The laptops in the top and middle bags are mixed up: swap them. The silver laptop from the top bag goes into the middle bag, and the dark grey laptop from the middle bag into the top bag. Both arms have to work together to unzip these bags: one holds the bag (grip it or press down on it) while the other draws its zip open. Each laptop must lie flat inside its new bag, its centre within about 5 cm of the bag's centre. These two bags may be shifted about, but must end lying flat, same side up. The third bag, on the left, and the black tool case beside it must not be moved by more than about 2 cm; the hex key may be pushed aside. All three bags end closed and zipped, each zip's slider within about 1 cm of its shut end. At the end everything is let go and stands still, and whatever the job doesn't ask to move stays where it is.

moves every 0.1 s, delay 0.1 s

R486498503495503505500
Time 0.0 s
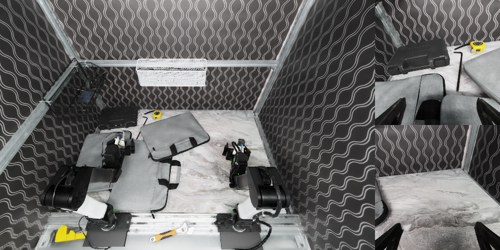C552 R565698375519523596598502481093 L403695381488526596598517507094

R472496506490506510500
R462491509486509514500
R464492508483513516500
R470505503478516517500
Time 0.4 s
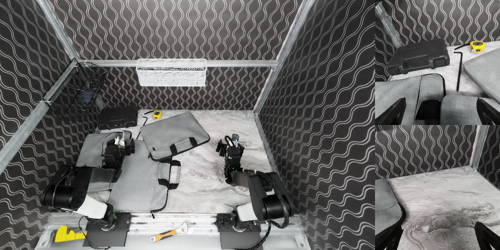C552 R553693379516529594598509481093 L403695381488526596598517507094

R472514498474516516500
R472516496474517516500
R471516496474516515500
R470517495475516515500
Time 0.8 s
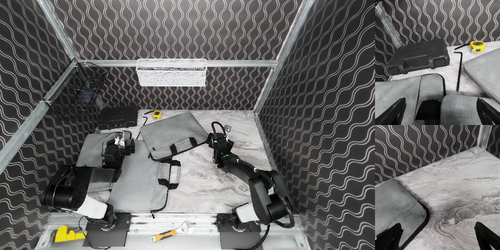C552 R539690383517549586592522469093 L403695381488526596598517507094

R470516494475516515500
R469515494476516515460
R468514494477515515460
R465516493477514515475
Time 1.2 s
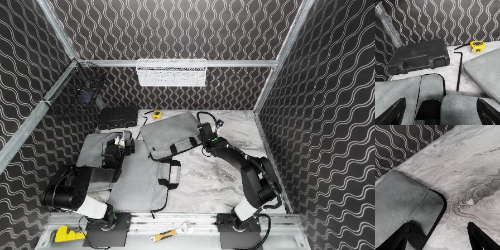C552 R527692386516568572584529453065 L403695381488526596598517507094

R464517493476513515495
R462518493476512516500
R462519492476512516500
R461520491476512516500
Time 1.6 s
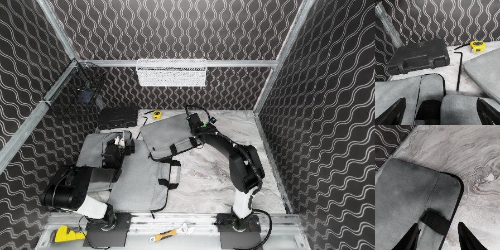C552 R513694389510582556572533439050 L403695381488526596598517507094

R460520492476512515500
R473517489482508510500
R476516487483508509500
R479514487483507508500
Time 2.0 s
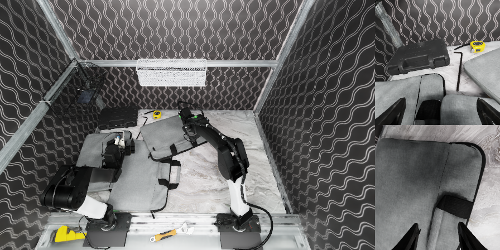C552 R501698391501591541561532428050 L403695381488526596598517507094

R475510494485507509500
R482511492488505506500
R486511488488504504500
R488510489489504503500
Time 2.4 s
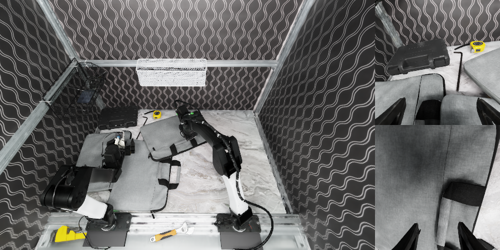C552 R495700392494594532553530421050 L403695381488526596598517507094

R487508493490503504500
R489509492491503503500
R491509491491502502500
R491508492491502501500
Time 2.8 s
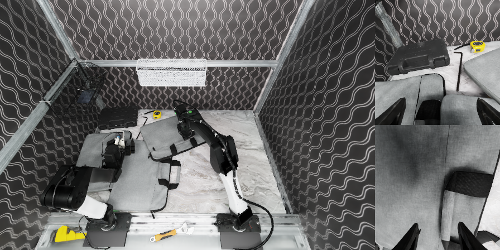C552 R491701392490596527549528418050 L403695381488526596598517507094

R491508493492502501500
R491509493492502501500
R495509490493502500500
R497507491494501499500
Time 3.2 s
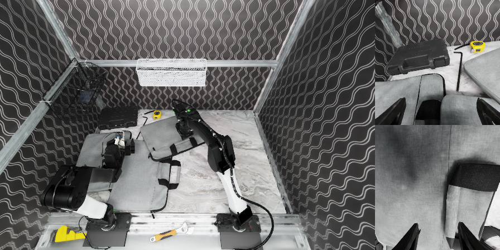C552 R488702393487596524547527416050 L403695381488526596598517507094

R499506491495501499500
R500505492496500498500
R500506493496500498500
R500506493496500498500
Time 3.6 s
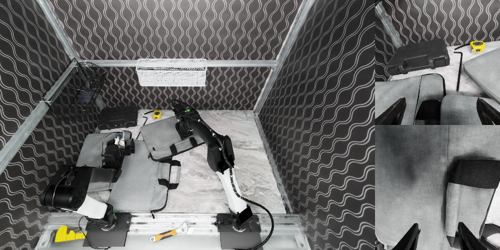C552 R487702392486597522546526415050 L403695381488526596598517507094

R500505494497500498500
R500504495
R501502497
hold
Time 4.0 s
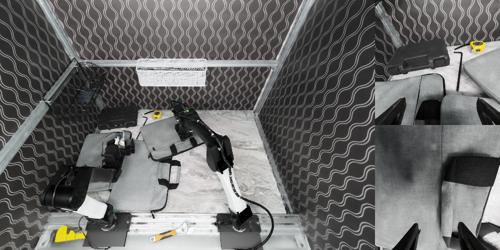C552 R487703390488597519546523414050 L403695381488526596598517507094

hold
hold
R499510498497500498494
R498518496494499496494
R497521496493499496500
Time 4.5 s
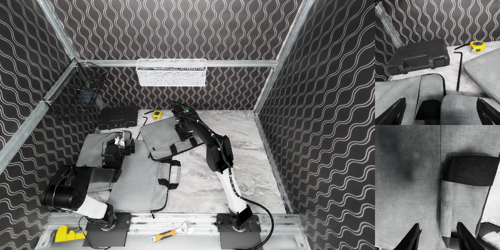C552 R487704390488598518547521414046 L403695381488526596598517507094

R498521495494499496500
R499515494496499498500
R499510496
R499506498
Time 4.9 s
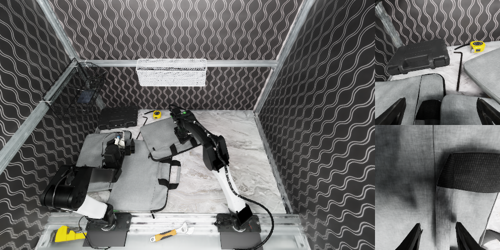C552 R486711389492599513548515414045 L403695381488526596598517507094

R499508498499500499500
R497506500
R497509500
R497511500499500500500
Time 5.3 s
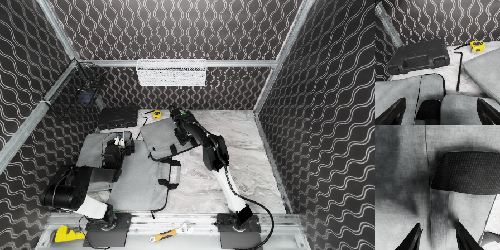C552 R486713388493599511548513413045 L403695381488526596598517507094

R498511500
R499510500
R499510500
R499510500
R499510500
R499510500
R499509500
R499509500
R499509500
R499509500
R499508500
R499508500
R499508500
R499508500
R499508500
R499508500
R499508500
R499508500
R499508500499500499460
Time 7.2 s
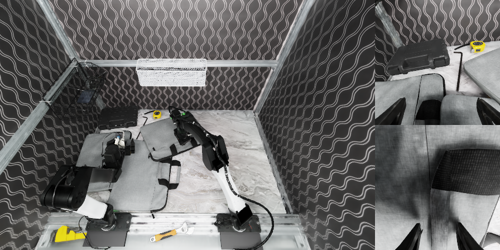C552 R486714388492599511548513413045 L403695381488526596598517507094

R499508500499500499460
R498507503500500500476
R501507498499500499490
R500507498499500499491
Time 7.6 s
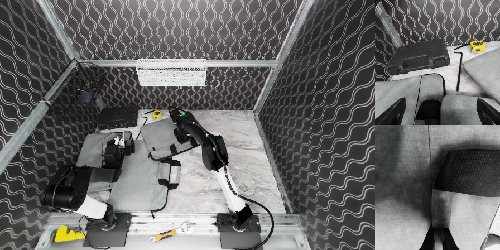C552 R486714389492599511548514414009 L403695381488526596598517507094

R500507498499500499491
R501507498
R501507498
R501507498
R500507498
R501507498
R501507498
R501507498
R501507498
R501507498
R501507498
R501507498
R500507498
R501507498
R501507498
R506503496 L513498500493504498460
R511499494 L525496500487508496460
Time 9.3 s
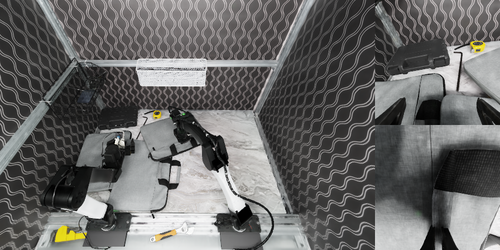C552 R486714389492599511549514414008 L403696381488527595598517507085

R518497492498502499492 L536491502482512494460
R524494489497503499492 L542488503480513492460
R532495485496505498492 L543498498475514492465
R542495480494507497492 L543507493472514492484
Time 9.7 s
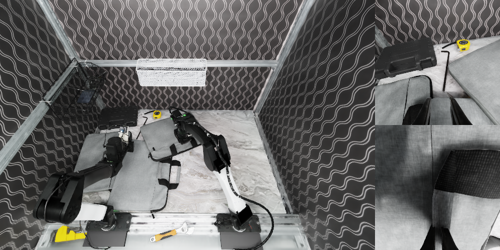C552 R486714389489598515549518415008 L413690384500539592599513495020

R551496476492509495492 L542509490471514492500
R557497473491509494492 L542505490471513492500
R558497471490509493492 L542504490471513492500
R557497470490509493492 L542506489471514492500
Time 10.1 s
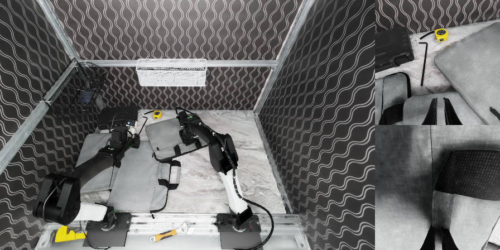C552 R494714386488598515544519412008 L425688384515558580598504479011

R556497470490510493492 L542507487471514492500
R556497470490511493492 L542505486471514492500
R557497469490511493492 L543502486471514492500
R558498468490512493492 L543500485472514492500
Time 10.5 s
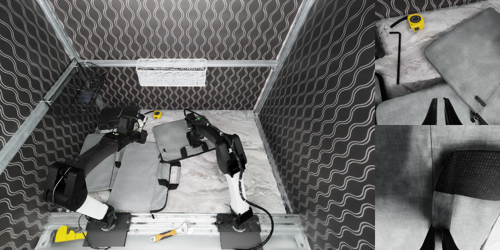C552 R504715382489598514539517409009 L438688385529574561594491466011

R558498467490512493492 L543499484472514492500
R557498467489512493492 L542499482471514492500
R556499467490511493492 L542498482471514492500
R555499467490511493492 L542498481471514492500
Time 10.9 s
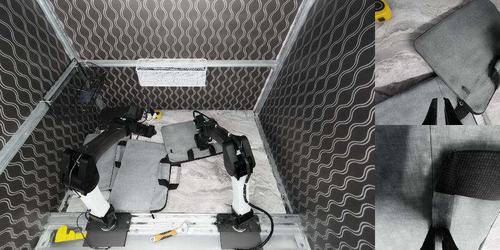C552 R516715378491599512532514406009 L450685386542583538587475458011

R555500466490510493492 L541497479471515492500
R555501466490510493492 L541496478471515493500
R555502465490510493492 L528498477477512495500
R554502464490509493492 L515500476483508497500
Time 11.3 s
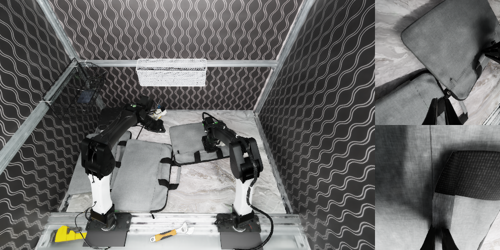C552 R527716374492599510525512404009 L463684387551585514579460454011

R552501465490509494492 L504501475488505499500
R547495470493508496491 L502499482492503499500
R548496469493508495491 L503498489495502499500
R549498468493508495491 L503497492496502498500
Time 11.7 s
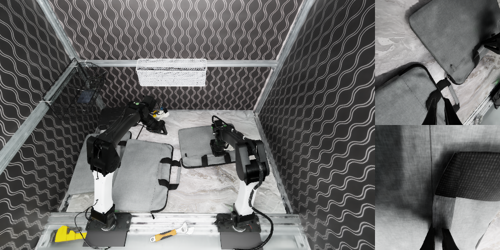C552 R538719369494600507519508402009 L465684383552585503577454456011

R540497472493507494491 L503497494498502499500
R538498473492506494492 L503499497
R535499473492505493492 L502502498
R537500472492505493492 L501502499
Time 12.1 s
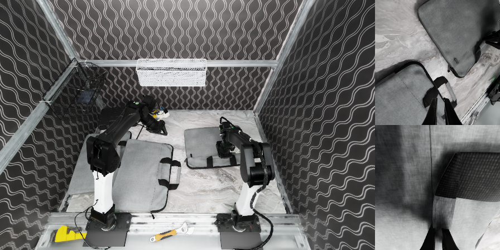C552 R545719366493600506515507401009 L465683381553585501576453456011

R535500472492506493492
R526500475492505493492
R518500479492504493492
R513500480492504493492
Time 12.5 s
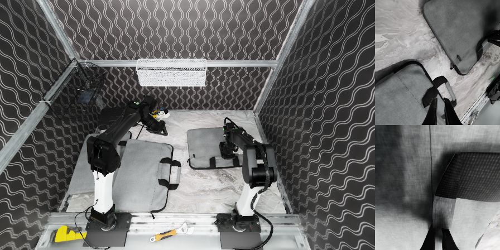C552 R549719365493600506513507401009 L466683381553585500576452456011

R511500481492504493492
R508500483492504493492
R506500484492504493492
R506500484492505493492
R506500484493504494492
R506500484494504494492
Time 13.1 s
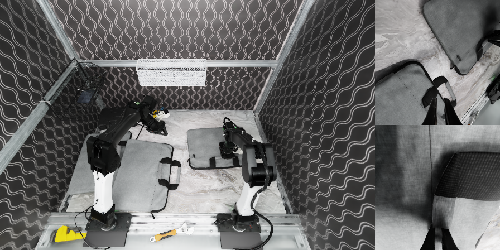C552 R549719365495600505513505401008 L466683381553585500576452456011

R506500484494504495492
R507500484494504495492
R507500484494504495492
R507500484494504495492
R507500485494504495492
R507500485494504495492
R507500485494504495492
R507500485494504495492
R507500485494504495492
R507500485494504495492
R507500485494504495492
R507500485494504495532 L512508503
R507500485494504495532 L525516505502501500500
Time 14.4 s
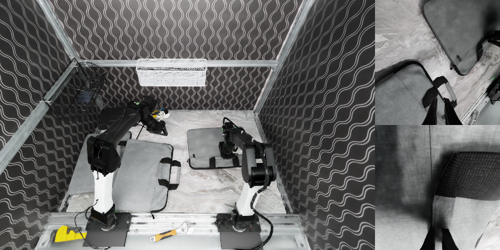C552 R549719365496600505513505401012 L466684381553585501576452455011

R507499484494503496523 L526517506
R507500479492502496500 L530521507501501500500
R506500480492501497500 L531522511502499500500
R506500480493500497500 L524517511
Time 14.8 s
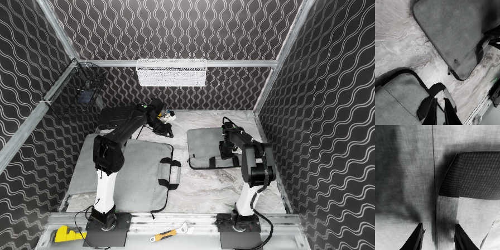C552 R549719366497600506510507401039 L473688381554584499574453452011

R504487484494499498500 L529515512504499499500
R502474488496497500500 L532514514505499499500
R502472490496497500500 L527511514504499499500
R493461505504496501490 L531513514504499499500
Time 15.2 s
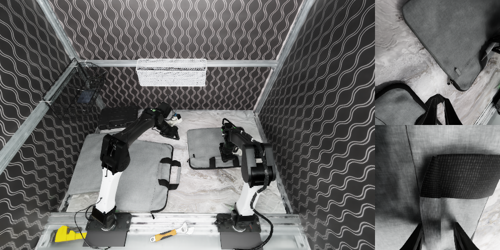C552 R550718362499600499509499400039 L483697382553585499573453451011

R485453512509495502490 L533513514505499499500
R484456511510495502494 L528508514505498499500
R474463511515494500500 L528509513504499499500
R466471509518494499500 L526509513504499499500
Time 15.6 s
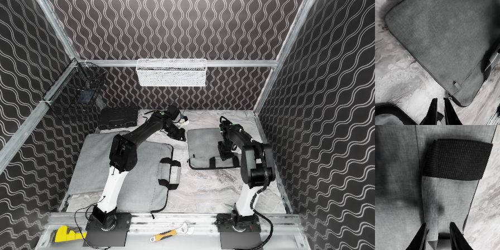C552 R546713361499600498513498401030 L492703384553585500573454448011

R457477508520494497500 L528510514504499498500
R454481509521495497500 L526513511504499499500
R455482514523497497500 L525514510503499499500
R456481516524498498500 L523514510504498499500
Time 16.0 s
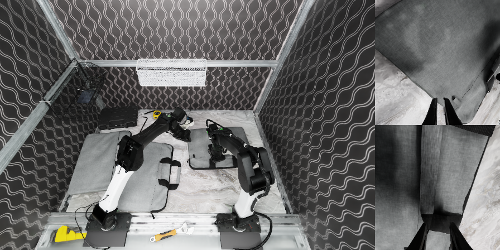C552 R533713357505600505523504403029 L499708386553585501572455446011

R455480516524498499500 L516512510503498499500
R454479517524498499500 L509510508503498499500
R453479516524498500500 L506509508503498499500
R453480515523498500500 L504510508503498499500
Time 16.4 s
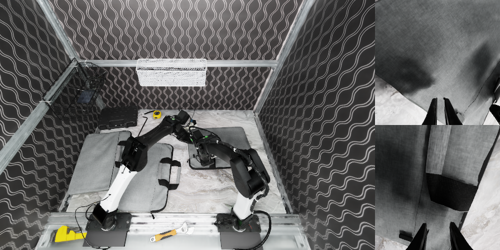C552 R519714356511597519531515406029 L503713387554584501571456446011

R453484514522498500500 L503514506
R456486513520498499500 L502516504
R465484515517500501500 L502513504
R468480518516500503500 L502509503
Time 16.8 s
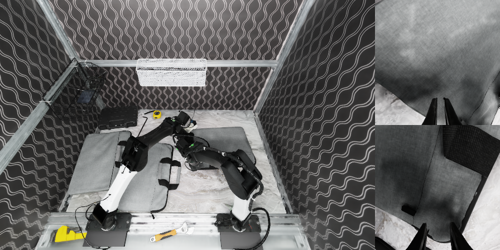C552 R507716354516593532538524411029 L504716388554584503571456445011

R469477519516500504500 L502505504
R469477518515499505500 L502504503
R469479514513498505500 L501504503
R473479515512499505500 L501504502
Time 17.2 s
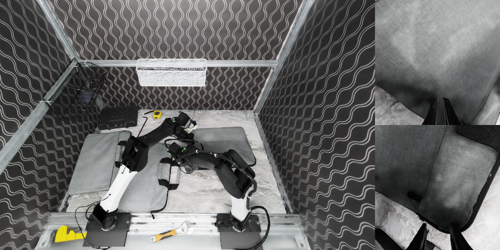C552 R501716354519590539540529413029 L504717388554584503571456445011

R475478515511499505500 L501504501
R476478515510499506500 L501503501
R477478514510499506500
R477479513510499506500
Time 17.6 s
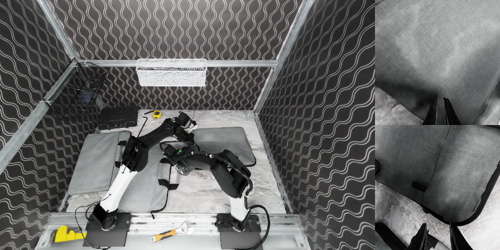C552 R497716354520588543542532415029 L504718389554584504572456446011

R477479513509499506500
R480479513508499506500
R483478513508500507500
R485478513507500507500
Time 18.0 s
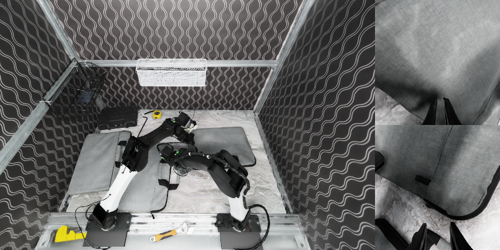C552 R495717354520587545543534416029 L504718389554584504572456446011

R485478512507499507500
R485479512506499507500
R485479512506499507500
R487480511506499506500
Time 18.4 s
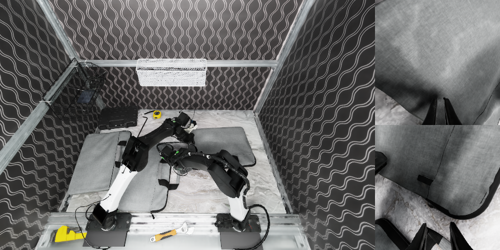C552 R494716355520586547542535417029 L504718389554584504572456446011

R491484507505499505500
R495489504503499503500
R498491502
R499495501
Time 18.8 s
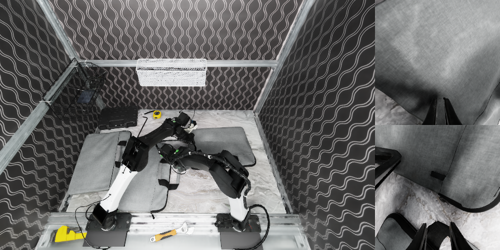C552 R492712357516585550541540418029 L505718389554584504572456446011

R500498500
hold
hold
hold
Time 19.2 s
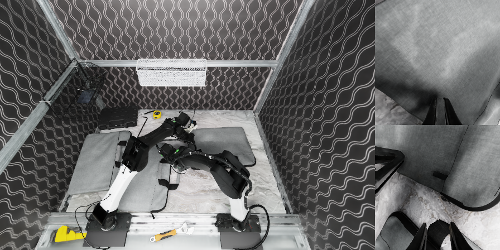C552 R492711357515585550541541419029 L505718389554584504572456446011

R502509505 L496505499
R503516509500501501500 L494507499
R503518509 L494508499
R506524508 L491511498
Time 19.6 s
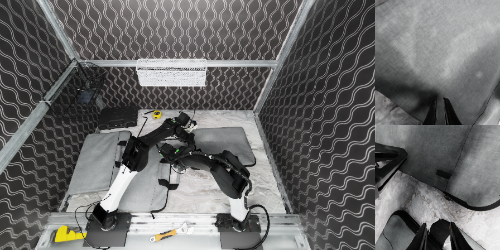C552 R491711358514584552541543420029 L505718389555583505571456445011

R508529505497501498500 L488513498
R508532504497501497500 L487515497498499502500
R508530502496501497500 L487515497498499503500
R508527501496501498500 L487515496497499503500
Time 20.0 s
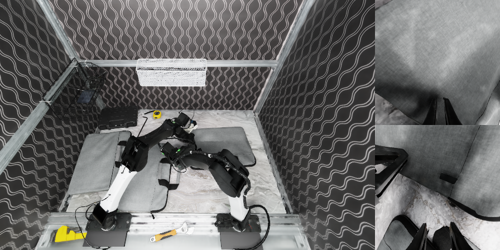C552 R491714361513584553540545420029 L505718389557582505570455445011

R508525501497501498500 L487515496497499504500
R508527500496501498500 L487515496497499504500
R508528500496501498500 L487515496497499504500
R508528499496501497500 L487515496497499504500
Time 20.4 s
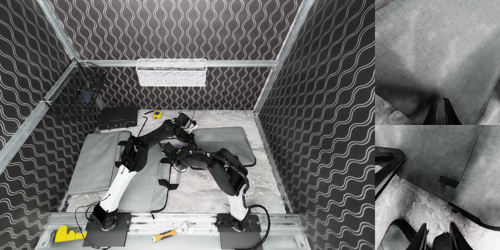C552 R492716363513583554539545420029 L505718389558582506570455444011

R508524498496500497500 L487515496496499504500
R507521497496500498500 L487515495496499504500
R507520496496500498500 L487515495496499504500
R507519496496501498500 L488515495496500505500
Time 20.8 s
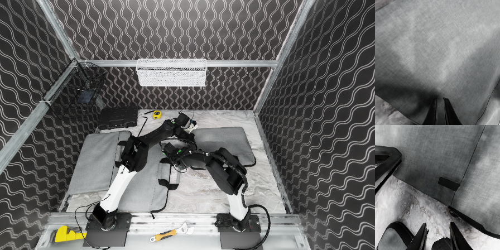C552 R492718363513583554539545420029 L506718389558581506570455444011

R508519495495501497500 L488515495496500504500
R508519495495501497500 L488515495496499504500
R508519495495501497500 L488515495497500504500
R508518495495501497500 L489514495497500505500
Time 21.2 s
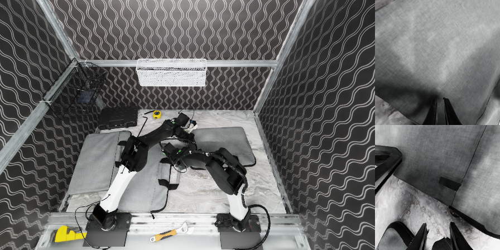C552 R492718364513583554539546420029 L506718389558581506569454444011

R507518495496501497500 L489514495497499505500
R507518495495501497500 L489514496497499505500
R507518495495501498500 L489514496497499505500
R508517495495501497500 L489514495497499505500
R507518495495501497500 L489513496497499505500
R507518495495501497500 L489514496497499505500
R507518495495501497500 L489514495497499505500
R508517495495501498500 L489514495497499505500
R508518495495501497500 L489514495497499505500
R507518495495501497500 L489514495497499505500
R506511492495500497500 L489514495497499505500
R505504490495499496500 L489514495497499505500
R504497488495498496500 L489514495497499505500
R502490486495498496500 L489514496497499505500
R503490487495498496500 L489513495497499505500
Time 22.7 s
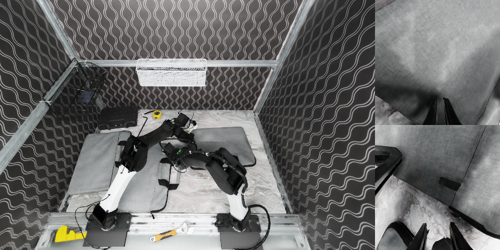C552 R492718363513583554540545420029 L506718389559581506569454444010

R502490489496498497500 L489514495497499505500
R496488494 L489514495497499505500
R494487497 L489514495497499505500
R494487498 L489514496497499505500
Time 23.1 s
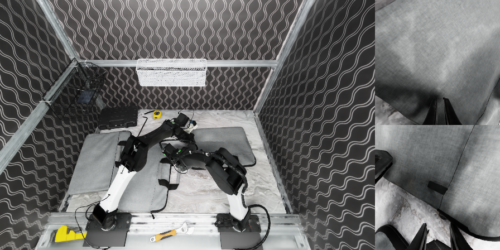C552 R494719361517585550542540418029 L506718389559581506569454444010

R494487498 L489514495497499505500
R494488499 L489514495497499505500
R494489500502499503500 L489514495497499505500
R495492501502500503500 L489514496497499505500
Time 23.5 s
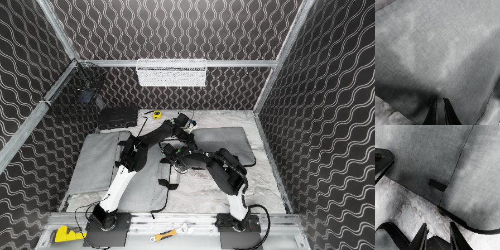C552 R494717360517585550543539418029 L506718389559581506569454444010

R497496501 L489514495497499505500
L489514495497499505500
L489514495497499505500
L489514496497499506500
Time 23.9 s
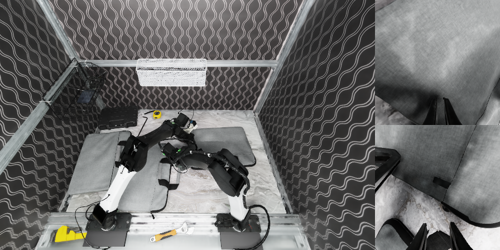C552 R493716360515585551542541419029 L506718389559581506569454444010

L489514495496499506500
R500507501 L489514495497499506500
R501512501 L489514496497499505500
R502512500 L489514495496499505500
R504517499 L489514495496499506500
R506519498 L489514495497499506500
R506521498498501498500 L489514496497499505500
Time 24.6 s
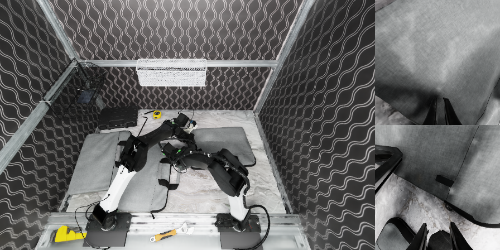C552 R492716361513584552541543420029 L506718389559581506569454444010

R506520498498501497500 L489514496497499505500
R507522499498501497500 L489514495496499506500
R509524500497502497500 L489514495497499506500
R509524501497502497500 L489514495497499505500
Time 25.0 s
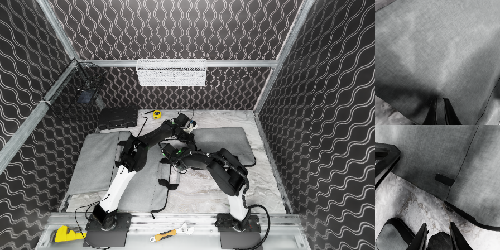C552 R492718361513584552541544420029 L506718389559581506569454444010

R509521500497502497500 L489514495497499505500
R509518499498502497500 L489514496497499506500
R509516499498501497500 L489514496496499506500
R509516498498501497500 L489514495496499506500
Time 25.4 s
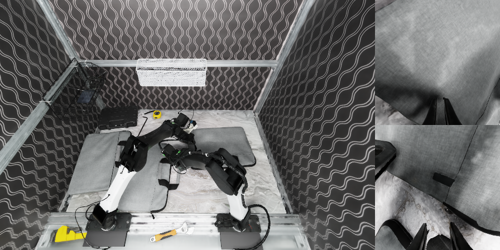C552 R491719362513584552541544420029 L506718389559580506569454444010

R510516498498501497500 L489514495496499506500
R510515498497501497500 L489513496497499505500
R508513498498501497500 L489513496497499505500
R504508499 L490513496497499505500
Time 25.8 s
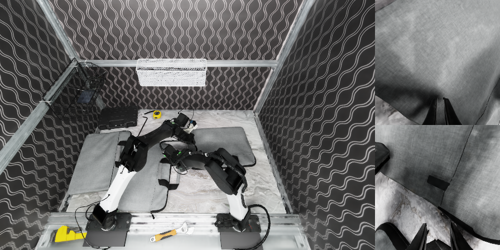C552 R493722361514585551541542419029 L506718389559581506569454444010

R502504499 L490513495496499505500
R501502499 L489513496497499505500
R501502499 L489513496497499505500
R501502499 L489514495496499505500
R502502499 L490513496496499505500
R501502499 L489513496496499505500
R501502499 L490513496497499505500
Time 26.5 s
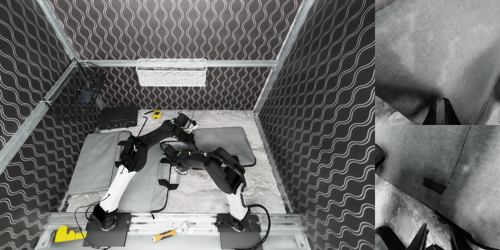C552 R493723361515585551541542419029 L506718389559581506569454444010

R501502498 L490513496497499505500
R502502499 L490513496497499505500
R502502499 L489513496496499505500
R502502499 L490513495496499505500
R501502498499500499488 L490513495496499505500
R501501499499500499488 L489513496496499505500
R500500500499500500494 L490513495497499505500
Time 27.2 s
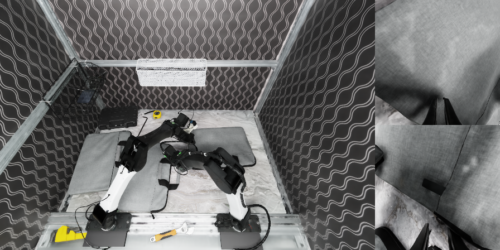C552 R494723361515585551541542419021 L506718389559581506569454444010

L490513495497499505500
R498499500 L489513495496499505500
R498499500 L489513495496499505500
R501500485499497499500 L490513495496499505500
R504501471499494497500 L490513496496499505500
R506501471499494497500 L490513496496499505500
R511501464500492497500 L489513496497499505500
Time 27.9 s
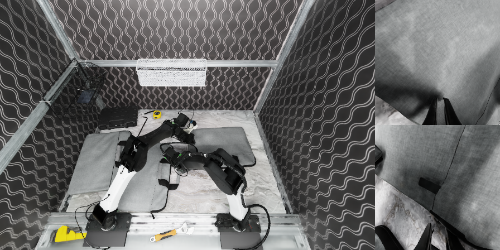C552 R494723359515584553543543420018 L506718389559581506569454444010

R517501463501491499500 L490513496497499505500
R519501466500485495500 L490513495496499505500
R520501474498481490500 L490513496496499505500
R519501484498478485500 L490513496497499505500
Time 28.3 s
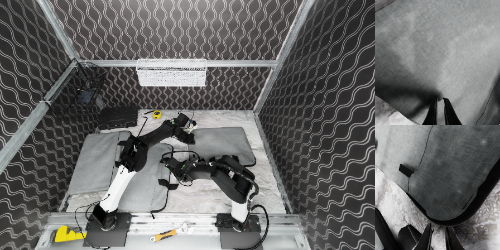C552 R496723349509582557552545427018 L506718389559581506569454444010

R520501486498477482500 L490513496497499505500
R522501485497476480500 L490513496496499505500
R524501486497476478500 L490513495496499505500
R526500488498476477500 L490513496497499505500
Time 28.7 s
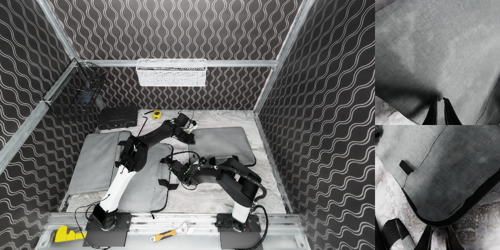C552 R500723346507581558571537440018 L506718389559581506569454444010

R527500490498476477500 L490513496497499505500
R527499492498476477500 L490513496496499505500
R526499494498476477500 L490513496496499505500
R528498497498478478500 L489513496496499505500
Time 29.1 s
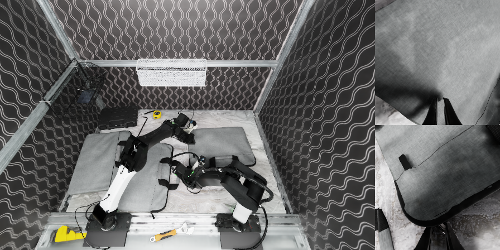C552 R505723344509580559588521458018 L506718389559581506569454444010

R529498499499481478500 L490513495497499505500
R538497502502488483500 L490513496497499505500
R546496504505494487500 L490513496496499505500
R540496503505498492500 L490513496496499505500
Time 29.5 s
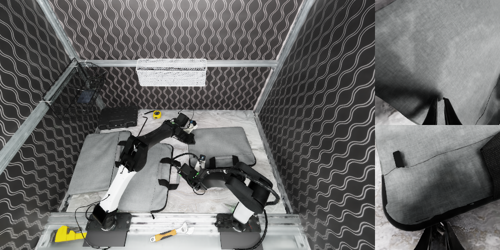C552 R513724344512579560596506474018 L506718389559581506569454444010

R540495504504499494500 L490513496496499505500
R541495505503498496500 L490513496496499505500
R535495504502499497500 L490513496496499505500
R536495504502499498500 L490513496496499505500
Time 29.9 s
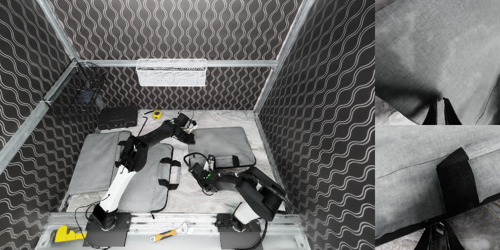C552 R526724345515577562597502474018 L506718389559581506569454444010

R536495505502498498500 L490513496497499505500
R532495503 L490513496497499505500
R535494504502499497500 L490513496497499505500
R538494505502498497500 L490513496497499505500
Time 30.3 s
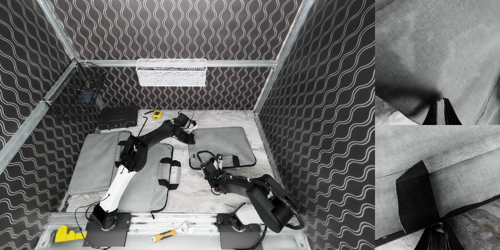C552 R536724346514577562597503474018 L505718389559581506568454443010

R534495504502499497500 L490513496497499505500
R535495504502499496500 L490513496497499505500
R532495505502499496500 L489514497497498506500
R535495505502500496500 L489513497497498506500
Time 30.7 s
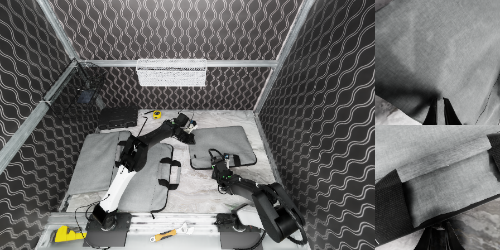C552 R545724347513578561597503476018 L506718389559580505568454443010

R526495503503500496500 L489513497497498506500
R523495502503500496500 L489514497497498506500
R521495502503500496500 L489513498497498505500
R523495502502502496500 L490513498497498505500
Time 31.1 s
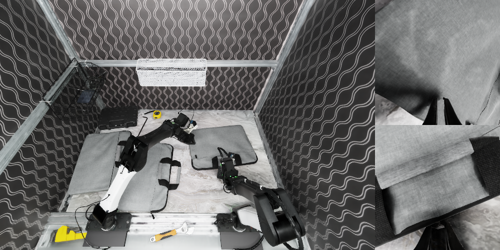C552 R551724348512578562597504477018 L506718389559581505568454443010

R522495502503502496500 L490513498497498505500
R520495502503502496500 L490513498497498505500
R520495501503503496500 L490513498497498505500
R520495501503503496500 L490513498498498505500
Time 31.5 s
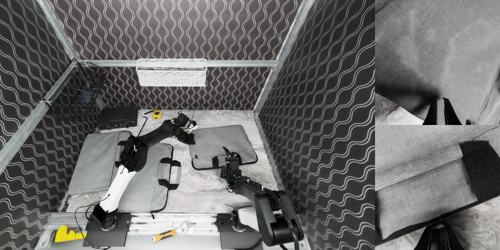C552 R555724349511578562598504479018 L506718389559581505568454443010

R520495501503504496500 L490513498498498505500
R518495501503504496500 L490513498497498505500
R515495501502504496500 L490513498497498505500
R513495500502504496500 L490513498498498505500
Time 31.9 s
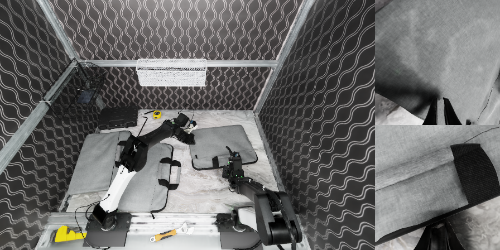C552 R558724349510578562598504479018 L505718389559581505568454443010

R512495500503504496500 L490513498498498505500
R511495500503504496500 L490513498498498505500
R511495500503504496500 L490513498497498505500
R510495500502504496500 L490513498498498505500
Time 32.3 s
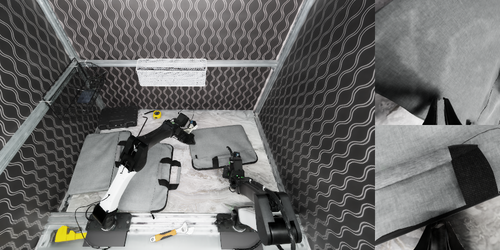C552 R558724349511578562598503479018 L505718389559581505568454443010

R509496501502504497500 L490513498498498505500
R508496501502503497500 L490513498497498505500
R506496501502503498500 L490513498497498505500
R504497502 L490513498498498505500
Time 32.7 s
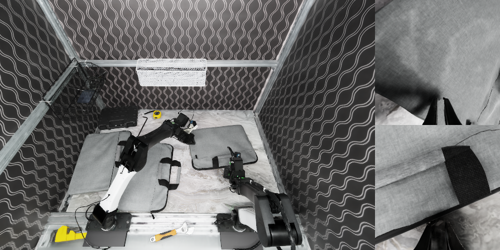C552 R560723348513577562597502477018 L505718389559581505568454443010

R502498502 L490513498498498505500
R500498502 L490513498498498505500
R499498503 L490513498498498505500
R498498503 L490513498497498505500
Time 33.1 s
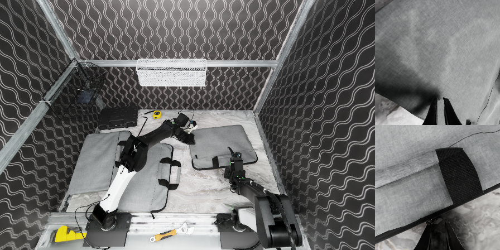C552 R561723348516576563597500475018 L505718389559581505568454443010

R498499503 L490513498497498505500
R498499503 L490513498498498505500
R498498503 L490513498498498505500
R498499502 L490513498497498505500
R498499503 L490513498498498505500
R498499502 L490513498498498505500
R510499507500496501500 L490513498498498505500
R521499512499492501500 L490513498498498505500
R533498514497491501500 L490513498498498505500
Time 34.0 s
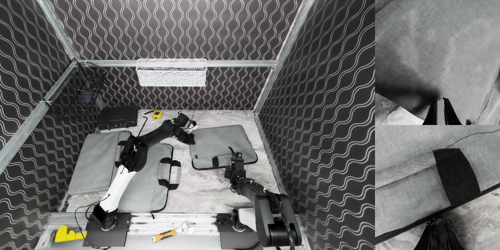C552 R563723349516577562597501475018 L506718389559581505568453443010

R536498512495491500500 L490513498497498505500
R522498508496491499500 L489513498498498506500
R523498507495491498500 L489513498498498506500
R526499508493490498500 L489513499498498506500
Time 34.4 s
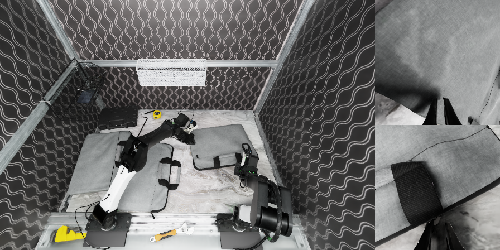C552 R575723352515579560597501475018 L506718389559580505568453443010

R521499507494491499500 L489513499498498505500
R523499507493488497500 L489513499498498505500
R522500507493484496500 L490513499498498505500
R519500506494485497500 L490513498498498505500
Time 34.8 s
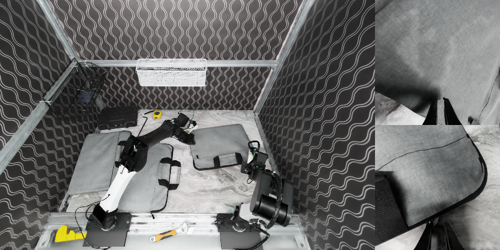C552 R586723354516582554598495479018 L506718389559580505568453443010

R516500506494484497500 L490513498498498505500
R510501506495484497500 L490513498498498505500
R510501506495485498500 L490513499498498505500
R507501506496487499500 L490513498498498505500
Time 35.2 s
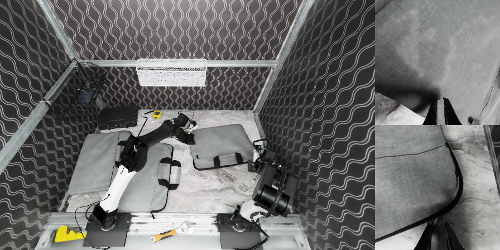C552 R595723355517585550598488487018 L506718389559580505568453443010

R502500505497488500500 L490513499498498505500
R499500505497485498500 L490513499498498505500
R498500506497481496500 L490513499498498505500
R498500507498480496500 L490513499498498505500
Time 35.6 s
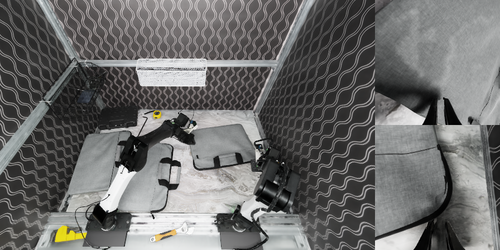C552 R599723356518586548598482495018 L506718389559580505568453443010

R498500508498479495500 L490513499498498505500
R497500508498479495500 L490513499498498505500
R498501508498479495500 L490513498498498505500
R496501507498483497500 L490513499498498505500
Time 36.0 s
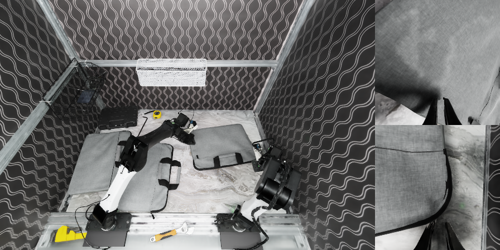C552 R601723358518586548596475511018 L506718389559581505568453443010

R494501505499488500500 L490513498498498505500
R492501504500491502500 L490513499498498505500
R492501503500493503500 L490513499498498505500
R492501503500494504500 L490513499498498505500
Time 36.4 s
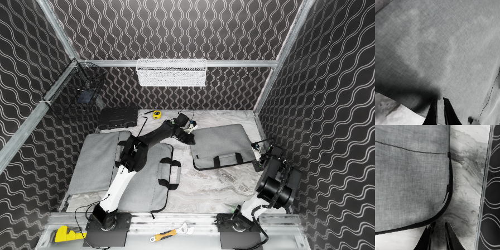C552 R602723358517586548594471519018 L506718389559581505568453443010

R492501503501495504500 L490513498498498505500
R492501503501496504500 L490513498498498505500
R493501503501497503500 L490513499498498505500
R493501502501497503500 L490513499498498505500
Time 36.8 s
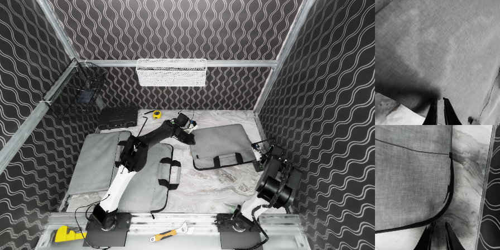C552 R602723358516586548593471521018 L506718389559581505568453443010

R493501502500498503500 L490513499498498505500
R494501501 L490513499498498505500
R495501500 L490513498498498505500
R497501500 L490513499498498505500
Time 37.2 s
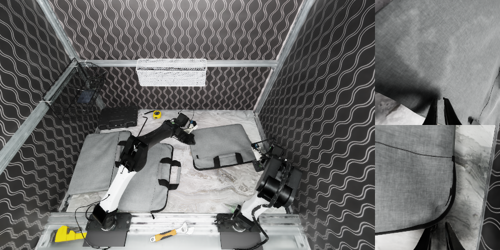C552 R601723359514586549594472522018 L506718389559581505568453443010

R498501499 L490513499498498505500
R498501499 L490513499498498505500
R499501499 L490513498498498505500
L490513498498498505500
R499501499 L490513498498498505500
L490513499498498505500
L490513499498498505500
L490513498498498505500
L490513499498498505500
L490513498498498505500
L490513499498498505500
R499501499500500500514 L490513499498498505500
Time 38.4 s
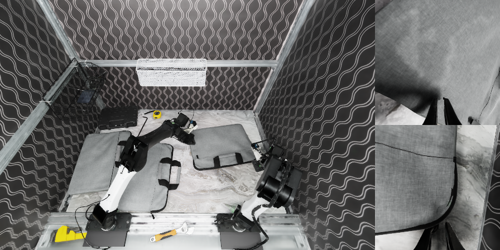C552 R601723359513586549594473522018 L506718389559581505568453443010

R499501499500500500514 L490513498498498505500
R499502498500500500508 L490513499498498505500
R498503497 L490513499498498505500
R498503497 L490513498498498505500
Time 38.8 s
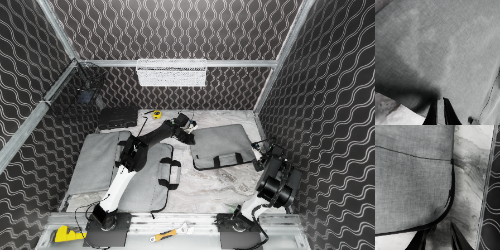C552 R602723360514586549594472522031 L506718389559581505568453443010

R498503497 L490513498498498505500
R503500493 L490513499498498505500
R507497490 L490513499498498505500
R510491487 L490498498499498504500
R512484485 L490483497500498503500
R514479486 L490471496501498502500
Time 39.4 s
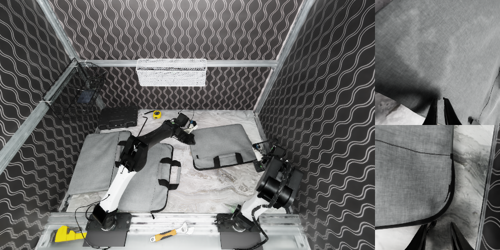C552 R602723357512587549594475522031 L505718389559581505568453443010

R509474495500494496508 L490457495503498500500
R505470505501489494508 L495443496505499497500
R503467511503487493505 L501431499507500493500
R499469514503484492500 L508416503511501488500
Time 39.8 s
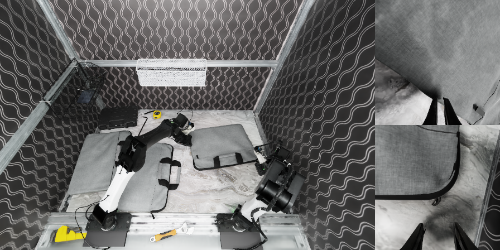C552 R602721352508590543594479526038 L499719385550587502574458448010

R500474513503488493500 L515412508514502485500
R502478513504491493500 L518414512515502483500
R507480512506495494500 L520425513514502483500
R504477514505491493500 L518420510515502482500
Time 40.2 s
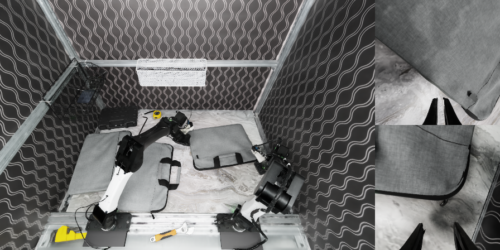C552 R599719352505591541591479536039 L497713383548588501575459448010

R505476515506492493500 L518422510515502483500
R506476516506493493500 L519423511515502483500
R509477515507496493500 L520427513515502483500
R506476516506493493500 L519422510515502482500
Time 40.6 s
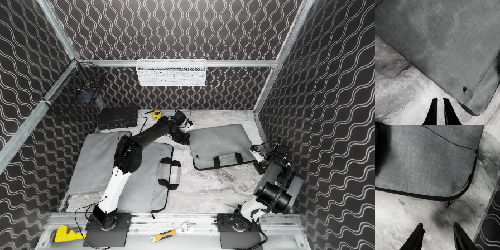C552 R598719352504592540589479541039 L497710382549587502575460448010

R506476516506494493500 L519424510514502482540
R508477516507495493500 L519425510514502482540
R510478514507497493500 L520428511514502483521
R504476516506491492500 L510431498511498488500
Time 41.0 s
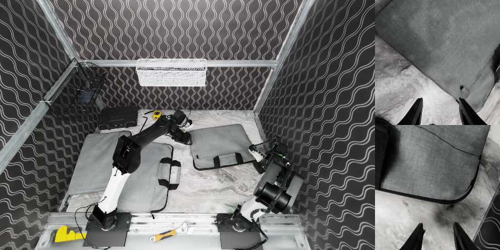C552 R597718353502592539587478545039 L497708382549587504575460448049

R497473518504484491500 L501431487508493492500
R496472518504484491500 L500431486508493493500
R496472517503483490500 L499432485508491493500
R495475514502483490500 L500441481508490494500
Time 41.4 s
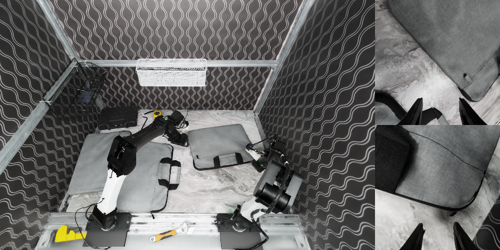C552 R593716355500592538580477555039 L490705378543590504581464454049

R494476514502483490500 L498450475506490495500
R493476514502482490500 L497452475506489496500
R491477513501482490500 L496451477506488496500
R491477513502483490500 L497452480507488495500
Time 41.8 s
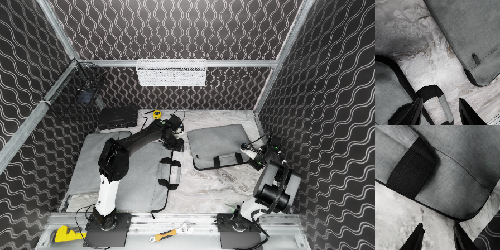C552 R588714356496594535569477569039 L482705367531595503589472463049

R490479513502482490500 L496454479506488495500
R489480512501482490500 L495458477506487496500
R491480513502483490500 L496460478505487496500
R490480513502482490500 L496462476505487496500
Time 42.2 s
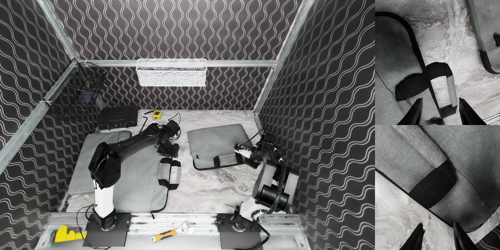C552 R581712357494595530554478581039 L474704356519598502595482475049

R489483512501482491500 L495464476505486496500
R489483512501483491500 L495466477505487496500
R488484512501483491500 L494467476504486496500
R488487511500482492500 L494470476504486497500
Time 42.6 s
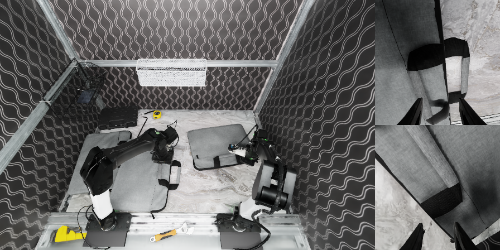C552 R574710359493596526538478590039 L466703346507600500599493486049

R489488511500483492500 L495472476504486497500
R488489511499483492500 L494474474503486497500
R487489511500483492500 L493475474503485497500
R488489511500483492500 L494476475503486497500
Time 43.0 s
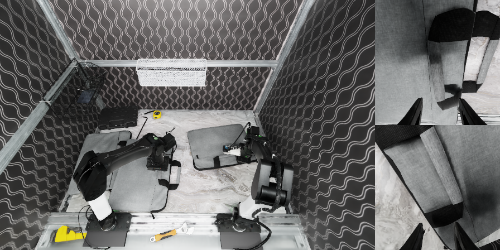C552 R567709360493597521521480596039 L458704336495600496600504497049

R494489510501488494500 L502476485505489494500
R493489511501487494500 L510476495507492491500
R491489511500486493500 L516476503508495488500
R488489512500484493500 L518477505508496487500
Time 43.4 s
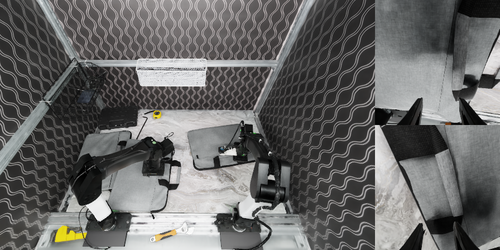C552 R562709360493598517507484598039 L453703330488599492599513506049

R493489511501488494500 L519477505508497486500
R497490510502490495500 L519477505508498486500
R498490510502491495500 L519478505507499487500
R496490511502491495500 L516484504505499489500
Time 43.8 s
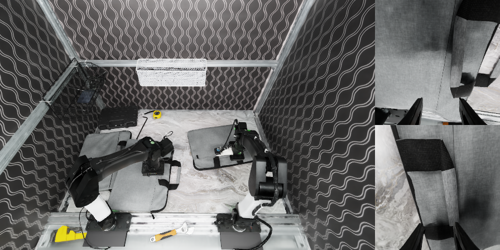C552 R558709361495599513494487599039 L454701330492600496599509508049

R495490511502491496500 L513491504503500493500
R496490511502491496500 L509495504502500495500
R497490510502491496500 L506496503501500497500
R498490511502492496500 L503497502
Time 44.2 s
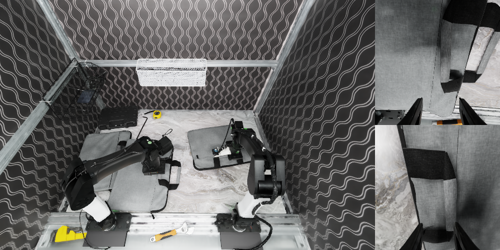C552 R555708361495599511486489598039 L457698330499600499600502509049

R500491510503494496500 L501498501
R503491510504497497500
R504491510504498497500
R504491510504498497500
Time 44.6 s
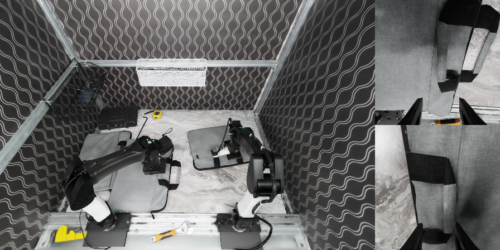C552 R553708361496599509482490598039 L458697331500600499600500509049

R504491510504498497500
R504491510504498498500
R504492509504499498500
R503495506
R502497503
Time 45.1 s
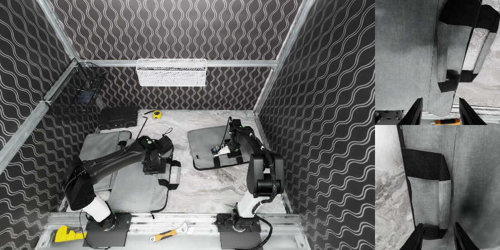C552 R554707363497599512481488597039 L458697331500600499600500509049

R501498502
R501498502
R500498502
R500498502
R500498502
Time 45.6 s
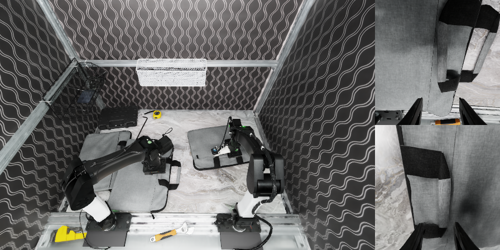C552 R554707363498599512480488597039 L458697331500600499600500509049

R500498501
R500498501
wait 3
R501508503500500500493 L499511501500501501493
R503517505500500500493 L500521503500501501493
R503525506 L501531504500502501495
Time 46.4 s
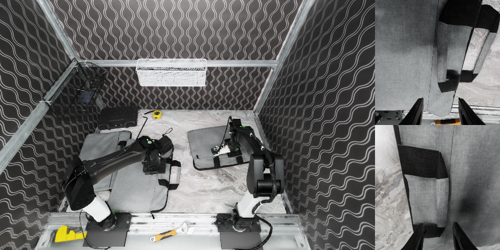C552 R554706364498599514480486597035 L457698331500600499600500509045

R502532504 L502537506
R502536500496500500500 L504539508
R501532499496500500500 L505537509
R501525498497500500500 L504529508501503500500
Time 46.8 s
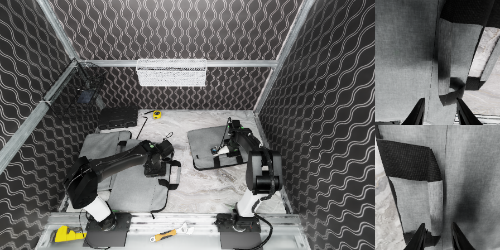C552 R555712367498599515480484597033 L457706331499600498600501508043

R501523498497500500500 L503525507
R501524496496500500500 L501523506
R501526495495500500500 L500523504
R501523493495500500500 L499520503
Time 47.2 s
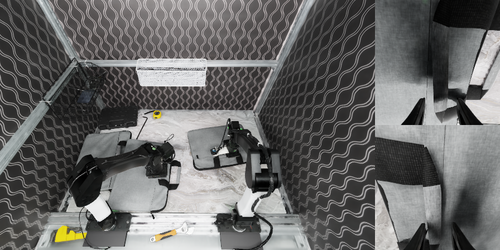C552 R555715368498599516480484597033 L458712332500600499600500507043

R501519492495500500500 L499518503
R501516492495500500500 L498518503
R501515492495500500500 L497520502
R501515491495500500500 L496521502
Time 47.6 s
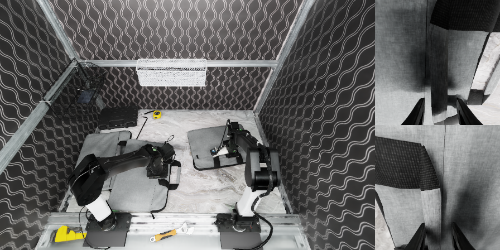C552 R555716369498599516480484597033 L459714332501600500600499506043

R501515491495500500500 L497520501
R501513492495500500500 L497516502
R501508494497500500500 L498514502
R501507495 L497512501
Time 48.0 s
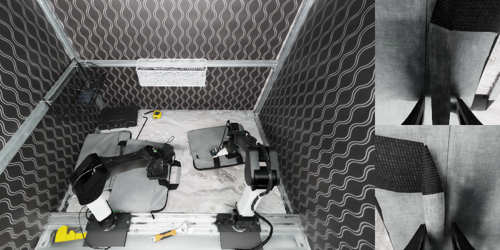C552 R555718368498599515480485597033 L458717332501600500600499506043

R501507495 L497512501
R501506495 L496512500
R501506495 L496511500
R500506495 L496509500
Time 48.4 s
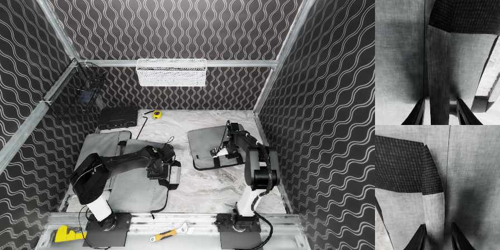C552 R555718368498599515480485597033 L459717332501600500600499506043

R500506495 L496509500
R501506495 L496509499
R501506495 L495508499
R500506495 L495508499
R500506495 L495508499
R501506495 L496508499
R500506495 L496508499
R500506495 L495508499
R501506495 L495508499
R501506495497500500467 L495508499498500502460
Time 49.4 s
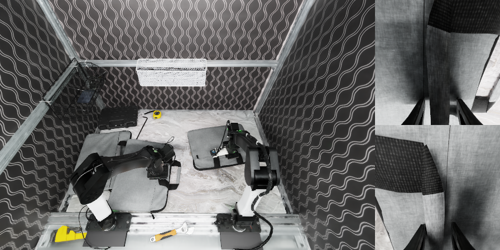C552 R555718368498599515480485597033 L459717332501600500600499506043

R501506495497500500467 L496508499498500502460
R499506497498500500486 L503508500499500499480
R500506496498502500491 L501508498499500500488
R500506496498502500492 L501507498499500500488
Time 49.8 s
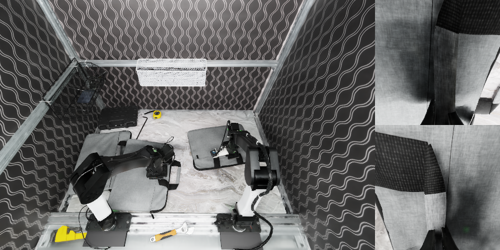C552 R555718368498599515478485596008 L457718333499600500600501506013

R500506496498502500492 L501507498499500500488
R500506496498503500492 L501507498
R500506496498503500492 L502507498
R500506496498503500492 L502507498
R500506496498503500493 L502507498
R500506496498503500493 L502507498
R500506496498503500493 L502507499
R500506496498503500493 L501507499
R500506496498503500493 L501507498
R500506496498503500493 L501507498
R500506495498503500493 L501507498
R500506495498503500493 L501507498
R500506495498503500493 L501507498
R500506495498503500493 L501507498
R500504501498504500493 L501507498
R499502507498504500493 L501507498
R499500512498505500493 L501507498
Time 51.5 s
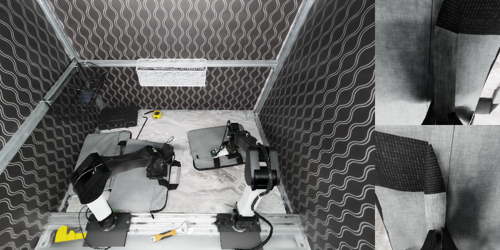C552 R555718368498599515477485596008 L457718333499600500600501506012

R499499517498506500493 L501507498
R498498521500506500493 L501507498
R498496526502507500493 L501507498
R497496536504508500493 L501507498
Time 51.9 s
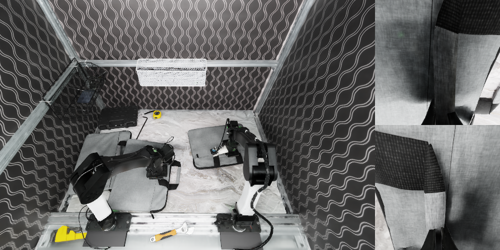C552 R555718370498600508479491597008 L457718333499600500600501506012

R496495546505509500493 L501507498
R496495554506509500493 L501507498
R495495558507510500493 L501507498
R494495558508509500493 L501507499
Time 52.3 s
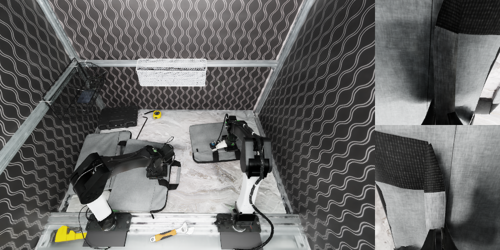C552 R555718378498600505484495599008 L457718333499600500600501506012

R493495558508509499493 L501507498
R493494560509509499493 L501507498
R493494562509509499493 L501507498
R493494563509509499493 L501507498
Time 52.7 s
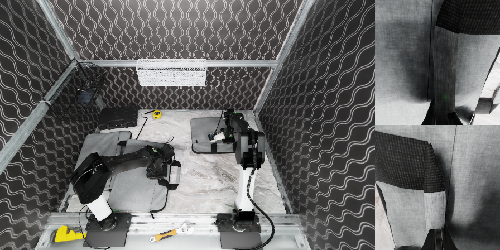C552 R554718392499600504490496599007 L457718333499600500600501506012

R493494560508508499493 L501507498
R493495548508507499493 L501507498
R494495540510505499493 L501507498
R494495534511504499493 L501507498
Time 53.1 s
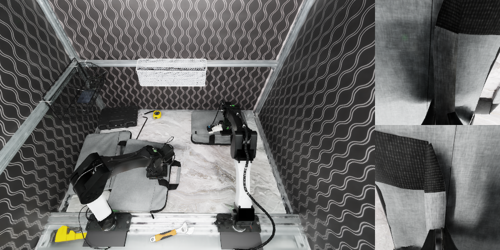C552 R553718405499600506496494600007 L457718333499600500600501506012

R494495536512504499493 L501507498
R495495536513503499493 L501507498
R495494537514503500493 L501507498
R495495537516502500493 L501507498
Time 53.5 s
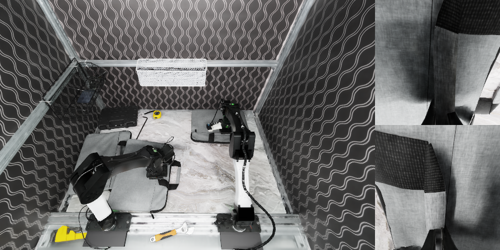C552 R553718408499600507498493600007 L457718333499600500600501506012

R495494539517502500493 L501507498
R495494540518502499493 L501507498
R496494543520502499493 L501507498
R496494546521502499493 L501507498
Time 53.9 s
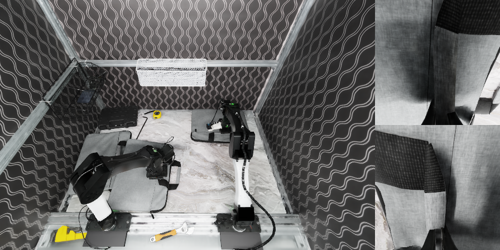C552 R553718409499600507498493600007 L457718333499600500600501506012

R495494545521502500493 L501507498
R495494544520502500493 L501507498
R495494542519502500493 L501507498
R495494540518502500493 L501507498
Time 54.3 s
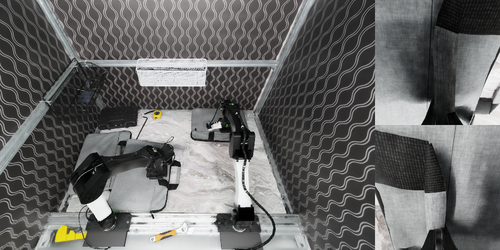C552 R553718411499599510498490599007 L457718333499600500600501506012

R496494538517502500493 L501507498
R496494536516502499493 L501507498
R496494534515502500493 L501507498
R496494531514501500493 L501507498
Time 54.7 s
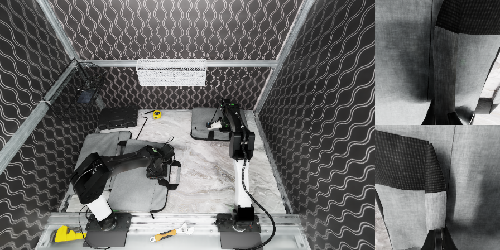C552 R553718413499599514499486599007 L457718333499600500600501506012

R496495529513501500493 L501507498
R496494527512501500493 L501507498
R497495525511500500493 L501507498
R497495523511500500493 L501507498
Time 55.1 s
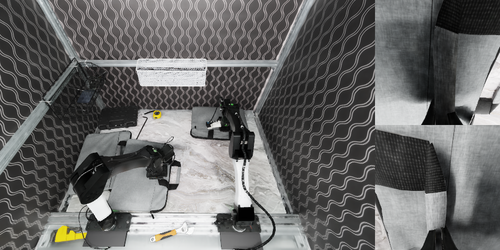C552 R553718415499599517500483599007 L457718333499600500600501506012

R497495522510500500493 L501507498
R498495520509500500493 L501507498
R498495517508500500493 L501507498
R498495516507500500493 L501507498
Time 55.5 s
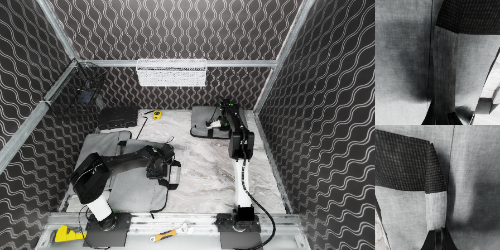C552 R552718417500598519500481598008 L457718333499600500600501506012

R498495514507499500493 L501507498
R498495511505499500493 L501507498
R498495511505499500493 L501507498
R499495511505500500493 L501507498
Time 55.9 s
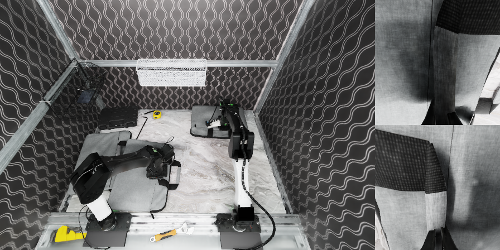C552 R552718418500598521500479598008 L457718333499600500600501506012

R499495511505500500493 L501507498
R499495510505500500493 L501507498
R499495510505500500493 L501507498
R499495510505500500493 L501507498
R499495510505500500493 L501507498
R499495510505500500493 L501507498
R499495510505500500493 L501507498
R499498505502500500533 L509507500
R500501500500500500533 L517506502499501500490
R500501498499500500523 L525506505
R500504488494500500500 L531505508
R500490484496504503500 L539505509501502496490
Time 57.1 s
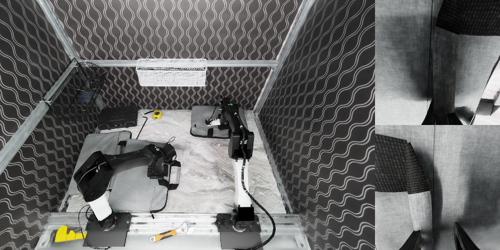C552 R552717421501597526500474597039 L457718333494600497600506506012

R500475481498509507500 L545504510502502493490
R500476481498508507500 L540504509503502492490
R499472476500511510500 L542503509503502491490
R497467470502514513500 L544503510503502491490
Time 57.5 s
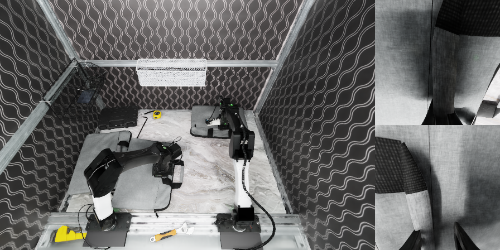C552 R553717421501596528506472596039 L462718334491600496599509506011

R495467466504518517500 L550502511503502491490
R495467466505520518500 L552502511503503491490
R497468471507521518500 L551501510503503491490
R497470472508521518500 L549500509503503492490
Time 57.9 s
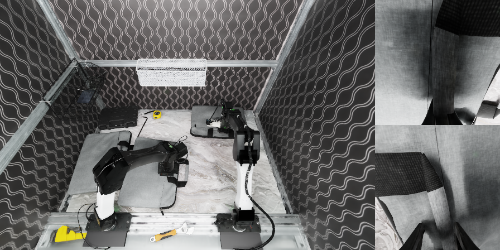C552 R551716414495594534525468592039 L470718337492600496600508505012

R497472472508521518500 L546497507503503493490
R496473472508521519500 L544496506502502494490
R496473474509521519500 L535497504502502494490
R497474474509521519500 L527497502502501494490
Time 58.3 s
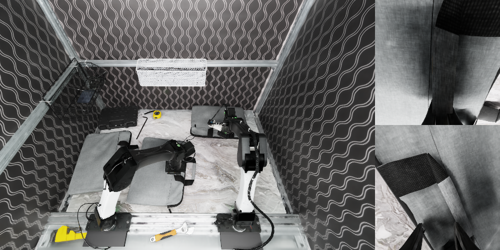C552 R550715408490589544547465581039 L479719339494600497600506503011

R497475474509521519500 L514497499502501494490
R498476475508521518500 L507497497502501494490
R498477476508521518500 L507497497502501495490
R497478476509521518500 L507497497501501495490
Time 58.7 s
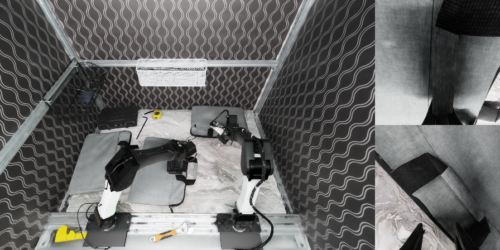C552 R550714401488582555568466565039 L480719339495600498600505503011

R498481477509521518500 L508497498500501496490
R499483479509522518500 L507497497500501497490
R498486484509522517460 L507497497500501497490
R498489487509522517460 L507497497500501497490
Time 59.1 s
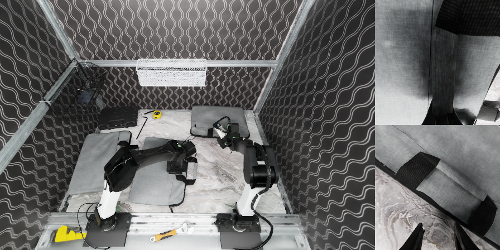C552 R549714396489575566584472546028 L480719339496600498600504503011

R500491490509522516483 L507497497500501497490
R502493492509522516500 L507497497500501497490
R503493495509521515500 L507497498500501497490
R504494497508519514500 L506497498
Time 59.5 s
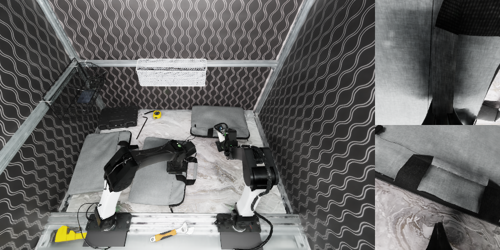C552 R548716393492568573594481528000 L480719339496600498600504503011

R504496497506517512500 L506497498
R504502496504515510500 L506497498
R504507493502514509500 L506497498
R504509493502513509500 L505497499
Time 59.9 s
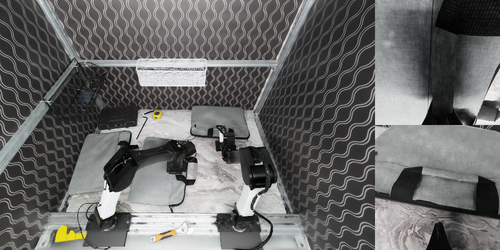C552 R548715395497558581599492509000 L481719339496600499600504503011

R505507493501512508500 L505497499
R505502493500508505500 L504498500
R504499493498505503500 L503498501
R503499493497503501500 L503498501
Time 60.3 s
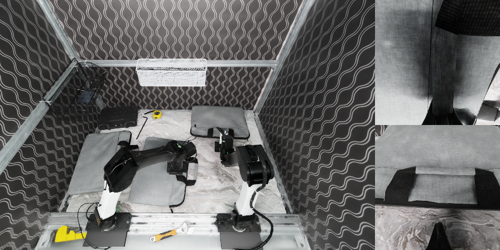C552 R548717395501554584600499499000 L481719339496600499600504502011

R503502491496502500500 L503498501
R503503491495501499500 L502498501
R502503491495500499500 L502498501
R502501492495500499500 L502498501
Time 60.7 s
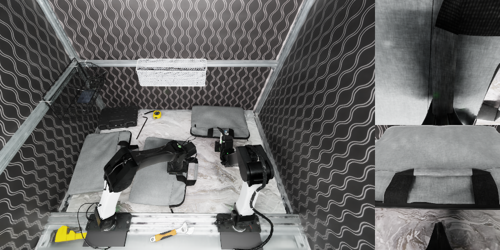C552 R549717394502554584600500497000 L481719339497600499600503502011

R501501494496500499500 L502498501
R501502495497500500500 L502498501
R501504496 L502498501
R501503498 L502498501
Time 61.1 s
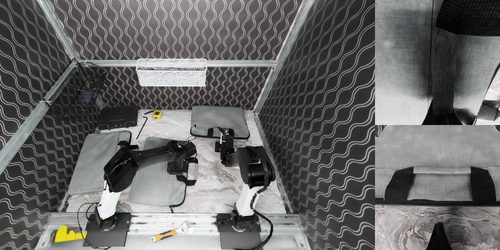C552 R549717393502556583600500497000 L482719339497600499600503502011

L501498501
L501498501
R500498502 L501498501
R499498502 L500498501
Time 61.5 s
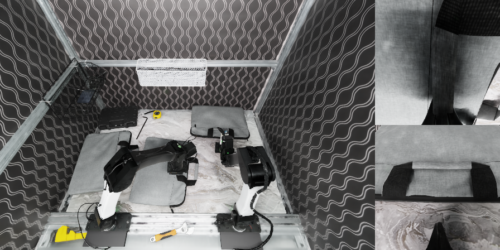C552 R549718392503558582600499497000 L482719339498600498600502502011

R499498502 L500498501
R499498502 L500498501
R499498501 L500498501
R499498502
R500498501
R500498501
R499507509 L500499501501499500530
R498517517 L500501501501499500530
R498519524 L498501501501499501522
R499519526 L489504500501499506500
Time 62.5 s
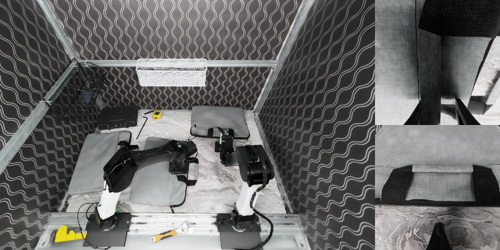C552 R549720395502557582600500497000 L485718339504600498600496502039

R500509527 L487506500501499507500
R500504529 L487506500501499507500
R501504523 L487492500501499507500
R501504520 L488479500501499506500
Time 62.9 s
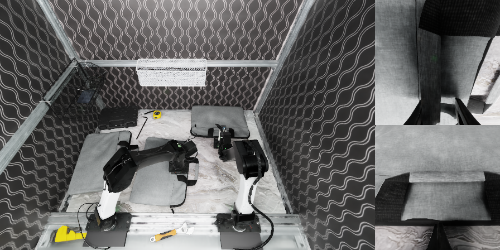C552 R549722402503557582600500497000 L485717339504600498600496502039

R500499518501499499500 L487474499499495506500
R500494519504499500500 L482475497497491507500
R500488518505500500500 L476488494493484510500
R500483520506500500500 L471500492489479511500
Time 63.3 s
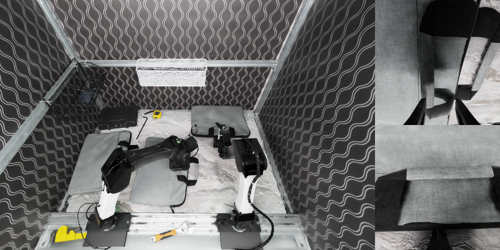C552 R549723404503559581600499497000 L487709340506600499600494504039

R501474521507500500500 L470506491487475512500
R501466523509500500500 L469510493486473512500
R501451526513500500500 L471511493486473511500
R501437529517500500500 L473513492486474511500
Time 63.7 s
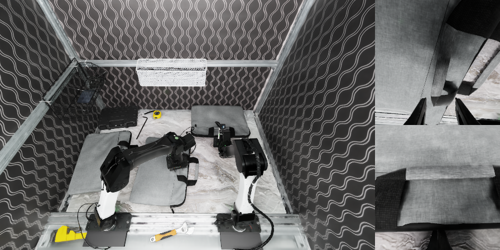C552 R549723404503561579600499497000 L483706339505599491597497524039

R501433529518500500500 L476515492488479511500
R501428529519500500500 L476515492488480512500
R502432526518500499500 L477516491488481512500
R502438522516500499500 L476517491487481512500
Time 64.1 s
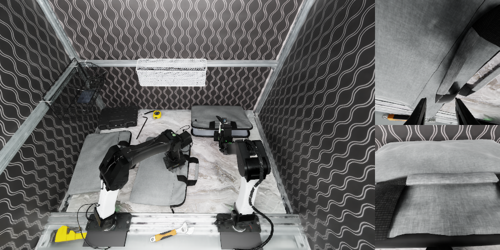C552 R548709410503552586600501497000 L480706339506599484591501542039

R503442523516500498500 L475518492487480512500
R503443525517500498500 L475518491486480512500
R503443526518500498500 L474518490486480513500
R503442529520500498500 L474519488485480513500
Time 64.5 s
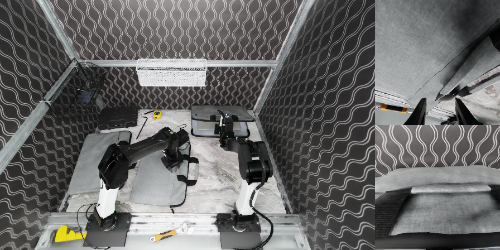C552 R548696416502541591600501497000 L478705339508597479583505556039

R503442532521500498500 L473520487485480513500
R503444534521500498500 L473521486484481513500
R503451537520500498500 L472521486484480514500
R503461538518500497500 L473519486484480513500
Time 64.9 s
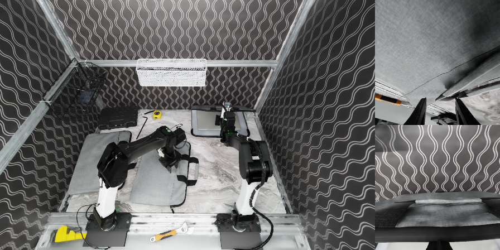C552 R548679424503523597600502497000 L476706339511596474573510568039

R504468537517500497500 L473520485484480513500
R504470538515500497500 L473521484483480513470
R503471540513500498500 L474521485483480513470
R502478531510500498500 L478519486485484512485
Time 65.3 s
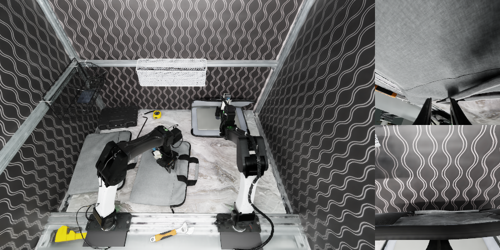C552 R549669436503508600600501497000 L473707338514594468560518578018

R503481531509500498500 L480525486487489511500
R502483533508500497500 L481531486489493511500
R502488530506500497500 L482532487490495510500
R502500503501500498500 L483532489492496510500
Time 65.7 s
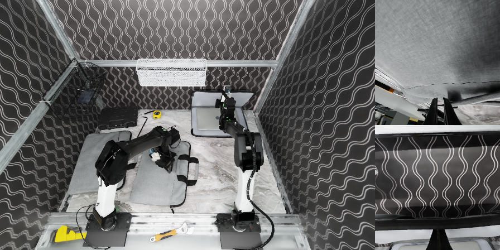C552 R549661444503499600600502497000 L472709338515592464553523581010

R501513478496500498500 L484531491492496509500
R500518463494500498500 L484532491492496509500
R500502471 L484529490492496509500
R500489470 L483525490492496510500
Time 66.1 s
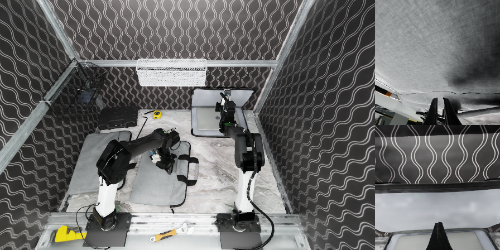C552 R550667440503504600600501497000 L472714338515592464553523582010

R500489466503500499500 L483520490492497510500
R499500457499500499500 L483519490492497510500
R498498470 L483518489492497510500
R495497471499500499500 L483517489493497509500
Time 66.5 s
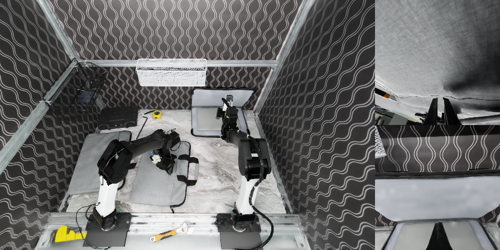C552 R550667428503505600600501497000 L472715337515592463552524582010

R493502468498500499500 L484514490493497509500
R492510459494500499500 L487509492495498507500
R494505470496500499500 L491505495497499505500
R495505471495501499500 L492505496498500504500
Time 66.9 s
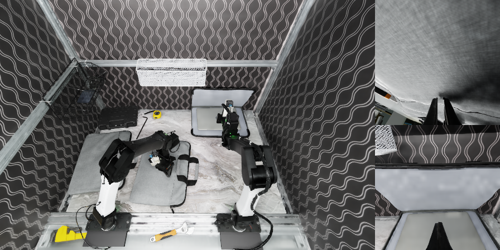C552 R548667417502508600600500498000 L470718336513590459549530582010

R494512468492501499500 L493505497498500504500
R492521459488501499500 L494505497499501503500
R494517470491501500500 L495505498499501503500
R495516471491502500500 L496505499
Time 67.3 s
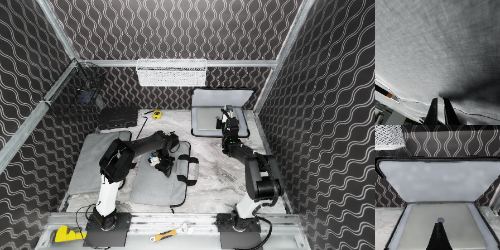C552 R546668407501513599600500499000 L469718335512590458548532582010

R496520468489502500500 L496504499
R493526459487502499500 L496504499
R495519469490502499500 L496504499
R496519469489502499500 L496504499
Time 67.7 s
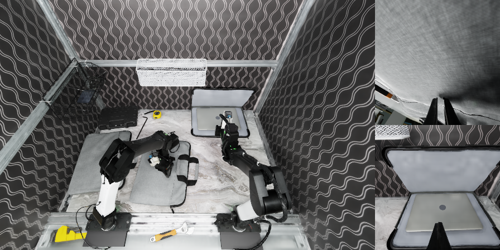C552 R544670396501519598600500499000 L469718335512590458548532582010

R496523467488502499500 L496504499
R493528458486502499500 L496504499
R495522469489502499500 L496504499
R496522469488502499529 L496504499
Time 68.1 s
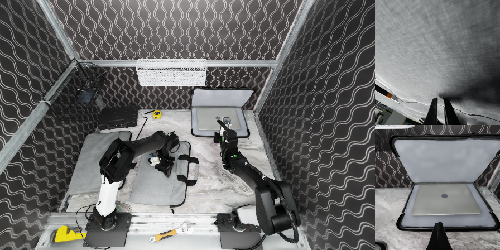C552 R541672385500526597600500500000 L469718335512590458548532582010

R496526466487503499529 L496504499
R492529457485502500520 L496504499
R495524468488502499500 L496504499
R497524468487503500500 L496504499
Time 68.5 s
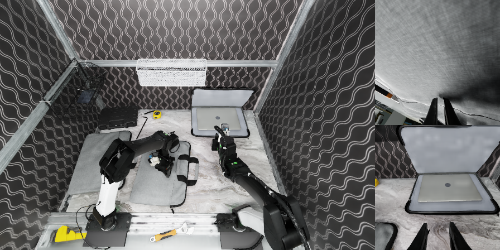C552 R537675375499533594600502501028 L469718335512590458548532582010

R496528465486503500500 L496504499
R492530457484502500500 L496504499
R497525467488503499500 L496504499
R498525468487504499500 L496504499
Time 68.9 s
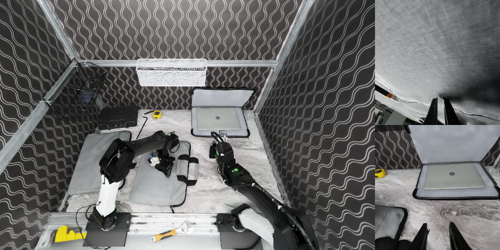C552 R533677365496540591600505502028 L469718335512590458548532582010

R497529464486504498500 L496504499
R492529457485502499500 L496504499
R499524467488503498500 L496504499
R502524467488505498500 L496504499
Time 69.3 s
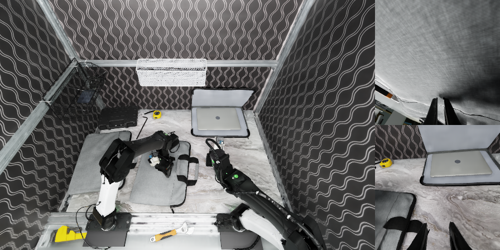C552 R527681354492548588600509504028 L469718335512590458548532582010

R500526464487505497500 L496504499
R494526457486504498500 L496504499
R501520469489505497500 L496504499
R504517470490506497500 L496504499
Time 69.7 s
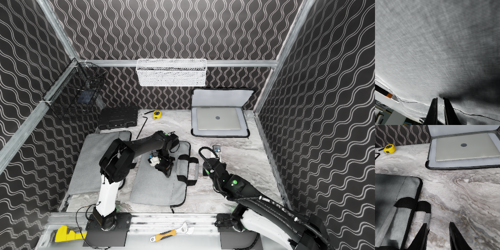C552 R523686343489557582599511505028 L469718335512590458548532582010

R502513468491506498500 L496504499
R494512461491504499500 L496504499
R500508472493505498500 L496504499
R502509475493507498500 L496504499
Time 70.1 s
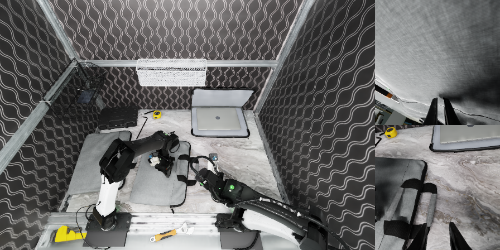C552 R518690332486564576599514506028 L469718335512590458548532582010

R500511473493507498500 L496504499
R492513465491505498500 L496504499
R498510476494505497500 L496504499
R498509479495507497500 L496504499
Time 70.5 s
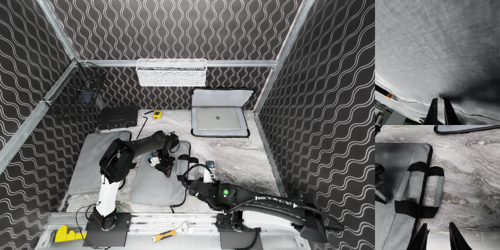C552 R513694322485571569598517505028 L469718335512590458548532582010

R495510477496507497500 L496504499
R489508474496504498500 L496504499
R485509475497504498500 L496504499
R485511476498505498500 L496504499
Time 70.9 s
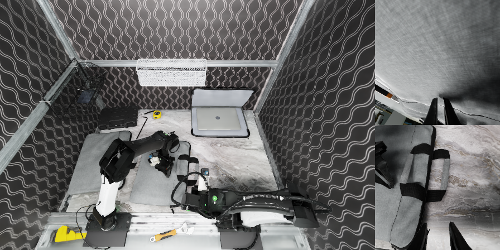C552 R508698313485575564598518502028 L469718335512590458548532582010

R488508481499504498500 L496504499
R485509482500504498500 L496504499
R482510482500504498500 L496504499
R483509484500503497500 L496504499
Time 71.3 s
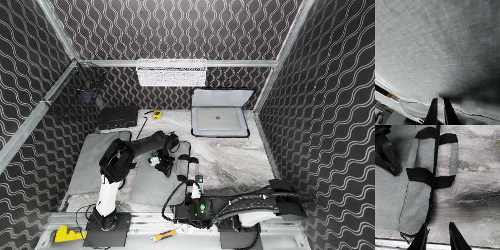C552 R500701306485577562598519499028 L469718335512590458548532582010

R481510483499502497500 L496504499
R478511483499502498500 L496504499
R481510485499501497500 L496504499
R480512484499501496500 L496504499
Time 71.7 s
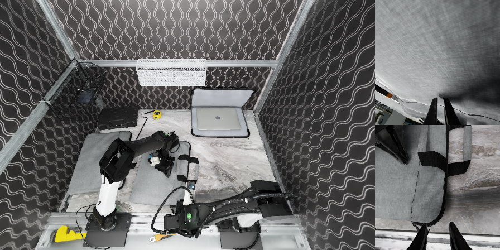C552 R491704300484579560598521498028 L469718335512590458548532582010

R482512485499501496500 L496504499
R481512484500500496500 L496504499
R490510490500500496500 L496504499
R494508492501500495500 L496504499
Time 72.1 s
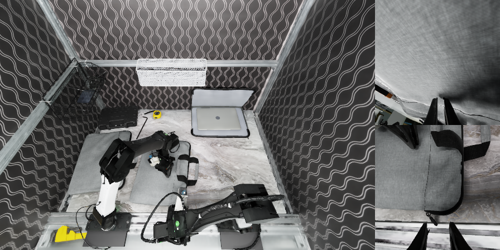C552 R483708294484580558597522497028 L469718335512590458548532582010

R495507494501500495500 L496504499
R494508493501500494500 L496504499
R497508494501500494500 L496504499
R499507495502499494500 L496504499
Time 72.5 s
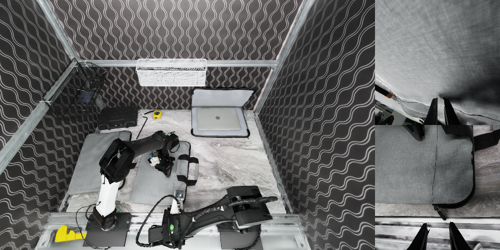C552 R479709292483581556597524496028 L469718335512590458548532582010

R501507496502499494500 L496504499
R501507496502499494500 L496504499
R500507497502499493500 L496504499
R501507497502499493500 L496504499
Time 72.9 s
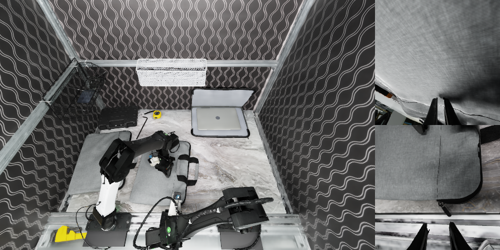C552 R476710290482581555597524496028 L469718335512590458548532582010

R503506498502499493500 L496504499
R506505500503499493500 L496504499
R508504501503499493500 L496504499
R508504501503499493500 L496504499
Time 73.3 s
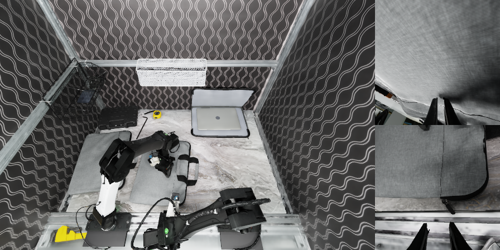C552 R475711289482582555597524495028 L469718335512590458548532582010

R508504501503499493500 L496504499
R508505501503499493500 L496504499
R508504502503499494500 L496504499
R507502503503500495500 L496504499
R505500503502500497500 L496504499
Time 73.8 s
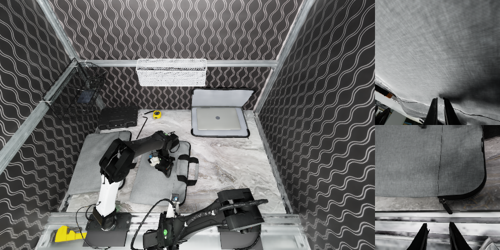C552 R476712289485582555598521496028 L469718335512590458548532582010

R503499502 L496504499
R501499502 L496504499
R500499502 L496504499
L496504499
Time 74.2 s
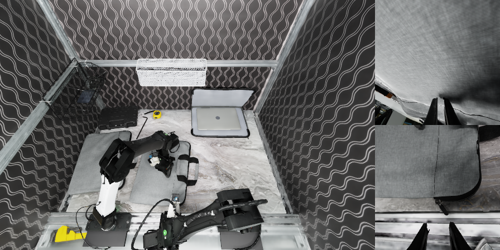C552 R477712289487582556598518497028 L469718335512590458548532582010

L496504499
L496504499
L496504499
L496504499
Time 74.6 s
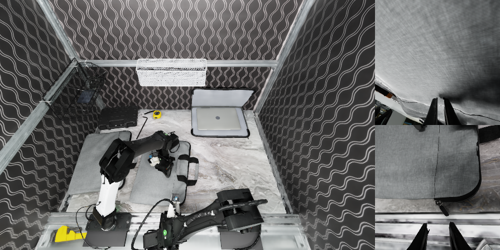C552 R477712289487581557598518497028 L469718335512590458548532582010

R498508503500499500500 L496507498
R498516506500498500500 L496510497
R499516506 L496510497
R500518508500497499500 L496513495
R497516508500497500500 L497515494
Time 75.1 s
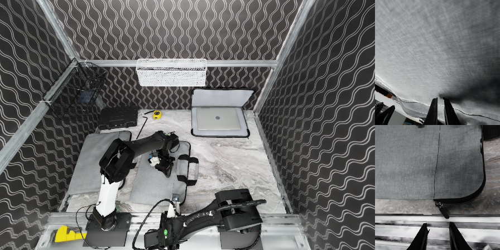C552 R477715290486581557598519498028 L469718335512590458548532582010

R497515507 L497515494
R498515507 L497514496
R498513506 L497514497
R499512507 L497514497
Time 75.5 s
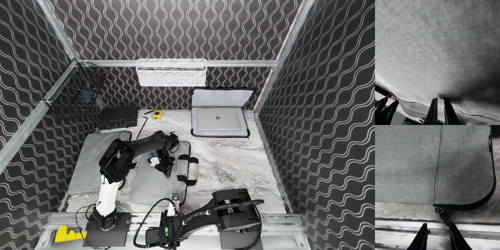C552 R476718292484581556598519499028 L469718335512590458548532582010

R499511506 L497514497
R500512506 L497514497
R500512507 L497514497
R501510506 L497514497
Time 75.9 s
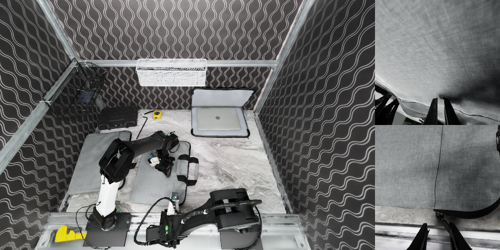C552 R475721293484581556598520500028 L469718335512590458548532582010

R501507504 L497514497
R501505502 L497514497
R502505502 L497514497
R503505502 L497514497
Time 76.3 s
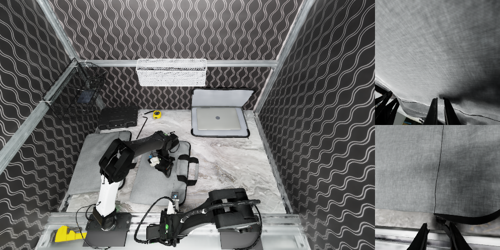C552 R475722294484581557598520500028 L469718335512590458548532582010

R503505502 L497514497
R503504502 L497514497
R501503501 L497514497
L497514497
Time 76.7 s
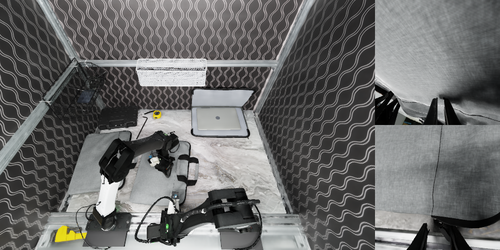C552 R475722295484581557598519500028 L469718335512590458548532582010

L497514497
L497514497
L497514497
L497514497
L497514497
R501500499499500500489 L497514497
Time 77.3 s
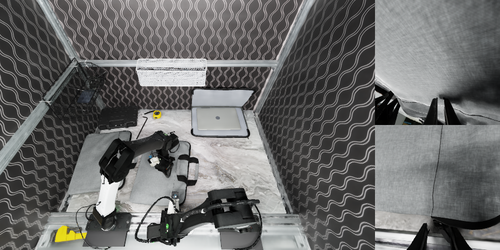C552 R475723295484581557598519500028 L469718335512590458548532582010

R501500499499500500489 L497514497
R500500499499500500494 L497514497
L497514497
L497514497
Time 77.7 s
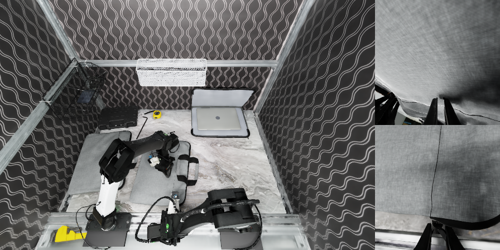C552 R476723295484581557598519500018 L469718335512590458548532582010

L497514497
R514500499 L497514497
R529501498 L497514497
R528499498 L497514497
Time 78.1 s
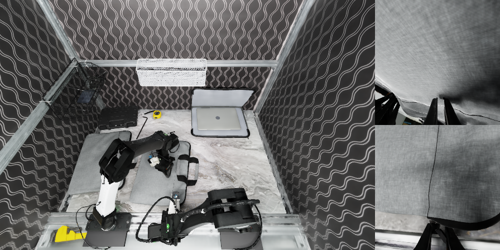C552 R477724295484581556598519500018 L469718335512590458548532582010

R526498500502493498500 L497514497
R522499502503487498500 L497514497
R521498503504480497500 L497514497
R518498504504476496500 L497514497
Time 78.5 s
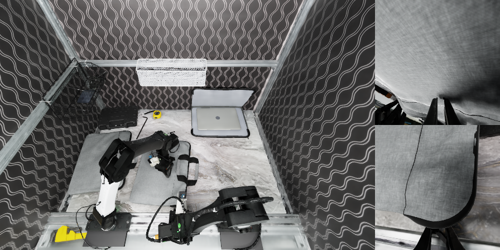C552 R484724295481581555598520505018 L469718335512590458548532582010

R512498505505473495500 L497514497
R508498504504472496500 L497514497
R507498505504471496500 L497514497
R506498505504471496500 L497514497
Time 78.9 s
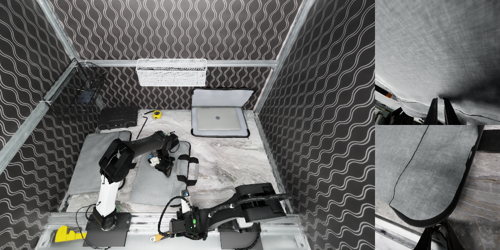C552 R490723296470580552595517528018 L469718335512590458548532582010

R506498506505470496500 L497514497
R506498508506470496500 L497514497
R506499510507469496500 L497514497
R505498511507469496500 L497514497
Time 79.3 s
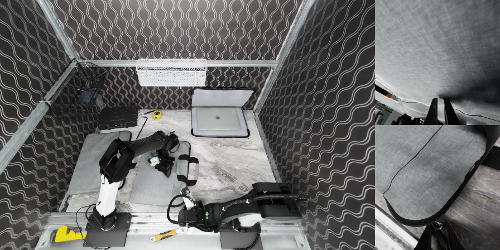C552 R494723299459580544583512555018 L469718335512590458548532582010

R504498512507469497500 L497514497
R502498511507468497500 L497514497
R500498511508467497500 L497514497
R498498509508466497500 L497514497
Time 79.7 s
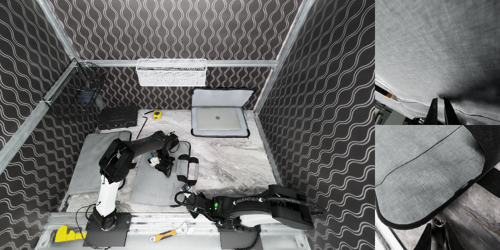C552 R497723305451579536567507574018 L469718335512590458548532582010

R498498513508470499500 L497514497
R498498517508473500500 L497514497
R498497526507480502500 L497514497
R497496533506486503500 L497514497
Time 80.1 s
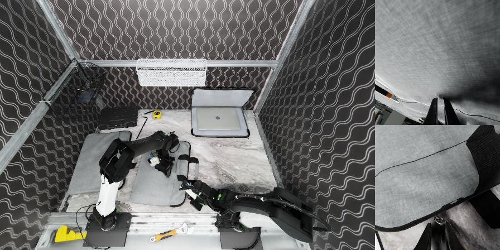C552 R498723312445579528548503588018 L469718335512590458548532582010

R494494525505490504500 L497514497
R492491529505492504500 L497514497
R493491535504494503500 L497514497
R493491532504497503500 L497514497
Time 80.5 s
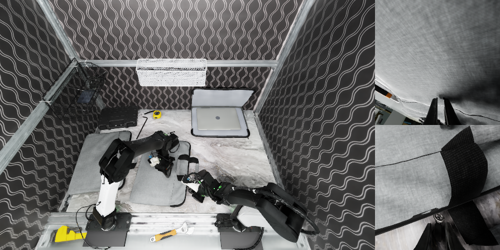C552 R499724320443578524541503591018 L469718335512590458548532582010

R495490536504498503500 L497514497
R496490540505498503500 L497514497
R496489537505499503500 L497514497
R496489542506499502500 L497514497
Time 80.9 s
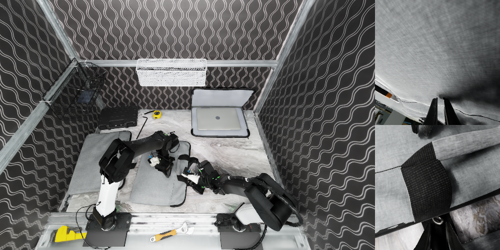C552 R499724329441578521539505592018 L469718335512590458547532582010

R497489546506499502500 L497514497
R497489542506500502500 L497514497
R498489547508501502500 L497514497
R499489552509502501500 L497514497
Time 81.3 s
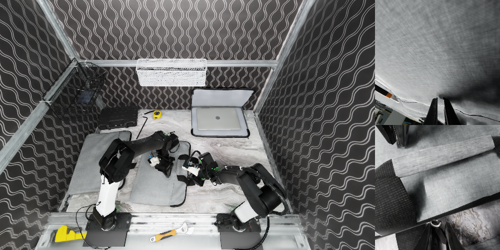C552 R499724337440578518537507592018 L469718335512590458547532582010

R499489547508502501500 L497514497
R500489553509503501500 L497514497
R501489558510503501500 L497514497
R500489553510503501500 L497514497
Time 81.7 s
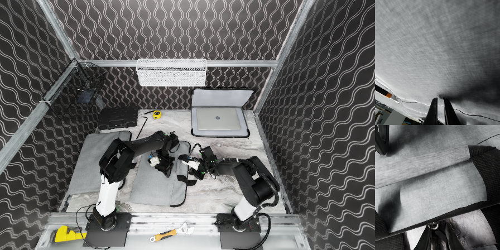C552 R499724345439578516536509593018 L469718335512590458547532582010

R501489558510503498500 L497514497
R502489563510504495500 L497514497
R501490557511504495500 L497514497
R502490562512504494500 L497514496500502502500
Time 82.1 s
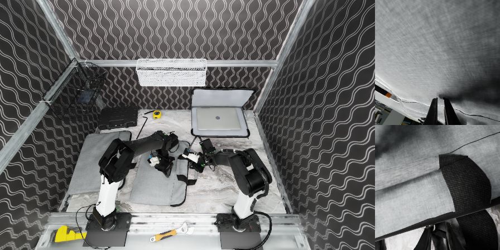C552 R499724354441579513536512593018 L469718336513590458547532583010

R503491565513504493500 L497514495500502502500
R502491558512503494500 L497514495500502502500
R502492561514499493500 L498514495500502502500
R501492560515495492500 L498514495500502502500
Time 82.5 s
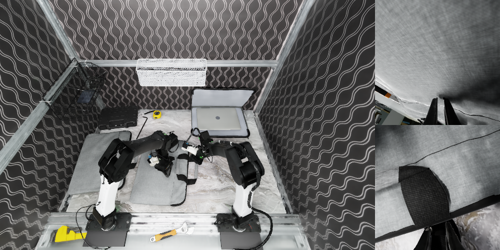C552 R499724364445583514537509593018 L468718336513590459546531583010

R501492553513495493500 L498514495500502502500
R500493548514494494500 L498514495500503502500
R500494540512494494500 L498514495500503502500
R499494537511493495500 L498514495500503502500
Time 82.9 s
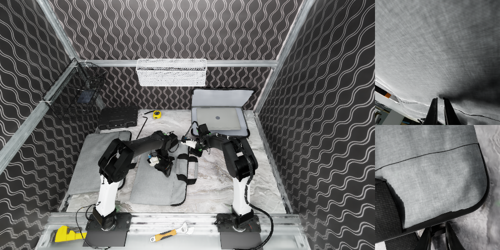C552 R500724378452586518531498595018 L468718336513590459546531583010

R499495533510494495500 L498514495500503502500
R499495525508496497500 L498514495500503502500
R497495522509492497500 L498514495500503502500
R496495520510489497500 L498514495500503502500
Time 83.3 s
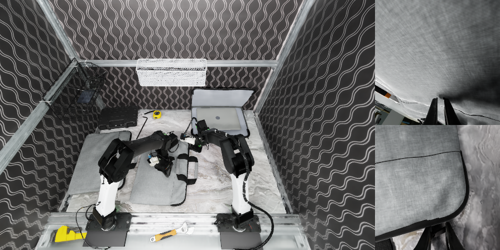C552 R500724385455587520525491596018 L468718336513590459546531583010

R496496519511487497500 L498514495500503503500
R495496518512485497500 L498514495500503502500
R494496518512484497500 L498514494500503503500
R493496518512484497500 L497515494499503503500
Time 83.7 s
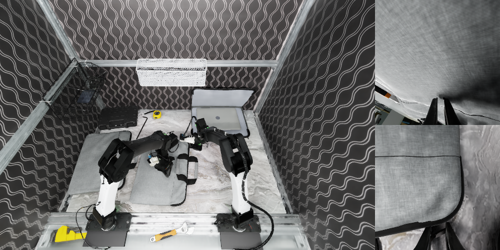C552 R500724388457588521513483598018 L468718336513590459546531583010

R493496516510488498500 L498514494500503503500
R494497513507492500500 L497515494499503503500
R494497512506496501500 L497515494499503503500
R494497511505498502500 L497515494499503503500
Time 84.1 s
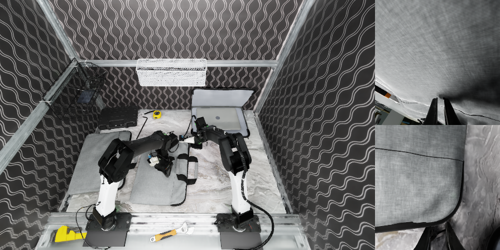C552 R499724389457588521501478597018 L468718336513590459546531583010

R494497511504499502500 L497515494499503503500
R494497511504499502500 L497515494499503503500
R494497510504499502500 L497515494499503503500
R494497508503499502500 L497515494499503503500
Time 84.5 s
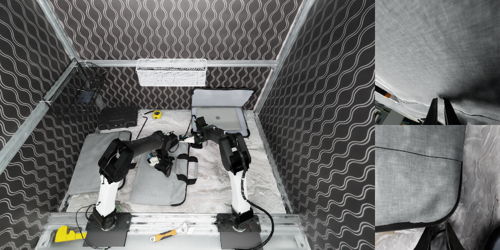C552 R500724390457588521500476597018 L468718336513590459546531583010

R495497506503500502500 L497515494499503503500
R496497504 L497515494499503503500
R496498503 L497515494499503503500
R497498502 L497515494499503503500
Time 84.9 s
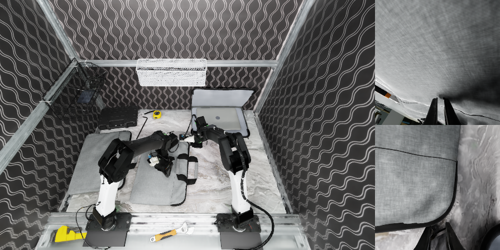C552 R499724392457587523500475597018 L468718336513590459546531583010

R497498502 L497515494499503503500
R497498501 L497515494499503503500
R497498501 L497515494500503503500
R498498500 L497515494500503503500
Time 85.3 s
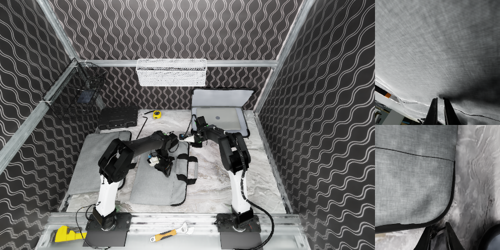C552 R499723392457587524501474597018 L468718336513590459546531583010

R498498498 L498515494500503503500
R498498498 L498515494500503503500
R499499497 L498515494500503503500
R499499497 L498515494500503503500
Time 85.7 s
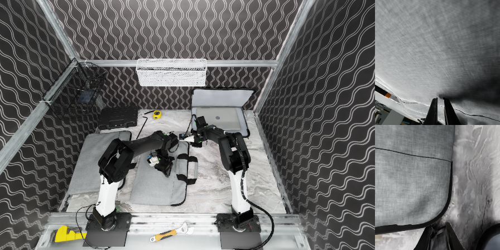C552 R499723393456586525501473596018 L468718336513590459546531583010

R499499497 L498515494500503503500
R499499497498500501513 L498515494500503503500
R499499497498500501513 L497515494500503503500
R499499495497499500508 L498515494500503503500
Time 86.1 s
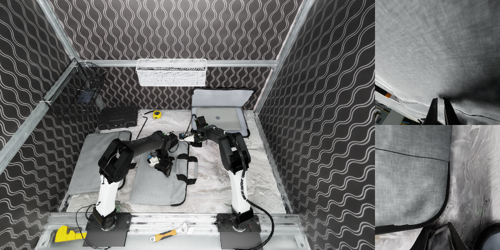C552 R499723394456586526501471596027 L468718336513590459546532583010

R499501492496499500500 L498515494500503502500
R500501492496499500500 L498515495500503502500
R499501492496499500500 L498515495500503502500
R505499497497499499500 L499514496500503502500
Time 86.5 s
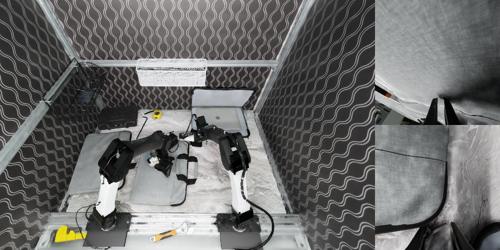C552 R499723394456586526501471596031 L468718336513590458546532583010

R510498502499499499500 L499514495500503502500
R515491507 L499500496500503502500
R520484511 L499485497500503502500
R520483513 L499480497500503502500
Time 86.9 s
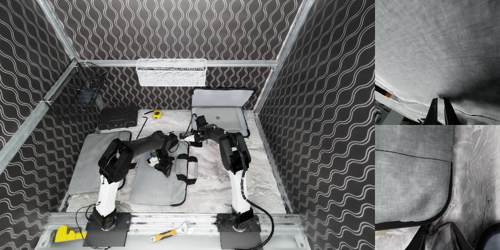C552 R499722393455586522500475597031 L468718335513590458546532583010

R523483507500504499492 L500466498500503502500
R525483499497508499492 L506453502
R524484496496508499495 L511452504502502496500
R524483489493513501500 L513457502504507494540
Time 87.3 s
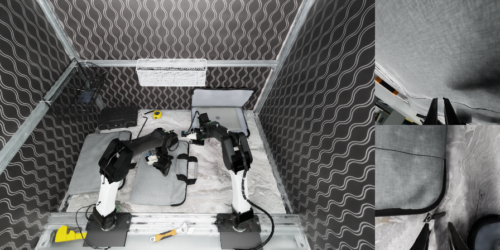C552 R502718393453586520502478598024 L466712336506590457545536582010

R526487482489517502500 L515462500506512494540
R527491475485521503500 L517468499509519493521
R528492472483522503500 L519473501511524491500
R527492472483523504500 L517479501512527491500
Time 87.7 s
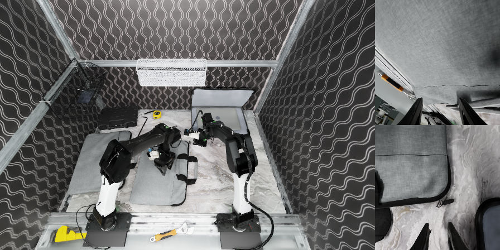C552 R506714387452586517516490598024 L468705336502591460552533578049

R527492472483523504500 L517481503513528490500
R526492472483524504500 L519482505513528490500
R526492472482523504500 L522482507514529489500
R524493473483522503500 L523481508515528488500
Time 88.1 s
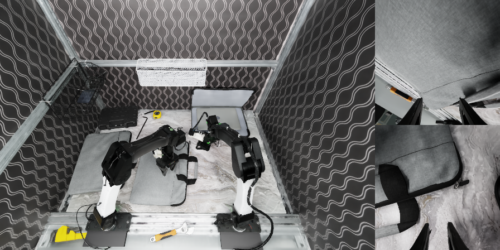C552 R510711377449585511535509593024 L470705335495594466571527565049

R523494476485520503500 L522482508514526488500
R520496479487517502500 L522482509513522488500
R517499487491512500500 L524481510514523487500
R514501495495508499500 L526480511515526486500
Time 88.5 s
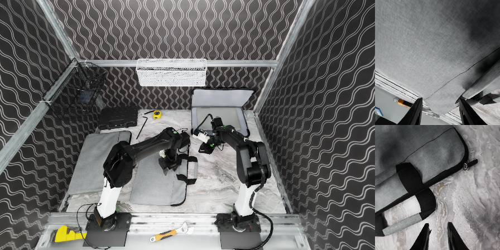C552 R514708370446584507549525583024 L472705335490596474584522550049

R513502498498505497500 L528478510516527486500
R513502500500504497500 L528477510516526486500
R513503500500503497500 L525476510514523486500
R513503500501503497500 L525474510514522486500
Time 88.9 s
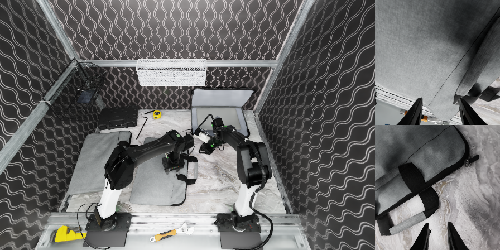C552 R514708369446584506552528581024 L475706336488598483594517531049

R511502501501503497500 L524474510514523486500
R508501502501502497500 L524475508513521486500
R504500503502501497500 L522475507511516487500
R503501503 L519475507509511487500
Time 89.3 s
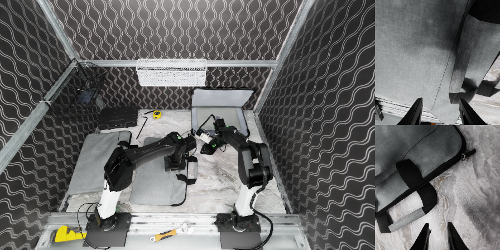C552 R516708368447584507554528579024 L477706337489599491598513515049

R502501502 L518476506508507488500
R501500502 L517475505508506488500
L517475505507505488500
L517475505507505488500
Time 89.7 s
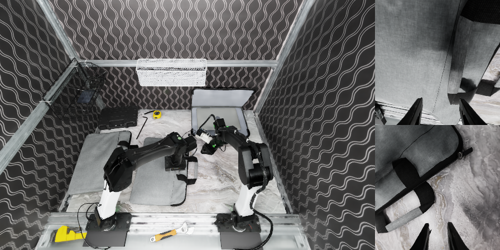C552 R517709369448585508555526579024 L478705337489599493599511511049

L516477504506504489500
L512484503504502492500
L509492502502501495500
L506498501
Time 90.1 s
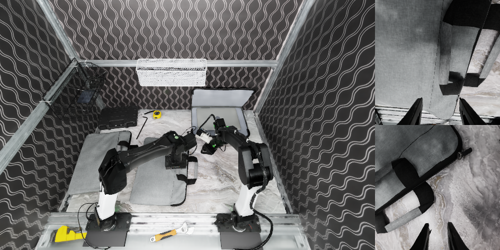C552 R517709369448585508555526580024 L481700338497600499600503508049

L504499500
L503499500
hold
hold
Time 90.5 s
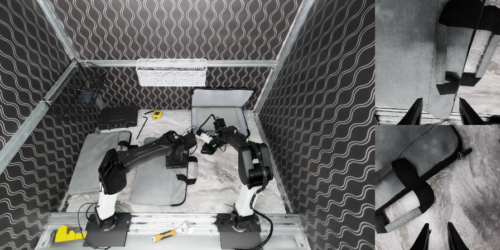C552 R517709369448585508555526580024 L482699339500600499600501508049

L499502499
L499502499
L498502499
L498502499
L498502499
L498502499
L498502499
L498515501499501501492
L498527502499501501492
L498537503500502501495
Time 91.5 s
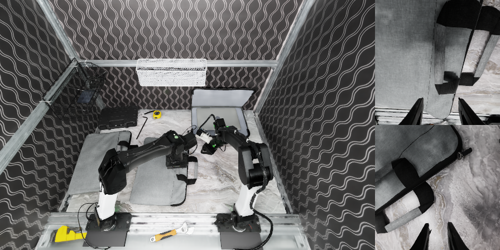C552 R517709369448585508555526580024 L482700339500600499600500508045

L500538505
L502533507501502499500
L503529508
L502526507
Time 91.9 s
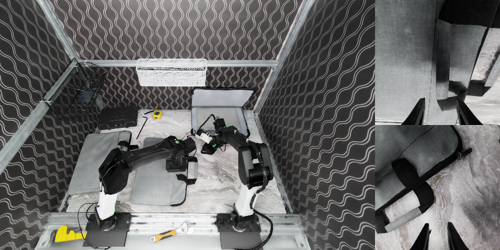C552 R517709369448585508555526580024 L482709338500600499600501506043

L500524506
L499520504
L499518503
L498518503
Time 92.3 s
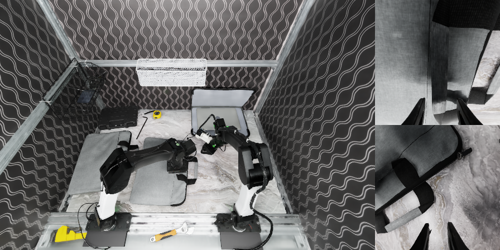C552 R517709369448585508555526580024 L483713339501600500600499505043

L497519502
L496521502498500502500
L497521501498500502500
L497517502
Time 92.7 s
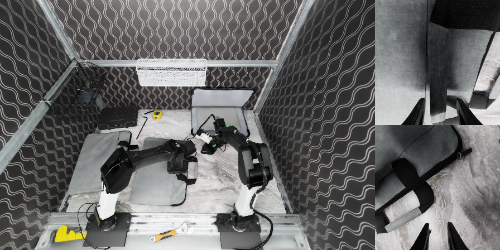C552 R517709369448585508555526580024 L483716339501600500600499505043

L496514501
L496512501
L496511501
L496511501
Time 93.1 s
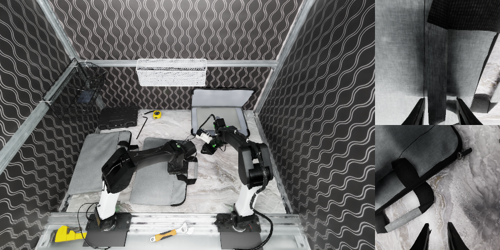C552 R517709369448585508555526580024 L483717339501600500600499505043

L495511501
L496509501
L496506501
L498502501
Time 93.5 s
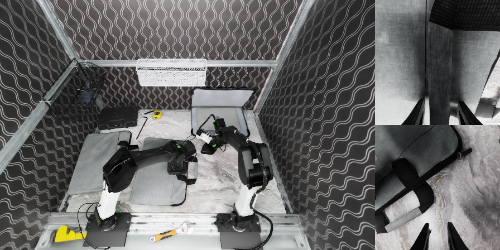C552 R517709369448585508555526580024 L482719339500600499600500505043

L498502501
L499502501
L499502501
L499502501
L499502500
L499502500
L499502501
L499502500
L499502500
L499502500500500501460
L499502500500500501460
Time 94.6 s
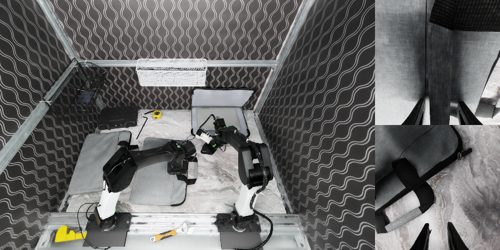C552 R517709369448585508555526580024 L482719339500600499600500505031

L500501499500501501480
L501501499500501500488
L502501500500501500488
L502501500500501500488
L502501499
L502501500
L502501500
hold
hold
L502501500
L502501500
L502501500
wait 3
L502501500
hold
L501490500500501495490
L500479500500501490490
L497466499500501484490
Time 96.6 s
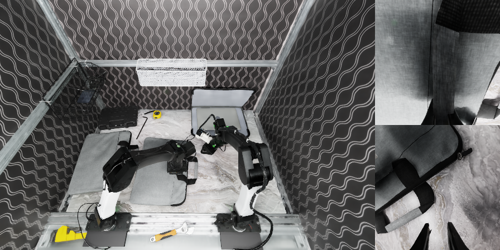C552 R517709369448585508555526580024 L482719339500600498600500505012

L496454499500501479490
L495441499500501475490
L497433499500501472490
L499445498500501477490
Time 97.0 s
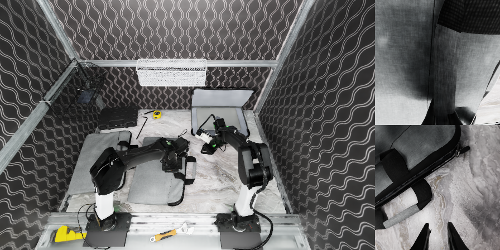C552 R517709369448585508555526580024 L479711340515599497599485505012

L497446497501501477490
L493446497501501476490
L494452496501501479490
L490449496501501477490
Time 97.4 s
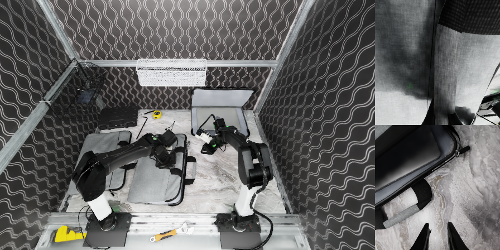C552 R517709369448585508555526580024 L476700340534594495594467506012

L488448496501502476490
L490454496502502479490
L487452495501502478490
L484451494501502476490
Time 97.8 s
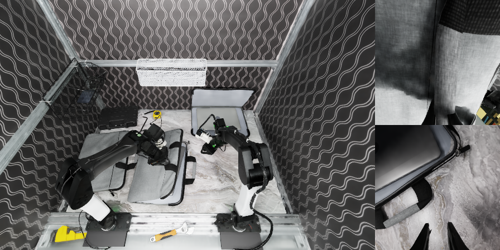C552 R517709369448585508555526580024 L471690340550586494587450507011

L487456494502502479490
L484455493502502477490
L481454493502502476490
L485458492502502478490
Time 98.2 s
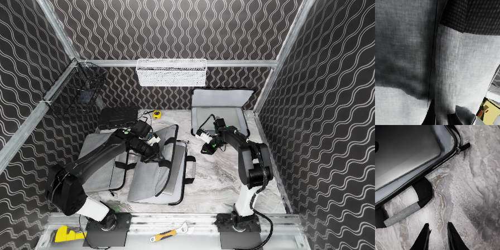C552 R517709369448585508555526580024 L465682341564576494577436509011

L486461491502502480490
L487464491503503481490
L484463491502503479490
L482462490502503478490
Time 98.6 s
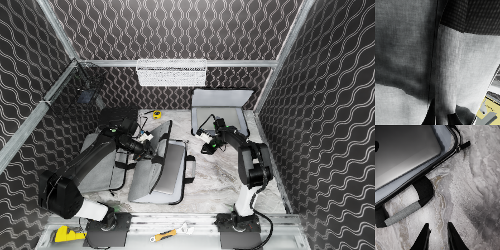C552 R517709369448585508555526580024 L458676342575565494566425510011

L482463490502503478490
L482463490503502478490
L490469490503503483490
L498474490504503488490
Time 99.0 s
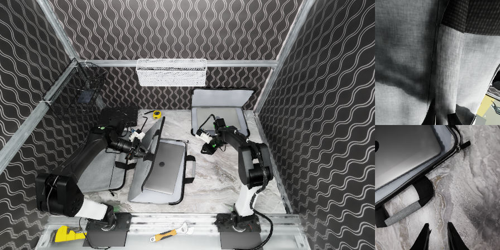C552 R517709369448585508555526580024 L451670342585552494552415512011

L504478491504504492490
L506479491504503493490
L506479491504503493530
L506479491504503493530
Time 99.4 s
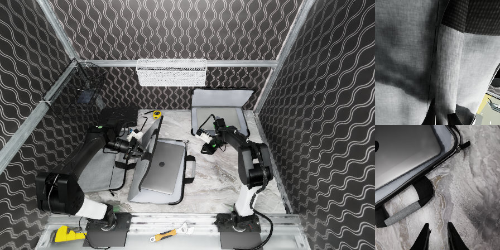C552 R517709369448585508555526580024 L449669342587549494550414511015

L505480492504502493522
L504483496504501495500
L502487498504500497500
L501493500
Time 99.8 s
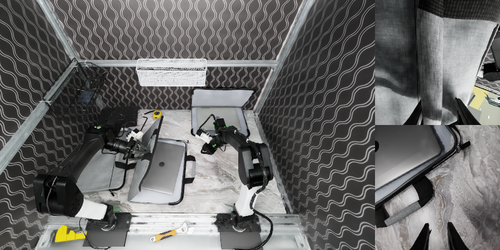C552 R517709369448585508555526580024 L450666340589545493545411509040

R494499493495505502500 L501494501
R488498487490511504500 L502494501
R483497482485516506500 L489489502504494499500
R479495479483519507500 L476484504507487500500
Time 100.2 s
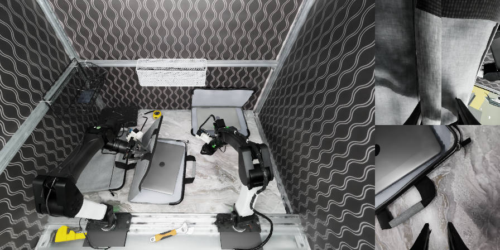C552 R516709367447585507559531574024 L450665340589545494546411508040

R478494480483520507500 L470488506505482503535
R479494480483521507500 L469497507501481505535
R478494483483522507500 L475517509491481508518
R478494484483522507500 L475536513482480511500
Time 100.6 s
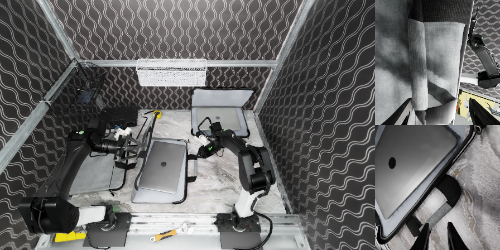C552 R510707360443582502569546556024 L442657340589545513544411506074

R478495484483522507500 L474547516478479515500
R478495484483522508500 L472548516478478517500
R478494485484522508500 L471548516479477518500
R478494486484522508500 L470549516478476519500
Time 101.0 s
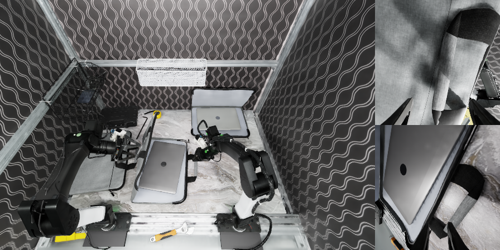C552 R504706353439579500575558531024 L437663343582554519548417527074

R477493487484522507500 L469549516478476519500
R477493487484522507500 L468549516479476519500
R483495494489516506500 L466551515478475519500
R490496500494511504500 L466553515477475519500
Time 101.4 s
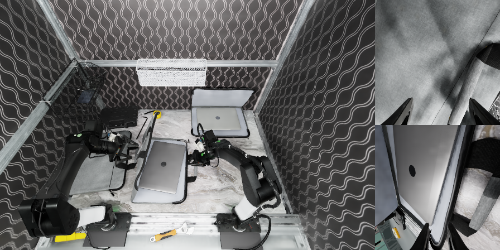C552 R498705346434576499575565505024 L432669346571566524550428548074

R495498506499506502500 L465553514477475519500
R497499506501503501500 L465552513477475520500
R497500504 L467551511478475520500
R498500504 L469551509478475520500
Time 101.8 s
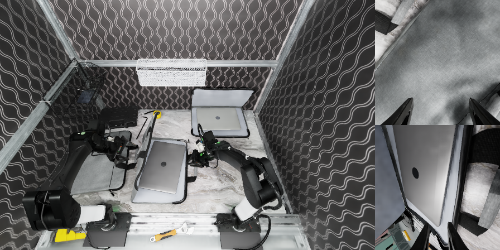C552 R497704346433574501574567497024 L426678350557579524546445569074

R498500503 L473549507479475520500
R499500502 L477549504478476520500
L479549502478476520500
L480549500478475521500
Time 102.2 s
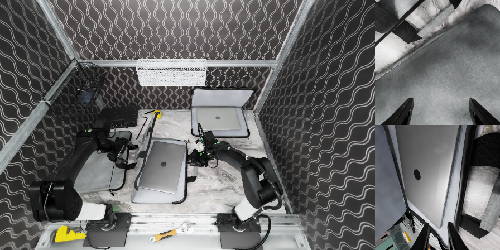C552 R496704347432574502573568497024 L422687352543588519537464585074

L481546499480476520500
L482542499483478519500
L482538498485480518500
L482531498488485516500
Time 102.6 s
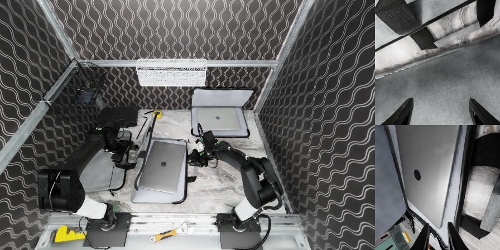C552 R496704347432573502573568498024 L421695352530595511524482595074

L483528497489488515500
L483526497490489514500
L485526497490490514500
L485526497490490514500
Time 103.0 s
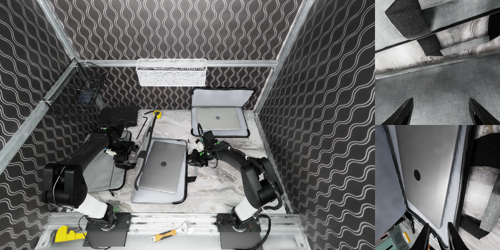C552 R496704347432574502574568498024 L421699353524597507515489598074

L485526497490490514500
L485524497491491513500
L485521496492493512500
L485518496494495511500
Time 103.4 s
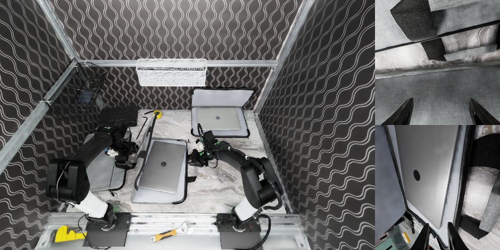C552 R496704347433574502574567498024 L421703353520598503509495599074

L486516496495496511500
L486516496495497510500
L486516496495498510500
L486515496495498510500
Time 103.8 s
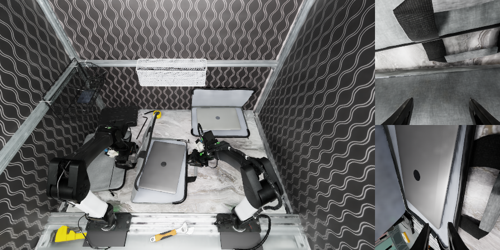C552 R496704347433574502574567498024 L420703353519598502507496600074

L487514496496498509500
L490509496497499507500
L492506496498499505500
L495505496498500503500
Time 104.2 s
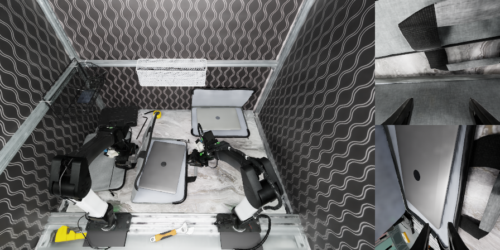C552 R496704347433574502574567498024 L418706353513599500506499600074

L497504496
L499503496
L500501497
L501501498
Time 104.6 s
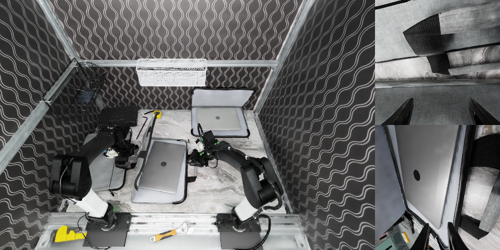C552 R496704347433574502574567498024 L417707352511599499505501600074

hold
hold
R491512502 L500511503
R482524504 L499523507
R483524505 L499522508
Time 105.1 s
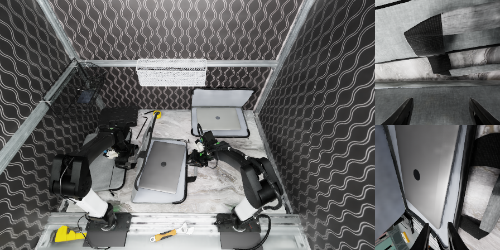C552 R495705347433574502574567499024 L417708352511599498505502600074

R483529509 L499523511
R485526512500503501500 L499519514504500499500
R484526513501503501500 L498520514504500499500
R487524510 L499520513
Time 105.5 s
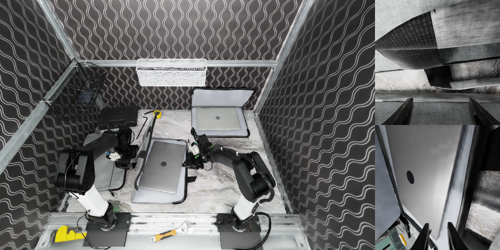C552 R490713347433574500574567499024 L417716353510599496505503600074

R491519509 L501517513503501499500
R494515509 L501514513503501499500
R496513508 L501511511
R497514506 L503507508
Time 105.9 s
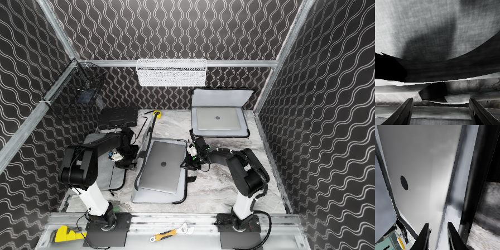C552 R488718348433574501574567500024 L417722355510599497505503600074

R498514504 L505503505
R498515504 L506501504
R498516503 L508501502
R498515504 L508501502
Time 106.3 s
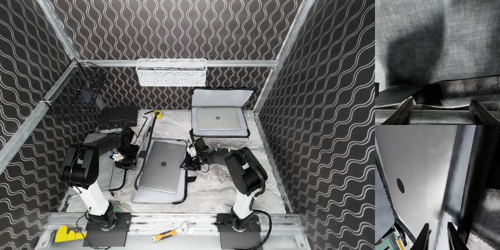C552 R488720349432574502574568500024 L418723356511599498506501600074

R498511503 L505501502
R498508504 L502501502
R498507503 L501501502
R499507502 L501501502
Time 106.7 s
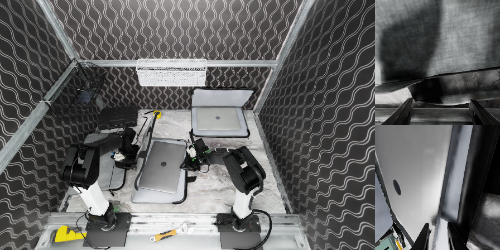C552 R487722349432574502574568500024 L419723356511599498507501600074

R499507502 L501501502
R500506501
R501506500
R501506499
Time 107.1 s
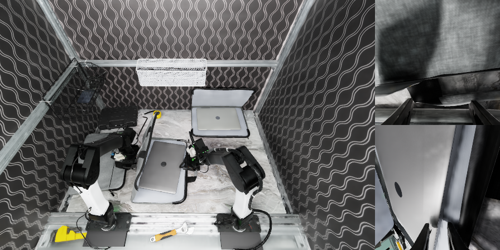C552 R487722350432573503573568499023 L419723357511599498506501600074

R502506499
R503505498
R503505498
R503505497
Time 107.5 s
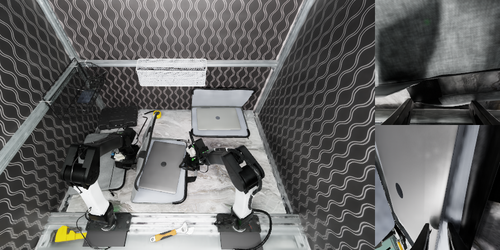C552 R486722350431572503572569499023 L419723357511599498506501600074

R503504497
R503504498
R503504497
R503504498
R495504498
R487504498
R479504498
R475504498
R474504498
R473504497 L504499499
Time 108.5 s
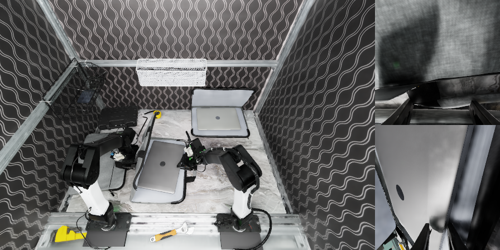C552 R482722351432573502573568497023 L418723357509600499505500600074

R477505497 L504499498
R484505496 L504499498
R485504496 L504499498
R484504496 L504499498
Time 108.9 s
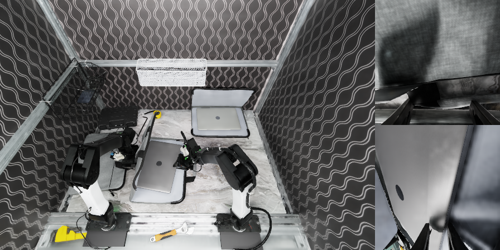C552 R477722351432574503574568497023 L418723357509600499505500600074

R481504496 L504499499
R479504496 L504499499
R477504496501497502500 L504499498
R477503495501497502500 L505499498
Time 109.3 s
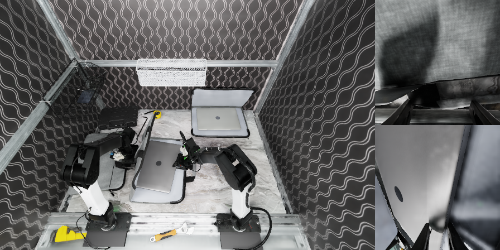C552 R477722351434575503575566495023 L417723357509600499504500600074

R479503495502496502500 L506499498
R480503495502496503500 L507499497
R481503495502495503500 L507499497
R481503494502495503500 L507499497
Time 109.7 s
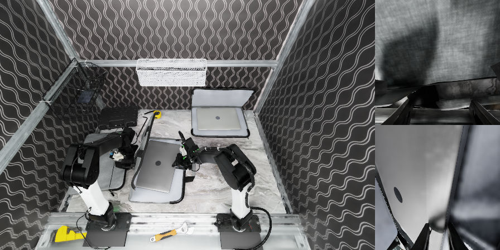C552 R476722351434575503575566494023 L417723358508600500504500600074

R481503494502495503500 L507499497
R481503494502495503500 L507499497
R481503494502495503500 L507499497
R481503494502495503500 L507499497
R482503494502495504500 L507499497
R481503494502495504500 L508499497499501498500
R482503494502495504500 L508499497
R482503495503496503500 L507499497499501498500
R482504495503496503500 L507499497
R484504495503496503500 L507499497
R485504494502495504500 L507499497
R485504494489510504500 L507499497
R485504494476525505500 L507499497
R486504494491508504500 L507499497
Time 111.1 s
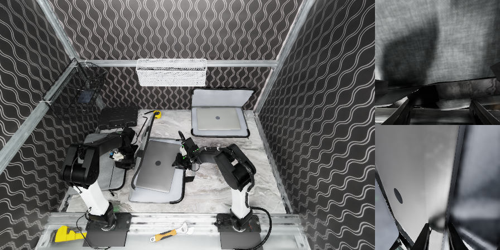C552 R476722352434575504575565487023 L417723358508600500504500600074

R487505493510485502500 L507499497
R487505491528465501500 L507499497
R487505491539453500500 L507499497
R488505492519476501500 L507499497
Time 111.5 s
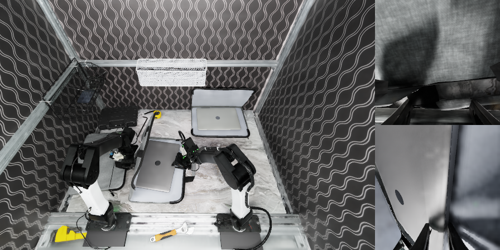C552 R475722352434575504575566496023 L417723358508600500504500600074

R489505491495502502500 L507499497
R488505491488509509500 L507499497
R487504491489506516500 L507499497
R487504490479515516500 L507499497
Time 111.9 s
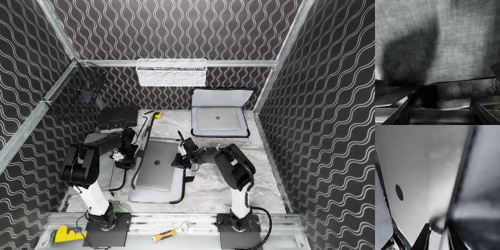C552 R475722353432573506573568501023 L417723358508600500504500600074

R487504489467525513500 L507499497
R488505488485507507500 L507499497
R489505486507486503500 L507499497
R490506484527468501500 L507499497
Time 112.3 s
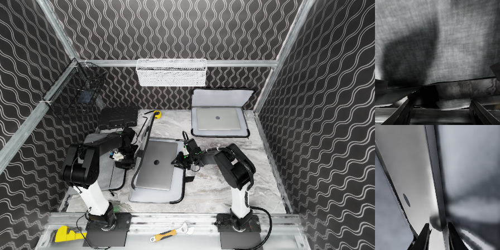C552 R474722354426567508565574481023 L417723358508600500503500600074

R490505484540457500500 L507499497
R491505485517478501500 L507499497
R492506484491500502500 L507499497
R492506484483506508500 L507499497
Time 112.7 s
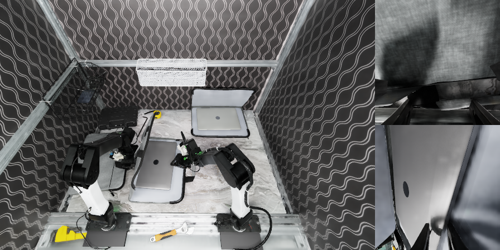C552 R473722354425565508566574512023 L417723358508600500503500600074

R490505484485504514500 L507499497
R490505484474512513500 L507499497
R491505483460520511500 L507499497
R491505482480505505500 L507499497
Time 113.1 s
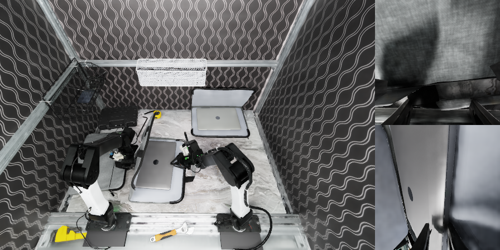C552 R473722355420559510558581493023 L417723358508600500503500600074

R492506480505486502500 L507499497
R493506478527471499500 L507500497
R493506479541461498500 L507499497499502498500
R494506480516479499500 L507500497499502498500
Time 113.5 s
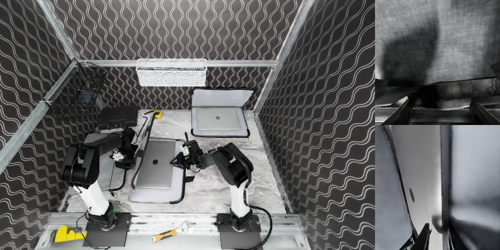C552 R472722355418557510557582500023 L417723358508600500503500600074

R495506481488499501500 L507499497
R495507481480505501500 L507499497
R495506481482504501500 L507500497
R496506481488500500500 L507500497
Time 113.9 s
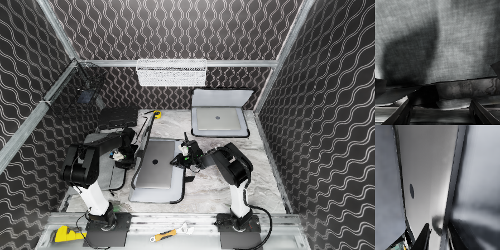C552 R472721355418556509557582505023 L417723358508600500503500600074

R496506481491497500500 L507499497
R496506481493496500500 L506499497
R495506481493496500500 L506499497
R496506481493496500500 L506500497
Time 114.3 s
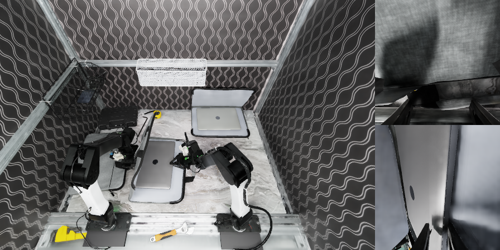C552 R472722355418556509556583501023 L417723358508600500504500600074

R495506481494495500500 L506499498
R495506481494495500500 L506499497
R495506481494495500500 L506499497
R496506481494495500500 L506499497
R496506481494495500500 L506500497
R495506481494495500500 L506500497
R500500500500500500500 L506500497
L506499497
L506499497
L506499497
R499500498 L506500497
R499500498 L506499497
R499500498 L506499497
R499500498 L506500497
R499500498 L506500497
R498501498496496500476 L506499497
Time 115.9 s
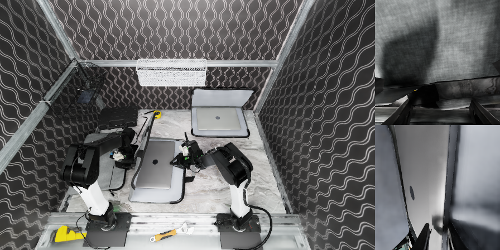C552 R472722355418556509556583501023 L417723358508600500504500600074

R497502498493494501476 L506499497
R496499499495493501486 L506499497
R496498497497494501486 L506499497
R496498496499496501486 L506500497
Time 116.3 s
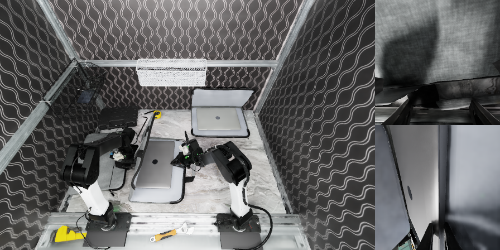C552 R472723356417556504556583498014 L417723358508600500504500600074

R496498496 L506500497
R497498497 L506500497
R497498497 L506500497
R497498497 L506500498
R497498497 L506500497
R497498497 L506500497
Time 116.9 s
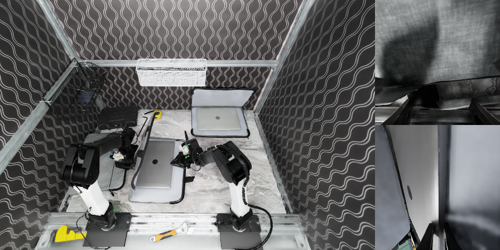C552 R472723356418556504556583498014 L417723358508600500504500600074

R497498497 L506499498
R497498497 L506499498
R497499497 L506500497
R497499497 L506500497
R497499497 L506500498
R497499497 L506500497
R500486497500498499490 L506500497
R503473497 L506499498
R505461497500498498490 L506500497
R507449497501499498490 L505500498
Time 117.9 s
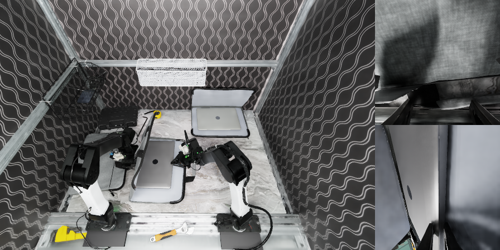C552 R473722356419558503558581498014 L418723357508600499504500600074

R504455497 L503500499
R500461498500499503490
R495466500501498506490 L494500502
R494468501501498507490 L493500502
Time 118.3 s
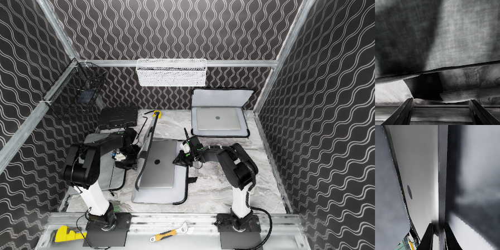C552 R476718355424565502565576498014 L421723356512599498506502600074

R494468501501499508490 L493501502
R494468501501499508490 L493501502501499503500
R494470501501499508490 L493500502501498503500
R493472502501499508490 L492500502501498503500
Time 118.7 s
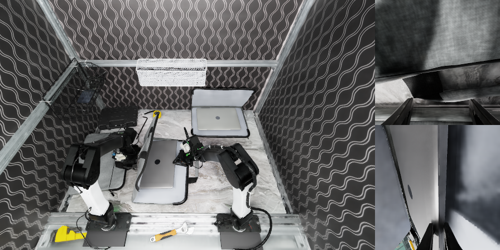C552 R476716354424565502565576497014 L421723356513599498507502600074

R493477504502499508490 L492501502501498503500
R493483505502500507490 L493501502501498503500
R494488505502500505490 L494501502501499503500
R494490505503500504490 L495500502
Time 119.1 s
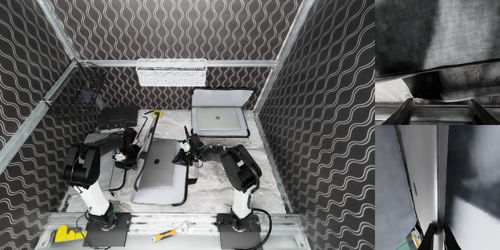C552 R475712353422562500562578497013 L421723356513599498507501600074

R495492506503500503490 L496500501
R496493506504500503490 L497500501
R497494507504500502490
R498496506504500502490
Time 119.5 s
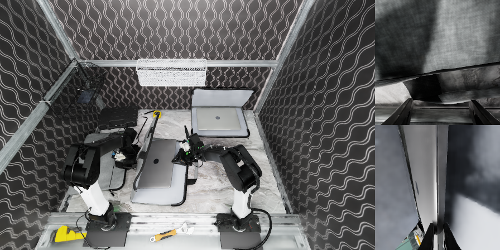C552 R475711353420561499561580496012 L420723357511599498507501600074

R498497505504500501490
R499498505504500501490
R499498504503500500490
R500499504503500500490
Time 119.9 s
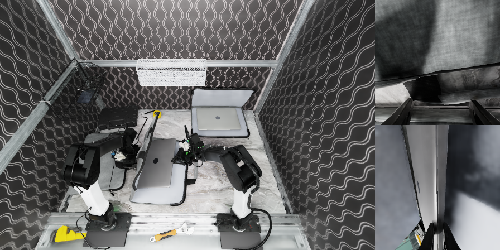C552 R474710353420559500559580496012 L420723357511599498507501600074

R500499504503500500490
R500499504503500500490
R500499503
R500499503
R500500503
R500500503
R500500503
R500500502
R500500502
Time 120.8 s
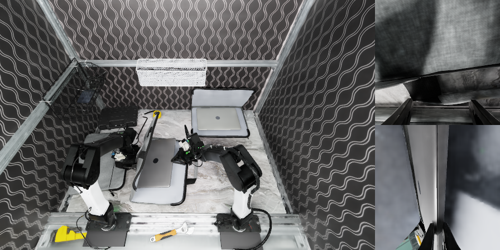C552 R474710354419559500559581497012 L420723357511599498507501600074

R500500502
R500500502
R501500502
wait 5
R496494502501500507490
R491488501501500515490
R486483501501500523490
R483481496500499527490 L502500499
R485484494499497522518 L503500499
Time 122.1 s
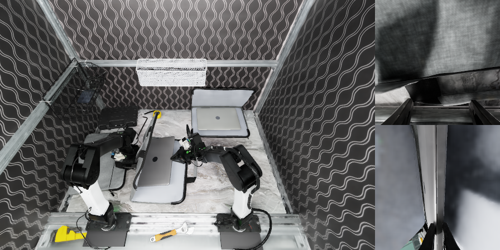C552 R473708356414550505550586498010 L419723357510599499506501600074

R487487494498496516518 L502500499
R491495492496495510515 L502500499
R496508488492496504500 L503500499
R499515487490497501500 L503500499
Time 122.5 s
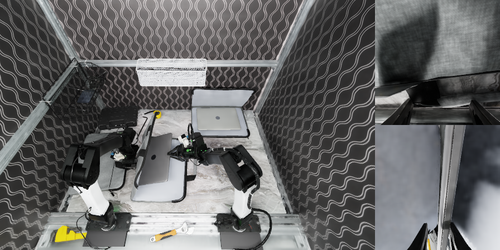C552 R469700358407535507535593506027 L418723357509600499505500600074

R500519487489497500500 L503500499
R501520487490498499500 L503500499
R501519487491498498500 L503500499
R501517487492498497500 L503500499
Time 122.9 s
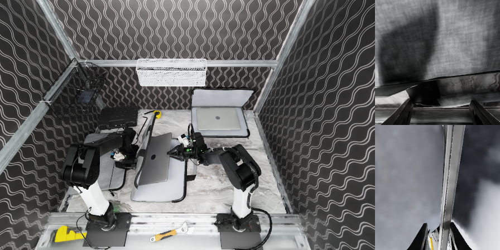C552 R469700358405532506532595504028 L418723357509600499505501600074

R500512489493498497500 L503500499
R499508490495498498500 L503500499
R499506491496498498500 L503500499
R499505492497498498500 L503500499
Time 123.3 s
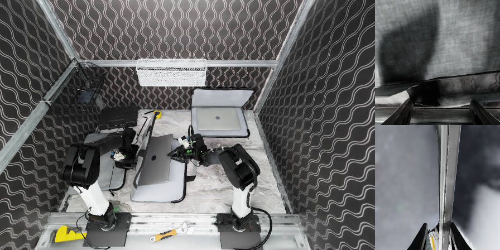C552 R470703357406534505534594500028 L418723357509600499505501600074

R499503494 L503500499
R499501496 L503500499
L502500500
R499498500 L502500500
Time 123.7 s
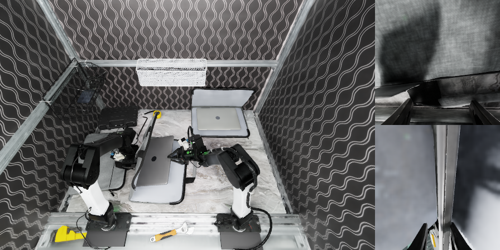C552 R470704355407536503535593497028 L418723357509600499505501600074

R499498500 L502500500
R499497501 L502500500
R499497501 L502500500
R499497501 L502500500
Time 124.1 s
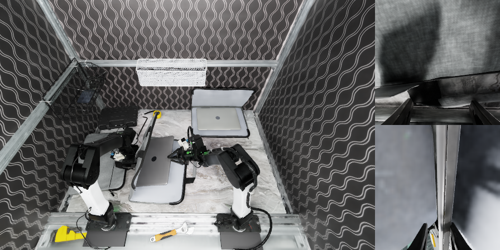C552 R470704355407536502536593497028 L418723357509600499505501600074

R499497501 L502500500
R499497501 L502500500
R499497501
R494498501501500502500
R489499501
R486499502501500503500
R485499503501501503500
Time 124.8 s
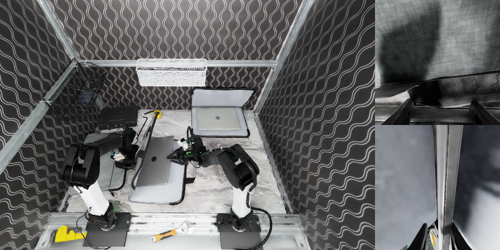C552 R468705354407536501536593498028 L418723357509600499505501600074

R486496507502501504500
R487493510503502504500
R486491511504503504500
R485490512504503504500
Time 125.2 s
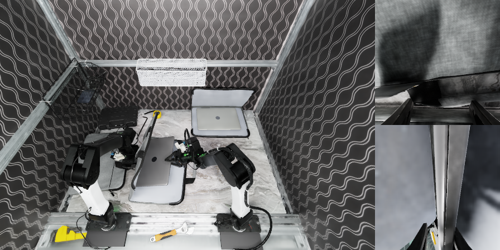C552 R466708352406535499535593496028 L418723357509600499506501600074

R487488514505503505500
R490488515505504504500
R492487516505504504500
R494486516505504504500
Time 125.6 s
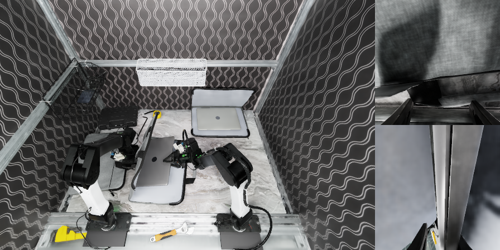C552 R463708351406535497535594495028 L419723357510600499506501600074

R494486516506504504500
R494487516506504504500
R495487515506504503500
R496489514506504503500
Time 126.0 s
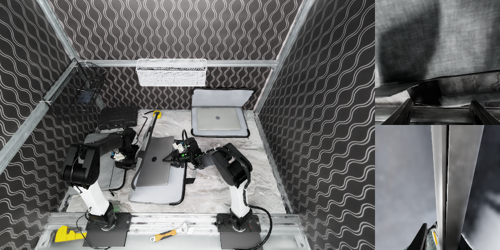C552 R462707352406534498534594495028 L419723357510600499506501600074

R499492513505504502500
R500494511504504501500
R501496510503503500500
R501498508502503500500
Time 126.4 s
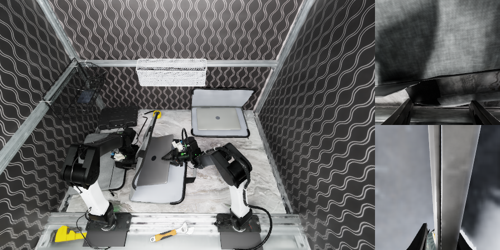C552 R461705353405531500531595497028 L419723357510599499505500600074

R502500506
R503501504 L499500498
R503502502 L499500498
R503502501 L499500498
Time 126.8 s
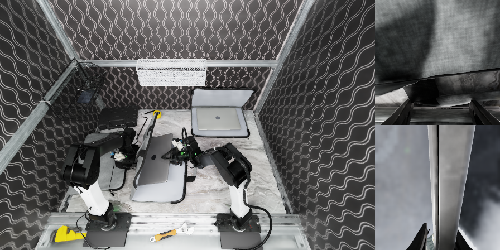C552 R461704355405531501531595499028 L419723358510599500505500600074

R502502501 L499500498
R502502500 L499499498
R501502499 L499500498
R501502499 L499500498
R501502499 L499500498
R501502499 L499500498
R501502499 L499500498
R501502499 L499500498
R501502499 L499500498
R501502499 L499500498
R501501499500500499471 L499500498
R501501499500500499471 L499500498
R501501499500499500485
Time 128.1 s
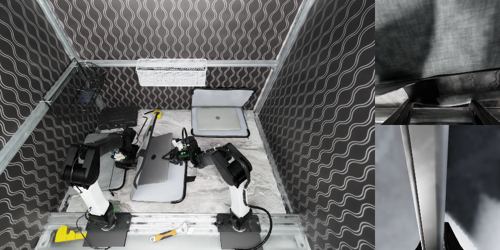C552 R461705355405532502532595498015 L419723357510599499505500600074

R499498498500499501485
R499498498500499501485
R499498498 L497486500
R499498498 L494472501
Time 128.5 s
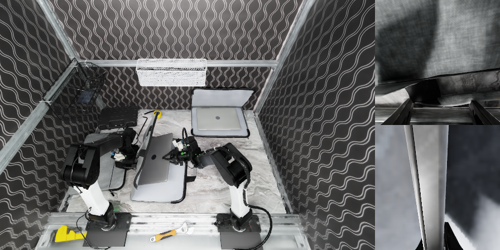C552 R462706355405533503532595498015 L419723357510599498506501600074

R500498499 L492460504
R500498499 L490456510504498500500
R500498499 L485462512505497503500
R499498498 L479470511504495505500
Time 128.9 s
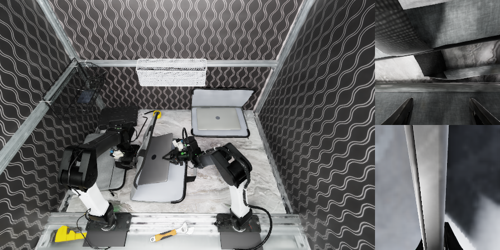C552 R462706355405533503533595498015 L422713355516599494510504599074

R499498498 L477477510504495507500
R499498498 L476480512505494507500
R500498499 L475482514506494507500
R500498499 L475483516507494507500
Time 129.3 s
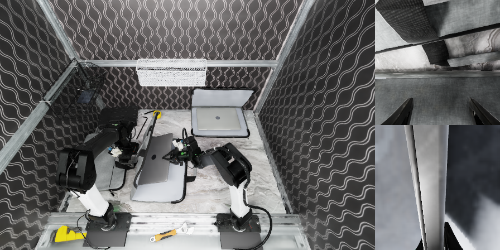C552 R462706355405532503532595498015 L422707353516598491512507599074

R500498499 L476484517508494507500
R499498498 L477485517508494507500
R499498499 L476485517508493507500
R500498499 L476486518508493508500
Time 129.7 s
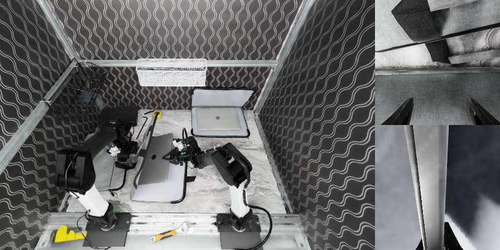C552 R462706355405532503532595498015 L421704353517598491512507599074

R500498499 L477489518508493508500
R500498499 L478492517508494508500
R499498499 L478493518508494508500
R499498499 L478494518508494508500
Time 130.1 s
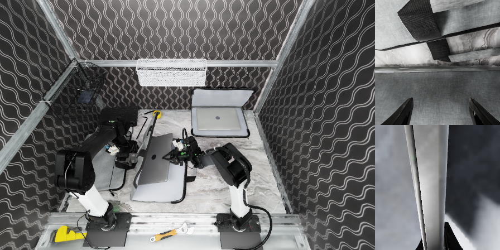C552 R462706355405532503532595498015 L421702353517598490512508599074

R499498499 L478494519509493507500
R500498499 L478494519509493507500
R500498499 L480495518508494507500
R500498499 L485497515507496507500
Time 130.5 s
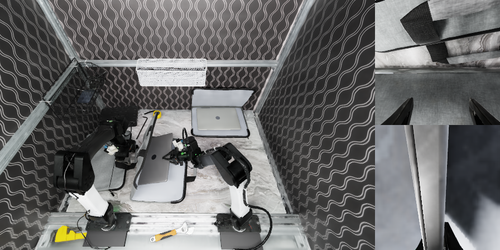C552 R462706355405532503532595498015 L418701354516598493509505599074

R499498499 L490499510504497505500
R500498499 L494501505502498504500
R500498499 L496501502
hold
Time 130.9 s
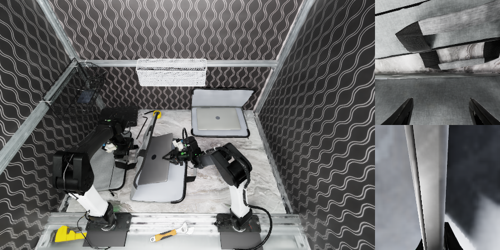C552 R462706355405532503532595498015 L415700358511599498506501600074

R499498499
R499498499
R499498499
hold
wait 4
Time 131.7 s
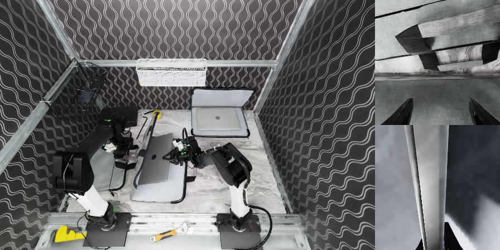C552 R462705355405532503532595498015 L415700358510599499506501600074

hold
R503496499501499505490
R506494498501499509490
R511491497502499512490 L503489499505504495500
R516489499503500513490 L505477500510508491500
R523487503504501511490 L506466500515512487500
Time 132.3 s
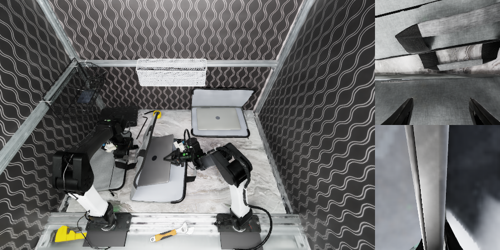C552 R464705353403526500526596495015 L415699358512599500507499600074

R528485505505501510490 L508463499517514486500
R535485504506501508490 L510466499517516485500
R540484502506501506490 L512469499516517485500
R528484500506500505490 L511482499511514489500
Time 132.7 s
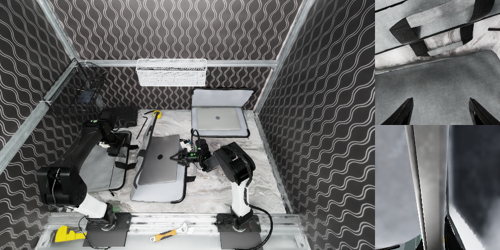C552 R474704354402519501519598492015 L415686358525596517515479597074

R528478497508499504490 L511483499510513490500
R530477495509499504490 L511482499510513490500
R534479491508498503490 L509480500511512490500
R538482490505498502490 L509477500512512489500
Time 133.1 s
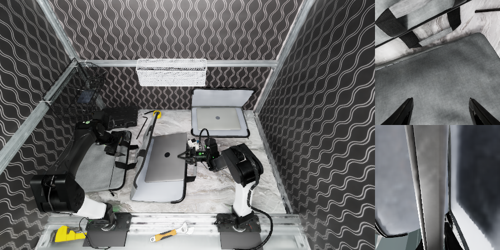C552 R484699354401514503514599495015 L417680358535591523522468592074

R540486491 L510474501513512489500
R542490488 L510472501514513489500
R529497487 L509478502511510491500
R527497487496500499490 L509477502512511491500
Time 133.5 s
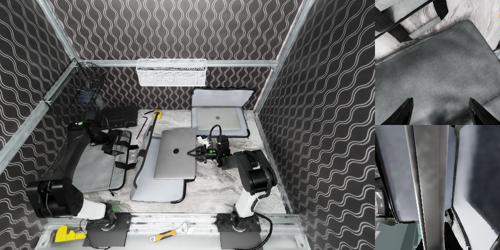C552 R497691355401511506512599502015 L418674358545585528526457587074

R528494489495502500490 L510475502513511490500
R533489489494503501490 L509472502514512490500
R540477496495509502490 L512465502517513488500
R543470501495514502490 L514461502519515486500
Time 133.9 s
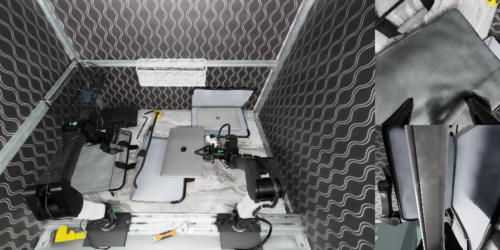C552 R507688356402512513513599501015 L419668358554578532528447580074

R539468502495515503490 L516463502519515486500
R534471502493514504490 L517466502519515486500
R527479502490513504490 L518469501517514487500
R521479502489510505490 L519469502518514487485
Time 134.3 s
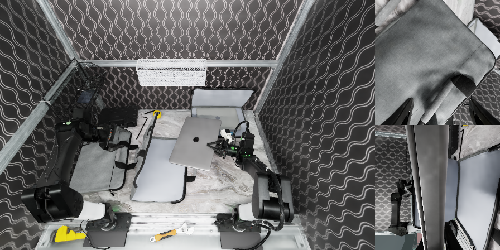C552 R522675359406510532511599504015 L422660359566566536529434569074

R517474503491509505490 L520468503519513487485
R515471504493508504490 L519469503518512488492
R510462504496506504490 L521469504519512488500
R506455505498504503490 L523470505519512488500
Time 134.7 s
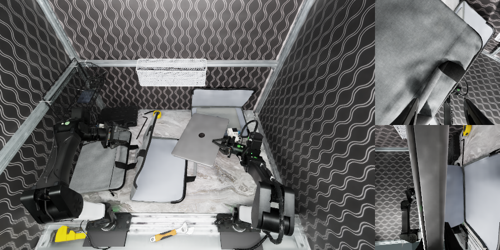C552 R527667360408507539507600497015 L426653359575555536527424559061

R502450504498502503490 L525470505520513488500
R502464503498502502490 L521477504516511491500
R499467502497502503490 L523480503515510490500
R497469503495503503490 L525482503514510489500
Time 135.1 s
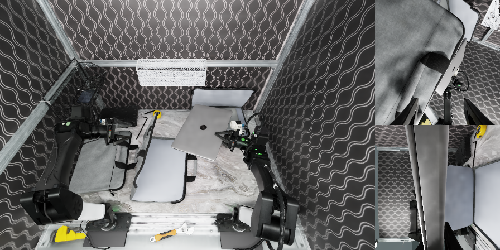C552 R527653360408503539504600501015 L430647360582543537525415546061

R496463506495504503490 L529480503515511488500
R486458504498502502490 L533475504518513487500
R476460500498500501490 L535473505520514486500
R478473501497501501490 L529476504517512487500
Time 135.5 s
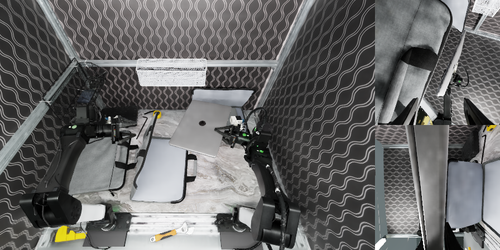C552 R524642358406501534501600501015 L438644361588532534520409535061

R478480503495502501490 L528474504518512487500
R481485507494505501490 L527473504518511488500
R481485510494506501490 L528474502518512489500
R487488513495508500490 L520477500516509491500
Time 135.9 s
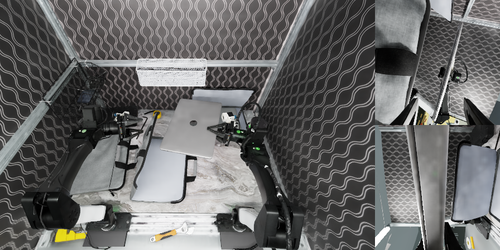C552 R515635353403500523500600501015 L446640362594519529512404524061

R490488514496509500490 L517479499515508492500
R492490516496510500490 L515483499513508493500
R492490516497510500490 L516484497512508494500
R492491516497510500490 L514486497512508495500
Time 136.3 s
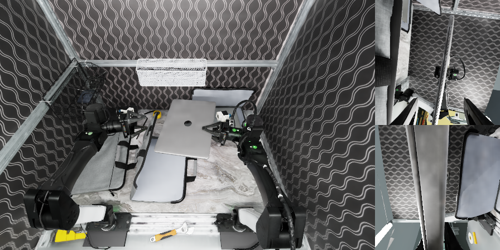C552 R510632351402499518499600500015 L451635363596510526507401515061

R494491517497511499490 L513491499510507496500
R495492519497512499490 L512495500508506496500
R496493520497512499490 L512498500507506496500
R496494520498512499490 L511499499507506496500
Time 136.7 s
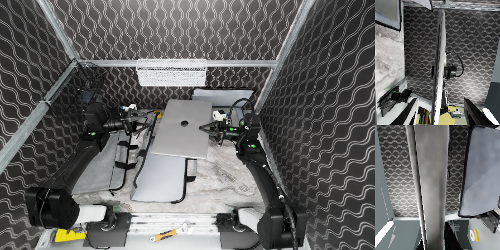C552 R507630350401499515499600499015 L453632363597505523503400508061

R496495520498511499490 L510498499507505497500
R498496520498512499490 L508498498506505498500
R500497521498512499490 L506500498506504499500
R501499522498513499490 L505502498505503499500
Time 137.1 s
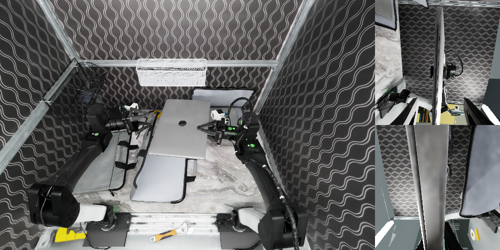C552 R505629349401499514499600499015 L455631363598502521501400505061

R502499523498513499490 L505503499504503499500
R502499522498513499490 L505504499503503500500
R502499522498512499490 L504503499503503500500
R502499521499512499490 L502501499503502500500
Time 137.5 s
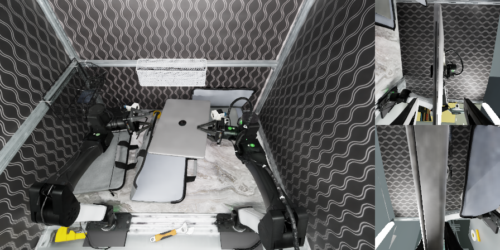C552 R505629350401500516499600498015 L456631363598501519500400504061

R502501519500510499490 L501499499503501500500
R502502515500509500490
R502501511501506500490
R501499506501504500490
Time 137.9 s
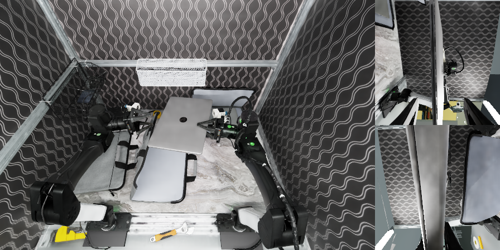C552 R505629354403501523500600496015 L456631363598501518500400502061

R501499502
hold
R500498498
R500498498
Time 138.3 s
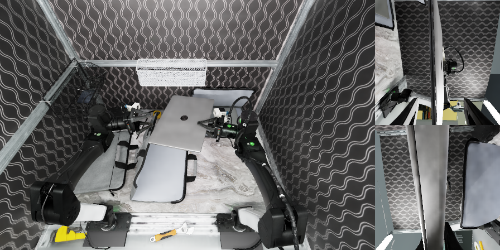C552 R506629355404501526500600496015 L456631363598501518500400501061

R500498498
R500498498
R500498498
R500498498
R500498498
R500498498
R500498498
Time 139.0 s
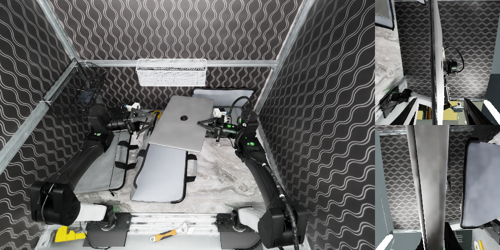C552 R506629355403501526500600496015 L456631363598501518500400501061

hold
hold
hold
hold
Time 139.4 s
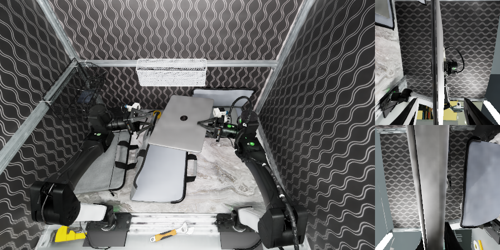C552 R506629355403501525500600497015 L456631363598501518501400502061

L512500502
L524501504
L531501506
L528498509
L521493511503496499500
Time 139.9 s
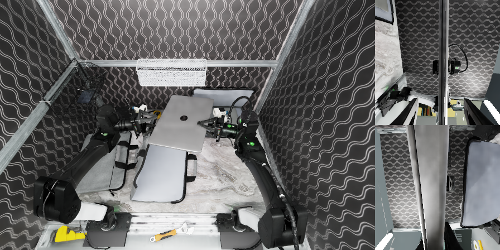C552 R506629355403501525500600497015 L464634362599502514501400505060

L512490510504496499500
L510490509504496499500
L509489508504496499500
L510489506504497499500
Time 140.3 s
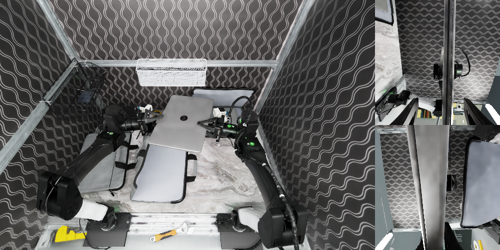C552 R506629355403501525500600497015 L470635364599502515502400505060

L509490506504497499500
L508491506504498499500
L508491506504498499500
L508490506504498499500
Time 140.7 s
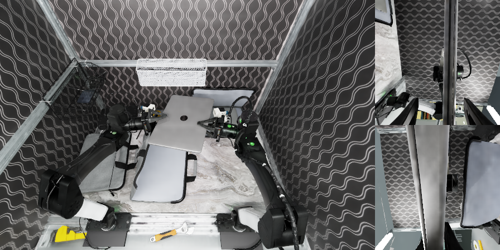C552 R506629355403501525500600497015 L473635365599502515502400505060

L506489505504498499500
L503489504504498499500
L500490504503498499500
L499491503503498499500
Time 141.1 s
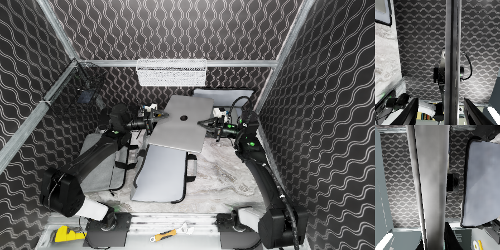C552 R506628354403501525500600497015 L475635365599502516502400504060

L499491503503498499500
L500491503503498499460
L500491502503499499460
L500493501502499499460
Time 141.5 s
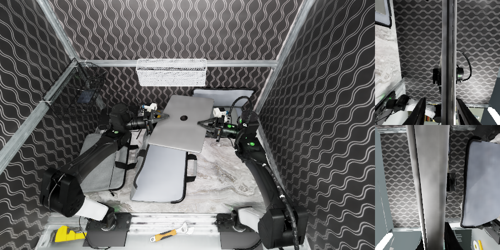C552 R506629354403501525500600497015 L475634366599502517501400503031

L500498501501500500479
L500500500501500500486
L500500500501500500486
L500500500501500500486
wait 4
R500501501500500500525
R500501501500500500525
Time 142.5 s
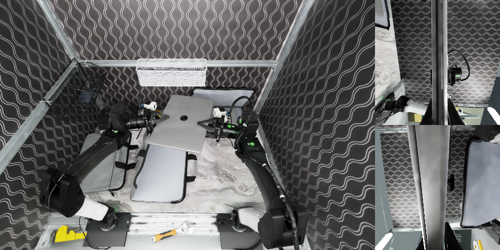C552 R506628355403501525500600498017 L475632366599501517501400502015

R500501501499500500521
R499505501496500500500
R499505501496500500500
R500506501496500500500
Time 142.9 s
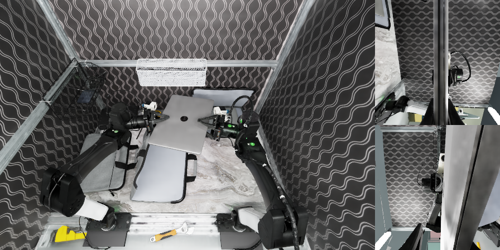C552 R506627355403499526500600501040 L475633366598502517501400502014

R500505501496500500500
R514506497496500500500
R528507493497500500500
R540508489497499500500
R546513493496503498483 L496499501
R545518498495505497483 L493499504
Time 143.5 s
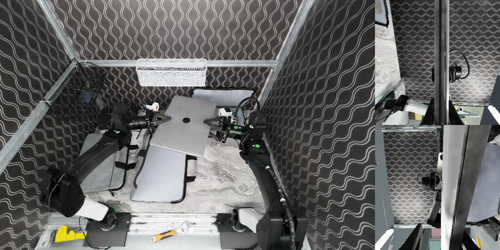C552 R513628353403500525499600499037 L477633365599501515501400502014

R533517500495504497490 L493501504
R524524508492508496500 L483499511499495500490
R516543515482511496500 L477486514502493498490
R516562525474515496500 L471470514508492496490
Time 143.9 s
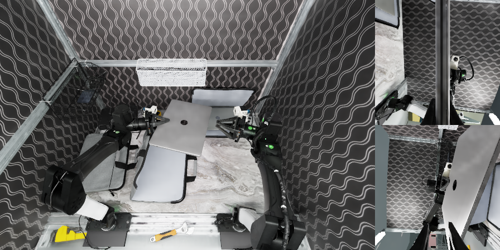C552 R525626353406502535505599509024 L473640369598507520505401511014

R519568533471520496500 L470461513512492495490
R516561528474516497500 L481460505512496495490
R517564528473517497500 L483459502512496496490
R518569528472518497500 L481458503512496496490
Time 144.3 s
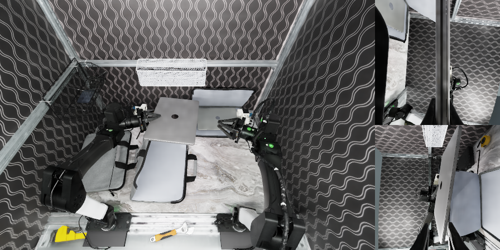C552 R528633360413509548511599500024 L462642377594508532504401513014

R515566524473515498500 L486458499513498496490
R516570524472517498500 L482455501514497496490
R517571525471519497500 L478454503514496496490
R515566520473516498500 L485454499514498496490
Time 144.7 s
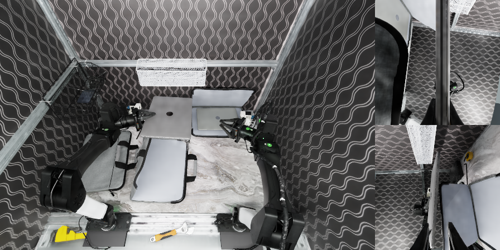C552 R533641367422517560514598490024 L456642381592509538504401515014

R515569522473517498500 L482453500515497497490
R516573523472518497500 L480453500515497497490
R512568517474515498500 L486453497515498497490
R514572518473516497500 L481453499515497498490
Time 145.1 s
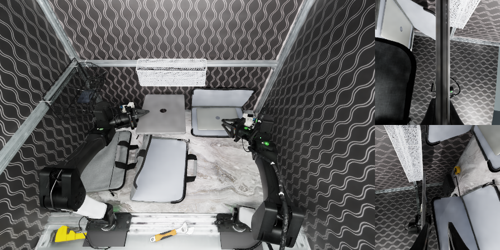C552 R537648374434526570516596479024 L447643385588510546503401516014

R516574519473518497500 L479453500515497498490
R513569514475515498500 L486453497515499498490
R515573515474517497500 L482452498516498498490
R517575515474519496500 L481452500516497499490
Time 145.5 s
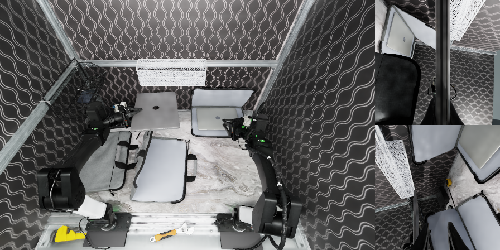C552 R541656381446535576515594468024 L438643388584510554501401516014

R514570511475516497500 L488452498516499499490
R514574512474517496500 L495452495516501499490
R516574513474519495500 L505452493516503499490
R512567509477515496500 L508452492516505499490
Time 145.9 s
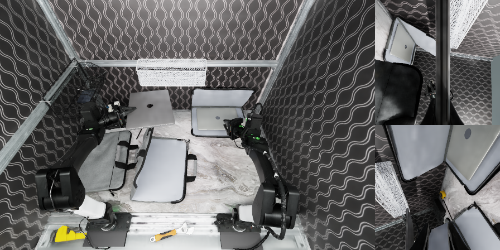C552 R544665388459544580513590457024 L432643390580510559500401516014

R513567511477516496500 L509452491516505499490
R513567513478517495500 L509452491516505499490
R511567513479516495500 L509454491515505499490
R509573513478515495500 L509460491514504500490
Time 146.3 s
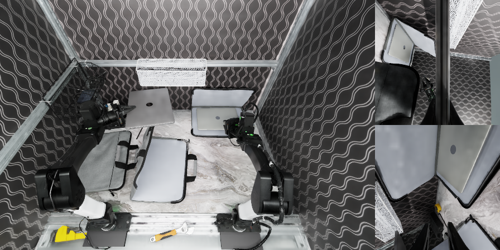C552 R547674395472552581510585448024 L432640390581508559500401514014

R509575512478515495500 L507470491512504500490
R508573513479515495500 L504480493509502500490
R507565504480512496500 L501488496506500500490
R507561499481511496500 L499494500503498500490
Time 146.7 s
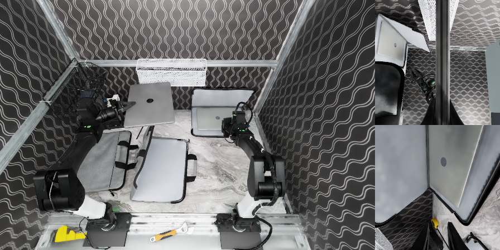C552 R547685404483559579506581441024 L434632388584502554500400504014

R507557497482510496500 L497499502501497500490
R506558497482509496500 L497502504499497500490
R504560494481508496500 L497504504498497500490
R505560490481507497500 L498505504498497500490
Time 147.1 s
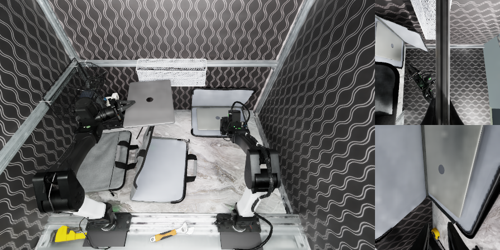C552 R548689409491561579503580439024 L434630387584500554500400501014

R504556488481506497500 L498505504498497500490
R504555487482505497500 L498505503
R504554487482505497500 L499505502
R504555486481504497500 L500505501
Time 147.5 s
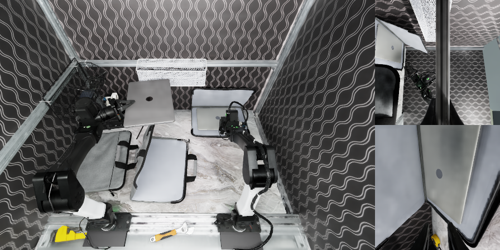C552 R548692411494562578500579438024 L434630388583500556500400501014

R504556486481504497500 L500504500
R503554483481504497500 L501504499
R503553480481503497500 L501503499
R503551478482502497500 L501502499
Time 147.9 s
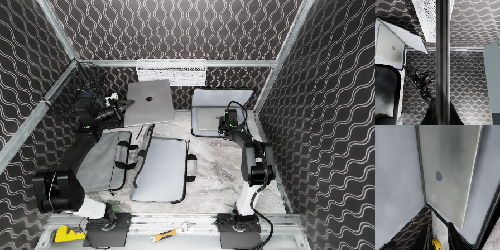C552 R549694413497562578499578438024 L434630388582501557500400503014

R503550478482502497500
R503550478482502497500
R503550478482502497500
R503547478482501498500
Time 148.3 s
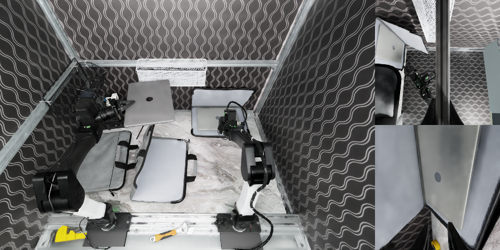C552 R549696413498564577499577436024 L434630388583501556500400503014

R502538479485501499500
R502526482488500499500
R502516487492500499500
R501508492495500500500
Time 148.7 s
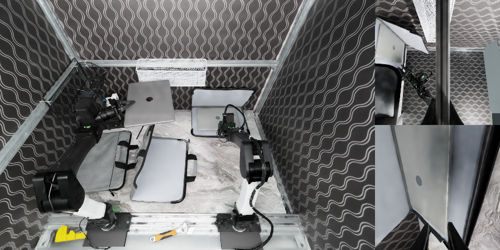C552 R549705409499572569500569428024 L434631388583501556500400503013

R500504496
R500502498
hold
hold
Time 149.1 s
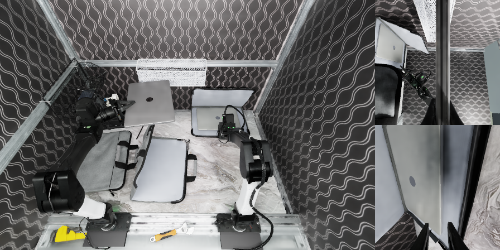C552 R549706408500574567500567426024 L434631388583502556500400503013

hold
R502509512
R504518522502500500500
R504516523
R503509526505500500500
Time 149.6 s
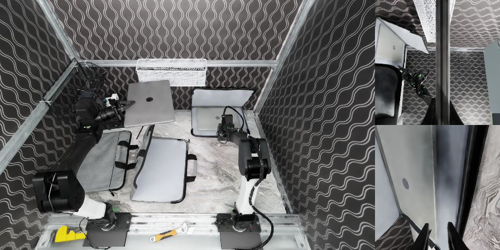C552 R549713409500577564500564423024 L434631388583502556500400503013

R504499528507500500500
R505495532509500500500
R505495526507500500500
R504498519506499500500
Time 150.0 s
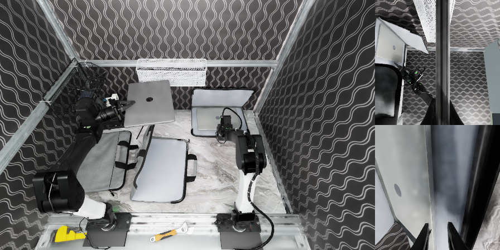C552 R550719414500577564499564423024 L434631388583502556500400503013

R503497516506499500500
R502497515506499500500
R502495514505499500500
R502495512505499500500
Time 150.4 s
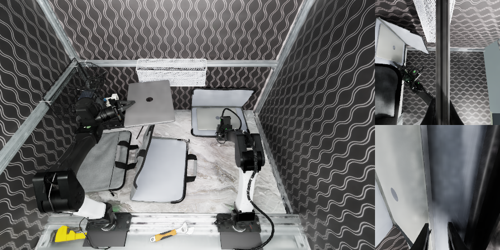C552 R550722415500576565499565424024 L434631388583502556500400503013

R502497512504499500500
R502500511504499500500
R502503510503499500500
R502503508
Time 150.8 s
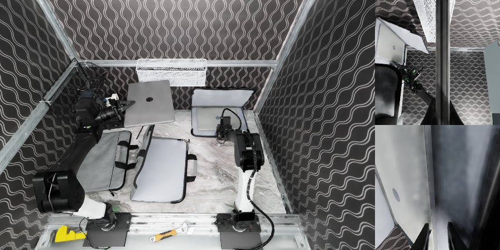C552 R550722417500574567499567426024 L434631388583502556500400503013

R502503506
R502504504
R502504503
R502504501
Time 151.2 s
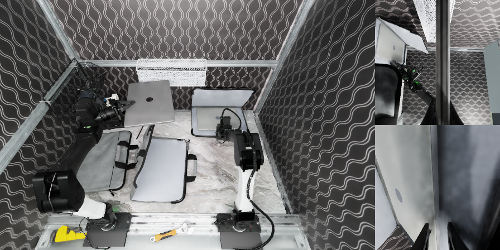C552 R550722418500573568499568427024 L434631388583502556500400503013

R502504499
R501504498
R501504498
R501503498
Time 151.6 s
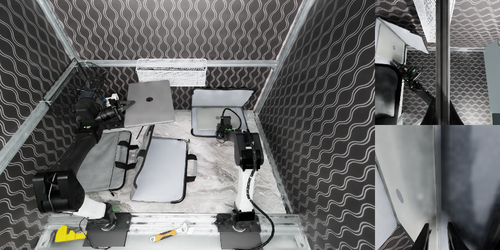C552 R550722419500572569499569428024 L434631388583502556500400503013

R501503498
R501503498
R501503498
R501503498
R501503498
R500503505
R500503512
R500503516
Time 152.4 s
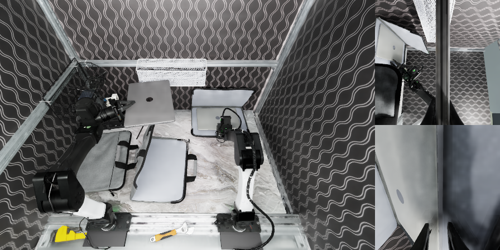C552 R551722420499572569500569428024 L434631388583502556500400503013

R500503513
R499503513
R499503511
R499502512
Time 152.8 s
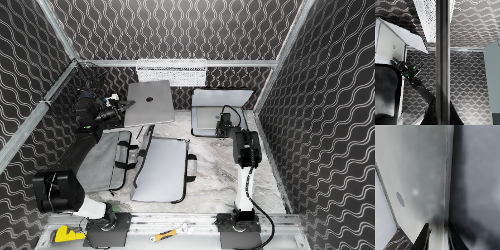C552 R551722424500575567500567425024 L434631388583502556500400503013

R499502511
R499502514
R499502516504500500500
R499502517505500500500
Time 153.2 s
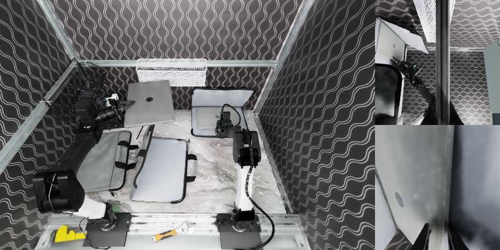C552 R551722425500576565500565424024 L434631388583502556500400503013

R500502515505500500500
R500502514505500500500
R500502514506500500500
R500502514506500500500
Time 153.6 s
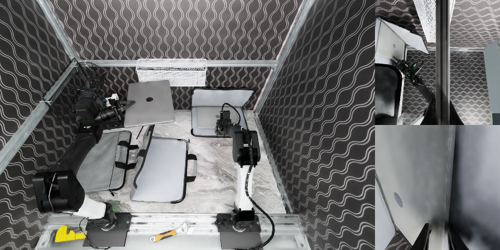C552 R551722426500577564500564423024 L434631388583501556500400503013

R500502514506501500500
R500501514506501500500
R500502514507501500500
R500502514507501500500
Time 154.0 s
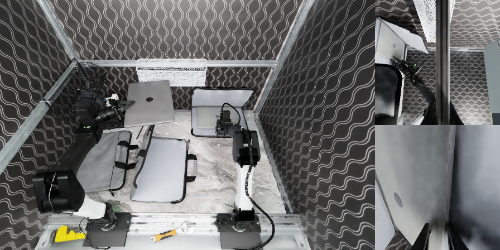C552 R551722426500577564500564423024 L434631388583501556500400503013

R500502514507501500500
R500502514507501500500
R500501514507501500500
R500502514507501500500
R500502514507500500500
R500502511507501500500
R500502508507501500500
R500502506507501500500
R500502506507515514500
R500502506506530527500
R500502506505514512500
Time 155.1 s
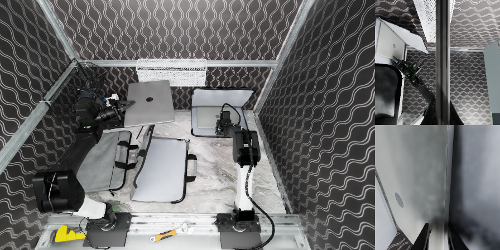C552 R551722426500576565495565424024 L434631388583501556500400503013

R499503506504492492500
R499503507504471474500
R499503507504459463500
R500503506504482483500
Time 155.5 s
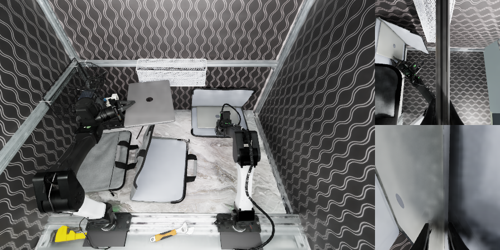C552 R550722426499576565502565424023 L434631388583501556500400503013

R501503506504508506500
R502502508511515512500
R502502508518513511500
R501502508517521521500
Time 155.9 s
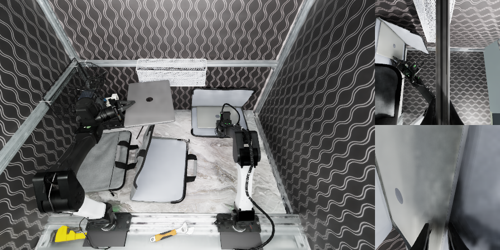C552 R550722426499574567507567426023 L434631388583501556500400503013

R500502509513532533500
R500502508508514514500
R499503508507494492500
R498503508506475471500
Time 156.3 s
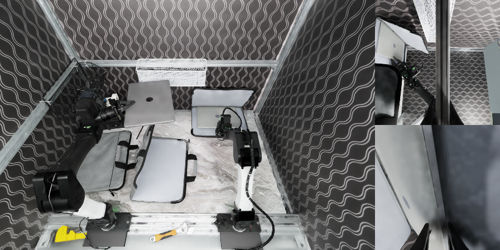C552 R551722426500568573486572433023 L434631388583501556500400503013

R498503508505465458500
R499503507505485481500
R500503507505507507500
R501503508511512513500
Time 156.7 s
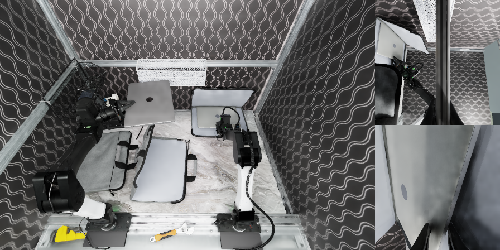C552 R550722426498568574515573433023 L434631388583501556500400503013

R501502509517511512500
R500502509516519523500
R500502508511528536500
R499502508508512516500
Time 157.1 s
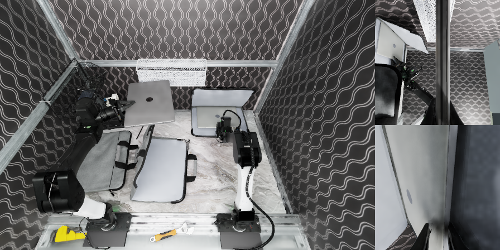C552 R551721426500561580496579439023 L434631388583501556500400503013

R498503507506494491500
R498503506505478469500
R498503506504469455500
R498503504504487480500
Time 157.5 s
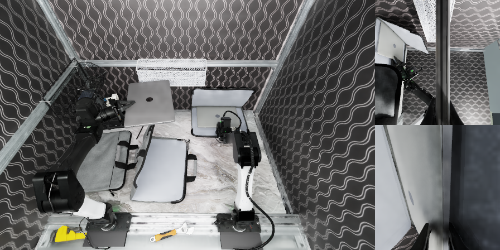C552 R551721427499558581502581442023 L434631388583501556500400503013

R500503504503505507500
R500504504503510513500
R500503504503509511500
R499503503503505506500
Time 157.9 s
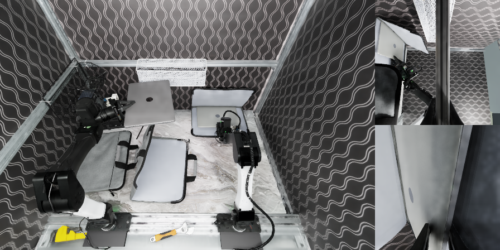C552 R551721428499558582506582442024 L434631388583501556500400503013

R499503503502503504500
R499503502502502503500
R499503502502502502500
R499503502502502502500
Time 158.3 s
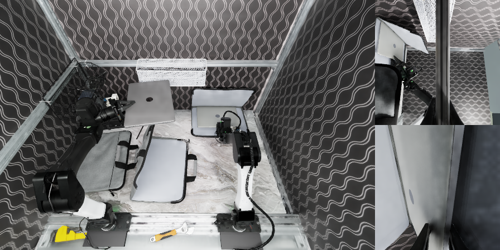C552 R551721428499558582502582442024 L434631388583501556500400503013

R499503502502502502500
R499503502502502502500
R499503502502501501500
R499503502
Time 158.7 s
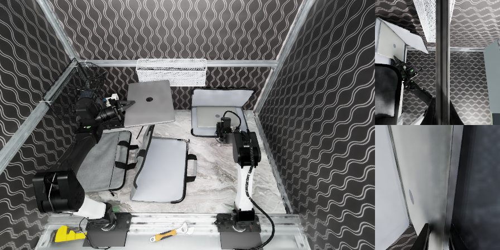C552 R551722428499558582502582443024 L434631388583501556500400503013

R499503502
R498503502
R499502503502501501476
R500501503502501501476
R500501503502501501478
R500501503502501501478
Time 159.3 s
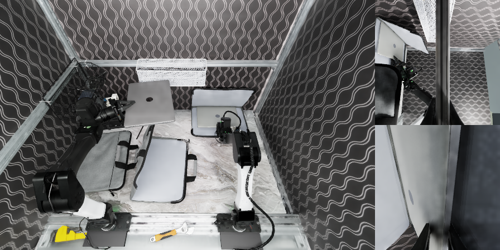C552 R551722428499558582501582442022 L434631388583501556500400503013

R500501503502501501478
R500500503
R500500503
R500501503
R500501503
R500501503
R500500503
R500501503
R500501503
R500501503
R500501503
R500501503
R500501503
R500488500
R500475496500501500490
R500463493
R500451489498501500490
R500452492
R500459495
R500466500504500500490
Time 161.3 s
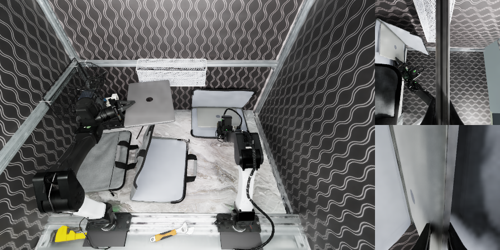C552 R551718425499562579500579438021 L434631388583501556500400503013

R499469502505500500490
R499469502505500500490
R499468502505500500490
R499470503505500500490
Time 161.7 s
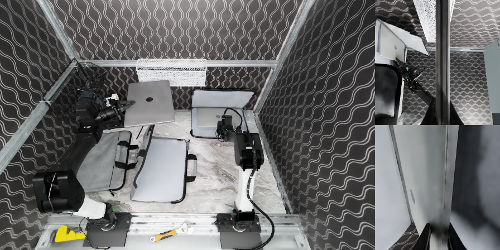C552 R551717424499563578500578437021 L434631388583501556500400503013

R499472505506500500490
R499477506507500500490
R499484507506500500490
R499488506505500500490
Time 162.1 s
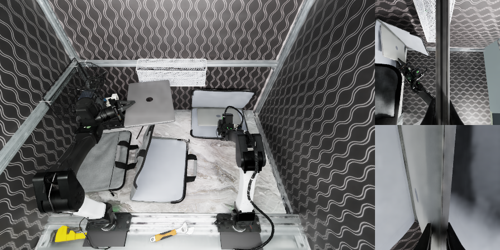C552 R551712423500563578500578437018 L434631388583501556500400503013

R499491506505501500490
R500491506505501500490
R500491506505501500490
R501491506504501500490
R501492505504501500490
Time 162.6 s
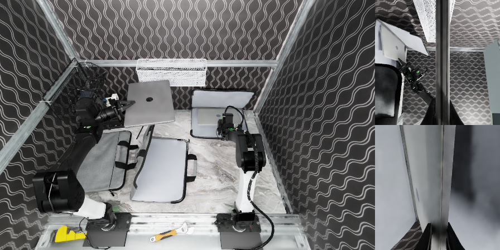C552 R551712424500562579500579438017 L434631388583501556500400503013

R501494504503501500490
R501495503
R501497502
hold
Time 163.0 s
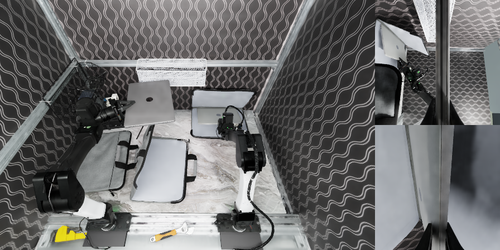C552 R551710425500560580500580440016 L434631388583501556500400503013

R501493505508500500490
R501487510516500500490
R500482514523500500490
R499479517526500500486
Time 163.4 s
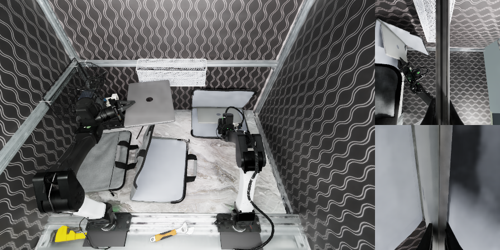C552 R552709426500553585500585447014 L434631388583501556500400503013

R500482515521500500515
R500490512514500500516
R499492510511499500514
R498496508508499500500
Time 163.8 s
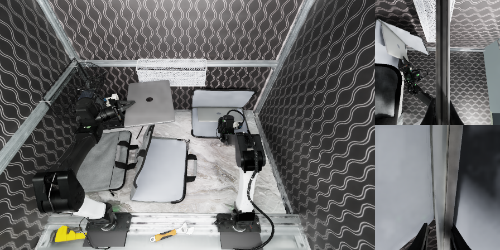C552 R552704428501541591500591459027 L434631388583501556500400503013

R498499506506499500500
R498501506505499500500
R498502505504499500500
R498501503
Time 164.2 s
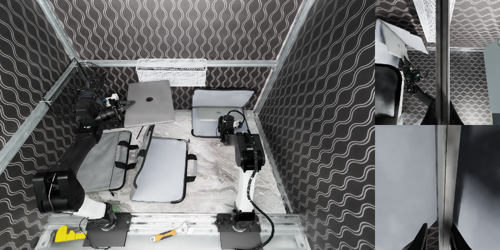C552 R552703429501536593499593464027 L434631388583501556500400503013

R498501501
hold
hold
R498500506
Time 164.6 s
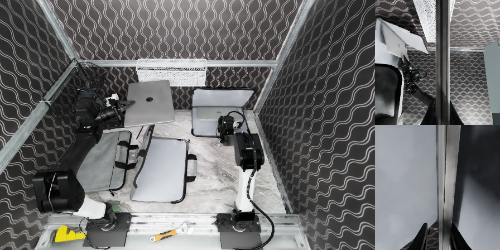C552 R552704430501535594500594465027 L434631388583501556500400503013

R499501511501499500500
R499501511
R499499515
R498496516
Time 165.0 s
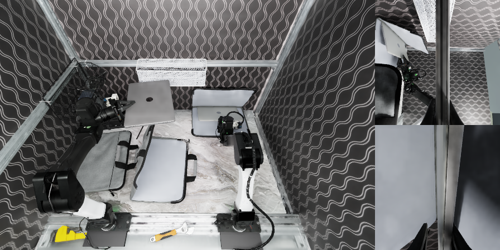C552 R552706431501535594500594465028 L434631388583501556500400503013

R498492517503499501500
R498490514503499501500
R498488514504499501500
R498487515504499501500
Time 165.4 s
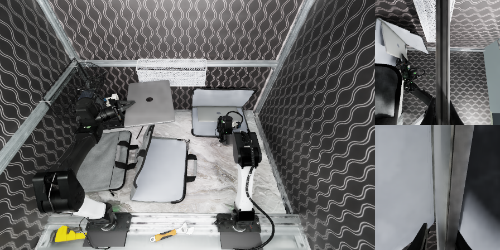C552 R552708433501536593500593464028 L434631388583501556500400503013

R498487517504499501500
R498486517505499501500
R498485514505499501500
R498484511504499501500
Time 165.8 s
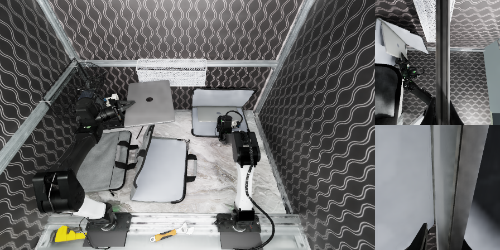C552 R552709436501535594500594465028 L434631388583501556500400503013

R498483509504499500500
R498483509504499500500
R499483509504499500500
R499483509504499501500
R499484508504499500500
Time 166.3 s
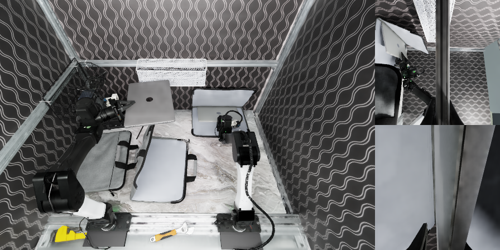C552 R552709436501535594500594465028 L434631388583501556500400503013

R498488506503499500500
R499493503
R499495502
R499496501
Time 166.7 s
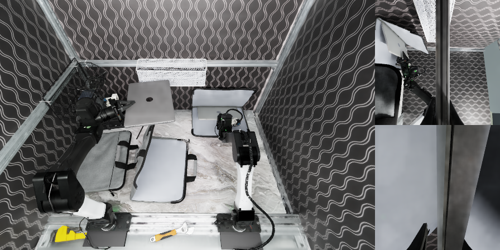C552 R552706438501533594500594467028 L434631388583501556500400503013

R499497501
R499497501
R499497500
R499498500
R499498500
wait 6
R500499500500500500471
R500498500501500500471
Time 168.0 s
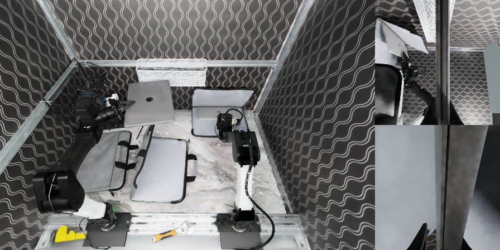C552 R552706438501533595500595467021 L434631388583501556500400503013

R501498500501500500486
R501495501502500500486
R501495501502501500486
R500494502
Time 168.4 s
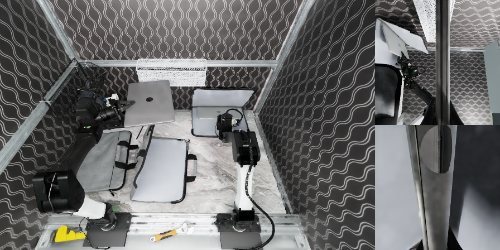C552 R552707438500534594500594466014 L434631388583501556500400503013

R500494502
R502494502
R502494502
R501494502
R500494502
R500494502
R501494502
R501494502
R501494502
R500495501
R500495501
R500495501
R501493498507500500490
R500491494512500500490
R500488486515500500490
R499486480517500500490
R500482471515500500490
R499475466515500500490
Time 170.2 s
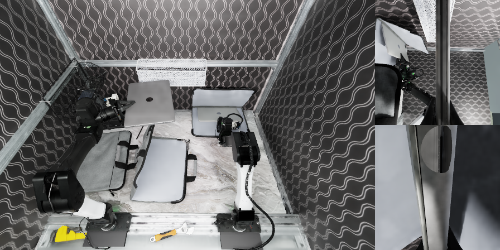C552 R552709433500528596500596472014 L434631388583501556500400503013

R499467460514500500490
R498461456512500500490
R498459467512500500490
R497455468513500500490
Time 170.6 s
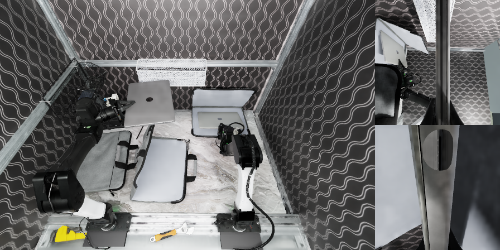C552 R552711421501526596500596474014 L434631388583501556500400503013

R495451467514500500490
R494449458513500500490
R495453469513500500490
R494453469513500501490
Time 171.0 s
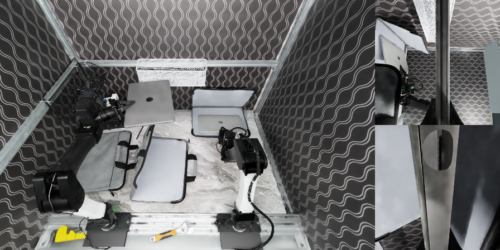C552 R552706410501526597501597474014 L434631388583501556500400503013

R493456467513500501490
R492459456511500501490
R493465466510500501490
R486469473510493501490
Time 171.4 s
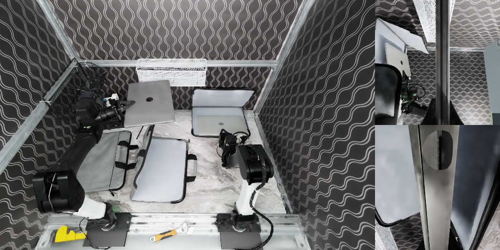C552 R550699400500522598501598478014 L434631388583501556500400503013

R480473478509486501490
R470478478508479501490
R461481480507473501490
R456482481507470501490
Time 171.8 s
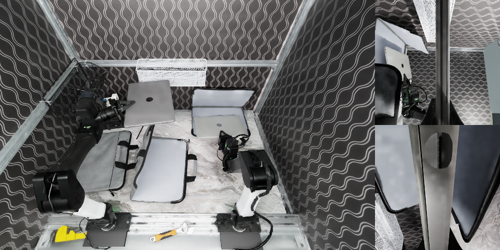C552 R545696395491520598502598480014 L434631388583501556500400503013

R454484479507468501490
R454485475507467501490
R454485471507467501490
R456486468507467501490
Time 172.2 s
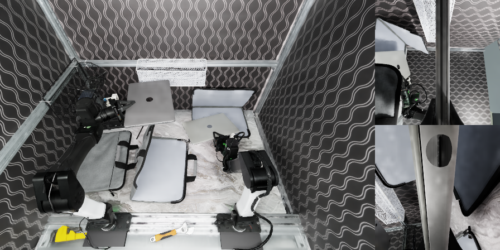C552 R533695392464519591505598482014 L434631388583501556500400503013

R458486465506467501490
R460487461506467501490
R462488458506466500490
R464491454505466500490
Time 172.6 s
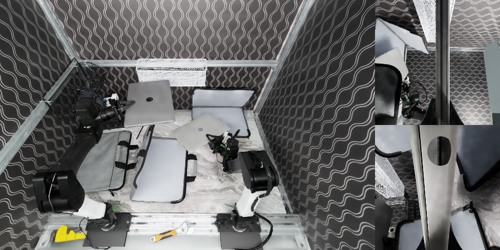C552 R523693386440516579508599486014 L434631388583501556500400503013

R466495451503465500490
R469499448501465500490
R471502446500465500490
R475504444498465500490
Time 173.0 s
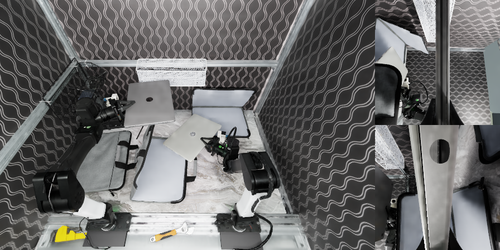C552 R514691377421512560511599494014 L434631388583501556500400503013

R478505442497465500490
R481506441496465500490
R482506440496464500490
R479509443495466500490
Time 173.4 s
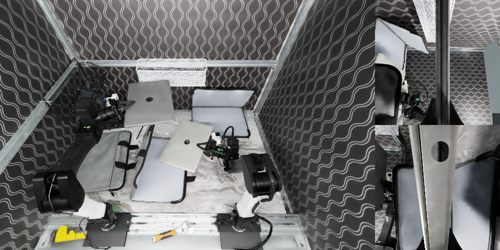C552 R508690366408512537513599500014 L434631388583501556500400503013

R475511444493467500490
R467516449490474499490
R459520452488480499490
R465519457487485500490
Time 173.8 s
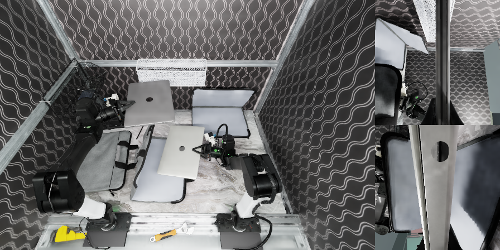C552 R500691359403515518517598509014 L434631388583501556500400503013

R466523466486490499490
R467530473485494497490
R473533478485497496490
R470535479485497495490
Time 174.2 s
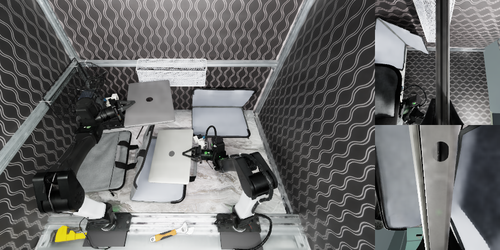C552 R488692354402516510517598511014 L434631388583501556500400503013

R468533480487497495490
R474528483489497496490
R479527486490497496490
R484525489492497496490
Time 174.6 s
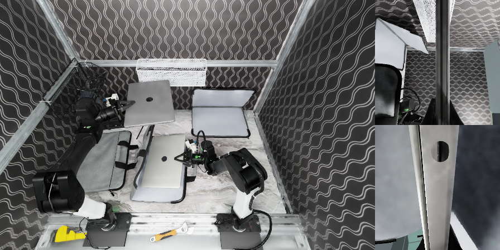C552 R478700351403521509522597505014 L434631388583501556500400503013

R484526491493497496490
R483528490494497496490
R489523487493495497490
R495517485493495498490
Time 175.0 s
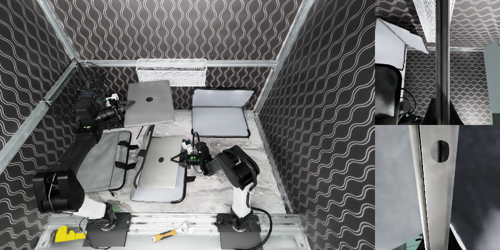C552 R473704353404525511525597503014 L434631388583501556500400503013

R498510485493495492540
R497508486493495486540
R499515483492496478540
R505530478488497471513
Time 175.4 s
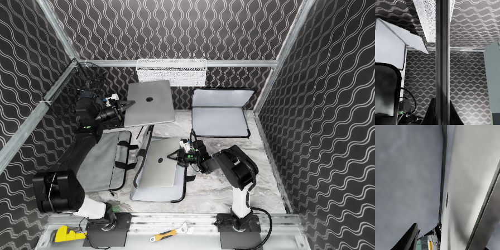C552 R469702355405528512528596507055 L434631388583501556500400503013

R511547475485498466506
R517559474482500463500
R521564471481500461500
R523564468481500460500
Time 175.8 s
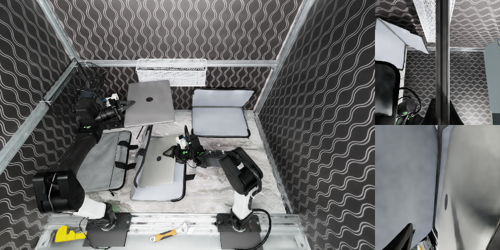C552 R466702357412545515546588509064 L434631388583501556500400503013

R529561466481499463500
R530557464481498470500
R531556463481498476500
R534556462480499475500
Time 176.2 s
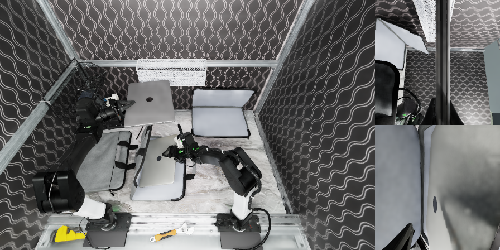C552 R467705358422560517562578508064 L434631388583501556500400503013

R540553462480498476500
R537549462480498479500
R543546462481497481500
R550530461481497485500
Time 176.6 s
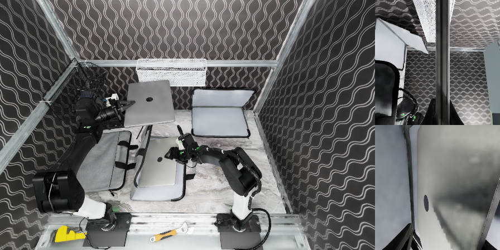C552 R470709358428567517569572507064 L434631388583501556500400503013

R558516460481497487500
R556501456481497491500
R547493452481495495500
R542503446476494495500
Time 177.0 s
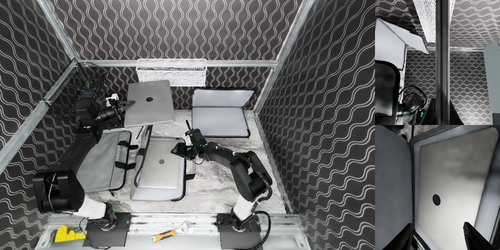C552 R480698362427564524567573510064 L434631388583501556500400503013

R535532443470494490500
R528551445467494487500
R522559447467495486500
R521558449468496486500
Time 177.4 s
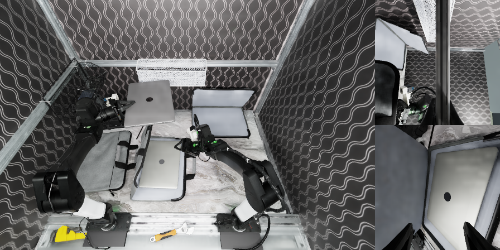C552 R484687360423559525563576515064 L434631388583501556500400503013

R520557451469497486500
R520557452469497486500
R520555454471498486500
R525536457473498489500
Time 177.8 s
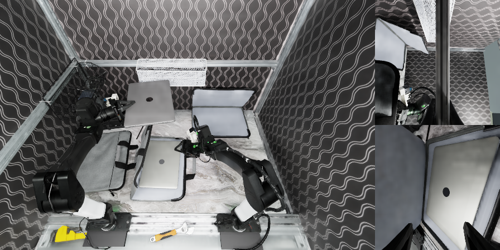C552 R485691358423561519564576512064 L434631388583501556500400503013

R525525466478499491500
R522514477483499494500
R519513483487500494500
R516513484488499494500
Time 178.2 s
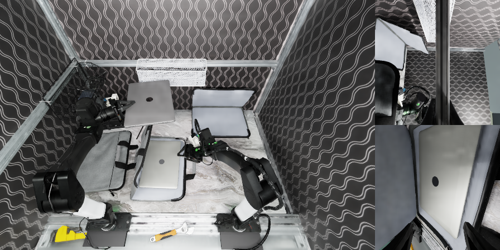C552 R488696354425565512566575505064 L434631388583501556500400503013

R514515485488499494500
R514516486487499494500
R513515486487500494500
R511512485487500494500
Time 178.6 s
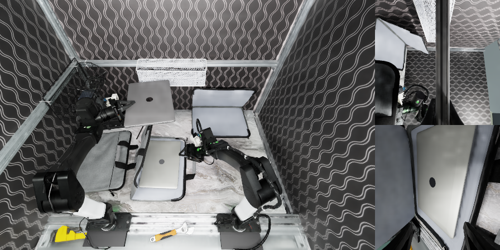C552 R490698355426566511567574505064 L434631388583501556500400503013

R510508484488500495500
R509508483488500495500
R509508483488500495500
R509509482488500495500
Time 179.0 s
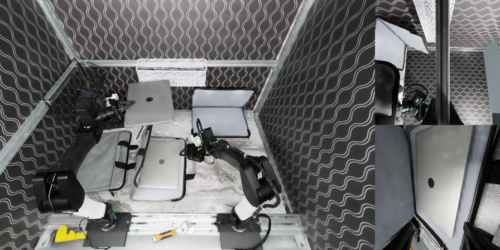C552 R491698355426566511567574505064 L434631388583501556500400503013

R509509482488500495500
R509509483488500495500
R508508484489500495500
R507508486491500496500
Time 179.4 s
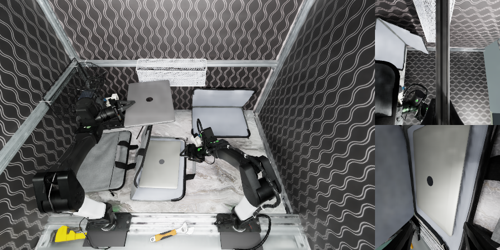C552 R491699354426567509567574503064 L434631388583501556500400503013

R506508487492500496500
R505507489494500497500
R503505492496500498500
R502503495
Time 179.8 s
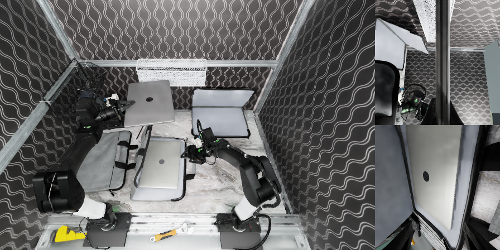C552 R493700352428569505569572499064 L434631388583501556500400503013

R501502498
hold
hold
hold
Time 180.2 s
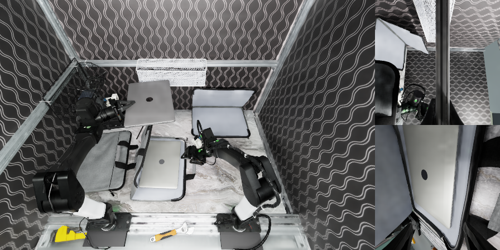C552 R493700351428570504570572498064 L434631388583501556500400503013

R509489498501501505500 L510500496500503500490
R518477497501503510500 L520500492500506500490
R524466497502503514500 L527500489500508500490
R525456496504503518500 L531500487500509500490
R522455493504501519500 L530500486500509500490
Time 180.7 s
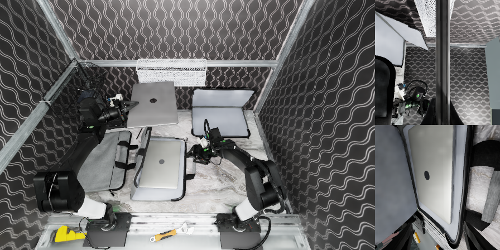C552 R499695352424564508564577494064 L440631386586501552500400503013

R521459490503500519500 L528500486500508500490
R521459489502500519500 L528500485500508500490
R521458488502500519500 L528500484500509500490
R521458488503500519500 L527500484500508500490
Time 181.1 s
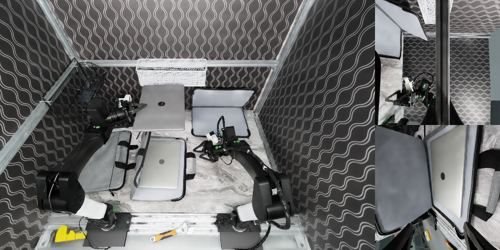C552 R508683352414549515549587494064 L450631382590501543500400503013

R521457487503499520500 L527500483500508500490
R521456488503499520500 L527500483500509500490
R521456489503499520500 L526500482500508500490
R519450490505500521500 L526500481500508500490
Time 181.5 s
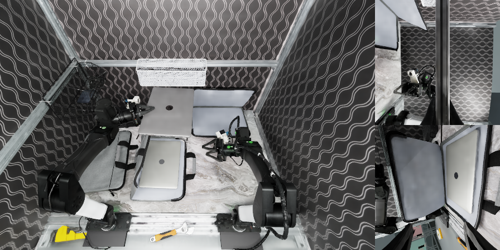C552 R517673351408534519533594493064 L459631378594501535500400503013

R518446490506500521500 L526500480500509500490
R515448490505500520500 L524500481500508500490
R509444491505500517495 L524500481500508500490
R503444492503499515495 L524500481500508500490
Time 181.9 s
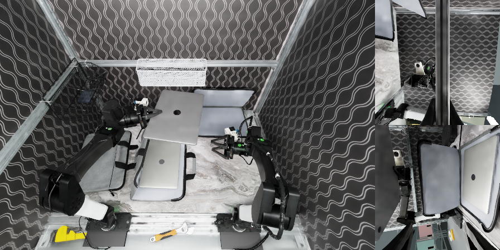C552 R524661350404517524516599497064 L468631372597501526501400503013

R500443492502499513500 L524500481500508500490
R500454494502500510500 L516500487500506500490
R498455495501498508500 L508500493
R497469497500499506500
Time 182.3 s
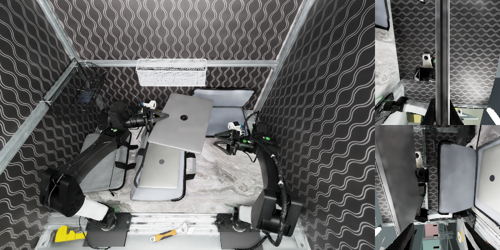C552 R525648349403506524507600499060 L475631366599501517501400503013

R496477499500500506500
R494470499501501504500 L499500502
R493474498502501506500 L499500502
R491464500503501508500 L499500502
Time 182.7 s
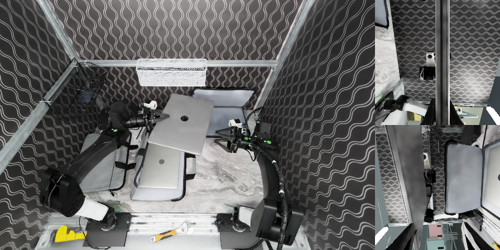C552 R525642349403503525503600497060 L475631366599501516501400503013

R483469505503501507500
R474470509503502506500
R467471508504502504500
R468473508505503504500
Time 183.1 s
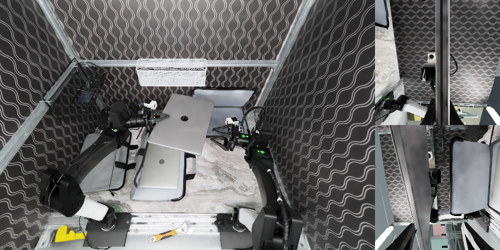C552 R519639350402500522499600496060 L475631366599501516501400503013

R479480511505506503500
R487484510504506502500
R491487511504506501500 L502500499
R492487510504505501500 L502500498
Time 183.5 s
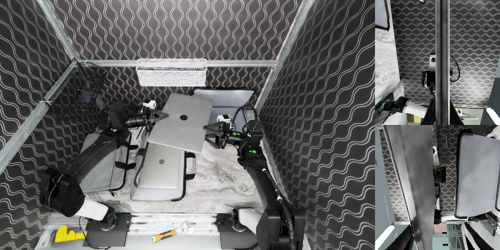C552 R511636350402498522497600497060 L474631367598501518501400503014

R490488508504504501500 L501500499
R490489508504504501500
R491489508504504501500
R491489508504504501500
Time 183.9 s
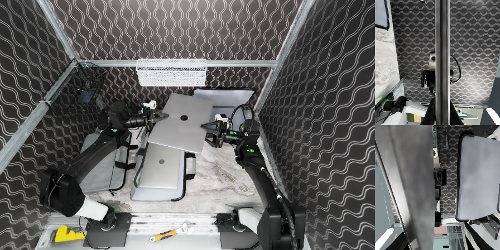C552 R508636352403498523497600496060 L475631367598501518501400503014

R491488507504503500500
R494488506505503500500
R497488505505503500500
R499490504504504501500
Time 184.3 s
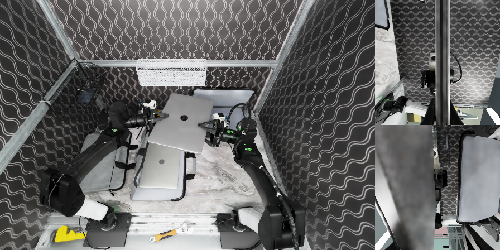C552 R506635353403498523497600496060 L475631367598501518501400503014

R499491504504503501500
R499490503504503501500
R499491503504503501500
R500491502504502501500
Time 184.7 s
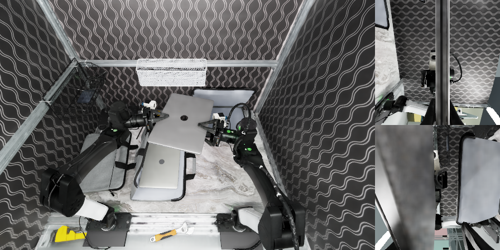C552 R506635353403498524497600497060 L475631366599501517501400503013

R500491501504502501500
R500493500
R500495500
R500497499
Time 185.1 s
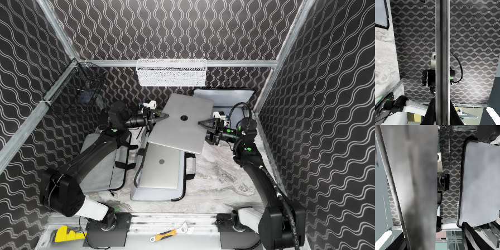C552 R506633354403497526497600500060 L475631366599501517501400503013

R500498499
hold
R500500499499499500460
R500500499500499500460
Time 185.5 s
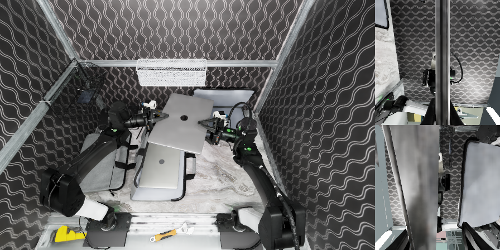C552 R506633354404496526496600501051 L475631366599501517501400503013

R500500499500499500460
R500504499498499499478
R500506499498499499486
R500505499499499499486 L500498500
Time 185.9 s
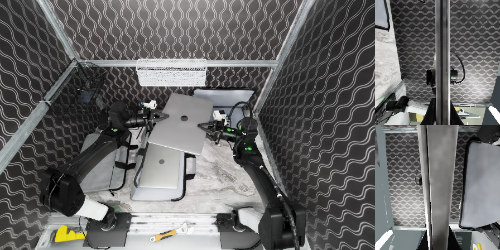C552 R506632354404496526496600501014 L475631366599502517502400500014

R500504500499500499487
R500504500
R500504500 L500498499
R500504500 L500498499
R500504500 L500498499
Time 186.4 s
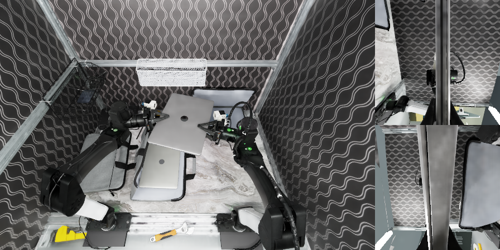C552 R506632354404496526496600500014 L475631366599502517502400501014

R500504501 L500498499
R500503501 L500498499
R500503501 L500498500
R500503501 L500498500
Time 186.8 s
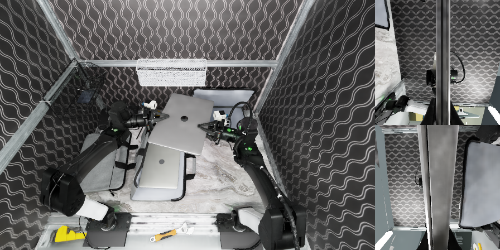C552 R506632354404496526496600500014 L475631366599502516502400501014

R500503501 L500498499
R500503501 L500498500
R500503501 L500498499
R500503501 L500498500
R500502501 L500498500
R500502501 L500498500
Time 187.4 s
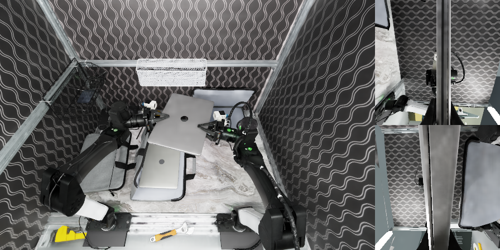C552 R506632354404497526496600500014 L475631366599502517501400502014

R500502501 L500498500
R500502501 L500498499
R500502501
R500502501 L500498500
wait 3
L500498499
L499498500501499500540
L500498500501499500540
L500501499503500501536
R500493499 L501507497505502503508
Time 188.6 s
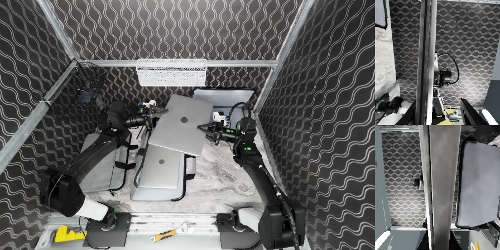C552 R506634354403498526498600500014 L475629367598500519498400507054

R501492499 L501508497506502503500
R501491499 L501509497505502504500
R500492498 L501508497505502504500
R500492498 L501508498504502503500
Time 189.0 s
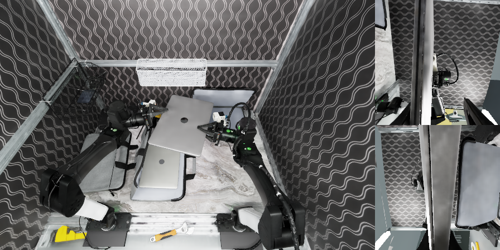C552 R506635354403498526498600499013 L475629367598500519498400506060

R500492498 L501508499503501503500
R500492498 L501508499
R500492498503500501490 L486508497
R500492498504500501490 L471508495
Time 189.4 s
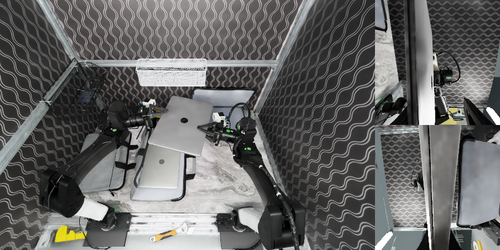C552 R506635354403498525497600496013 L475629366598500518500400501060

R501492499504500500490 L468508494
R502494501504502500490 L459511496
R505496505502504500490 L454514500496498501500
R505497506502504500490 L459516502496498501500
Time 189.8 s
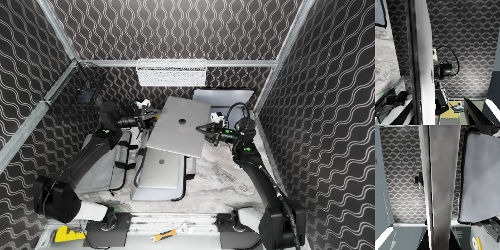C552 R504634352402497521497600498013 L468627362599500514500400498061

R507497510502509500490 L463528505493496503479
R508494511504513499490 L467544508488494506479
R507488509507514499490 L466564516481492509489
R504484501510509499490 L475568520476493507500
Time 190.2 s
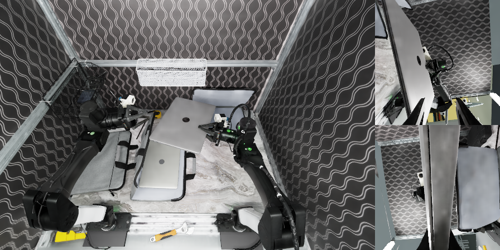C552 R507637357406502534498599489014 L454621360598499520502401483041

R504478498513509499490 L475573520474492508500
R504474495515509498490 L472574518475491508500
R501472492517505499490 L476567516476492506500
R502470493518506499490 L473566516476491506500
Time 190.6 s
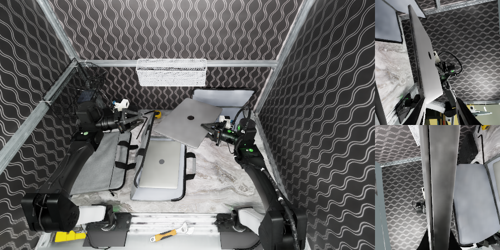C552 R511640362413507549499599483013 L446629363596506528510401487041

R504471495518507499490 L471568516476490507500
R506473496518510498490 L464573517476488508500
R502470493518506499490 L471567516476490506500
R503468494519506499490 L472570513475490506500
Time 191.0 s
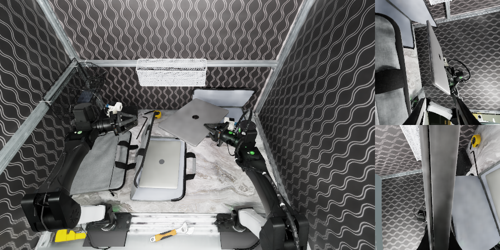C552 R515643364421512560500598481013 L438636366592513536518402490041

R505470495520508499490 L477575512475490507469
R508473495520511499490 L477582512475488510469
R504468493521507499490 L483575509475490507484
R502464494522505500490 L485575506474491506500
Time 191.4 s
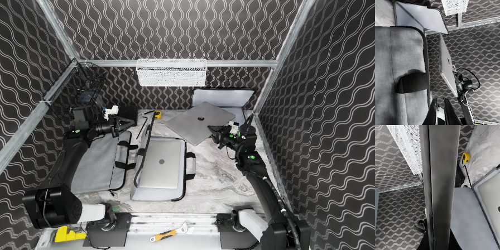C552 R520649366432518571502597477013 L433644369588522543527404494010

R502461496523505500490 L498580503473492505500
R498456494524502500490 L500575501473493503500
R500456496525504500490 L509579500473494505500
R502456497525506500490 L516576500474495506500
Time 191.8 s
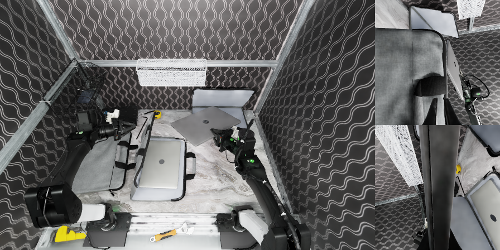C552 R524655366442523578503596473013 L433652370584530546534406499010

R508465500525509500490 L521579499474495508500
R504458500526506501490 L512572499474494506500
R508461504526508501490 L509573500474493507500
R508457507528507501490 L508572499474492508500
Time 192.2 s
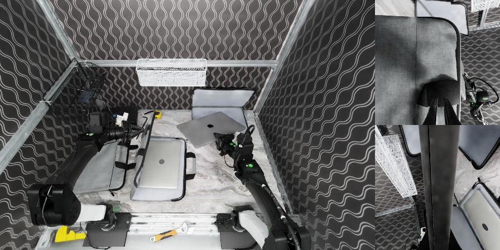C552 R529664366453529583504595469013 L441659371582537544540408502010

R510460509529509501490 L513578496473493509500
R504450507530505502490 L507573495473494507500
R506451510530506501490 L506574495473493508500
R508453513531507501490 L508576494473493510500
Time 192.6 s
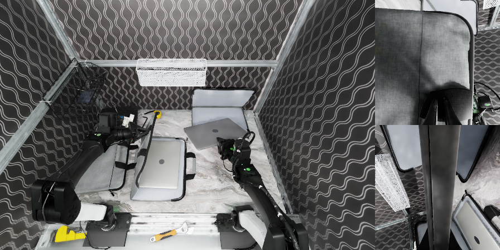C552 R535674366466534587505594465013 L446664372579543544545411506010

R503446513532505502490 L506571492474494509500
R498442512530502502490 L500567491475494507500
R501448515529503502490 L500569491475493509500
R504456519529506502490 L507574490474493511500
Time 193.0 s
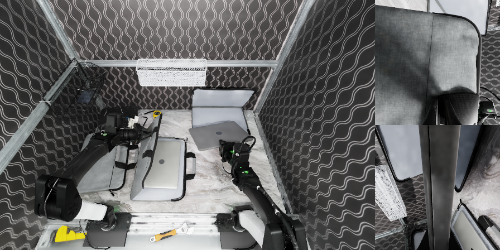C552 R539679367474535590505594465013 L450668372576548543549413509010

R501455517529504502490 L506572489475494510500
R504462519527506502490 L506574489474494512500
R501451517528504503490 L498567490476493511500
R502452523530504503490 L502571489476494512500
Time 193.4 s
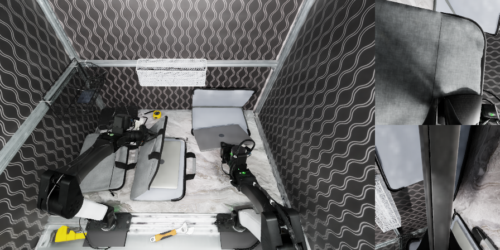C552 R543688369484537591505593463013 L455674373573554542554417513010

R504455528530505503490 L503574490475494514500
R506462533530506503490 L506577489475493515500
R504457528529505503490 L501572489476493514500
R505455532529506503490 L497573487477493515500
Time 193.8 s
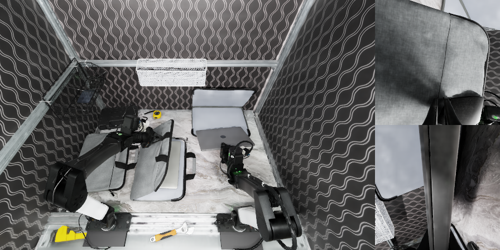C552 R546697373491539592505592462013 L461682373569561539560422518010

R505451538531506504490 L495573488477493516500
R505452548532506504490 L497577487476493517500
R502444541532504504490 L493572484477494515500
R498432533532502503490 L487564482478494513500
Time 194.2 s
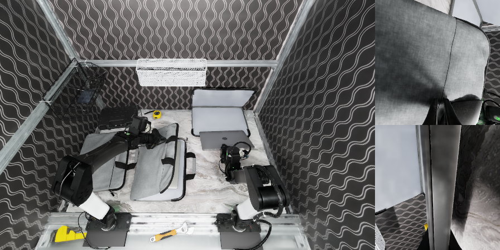C552 R549706379498540592503592460013 L465688374564567537565427521010

R496430522530500502490 L483556481480493511500
R494430520530499502490 L483553481480494510500
R493432521529499502490 L484554480480494510500
R493436536529499502490 L486561480479495512500
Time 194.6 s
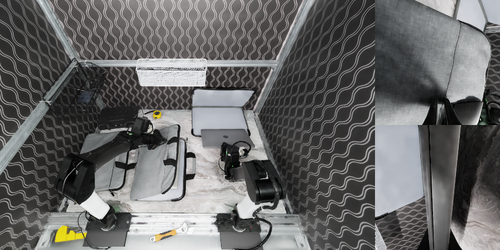C552 R550706381501538593502593462013 L465690375562569537566429523010

R494443549528500502490 L489565479479495514500
R494449558526501502490 L492562479481497514500
R490454557524500502490 L495555481483498514500
R489455554522499502490 L494552484485498514500
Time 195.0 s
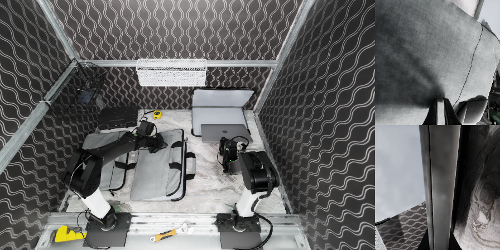C552 R550706392502535594502594465013 L465702373555578531571437532010

R489454546521499502490 L493545486486497512500
R487456547520499503490 L492534487489497510500
R485461548517499502490 L490524488491497507500
R485465543516498502490 L491519489492498506500
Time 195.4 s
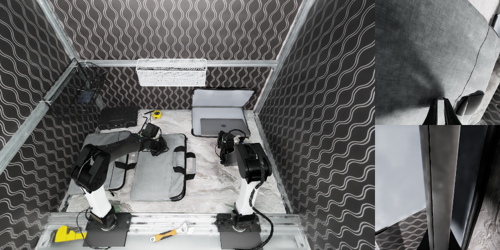C552 R549706404504533594502594467013 L466710372549583527575444535010

R482471543514498503490 L491519488491498505500
R481474544513497503490 L491519488491498505500
R482472540514497503490 L491520487491499505500
R484477533512497502490 L492518488492499505500
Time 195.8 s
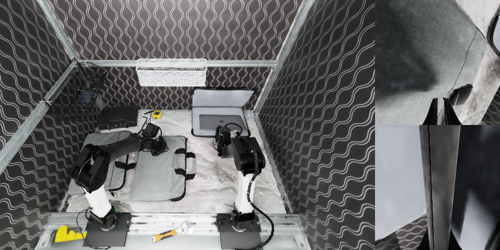C552 R548709416504533594501594467013 L466710372548584527575445536010

R487482526510497502490 L494513490494499504500
R488488526509497501490 L496507494496499502500
R488495526507497501490 L498503496
R489493518507497501490 L499502498
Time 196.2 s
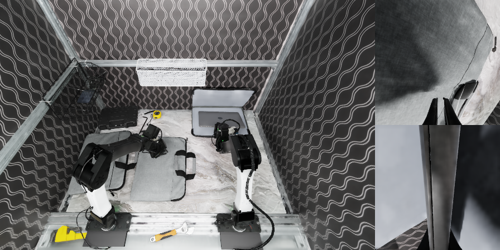C552 R547710424504532595499595468013 L464714370544587522577450540010

R490492511506497500490
R491491506498497500540
R491491507492497500540
R491497506484497501540
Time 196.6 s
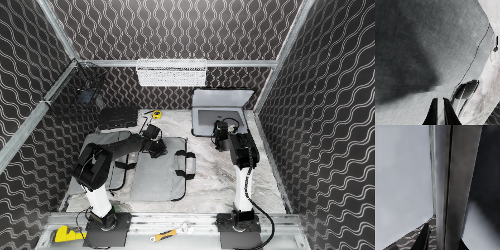C552 R546710427504532595499595468037 L464714370544587522577451541010

R491503501479497501513
R491504498477497502507
R490510494475497503500
R490517490473497503500
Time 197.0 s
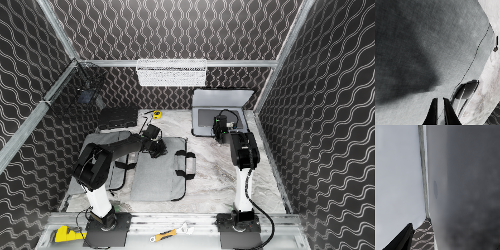C552 R546710430504549587500587451064 L464714370544587522577451541010

R490522487471497504500
R491527481472497504500
R491536474472498503500
R491544462474498503500
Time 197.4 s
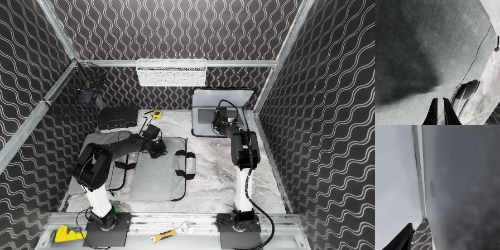C552 R545707431504562578500578438065 L464714369544587522577451541010

R491545456477498503500
R491528451484498503500
R492508449489498503500
R492490459494498503500
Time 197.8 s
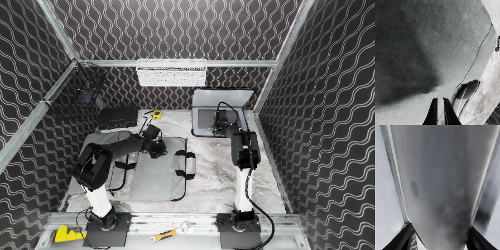C552 R546715422504574567500567426065 L464714369544587522577451541010

R490475471500499503500
R490490470497498503500
R490512465491498502500
R490526467488498502500
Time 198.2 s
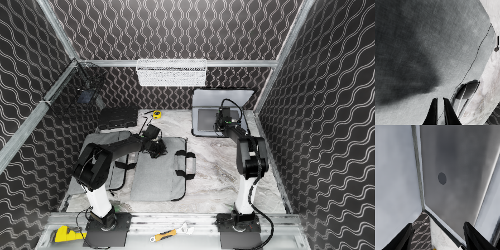C552 R546697419503565576499576435065 L464714369544587522577451541010

R490526470488498502500
R490525471488498502500
R490523472489499502500
R490522473489499501500
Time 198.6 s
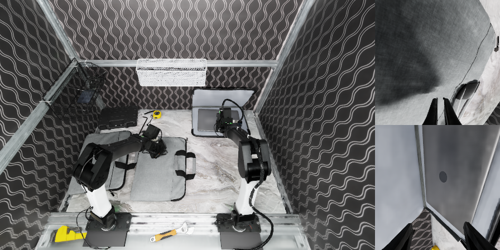C552 R546694417503564577499577436065 L464714369544587522577451541010

R490524473489498501500
R491527473488498501500
R491528473488498501500
R492528474488498501500
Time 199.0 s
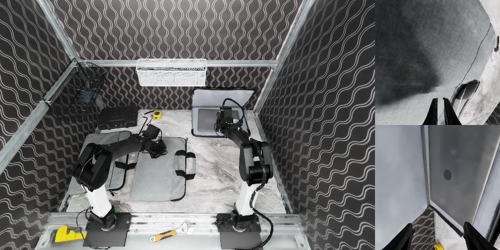C552 R546690415503562579499579438065 L464714369544587522577451541010

R491530475488498501500
R491533477487498501500
R491535478487498501500
R491536478486498501500
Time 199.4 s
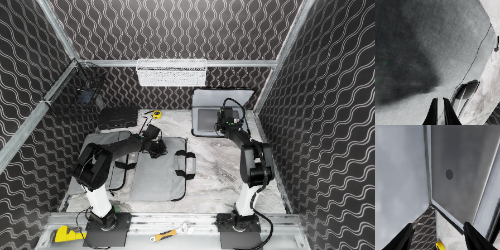C552 R546688414503561579499579439065 L464714369544587522577451541010

R491536478486498501500
R491537478486498501500
R492533480487499501500
R495525485490499501500
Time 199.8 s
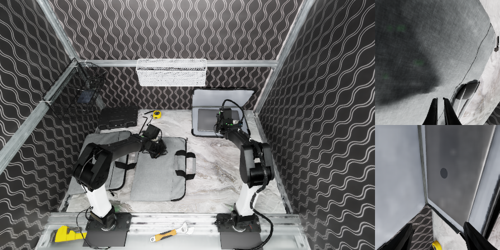C552 R545692412502564577500577436065 L464714369544587522577451541010

R497516491494499501500
R499511495496499501500
R499507498
R499504500
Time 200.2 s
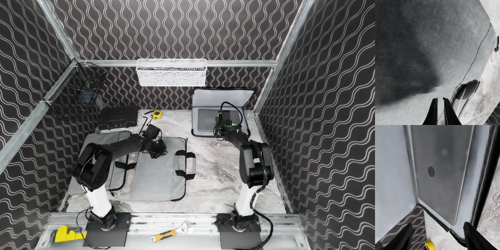C552 R544696409501569572499572431065 L464714369544587522577451541010

R500503501
R500502502
R501502502
R501502502
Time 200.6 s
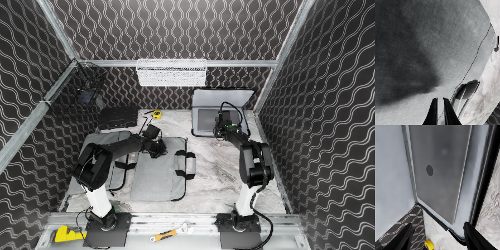C552 R543697408501570572499572430065 L464714369544587522577451541010

R501501502
hold
R501498502
R501498502
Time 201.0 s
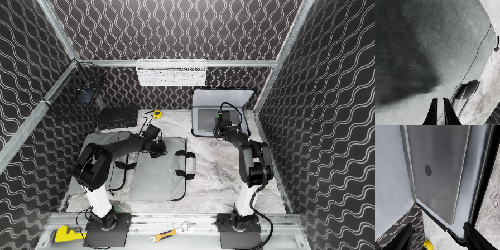C552 R543698408501570571499571430065 L464714369544587522577451541010

R500498502
R500498502
R509486504504496495460
R518474507507492489460
R518472507507492489460
R522461509509489486473
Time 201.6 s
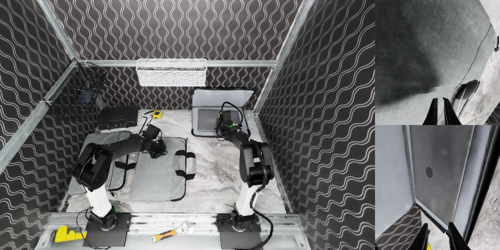C552 R546698409501570572505571430021 L464714369544587522577451541010

R522450510512487485485
R517451508512488487500
R520447508513487485500
R520446509513485484500
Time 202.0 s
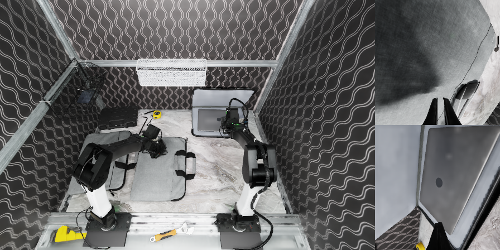C552 R553691411503565576520574435000 L464714369544587522577451541010

R516452508511487486500
R518449508512486485500
R517446508512485483500
R512452507511487486500
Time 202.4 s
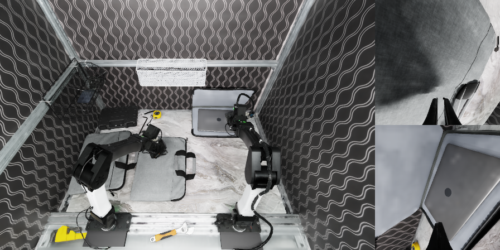C552 R560682414502560580536574444000 L464714369544587522577451541010

R513448508511488485500
R511446509511489485500
R512443510511489484500
R513443512511490484500
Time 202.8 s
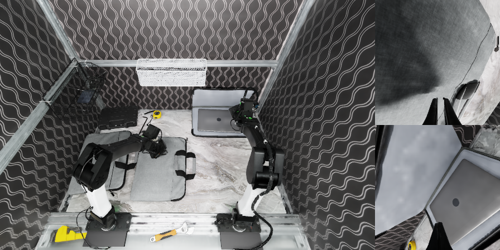C552 R565670418501552586551573455000 L464714369544587522577451541010

R512449512509491483500
R511453513508491483500
R506473509504493488500
R507481514503493487500
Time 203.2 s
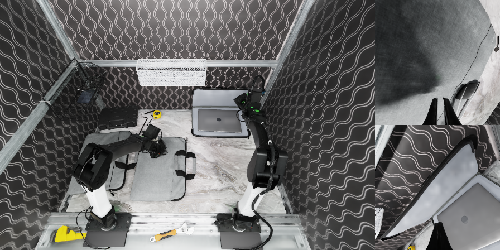C552 R570652423502540592565569468000 L464714369544587522577451541010

R507482521504492485500
R507479524505492485500
R505485529506493485500
R502493533506494486500
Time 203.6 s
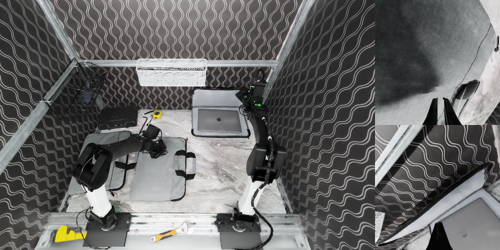C552 R572647431501536593575562476000 L464714369544587522577451541010

R501500540506494485500
R500501531505496489500
R499500531506496489500 L500493500
R498496533508496488500 L500486500
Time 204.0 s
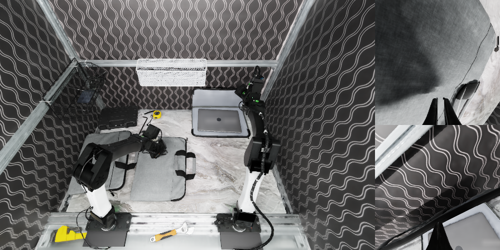C552 R574650442501534594582553480000 L464714369544587522577451541010

R497493541510496486500 L500479499
R496496531508496489500 L501478501
R494509516503495486500 L500476493503497503500
R495516503499494483500 L499475483504494508500
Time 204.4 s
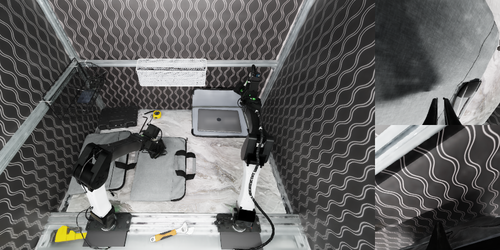C552 R574651453501527596588545486000 L463714368543588520577453542010

R495527489495493481500 L498479473504491511500
R495537476490493481500 L496486467504489513500
R496544469485494483500 L490496469502488514500
R497549467485494484500 L487500471502486515500
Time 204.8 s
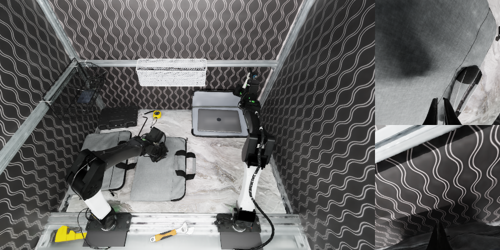C552 R574653450501526597595530491000 L465709360534591525580458544010

R498551466485494485500 L487499473503486515500
R499546464487494485500 L487497473504486515500
R498529465493493485500 L488497476504487513500
R500510464499493484500 L487499479504487512500
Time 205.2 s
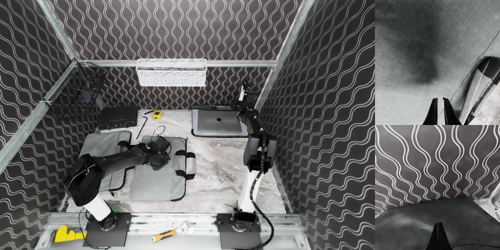C552 R572675439500545589599515493000 L464712351518594528580470551010

R502497466503493485500 L486501481504488512500
R502495470504492484500 L487503488503491509500
R502499474504491484500 L489505494503493506500
R500506476502490484500 L490507499502495504500
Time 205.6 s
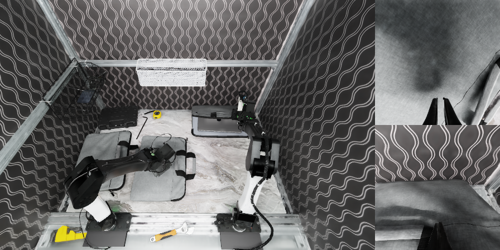C552 R572684428500551586600501499000 L463714345507595530578476557010

R500513477500490484500 L493510500502497503500
R500516479499490484500 L496512501502498502500
R500515480499490484500 L497513501
R500516483498489484500 L497508501
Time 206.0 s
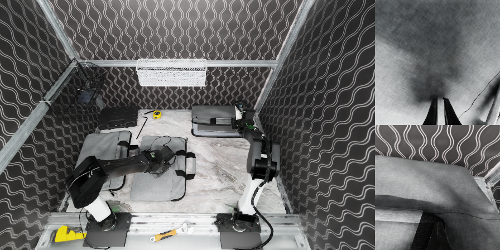C552 R572696420500557582599488508000 L461718345505595530577477559010

R500518485497488484500 L498503502
R501513489498489486500 L497504500
R504521491496489486500 L496504498
R507530491494489486500 L496504498
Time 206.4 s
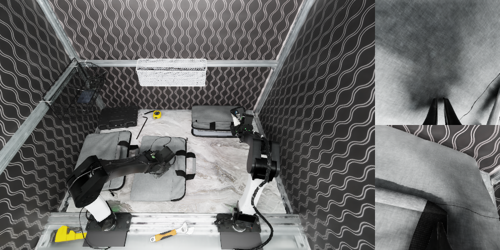C552 R572704415500562578595475520000 L462718345506595532577475559010

R506528493494491489500 L495504498
R509530493494493492500 L495504498
R512525494495494494500 L495503498
R517524496495494495500 L495503498
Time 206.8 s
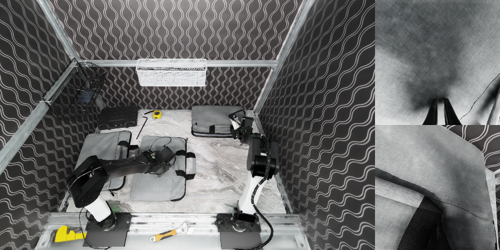C552 R575711414501566575590467529000 L462718346505594533576475559010

R519524498496494496500 L495503497
R512515500498495497500 L496503497
R503504502500495499500 L496503498
R492490496498490498536 L496503499
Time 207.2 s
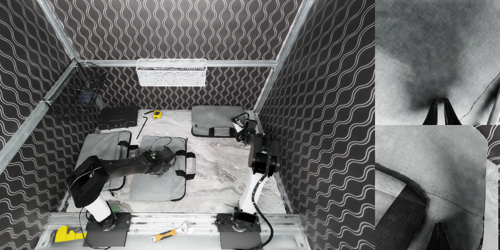C552 R581717413502569572587464532000 L462718346505594533577475559010

R485476493497485498536 L497503499
R483473490496484498523 L497503498
R472471485495480498500 L497502498
R464464487498477497500 L497502498
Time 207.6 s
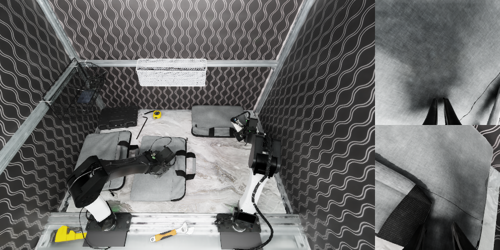C552 R579715412497571570582462543035 L462718346505594533577475559010

R470468491500482497500 L497502498
R461476491500481497500 L497502498
R455485491499480497500 L497502498
R456489490499481498500 L497502498
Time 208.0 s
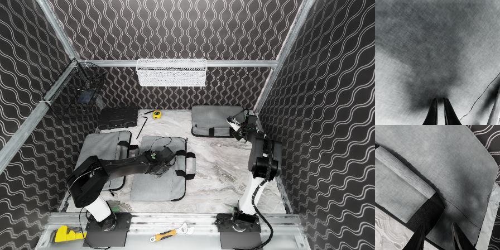C552 R571710410488573567572460556035 L462718346505594533577475559010

R453488490499480498500 L497502498
R452486489500480498500 L497502498
R456485490500482498500 L497502498
R454485490500481498500 L497502499
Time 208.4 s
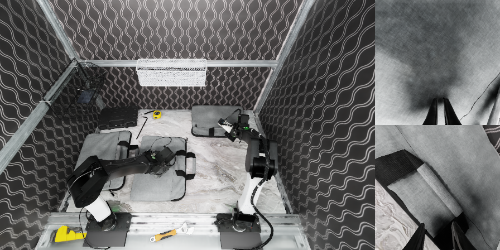C552 R558711408479576562559460570035 L462718346505594533577475559010

R454485489500480497500 L497502499
R458484491500482498500 L497502498
R456485490500481498500 L498502498
R454487489500481498500 L497502498
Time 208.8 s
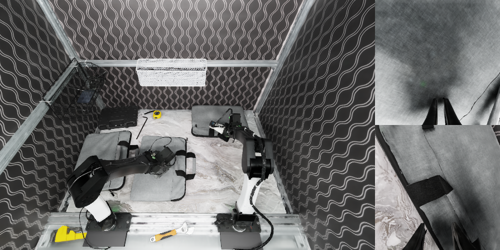C552 R545711406471578556544459580035 L462718346505594533577475559010

R458489489499482498500 L497502498
R455491487498481498500 L497502498
R454493487497480498500 L497502498
R459497487497482498500 L497502498
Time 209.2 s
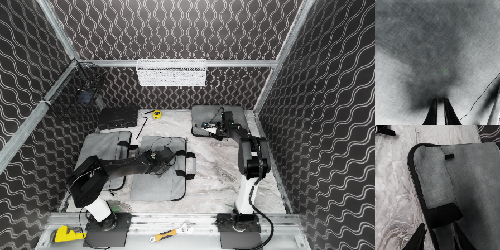C552 R532708404465579551528457586035 L462718346505594533577475559010

R457503485495481498500 L497502499
R456507483494481497500 L497502499
R460506484494483497500 L497502498
R460504483494483498500 L498502498
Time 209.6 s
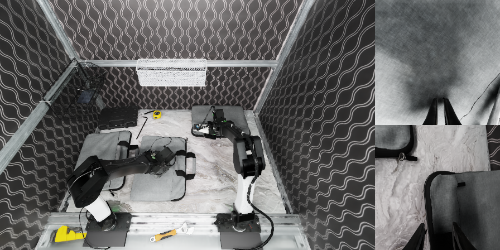C552 R519708403460581544511457589035 L462718346505594533577475559010

R465504484494484498500 L498502498
R469504485495486498500 L497502498
R473505485495487498500 L497502499
R480504485494490499500 L497502499
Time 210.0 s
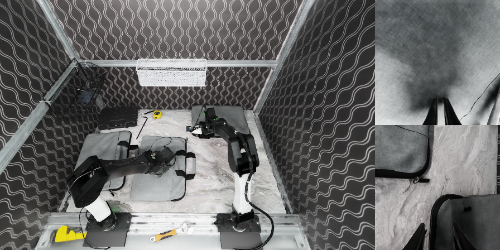C552 R509708401457583537496458591035 L462718346505594533577475559010

R483504488495490499500 L497502498
R486505490495490499500 L497502498
R486506489495490499500 L497502498
R486507488494490500500 L497502498
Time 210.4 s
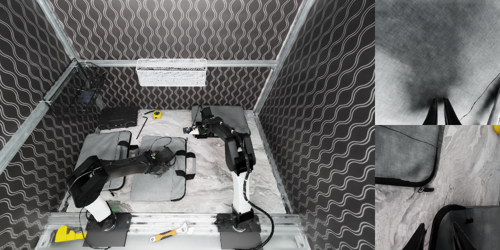C552 R505709401457584533488459590035 L462718346505594533577475559010

R486507487494490500500 L497502498
R486506488495490500500 L497502498
R486505488495491500500 L497502498
R489504488495493500500 L497502498
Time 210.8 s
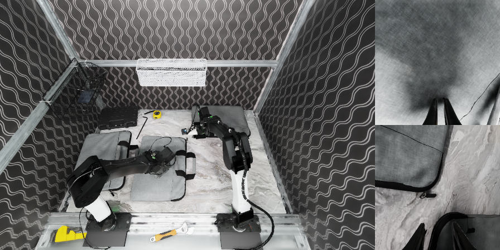C552 R502711401456585528481460590035 L462718346505594533577475559010

R492502489495495501500 L497502498
R494501489495496501500 L497502498
R495501489496497502500 L497502499
R495501490496497502500 L497502499
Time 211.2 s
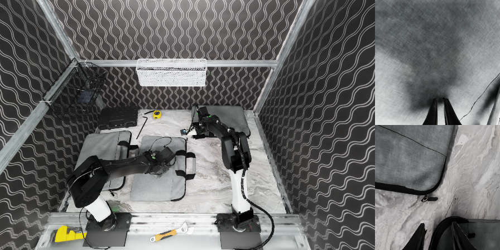C552 R501711400456586527478461589035 L462718346505594533577475559010

R495502490496498502500 L497502498
R496502491496498501500 L498502498
R497502493497499501500 L497502498
R498501495 L497502498
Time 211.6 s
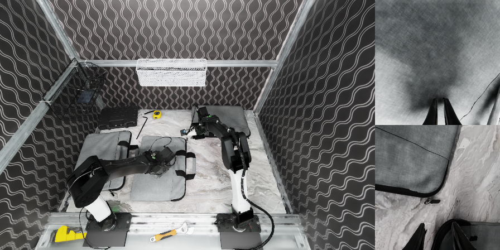C552 R500711399455586524477463590035 L462718346505594533577475559010

R499501498 L497502499
L497502498
L497502498
L497502498
R498509500500499500500 L496506499
R495517500500498499500 L496509499
R495516501 L496509499
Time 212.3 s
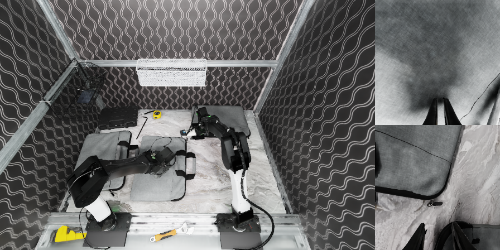C552 R499712398454586522476464590035 L462718346505594534577475559010

R494519501 L496511499
R495517503501498500500 L495514498
R496513504 L494515498
R496513504 L494515498
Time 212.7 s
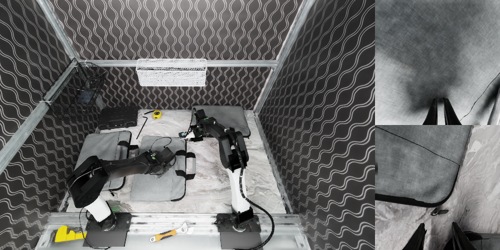C552 R497717397454586520474465590035 L462718346505594534577474559010

R496511503 L494515498
R495510503 L494515498498501502500
R496510503 L494515498498501502500
R496511503 L494514498497501502500
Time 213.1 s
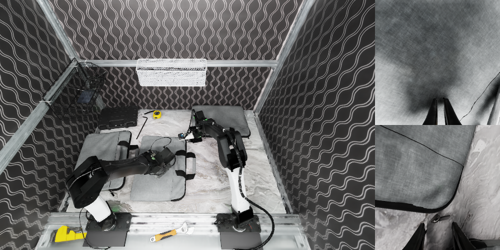C552 R496720398454586520474465590035 L462718346506594535576474559010

R496511503 L494515498497501502500
R497509502 L494515498497501502500
R499507502 L494515498497501502500
R500504502 L494515498497501502500
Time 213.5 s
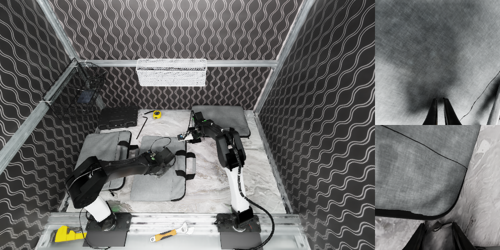C552 R495722398453586520473464589035 L462718346506593535576473559010

R501503502 L494515498497501502500
R501503502 L494515498497501502500
R501504502 L494515498497501503500
R501503502 L494515498497501503500
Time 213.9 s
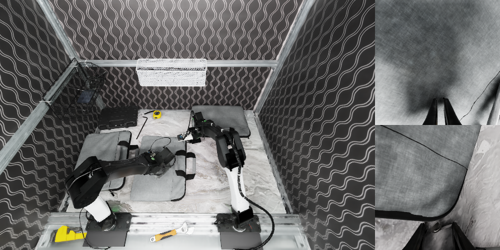C552 R495722398453586521473464589035 L462718346506593535576473559010

R501503501 L494515498497501503500
R501502501 L494515498497501503500
L494514498497501502500
L494515498497501503500
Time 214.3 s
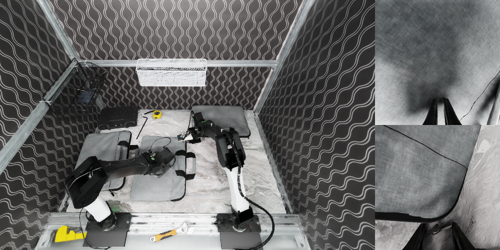C552 R494722398453586521473463589035 L462718346506593535576473559010

L494515498497501503500
L494515498497501503500
L494515498497501503500
L494515498497501503500
L494515498497501503500
L494515498497501503500
R501501500500500499483 L494515498497501502500
R501501500500500499483 L494515498497501503500
R501500500500500500490 L494515498497501503500
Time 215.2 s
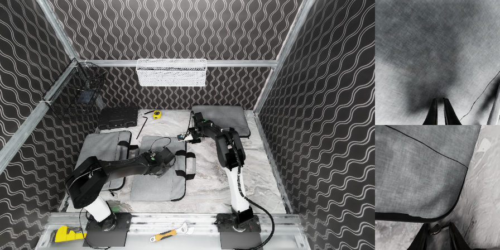C552 R495723398454586521474464589023 L462718346506593535576473559010

L494515498497501503500
L494515498497501503500
L494515498497501503500
R502499497503493498500 L494515498497501503500
R503499494507487497500 L494515498497501503500
R504499490508485497500 L494515498497501503500
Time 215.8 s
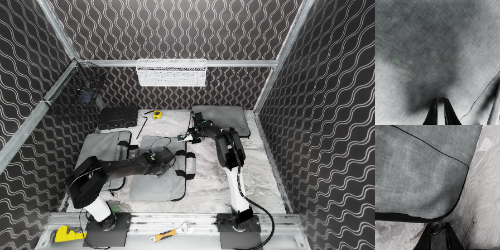C552 R495723399454586521472463588018 L462718346506593535576473559010

R506500486507485497500 L494515498497501503500
R506499481499494501500 L494515498497501503500
R506499475491503504500 L494515498497501503500
R505499470484508507500 L494515498497501503500
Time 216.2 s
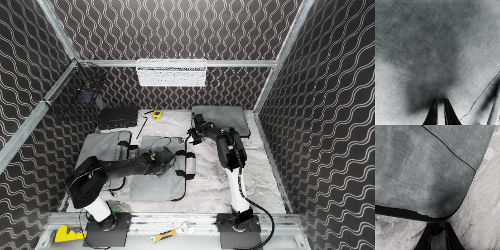C552 R495723397452584524463456582018 L462718346506593535576473559010

R504500467480509508500 L494515498497501503500
R504500459477504509500 L494515498497501502500
R503500449474498509500 L494515498497501503500
R503500439471494508500 L494515498497501503500
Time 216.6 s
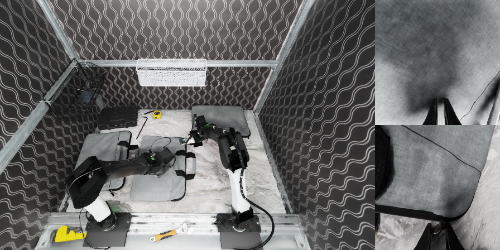C552 R496723392446583517471464589018 L462718346506593535576473559010

R503500434468492506500 L494515498497501503500
R503499432469491504500 L494515498497501503500
R504499431470491503500 L494515498497501503500
R503499431476493503500 L494515498497501503500
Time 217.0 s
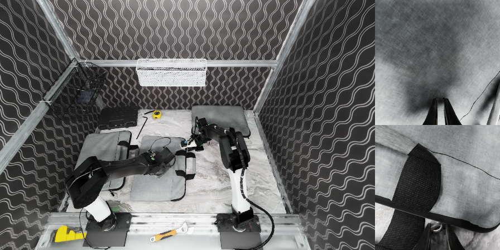C552 R496723379441581496468481593018 L462718346506593535576473559010

R504499429482495503500 L494515498497501503500
R505498428486497501500 L494515498497501503500
R504499430490497499500 L494515498497501503500
R503498433490498498500 L494515498497501503500
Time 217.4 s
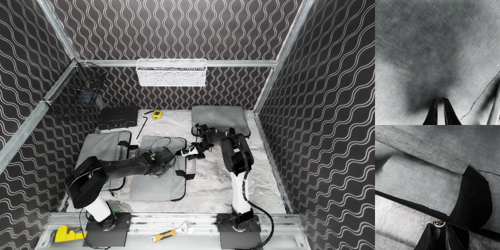C552 R496724364438577486465489593018 L462718346506593535576473559010

R503499433490499498500 L494515498497501503500
R502499431490499498500 L494515498497501503500
R501499429489498498500 L494515498497501502500
R500499427488498497500 L494515498497501503500
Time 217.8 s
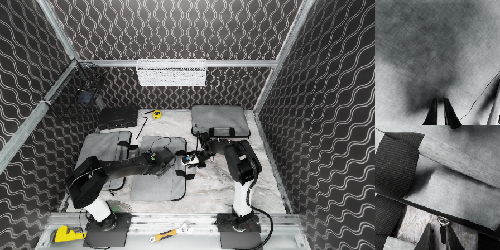C552 R497724351437577488466486593018 L462718346506593535576473559010

R500499425487498498500 L494515498497501503500
R500499427487501498500 L494515498497501503500
R500499433488503499500 L494515498497500503500
R501499445489504499500 L494515498497500503500
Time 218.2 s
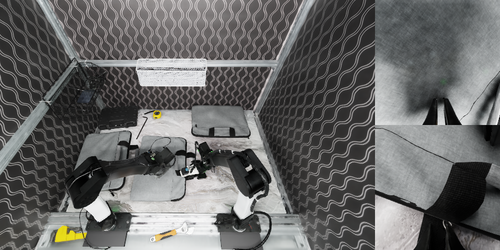C552 R496723334438577487466488593018 L462718346506593535576473559010

R501499457491507498500 L494515498497500503500
R501500467493508498500 L494515498497500503500
R502500474495509498500 L494515498497500503500
R502499480496508498500 L494515498497500503500
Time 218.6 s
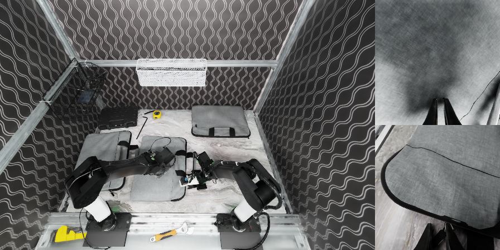C552 R496724321438577486471494596018 L462718346506593535576473559010

R502499485497507498500 L494515498497500503500
R501499488498506498500 L494515498497500503500
R501499489499505498500 L494515498497500503500
R501499495499503499500 L494515498497501503500
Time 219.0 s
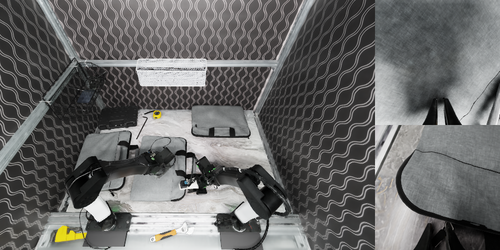C552 R496724317438578488477497597018 L462718346506593535576473559010

R501497500499500500500 L494515498497501503500
R502498501 L494515498497500503500
R501497501 L494515498497500503500
R500497501 L494515498497500503500
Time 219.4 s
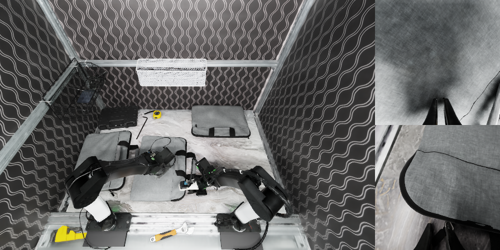C552 R496724316438578488478498598018 L462718346506593535576473559010

R500497501 L494515498497501503500
R500497501 L494515498497500503500
R500497501 L494515498497500503500
R499497501 L494515498497500503500
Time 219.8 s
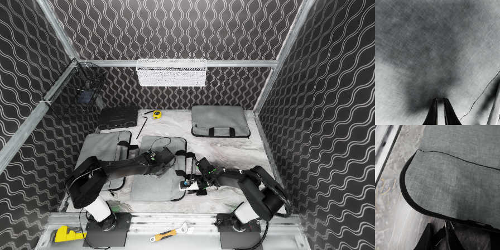C552 R496724316439578487478498598018 L462718346506593535576473559010

R499497501 L494515498497501503500
R499498501 L494515498497501503500
R499498501 L494515498497500503500
R498498500 L494515498497500503500
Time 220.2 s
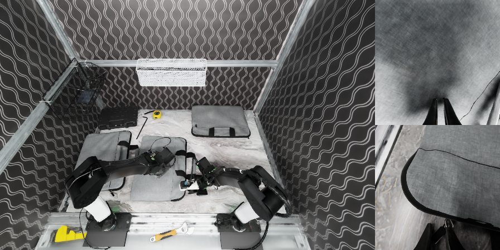C552 R497724316439578487477499597018 L462718346506593535576473559010

R498498500 L494515498497501503500
R498498500 L494515498497501503500
R498498501 L494515498497500503500
R497498500501501501500 L494515498497500503500
R495499499501502500500 L494515498497501503500
R495500488500508499500 L494515498497501503500
R496502477501514499500 L494515498497500503500
R498503476499521498500 L494515498497500503500
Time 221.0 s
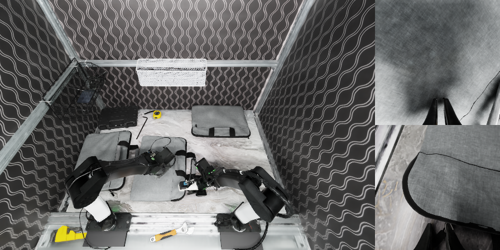C552 R495724314439578488479498598018 L462718346506593535576473559010

R498503483497527498500 L494515498497500503500
R497503493496531498500 L494515498497501503500
R497504496496533499500 L494515498497500503500
R497504497495533499500 L494515498497500503500
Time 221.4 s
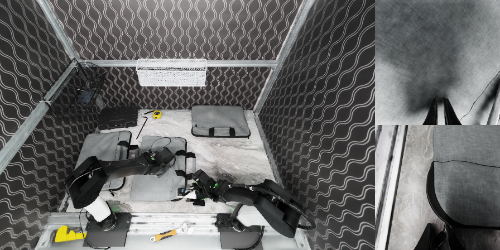C552 R494723307439579500498499600018 L462718346506593535576473559010

R497503498495533500500 L494515498497501503500
R496503499495533500500 L494515498497501503500
R496503500496534501500 L494515498497500503500
R496502499496534502500 L494515498497500503500
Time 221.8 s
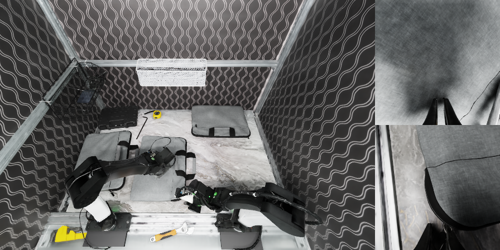C552 R492724304442581513525502597018 L462718346506593535576473559010

R495502499496533502500 L494515498497500503500
R494502501496534502500 L494515498497500503500
R492501502497534503500 L494515498497501503500
R492501502496533503500 L494515498497501503500
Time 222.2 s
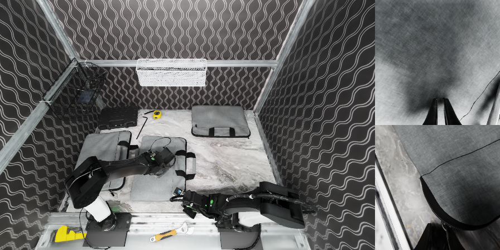C552 R489724302447581526550505587018 L462718346506593535576473559010

R492501501496533503500 L494515498497500503500
R492501502496532503500 L494515498497500503500
R490501502497532503500 L494515498497501503500
R490501502497532504500 L494515498497501502500
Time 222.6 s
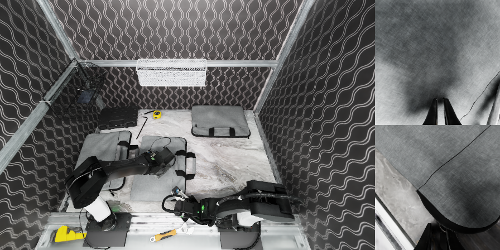C552 R486724301456581538572507569018 L462718346506593536576473559010

R489501502497531506500 L495515497496501502500
R488501502497531507500 L495515496496501502500
R488501502497530507500 L495515496496501502500
R486501502498523506500 L495515496496501502500
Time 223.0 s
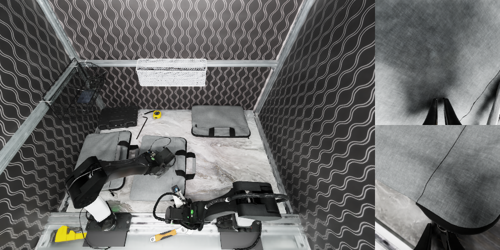C552 R482724301466581547588510546018 L461718346505593536577473558010

R485501501499515505500 L495515496496501502500
R486502500500508504500 L495515496495501502500
R488502500500505503500 L495515496495501502500
R488502499500503503500 L495515496495501502500
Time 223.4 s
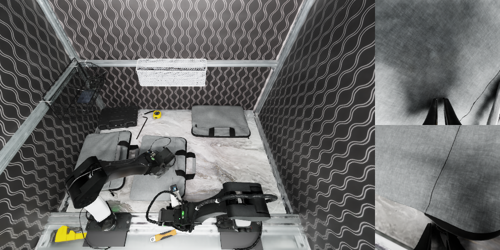C552 R478724302471581550593513533018 L461718346505593536576473558010

R487502499500502502500 L495515496495501502500
R486502499501502502500 L495515496495501502500
R487502499501502502500 L495515496495501502500
R490502499500502503500 L495515496495501502500
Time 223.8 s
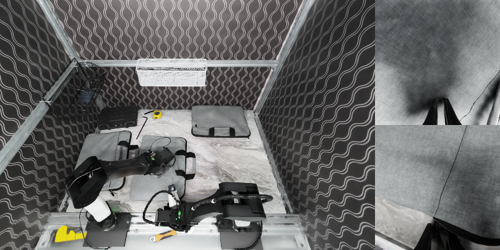C552 R475724302472582551594513532018 L461718346505593536577473558010

R493502499 L495515496495501502500
R493502499500501503500 L495515496495501502500
R493502499500501503500 L495515496495501502500
R493502499500501503500 L495515496495501502500
R493502499 L495515496495501502500
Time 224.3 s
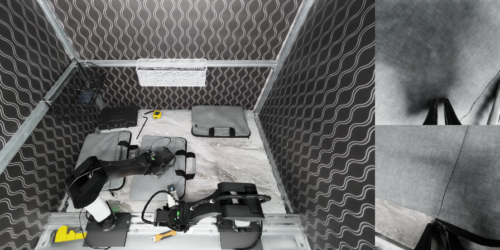C552 R475724302472582551594513531018 L461718346505593536577473558010

R494502499 L495515496495501502500
R494502499 L495515495495501502500
R494502499 L496515495495501502500
R494502499 L495515496495501502500
R494502499 L495515496495500502500
R494502499 L495515496495501502500
R494502499 L496515495495501502500
R494502499500500503514 L496515496495501502500
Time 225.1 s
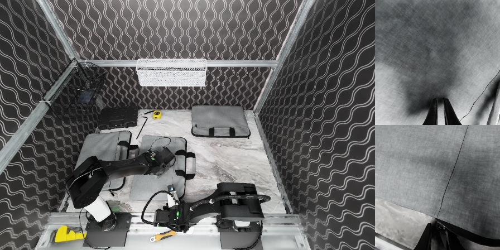C552 R475724302473581551594513530018 L461718346505593536577473558010

R494502499500500503514 L495515496495501502500
R496502499500500502508 L495515495495501502500
R500503500 L495515495495501502500
R500503501 L495515495495501502500
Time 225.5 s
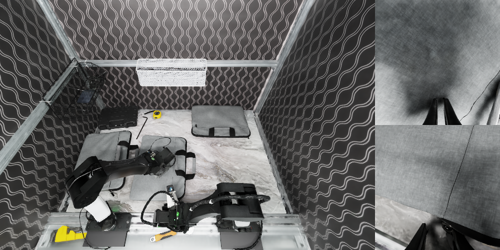C552 R473723301470581551594515531031 L461718346505593536577473558010

R500503501 L495515495495501502500
R503501495501500499500 L495515495495501502500
R507498489501500497500 L496515495495501502500
R507489483501500497500 L495515495495501502500
R507479478 L495515495495501502500
R514468489 L497510497495501502500
R524459503 L498505498495501502500
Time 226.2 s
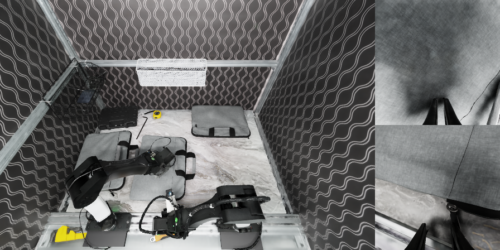C552 R473722295471582549594514533032 L461718346505593536577473558010

R535457514502503499500 L500501499495501501500
R542465522503504496500 L500492500496501501500
R549478529503503492500 L500483500497501500500
R554486532504502489500 L501474501
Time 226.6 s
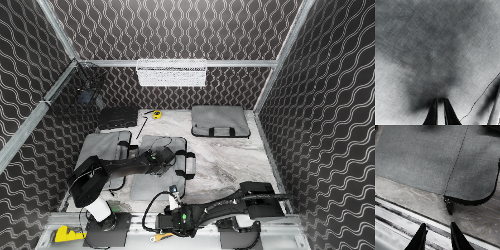C552 R478709296467581548593520530032 L461718346503594535577475559010

R544492524504500490500 L502474501
R541493522504499490500 L508465505500501496500
R542496525504499490500 L511458507502501494500
R549497531503499489500 L512451508503501493500
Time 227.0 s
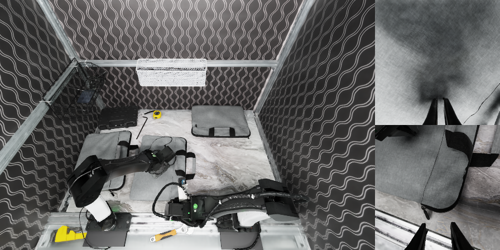C552 R488705303472582549595516527032 L458716344498595530578483560010

R541497525503499491500 L512455508504501492500
R539497522503497491500 L512455510504502492491
R540498522503497490500 L513455513504503492491
R546498527503498489500 L515452517505503492500
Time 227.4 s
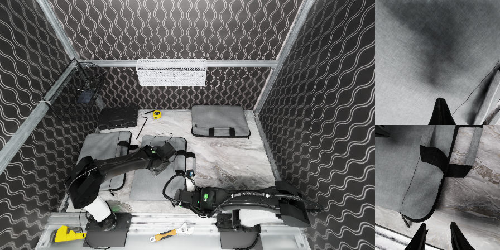C552 R498704312476583550596513525032 L459709345497595530578483560001

R538498521503497490500 L514458515505504492500
R537500520502496490500 L515465517506508492500
R539502521501496489500 L515472520508512493500
R545502526501497490500 L519471526510515492500
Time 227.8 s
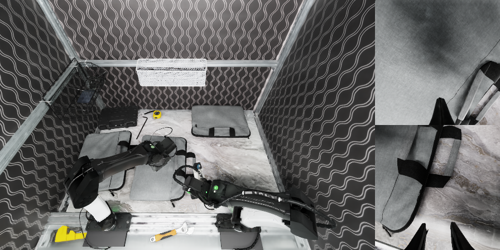C552 R507702320480584551597509523032 L460704349499595532579482558000

R535501517502496491500 L521471524510513491500
R533502516501494491500 L525472530511514490500
R532503518501493491500 L527475534512515489500
R540504525501496491500 L529476539512516489500
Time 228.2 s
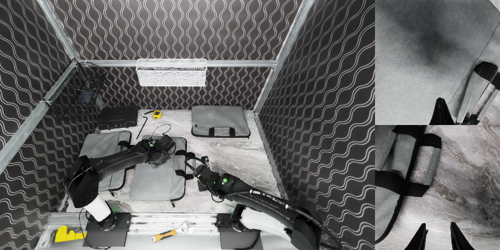C552 R518702328485585551597505522032 L461703353502594535585480549000

R529502518501495493500 L527477533511514489500
R525502518502493493500 L529475534512514489500
R526502521502493494500 L531474535513516489500
R533503527502496493500 L532474540514517489500
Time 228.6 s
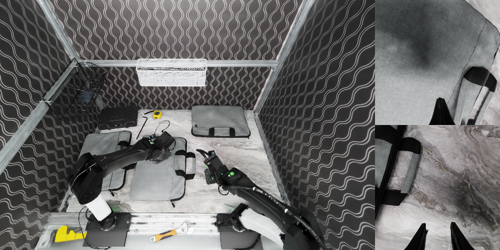C552 R527703335489586550598500521032 L463704359507592538589477539000

R525503520501495494500 L529473535513514489500
R522501521502494494500 L530471536513515488500
R524499525503494495500 L531469538514516488500
R531498532503496495500 L532470542515517488500
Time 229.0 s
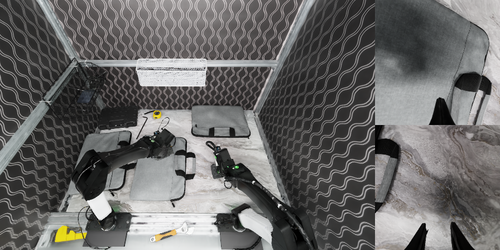C552 R537706342493588548598496520032 L466706366513590541593474528000

R523494526504496495500 L529470536514514489500
R520492527505494495500 L530469536515515489500
R522493529505494495500 L531467538515516489500
R531495534504497495500 L533466543516518488500
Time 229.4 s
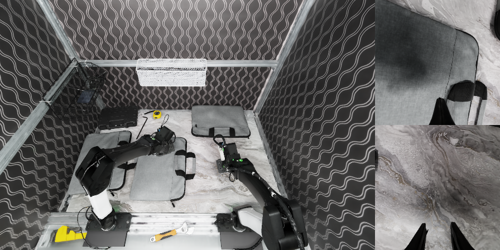C552 R545707350496588547598493520032 L469707372519588544594472516000

R524495527504497495500 L529466538515515488500
R523493527504496495500 L529465537516516489500
R525493528504496494500 L531465538516517489500
R532494533504497494500 L533464543517518488500
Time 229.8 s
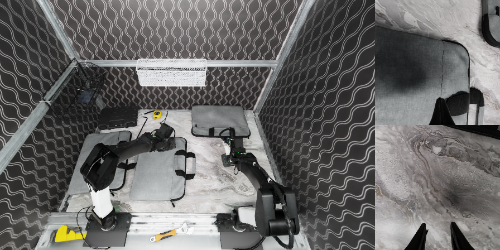C552 R553708358499588547597490520032 L472708379526585545595469504000

R526495525503498494500 L529464538516515489500
R525495525503497494500 L528463537516515489500
R527495527503497494500 L529462538517517489500
R532496532503498494500 L531462543518518488500
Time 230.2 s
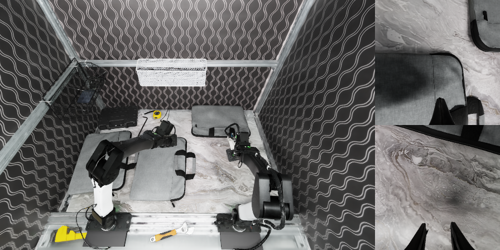C552 R561709365502588547597487520032 L475709385532583546594467494000

R527496524503499495500 L527462537517515489500
R526495524502498495500 L528461536517516489500
R528495526502498494500 L529459537518517489500
R534496531502498494500 L531459542519519489500
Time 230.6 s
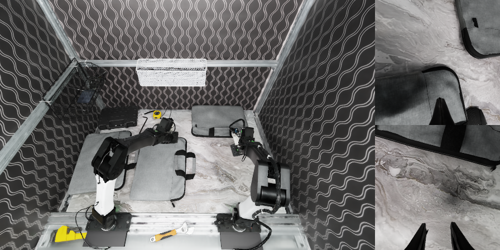C552 R570710375505587548597484519032 L478710393539579546592465481000

R527497522501499494500 L526460536517516489500
R526497521501498495500 L526460535517516490500
R528497523501499494500 L527460535518517490500
R532497527501499494500 L529459539519518489500
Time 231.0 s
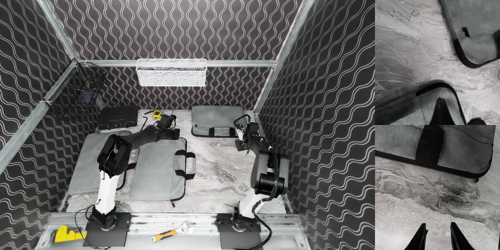C552 R578711384508587549596481519032 L482711401546576546588465469000

R529498520500500494500 L525460533517516490500
R525498516500499495500 L523459530516515490500
R521497514499499495500 L522458527516514490500
R521497513499499495500 L522458526516514490500
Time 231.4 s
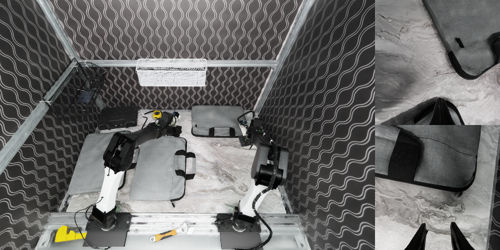C552 R586711392511586550596478518032 L485712408553572545584464459000

R519498509499500496500 L519460523515512491500
R516499504498500496500 L518461521514511491500
R514500502497500496500 L517460520513510491500
R513499502497500496500 L517459519513510491500
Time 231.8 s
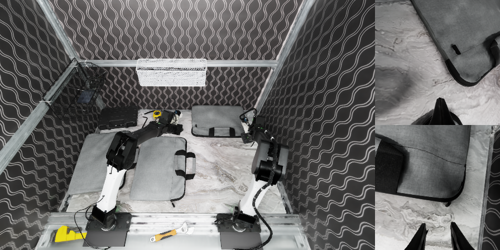C552 R590711397512585551595476518032 L487712411557570544580465452000

R513499501498500497500 L516459518513509492500
R513499500498501497500 L515461516512509492500
R514500499497501497500 L514462516512509492500
R511499499497500497500 L513463514511508492500
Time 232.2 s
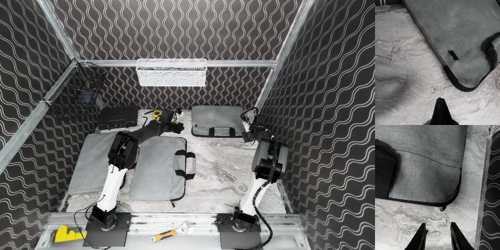C552 R592712399513585551595475518032 L489711414559568544578465448000

R509499497498500497500 L512463513510507493500
R507499495498500497500 L511462511510506493500
R506499494498500497500 L512461511510506492500
R506499494498500497500 L512461510510506492500
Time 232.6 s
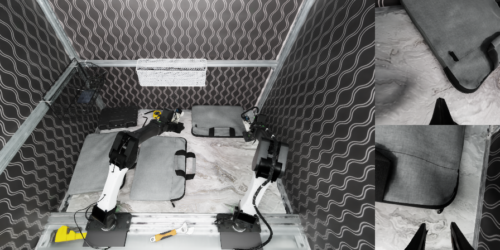C552 R593712400513585551595474519032 L489711415560567543577465447000

R506499494498501497500 L511461511510506492500
R506499494498501498500 L510464510510505493500
R504499495 L507472508508503495500
R502498496 L505481504505502497500
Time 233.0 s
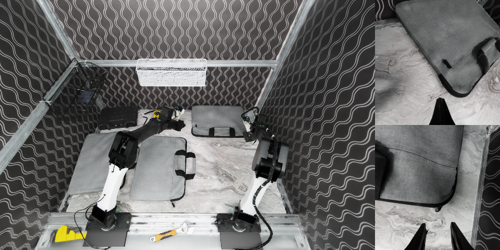C552 R594712399514586549595473519032 L491706416564563544574465442000

R501498498 L503486502503501498500
R500497500 L502488502503500499500
R499497500 L500492501
R500497501 L500494500
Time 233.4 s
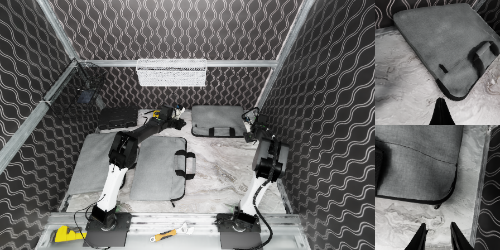C552 R595712398515586548594473519032 L492704417566560545572465440000

R500497501 L499494500
R500497501 L499495500
R500497501 L499495499
R500497501 L499497499
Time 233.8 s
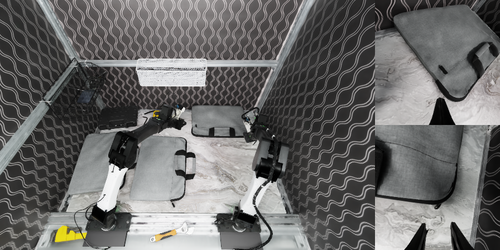C552 R595712398515586548594473519032 L492703418567559545572465440000

R500497501
R500497501 L499504499
R500497501 L499507499
R500497501 L499507499
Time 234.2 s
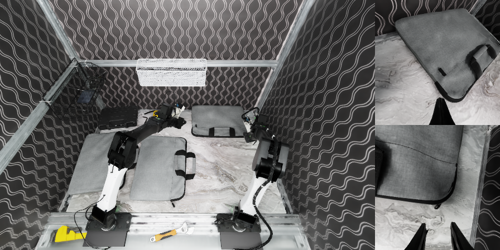C552 R595712398515586548594473519032 L492700418567558546572466440000

L499507499
L499506499
L500505499
L500504499
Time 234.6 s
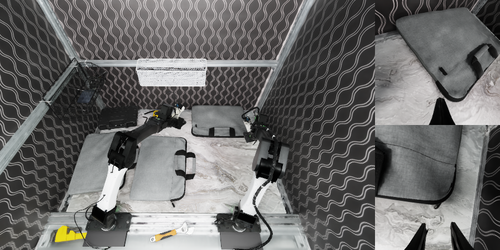C552 R595712398515586549594473519032 L492701418566559546572466440000

L500504500
L500503500
L500503500
L500503500
R502508503500499499505 L503516501
R505516505499498498505 L506529502
R506522507499497498500 L508542503
R507529509499497497500 L508554504
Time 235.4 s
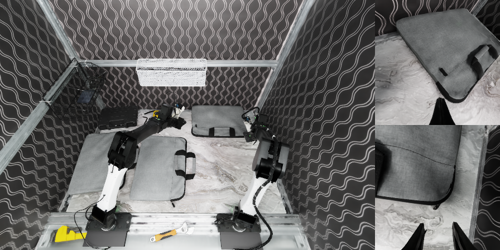C552 R595712399516585549594472519036 L492702418566558547572466440000

R505532508498497498500 L509559502497500501500
R503529508 L510552501
R502524506 L511541500
R502519505 L509526500
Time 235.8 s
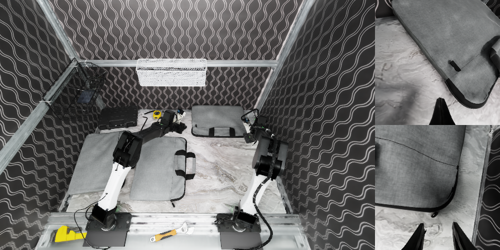C552 R596717401516585549593470521036 L493716419566560546573466440000

R502519506 L512519500
R502521506 L514517500
R501522506 L515519500
R501521505 L514517500
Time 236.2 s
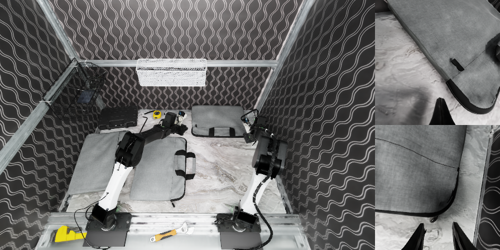C552 R597718402516585550593470522036 L495720419566559546573467440000

R501518504 L513512501
R500515503 L512507502
R500514502 L513505503
R500515502 L514507502
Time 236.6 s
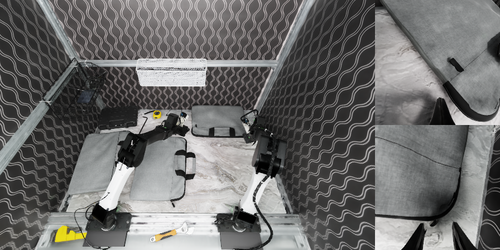C552 R597720402516585550593470522036 L498721419566559546572467440000

R500513501 L513510500
R500509500 L509512499
R500502501 L506514498497499500500
L504513498497499500500
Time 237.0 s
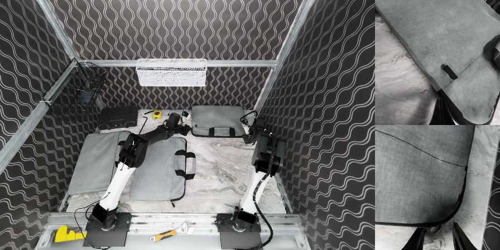C552 R597723403516586549593470522036 L501720420566558547572467439000

L504513499497499500500
R501502499 L504513498
R501502498 L504513498
R500502499 L503512498
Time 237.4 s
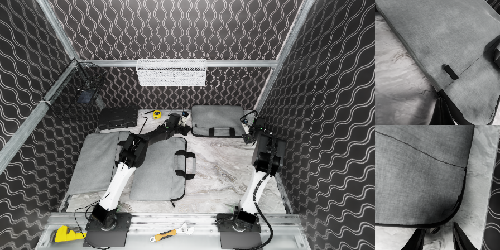C552 R597723403516586549593470522036 L501721420566558547573466440000

R499502499 L503507499
R499502498
R500502498
R500502498
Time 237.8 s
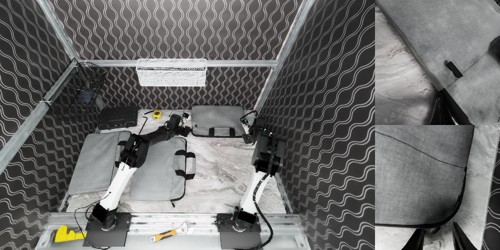C552 R597723403516586549593470522036 L501724420566559547573466441000

R500502499
R499502499
R499502499499500501481
R499502499499500501481
R500501499499501501490
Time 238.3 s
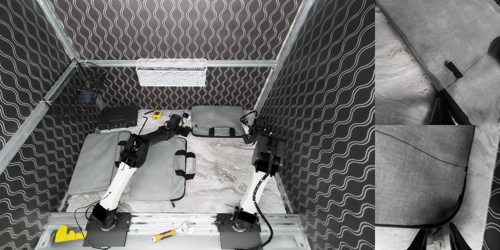C552 R597723403516586549593470522023 L501724420566559547573466441000

hold
hold
hold
R496499498499493497500
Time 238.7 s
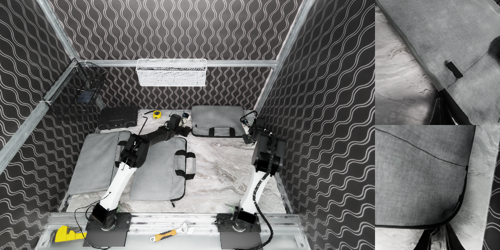C552 R598723403516586549593470522018 L501724420566559547573466441000

R493500496498486493500
R488500494499489495500
R483500492499494498500
R477500492502502506500
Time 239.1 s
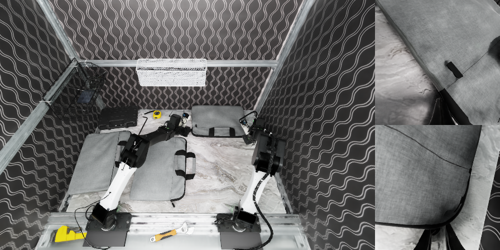C552 R597723403516585550590466528018 L501724420566559547573466441000

R472500491503508512500
R464499491505502515500
R457499492505494516500
R447498493506489519500
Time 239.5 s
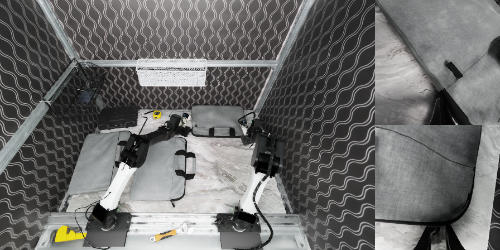C552 R594723402515584552593470522018 L501724420566559547573466441000

R439498494507488522500
R448498495505490519500
R445497495504490520500
R442497495503491522500
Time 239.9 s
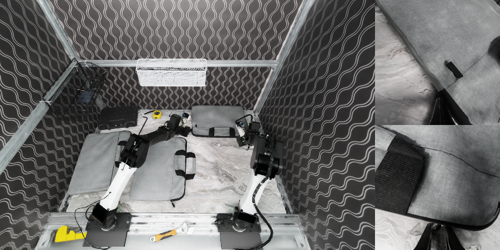C552 R583723402500581558594481527018 L501724420566559547573466441000

R449497495502492518500
R444496495503492516500
R439496494504492514500
R446496494504493512500
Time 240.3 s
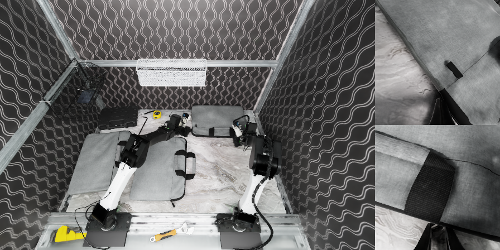C552 R574724402489579560595491529018 L501724420566559547573466441000

R442496494502493510500
R439496494501494509500
R447496494500494508500
R443496493500494507500
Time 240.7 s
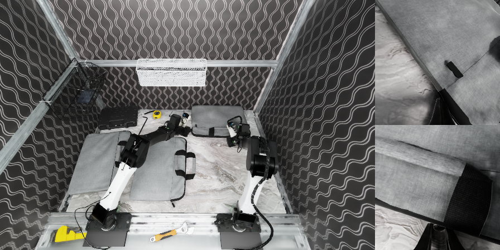C552 R564724402486577562595494529018 L501724420566559547573466441000

R439496493500494506500
R446496493501494506500
R440496493501493506500
R434496492501492507500
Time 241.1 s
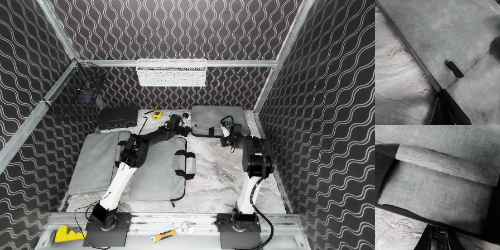C552 R555724402487577562596493528018 L501724420566559547573466441000

R441496492500492507500
R437496492500491507500
R436496492500490508500
R439496492500491507500
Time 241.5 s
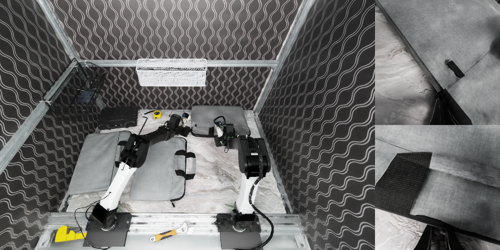C552 R546724402489577563596492527018 L501724420566559547573466441000

R443496493501492508500
R448496494501493507500
R454497495501494507500
R460497496501494506500
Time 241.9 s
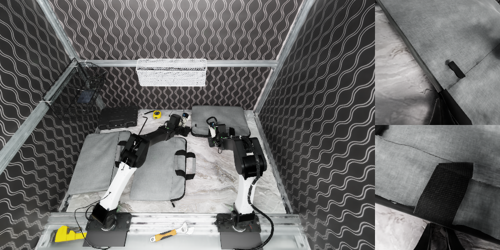C552 R535724401487577563596493529018 L501724420565559547573466441000

R465497496500495506500
R469497497500495505500
R472498497500496505500
R477498497500496504500
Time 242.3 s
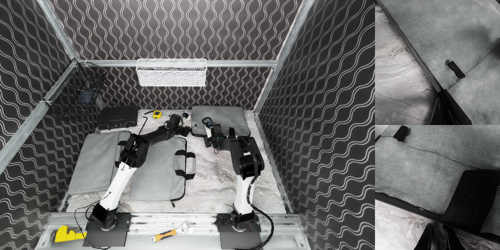C552 R529724401484576562595495530018 L501724420565559547573466441000

R484497497500496503500
R489496497500495503500
R490496497500495503500
R490496497500495503500
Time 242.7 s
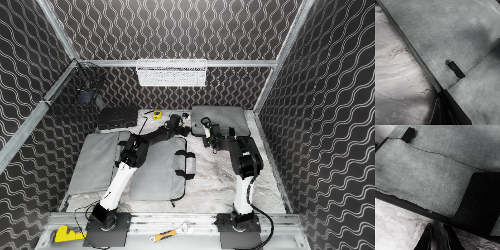C552 R528724401483576562595496531018 L501724420565559547573466441000

R490496497500495503500
R490496497500495503500
R490496497500495503500
R490496497500495503500
R491496497500496503500
R492496498500497502500
R494497498
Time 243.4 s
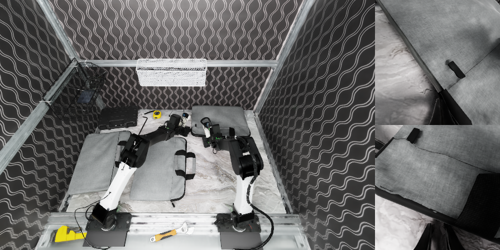C552 R526723401480576562594498533018 L501724420565559547573466441000

R496497499
R497497499
R498497499
R498497500
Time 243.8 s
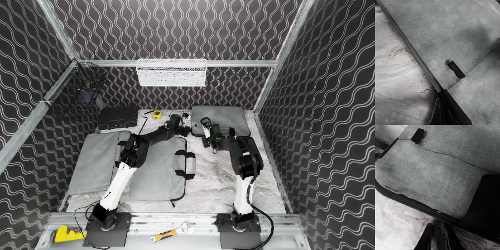C552 R525723400478576561594499534018 L501724420566559547573466441000

R499497500
R500497500
R501497501
R502497501
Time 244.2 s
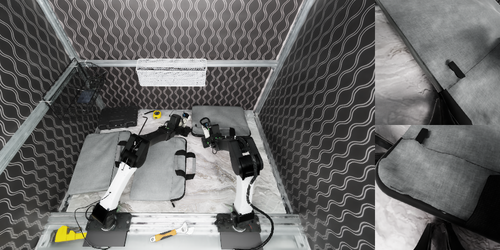C552 R525724400478577560594499535018 L501724420566559547573466441000

R502497502
R501497502
R501497502
R501497502 L489491498
R501498502 L481483496
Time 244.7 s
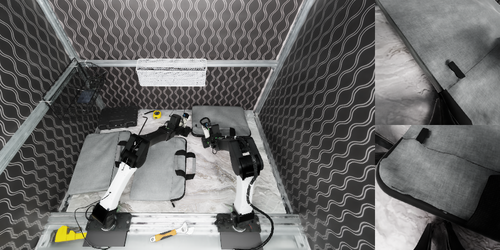C552 R525723400478577560594499535018 L501724419566559547573466441000

R501498503 L471472494
R501498503 L462461495
R501498503 L458455503502497502500
R501498502 L451452505503496502500
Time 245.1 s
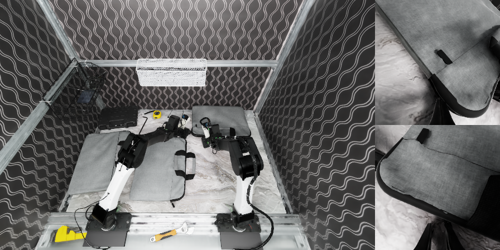C552 R525723400478577560594499535018 L500721414569559542569462438000

R501498503 L444455506503495503500
R501498502 L439463502501495504500
R492499503502504500500 L438469497500495504540
R483500503503508501500 L438474492500495504540
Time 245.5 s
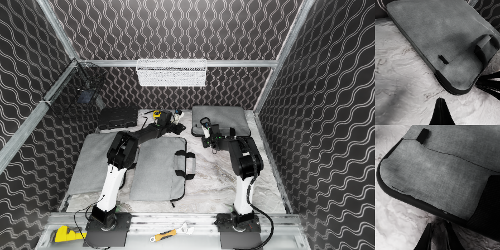C552 R525723400478577560594499535018 L490709413570557543568463437007

R477501503502510501500 L441478489500495504525
R474503503502512502500 L442480488500496504500
R474505503502514502500 L442481487501496504500
R477507504501514502500 L444484487501496504500
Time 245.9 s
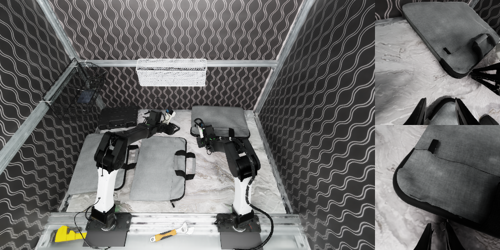C552 R517721400483574565596497528018 L477704408570557543569462438040

R481510505500514502500 L447486488501496504500
R487512506500513502500 L453487490501496504500
R493514506499512502500 L458489491501496504500
R497514505498511501500 L462491492500496504500
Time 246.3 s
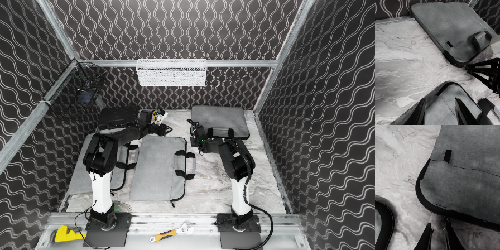C552 R509720400487572568598499520018 L467701404570557544569463438040

R499515505498510501500 L466492493500496504500
R500515504498509500500 L468493494500496504500
R502516503498508499500 L469494495500496504500
R503516503497507499500 L470494496499495504500
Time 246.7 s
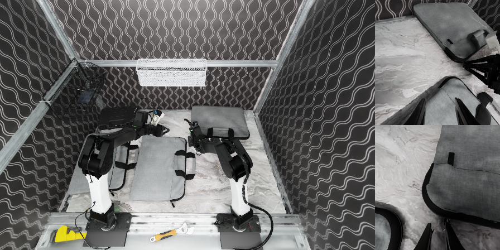C552 R506720401489571570599502514018 L463699402570556543569463437040

R501516504497510501500 L473495498499495504500
R499516504497513503500 L476495498499495504500
R499516504497515503500 L477496498499495504500
R502517503497512502500 L477496499499495504500
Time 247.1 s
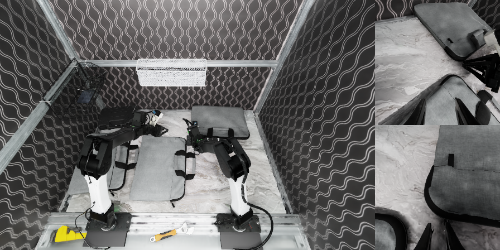C552 R504719402492570571600505507018 L461699402570556543568463437040

R505517502497509500500 L477496499499495504500
R507517501496507499500 L477496499499495503500
R507518501496505498500 L480496500500495503500
R507518501497504497500 L488498501500496503500
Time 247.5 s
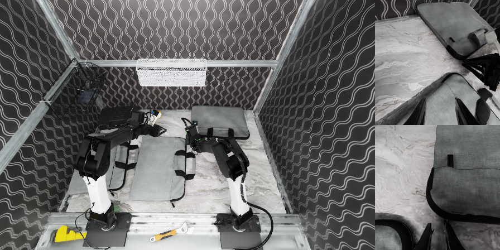C552 R503719402493570571600508501018 L458698401569557544570463439040

R507518501497504497500 L495502500500498502500
R507516500497503497500 L498504500
R506510500498502498500 L499503500
R505502501
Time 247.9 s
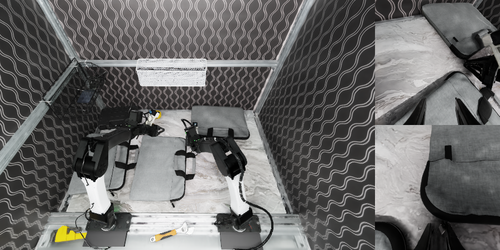C552 R504723402496572570600507499018 L456697401567558546572465440040

R504500501
R504500500
R503501500
hold
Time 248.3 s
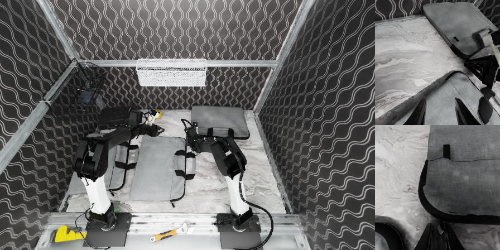C552 R504723402497572569600506498018 L455698401567559546572465440040

hold
R495500504500507502500
R489500508500514504500
R487500511501520507500
R486501507501522509500
R488499507502524511500
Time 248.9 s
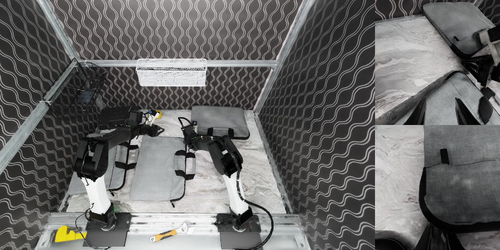C552 R503723405504572569598509485018 L455698401567559546572465440040

R487499509503524513500
R487499510504524513500
R487499512505524514500
R488499514505523515500
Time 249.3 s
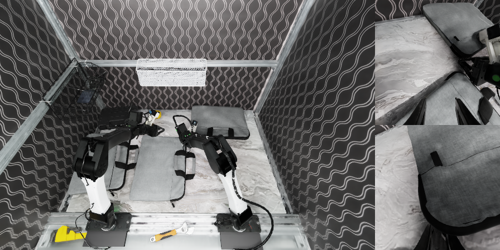C552 R500723407515572568591517462018 L455697401567558546572465440040

R489499515506523515500
R492499516506523515500
R493498517507524515500
R494498519508524516500
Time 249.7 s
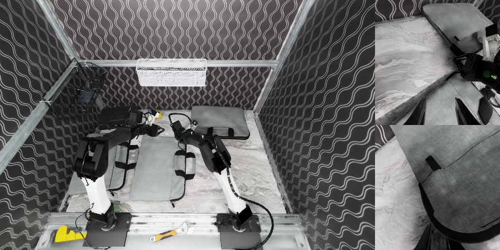C552 R497723411522571567578528444018 L456697401567558546572465440040

R496498519508524515500
R496498520510524516500
R495498521511524517500
R496498521510518514500
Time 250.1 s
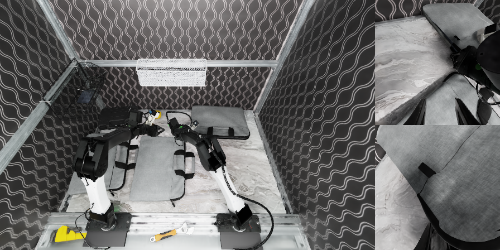C552 R497723415530571563560537430018 L456697401567558546572465440040

R496498520509512512500
R497498519509507509500
R497498519508505508500
R497498521508504507500
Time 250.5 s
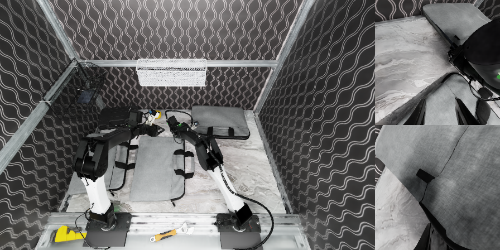C552 R496723418532571563549544425018 L456697401567558546572465440040

R498498522508503506500
R499498521507503505500
R499498517506502505500
R500498514505501504500
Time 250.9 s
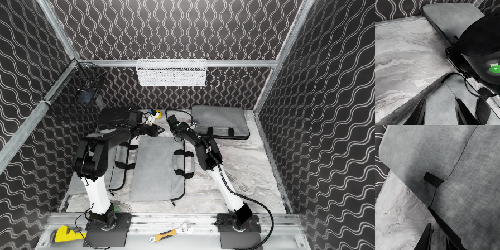C552 R496723421532569564545548425018 L456697401567558546572465440040

R500498511504501503500
R500498511504501503500
R500498511504501504500
R500498511504501504500
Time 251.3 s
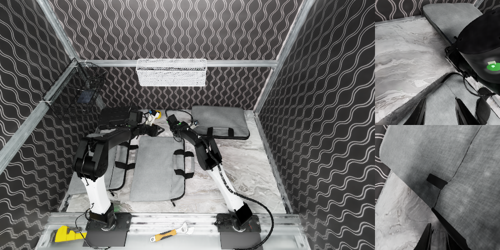C552 R495723421532569564545549425018 L456697401567558546572465440040

R500498510504501504500
R500498510504501503500
R500498510504501503500
R500498510504501503500
R500498510504501503500
R500498510504501503500
R500498510504501503500
R500498510504501503500
R500498510504501503500
R500498510504501503500
R496496505503500502500
R492494501
R488491496502500501500
R484488491501500500500
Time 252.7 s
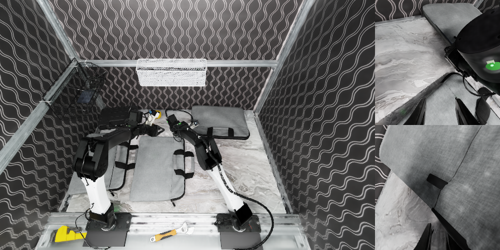C552 R495723421532569564545549425018 L456697401567558546572465440040

R480482486
R477475480
R477465472502498499522
R482458466501498498522
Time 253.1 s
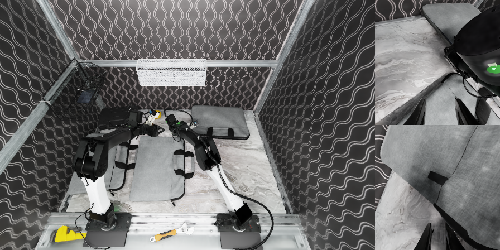C552 R493721421532569564542550425023 L456697401567558546572465440040

R495451461499499497512
R505449460498500496500
R511449459498500495500
R512452457497500495500
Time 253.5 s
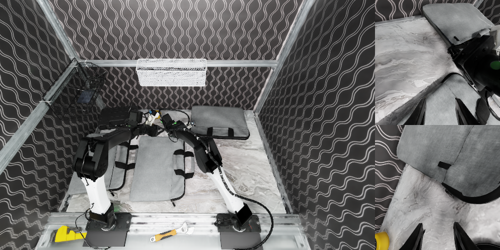C552 R489710414529568567542554427039 L456697401567558546572465440040

R508466464497500494500
R506478472497499494500
R506490478496499493500
R507496480495499493500
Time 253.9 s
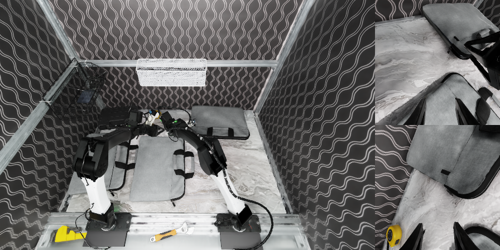C552 R489701409529568568541555427039 L456697401567558546572465440040

R506493481496499494500
R506492482496499494500
R505492484496499494500
R503491488498500496500
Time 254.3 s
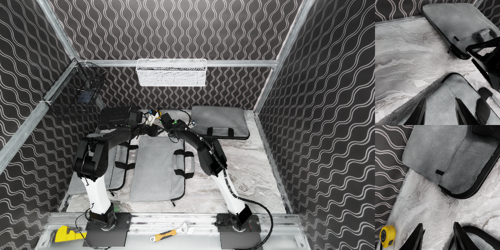C552 R490702406530568566543552426039 L456697401567558546572465440040

R503494493499500497500
R503498497
R503501499
R501502500
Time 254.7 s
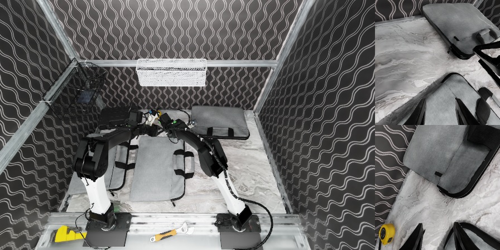C552 R491699404532568566545550426039 L456697401567558546572465440040

R501502500
hold
hold
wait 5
R512504508497500505460
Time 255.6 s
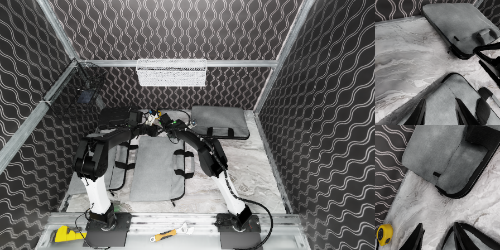C552 R491700404533568565545550426039 L456697401567558546572465440040

R524509515494500508460
R523508514494499508483
R526509518493498511500
R522511517492496513500
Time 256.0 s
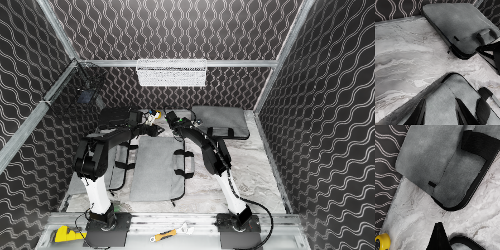C552 R500702407532572562540549422000 L456697401567558546572465440040

R511510512492495511500
R512513513492494512500
R515516515491494513500
R510514512493495511500
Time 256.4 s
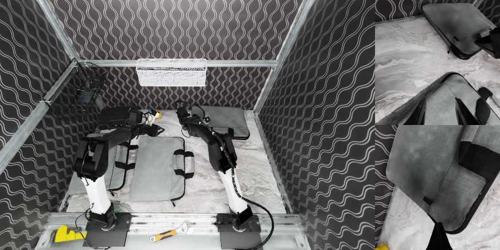C552 R508705412525579556536547419000 L456697401567558546572465440040

R505520509495495508500
R498526505497495505500
R491526502497495504500
R491526502498495503500
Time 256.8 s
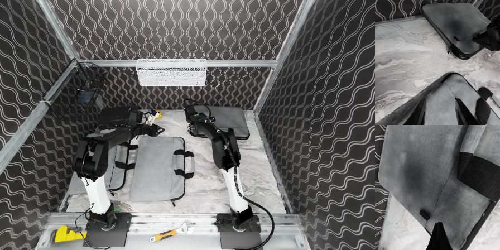C552 R514709415520582554533546418000 L456697401567558546572465440040

R492525504499496503500
R494526502498497502500
R494526502497497502500
R494525503498497502500
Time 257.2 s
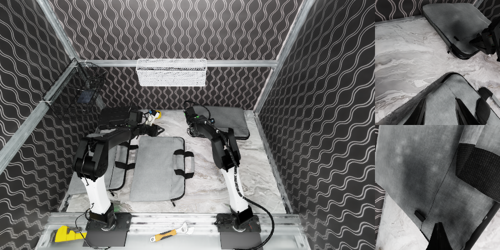C552 R513711415518582555534547419000 L456697401567558546572465440040

R494529501497497501500
R495532499496497501500
R495532500496497501500
R495533500496498501500
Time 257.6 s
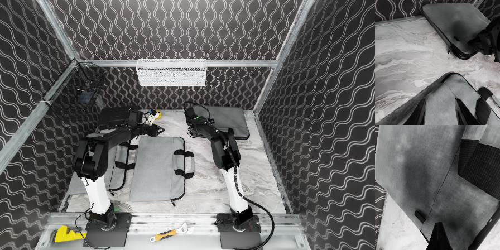C552 R512713415517581556534549419000 L456697401567558546572465440040

R495532500495498501500
R495530499495498501500
R496526498495498501500
R496523499496498501500
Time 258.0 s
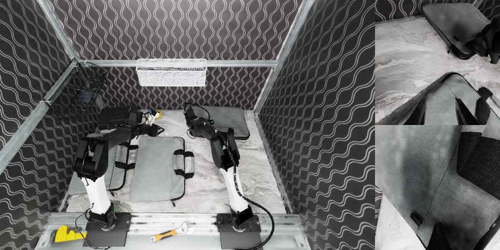C552 R512715416517581556534548419000 L456697401567558546572465440040

R496523499496498501500
R496523498496498501500
R497521498496498500500
R498516497496498500500
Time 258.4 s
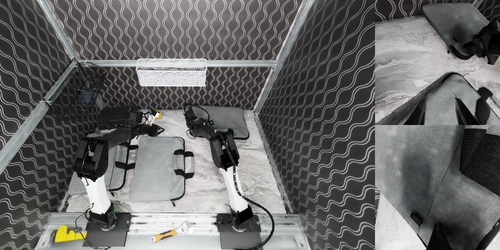C552 R512718416516582555534548419000 L456697401567558546572465440040

R499512497497498500500
R499512496496499500500
R500511496496499500500
R501511495496499499500
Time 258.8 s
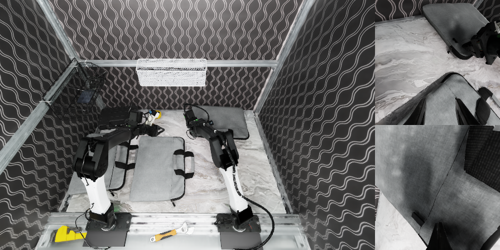C552 R511718417515581556534549420000 L456697401567558546572465440040

R501511494496500499500
R501510494496500499500
R501510494497500499500
R501509495497500499500
R501510495497500499500
R501510494496500499500
R501510494497500499500
R501510494497500499500
R501498492
R501486490499500500500
R499474486500500500540
R498463483501500500540
R497456472500500500536
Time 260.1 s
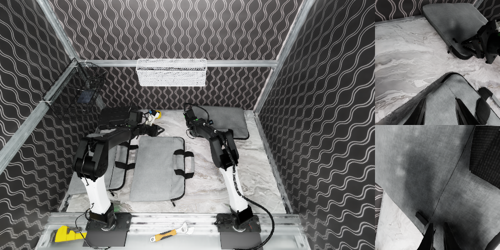C552 R511717417514581557534550420025 L456697401567558546572465440040

R492452466500501499512
R486443464503501500506
R483435467506502501500
R485427470509503502500
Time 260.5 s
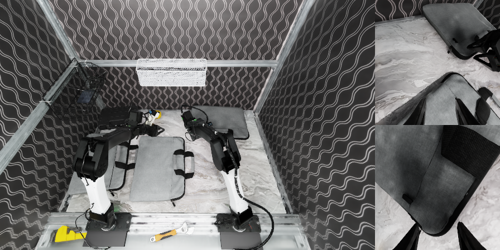C552 R508714405515586549538541417049 L456697401567558546572465440040

R488424472511504502500
R496435483511505502500
R502448492511506501500
R506460500510506501500
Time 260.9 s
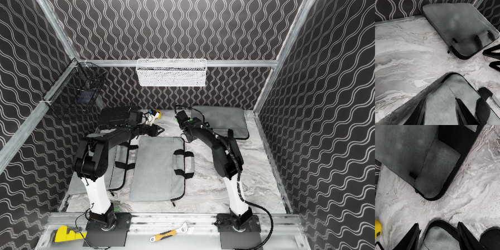C552 R502703397513586550539542418049 L456697401567558546572465440040

R507463503510505501500
R506462505511505501500
R505462505511504501500
R504464505510504501500
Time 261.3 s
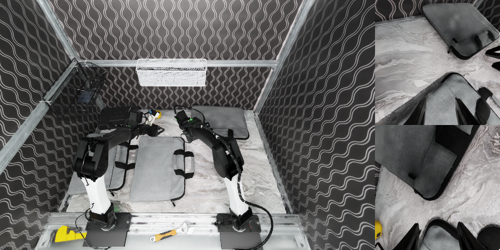C552 R503702396514586550537542417049 L456697401567558546572465440040

R502469504508503502500
R500480503506501501500
R498491502
R497497501
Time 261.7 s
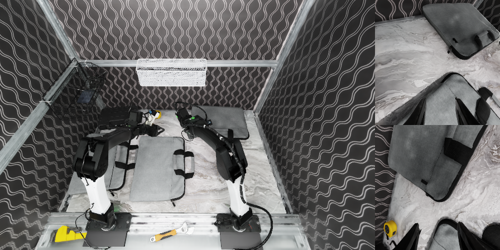C552 R505694397516582556534548419049 L456697401567558546572465440040

R497500501
R497500502
R498500502
hold
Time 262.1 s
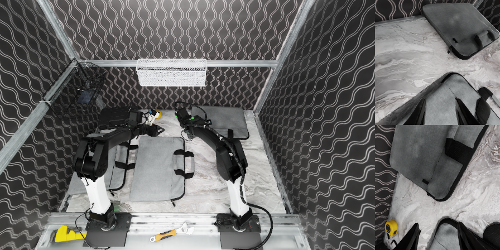C552 R504693397516581556534549420049 L456697401567558546572465440040

hold
hold
hold
hold
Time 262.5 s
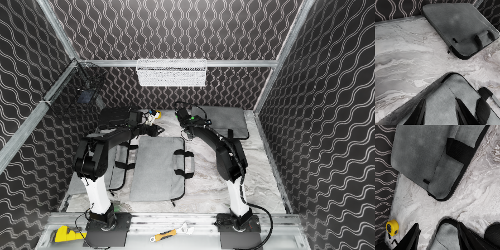C552 R504693397515581557534549420049 L456697401567558546572465440040

hold
hold
hold
hold
hold
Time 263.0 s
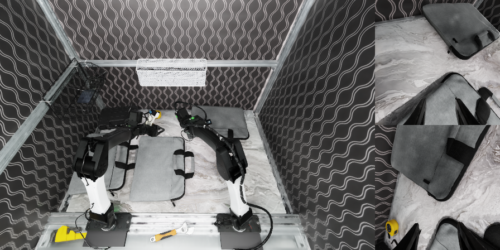C552 R504693397515581557535549420049 L456697401567558546572465440040

hold
hold
hold
hold
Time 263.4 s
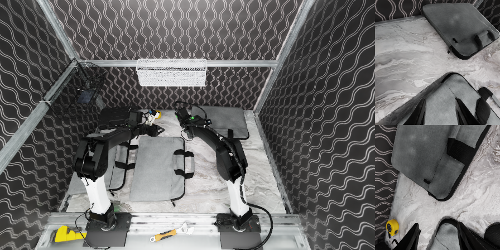C552 R504693397515581557535549420049 L456697401567558546572465440040

R500502499
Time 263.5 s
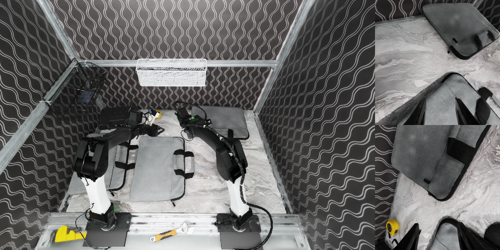C552 R504693397515581557535549420049 L456697401567558546572465440040

done
